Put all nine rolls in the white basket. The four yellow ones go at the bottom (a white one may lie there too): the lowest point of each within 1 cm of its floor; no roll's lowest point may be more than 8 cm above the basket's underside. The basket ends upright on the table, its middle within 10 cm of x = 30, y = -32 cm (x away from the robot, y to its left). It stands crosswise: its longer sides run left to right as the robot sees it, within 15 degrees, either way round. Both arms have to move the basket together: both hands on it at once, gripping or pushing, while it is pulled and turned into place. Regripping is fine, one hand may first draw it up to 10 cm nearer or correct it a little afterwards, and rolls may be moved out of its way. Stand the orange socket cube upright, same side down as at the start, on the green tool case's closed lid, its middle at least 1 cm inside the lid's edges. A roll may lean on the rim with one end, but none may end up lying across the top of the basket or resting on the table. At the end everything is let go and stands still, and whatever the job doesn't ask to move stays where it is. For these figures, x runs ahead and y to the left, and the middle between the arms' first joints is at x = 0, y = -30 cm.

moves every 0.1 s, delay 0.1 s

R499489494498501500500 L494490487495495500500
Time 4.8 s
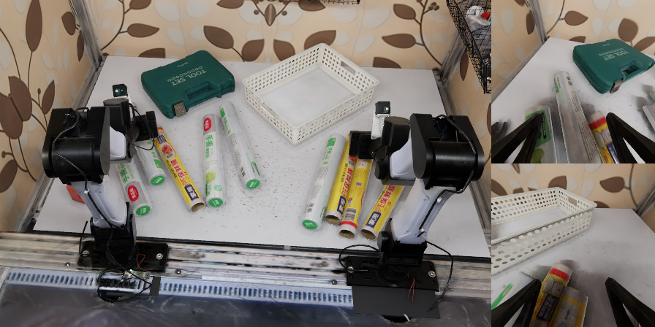C550 R585720463496545589600502503092 L426715471496548587599491510092

R498477489495503500500 L488480473490489500500
R498467483494504500500 L482473463487485499500
R498463482492506500500 L479472461486482499500
R498481485491505500500 L482493467485485499500
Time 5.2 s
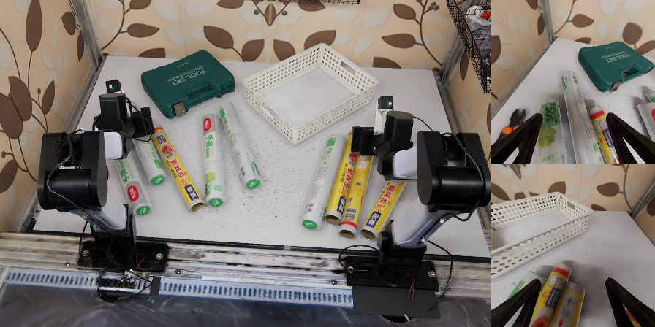C550 R585710460499545589600502500092 L423704465488552585598491519092

R498490480486506501500 L482506461480484498500
R498493474484507501500 L480507456478483497500
R498491479488505501500 L484499466485486498500
R499484478490506501500 L483492465487485497500
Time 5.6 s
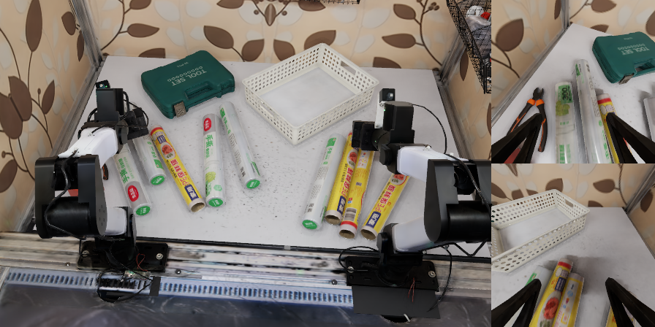C550 R583705454502554584600502496092 L419704455480565573594493533092

R499487474487508501500 L480496461485483497500
R497487468485509501500 L477496454483480495500
R497484466485510501500 L477494451483479495500
R500490464485511501500 L478496448483479494500
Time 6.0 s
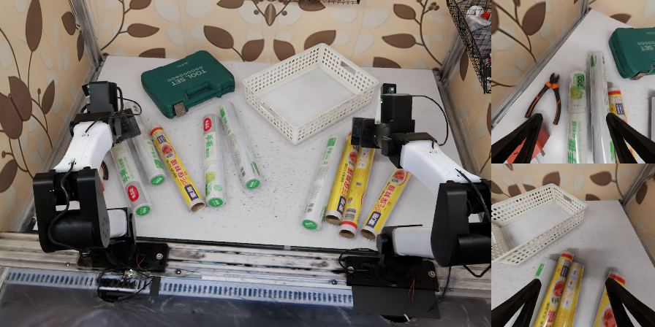C550 R582700447506563578599503490092 L414702445473575560587494548092

R501497462483511501500 L479499447482479494500
R503501471487509500500 L485501460487485495500
R503500473488508500500 L488501463488486495500
R503498476490508501500 L489500466489488495500
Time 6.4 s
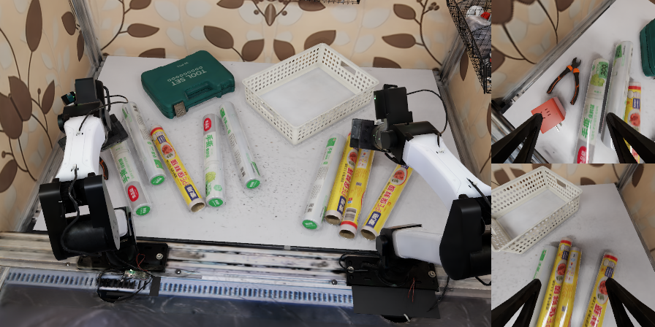C550 R581700438511573567598502482092 L409702433469584544578497563092

R501495477492507501500 L489497468491488495500
R501493484496506501500 L493496477494492496500
R502494485496505500500 L497497480495493496500
R502494487497505500500 L497496482495494496500
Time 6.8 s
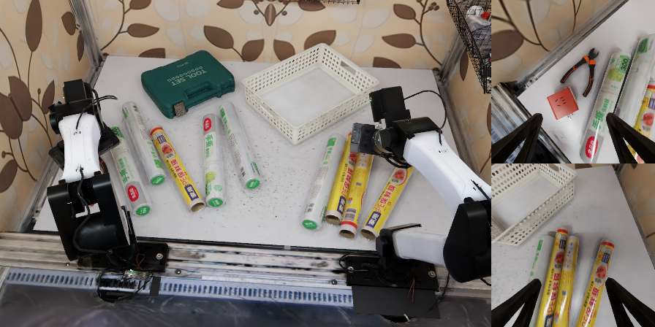C550 R581701433513578561597502478092 L405703426468589533571499570092

R501492489497504500500 L496495484496494497500
R501491490498504500500 L496495485497494497500
R501491491499504500500 L498497486497496497500
R501492492499504500500 L498496487497496497500
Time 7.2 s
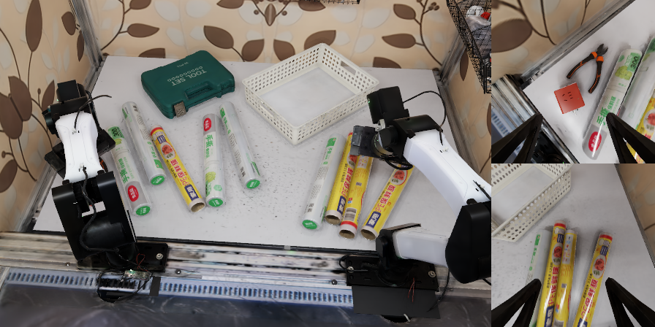C550 R580701430514581557597501475092 L404703422469591528566500575092

R501492492499503500500 L498495488497496497500
R501491493499503500500 L498495489497497498500
R501491495 L499496491498498498500
R501491497 L500497493
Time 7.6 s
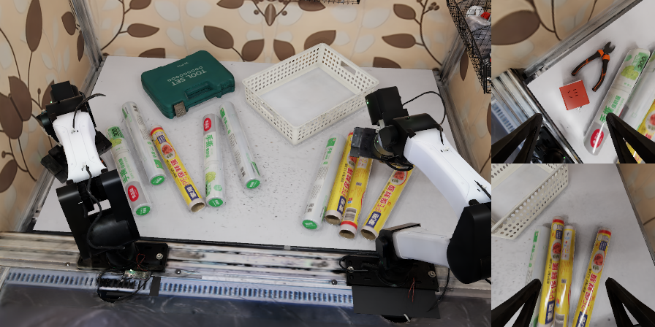C550 R580701428514583555596501473092 L403702419469592526563499578092

R501491498 L501496496
R501491499 L501496497
R501491500 L500496497
R501492500 L500496497
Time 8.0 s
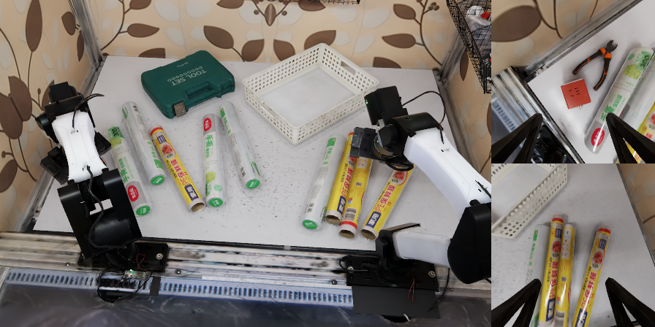C550 R580700427515583555596501472092 L403702419470592525563499578092

R501495500 L500496498
L501497498
L501499499
hold
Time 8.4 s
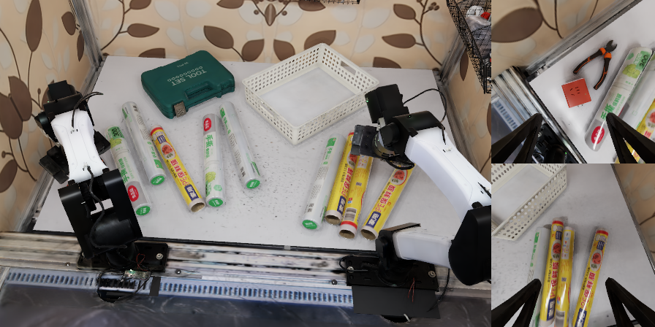C550 R581698427516582555596501472092 L403701418470592525563500578092

hold
hold
hold
R507509497494504502472 L499505503500494501492
R514517494488508504472 L498511505501488502492
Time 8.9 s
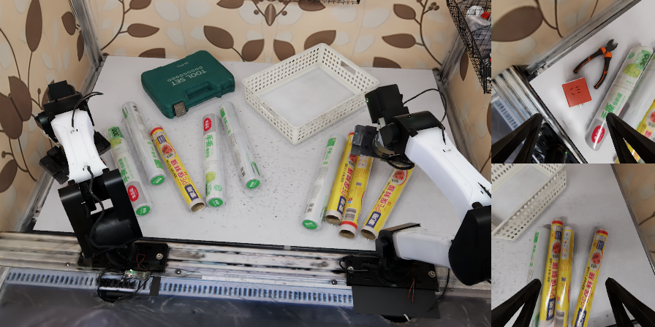C550 R581698427516582555596501472080 L403701418470592524563499578089

R519524491483511506484 L496516507501483503495
R520528488481512508500 L493522507501479503500
R516530486480512510500 L491525506501477504500
R515529485481512512500 L490526506502476505500
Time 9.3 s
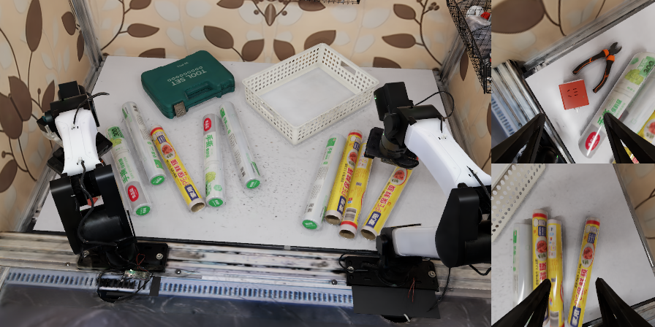C550 R588706425519591537591498458064 L404706421467592520552500586085

R514531486482511513500 L490527505502479505500
R513534486483511514500 L489528504502483504500
R506536489487507511500 L489527503502488504500
R500537491491503509500 L490526502502492504500
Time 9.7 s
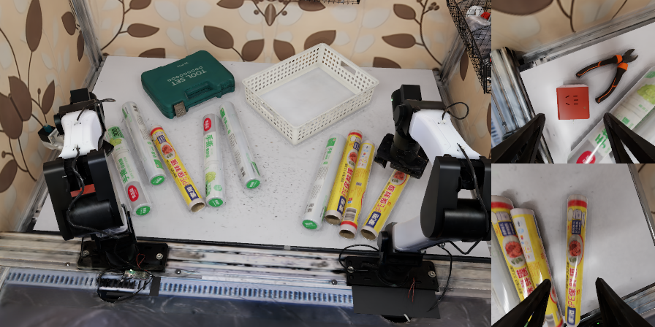C550 R595714422515597519583498444064 L402714422463592515538500592085

R496529493495500506500 L492518502502495504500
R496527495497499505500 L492517501501497503500
R497525498498499504500 L493517501500497503500
R497526497498499504500 L493519499499497503500
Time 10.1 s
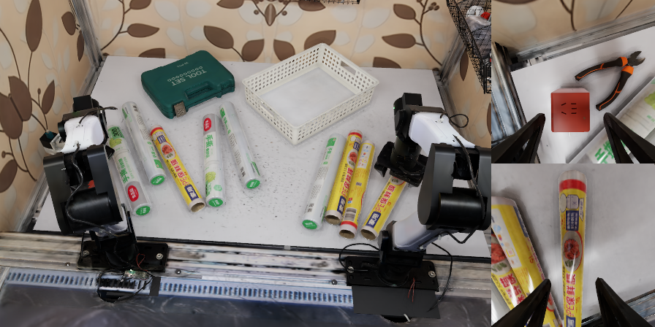C550 R594721421512598517583499444064 L401718424462591517537498593085

R497522496498499503500 L494516497498498502500
R497519496498499503500 L494513497499498502500
R498517496498499503500 L494512496499498502500
R498519495498499503500 L495514495498498502500
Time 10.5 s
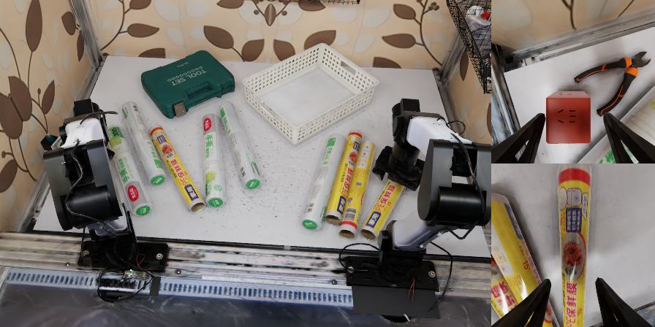C550 R594724422512598517583500444064 L401721424461590517536497593085

R497520493497499503500 L496515494497499502500
R497520493497499503500 L496514495498499502500
R497519494497499503500 L496514495498499502500
R497516493497499503500 L496512495498499502500
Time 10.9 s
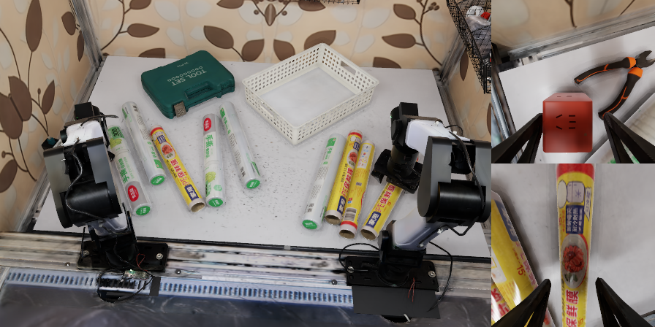C550 R594727422512598517583500444064 L401723424461590517536497593085

R497513493498499503500 L496510494497499502500
R497511493497499503500 L496508494497498502500
R497511492497499503500 L497507493497498502500
R497510492497499503500 L497507493497498502500
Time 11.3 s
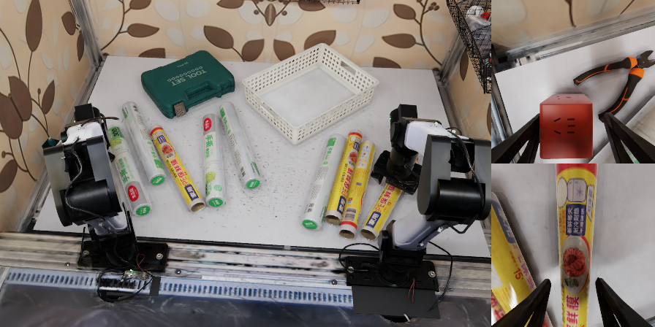C550 R594728422512598517583500444064 L400724425461590518536497593085

R497510491497499503500 L497507493497498502500
R498509492497499503500 L497506494497499501500
R499506495498499502500 L498504495
R499502498 L498501498
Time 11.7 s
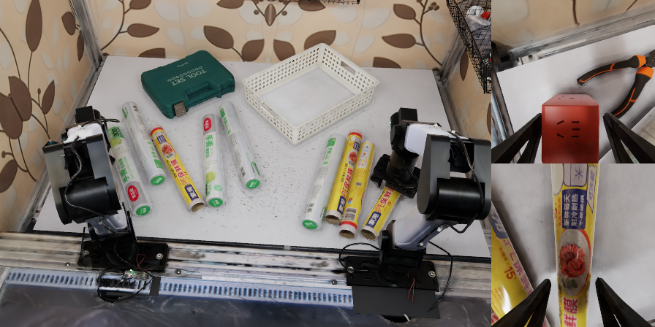C550 R594731420509598515583500445064 L400726423460590515535500594085

hold
hold
hold
hold
R500500500500501500460 L501500500500500500460
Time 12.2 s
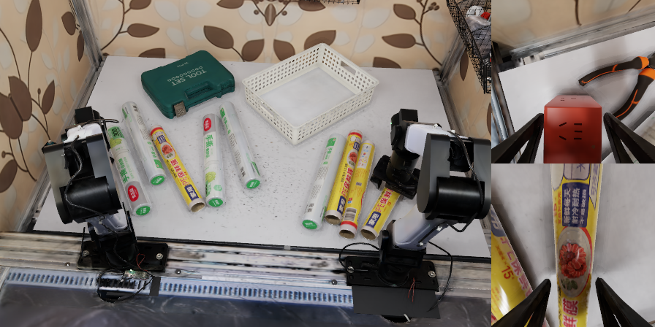C550 R593731420509599515584501445064 L399726423460590515535500594085

R500500500500501500460 L501500500500500500460
R500500500500501500460 L501500500500500500460
R500499500500501500461 L501500500500500500460
R500500500500500500461 L501500500500500500460
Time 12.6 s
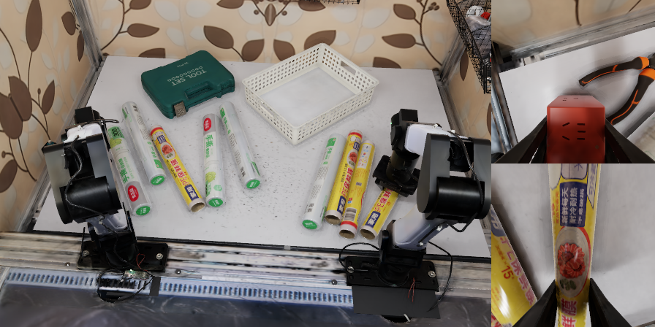C550 R593731420509599515584501445039 L399726423459590515535500594059

R501500500500500500461 L501500500500500500460
R500477500 L501482499
R500455500501500501490 L500464499
R499434504503501502490 L500447500
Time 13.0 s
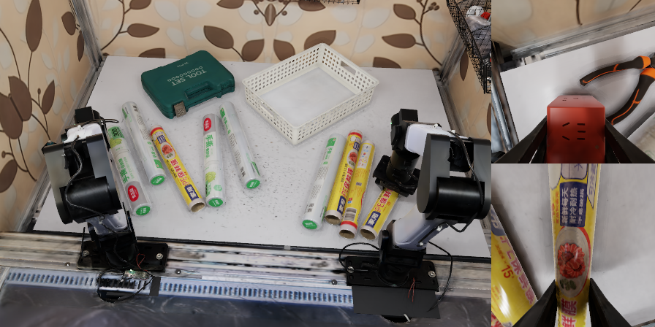C550 R593728419508599513584500445039 L400724422460591513535502594059

R498424508504501503490 L500436504
R491439512503502505490 L506448508501504500490
R486458514500502507490 L512463511499507499490
R482471517499503508490 L515474515498509499490
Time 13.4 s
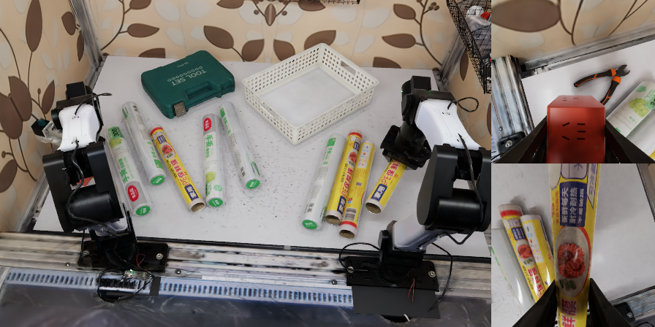C550 R593707426507597522582507444039 L400707426459589518537499593059

R478479526501503509490 L516481522498511499490
R476481534504504509490 L516484529499512499490
R476482539506505509490 L516487533501513500490
R476485543507505509490 L517489535502513500490
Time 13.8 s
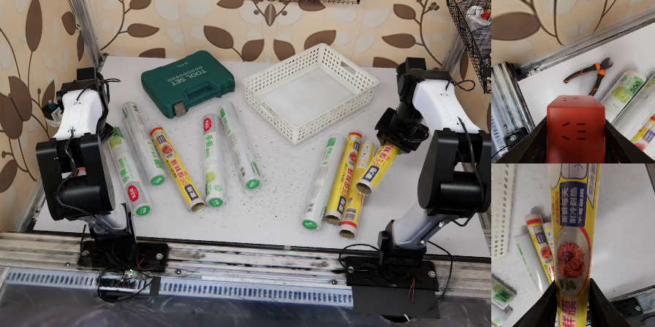C550 R587702434500598522580513442039 L405704433462590519548502588059

R476487547509505509490 L517489536503514500490
R476488550510505509490 L517489540504514500490
R476488551511505508490 L517489542505514499490
R475488553512505508490 L518489543505515499490
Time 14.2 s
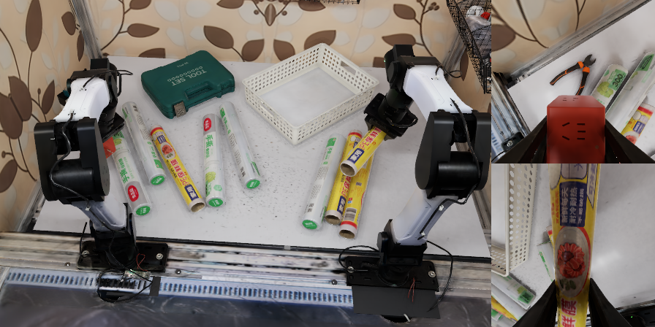C550 R581702446494596526576521439039 L409704442464591522559504581059

R475488554512505508490 L518490543505515499490
R475488555512505508490 L519489544505516498490
R475487556513505508490 L520490544505516498490
R474487555513505508490 L521490544505516498490
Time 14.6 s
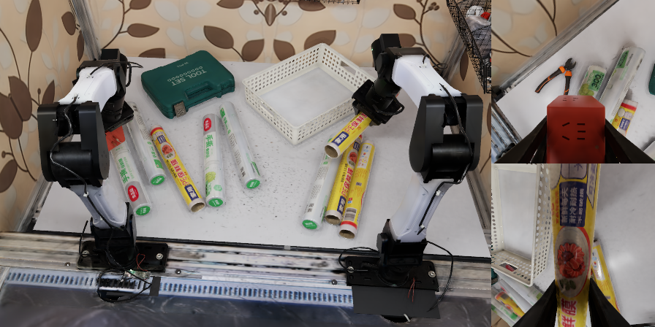C550 R575702460490594533571529437039 L414703452467591526570504572059

R474487555513504509490 L522490544505516498490
R474486556513504509490 L522490544505516498490
R474486555513504508490 L521489544505516498490
R473486555514504508490 L522489543505517498490
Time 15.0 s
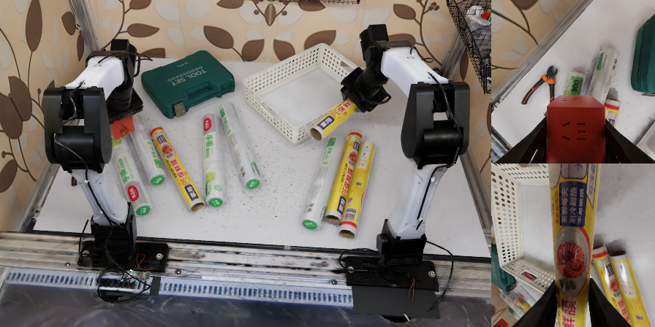C550 R569702473486591540566538436039 L419704463471591531579504561059

R472486555514504508490 L522489543505517498490
R472486555514504508490 L523490543505517498490
R473485556514504508490 L523490544505517498490
R473484556514504508490 L524490544505517498490
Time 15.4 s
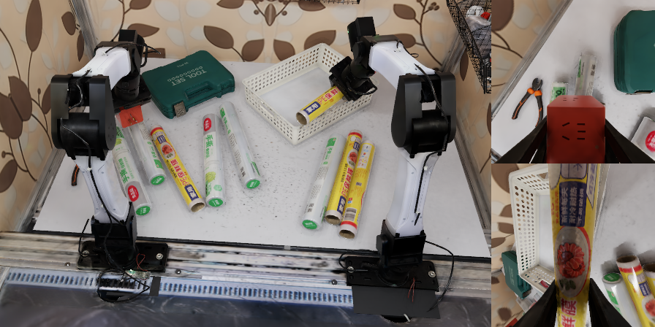C550 R562702487483586547561547436039 L424703473476591534587504549059

R473484556514504508490 L524490543505517497490
R472484556514504508490 L524490543505517497490
R472484555514504508490 L524490543504518497490
R472484554514504508490 L524490543504518498490
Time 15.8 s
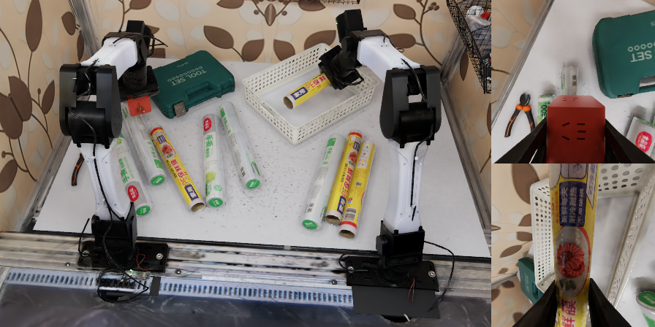C550 R556702501480581555555555437039 L429703484481591538593504537059

R472484554515504507490 L525490542504518498490
R472485554515504507490 L526492540503518498490
R473485552515504506490 L525492537503518497490
R477496546516503502490 L527493540502519497490
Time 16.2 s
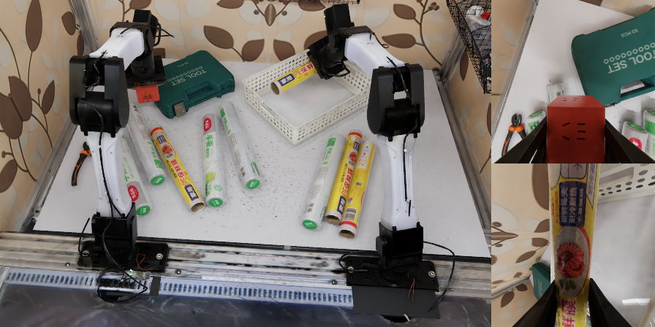C550 R548702515477575562549564441039 L434703496487590542597503522059

R481506540517503498490 L528494541502520497490
R486507531515503497490 L525494534502517498490
R486514522514502496490 L526498533501518498490
R486520514512502495490 L526499534500519498490
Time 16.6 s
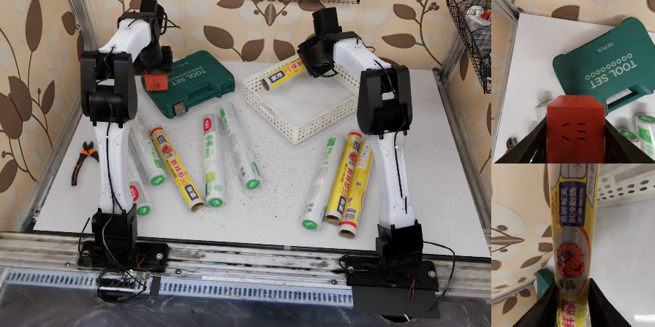C550 R544707522480570569549568445039 L439703506494590543600503508059

R489513511511502496490 L522497529501515497490
R485510510509501499490 L521505525501513497490
R481507511509500502490 L520511520499513497490
R484514514506501505490 L518513520501510497490
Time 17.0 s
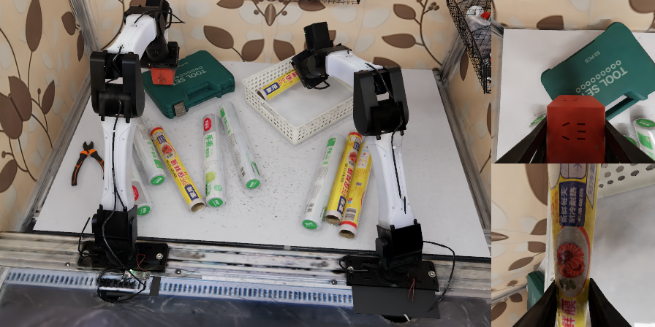C550 R541714521481569570551568447039 L443705515498590543600504497059

R487522514502501507490 L515515516501508497490
R490524515500501508490 L512513508501505497490
R491514514501500508490 L511507508502504497490
R492501517504500508490 L510507508502504497490
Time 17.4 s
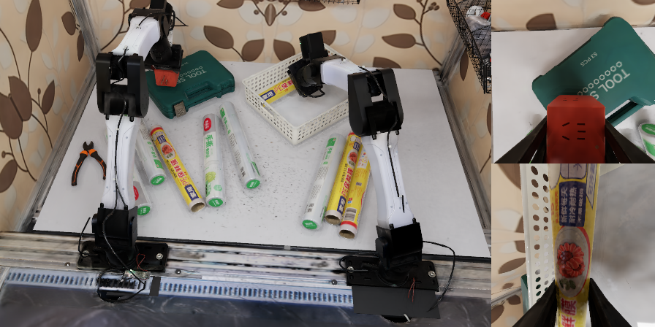C550 R539726521480572566547566442039 L444709517499591542600504493059

R492491519505499507490 L510506508502504497490
R492490520506499507490 L510507507502503496490
R493494519505499506490 L510507507502503496490
R496499515503500505490 L510507507502503496490
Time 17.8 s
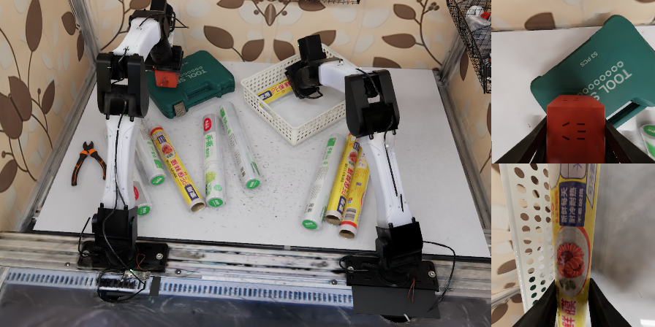C550 R537726523476571566544569442039 L444711517499591541600504492059

R496501515503500505490 L510504508503503496490
R497501514503500504490 L510504508503503497490
R497498512503500504490 L509504507503503497490
R498495511504500503490 L509502507503503497490
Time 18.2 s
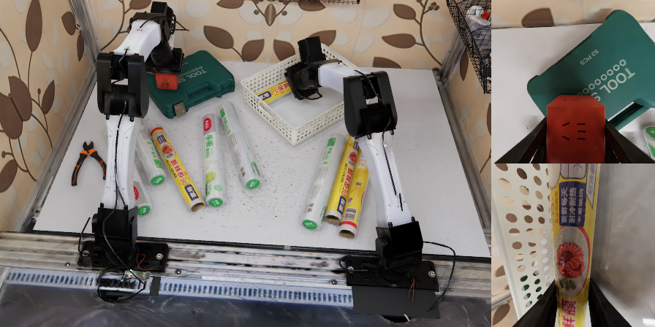C550 R536730524474571565542569441039 L444712517500591541600504492059

R498492511504500502490 L510500507503503496490
R499491511505500502490 L509499506502503497490
R499491511505500502490 L509499505502503497490
R499492510505500502490 L509499505502503497490
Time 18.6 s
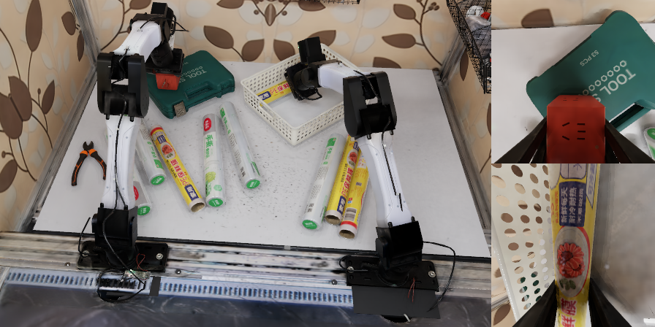C550 R536730524474571565542569441039 L444713518500591542600504492059

R499492510504500501490 L508499505502503497490
R499493509504500501490 L507500504502502497490
R499494506503500501490 L504500504
R499497502 L502501502
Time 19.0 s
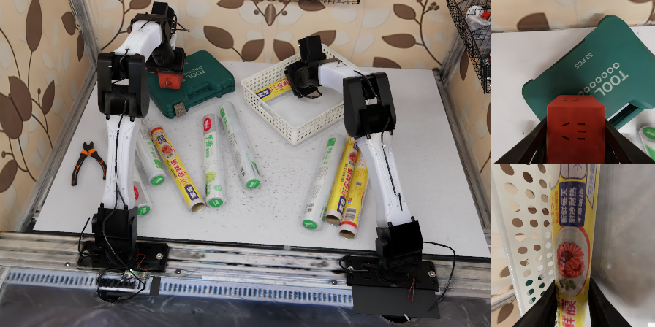C550 R536728527473569567541572443039 L446712519504590544599501490059

hold
hold
L499502499
L499502499
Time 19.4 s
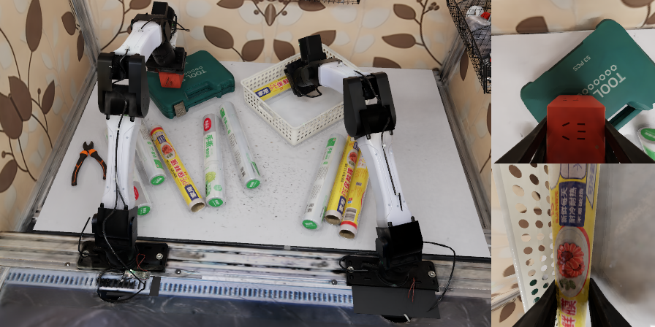C550 R536727527473568568541572444039 L447712519504590544599501490059

hold
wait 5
R500501499500500500514 L499500500499500501529
R500501499500500500513 L499500500499500501529
R500501499500500500512 L499499500500500501525
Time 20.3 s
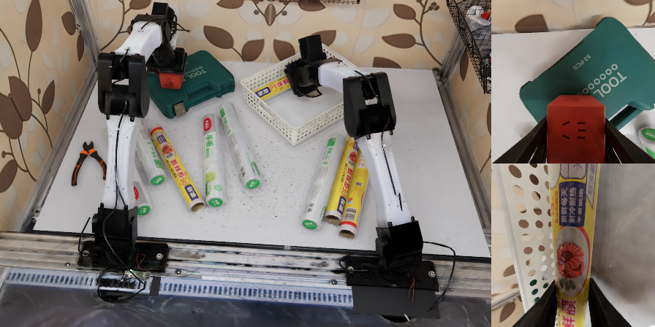C550 R536727527473568568541572444045 L447713519504590544599501490073

R500502499 L500497500
R501503498 L500496500
R501503497 L500496500
R505483487497498498500 L499476494501503501500
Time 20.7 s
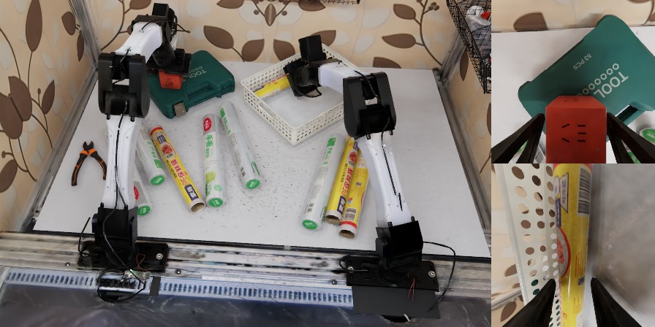C550 R536727528472568568541573445051 L447713519504590543599501490086

R509462478495497496500 L499455489503507501500
R513442467494495495500 L497439483505512502500
R516427462495494494500 L496427477507516502500
R518437457495493493500 L496429475509518501500
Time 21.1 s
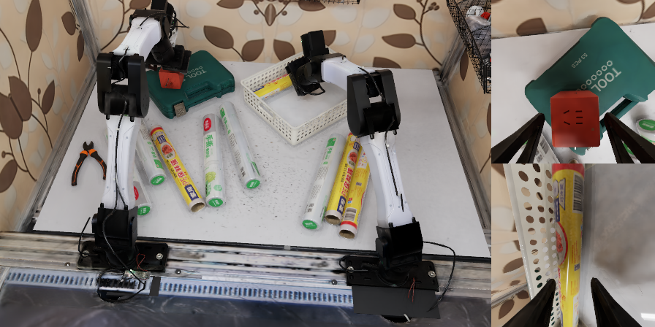C550 R538717521472572564544569442051 L447705516505590543598503481086

R518457454493493492500 L493438476510518500500
R518480450490493491500 L490454477509517500500
R518495448489492490500 L489472476506517500500
R519496447489492490500 L491480479506518500500
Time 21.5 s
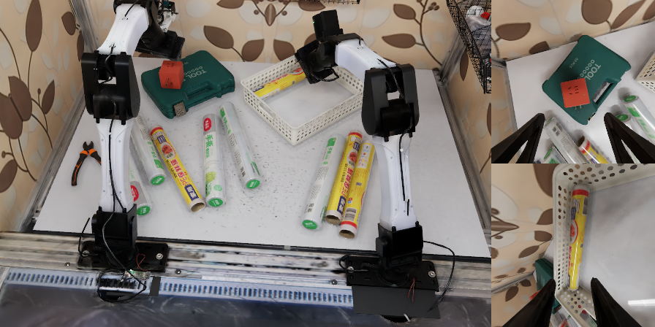C550 R543706509474576559551563441051 L444690509512587548594506466086

R519491448491492490500 L493480481508518500500
R514486464495493493500 L497479488508514499500
R514487464496493493500 L497476488510514499500
R515492461496493492500 L497475488511515498500
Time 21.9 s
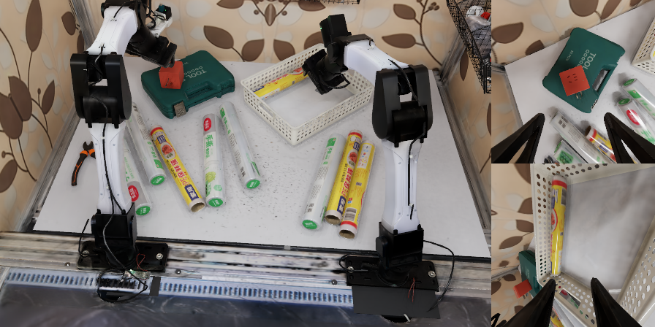C550 R547704497476582552559555441051 L442689505517586548588508454086

R518497452493492491500 L494478483510517498500
R514494464495494493500 L495478488509513498500
R514491465496494493500 L496478488510514498500
R516493462496493492500 L498479485510515497500
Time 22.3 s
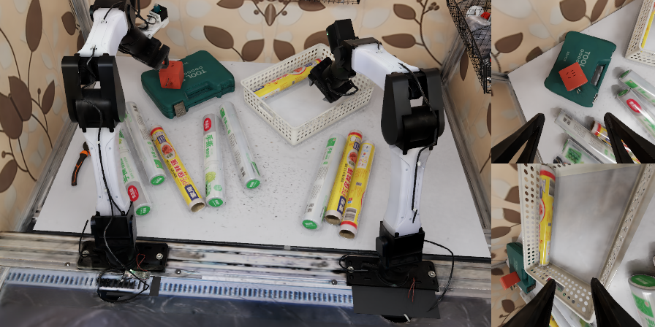C550 R551704486477585547565549442051 L439686501524584549582510444086

R519497452494492490500 L496480480510517497500
R516495463496494492500 L497480485509513497500
R517495464496494491500 L498479486509514497500
R519496462496494490500 L499480484509516497500
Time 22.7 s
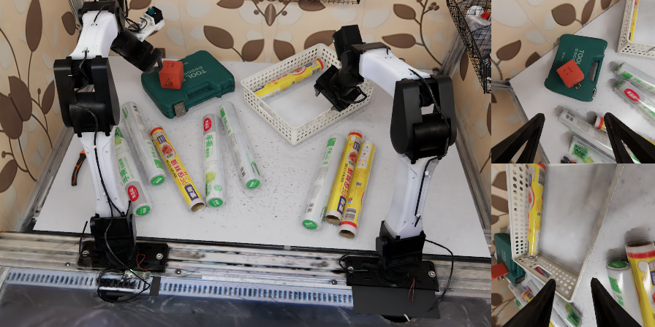C550 R554704476479588542570544444051 L437684497530582550576511436086

R522499453494494488500 L497482480509518496500
R518497463495495490500 L498484481507514497500
R518496463496495490500 L499483479507514496500
R519498461496494490500 L501483477507516496500
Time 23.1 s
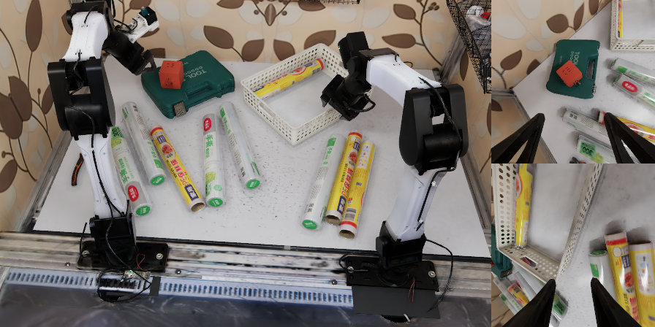C550 R558703465483591538576537447051 L434682494537578550567515427086

R523501451494493488500 L499484474506518495500
R519498462495495490500 L500485478505514496500
R519498463495494490500 L502485478505514495500
R520501460495494489500 L503483477506516495500
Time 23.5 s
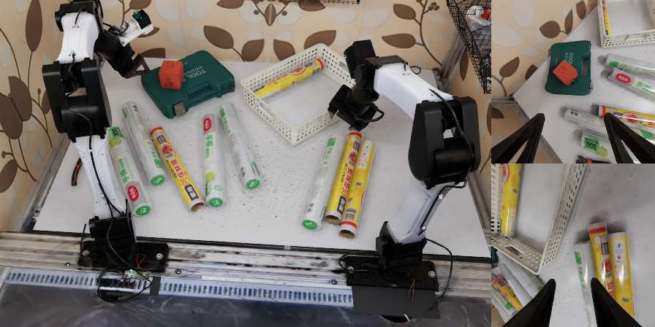C550 R562703455487593535581531450051 L432681490544576547559516420086

R523504451493493488500 L500480475507517494500
R519501461495495490500 L500481479507514495500
R519501462495494489500 L502480480507514494500
R519506460495493488500 L504481480507516494500
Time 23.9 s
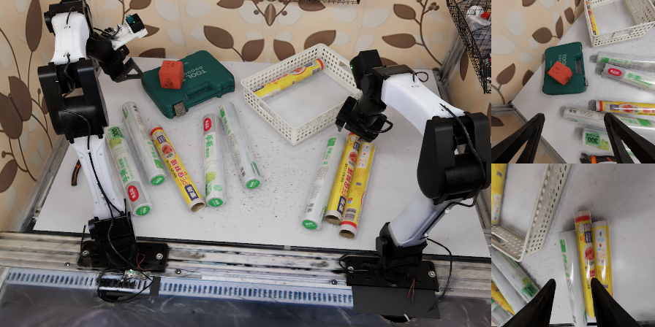C550 R567703443492594532586523454051 L430679486551574543548518414086

R521509455493493487500 L503480479506516494500
R518506462494494488500 L503484482505514494500
R516509471495494489500 L505492485503513493500
R513513477495494490500 L506498487501511492500
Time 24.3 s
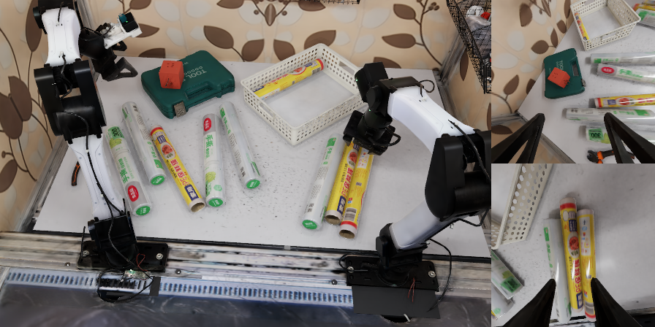C550 R571706434498596529590515458051 L429674482557571541536523410086

R511516478495494490500 L505498489500510492500
R508512483497495491500 L504496490500508493500
R507508488499495492500 L504493491501507493500
R506505491500496493500 L504494491501506493500
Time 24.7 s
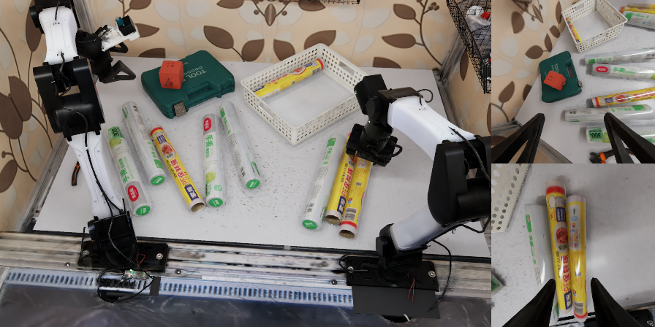C550 R573711428503597525592507461051 L429675481562570537529523407086

R506504492500496494500 L504495492500505493500
R505504491499496494500 L504495493500505493500
R505504491499496494500 L504495493500505493500
R505504492499496494500 L504495493500504493500
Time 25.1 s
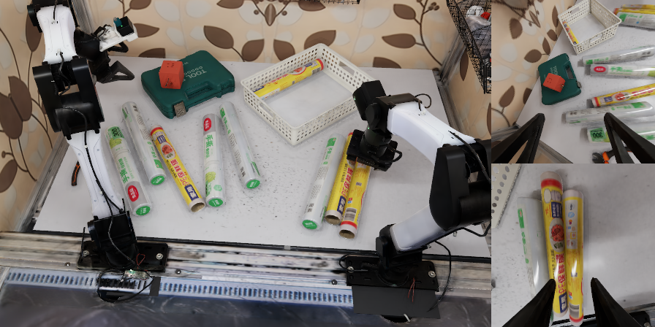C550 R574713427505597525593505463051 L429674480564569535525525406086

R504502493499497495500 L504496493499502493500
R504499495499498496500 L504496494499501494500
R503497496500498497500 L504496495499501494500
R503497496500498497500 L503496496499500494500
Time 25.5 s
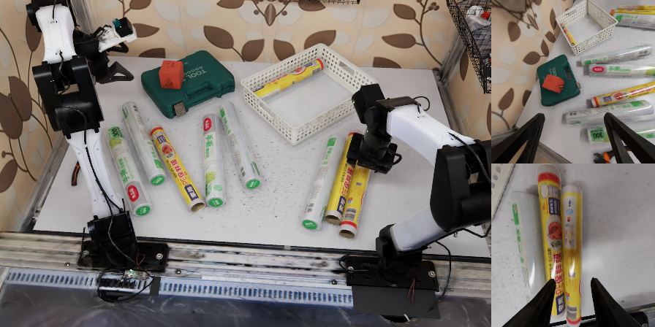C550 R575714426506597525593504464051 L429674479565568534523525406086

R503498496499498497500 L503496496499500495500
R503498495499498497500 L502497498499500496500
R503499495499499497500 L502499499
R502499495499499497500
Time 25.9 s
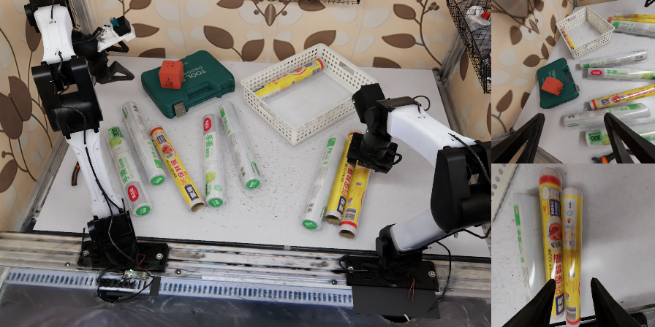C550 R575714426507596526594503465051 L430673478568565533524523406086

R502500496
R502501497
R501501498
hold
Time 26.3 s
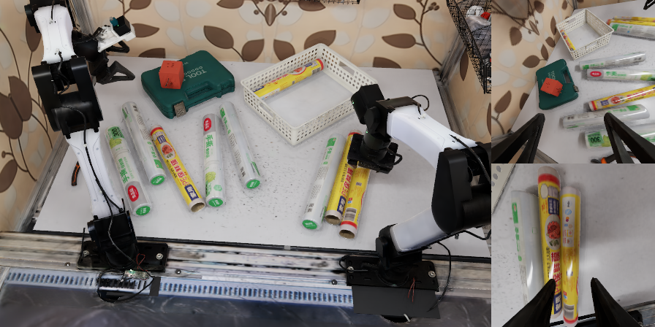C550 R575713425509596525594501466051 L430673478569565533524522406086

hold
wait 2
R499515501495500502500
R499526501492501503500
R498530502491501504500
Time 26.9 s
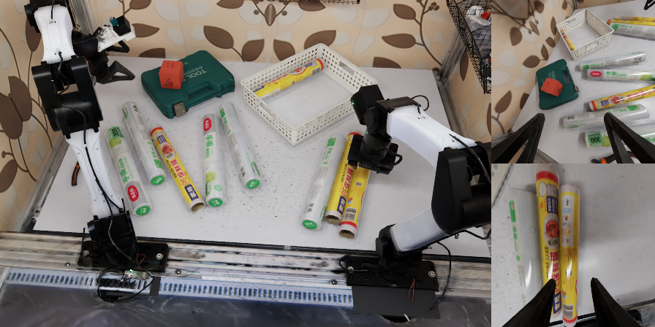C550 R575716424509597521594499466051 L430673478569565533524523406086

R497528503494500505500
R496522506499500505500
R496519507501500504500
R496514507501500504500
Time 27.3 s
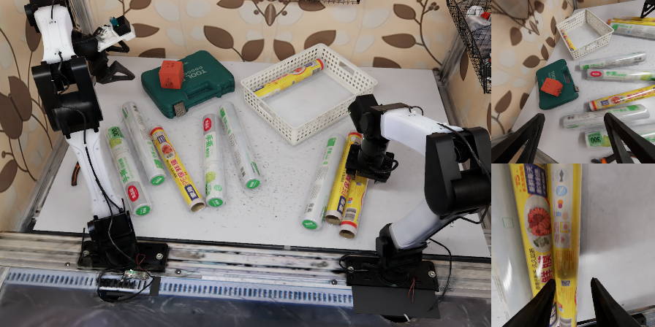C550 R576724423508599515594497466051 L430673478569565533524523406086

R497511507502500503500
R497510507502500503500
R498511505501501503500
R498512505501501503500
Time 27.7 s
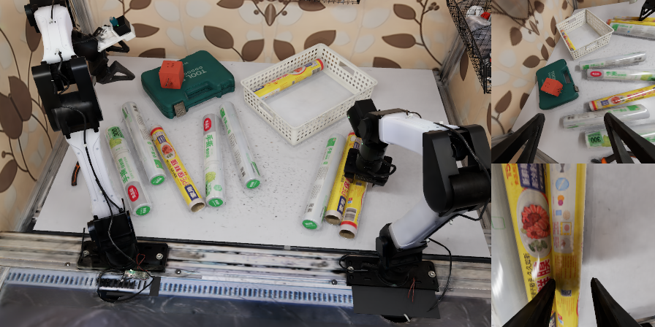C550 R575727424508598516594498466051 L430673478569565533524523406086

R498512505501501503500
R497512504
R498509505
R498505505
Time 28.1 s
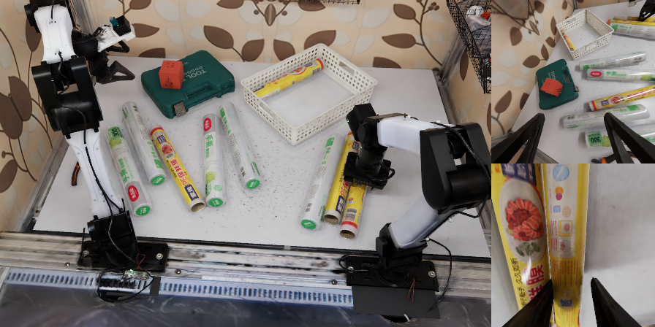C550 R575730424507598516594498466051 L430673478569565533524523406086

R497503505
R498503504
R498503503
R498503503
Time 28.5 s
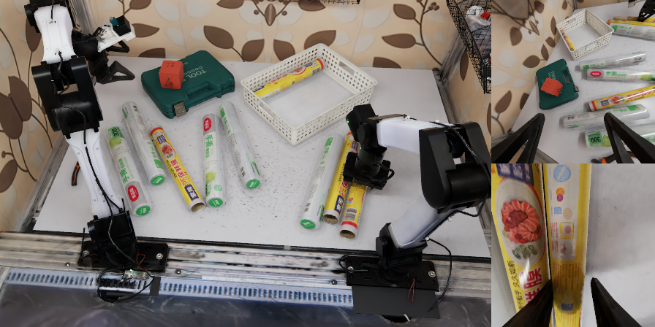C550 R575730424507598516594499466051 L430673478569565533524523406086

R498502502
R498501502
R498501501
hold
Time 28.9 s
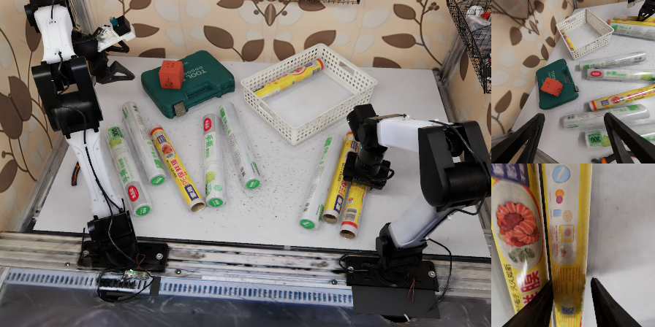C550 R575731425505598517594501465051 L430673478569565533524523406086

hold
hold
hold
hold
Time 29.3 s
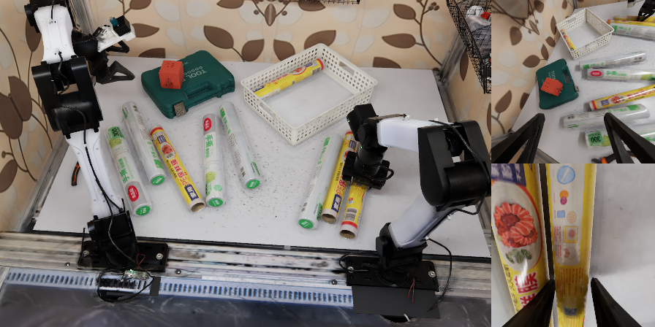C550 R574731425505598517594501466051 L430673478569565533524523406086

hold
R501500499499500499460
R501500499499500499460
R501500499499500499462
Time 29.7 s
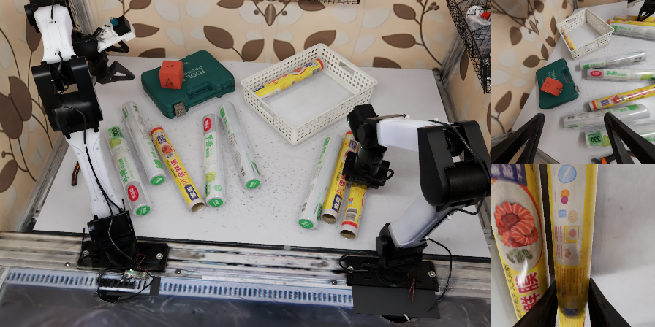C550 R574731425505598517594501466038 L430673478569565533524523406086

R501500499499500499462
R501499499499500499462
R501476499500500500490
R501453499
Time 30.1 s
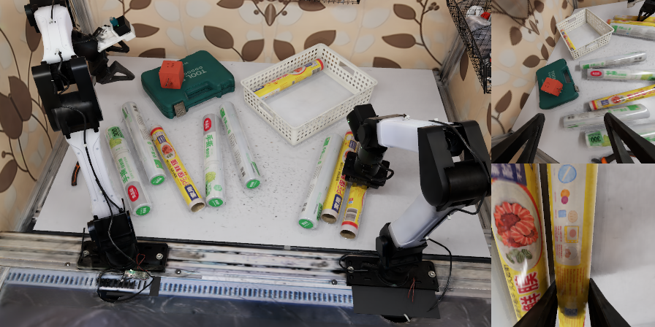C550 R574731425505599516594501466038 L430673478569565533524523406086

R500432504502501502490
R498421509505501504490
R494430521504504507490
R490444529503507509490
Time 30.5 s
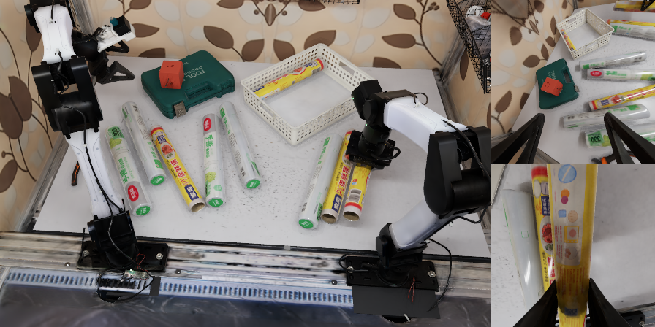C550 R574709430503598520593504465038 L430673478569565533524523406086

R486464536502508510490
R484479538503509511490
R484485539504509511490
R488487529504508509490
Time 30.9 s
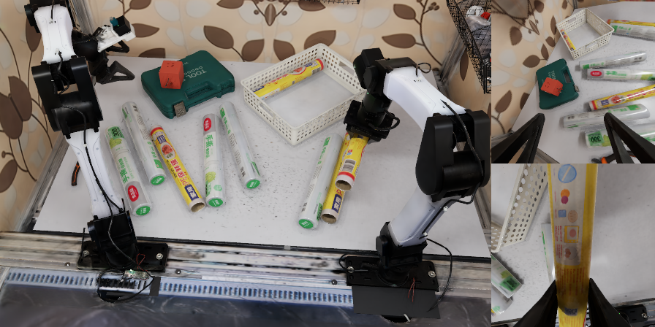C550 R570703441498598520590511458038 L430673478569565533524523406086

R487486535507508509490
R486486540509509509490
R484487550510510510490
R487487542510508509490
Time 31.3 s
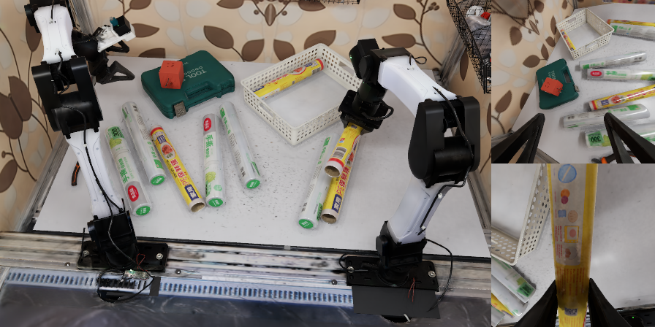C550 R568702450494597522586516451038 L430673478569565533524523406086

R486487544511507509490
R486485546511508509490
R484484555512509510490
R486486545511507509490
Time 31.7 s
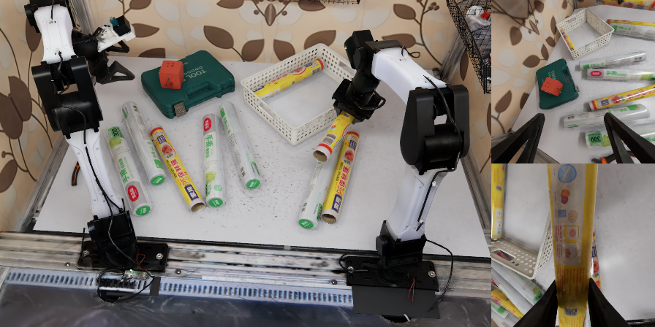C550 R565702459491596526582521447038 L430673478569565533524523406086

R486486544512508509490
R486485545512508509490
R483483555513509510490
R486484546512507508490
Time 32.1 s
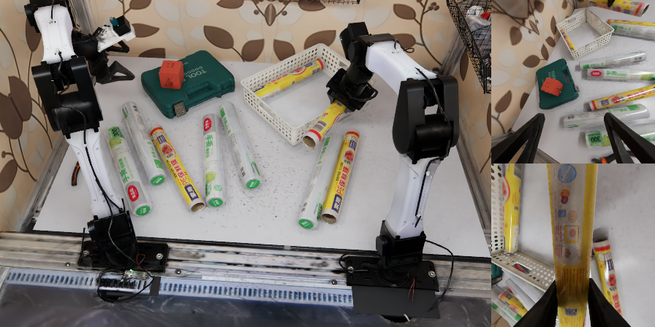C550 R562703472488594532576529442038 L430673478569565533524523406086

R485484545512507509490
R485483546512508509490
R483482555514509510490
R485483545513507508490
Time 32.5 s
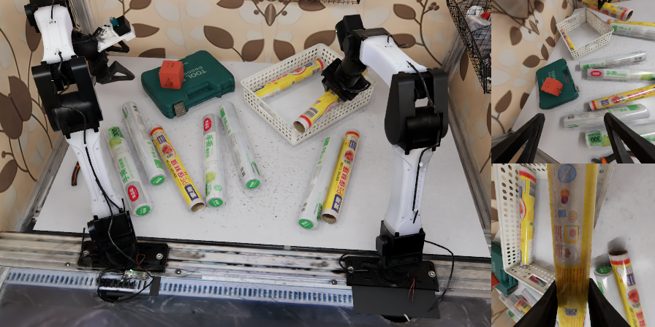C550 R560703482487592537570535438038 L430673478569565533524523406086

R484483544513507508490
R482482546513507508490
R479480556515507509490
R481481545513505507490
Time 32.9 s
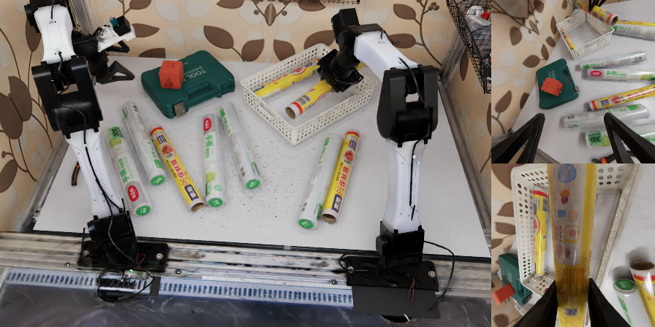C550 R557703496486588545562543435038 L430673478569565533524523406086

R481483543513506507490
R482482545513507506490
R480482553515508507490
R481495550518507502490
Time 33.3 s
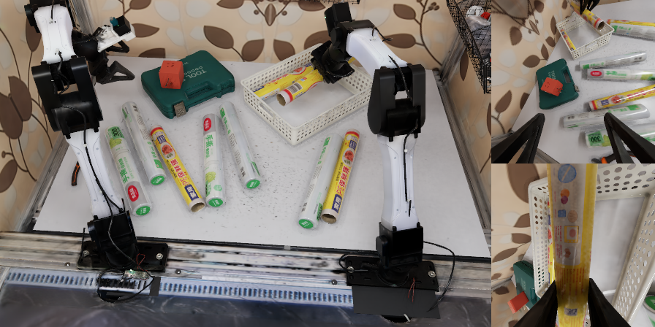C550 R553703507485584551556550434038 L430673479569565533524523406086

R483509542519506498490
R487506529516505497490
R486510521514503498490
R486512516514502498490
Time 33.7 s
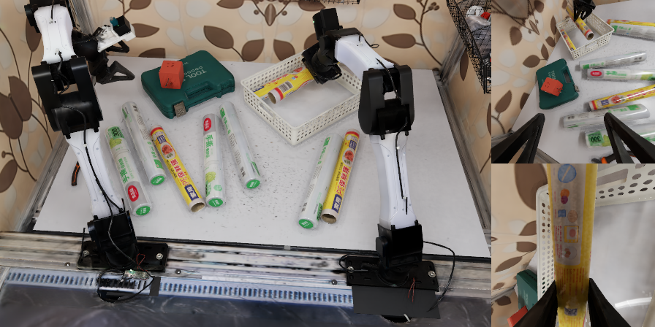C550 R549711513489581558556553436038 L430673479569565533524523406086

R485516513511502501490
R481515513509502504490
R481507520508501509490
R485508522506501511490
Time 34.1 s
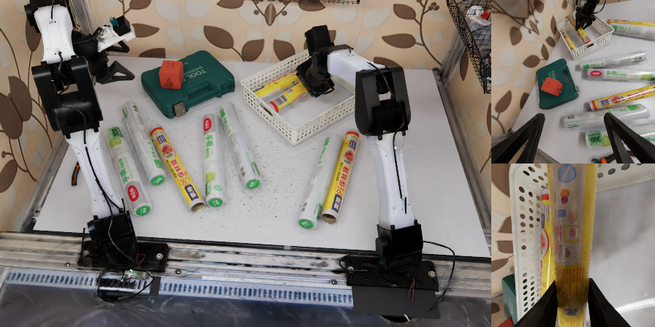C550 R547721513490581558555553436038 L430673479569565533524523406086

R487511519503501511490
R489505518503500511490
R488494521505500510490
R488489522506500508490
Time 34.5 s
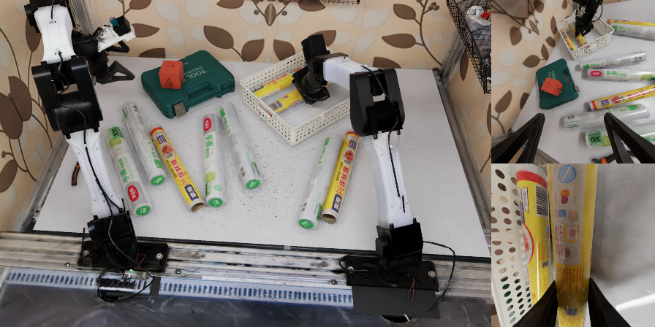C550 R544729514485583554551553433038 L430673479569565533524523406086

R489490521506500507490
R490491518505500506490
R491493516504500505490
R492493516504500505490
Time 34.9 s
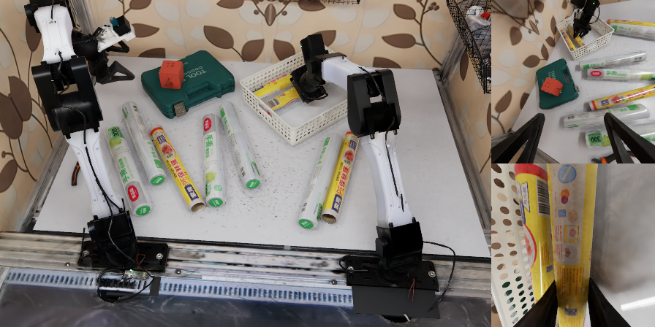C550 R542730517482582555549556433038 L430673479569565533524523406086

R492494515504500505490
R494493512504500504490
R495493510504500503490
R496493509504499503490
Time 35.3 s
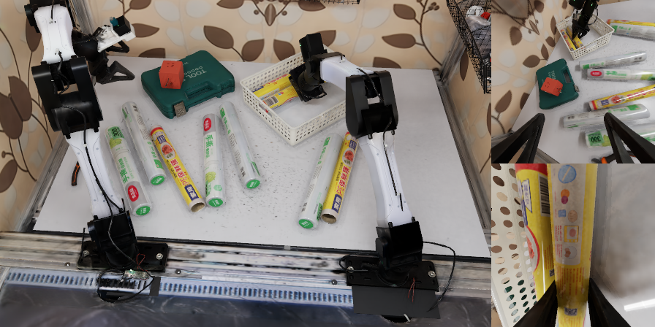C550 R541730519481581556548557433038 L430673479569565533524523406086

R496493509504499503490
R496493509504500503490
R496493509504500503490
R497493508503500503490
R497493507503500502490
R498494506503500502490
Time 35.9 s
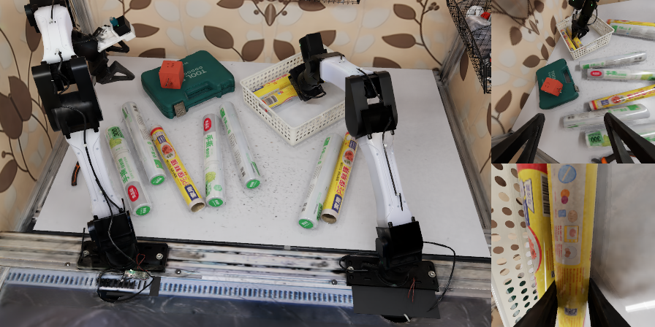C550 R541730520480580556548558434038 L430673479569565533524523406086

R499494504
R500495503
R500496502
R501497501
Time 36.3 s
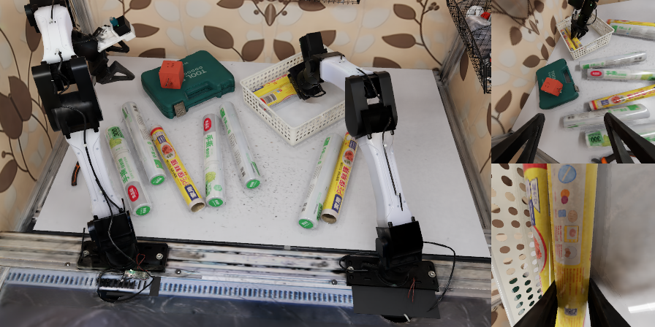C550 R540729521479579558547560435038 L430673479569565533524523406086

R501498500
R501498500
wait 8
R501499499500500499514
R501499499500500499514
R501499499500500499513
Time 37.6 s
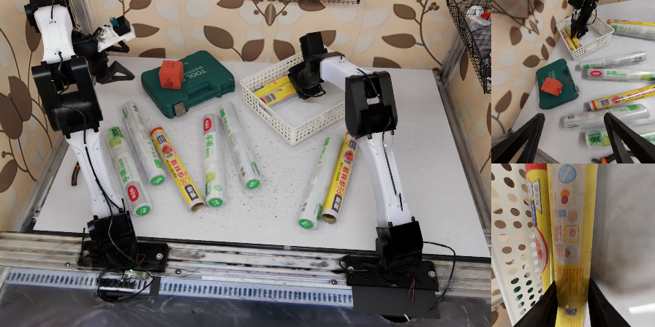C550 R540729521479579558547560435050 L430673479569565533524523406086

hold
hold
hold
R503479491498498499500
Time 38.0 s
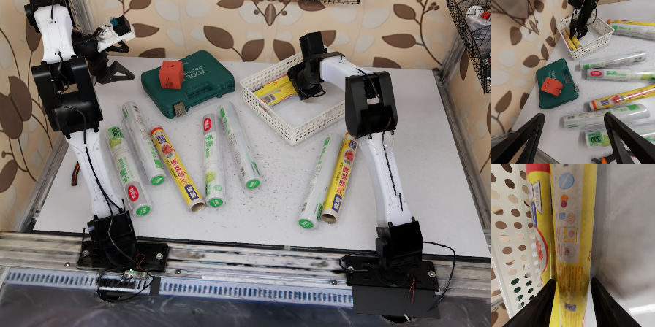C550 R540729521479579558547560435051 L430673479569565533524523406086

R505460483497497497500
R508442474496495496500
R510428470496494496500
R512437464496493495500
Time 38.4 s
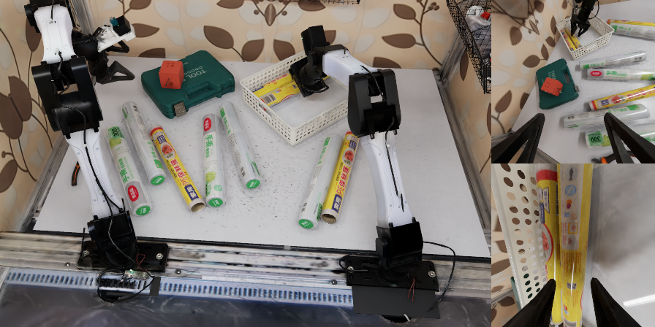C550 R542718516480581555550557435051 L430673479569565533524523406086

R513457458493492494500
R513479453490492493500
R513499448487491492500
R514508446487491492500
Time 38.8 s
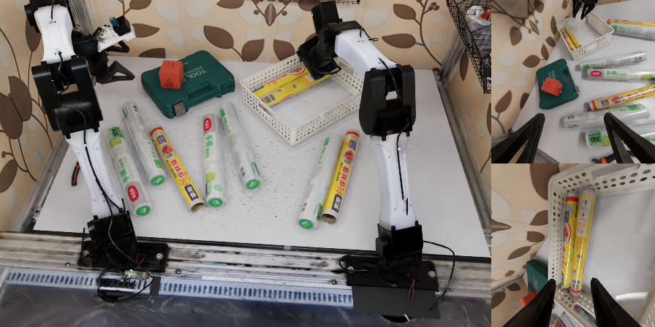C550 R546702506481582553557553438051 L430673479569565533524523406086

R514508446488491492500
R514502449490491492500
R514499451492490492500
R514501452493491492500
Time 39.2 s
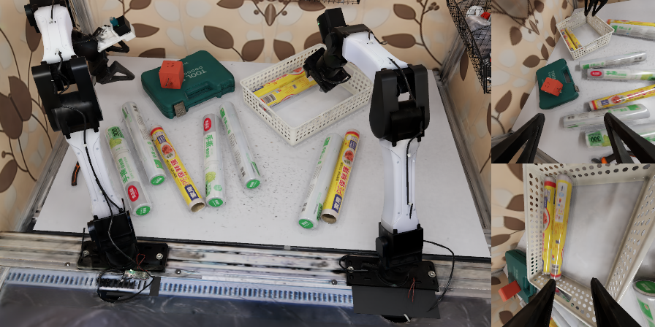C550 R550702491483588544566543438051 L430673479569565533524523406086

R516504450492491491500
R516506450492491491500
R516506451493491491500
R516506450493491491500
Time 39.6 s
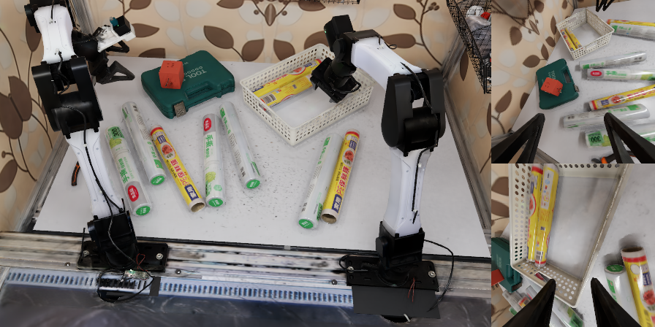C550 R554702477487591539574535443051 L430673479569565533524523406086

R516505450493491490500
R515505451493491490500
R515506450492491490500
R516508449492491490500
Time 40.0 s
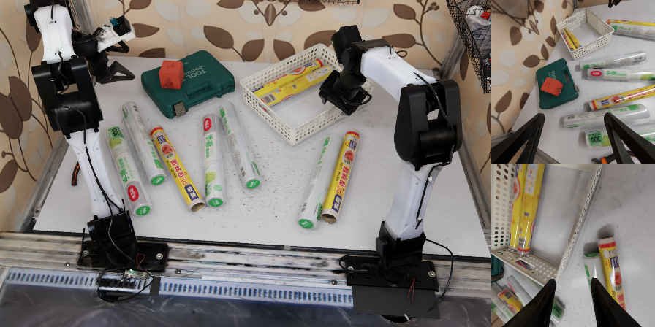C550 R560701464492593535581527447051 L430673479569565533524523406086

R516509449492491490500
R515511448492490489500
R513513450492490489500
R511515453492490489500
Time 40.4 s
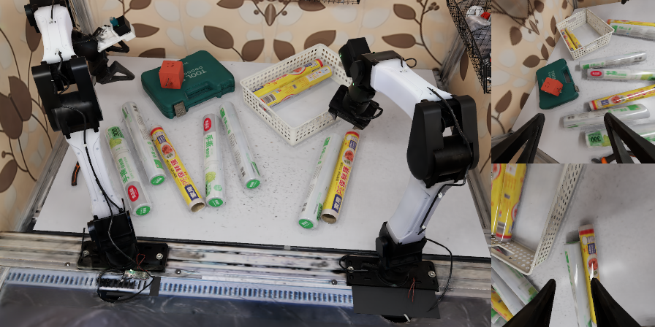C550 R565702450498595532586518453051 L430673479569565533524523406086

R508514463492492491500
R506517471493493492500
R505520478494493493500
R504522479494494493500
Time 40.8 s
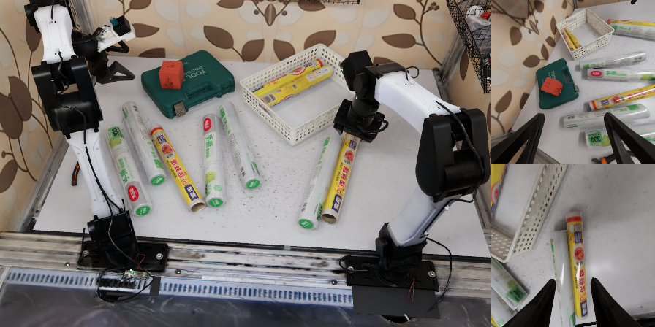C550 R568706442503596528590510458051 L430673479569565533524523406086

R502519484496494494500
R500514489497495495500
R500512490498496496500
R500511491498496497500
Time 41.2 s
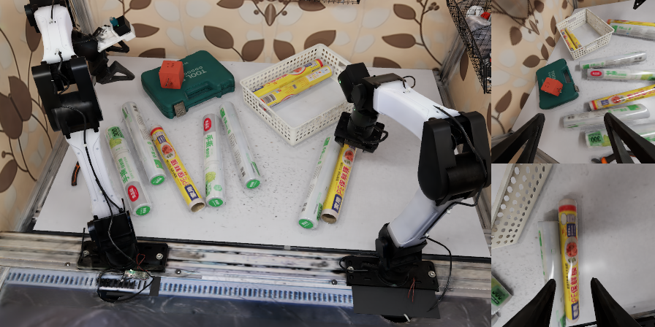C550 R568710438506596526592505461051 L430673479569565533524523406086

R500512490497496497500
R500512490497496497500
R500511491497497497500
R499508491497498498500
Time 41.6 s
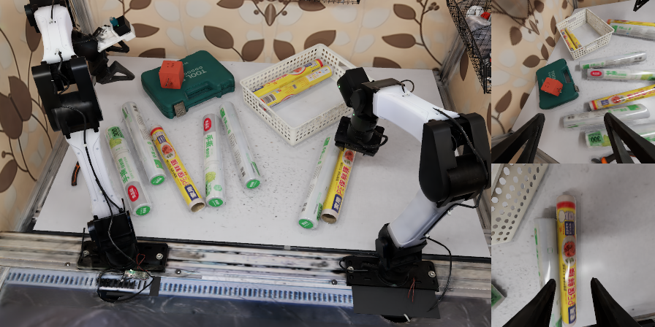C550 R569712437507596526593503464051 L430673479569565533524523406086

R499506493497498498500
R498504493497498499500
R499505493497498499500
R499505493497498499500
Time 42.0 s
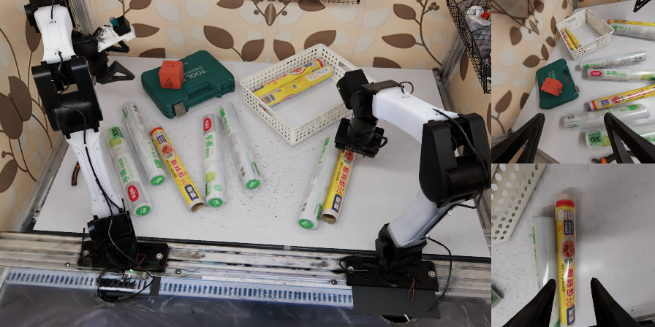C550 R569712437507596526593503464051 L430673479569565533524523406086

R499505493497499499500
R499503494
R500502496
R501502497
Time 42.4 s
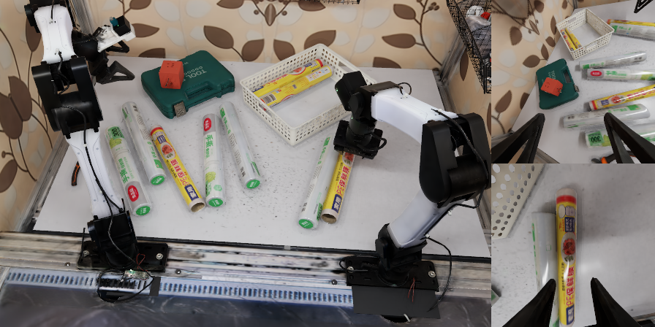C550 R568713436507596525594502466051 L430673479569565533524523406086

R502501497
R501501498
hold
hold
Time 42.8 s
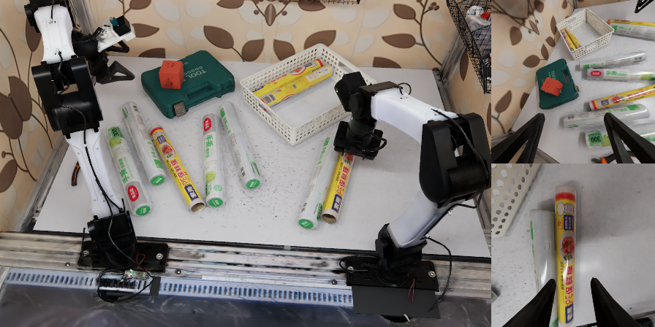C550 R569713435508597524594501466051 L430673479569565533524523406086

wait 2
R496514502496500501500
R493525503492501503500
R491529504491501503500
R492529504494501504500
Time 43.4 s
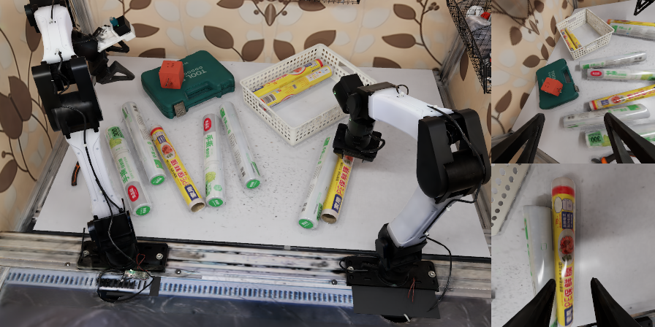C550 R568719435509598517594497465051 L430673479569565533524523406086

R493523504499500504500
R494520504501500504500
R495515506501500504500
R495513507501500504500
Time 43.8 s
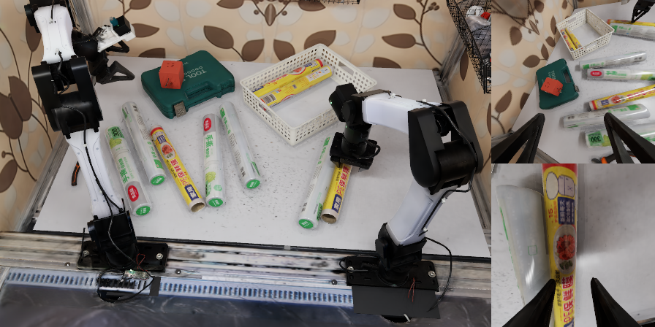C550 R568724434508598515594497465051 L430673479569565533524523406086

R495512506501500503500
R496514504
R497515502
R498515501
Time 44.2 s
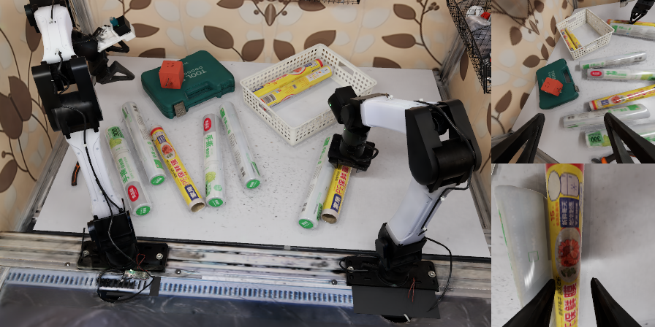C550 R567727436507598517594499465051 L430673479569565533524523406086

R498514501
R498511503
R497508504
R497505504
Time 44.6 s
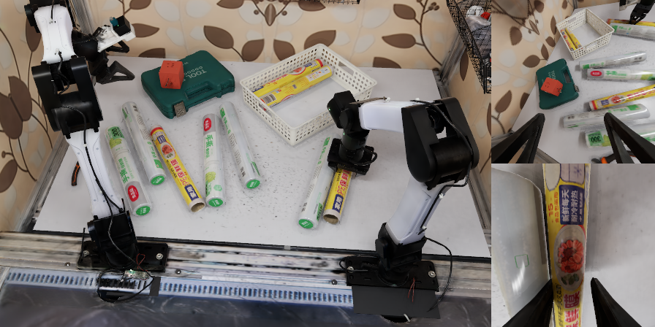C550 R567730435507598516594499465051 L430673479569565533524523406086

R497504504
R498504503
R498504503
R498503503
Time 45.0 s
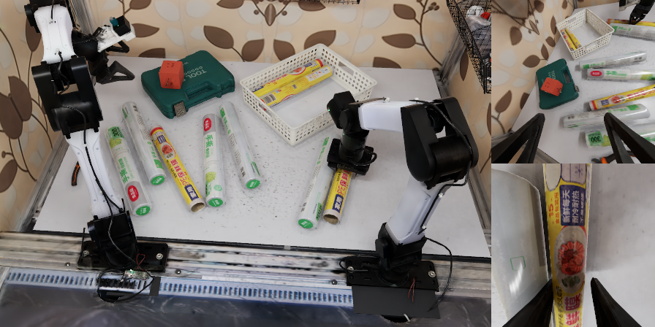C550 R567730436507598516594499465051 L430673479569565533524523406086

R498502501
hold
hold
hold
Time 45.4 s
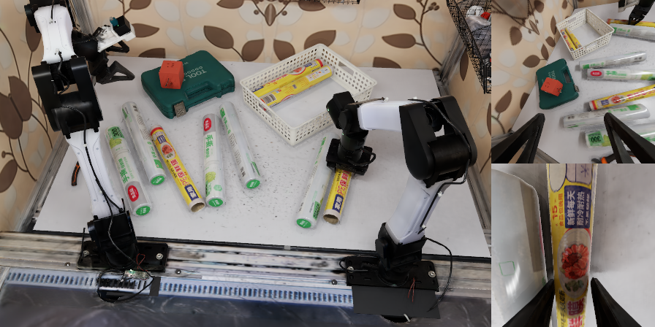C550 R566731436506598516594500465051 L430673479569565533524523406086

hold
hold
hold
R500500500500500500460
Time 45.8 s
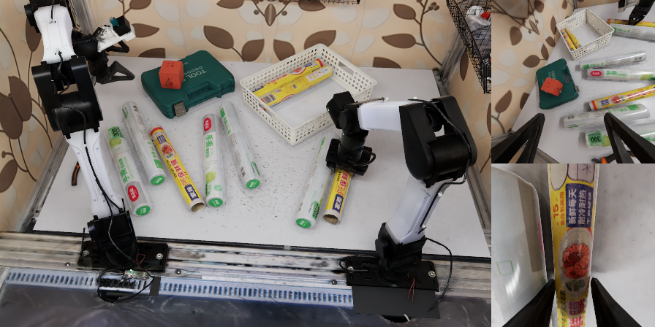C550 R566731436505599516594500466051 L430673479569565533524523406086

R501500500500500500460
R501500500500500500461
R500500500500500500461
R500500500500500500461
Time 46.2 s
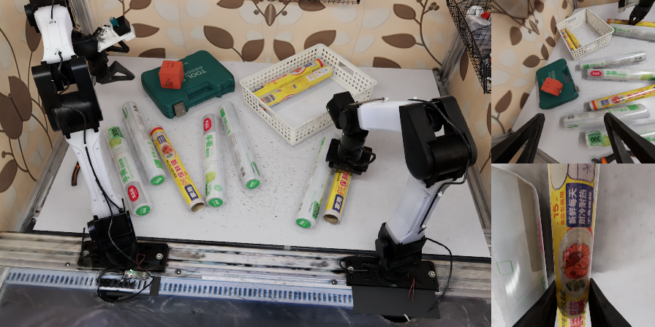C550 R566731436505599516594501466039 L430673479569565533524523406086

R500478500
R500456499500500501490
R500434501
R500420502503500503490
R500423509504503504490
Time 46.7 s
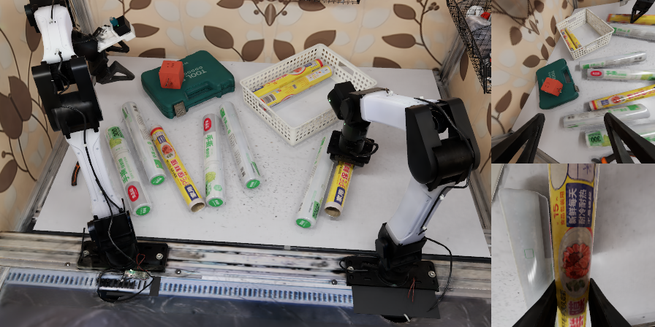C550 R565717438504598518594503466039 L430673479569565533524523406086

R500434513501505504490
R498457522500508505490
R496475531500510506490
R495490534500511507490
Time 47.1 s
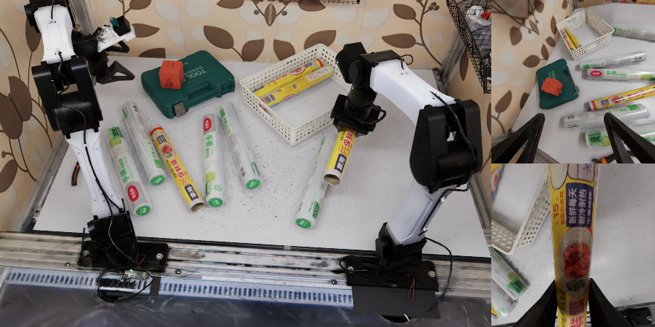C550 R564700446500597522592509461039 L430673479569565533524523406086

R494494539502512508490
R492491544506512508490
R491489548508512508490
R490489552510512508490
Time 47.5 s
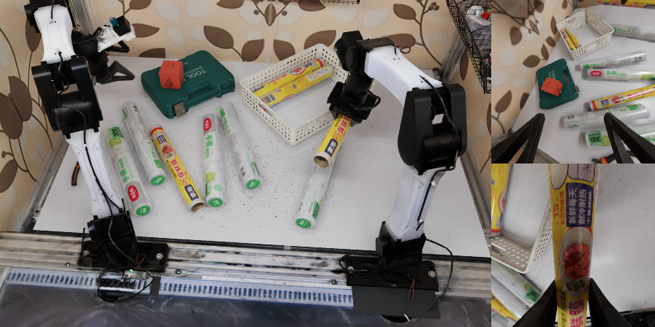C550 R563702457497598522586514451039 L430673479569565533524523406086

R490489555510513509490
R491488555511513509490
R491488555511513508490
R491487555511513508490
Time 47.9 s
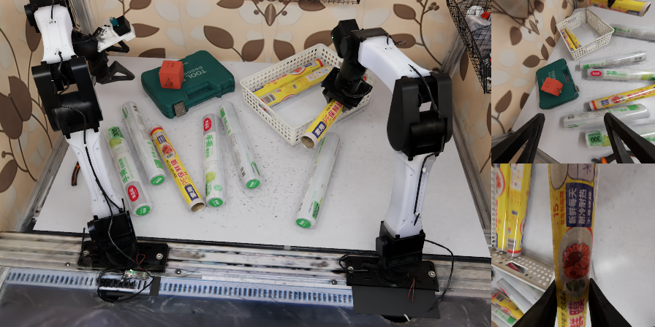C550 R560702472494596528579522442039 L430673479569565533524523406086

R491487555511513508490
R492488556512513508490
R493488555512513507490
R493488555512513507490
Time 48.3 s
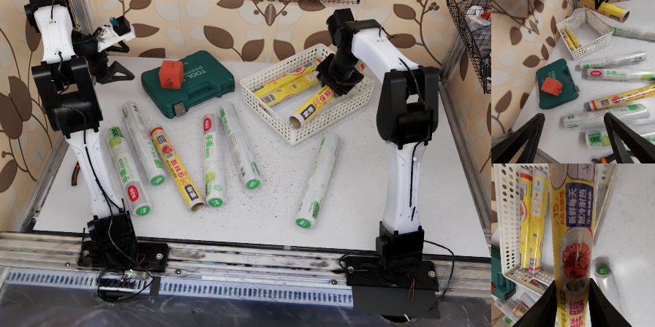C550 R557702486492593535570531436039 L430673479569565533524523406086

R492489556513513506490
R493490555513513505490
R495492551513512504490
R496504542514511499490
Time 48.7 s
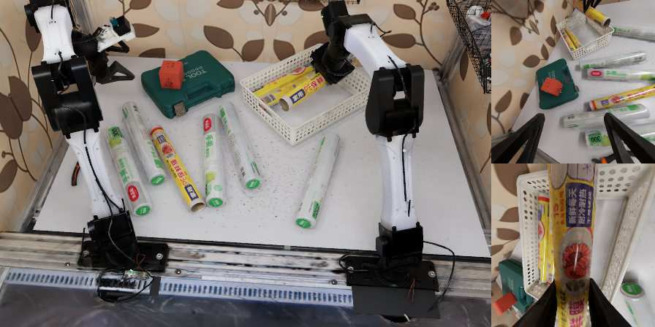C550 R555703501491590543561539431039 L430673479569565533524523406086

R497516534516509495490
R496524522514507494490
R489524514512504495490
R483513514512503499490
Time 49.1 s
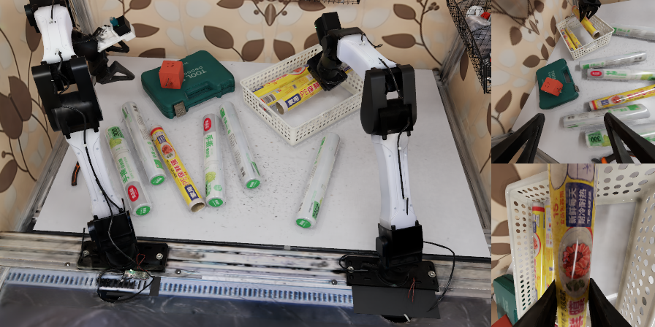C550 R555716504498589546559538429039 L430673479569565533524523406086

R484508515510502503490
R488506519508503507490
R492508520505502509490
R492514518502501509490
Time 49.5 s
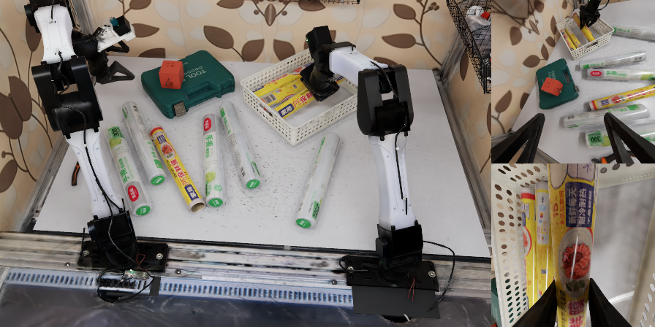C550 R551722506496587549557542429039 L430673479569565533524523406086

R493514515500501508490
R494506517502501507490
R493497519504501506490
R492493519504501505490
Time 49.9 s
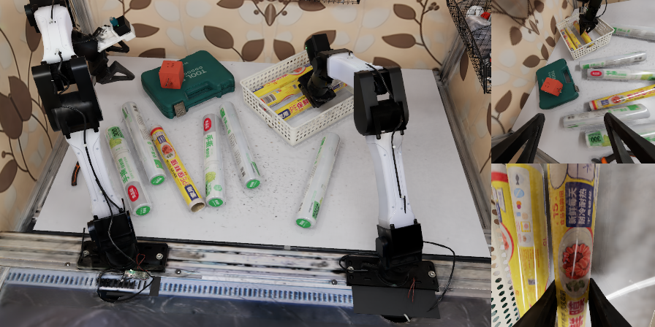C550 R549729506491589545554542427039 L430673479569565533524523406086

R492494518504501504490
R493497516503500504490
R495500513502500503490
R495500512502500503490
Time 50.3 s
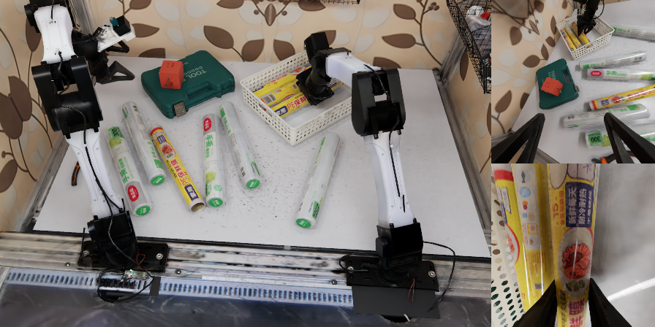C550 R547730509489588546553544428039 L430673479569565533524523406086

R497497511502501502490
R499496510
R500495509
R500495508
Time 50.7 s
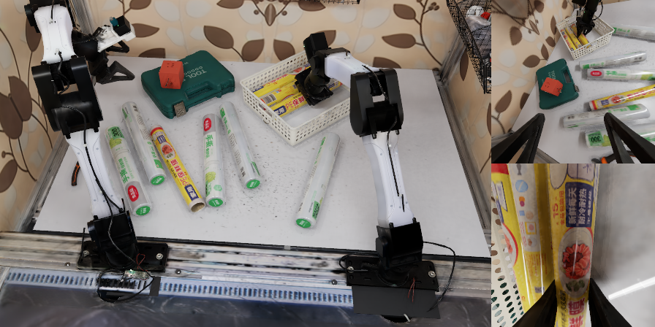C550 R547730510487588545553545428039 L430673479569565533524523406086

R500495507
R500495508
R500495507
R500495506
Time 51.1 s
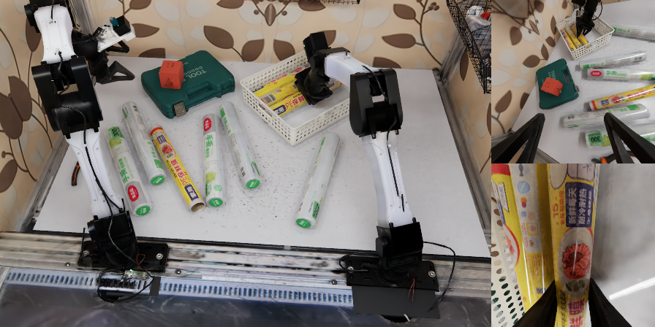C550 R546730512487588546552546428039 L430673479569565533524523406086

R501497503
R501498502
hold
hold
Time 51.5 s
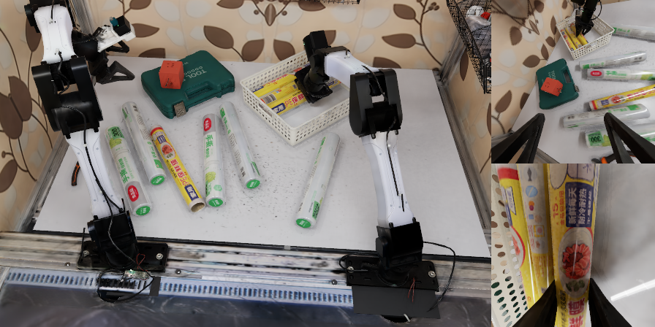C550 R546729512487587547552546428039 L430673479569565533524523406086

R501499501501500500514
R501499501501500500513
R501500501500500500512
hold
hold
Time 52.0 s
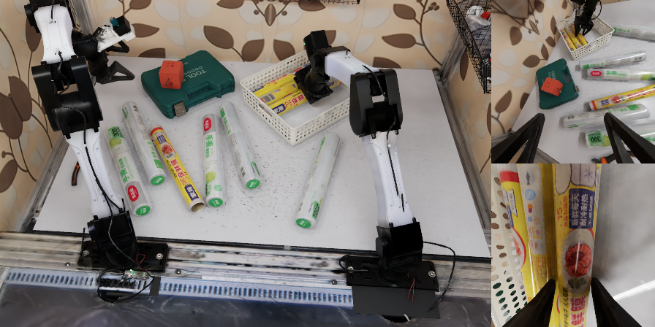C550 R547729513487587548551547428051 L430673479569565533524523406086

R500502498
R501481491499496499500
R503459485499492498500
R499440476499487496500
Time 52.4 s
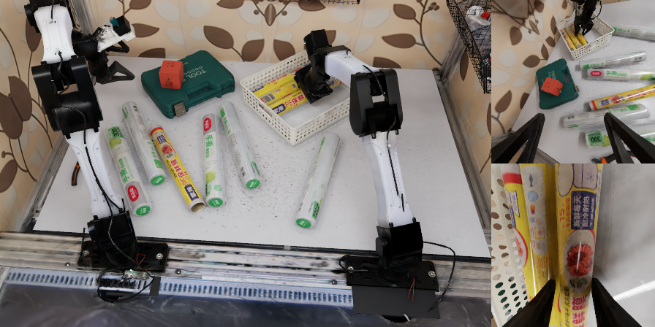C550 R547729511488588545553545428051 L430673479569565533524523406086

R493420471500484497500
R491428477502486498500
R483444474502485499500
R473467467499484498500
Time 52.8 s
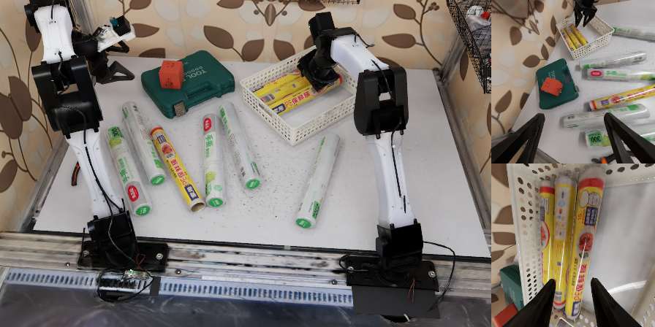C550 R548710508486587547561545435051 L430673479569565533524523406086

R463481459496482496500
R467486465496485497500
R466485465498485498500
R467483466500485498500
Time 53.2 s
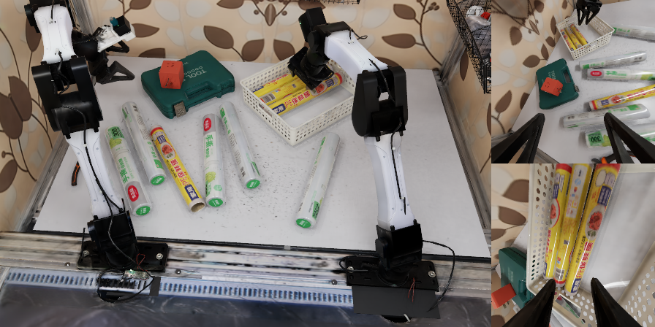C550 R538708500483589542571541443051 L430673479569565533524523406086

R464483463500484498500
R468482471501486499500
R466483471501486499500
R468487469501486498500
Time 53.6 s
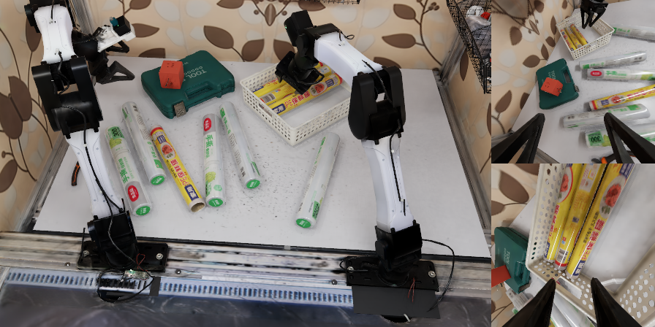C550 R529706494480589540579539452051 L430673479569565533524523406086

R464489465501485497500
R471488470501487498500
R469486472502487498500
R470486472503487498500
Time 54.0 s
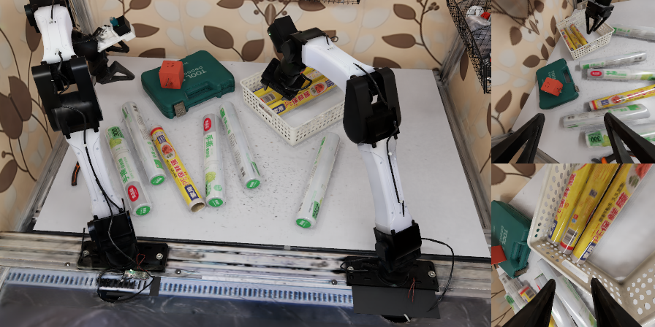C550 R520707487477590537584537461051 L430673479569565533524523406086

R467487468503486498500
R472487472502488498500
R470486473503488499500
R470485473504488498500
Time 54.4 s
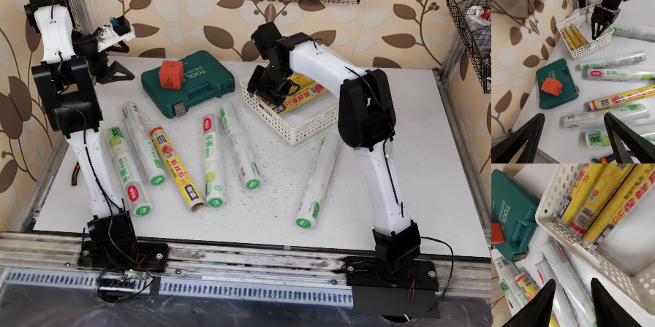C550 R509707479475591534589535472051 L430673479569565533524523406086

R466486470504486498500
R472485474504488499500
R472486474504488499500
R472486474504488499500
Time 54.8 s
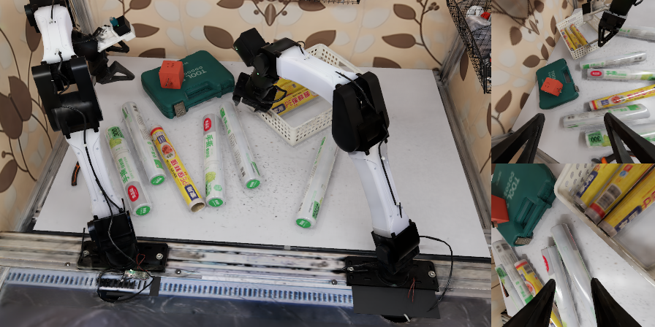C550 R500707472473591533593534483051 L430673479569565533524523406086

R467486471505486499500
R472486475504488499500
R470486475504488500500
R469486477505488500500
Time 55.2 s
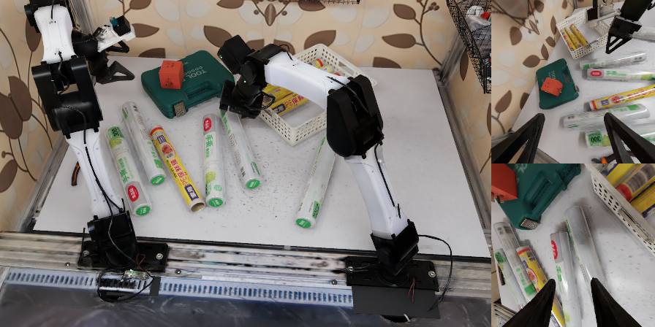C550 R491706465470590531594533495051 L430673479569565533524523406086

R465488474505486499500
R471492477504488499500
R470498475503487498500
R470506475502487496500
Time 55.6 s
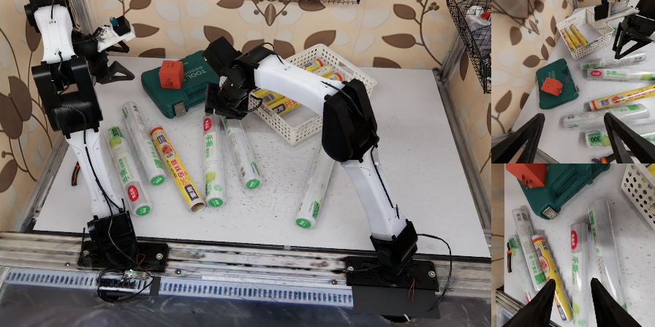C550 R481702459466588532594534507051 L430673479569565533524523406086

R465507473502485496500
R472506476502488496500
R473509473502486496500
R475510475502486496500
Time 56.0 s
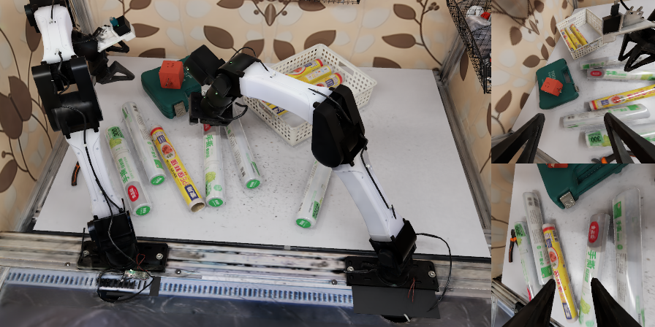C550 R471703453463588530593532519051 L430673479569565533524523406086

R473511477503486496500
R475510478502487496500
R481513480502488496500
R487514485501489495500
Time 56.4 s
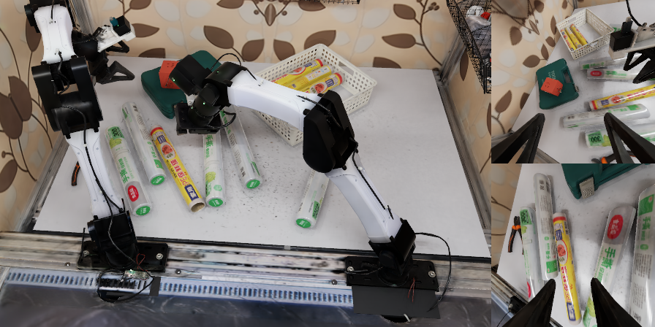C550 R464706448462588528591529531051 L430673479569565533524523406086

R491515488501490495500
R492516490501491496500
R493515488500491496500
R493512488500492497500
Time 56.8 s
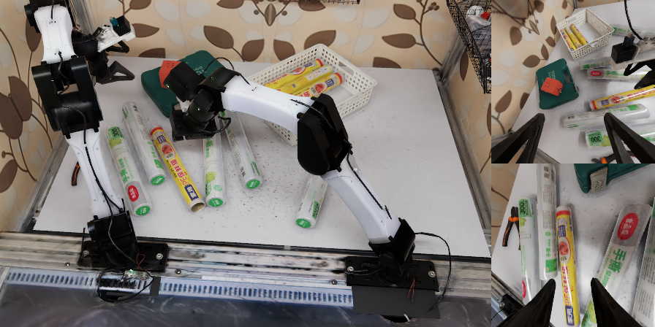C550 R462709447463589527589527536051 L430673479569565533524523406086

R492513488500492497500
R491514488500492497500
R491513488500492497500
R491509489500494498500
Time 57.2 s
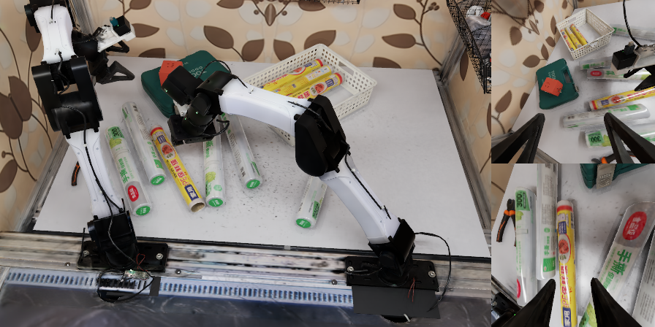C550 R462713446464590525588523541051 L430673479569565533524523406086

R492504490500495500500
R494501492500496500500
R495500492500496500500
R495500492500497500500
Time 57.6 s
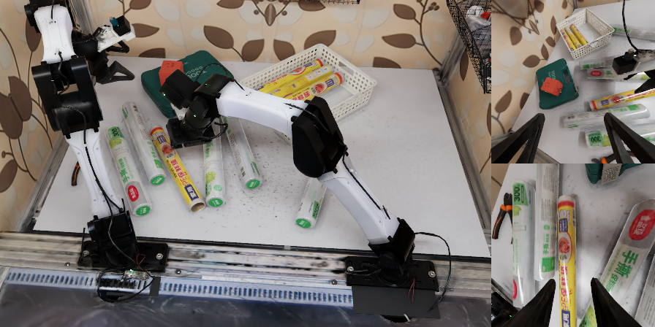C550 R461714446465590525588523542051 L430673479569565533524523406086

R495500492499497500500
R495500493
R497500495
R499502496
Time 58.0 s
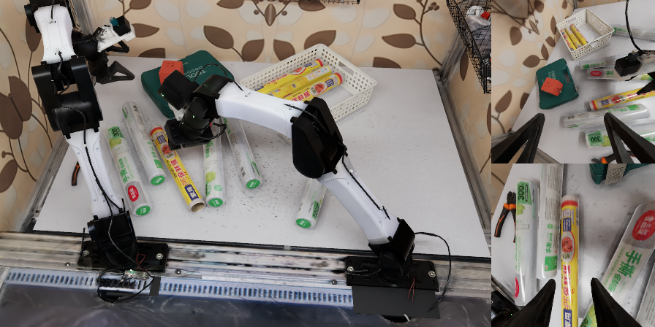C550 R459713444463590525587523544051 L430673479569565533524523406086

R501504497
R501504498
R501503498
R501502499
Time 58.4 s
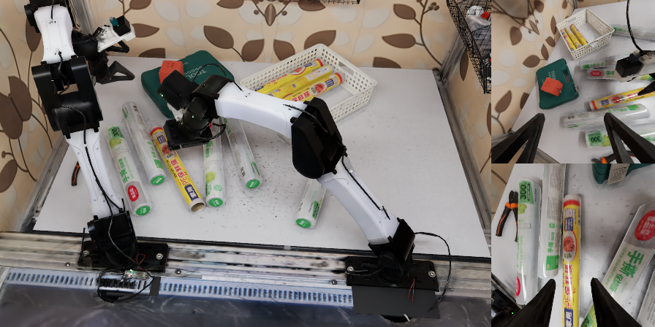C550 R460714444464590524587523545051 L430673479569565533524523406086

hold
R500498500
R500498501
hold
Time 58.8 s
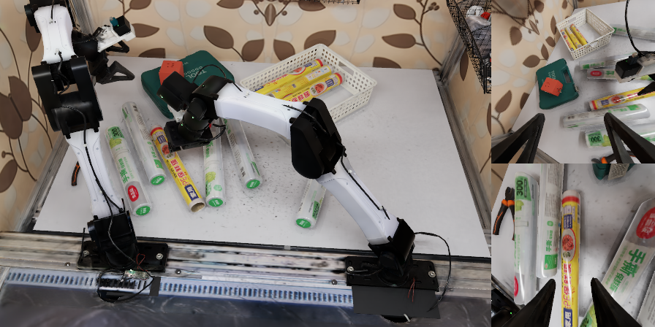C550 R460714444465591523587523544051 L430673479569565533524523406086

R500498501
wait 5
R495512498
R491523496499500500500
R490528495
R491532494498500498500
R493534495498500498500
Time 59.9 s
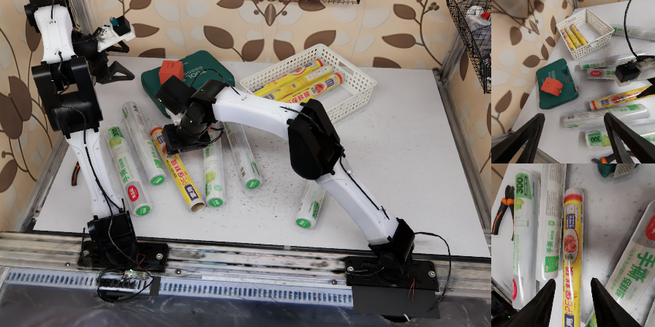C550 R457718443464590523586523546051 L430673479569565533524523406086

R495532496498501498500
R497525497
R497521498
R497519498
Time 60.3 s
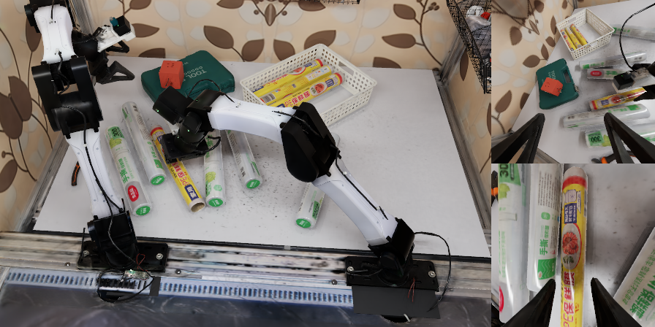C550 R456724442465591522586522546051 L430673479569565533524523406086

R497520497499501498500
R498522496498501498500
R498523496498501497500
R498520497
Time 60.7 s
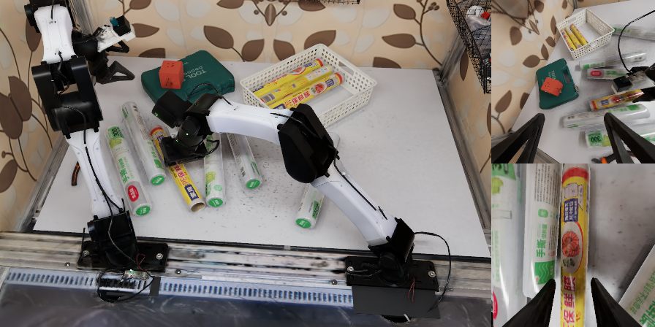C550 R456727442465591521586522546051 L430673479569565533524523406086

R498516498
R498511499
R499509500
R499509500
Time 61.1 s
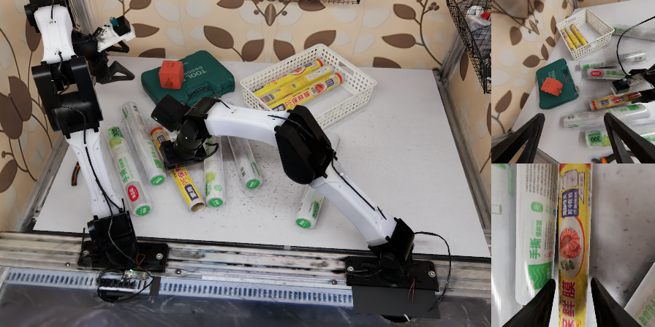C550 R455729441466592521586522545051 L430673479569565533524523406086

R499509499
R500509499
R500508499
R501506499
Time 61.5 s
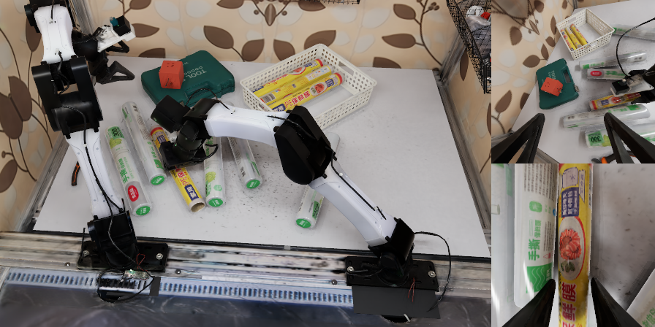C550 R455730441466592521587522545051 L430673479569565533524523406086

R501504500
R502503500
R502502500
R502502500
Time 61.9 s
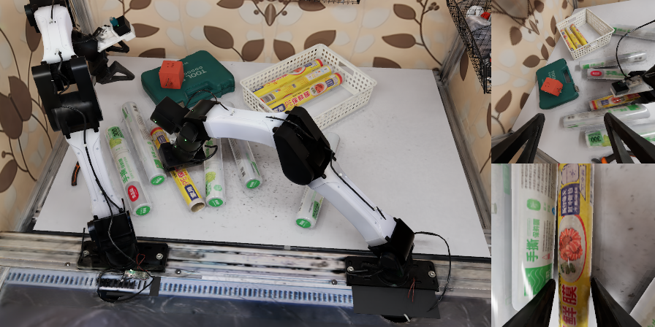C550 R455731441466592521587522545051 L430673479569565533524523406086

hold
hold
hold
R501500500500500500460
R501500500500500500460
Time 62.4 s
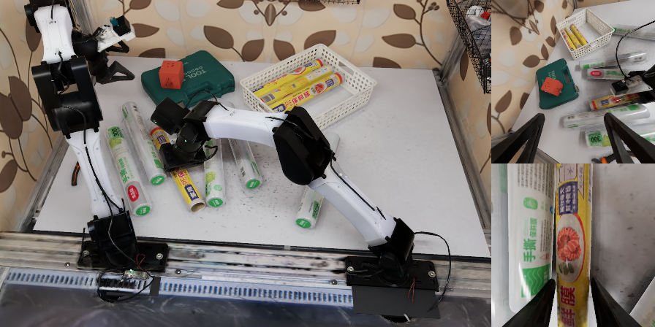C550 R455731441466592521587522544038 L430673479569565533524523406086

R500500500500500500462
R500500500500500500461
R501500500500500500461
R501478500499500502490
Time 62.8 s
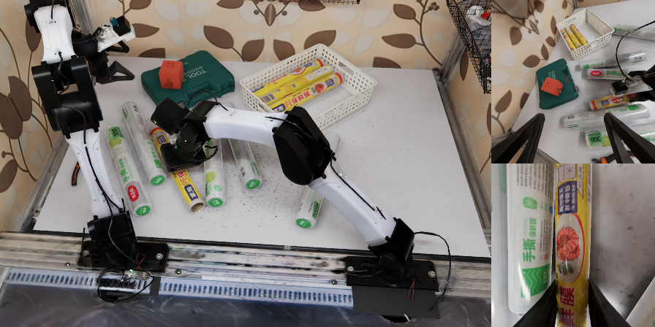C550 R455731441466592521587522544038 L430673479569565533524523406086

R500455499498500504490
R501440499495500510490
R499426501493500517490
R513423507494504517490
R527416515497509514490
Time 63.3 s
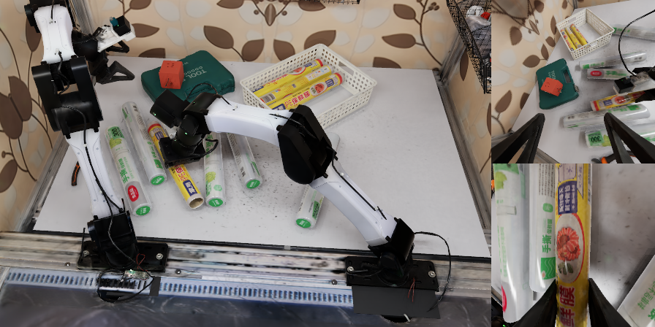C550 R455722439461591516585529543038 L430673479569565533524523406086

R524429516499509511490
R526442518501511508490
R530458518501512505490
R537466519501514503490
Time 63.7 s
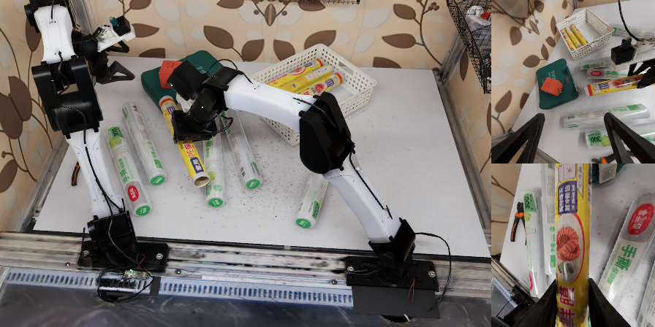C550 R464709445459589520588534533038 L430673479569565533524523406086

R541466523502516502490
R543462530505518503490
R543460533506518503490
R544463532506518502490
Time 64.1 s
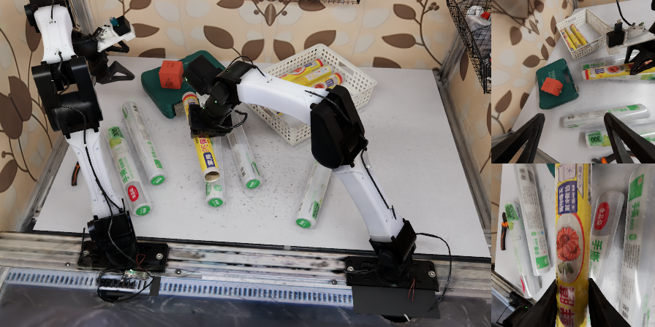C550 R474708450464591523593531521038 L430673479569565533524523406086

R542467531506518502490
R543471529506518501490
R544473528506519501490
R545472530506519501490
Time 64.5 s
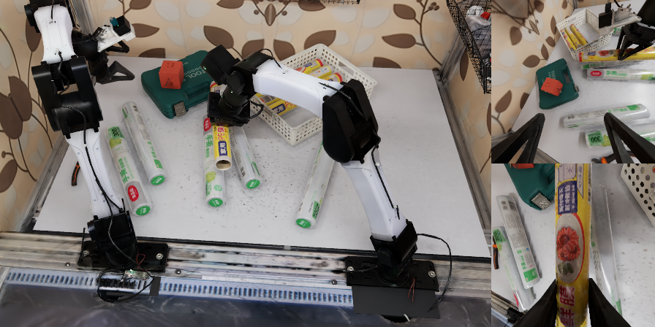C550 R488707459473591531596527503038 L430673479569565533524523406086

R545470530506519501490
R545469531506519501490
R547471529506519501490
R547472527505518501490
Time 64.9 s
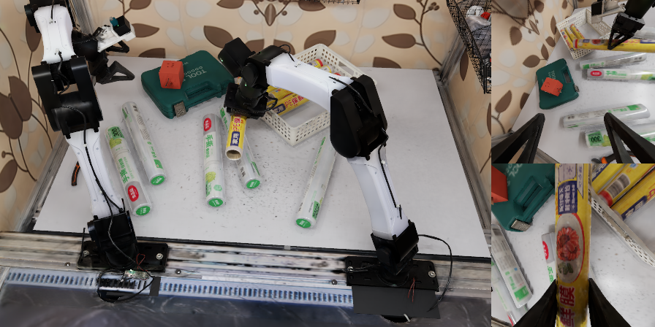C550 R499706466481591536596525488038 L430673479569565533524523406086

R548472526505518501490
R547472526506518501490
R547472526506519501490
R547472525506519501490
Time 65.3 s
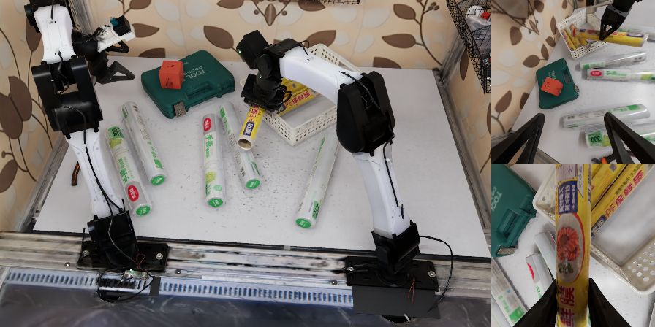C550 R513706475490591539593523470038 L430673479569565533524523406086

R548472525506519501490
R548471526506518502490
R547471527507518502490
R546471528507518502490
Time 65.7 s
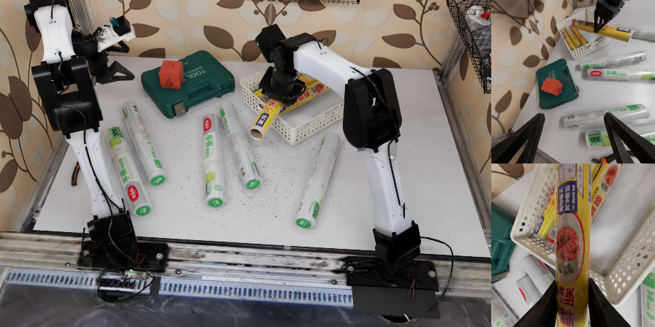C550 R527706482498591540586522454038 L430673479569565533524523406086

R545471529507518501490
R545474529506518501490
R546481529505519500490
R547489526503519499490
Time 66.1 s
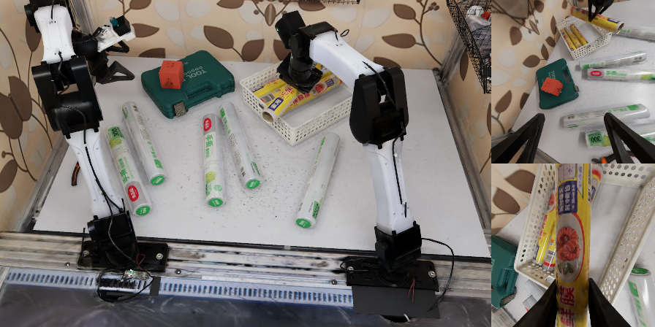C550 R539701490504589545577526441038 L430673479569565533524523406086

R547494524503519498490
R547494524503519498490
R545492523504518498490
R535503518507515495490
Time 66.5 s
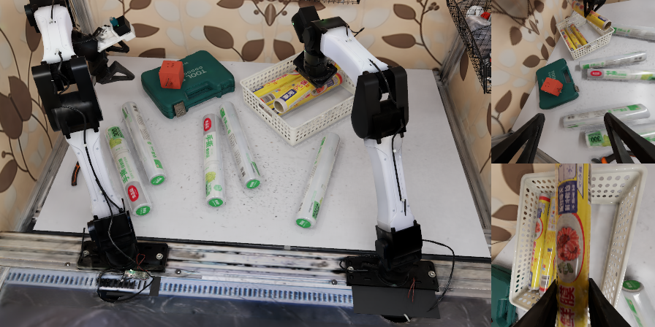C550 R552703498513589544566525429038 L430673479569565533524523406086

R527515512510512491490
R512523504509508491490
R498515502511505494490
R487499506512503501490
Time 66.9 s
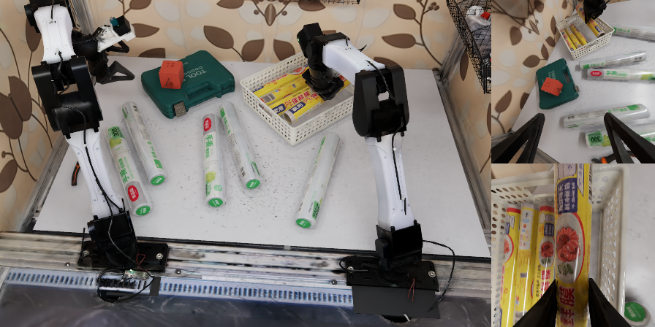C550 R559717498528586542561518423038 L430673479569565533524523406086

R484503502507502507490
R487508504503501511490
R491507508501501512490
R494507511500501511490
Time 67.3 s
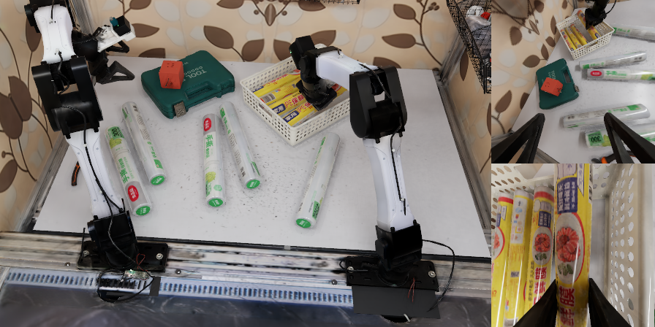C550 R555723496524587543560521423038 L430673479569565533524523406086

R497508511499501510490
R497507512500501508490
R497501514501501507490
R496497515502501505490
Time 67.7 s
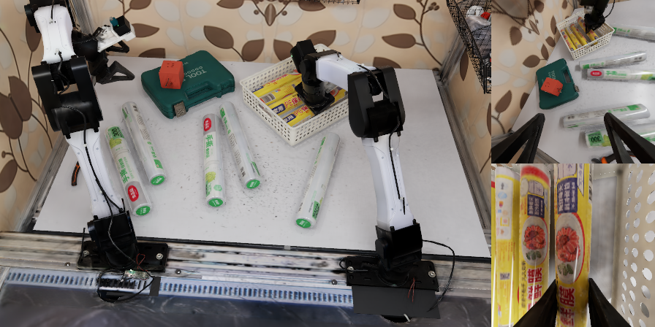C550 R553728497517590540558523422038 L430673479569565533524523406086

R497498516502501505490
R498499513501501504490
R499500511500501503490
R500501510500501503490
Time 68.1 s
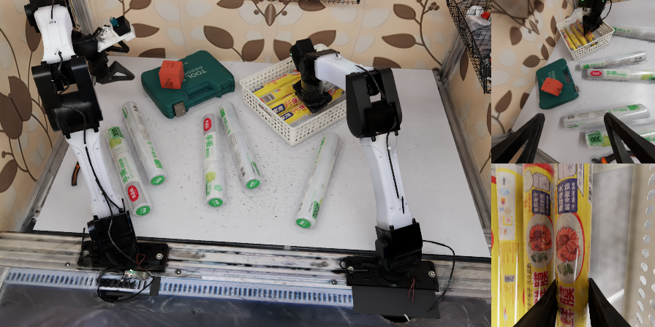C550 R551729500514590541558526423038 L430673479569565533524523406086

R502500507
R503499505
R503498504
R504498505
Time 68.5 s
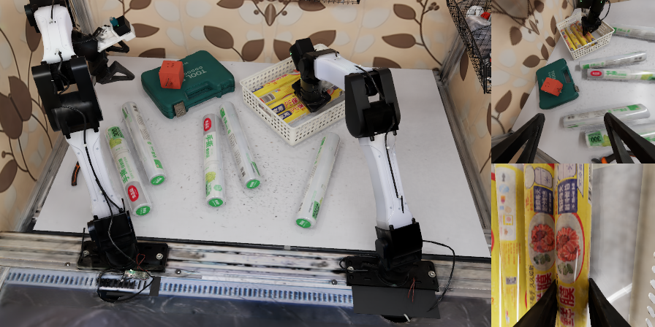C550 R551730500513591540558526423038 L430673479569565533524523406086

R504498505
R504497505
R503497504
R504497502
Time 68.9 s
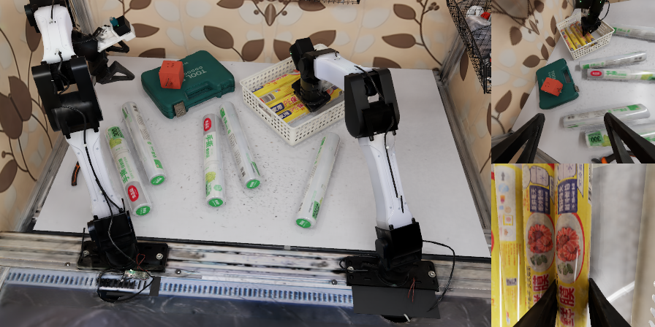C550 R550730501513591540557526422038 L430673479569565533524523406086

R503497502
R502497501
R501496501
R500496501
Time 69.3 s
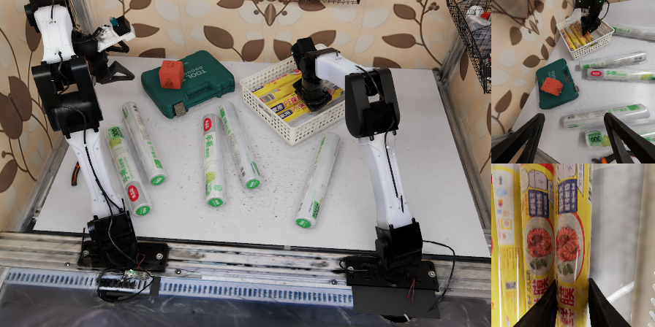C550 R551730501513591540556526422038 L430673479569565533524523406086

R500496501
R500497501
R500498501
R500498501
R500498500
R500498500
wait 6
R500499500500500500514
R500498500501500500513
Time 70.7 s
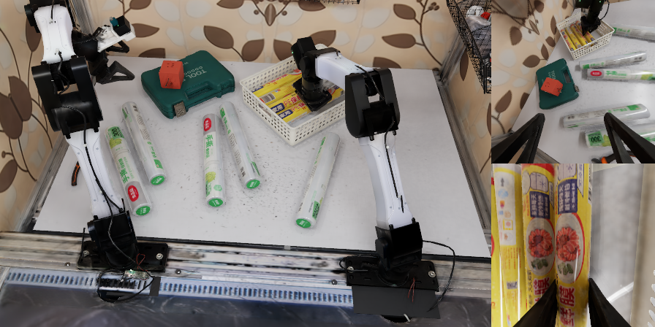C550 R551730502513591540556526422038 L430673479569565533524523406086

R500499500500500500513
hold
hold
hold
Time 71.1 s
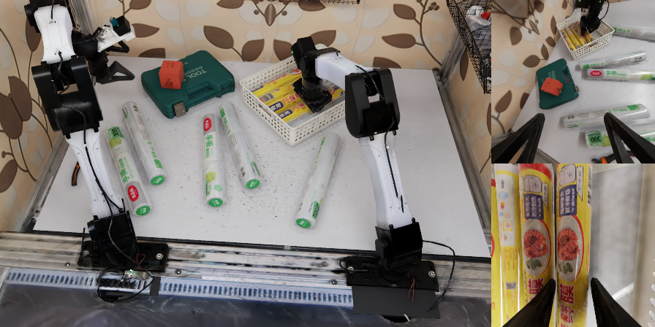C550 R552730502513591540556527422051 L430673479569565533524523406086

R498477494499498500500
R497455488498496500500
R495435480497494499500
R495422473498492499500
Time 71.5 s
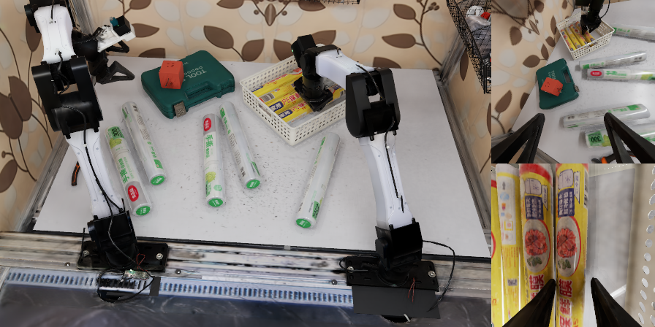C550 R552723500514591539557525422051 L430673479569565533524523406086

R495436461496489499500
R494459450493487498500
R493480445490486497500
R493498458490488498500
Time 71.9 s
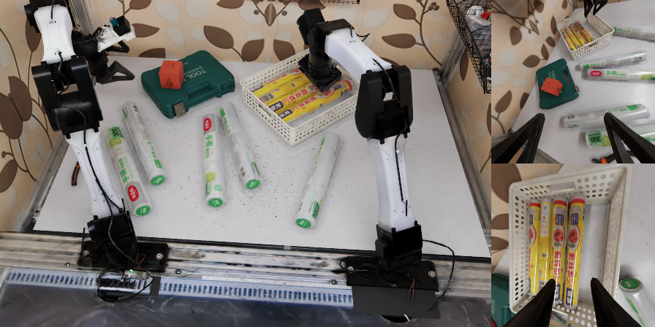C550 R553703490512591541563525426051 L430673479569565533524523406086

R492504460491488498500
R493505457492488499500
R493503450493487499500
R491497464496489501500
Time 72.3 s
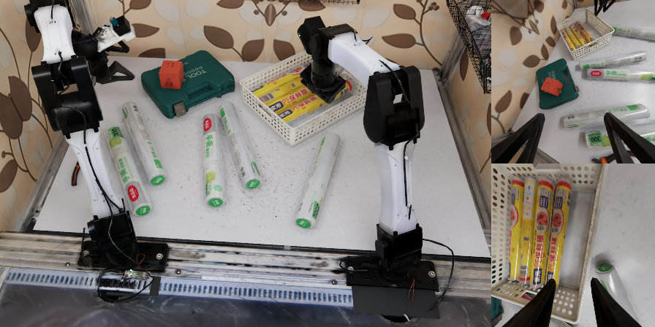C550 R553705477513594533570515430051 L430673479569565533524523406086

R490495467498488501500
R490499465497488500500
R492505454495486499500
R491502465496489500500
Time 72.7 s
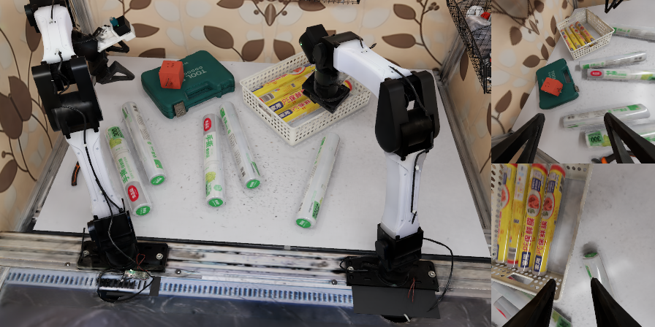C550 R553703465511594532576512437051 L430673479569565533524523406086

R492500466497489500500
R493501464496489500500
R494505453494487499500
R494503463495489499500
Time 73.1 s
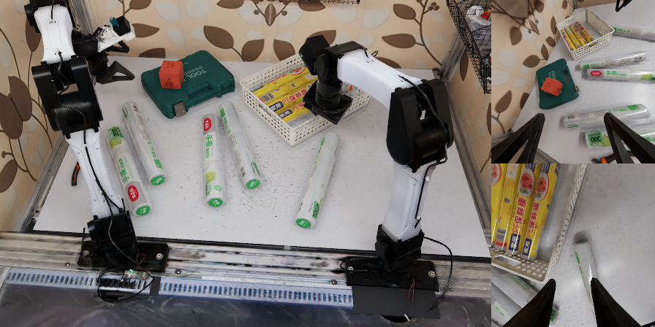C550 R552703455510595531582510443051 L430673479569565533524523406086

R494505462495489499500
R495509459494488498500
R496513453493487497500
R496509462494489498500
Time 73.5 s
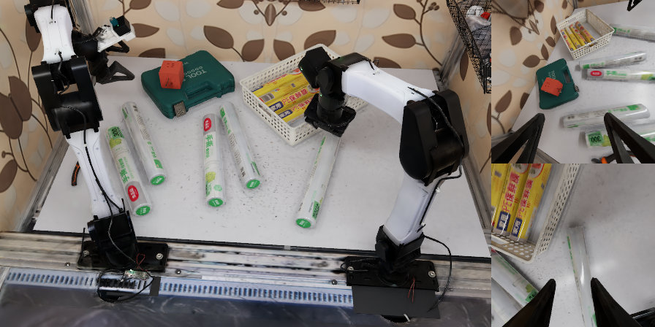C550 R552704443509595529587507451051 L430673479569565533524523406086

R497513472495491498500
R498518479495492498500
R498523481494493498500
R497519485496493499500
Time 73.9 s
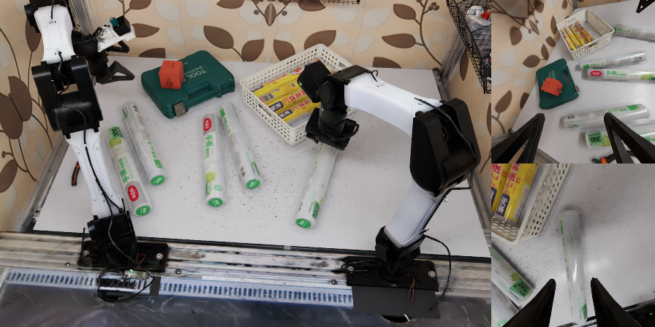C550 R552707436510596526590503456051 L430673479569565533524523406086

R495514489498494500500
R495511490498494500500
R495510491498494500500
R495511491498495500500
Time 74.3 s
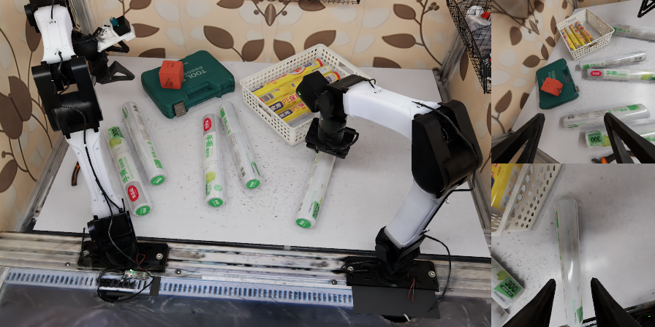C550 R552710434510596526591502459051 L430673479569565533524523406086

R496511490498495500500
R496510490498495500500
R496507492498496500500
R496505494498496500500
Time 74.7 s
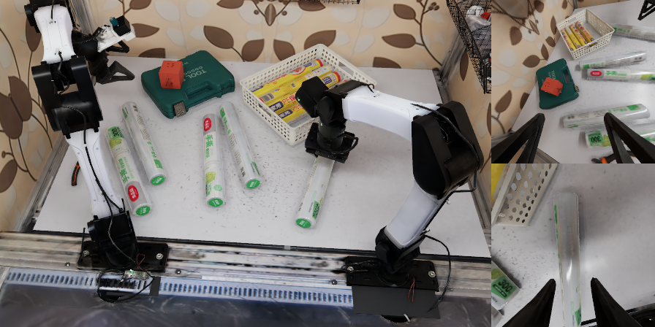C550 R552713433510596525592501461051 L430673479569565533524523406086

R497504495498497500500
R497504495498497500500
R497504495498497500500
R497504495498497500500
R498504495498497500500
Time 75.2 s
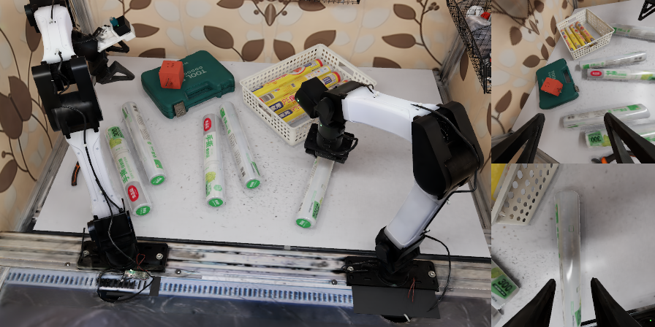C550 R552713433509596525593501463051 L430673479569565533524523406086

R499503496
R499502497
R498501498
hold
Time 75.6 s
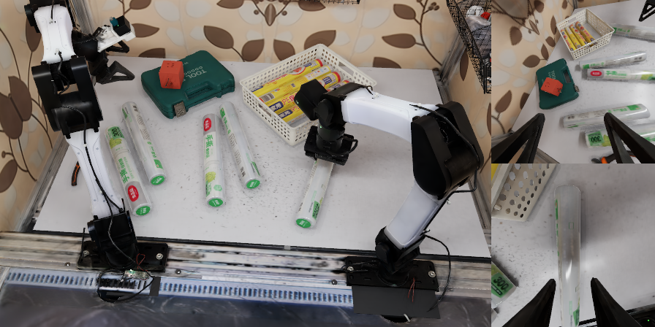C550 R552714432509597524593500464051 L430673479569565533524523406086

hold
hold
hold
hold
R497513500495500502520
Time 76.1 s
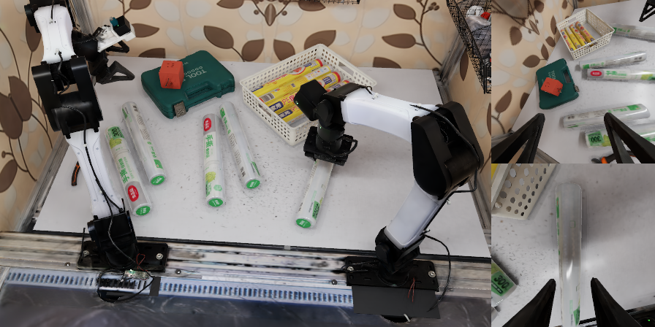C550 R551714431509597524594500465051 L430673479569565533524523406086

R495523500492499503520
R495526501491498503511
R497529501493498501500
R499526502496500501500
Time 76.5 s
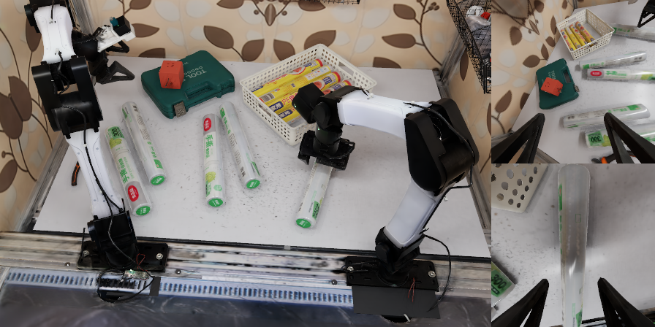C550 R549718431506598519594501467070 L430673479569565533524523406086

R500524502
R501518503
R501515504
R501514505
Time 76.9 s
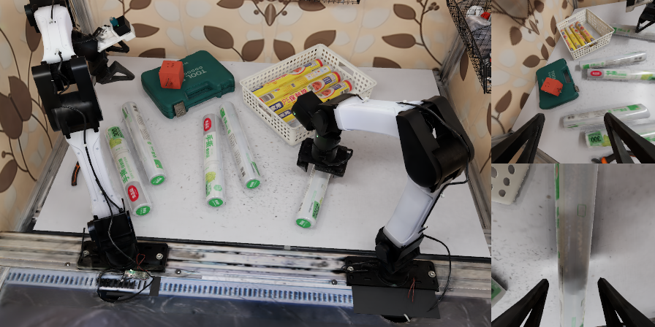C550 R548724430504598518594502467070 L430673479569565533524523406086

R502515504
R503517502
R504516502
R503516502
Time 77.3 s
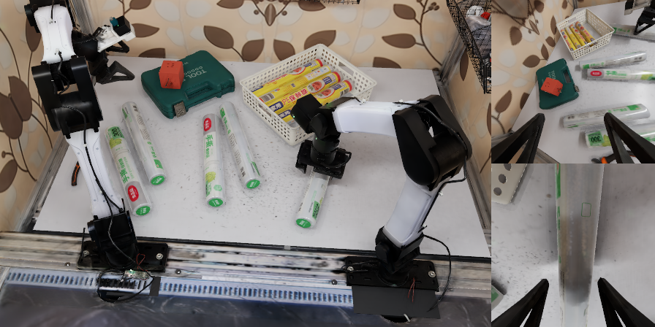C550 R548726431504598518594502467070 L430673479569565533524523406086

R503513502
R503510502
R504507502
R504507501
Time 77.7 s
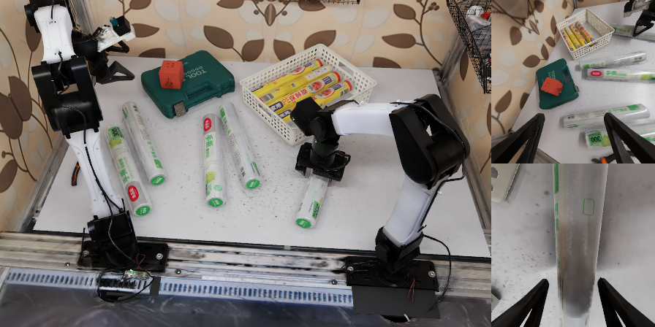C550 R548728431504598518594503467070 L430673479569565533524523406086

R504507501497501498500
R504507501497501498500
R504505500
R502501501
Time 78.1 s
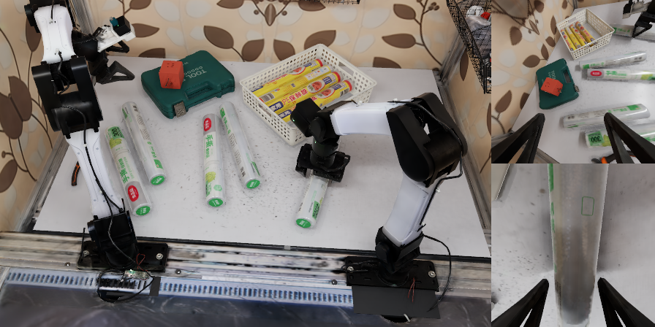C550 R549730431505599516594500467070 L430673479569565533524523406086

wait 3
R499498501
R499498502
hold
hold
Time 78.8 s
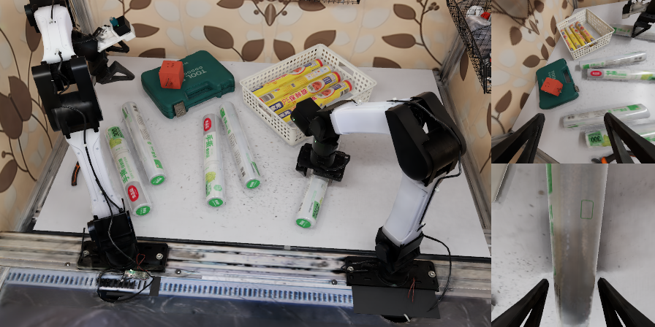C550 R549730432505598517594501466070 L430673479569565533524523406086

hold
hold
R500501499500500500460
R500500499500500500460
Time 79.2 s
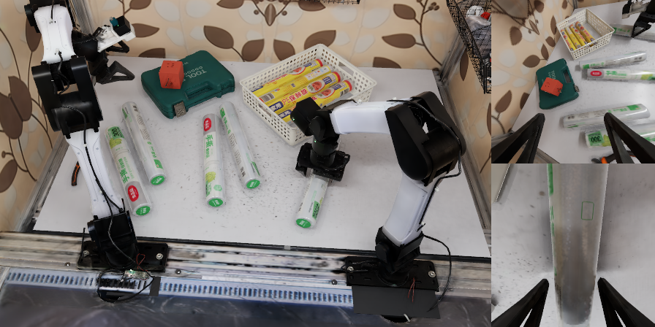C550 R549730432505599516594501466053 L430673479569565533524523406086

R500500500500500500460
R500501499500500500460
R500500500500500500460
R500500500500500500460
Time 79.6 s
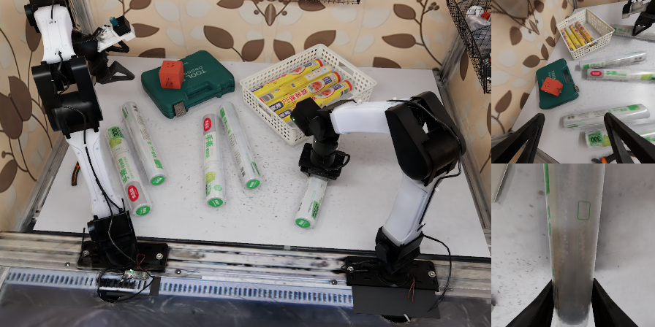C550 R549730431505599516594501466047 L430673479569565533524523406086

R500477499
R500455499501500501490
R500433500
R500420501503500503490
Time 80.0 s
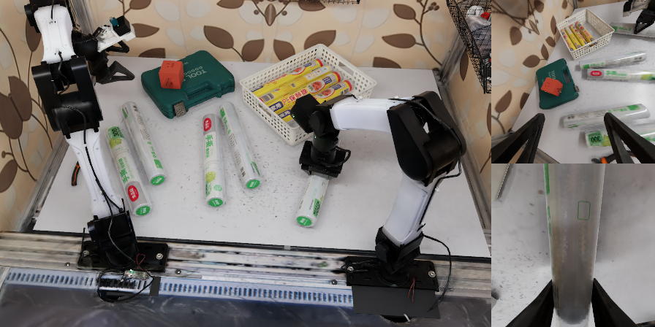C550 R549725431506599514594499467047 L430673479569565533524523406086

R506425511504504503490
R512436520502507502490
R517461528501510501490
R516481534500511501490
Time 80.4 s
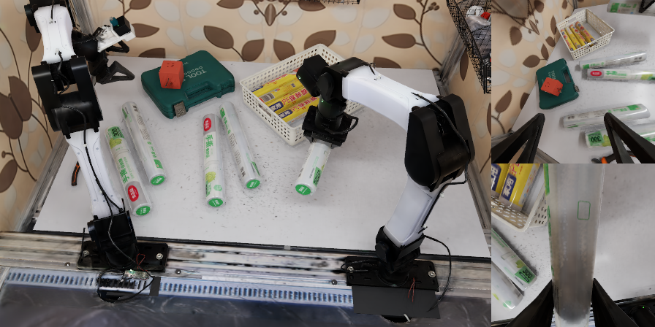C550 R550700440502598521592507460047 L430673479569565533524523406086

R514496536500511502490
R508499525500507502490
R506494530504508503490
R505490536506509504490
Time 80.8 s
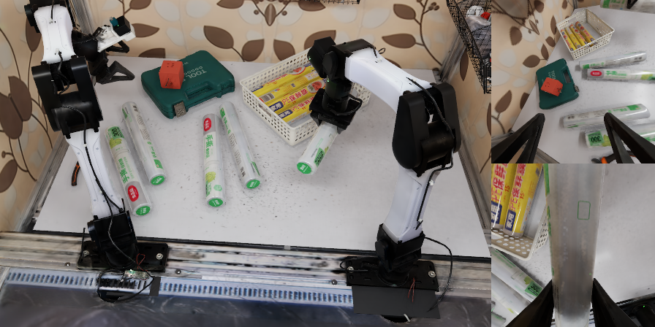C550 R555702449504598517587505451047 L430673479569565533524523406086

R506489546508511505490
R505492536507509504490
R506493536507510504490
R505492539508511504490
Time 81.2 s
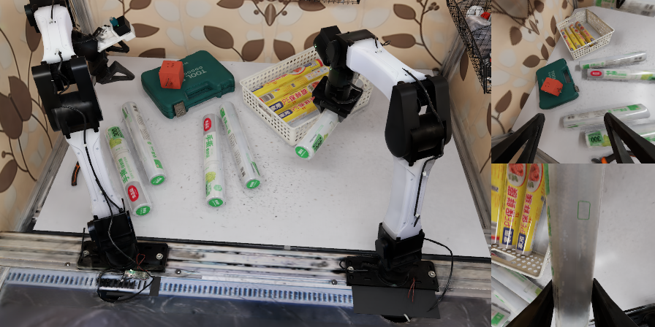C550 R557701459503598520582509443047 L430673479569565533524523406086

R506490549509512505490
R504491538508510504490
R507491539508510504490
R506490540509511504490
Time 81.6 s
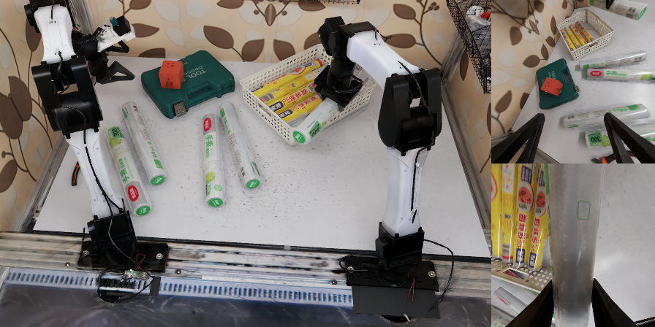C550 R559702470503597523576513436047 L430673479569565533524523406086

R507489549510513504490
R505491537508510504490
R507493537507511503490
R508494538507511502490
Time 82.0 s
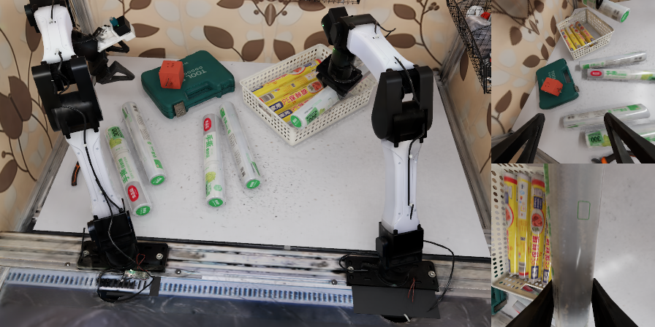C550 R561702482502596527569518430047 L430673479569565533524523406086

R508493546509513502490
R507506543509512500490
R505517535508511498490
R503515524506508497490
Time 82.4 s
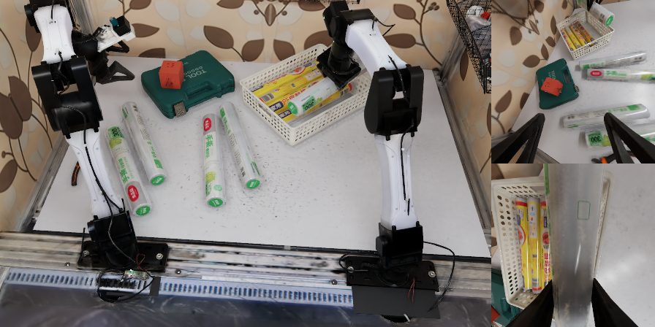C550 R562705493504595531562522424047 L430673479569565533524523406086

R497515516506506497490
R492514510506504497490
R492509508507503497490
R489509505504502498490
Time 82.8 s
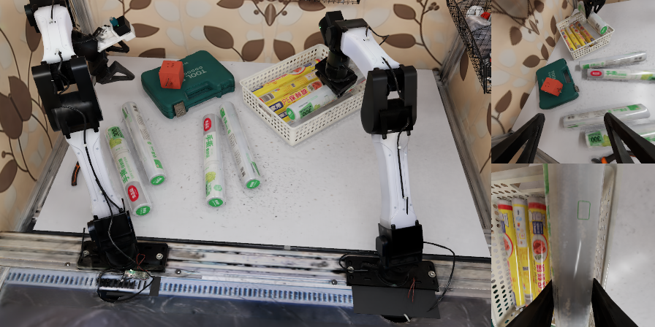C550 R563713496510595531559519422047 L430673479569565533524523406086

R488510502500502501490
R487513500497501503490
R488513499497501503490
R489517499496500504490
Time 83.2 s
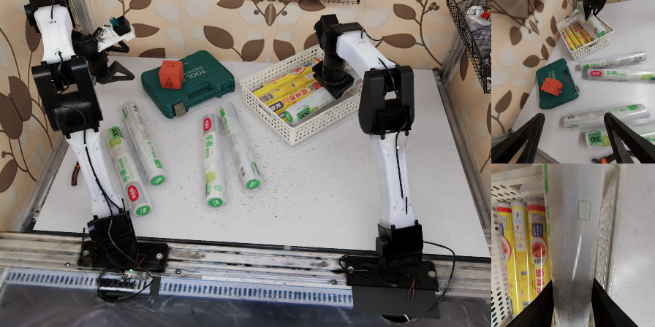C550 R562714497511594531558520421047 L430673479569565533524523406086

R490519497495500504490
R490521497494499505490
R490523497493499505490
R490524497492499506490
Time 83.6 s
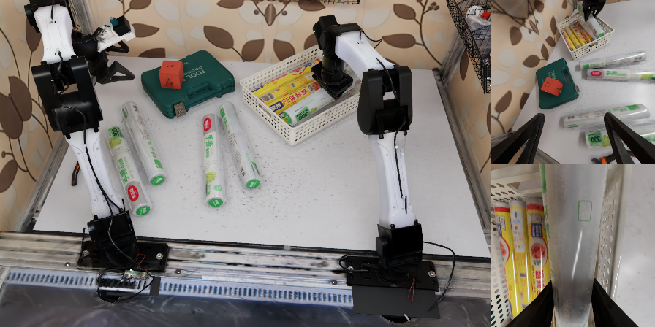C550 R562715497511595530558519420047 L430673479569565533524523406086

R491525496492499506490
R490523496492499507490
R489520495493499507490
R489518494494499507490
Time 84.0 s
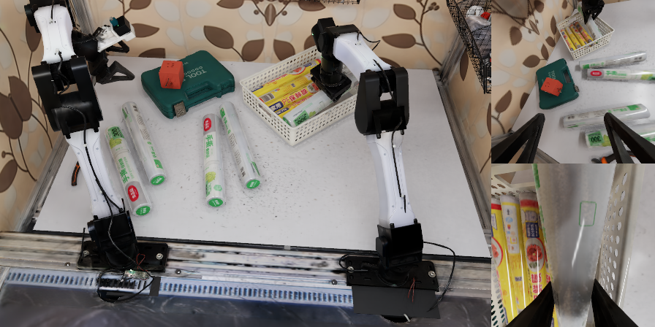C550 R562718497511595528558517420047 L430673479569565533524523406086

R489516494495499507490
R489516494495499506490
R489515494495499506490
R490516494495499506490
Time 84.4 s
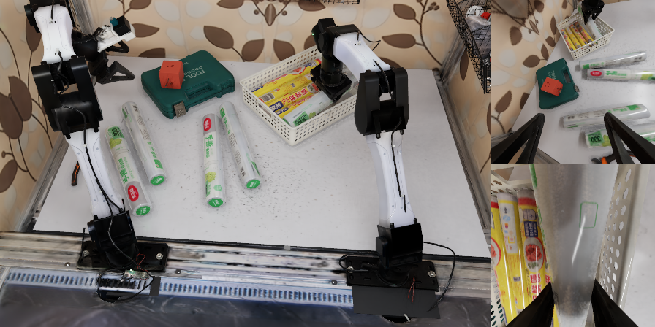C550 R562718497510596527558517420047 L430673479569565533524523406086

R491515494495500506490
R491515495495500505490
R493514495496500504490
R495511496497501503490
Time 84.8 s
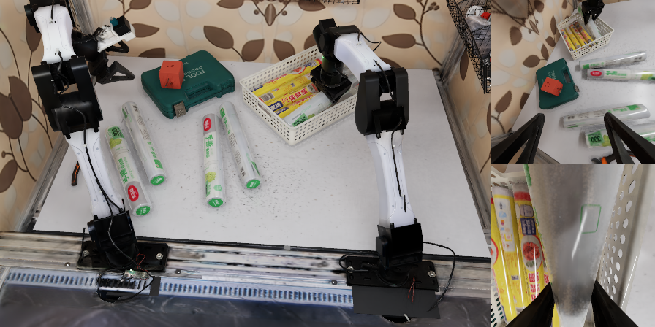C550 R561720497507596526558517420047 L430673479569565533524523406086

R496509496497501502490
R496509496497501502490
R496509496497501502490
R496509496497501502490
R496509496497501502490
R496509496497501502490
R496509496497501502490
R496509496497501501490
R496509497497501501490
R496509497497501501490
R496509497497501501514
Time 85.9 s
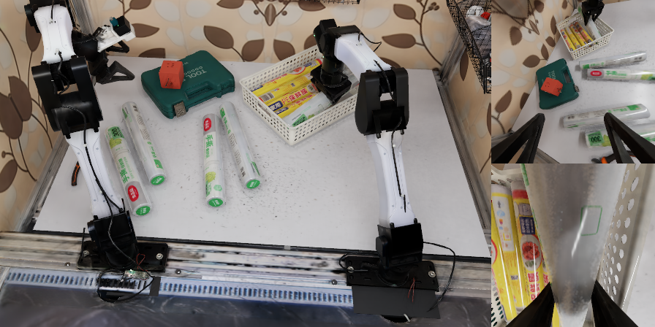C550 R561720497506596526558517420047 L430673479569565533524523406086

R496509497498501501512
R496509497498501501511
R503499499501501497500
R505498498500500497500
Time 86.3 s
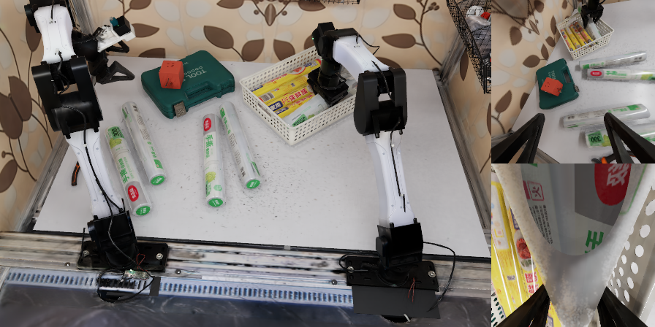C550 R558722497502597524556518420058 L430673479569565533524523406086

R505499497500500497500
R504477495502495498500
R503456493504491499500
R494444486505484499500
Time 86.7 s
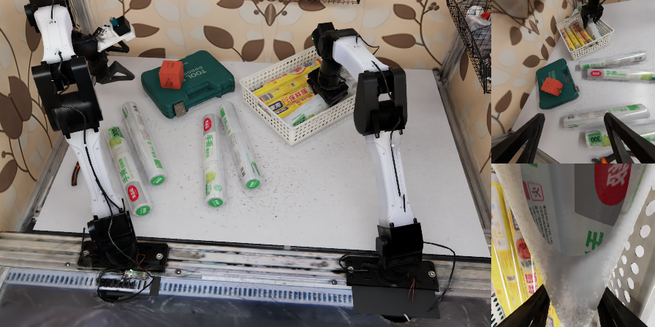C550 R558722496502597523558517420058 L430673479569565533524523406086

R485432483507479500500
R476432481509476497500
R467437480510475495500
R472450486510480495500
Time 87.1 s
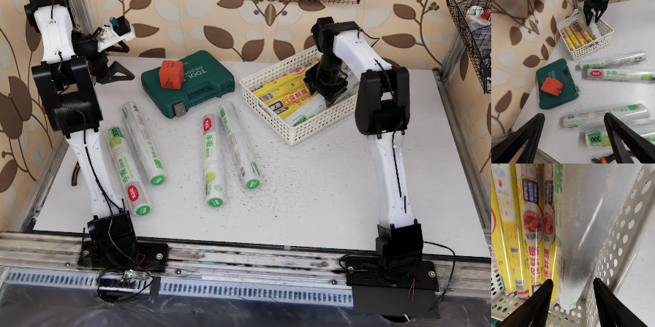C550 R551713489495598521571518432058 L430673479569565533524523406086

R473461486508480494500
R476467486508481493500
R482468489509484493500
R476467488510482493500
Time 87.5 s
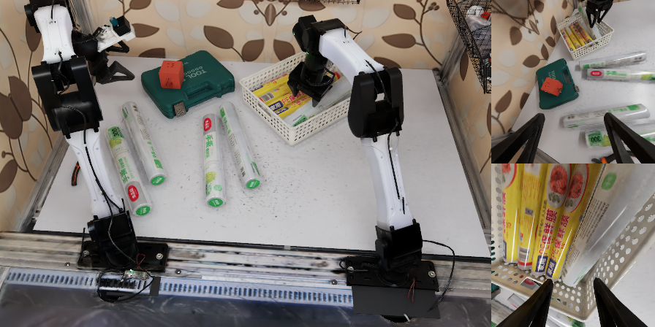C550 R540712483493598517583515446058 L430673479569565533524523406086

R473464487511481493500
R479462492512483493500
R477461491513482493500
R476462490513482493500
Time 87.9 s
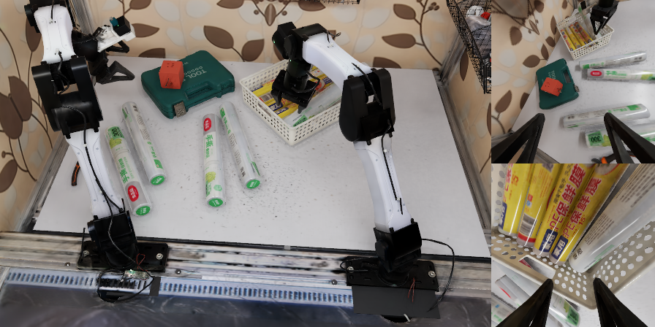C550 R529713477492599515591513461058 L430673479569565533524523406086

R481462494514484493500
R477462492514483494500
R475462492514482494500
R481462495514484495500
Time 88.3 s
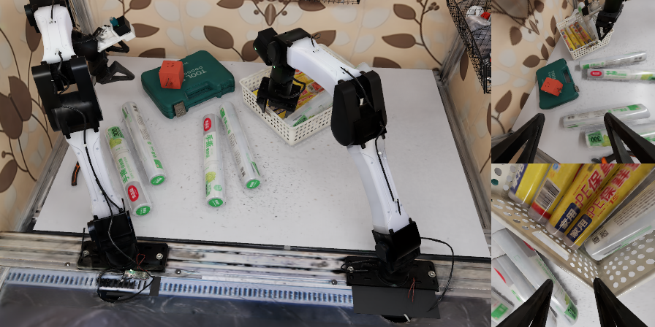C550 R519713472493599515597510477058 L430673479569565533524523406086

R476464494514482495500
R472466494515481496500
R478466499515484496500
R477471500514483496500
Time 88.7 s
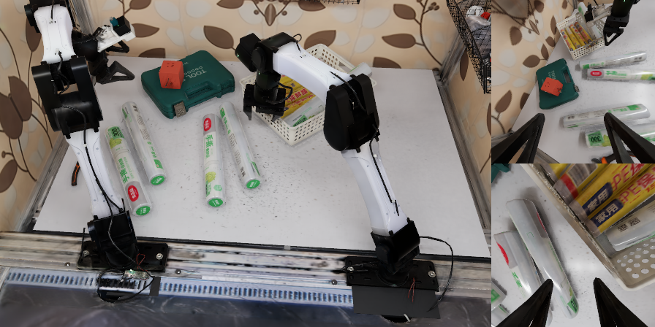C550 R509712465493599515600508495058 L430673479569565533524523406086

R479475503514483496500
R481481504513484496500
R486491504511486495500
R490495508511488495500
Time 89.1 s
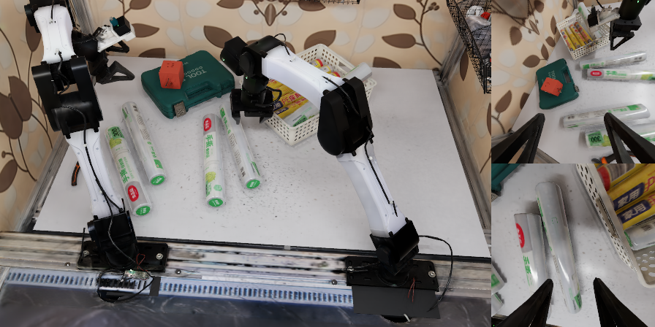C550 R503711462492598516599507508058 L430673479569565533524523406086

R494494512511490496500
R497494513512492497500
R497494513511493497500
R497492512511493497500
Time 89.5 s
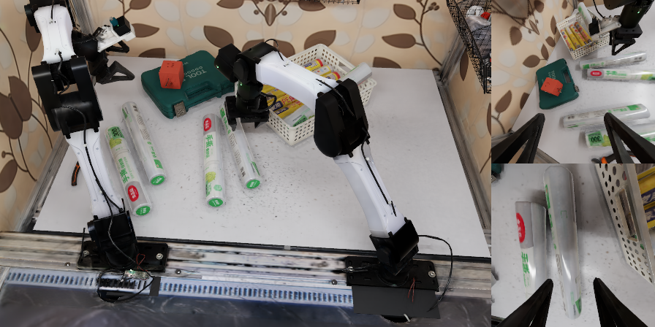C550 R501716461493599515598504517058 L430673479569565533524523406086

R494487513512493499500
R495488513512493499500
R496489512511494498500
R497485513511495499500
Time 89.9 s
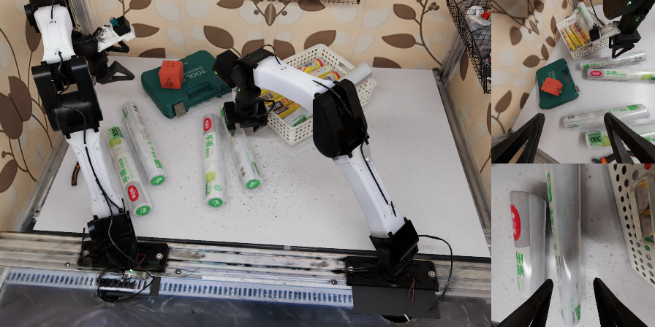C550 R500718460493599515598504522058 L430673479569565533524523406086

R497481514512496499500
R498481514511497499500
R499482514511498499500
R500482513511498499500
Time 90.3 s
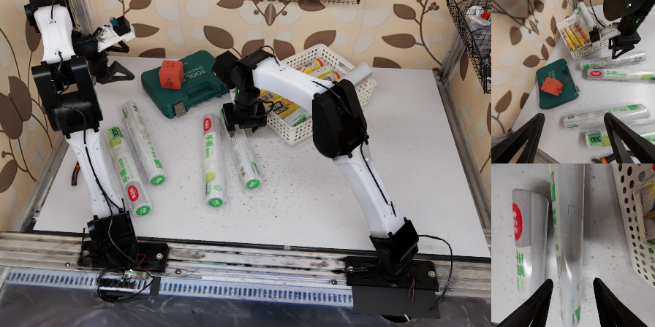C550 R500718460492598516597504523058 L430673479569565533524523406086

R500482513511498499500
R500483512510498499500
R500483509508499500500
R501484506506500500500
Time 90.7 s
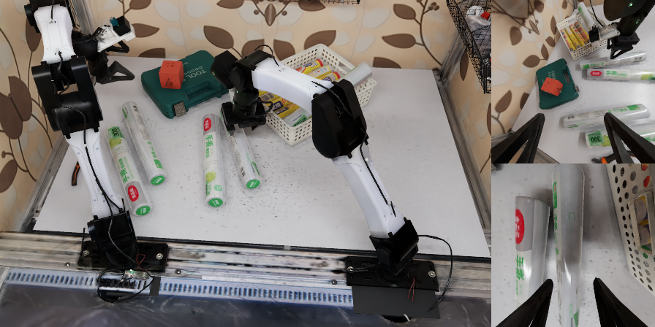C550 R499718463494598521597500526058 L430673479569565533524523406086

R501485504504500501500
R500486502503500502500
R499490501
R499494500
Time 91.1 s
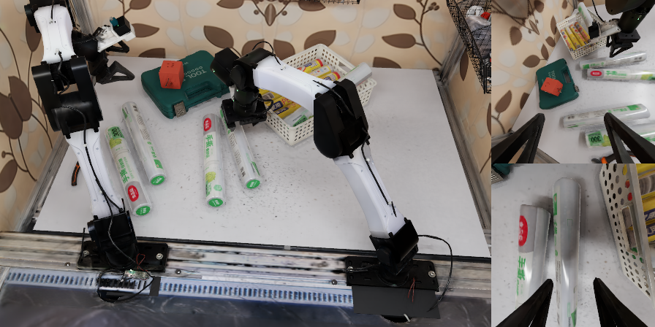C550 R500714464493597525597500526058 L430673479569565533524523406086

R499500500
R500504499
R500504499
R500504499
R500504499
R500504499
R500504499
R500504499
R500504499
R500504499
R497517498493500501512
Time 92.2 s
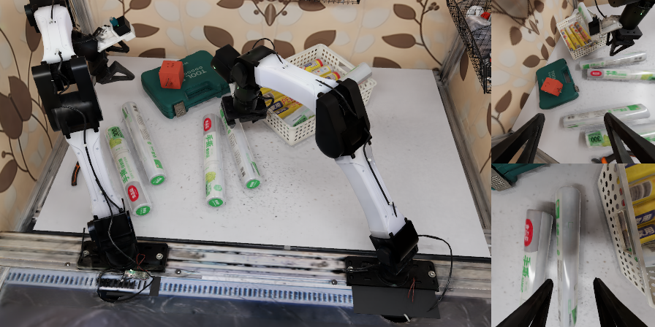C550 R499713464492596526597501526058 L430673479569565533524523406086

R495527497489500502512
R495530498488500502507
R497532498491501501500
R500527499494501500500
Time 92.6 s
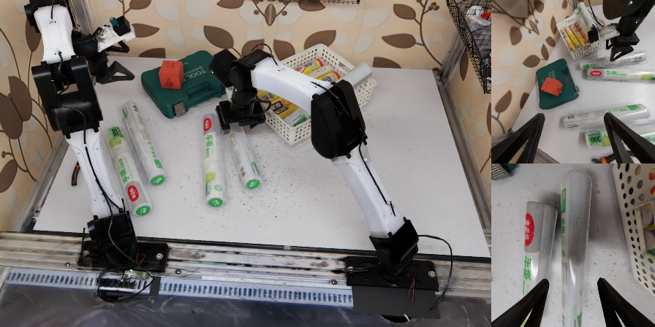C550 R497720462490598517596505527070 L430673479569565533524523406086

R502522501497501500500
R502519502
R502519503
R502517504
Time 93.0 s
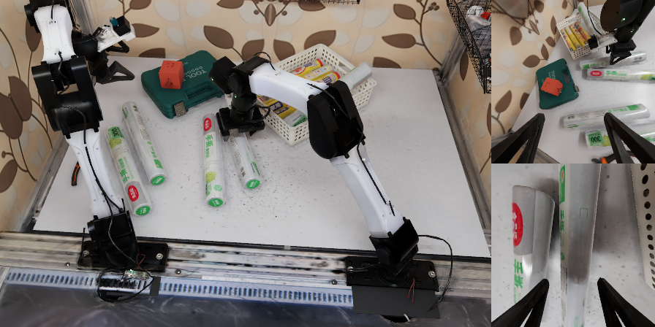C550 R497724462490598516596505527070 L430673479569565533524523406086

R502517504
R503519503
R503519503
R502519503
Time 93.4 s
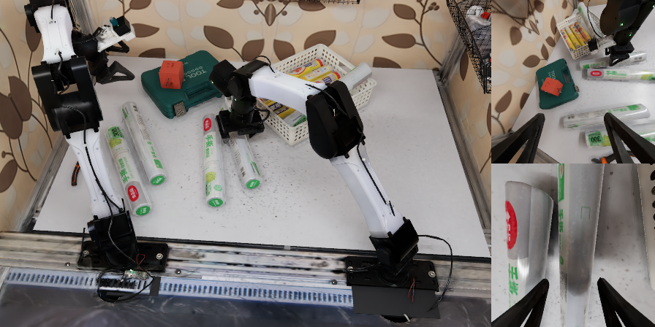C550 R496726462490598516596506527070 L430673479569565533524523406086

R503517503
R503515502
R504514501498502499500
R504513501498502499500
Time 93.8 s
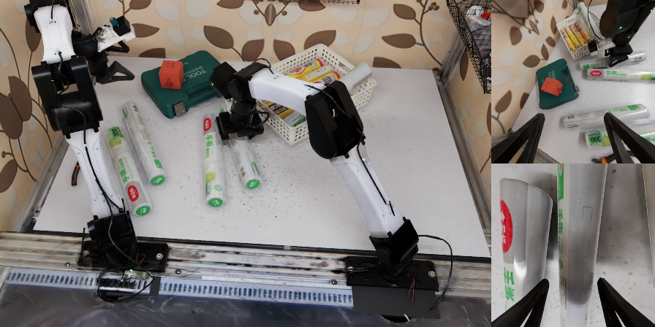C550 R496727462489598517596506527070 L430673479569565533524523406086

R504512501498502499500
R504510502
R503509502
R503508501
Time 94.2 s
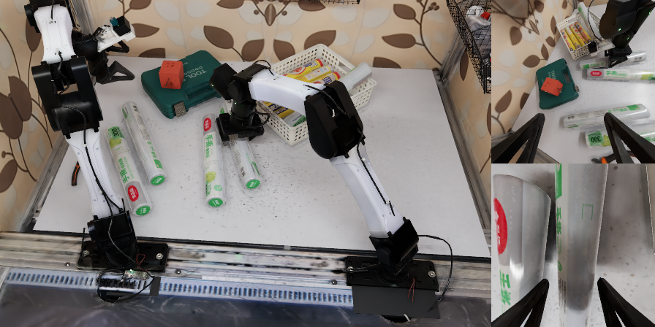C550 R496729462489598516596506527070 L430673479569565533524523406086

R502505500
hold
hold
hold
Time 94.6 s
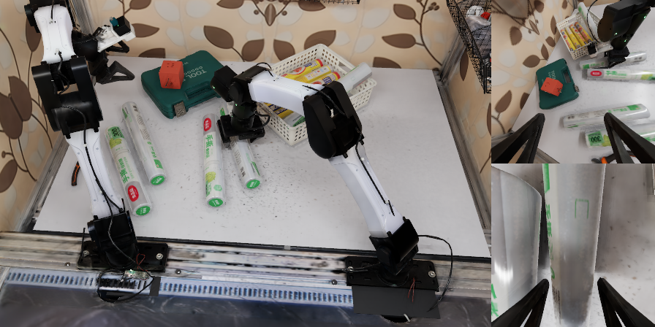C550 R497731463490598515597506526070 L430673479569565533524523406086

R500499500500499500460
R500499500500499500460
R500499500500499500460
R500499500500500500460
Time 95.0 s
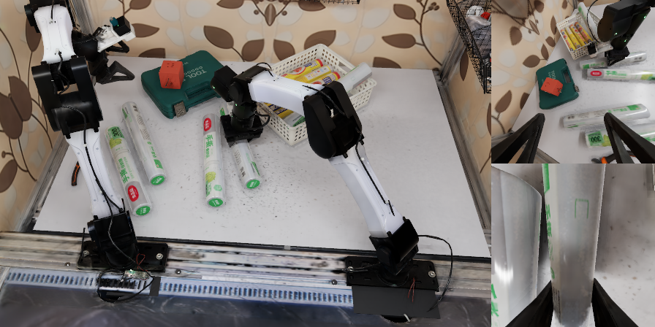C550 R497731463490598515597506526047 L430673479569565533524523406086

R500499500500500500460
R500499500500500500460
R500477499499500503490
R500455499498500506490
R499438499497499512490
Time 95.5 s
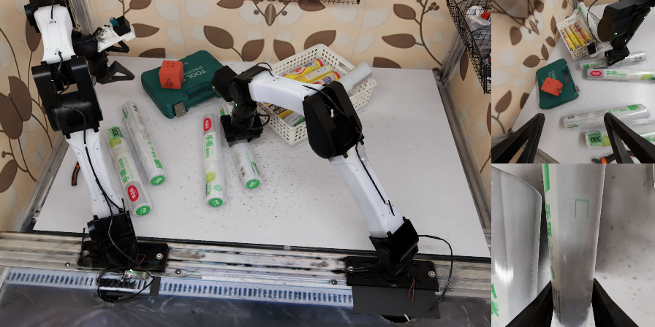C550 R497729462490599513597507525047 L430673479569565533524523406086

R497425501498499518490
R505421501500502519490
R513414499502505518490
R509425499504504514490
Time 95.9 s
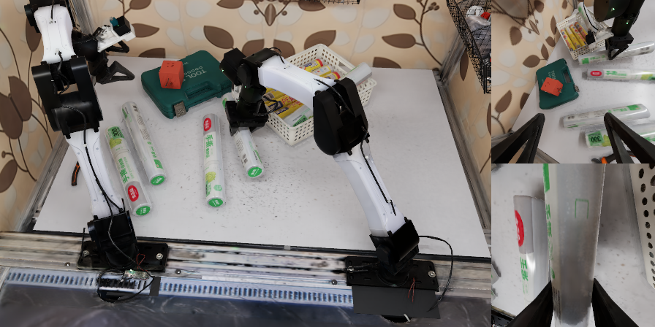C550 R499719463480598508596518522047 L430673479569565533524523406086

R510437511506508514490
R513452522505513514490
R512464521504512512490
R515466529505515513490
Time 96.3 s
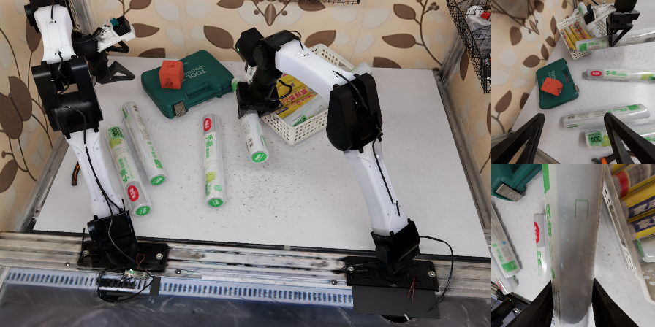C550 R505708466472596510596526511047 L430673479569565533524523406086

R515466535507517513490
R509466531508514513490
R510467535509516513490
R511467539510517513490
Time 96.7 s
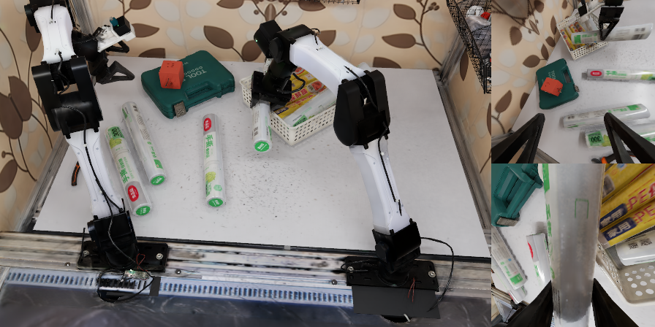C550 R513707475470594515595531495047 L430673479569565533524523406086

R508468535510515512490
R510469539510516512490
R512470543511518512490
R507472539511515511490
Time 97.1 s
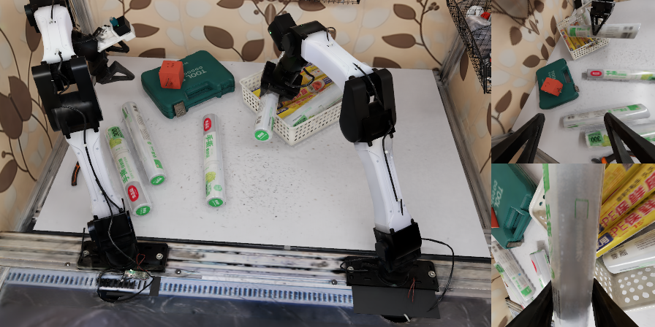C550 R519705483468592523591537480047 L430673479569565533524523406086

R510476543511516511490
R513479545510518511490
R509480540510515510490
R513479543512517511490
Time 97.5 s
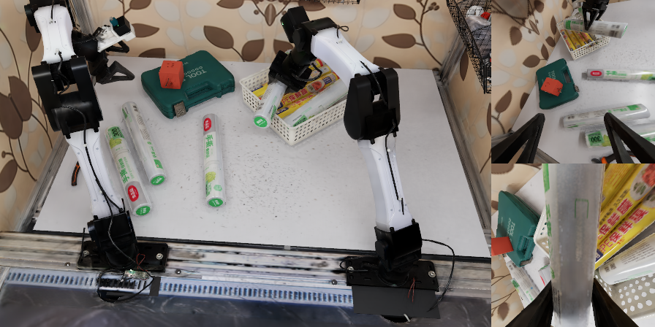C550 R525704493467589531583543465047 L430673479569565533524523406086

R515476545513518511490
R511476540513515510490
R515479542514516510490
R518479546515518510490
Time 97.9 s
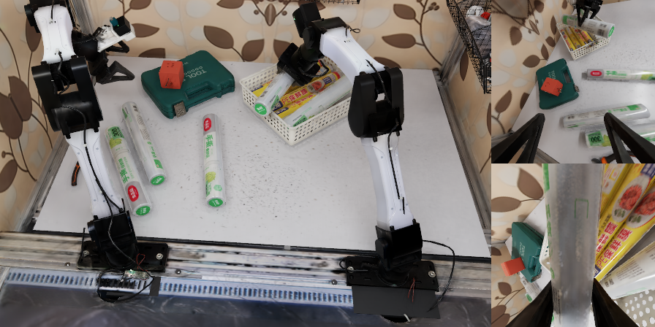C550 R530703501466585540574550455047 L430673479569565533524523406086

R513480540514515509490
R517480543515517508490
R520481546516519508490
R515481540515516507490
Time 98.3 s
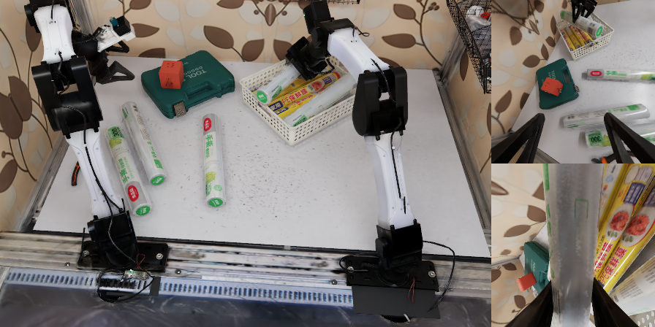C550 R535703509468581550564557448047 L430673479569565533524523406086

R518485543516517507490
R520488546518519506490
R516486541517516505490
R508497536517512503490
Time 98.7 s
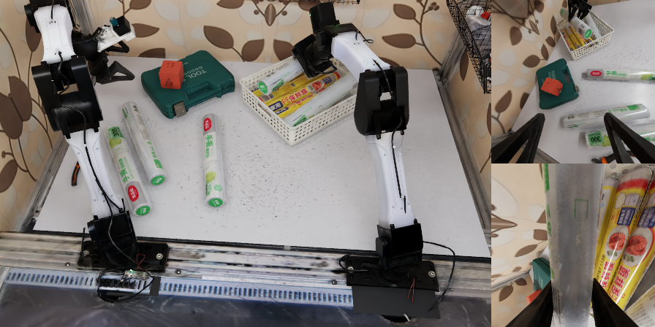C550 R542706519474576560551563442047 L430673479569565533524523406086

R500502531516509501490
R497499526515506500490
R492495522514505501490
R486494515512503502490
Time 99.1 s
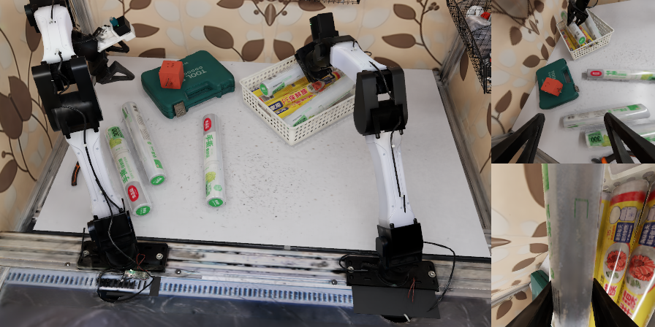C550 R544712523479572566548566443047 L430673479569565533524523406086

R482497510510502502490
R481497507507501503490
R483498506504500505490
R485500505502500507490
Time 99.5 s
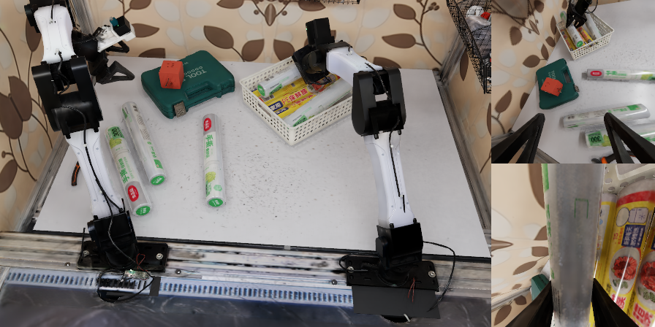C550 R543713525482569570548568445047 L430673479569565533524523406086

R486503506501500508490
R485506505500499509490
R485509505498499509490
R485512503496498510490
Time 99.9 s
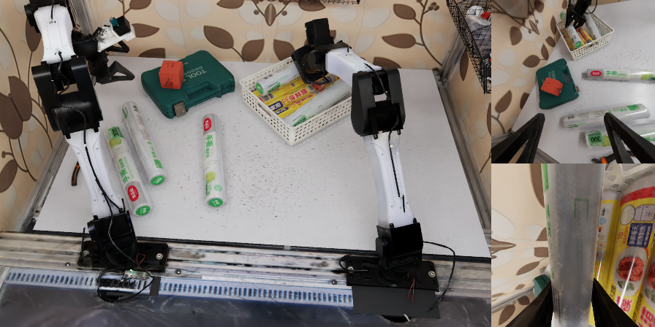C550 R542713526481568571545570445047 L430673479569565533524523406086

R486514502496498510490
R488514499495498508490
R488514497495498507490
R488513496495498507490
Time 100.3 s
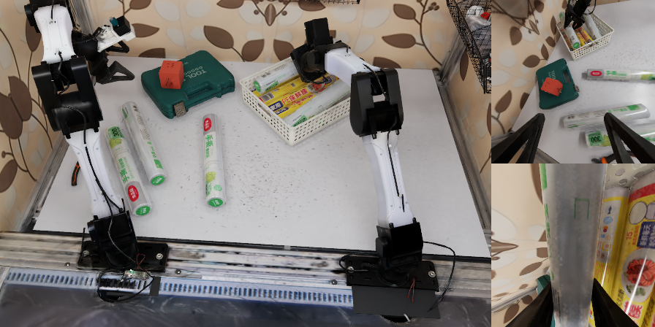C550 R541713528479567572544572446047 L430673479569565533524523406086

R489513496495498507490
R490513496495498507490
R490513496495498506490
R490513496495498505490
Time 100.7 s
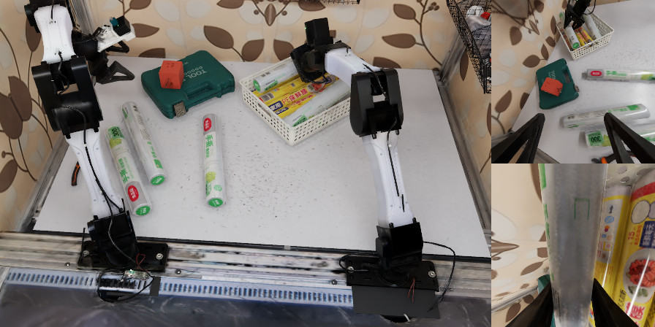C550 R541713528478566572542573446047 L430673479569565533524523406086

R491514495495498504490
R493513494495498503490
R494512493495498502490
R496511493495499501490
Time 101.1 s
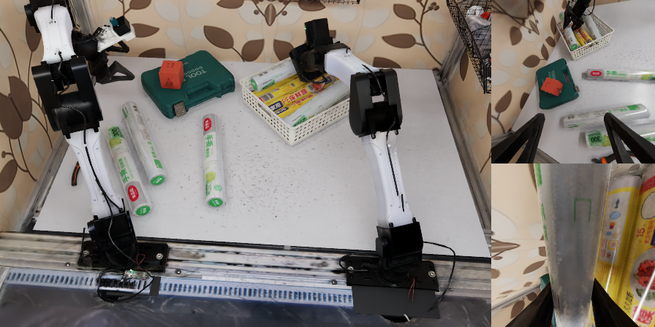C550 R539713529474565571540574447047 L430673479569565533524523406086

R499511493495500500490
R501509495496501499490
R507495503503502496490
R509487507507502493490
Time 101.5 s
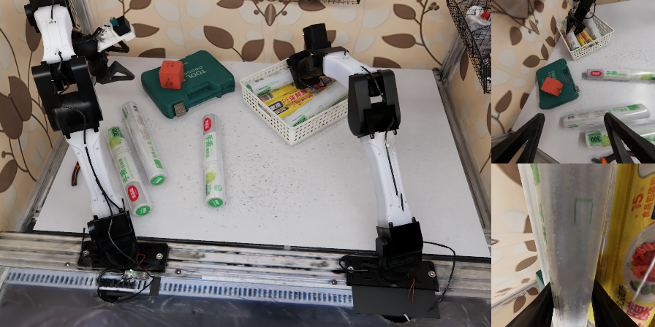C550 R536719525469570564536571440047 L430673479569565533524523406086

R509488507507502493490
R508488507506502493514 L500500499500500500460
R508488507506502494512 L500500500500500500460
R508488507506502494511 L500500500500500500478
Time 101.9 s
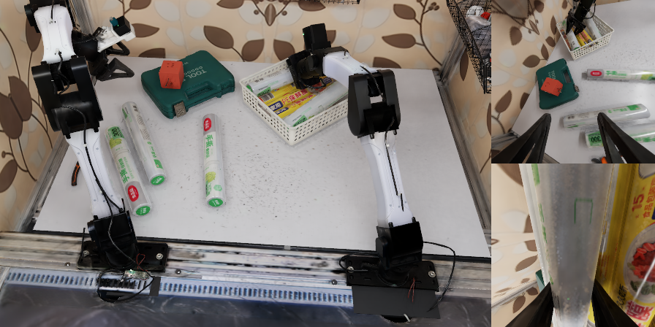C550 R536718525470569566538572442058 L430673479569565533524523406047

R510493504503502496500
R508493503502502499500
R504493502
R504481494500497498500 L513503498499498501500
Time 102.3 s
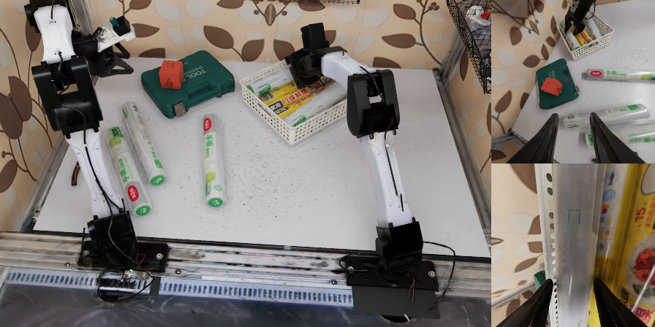C550 R537718526473569567541571443058 L430673479569565533524523406046

R506468486499494495500 L526506497499497502500
R508457481498491493500 L535506497499495503500
R513451484500488492500 L541501499501495505500
R516449490503485492500 L540499503502493506500
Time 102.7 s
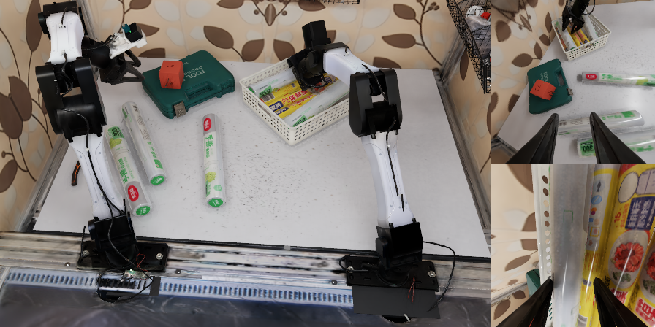C550 R540717521477575562549564441058 L438678476569566530525517405046

R515454495504485493500 L532501505502491506500
R516462496505484492500 L532504507501490505500
R514468497505482492500 L533505507501490505500
R511470498506482493500 L531503508502490505500
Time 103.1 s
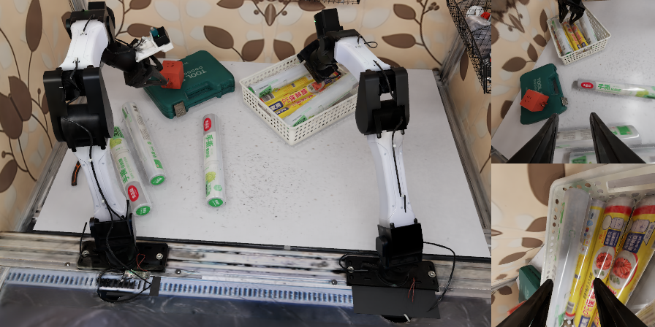C550 R549711519480579558565554447058 L453680474564570531528516405046

R512468501508482494500 L534502507502490505500
R514468503511482494500 L534501507503489505500
R513467504511482495500 L532500507503490504500
R514468504513482496500 L533500507503489504500
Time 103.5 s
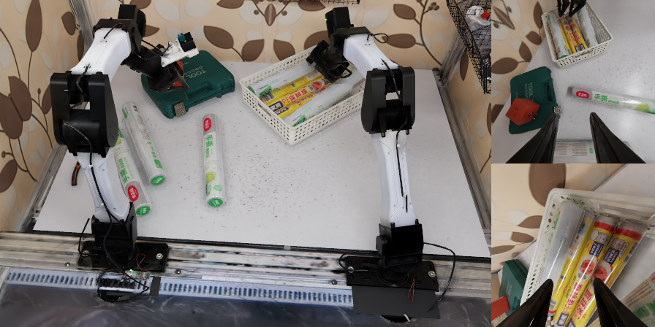C550 R557710518481581556578547458058 L466684472560574531530515406046

R514470506514481496500 L534500509503489504500
R511474506514481497500 L532500508503489503500
R512473510516481497500 L534500507503489503500
R515474510516480497500 L534502508502489503500
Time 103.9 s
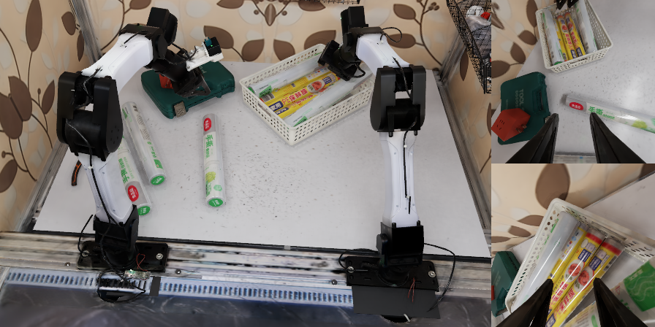C550 R564708517479579558586543473058 L479686471556577532534514407046

R515476509515481497500 L533502509502489503500
R518478509515481497500 L536504509501489503500
R519480509514481497500 L537506512501489503500
R517483508513481497500 L536504513502489502500
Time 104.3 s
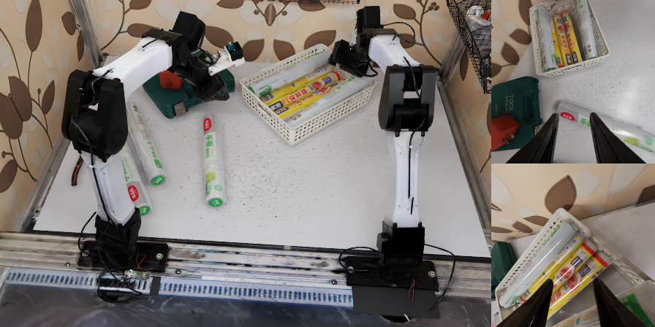C550 R571706519474575561591539491058 L490689469551580532538512408046

R517485508512481496500 L538502514503489502500
R519488507511481495500 L540501513503489502500
R521490507510483495500 L538500514503489501500
R522492507509483495500 L540502512502489501500
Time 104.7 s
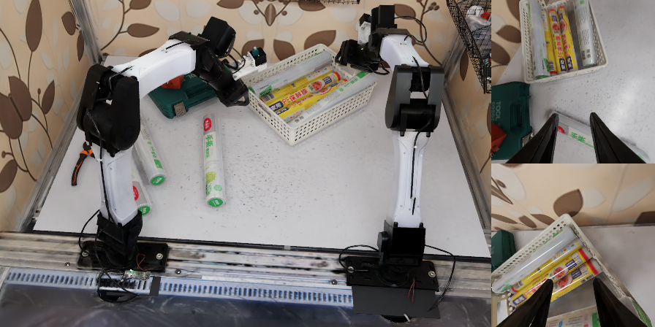C550 R576704520469571563594534508058 L501692468547583532542511410046

R518498507508481495500 L540503511502489502500
R511502507506481495500 L538502511502490502500
R504502506507479496500 L539506508501490502500
R501499506508479496500 L538508507500490502500
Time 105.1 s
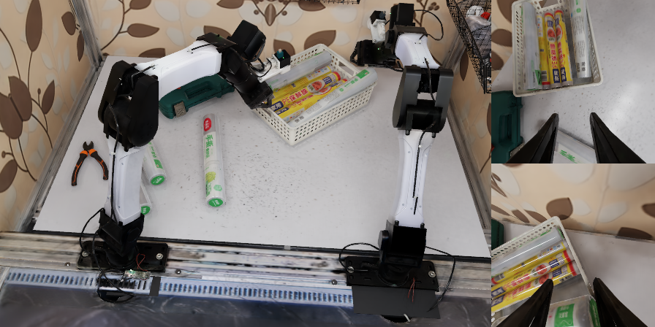C550 R586704521469571563595523521058 L515694468543584533546511412046

R500495506509480497500 L535508507500490502500
R497495507510480496500 L537510505500490503500
R498496507510481495500 L536511504500490503500
R497497506509482496500 L534511505500491503500
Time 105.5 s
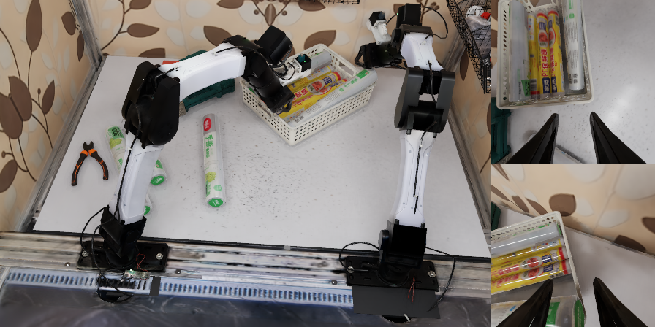C550 R590704522466571561592511538058 L529698467539586532551509414046

R494497506507486498500 L522509505500492502500
R493497506507487500500 L516509505501493502500
R492497506507489501500 L514508505501493502500
R492497506507489502500 L517506506502494502500
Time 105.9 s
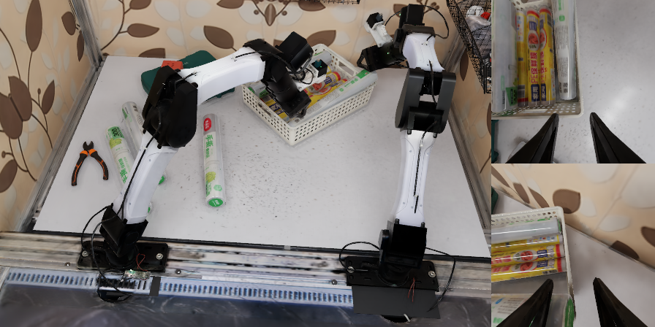C550 R591705522466572561588502547058 L535701466536588531554508416046

R493497506507490503500 L517507506502495502500
R492498506506491504500 L514508503502496502500
R492499507506492505500 L511507504502496502500
R492500507506492505500 L510506505502496501500
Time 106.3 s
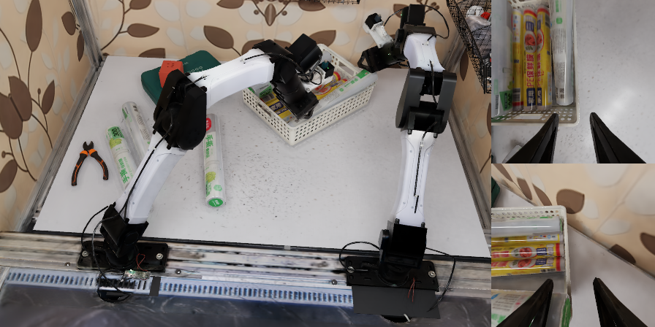C550 R591705522465571561586498552058 L539703466535589531555507417046

R493501507505493505500 L511505507503496501500
R493502506505493505500 L511506506503496501500
R493502506504494505500 L510505505503496501500
R493502505504494505500 L507504505503497501500
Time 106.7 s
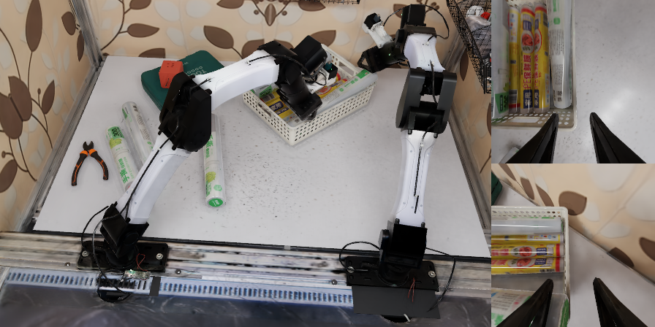C550 R591705523464570562584495555058 L542704466534589531556507418046

R494502505503495506500 L505502505503497501500
R494503505502496506500 L504501506504497500500
R495503504502497506500 L504501507504497500500
R496502503501498504500 L504502507504497500500
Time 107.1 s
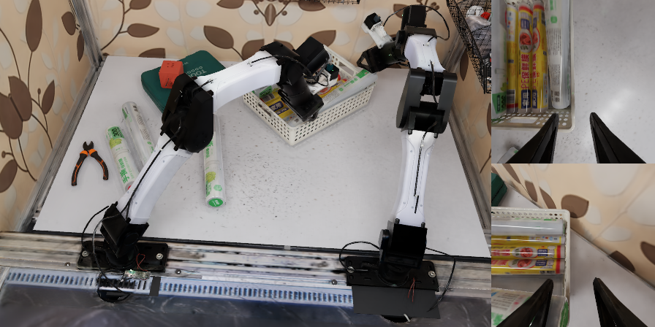C550 R590704524460567562582496557058 L542704466533589531557507418046

R497503501 L505502506503498500500
R499503500 L505501505
R500502499 L504499504
R500502499 L502497502
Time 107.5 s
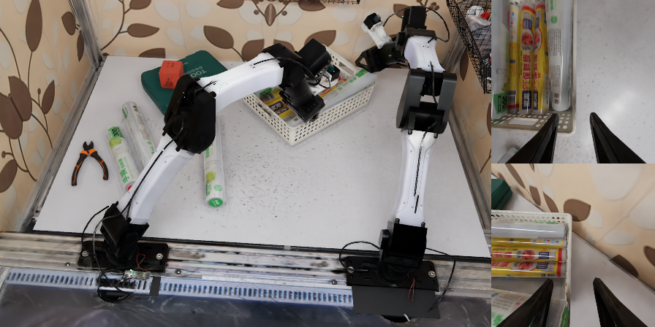C550 R589705524457566562581497558058 L543706467532589533558509419046

R501502499 L501496502
R501502499 L501497501
R501502499 L500497500
R501502499
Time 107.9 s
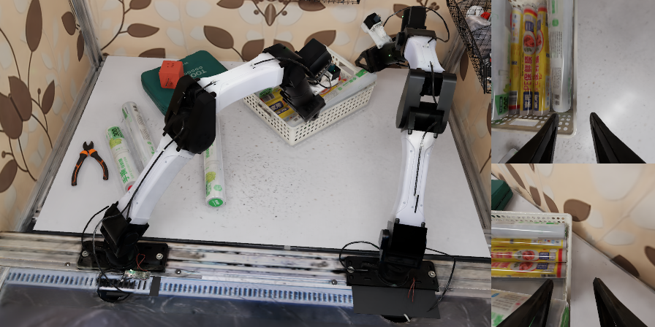C550 R589705524457566562581497558058 L543705468532588534558510419046

R501502499
R501502499
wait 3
R500497490494503504531
R500493481488506508531
R498491473484508512517
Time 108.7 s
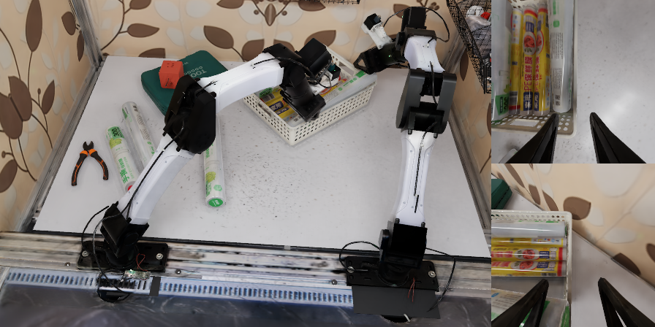C550 R589706522458569559583503556088 L543705468532588534558510419046

R497485469484509513500
R495488469487507511500
R494490468490505509500
R491489472494503506500
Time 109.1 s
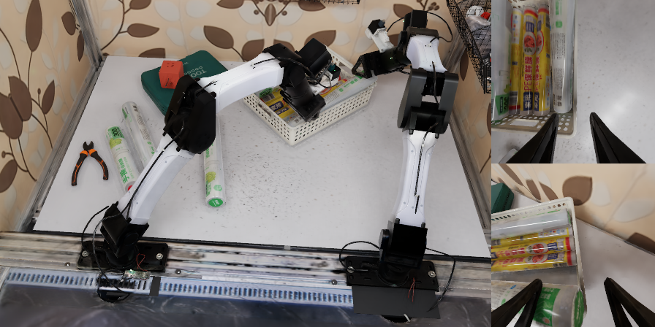C550 R588710514455574550586520547088 L543705468532588534558510419046

R488484480498502504500
R488472492505500502500
R488463497508499501500
R487459500510499500500
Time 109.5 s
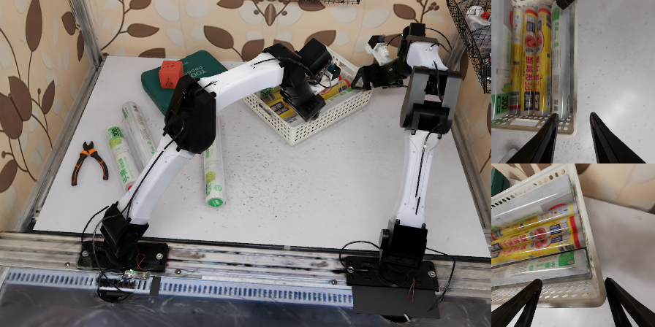C550 R588716507454578543587528541088 L543705468532588534558510419046

R485461500510499500500
R485464502510498500500
R483465502509497501500
R481464500509497501500
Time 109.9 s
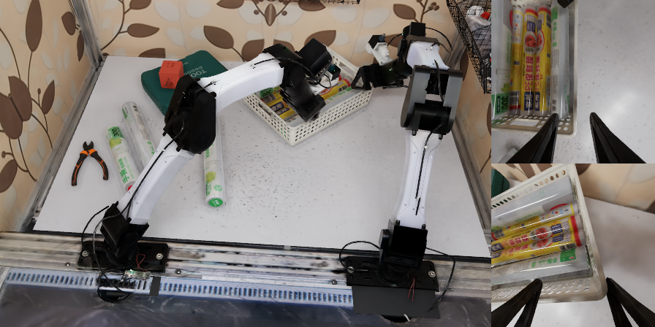C550 R588715506456578544588527540088 L543705468532588534558510419046

R479464499508497501500
R477465497508497501500
R477464498508496502500
R478464499508496503500
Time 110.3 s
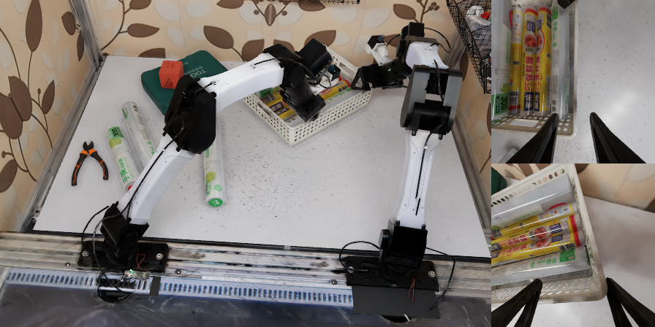C550 R587715505458579544589525539088 L543705468532588534558510419046

R479464501509495503500
R479464501509495503500
R479464501509495503500
R479464501509495503500
R480464502509495503500
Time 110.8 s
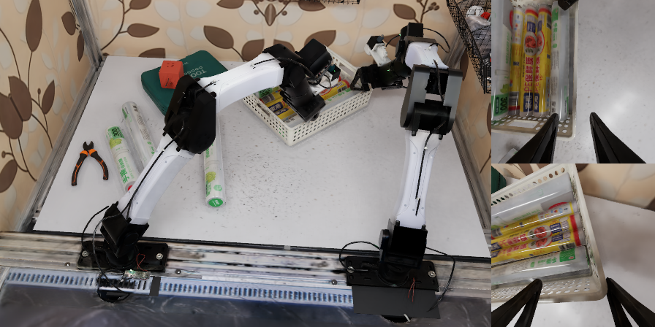C550 R586715504458579544588526539088 L543705468532588534558510419046

R484466503509496503500
R490473504508497503500
R496485504505498502500
R506504503
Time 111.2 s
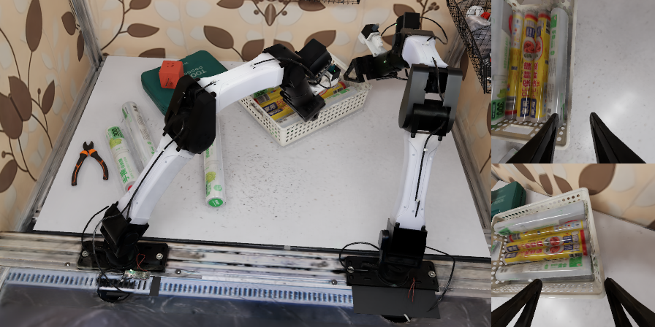C550 R579702505452572549585524547089 L543705468532588534558510419046

R512516502497503499500
R513517502496503498500
R510517502496503498500
R509516502497502498500
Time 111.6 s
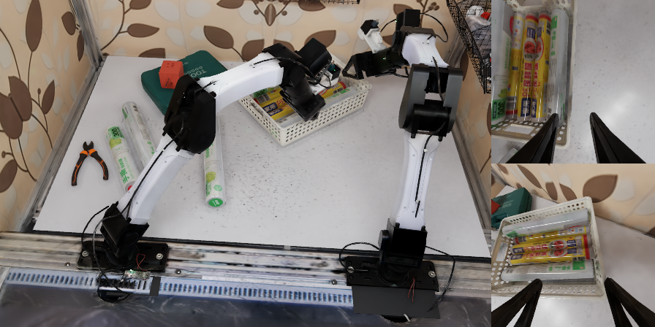C550 R579703505451572549585525547089 L543705468532588534558510419046

R507512501497502498500
R505505501
R503500500
R501498500
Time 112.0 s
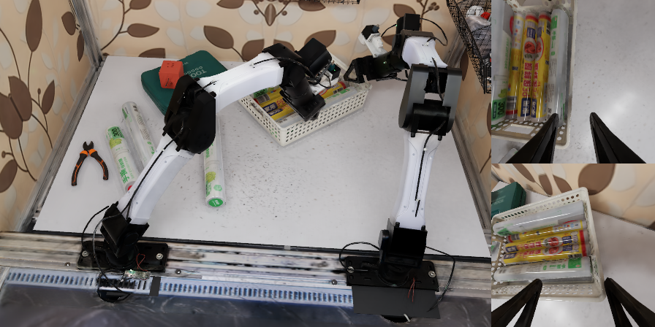C550 R581706506453574548586525545089 L543705468532588534558510419046

hold
hold
hold
hold
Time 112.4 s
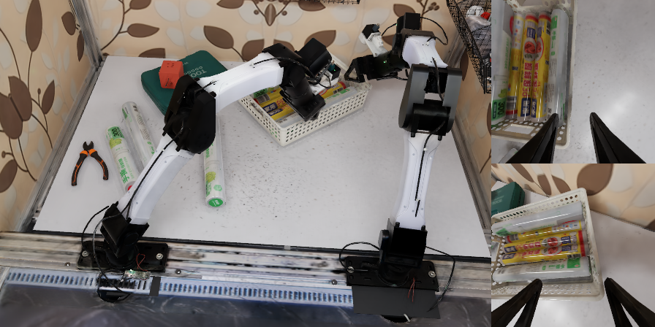C550 R581706506454575548586524545089 L543705468532588534558510419046

hold
hold
hold
R503500509503498495460 L495503499500501501500
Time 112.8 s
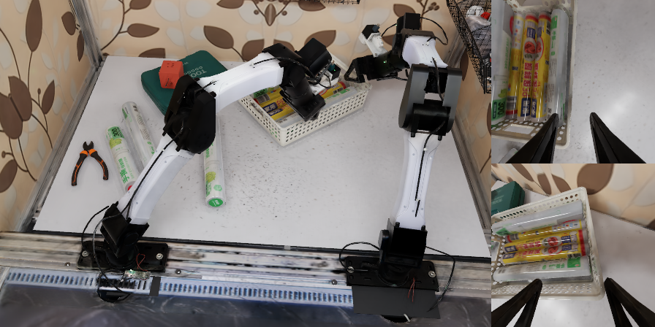C550 R581706505454575548586525545089 L543705468532588534558510419046

R506502517504496490460 L491506498499502502500
R509503525506495486473 L488507498499503502500
R511508525505494484494 L491504499500504500500
R509515520504494485500 L493505503501504499500
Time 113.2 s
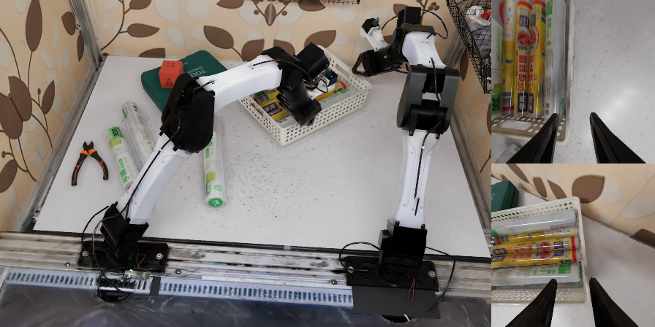C550 R584704512459575552587514548046 L540708465529591531557510418046

R506518517503494486500 L496507506502503498500
R501522509501496490500 L501509508502502497500
R498523505500497494500 L503511508502501497500
R496517502500498497500 L505506507502501497500
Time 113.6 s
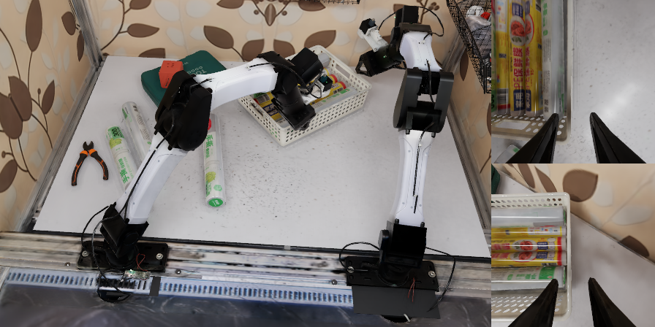C550 R588709517467578552585502552044 L537712465529591529554510417046

R495518501 L504505507502500497500
R495519501 L504505507502500497500
R494519501 L503507507
R494512502 L502504507
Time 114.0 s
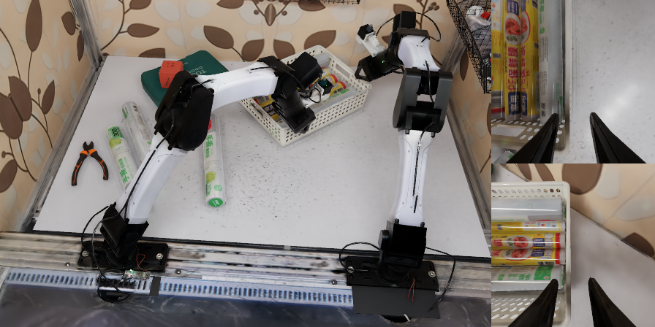C550 R588714516467579551585502552044 L537715465529591530554510417046

R495509504 L503503507
R494509503 L502504507
R494512502 L501506506
R494515501 L501507506
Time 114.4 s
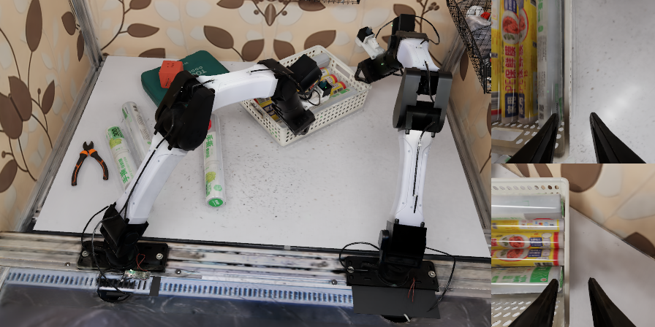C550 R588715517467579552585501552044 L538716465530591530554510417046

R494511501 L502504506
R494508502 L502501506
R494507501 L503500507
R494507501 L502500506
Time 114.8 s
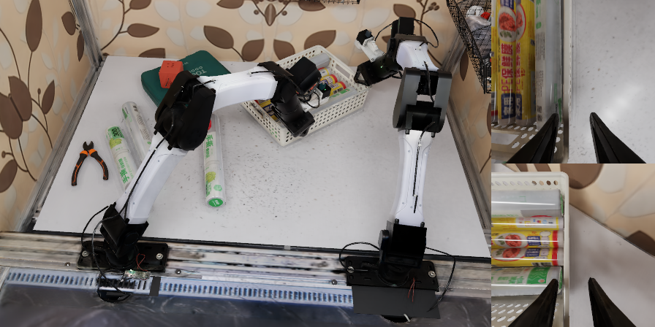C550 R588716517467579552585501552044 L538717465530590530554510417046

R494507500 L501500506
R494507500 L501500505
R494506499 L501501505
R496503500 L501501503
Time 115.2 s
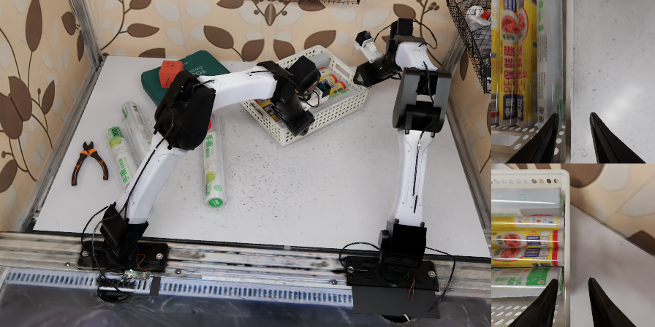C550 R588718517467579552585501553044 L538717466531590531555510417046

R498501501 L501501501
L501502500
L501502499
L500502500
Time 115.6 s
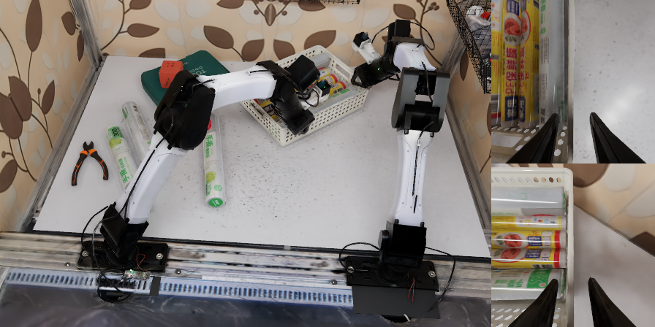C550 R587718517467579552585500553044 L538717467532589531555510417046

L500502500
L500502500
L500502500
L500502500
L500502500
L500502500
R501499500500500500460 L500502500500500501460
R501499500500500500460 L500502500500500501460
R500499500500500500475 L500502500500500501475
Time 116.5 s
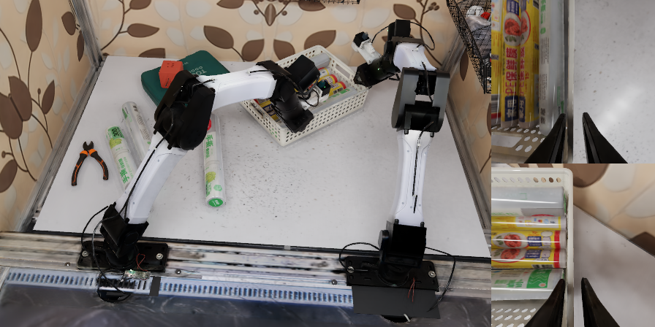C550 R586718517466579552585501553007 L538717467532589532555510417007

R502499500500500499493 L501502497499501501494
R502499500500500499493 L501502497499501501495
R502499500500500499493 L501502498499501501495
R501499491500502499493 L496502492499502501495
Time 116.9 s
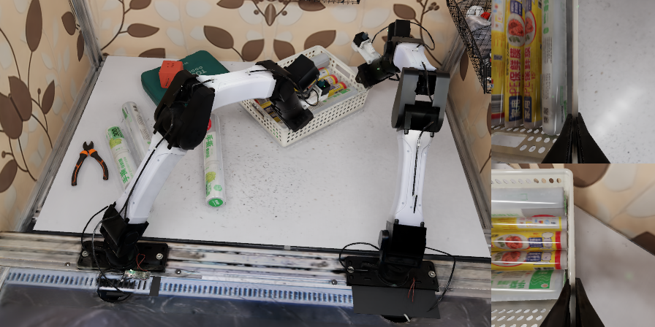C550 R586718517466579552585501553007 L538717467532589532555510417006

R501500482500503499493 L493502486499504501495
R500500469500506499493 L488503478499506501495
R497500461500506499493 L483503472499507501495
R494500456500507499493 L480503467499508501495
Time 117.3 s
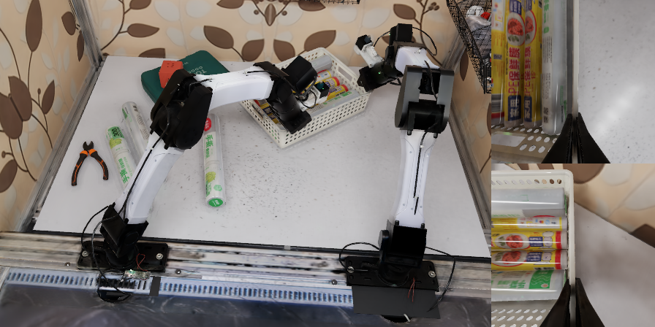C550 R587718510469578554588502548007 L535717464533589530550510414006

R493500454500507498493 L480503466499508501495
R494499466500505498493 L484503474499506501495
R493499466500505497493 L484503473499506501495
R492499463500505497493 L483503472499507501495
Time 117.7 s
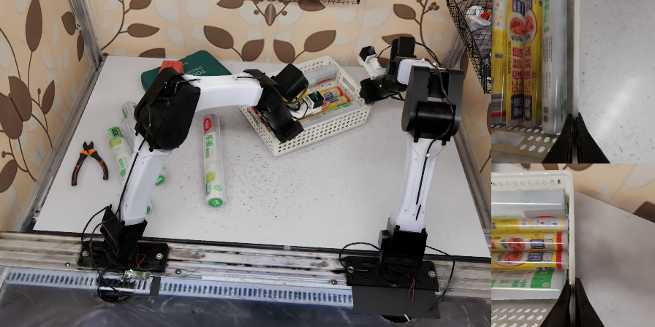C550 R586718500472578556591503542006 L531717457535589528544510411006

R492499462500505497493 L483503471499506501495
R491499460500505497493 L482503469499507502495
R491499458500506497493 L481503469499507501495
R491499460500506497494 L481503470499507501495
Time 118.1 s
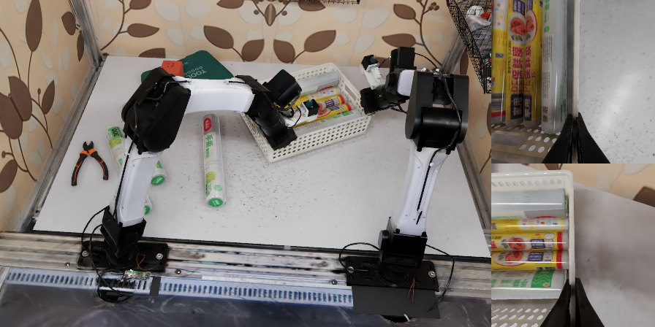C550 R585718487476578558594504533006 L527717449538589525537511408006

R490499457500506497494 L481503468499508501495
R491499457501506496494 L481503468499508501495
R492499458501506496494 L483503469499508501495
R491499457500506496494 L482503468499508501495
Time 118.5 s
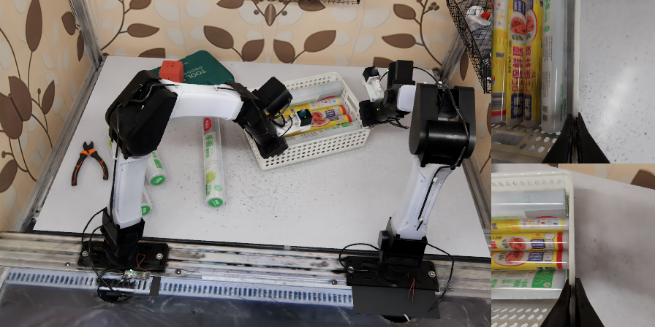C550 R583718474481578559597504525006 L522717441539589522529511405006

R491499457501506497494 L482503468499508501495
R491499460501506497494 L484503470499508501495
R491499458501506497494 L484503469499508501495
R491498457501506497494 L483503469499508501495
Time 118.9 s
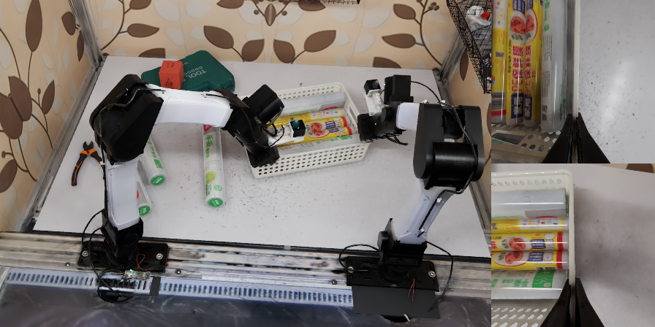C550 R581718462486579560598504517006 L517717434540590519521511403006

R491498462501505497494 L485503472499507500495
R491499460500506497494 L485503471499508500495
R491498462501506497494 L486503472499508500495
R492498467501505497494 L488503475499507500495
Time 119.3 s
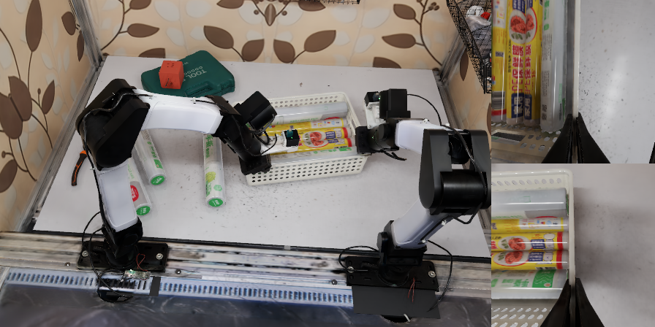C550 R579718450491579561599504510006 L513717427541590516514511402006

R493498469501504497494 L490503476499506500495
R494498474501503497494 L491503479499505500495
R494499475501503497494 L492503480499505499495
R495499478501502497494 L493503482499505499495
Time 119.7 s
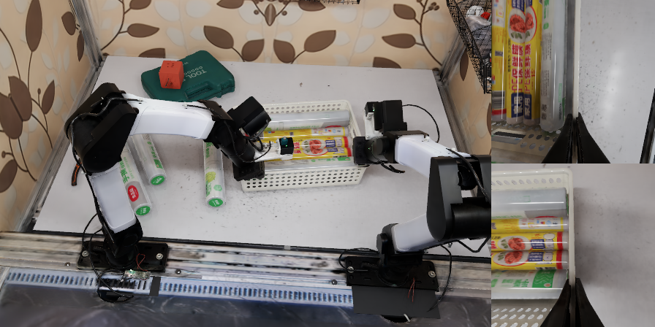C550 R577718442495579561600503504006 L510716422541590514508511401006

R496499482 L495503484499504499495
R497500485501501498494 L496503485499503499495
R497500486 L496503485499503499495
R496500487 L496503486499503499495
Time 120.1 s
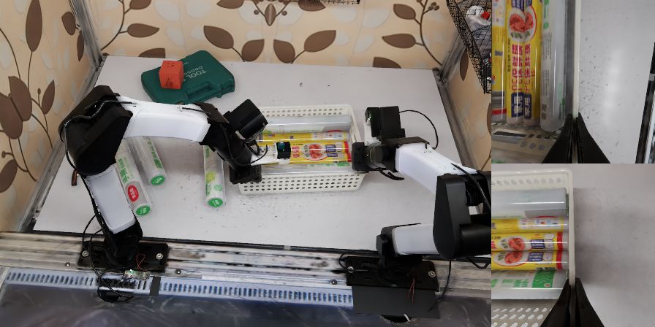C550 R576718438497579561600503501006 L508716420542590512505511401006

R496500487501500498494 L496503486499503499495
R496500487 L496503486499503499495
R497500489 L497503487
R498500492 L498503489
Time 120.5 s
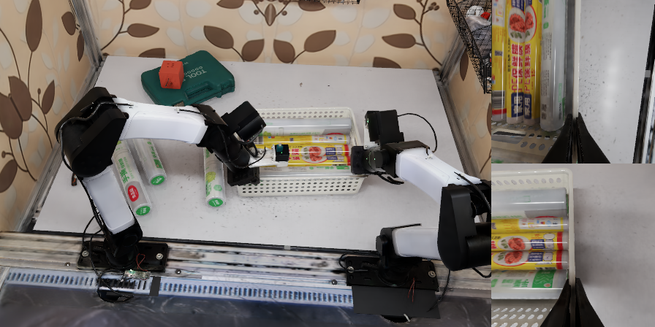C550 R575718435498579561600503499006 L507716419542590512504511401006

R498500495 L499503491
R498500496 L499503491
R498500496 L499503491
R498500496 L499503491
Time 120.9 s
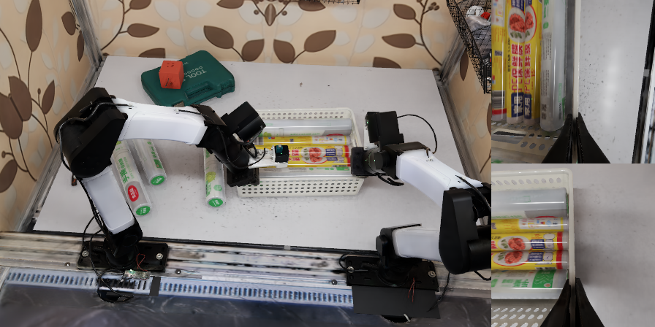C550 R575718434498579561600503499006 L507716418542590512503511401006

R499500497 L499503492
L500503494
L500502495
L500502496
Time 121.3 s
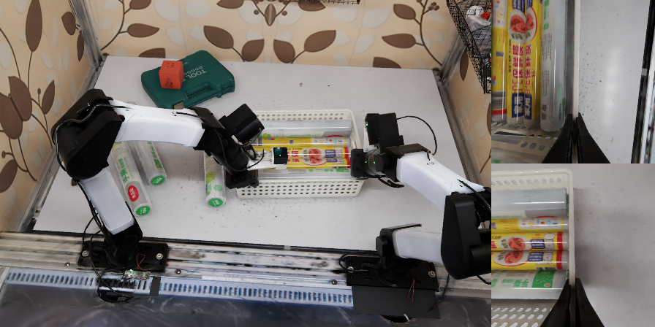C550 R575718433498579561600503499006 L507716417543590512503512401006

L500502496
L500502496
L500502496
L500502497
L500502497
L500502497
L500502497
L500502497
L500502497
R500500501500500499534 L500502497498501500535
R500500501500500499534 L500502497498501500535
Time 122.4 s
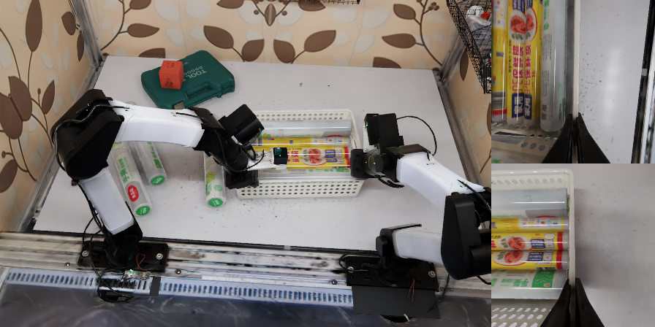C550 R575718433499579562600499503014 L507717417543589511502511401015

R500499501500503502524 L499502499499500501525
R501500500499508506500 L499498507
R501501500499508508500 L499498509502497501500
R501501499499508508500 L499497509502498501500
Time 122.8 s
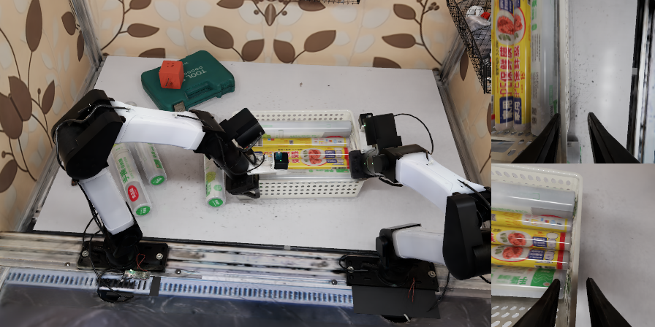C550 R575717434500578563600494508039 L508718414543590507500508400040

R500494496499506508500 L496482507501493501500
R499487493499504507500 L492466506500487501500
R499481491499502505500 L491456505499484500500
R498472490499500505500 L485457507497479500500
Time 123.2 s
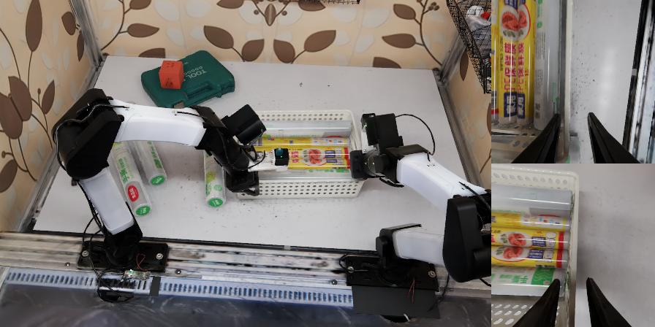C550 R575715432499578563600497506039 L507712415541591510508507401040

R498469488498498504500 L480464510495476501500
R500469488497496503500 L475477514493474502500
R501470488496493502500 L473484518493472502500
R503474493495490502500 L474488519494472501500
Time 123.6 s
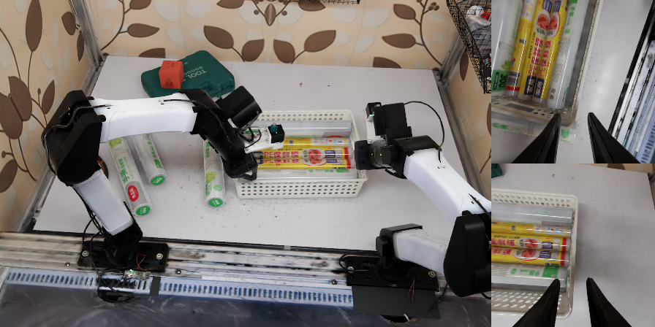C550 R576705432497576564600498508039 L502705419538592513531500405040

R503476496495488502500 L477488521494472500500
R502480501495486502500 L478488522495472498500
R499482504495484502500 L479488524496472498500
R498484506495484502500 L479490524496473497500
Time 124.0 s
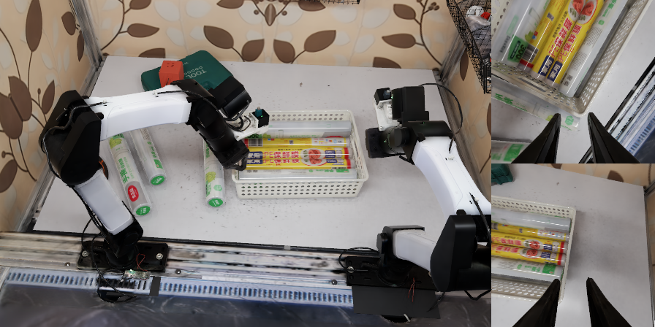C550 R579697433492577563599497516039 L496704424533593515553495415040

R498484507496484502500 L480490524496473497500
R498483507497484503500 L480491525496473496500
R498481507498484503500 L481492524496473496500
R498481508497484503500 L481493524495474496500
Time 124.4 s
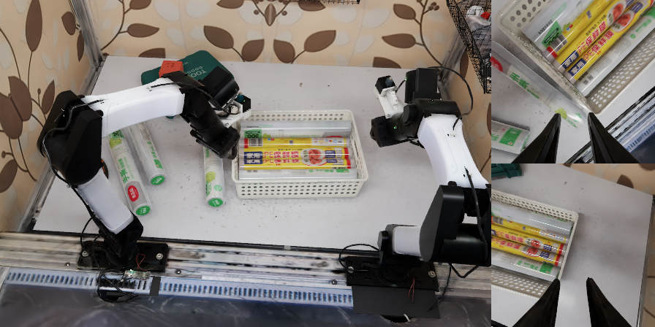C550 R582692438485580558595496530039 L489703432530594519576489436040

R497482508497484503500 L482494523495474495500
R497482507497484504500 L482495523495474495500
R498483506497484504500 L483497522495474495500
R498483505496484504500 L484499522495474494500
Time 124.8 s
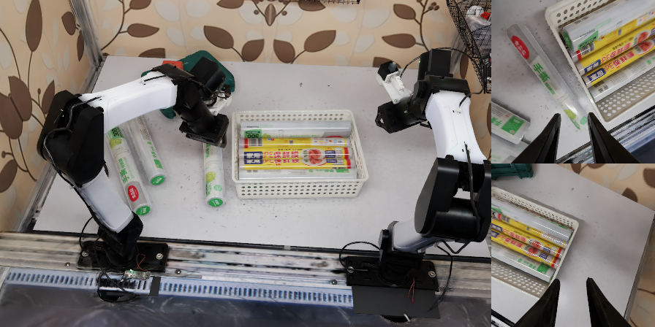C550 R584686444478581555590495543039 L482703439528594522590483459040

R497484505496485504500 L485500523496474493500
R496485503496485504500 L486504523497474492500
R495487501496486505500 L489507521498475492500
R494491497496489505500 L493508515499481494500
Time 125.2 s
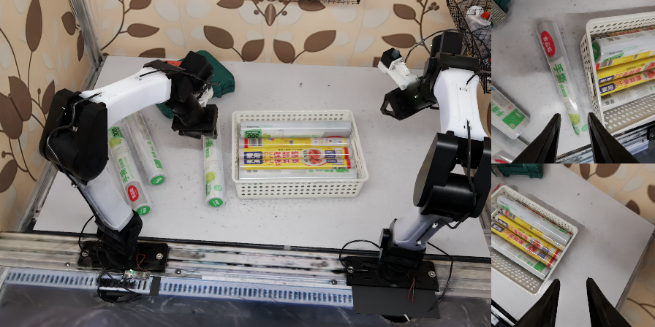C550 R587681448472582551583494555039 L477703446527593525596476485040

R492494495496491505500 L496513509498486496500
R491497493496493506500 L498514507499489497500
R492497494496495506500 L497515506500490497500
R493497495496496506500 L497514505500491497500
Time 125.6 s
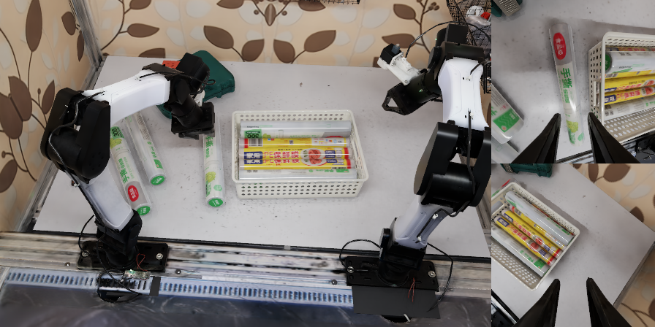C550 R587680449469582547579494562039 L476707447527593526596473497040

R493496495496497506500 L497512506501492498500
R493496495497497506500 L497509507501493498500
R494496495497498506500 L497510507501493498500
R494497495497498506500 L497511506501493498500
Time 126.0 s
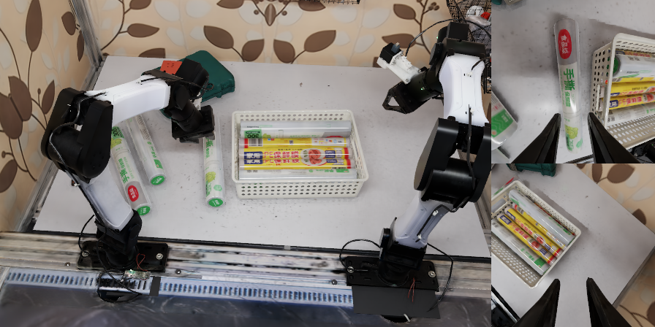C550 R587680449467583546576494564039 L476710448528592528595470504040

R493497495497499506500 L497509504501495499500
R493497495497499506500 L498506503501497500500
R493497495497500506500 L498503503
R493497495497500506500 L498503503
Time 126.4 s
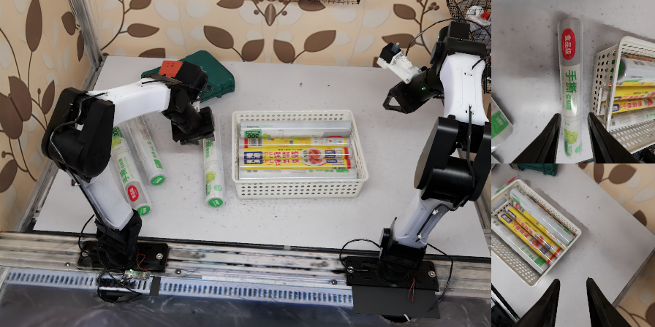C550 R587680449467583545575494565039 L476711449528592528595469507040

R494498496497501506500 L497503502
R496499496497501504500 L497503502
R498500498498501503500 L497502502
L497502501
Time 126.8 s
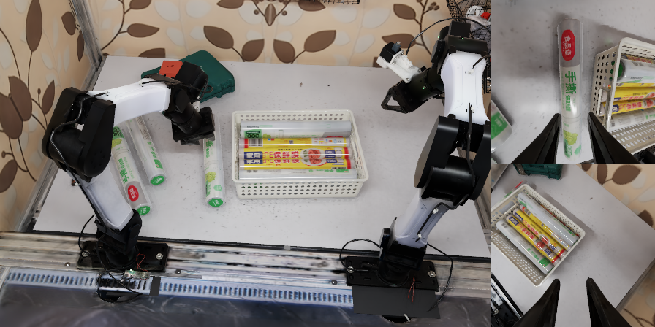C550 R585679448463582543575499566039 L476712449528592529595469507040

L498501501
L498501500
hold
hold
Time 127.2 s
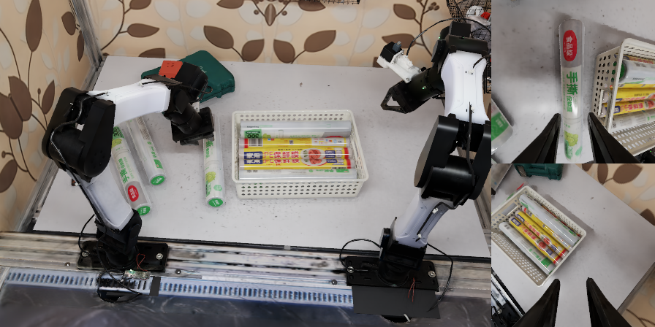C550 R585679448462582543576501565039 L475712449527592529595469508040

hold
hold
hold
L504513500496500497524
L508523500493501494524
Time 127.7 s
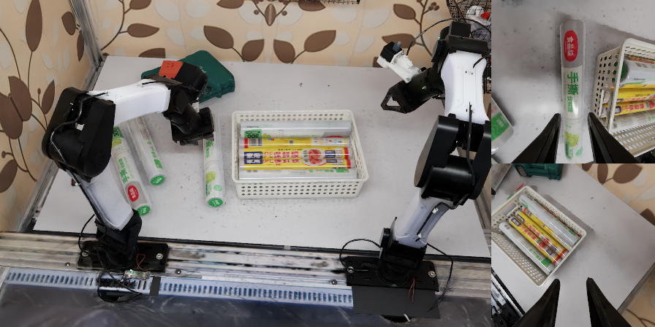C550 R585679448462582543576501565039 L475712449527592529595470508051

L509527500492501493512
L512524499494502494500
L515516501498502494500
L515513502500502495500
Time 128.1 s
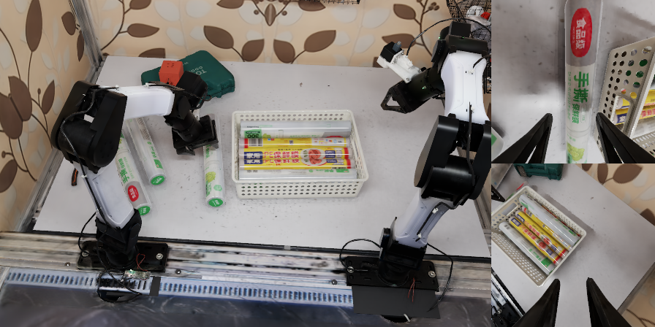C550 R585679448462582543576501565039 L476722449529593523594468511064

L513509501500501496500
L512508500499501496500
L512506499499501497500
L512508498499502497500
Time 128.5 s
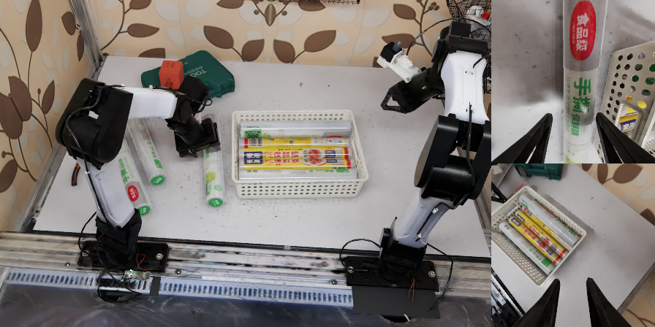C550 R585679448462582543576501565039 L477725451530592524594467512064

L511509497499502498500
L510509497499502498500
L510508498499502498500
L509506498
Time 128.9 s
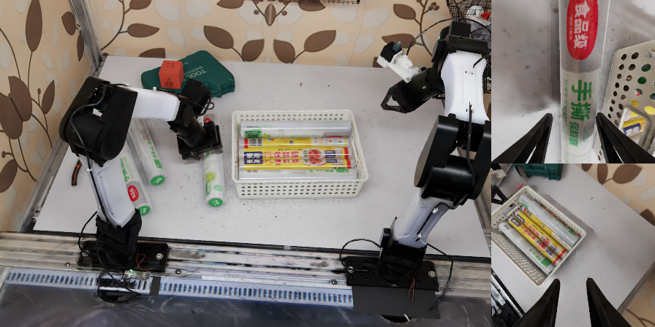C550 R585679448462582543576500565039 L478727451530592523594466511064

L508503497
L507502497
L507501496
L507501496
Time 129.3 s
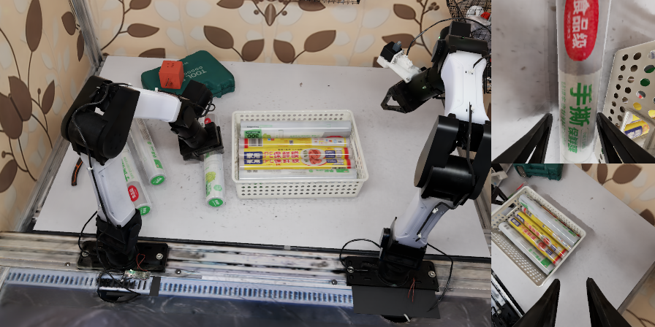C550 R585679448462582543576500565039 L478728451531592524593466511064

L506501496
L505501496
L503501497
L502500498
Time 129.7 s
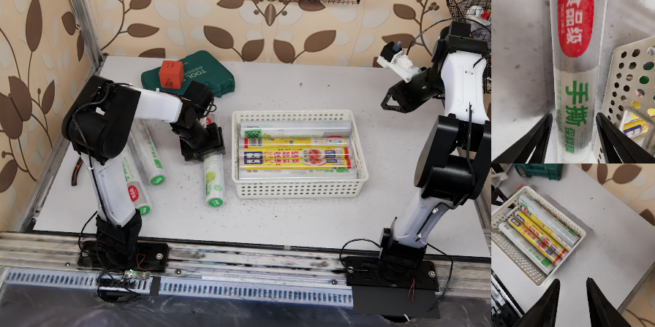C550 R585679448462582543576500565039 L480728450532592523593465510064

hold
hold
hold
hold
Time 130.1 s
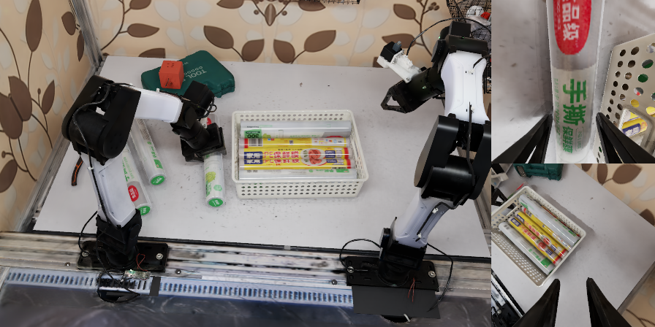C550 R585679448462582543576500565039 L480728450532592522593465510064

L500500500500500500460
L500500500500500500460
L500500501500500500460
L500500501500500500460
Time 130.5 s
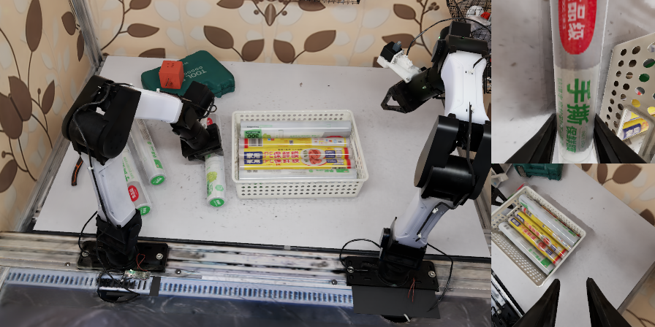C550 R585679448462582543576500565039 L480728450532592522593465510048

L500500501500500500460
L500476501
L500453500
L500431500500500501490
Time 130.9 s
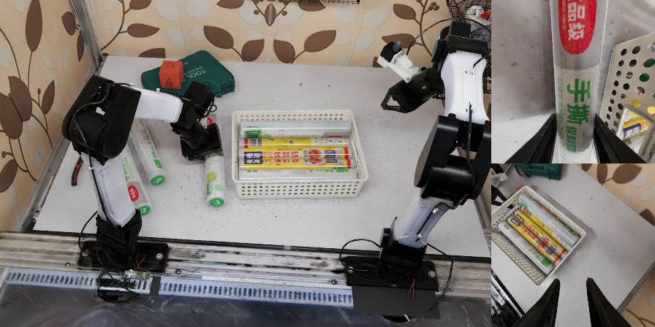C550 R585679448462582543576500565039 L480727449531593519594467511048

L501414502503500500490
L509418501505506501490
L514432496503513504490
L518458491501519507490
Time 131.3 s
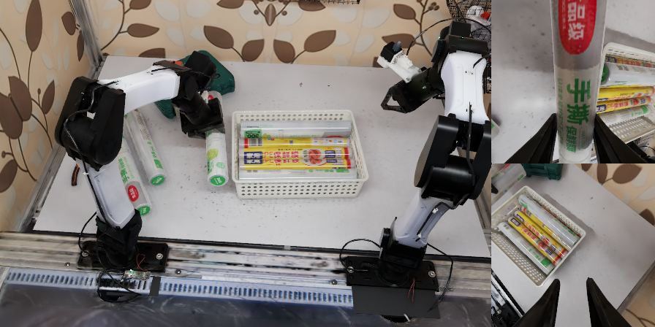C550 R585679448462582543576500565039 L484704452532592522594466506048

L520476491501523508490
L521491493501525509490
L523494495502526509490
L525490499505527507490
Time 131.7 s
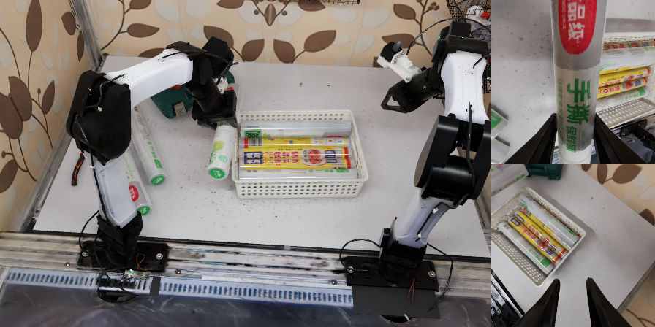C550 R585679448462582543576500565039 L492701449529595512595473485048

L527487501507528505490
L526487502508528505490
L526488502508528505490
L526489502509528505490
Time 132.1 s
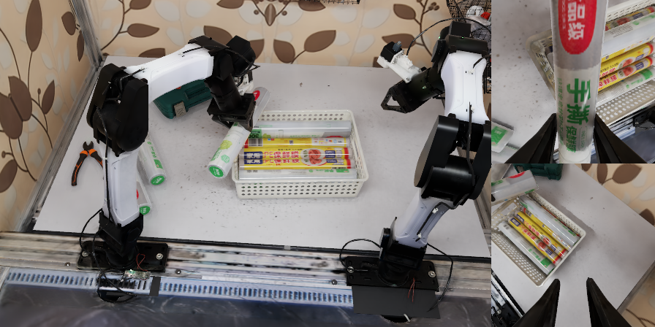C550 R585679448462582543576500565039 L501700448526596507589479459048

L526489501509528505490
L525489502509528504490
L526488502509527504490
L525489502510527504490
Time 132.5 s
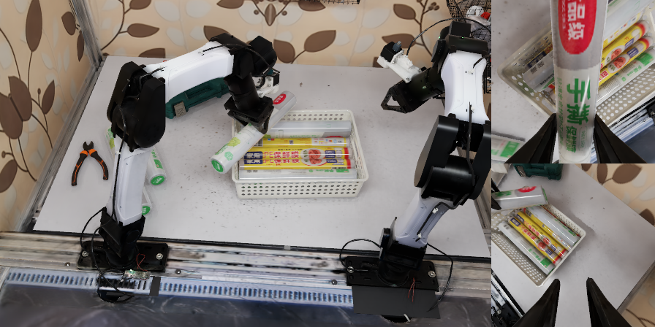C550 R585679448462582543576500565039 L511701448524597505575485435048

L525489501510527504490
L525489501510528504490
L524489502511528504490
L524489502511528503490
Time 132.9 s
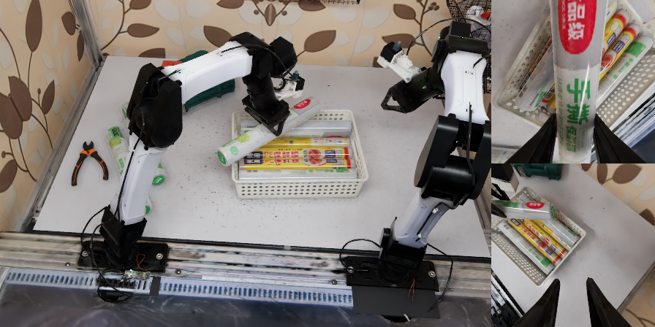C550 R585679448462582543576500565039 L519700448522597506558492419048

L523490501511527503490
L524489501511527502490
L525490501512527501490
L526493502512528500490
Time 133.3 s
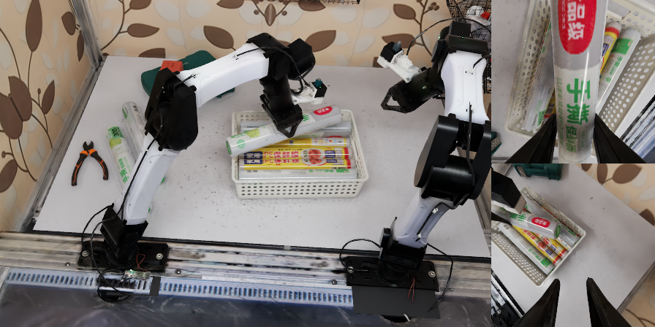C550 R585679448462582543576500565039 L528701447522597508532501405048

L526496502511528499490
L522509505510523497490
L517518508508518495490
L512515508506512494490
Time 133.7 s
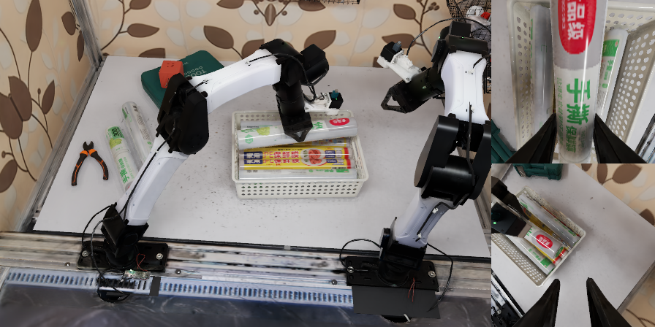C550 R585679448462582543576500565039 L534705447523597508511506401048

L506507508505508494490
L505497509505505492490
L501496508504503492490
L499488508504502493490
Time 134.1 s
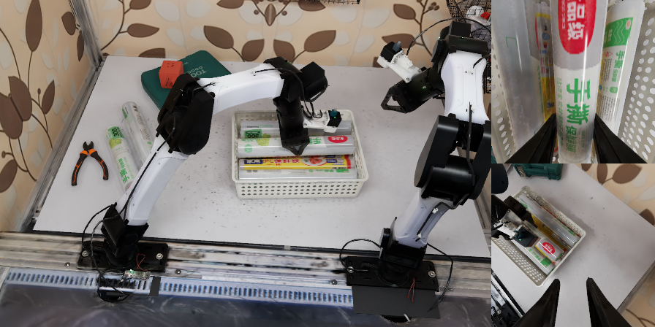C550 R585679448462582543576500565039 L533718446520598505503505400048

L502480511504501494490
L504480512504501496490
L504483512503501498490
L503487513503501500490
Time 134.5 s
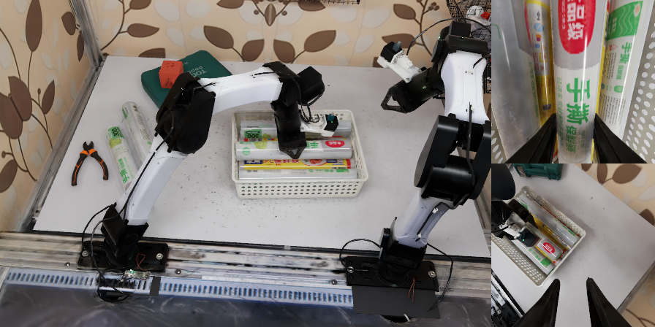C550 R585679448462582543576500565039 L534717447522597506502506400048

L501495511501500502490
L497501509500500504490
L496500509500500505490
L496495509502500503490
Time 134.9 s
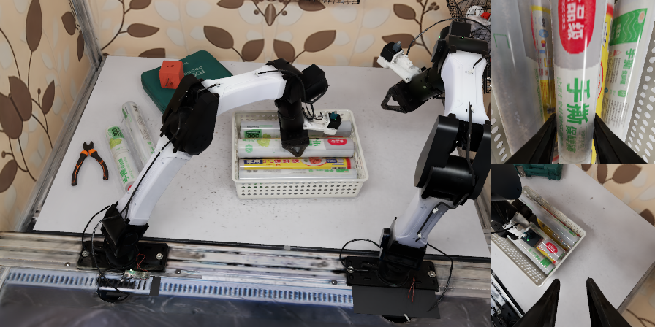C550 R585679448462582543576500565039 L535718448520598505502505400048

L496495508
L494495506
L494495506
L494495506
L494495506
L494495506
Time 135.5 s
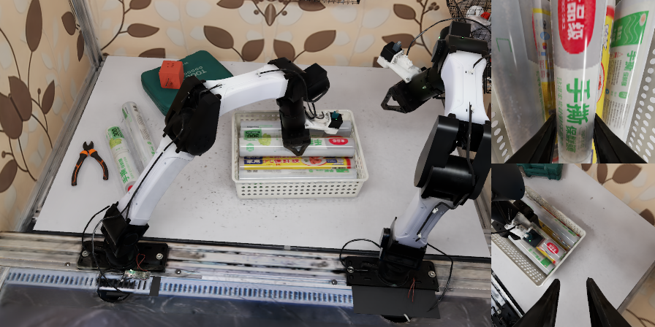C550 R585679448462582543576500565039 L535718448519598505501505400048

L495496505
L497497504
L499498502
hold
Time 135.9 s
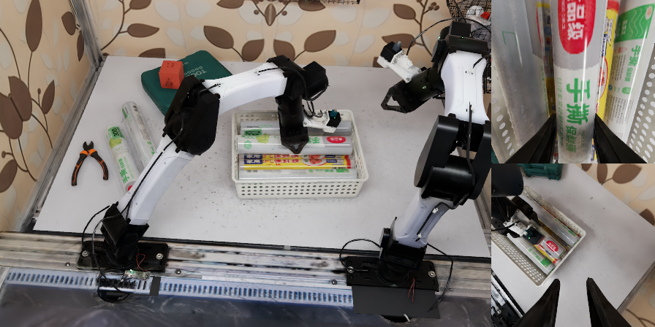C550 R585679448462582543576500565039 L534717450518598506501506400048

hold
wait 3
L500499501500500499514
L500499501500500499513
L500499500500500499512
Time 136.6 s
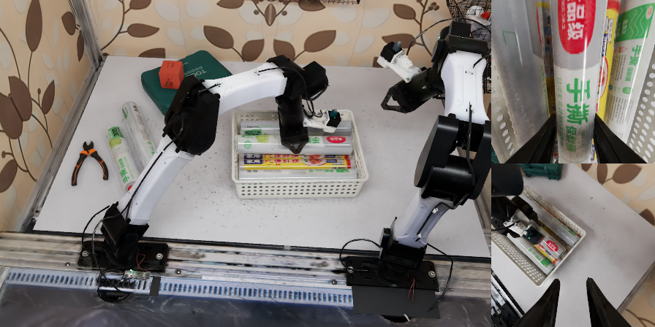C550 R585679448462582543576500565039 L533717450517598507502507400060

L502499498
L503499498
L502499498
L500481498499492499500
L498464497499484498500
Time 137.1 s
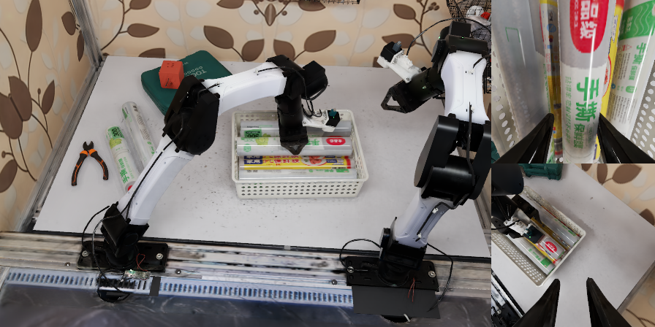C550 R585679448462582543576500565039 L533717450517598507503507400060

L487458499499477498500
L475463499498474498500
L459475499497472500500
L452482502497471500500
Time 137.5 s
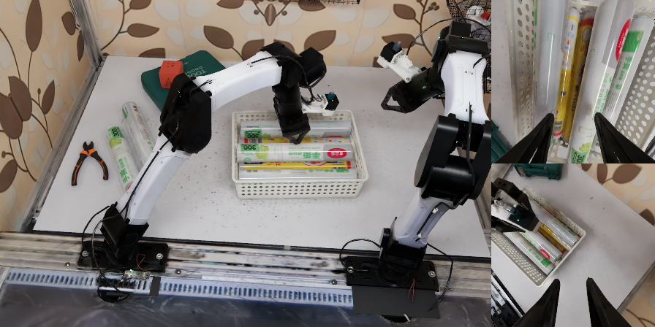C550 R585679448462582543576500565039 L529706451518598510524506403060

L464488503499478500500
L469492505501479498500
L469495506501479498500
L471497504501482498500
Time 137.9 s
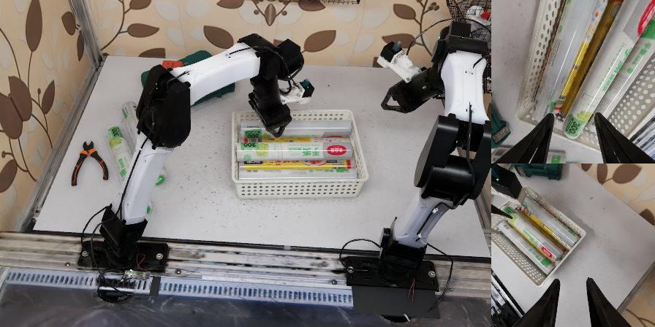C550 R585679448462582543576500565039 L515704451514598512545504411060

L468493508502481497500
L466493509503480497500
L469495506502482497500
L467496508502481498500
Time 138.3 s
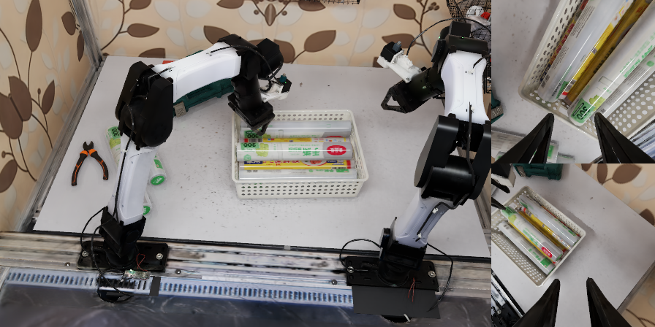C550 R585679448462582543576500565039 L503703453513598514561504421060

L465497508502480498500
L467498506502482498500
L464498507502481498500
L463497508502480498500
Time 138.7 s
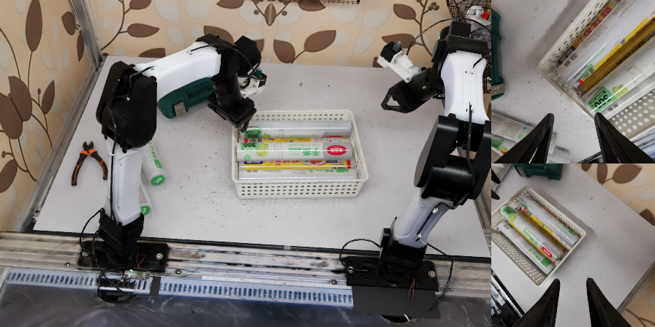C550 R585679448462582543576500565039 L492702455511598517575503434060

L467498507502482498500
L464498507502481499500
L463499506502481499500
L466499505502483499500
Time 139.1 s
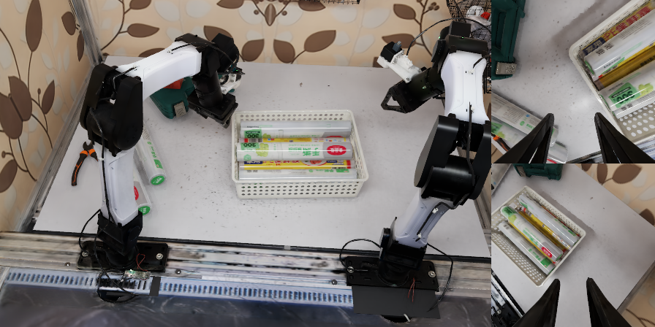C550 R585679448462582543576500565039 L480702457509598520586503449060

L463498506502482499500
L462498506502481499500
L466499506502483500500
L463500505502482500500
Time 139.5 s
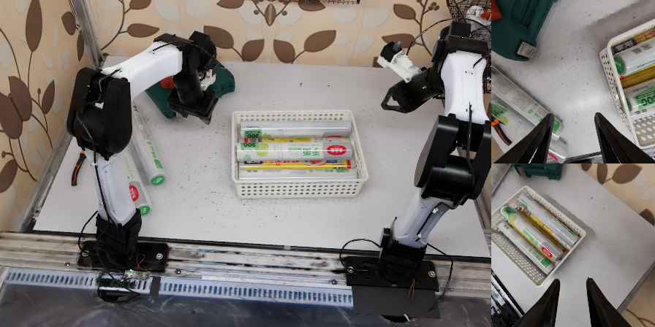C550 R585679448462582543576500565039 L467702459506597522594502467060

L462500506502481500500
L465501505501482500500
L463501506502481500500
L462502505502481500500
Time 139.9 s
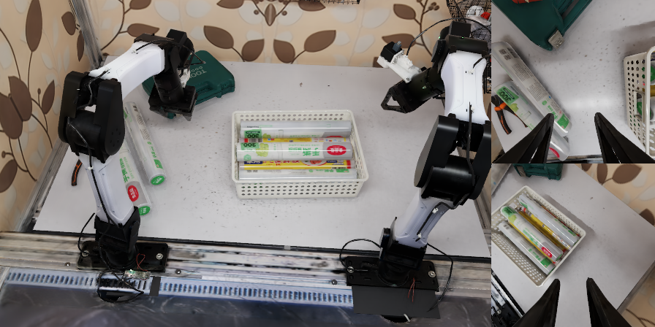C550 R585679448462582543576500565039 L456702461502597524599502485060

L466502503501483500500
L464503505502481500500
L464505506502480500500
L470505504502483500500
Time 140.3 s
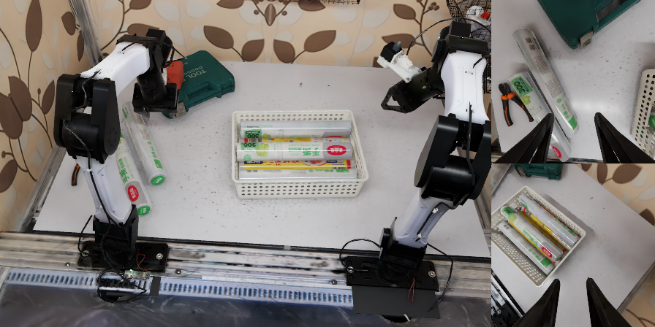C550 R585679448462582543576500565039 L444703462498597524600501505060

L471507504502483501500
L476508504502484501500
L476509504502484500500
L482506503501488501500
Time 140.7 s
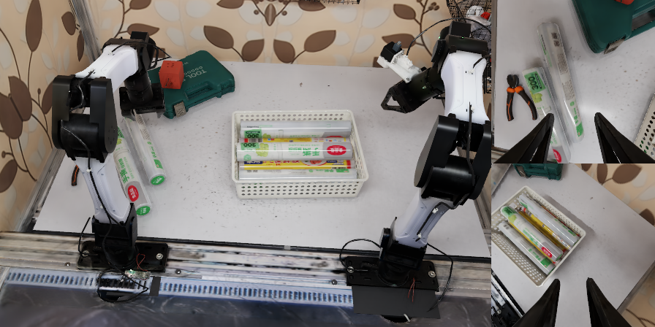C550 R585679448462582543576500565039 L436705463495597524598501519060

L488509503501489501500
L492512502501491501500
L493516501500491501500
L492515501500491501500
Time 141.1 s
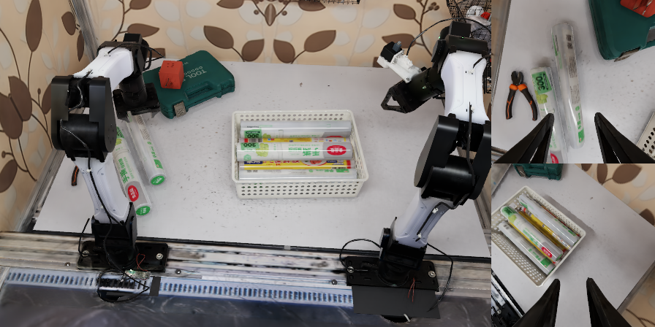C550 R585679448462582543576500565039 L432707464492597525595500530060

L493513502500491501500
L493514502500492501500
L493515502499492501500
L493516501499493501500
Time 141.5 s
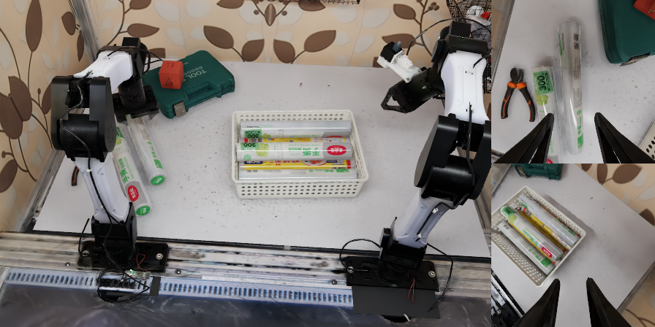C550 R585679448462582543576500565039 L431709464491596526593499536060

L495513501499494501500
L496512500498496502500
L497510500498497502500
L497510500498498502500
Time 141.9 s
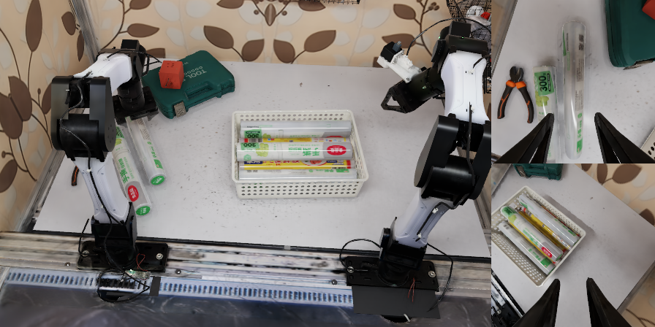C550 R585679448462582543576500565039 L430710465490596527592498540060

L498510499497499502500
L498510499497499502500
L498509498497499501500
L499506498
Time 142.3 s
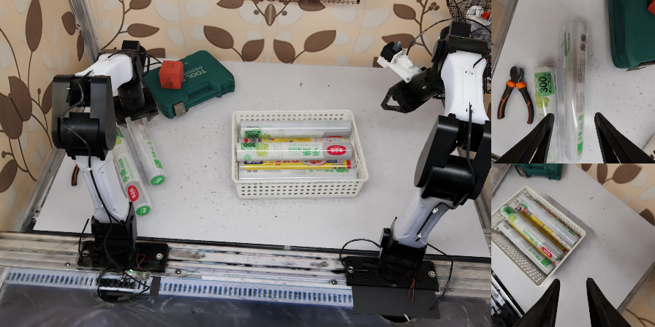C550 R585679448462582543576500565039 L429712465489596525591500541060

L500502499
hold
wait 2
L503513502496502498505
L505523502492503497505
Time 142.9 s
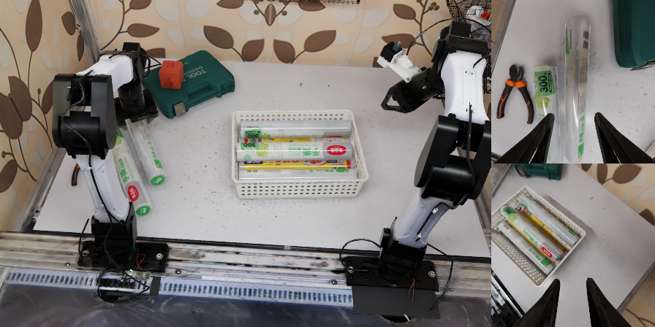C550 R585679448462582543576500565039 L429713464489596524591501541062

L506525503492503496500
L506522503495503496500
L505514505500503497500
L504512505502502497500
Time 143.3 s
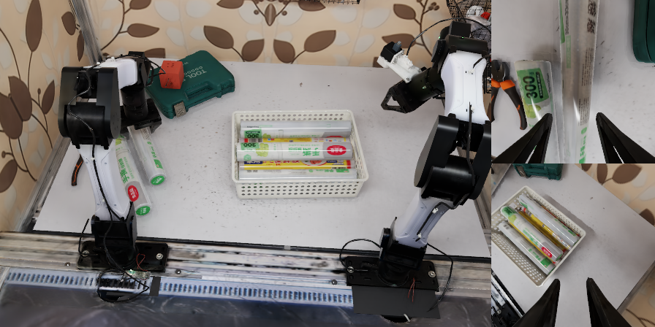C550 R585679448462582543576500565039 L430721464490598516591503540064

L504511502501502497500
L503511501500502497500
L503509502500502498500
L503509501
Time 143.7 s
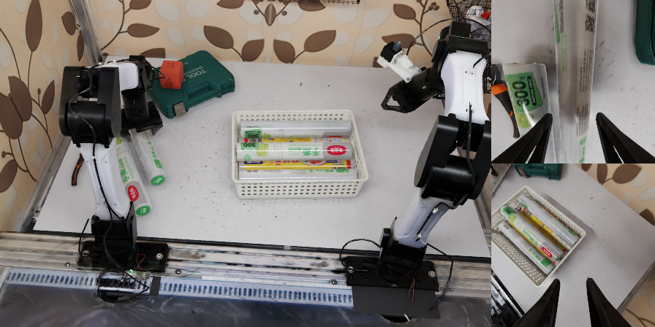C550 R585679448462582543576500565039 L430724465490598517592502540064

L503510500
L503511499
L503511500
L503508500
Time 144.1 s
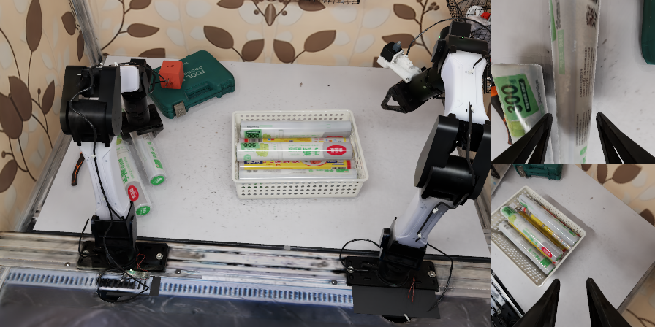C550 R585679448462582543576500565039 L430728465490598517592502540064

L503504500
L503501500
L502501499
L502501499
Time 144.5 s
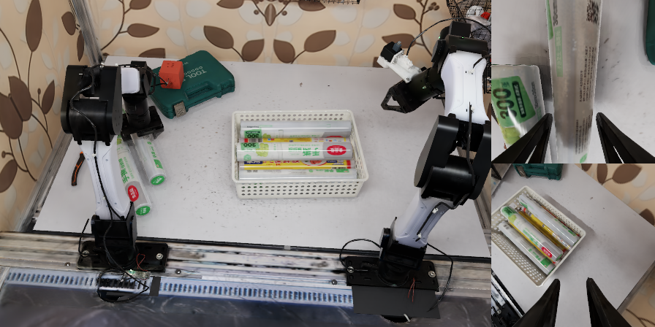C550 R585679448462582543576500565039 L430728465490598517592502540064

L502501499
L502501499
L502501499
L501501499
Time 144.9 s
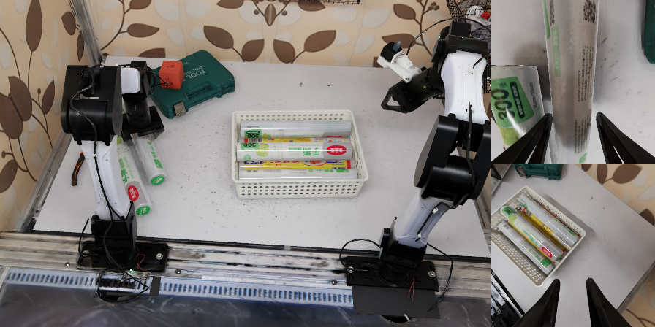C550 R585679448462582543576500565039 L430729465491598517592501539064

hold
hold
hold
hold
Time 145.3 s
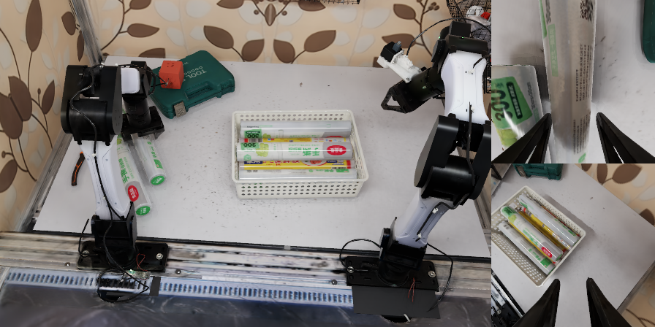C550 R585679448462582543576500565039 L431729465492598517592501538064

L500500499500500500460
L500500499500500500460
L500500499500500500460
L501500499500500500460
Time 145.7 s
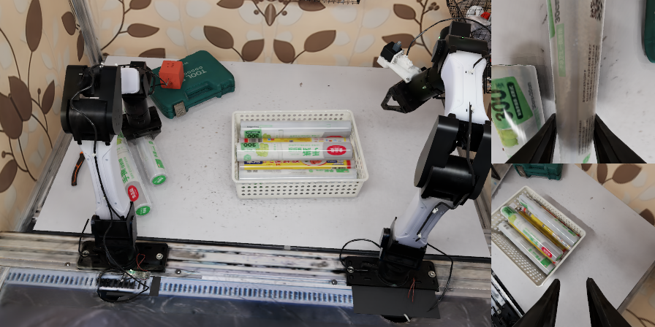C550 R585679448462582543576500565039 L430729465492598517592501539047

L501500499500500500460
L500477499
L501454499
L501431500
L501414503503500500490
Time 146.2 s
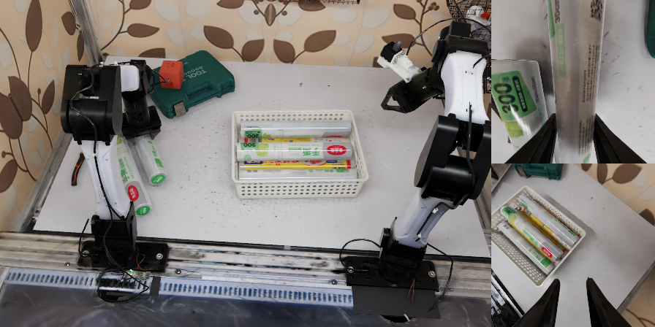C550 R585679448462582543576500565039 L430724464492599512592503539047

L501429503505500500490
L510435494504505500490
L520442485501510500490
L532448483501516500490
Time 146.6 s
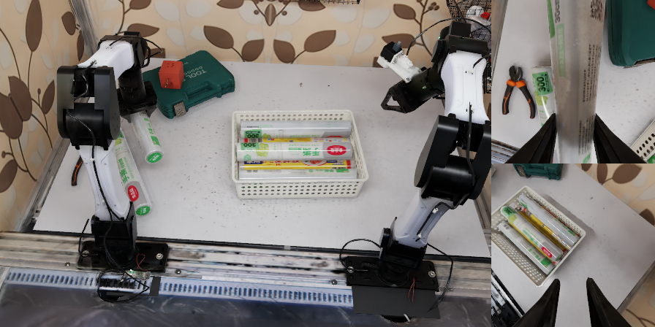C550 R585679448462582543576500565039 L431707464492599513593502537047

L541451486505521500490
L534461488506518499490
L534470488505518499490
L536474491506520499490
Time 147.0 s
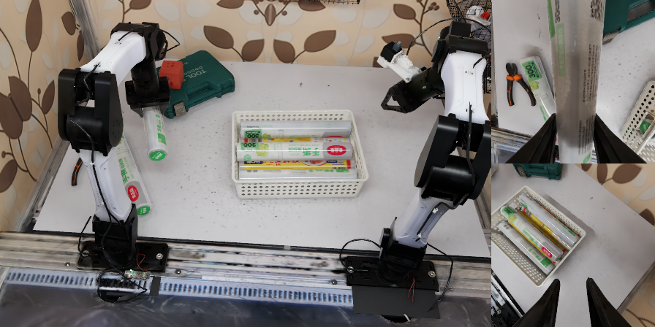C550 R585679448462582543576500565039 L444699460496599513598502517047

L529476495507516499490
L534476494508518498490
L537477493508519498490
L530479494508516498490
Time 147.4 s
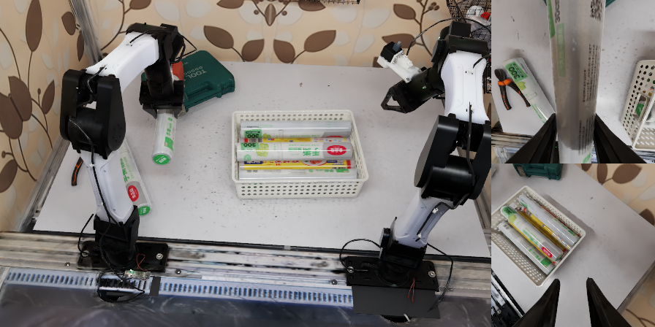C550 R585679448462582543576500565039 L453698457498599514600502499047

L534481493508518498490
L536482492508519498490
L530483494507516497490
L535485494507518497490
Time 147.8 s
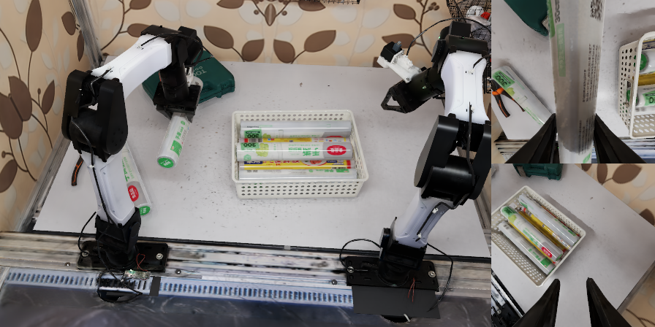C550 R585679448462582543576500565039 L464698453501599514598502480047

L537485494507519496490
L532485497508516497490
L537486496507518496490
L540487496507520496490
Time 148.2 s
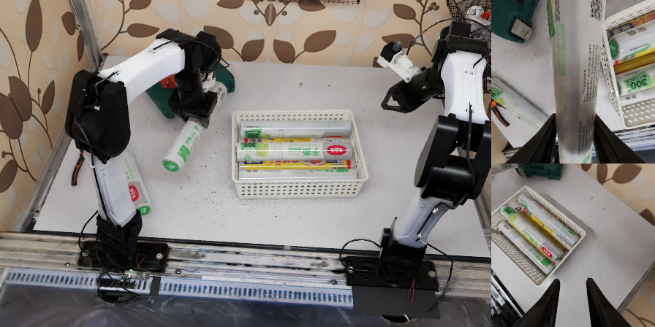C550 R585679448462582543576500565039 L473698449504599515593502463047

L534487498507516496490
L540488498506518496490
L543487499506519495490
L538487502506516495490
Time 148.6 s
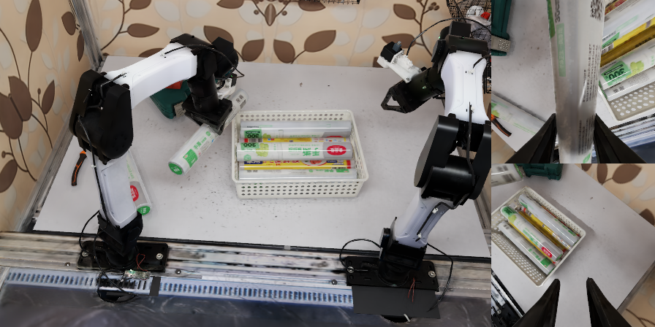C550 R585679448462582543576500565039 L483698445507599514585502447047

L541487499506518495490
L544487497506520494490
L539486499506517494490
L543487497506519494490
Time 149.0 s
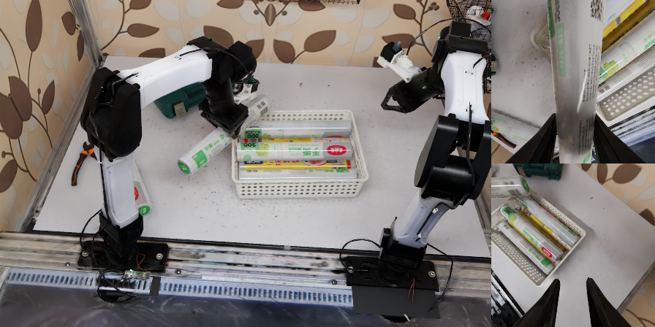C550 R585679448462582543576500565039 L492699443510599513575501434047

L545487496505520494490
L540486499505517494490
L544487496505519494490
L545487493504520494490
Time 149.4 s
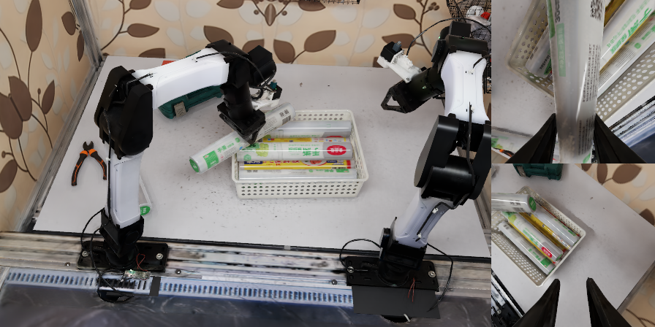C550 R585679448462582543576500565039 L503700440513599511560501420047

L539486496504517494490
L542487492504519494490
L543487490503520494490
L538486493503517494490
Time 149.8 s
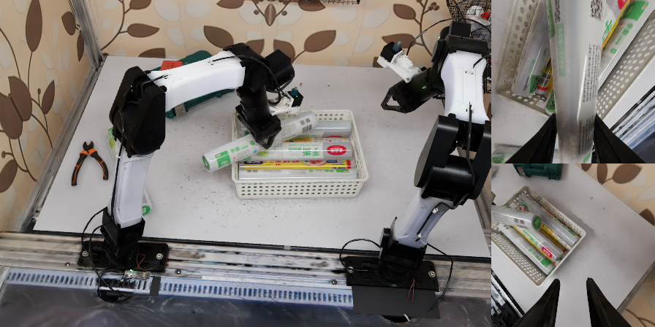C550 R585679448462582543576500565039 L514700438516598509545501411047

L542487491503519494490
L543488488502521495490
L537487491502518495490
L540490488502520494490
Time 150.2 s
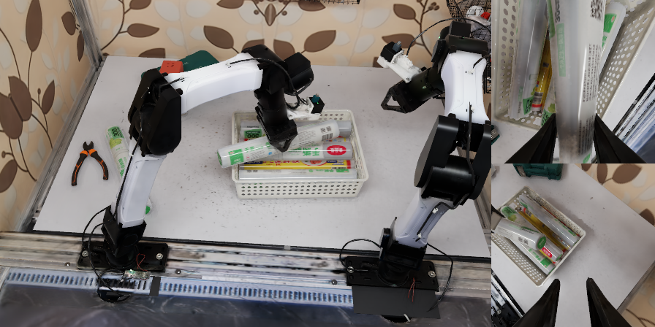C550 R585679448462582543576500565039 L526700435519598507527501404047

L540493486501521494490
L535491490502518494490
L531504490502515492490
L522513491501512491490
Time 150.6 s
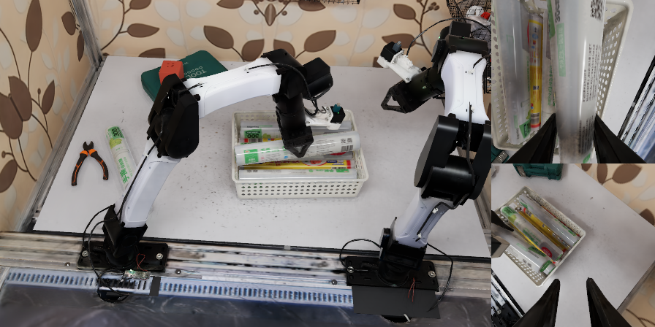C550 R585679448462582543576500565039 L534703432521598503511501401047

L518512495501509491490
L512505498502506490490
L511496502504504488490
L507494502504503489490
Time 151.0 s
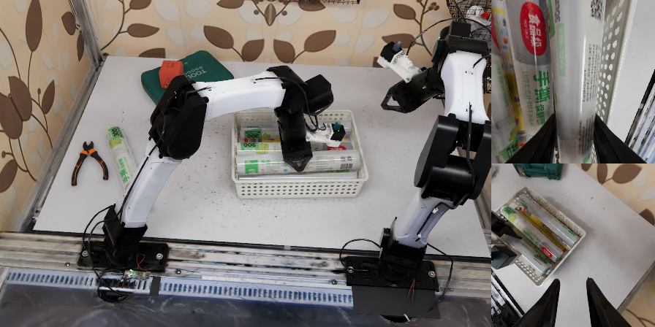C550 R585679448462582543576500565039 L533715430519598499504498400047

L507485502504503489490
L500500500500500500490
L500500500
hold
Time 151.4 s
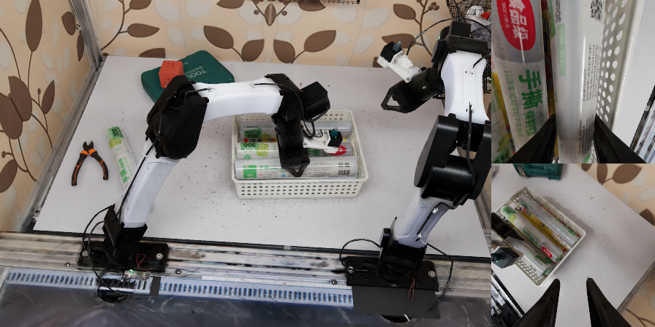C550 R585679448462582543576500565039 L533716429520598499504498400047

hold
hold
hold
hold
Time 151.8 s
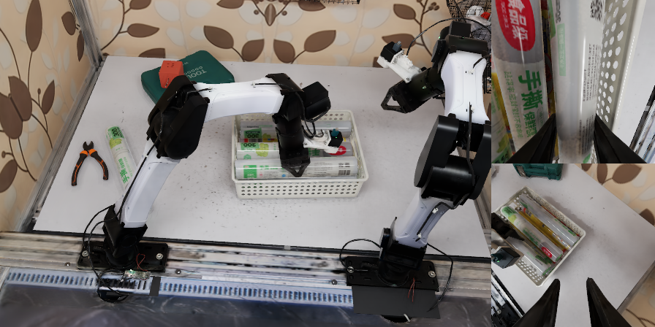C550 R585679448462582543576500565039 L533716429520598499504498400047

hold
hold
hold
L500499500501500499514
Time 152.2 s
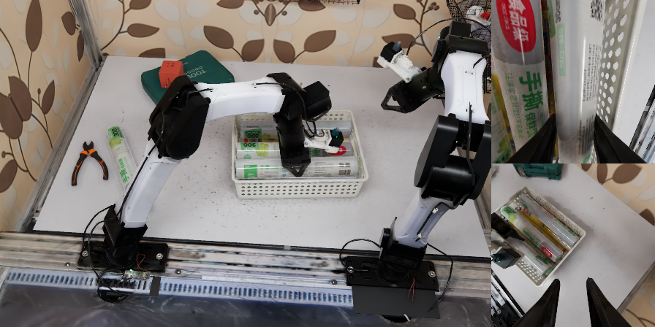C550 R585679448462582543576500565039 L533716429519598499504498400047

L500500500501500499513
L500500500501500499512
hold
hold
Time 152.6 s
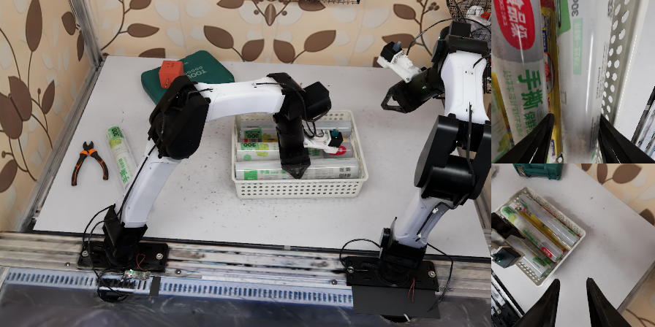C550 R585679448462582543576500565039 L532717429518598498504498400059

L501498500
L500479501501492498500
L498460502501484497500
L487453504502477496500
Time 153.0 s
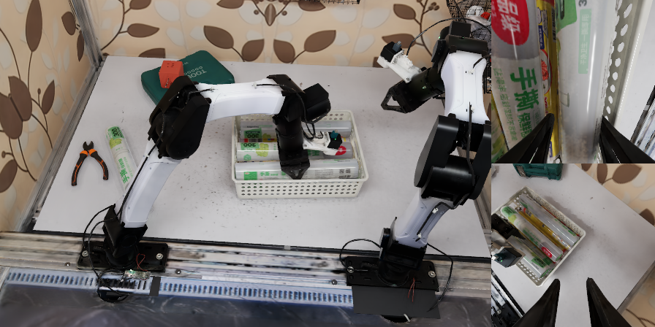C550 R585679448462582543576500565039 L532717429517599498509496400059

L477450505502473494500
L464458505502472494500
L455471506501472496500
L466485506501478497500
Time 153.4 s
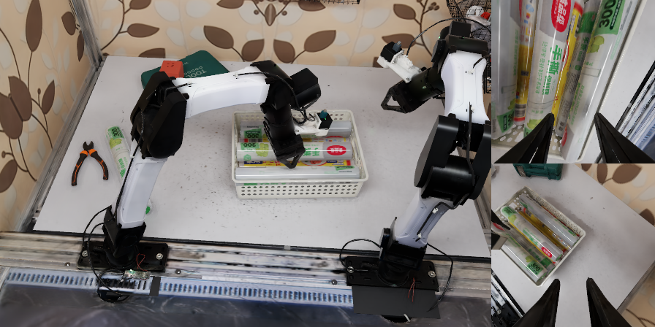C550 R585679448462582543576500565039 L522705429521598505533497406059

L468490507502479497500
L468491508502479496500
L470490508503481496500
L467487511504480495500
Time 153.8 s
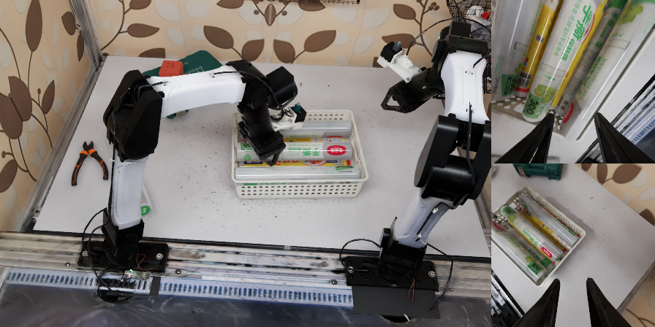C550 R585679448462582543576500565039 L510705430518598508551498414059

L466488511504480495500
L467491509503482496500
L465492509504481496500
L464492509504481496500
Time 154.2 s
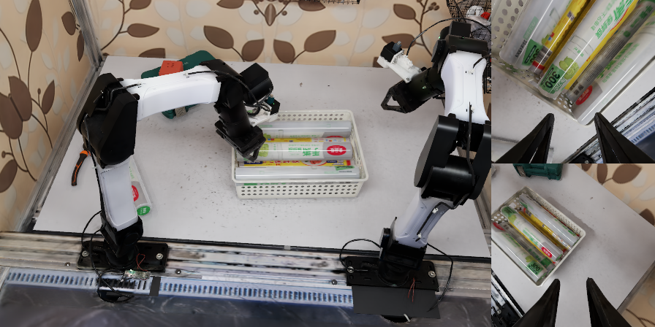C550 R585679448462582543576500565039 L500703432518598513564498423059

L465494508504482497500
L463492509504481497500
L462493509504480497500
L464494508504481497500
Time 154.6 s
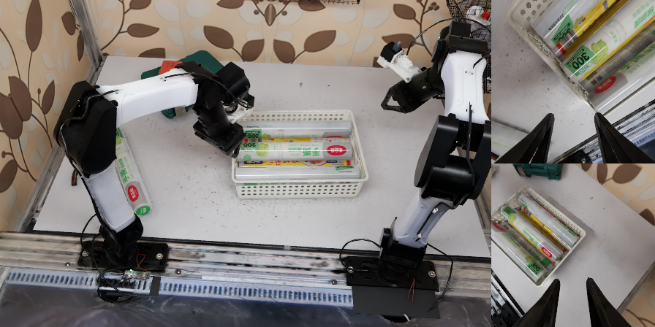C550 R585679448462582543576500565039 L486703433516597518579498438059

L462494509504481497500
L461495509504481498500
L464495508504482498500
L462495507504482499500
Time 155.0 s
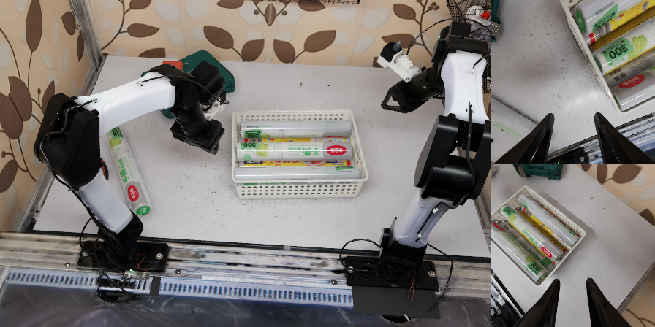C550 R585679448462582543576500565039 L473703435513596523590498455059

L460496507504482499500
L462496507503483499500
L460497506503482499500
L460497505503482500500
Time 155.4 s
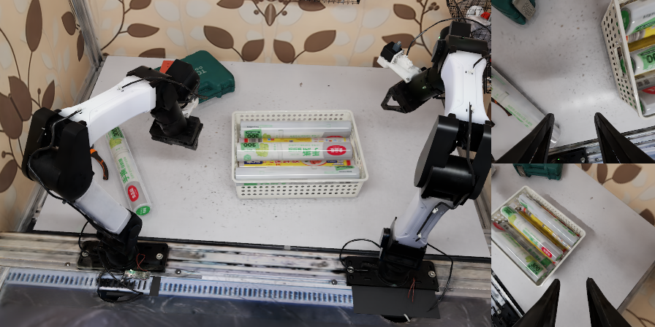C550 R585679448462582543576500565039 L461702437510596528596498473059

L462498504503483500500
L461497504503483500500
L459498505503482500500
L463499504502484500500
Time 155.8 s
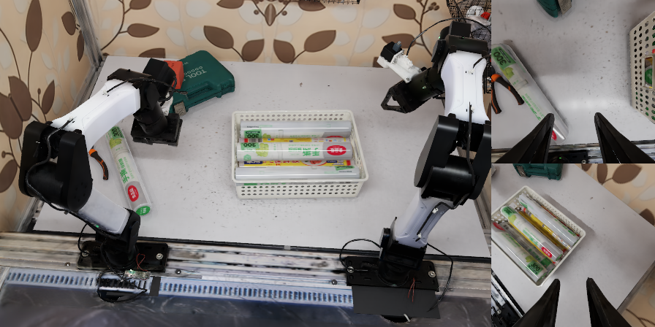C550 R585679448462582543576500565039 L448703439504595530600498492059

L463501504503483501500
L461502505503482501500
L467502505503484501500
L469503506504484501500
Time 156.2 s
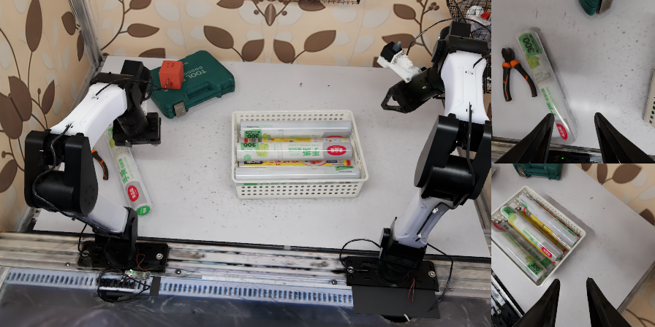C550 R585679448462582543576500565039 L437704439498595530600499509059

L473504507505485501500
L473505507504484501500
L480501507505488501500
L487503507505490501500
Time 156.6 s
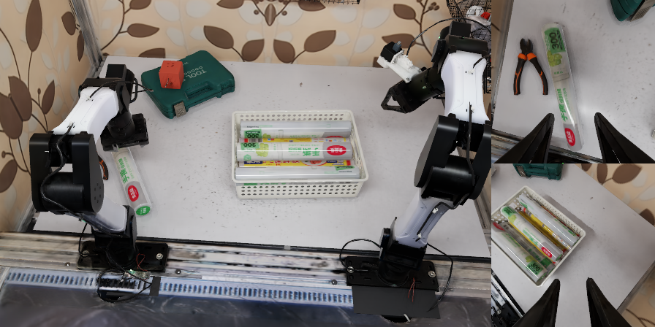C550 R585679448462582543576500565039 L428707440492595531596499526059

L490507506504491501500
L491508505503491501500
L491506506503491501500
L491505506503492501500
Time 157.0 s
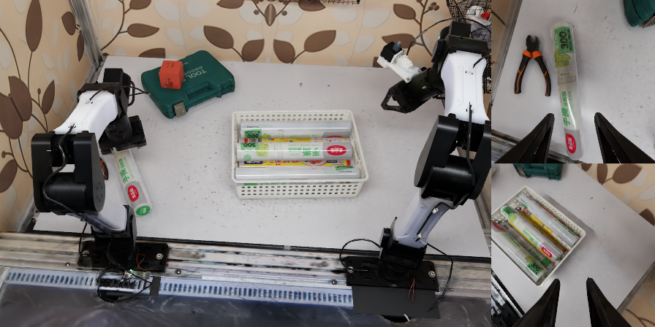C550 R585679448462582543576500565039 L426710440490594531594499533059

L491507506503492501500
L491508505502492501500
L492507505502492501500
L494504505502494501500
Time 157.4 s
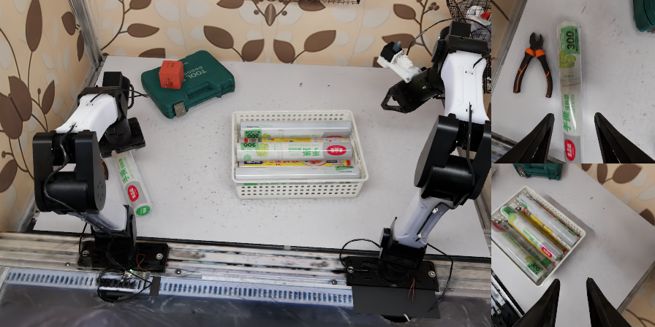C550 R585679448462582543576500565039 L424712440488594531592499539059

L495501504502496501500
L496500504502497501500
L496500503
L496500503
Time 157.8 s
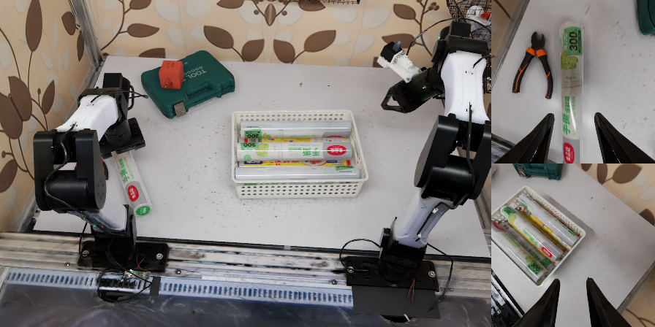C550 R585679448462582543576500565039 L424713441487594532591498541059

L496499502
L497499502
L498500502
hold
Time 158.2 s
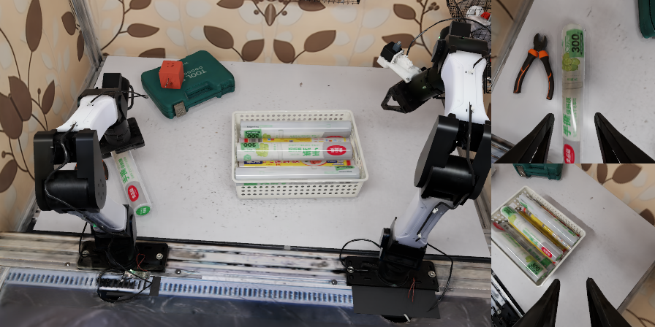C550 R585679448462582543576500565039 L423712441486593533591499542059

hold
hold
hold
hold
L501513499499501501513
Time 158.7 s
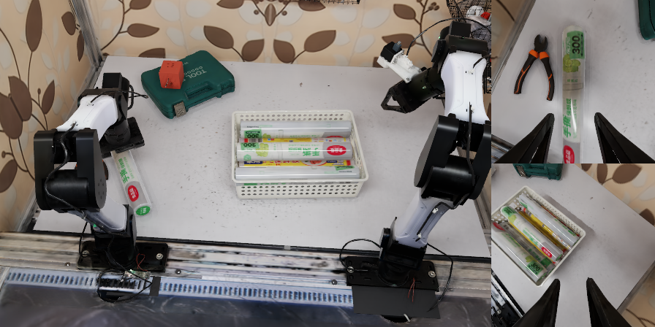C550 R585679448462582543576500565039 L423712441486593533591499542059

L501523499499501501513
L501525499498501501507
L502521502
L502515507
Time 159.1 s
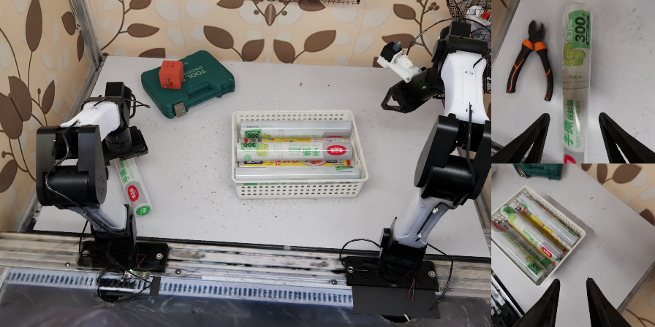C550 R585679448462582543576500565039 L423720440485595529590501543072

L502514506503501501500
L502510505
L502507505
L502506505
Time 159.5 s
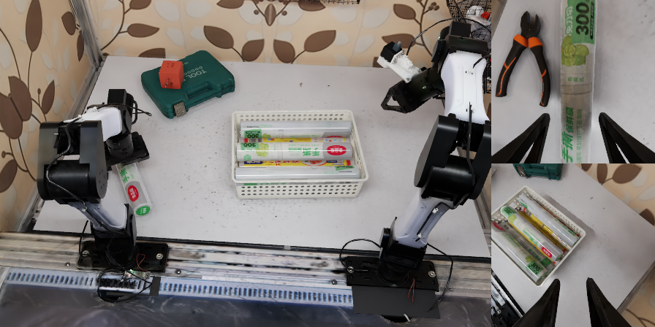C550 R585679448462582543576500565039 L422724440484594530590501543072

L502508503
L502509502
L502509502
L502508502
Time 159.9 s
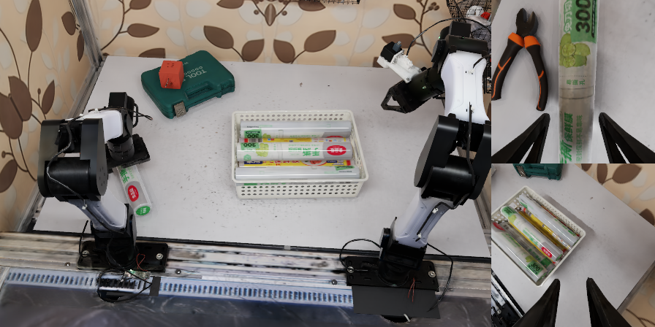C550 R585679448462582543576500565039 L422727440484594531590501543072

L502505502
L502502502
L502500502
L502500501
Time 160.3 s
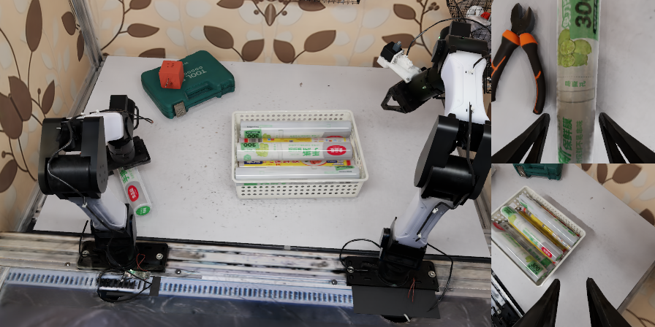C550 R585679448462582543576500565039 L422728441484594531590501543072

L502500500
L502501500
hold
hold
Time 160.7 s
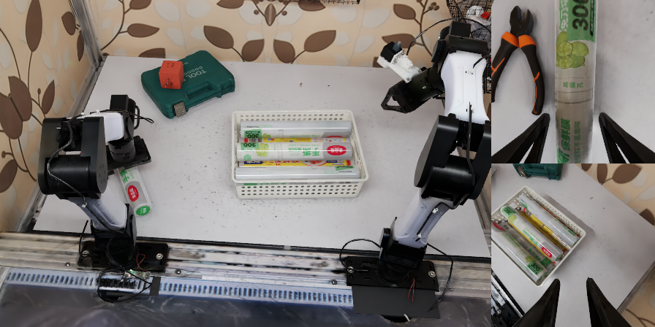C550 R585679448462582543576500565039 L423728441484594532591501542072

hold
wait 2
L500500500500500500460
L500500500500500500460
L500500500500500500460
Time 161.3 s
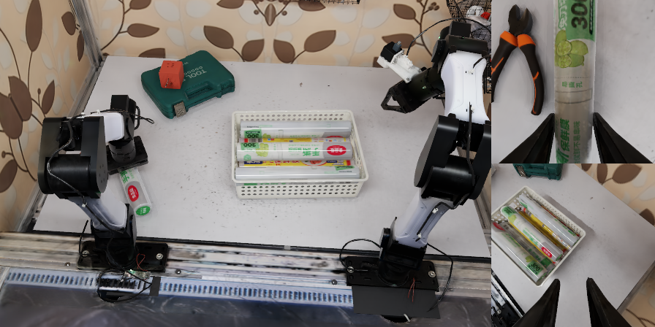C550 R585679448462582543576500565039 L423729441484594531591501542047

L501500500500500499460
L501500500500500499460
L501499500500500499460
L501476500
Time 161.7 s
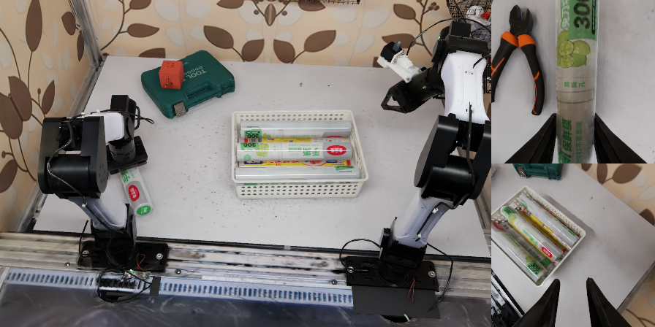C550 R585679448462582543576500565039 L423729441484594531591501542047

L501452499
L505431500501502499490
L509417504504504499490
L525429503503512499490
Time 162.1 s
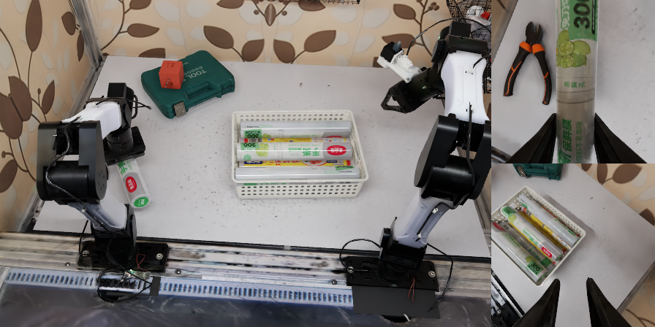C550 R585679448462582543576500565039 L423717442484594531591501542047

L539445499500518500490
L546466496498522500490
L545475497498522500490
L532481501500517500490
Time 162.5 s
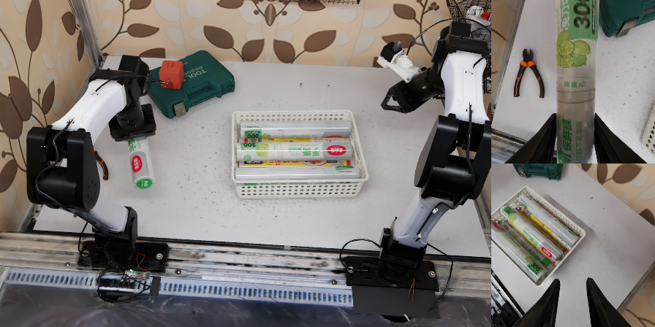C550 R585679448462582543576500565039 L437701443492593535598501521047

L533484505501517499490
L537483508503519499490
L533483509504517499490
L538484511505518498490
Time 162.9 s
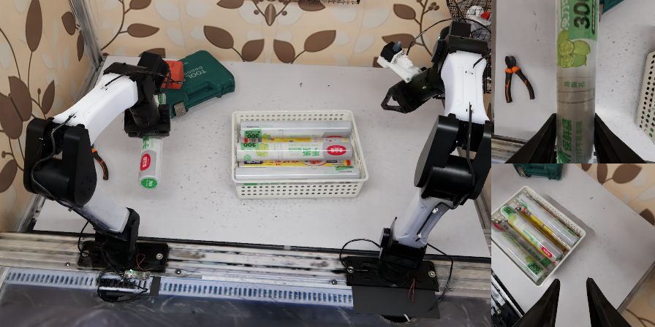C550 R585679448462582543576500565039 L448700443497594533600502502047

L540484512505519497490
L534485513505516497490
L539484514506518496490
L542484515507520496490
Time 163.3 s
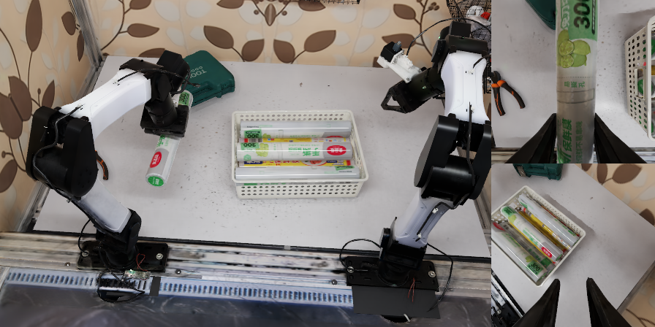C550 R585679448462582543576500565039 L456700443502595532599503486047

L538483515507517496490
L543483515507519495490
L545483516507520495490
L539483515507517495490
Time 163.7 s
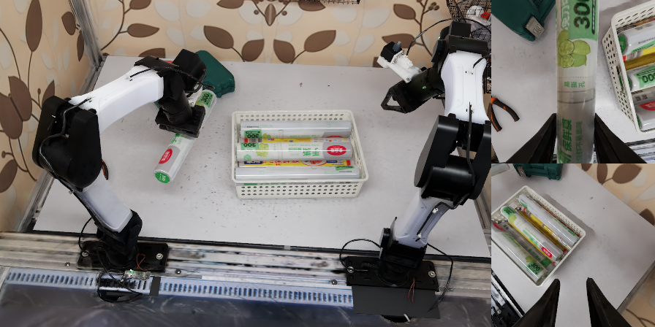C550 R585679448462582543576500565039 L468700445508595531594503467047

L544483515506520495490
L545483515506521495490
L540482514506518495490
L544483513506520494490
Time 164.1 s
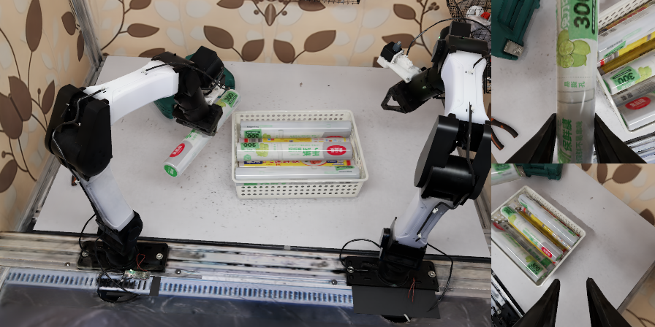C550 R585679448462582543576500565039 L480700447515595529586502449047

L546483512506521494490
L541483512506519494490
L545483512506520494490
L547483511505522494490
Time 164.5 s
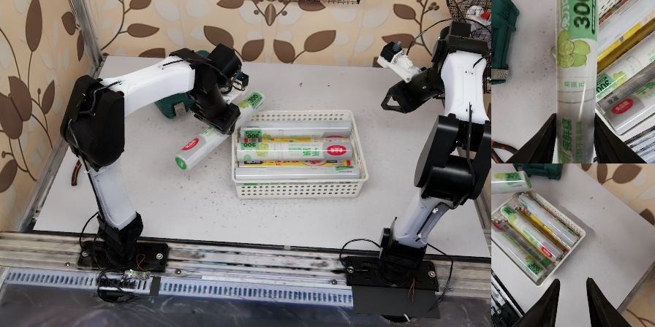C550 R585679448462582543576500565039 L490700449520594527576502435047

L542482511505519494490
L545483509504521494490
L546484508504522494490
L541484508504519494490
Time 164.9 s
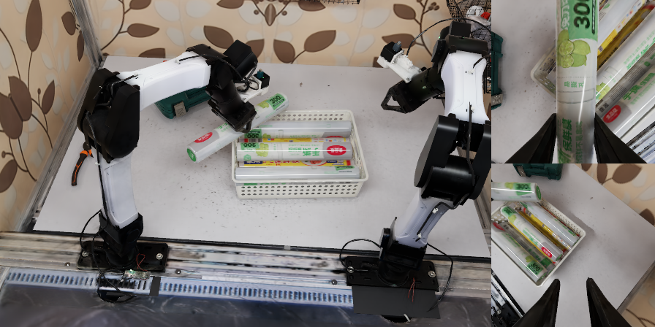C550 R585679448462582543576500565039 L500699451525594524564502423047

L543485506504521494490
L545485505503523495490
L540483506503519494490
L543484505503521494490
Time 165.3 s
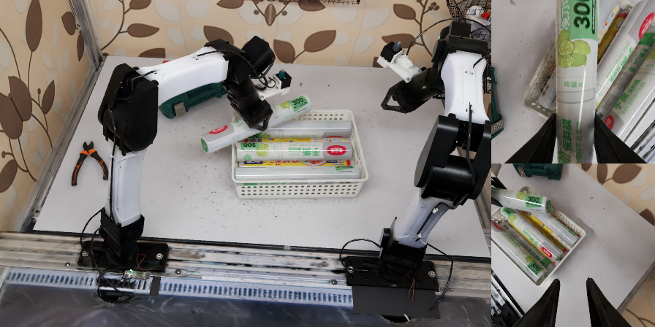C550 R585679448462582543576500565039 L513699454531593519546503411047

L543485502502523495490
L538485503502520495490
L542487501502522495490
L541489498501523495490
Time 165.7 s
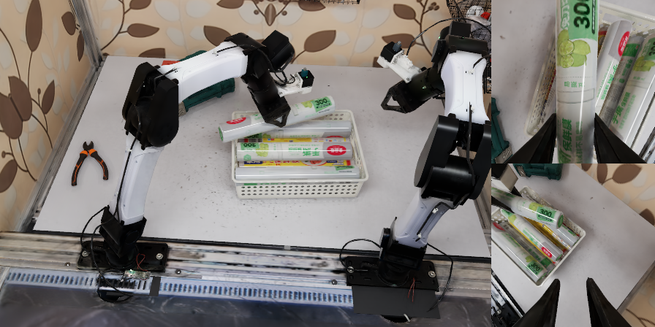C550 R585679448462582543576500565039 L524699455534593514529504405047

L536487499501520495490
L532498499500520494490
L524506497499519495490
L520506498500516495490
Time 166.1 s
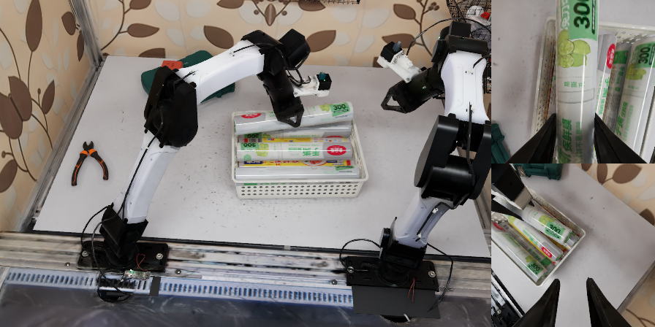C550 R585679448462582543576500565039 L533701456537592508512504401047

L513506499500511495490
L507503499500507494490
L505500500500505494490
L504499500500504494490
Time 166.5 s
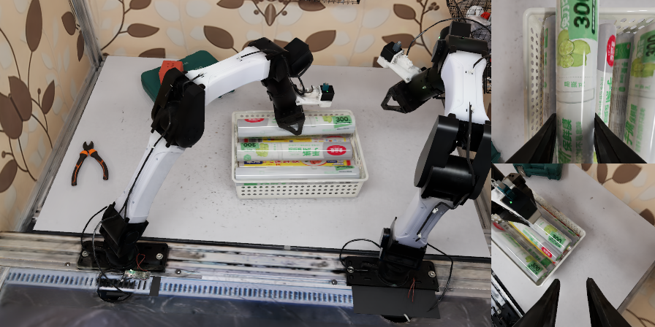C550 R585679448462582543576500565039 L534709455535594503504501400047

L507489501501503492490
L508488502501503493490
L507487502501502495490
L506488502501502496490
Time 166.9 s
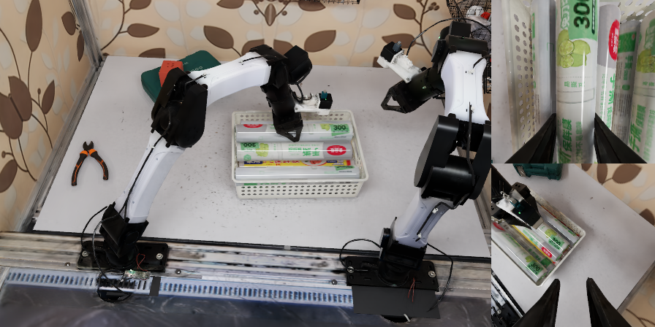C550 R585679448462582543576500565039 L533712455534594502503501400047

L505491502500502498490
L504493502500501499490
L504494502
L503494502
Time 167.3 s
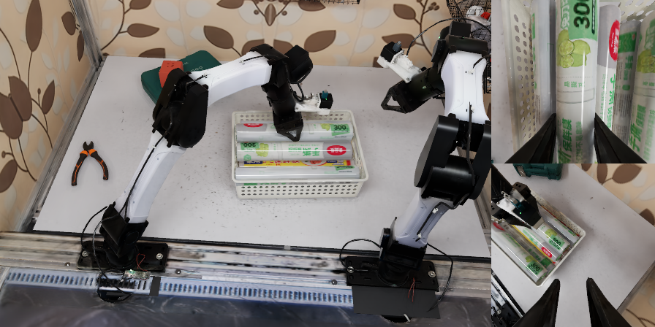C550 R585679448462582543576500565039 L533712455533594502503501400047

L503493502
L503492502
L503493501
L503493501
L504493501
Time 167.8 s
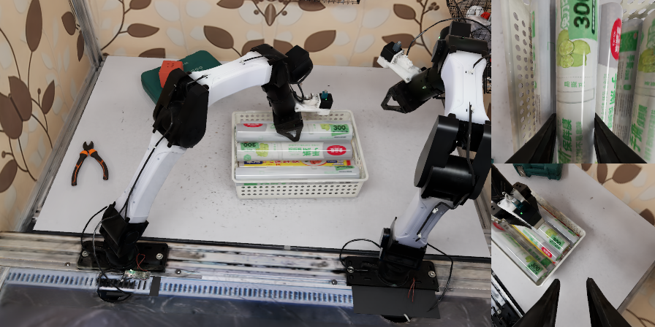C550 R585679448462582543576500565039 L533712455533594502503501400047

L504493501
L504495501
L503498499
L501500499
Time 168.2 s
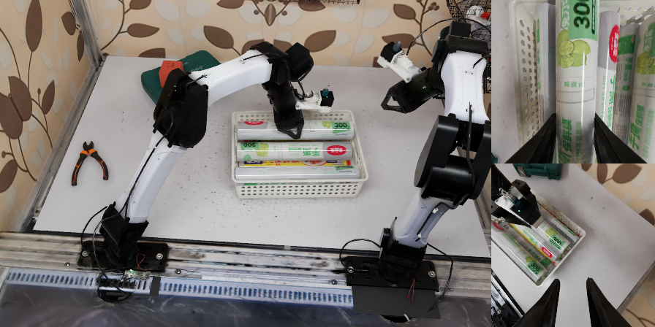C550 R585679448462582543576500565039 L534710456534594503502502400047

hold
hold
hold
hold
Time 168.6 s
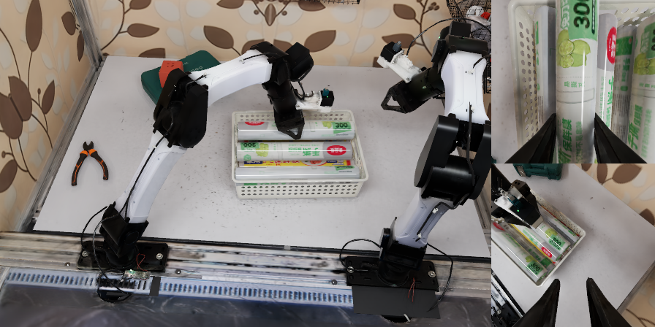C550 R585679448462582543576500565039 L534710455535594502502501400047

hold
L500501500500500500514
L500501500500500500513
L500500501500500500512
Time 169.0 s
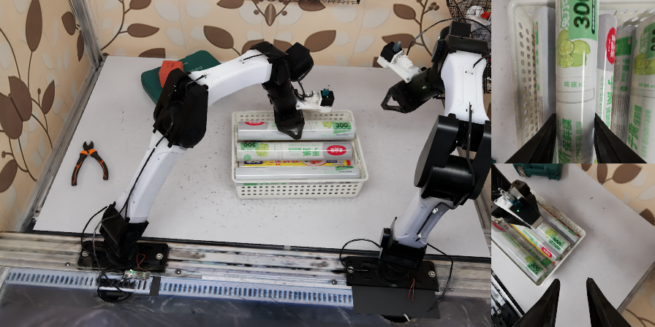C550 R585679448462582543576500565039 L535710455536593502502501400059

hold
L498501500
L497501500
L488483496500499501500
L479465492500497500500
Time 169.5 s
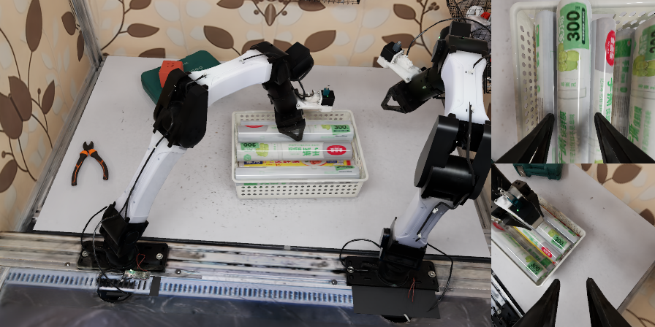C550 R585679448462582543576500565039 L535710455536593501502501400059

L469459485500496499500
L462455479501496497500
L459459475501496496500
L462467475501495496500
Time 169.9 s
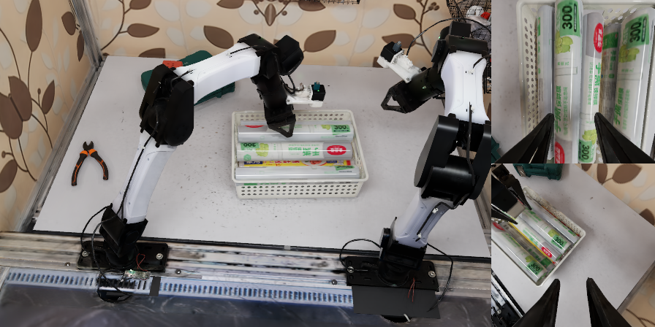C550 R585679448462582543576500565039 L524700450536593502504500400059

L466474477501495495500
L469479479501495496500
L478483486501496496500
L482483489501496496500
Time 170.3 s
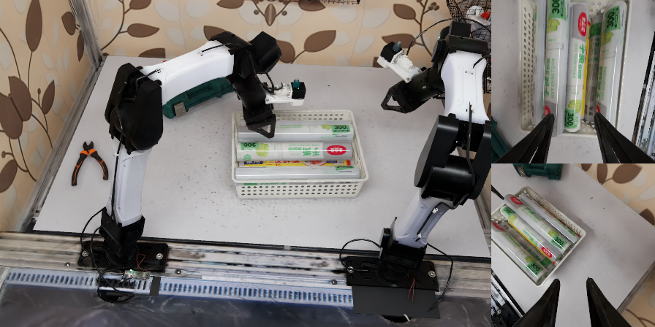C550 R585679448462582543576500565039 L515695444537593503507500400059

L485486490501496496500
L483489488500496497500
L485488489501496497500
L488487491501497497500
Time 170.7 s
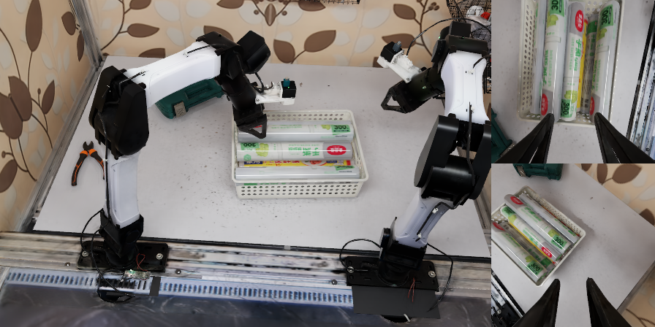C550 R585679448462582543576500565039 L509692440539592504510501400059

L490489493501497497500
L490491494500497497500
L489493493500497498500
L490492493500497498500
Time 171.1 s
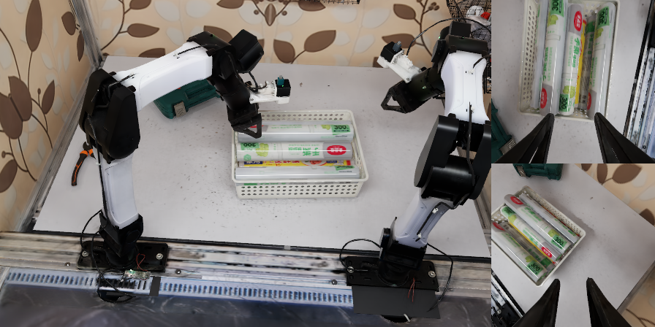C550 R585679448462582543576500565039 L507690439540591505511501401059

L491492493500497498500
L493493494500498498500
L494495495
L495496496
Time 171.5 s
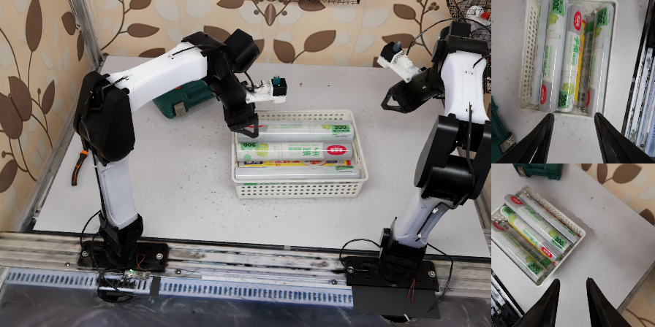C550 R585679448462582543576500565039 L506689438541591506512501401059

L496496496
L496496496
L497496497
L498497498
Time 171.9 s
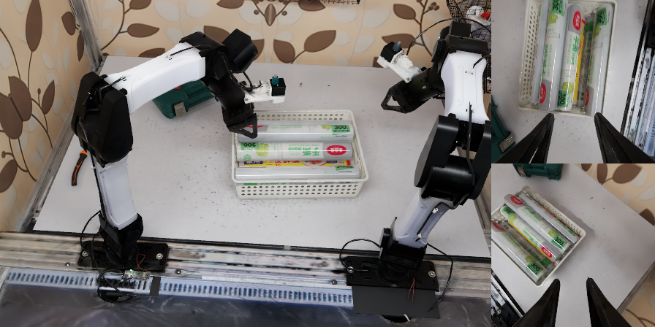C550 R585679448462582543576500565039 L505688437542591506512501401059

hold
hold
hold
hold
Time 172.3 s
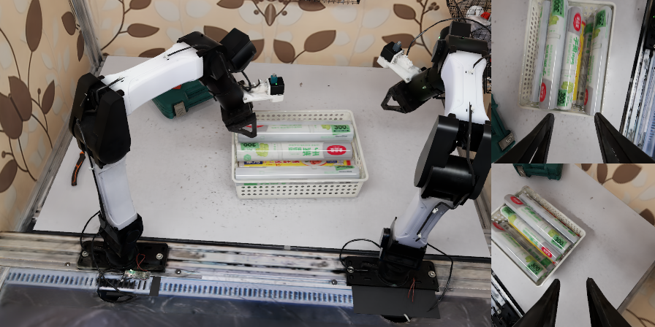C550 R585679448462582543576500565039 L505687437542590507513501401059

hold
hold
hold
hold
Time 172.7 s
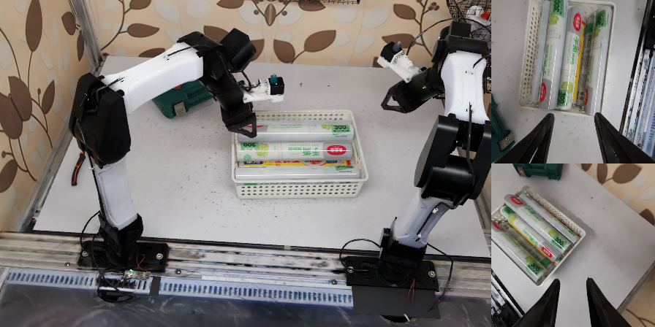C550 R585679448462582543576500565039 L505687437542590507513501401059

hold
hold
hold
hold
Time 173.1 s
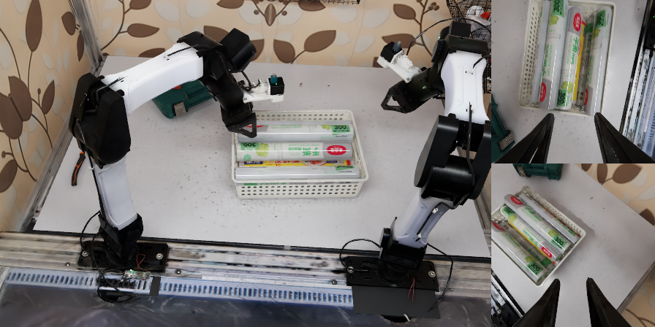C550 R585679448462582543576500565039 L505687437542590507513501401059

hold
hold
hold
hold
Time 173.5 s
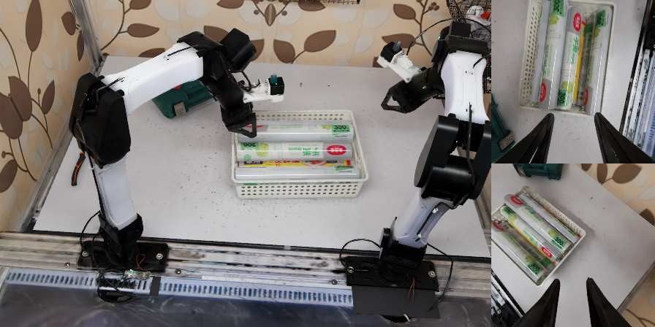C550 R585679448462582543576500565039 L505687437542590507513501401059

done
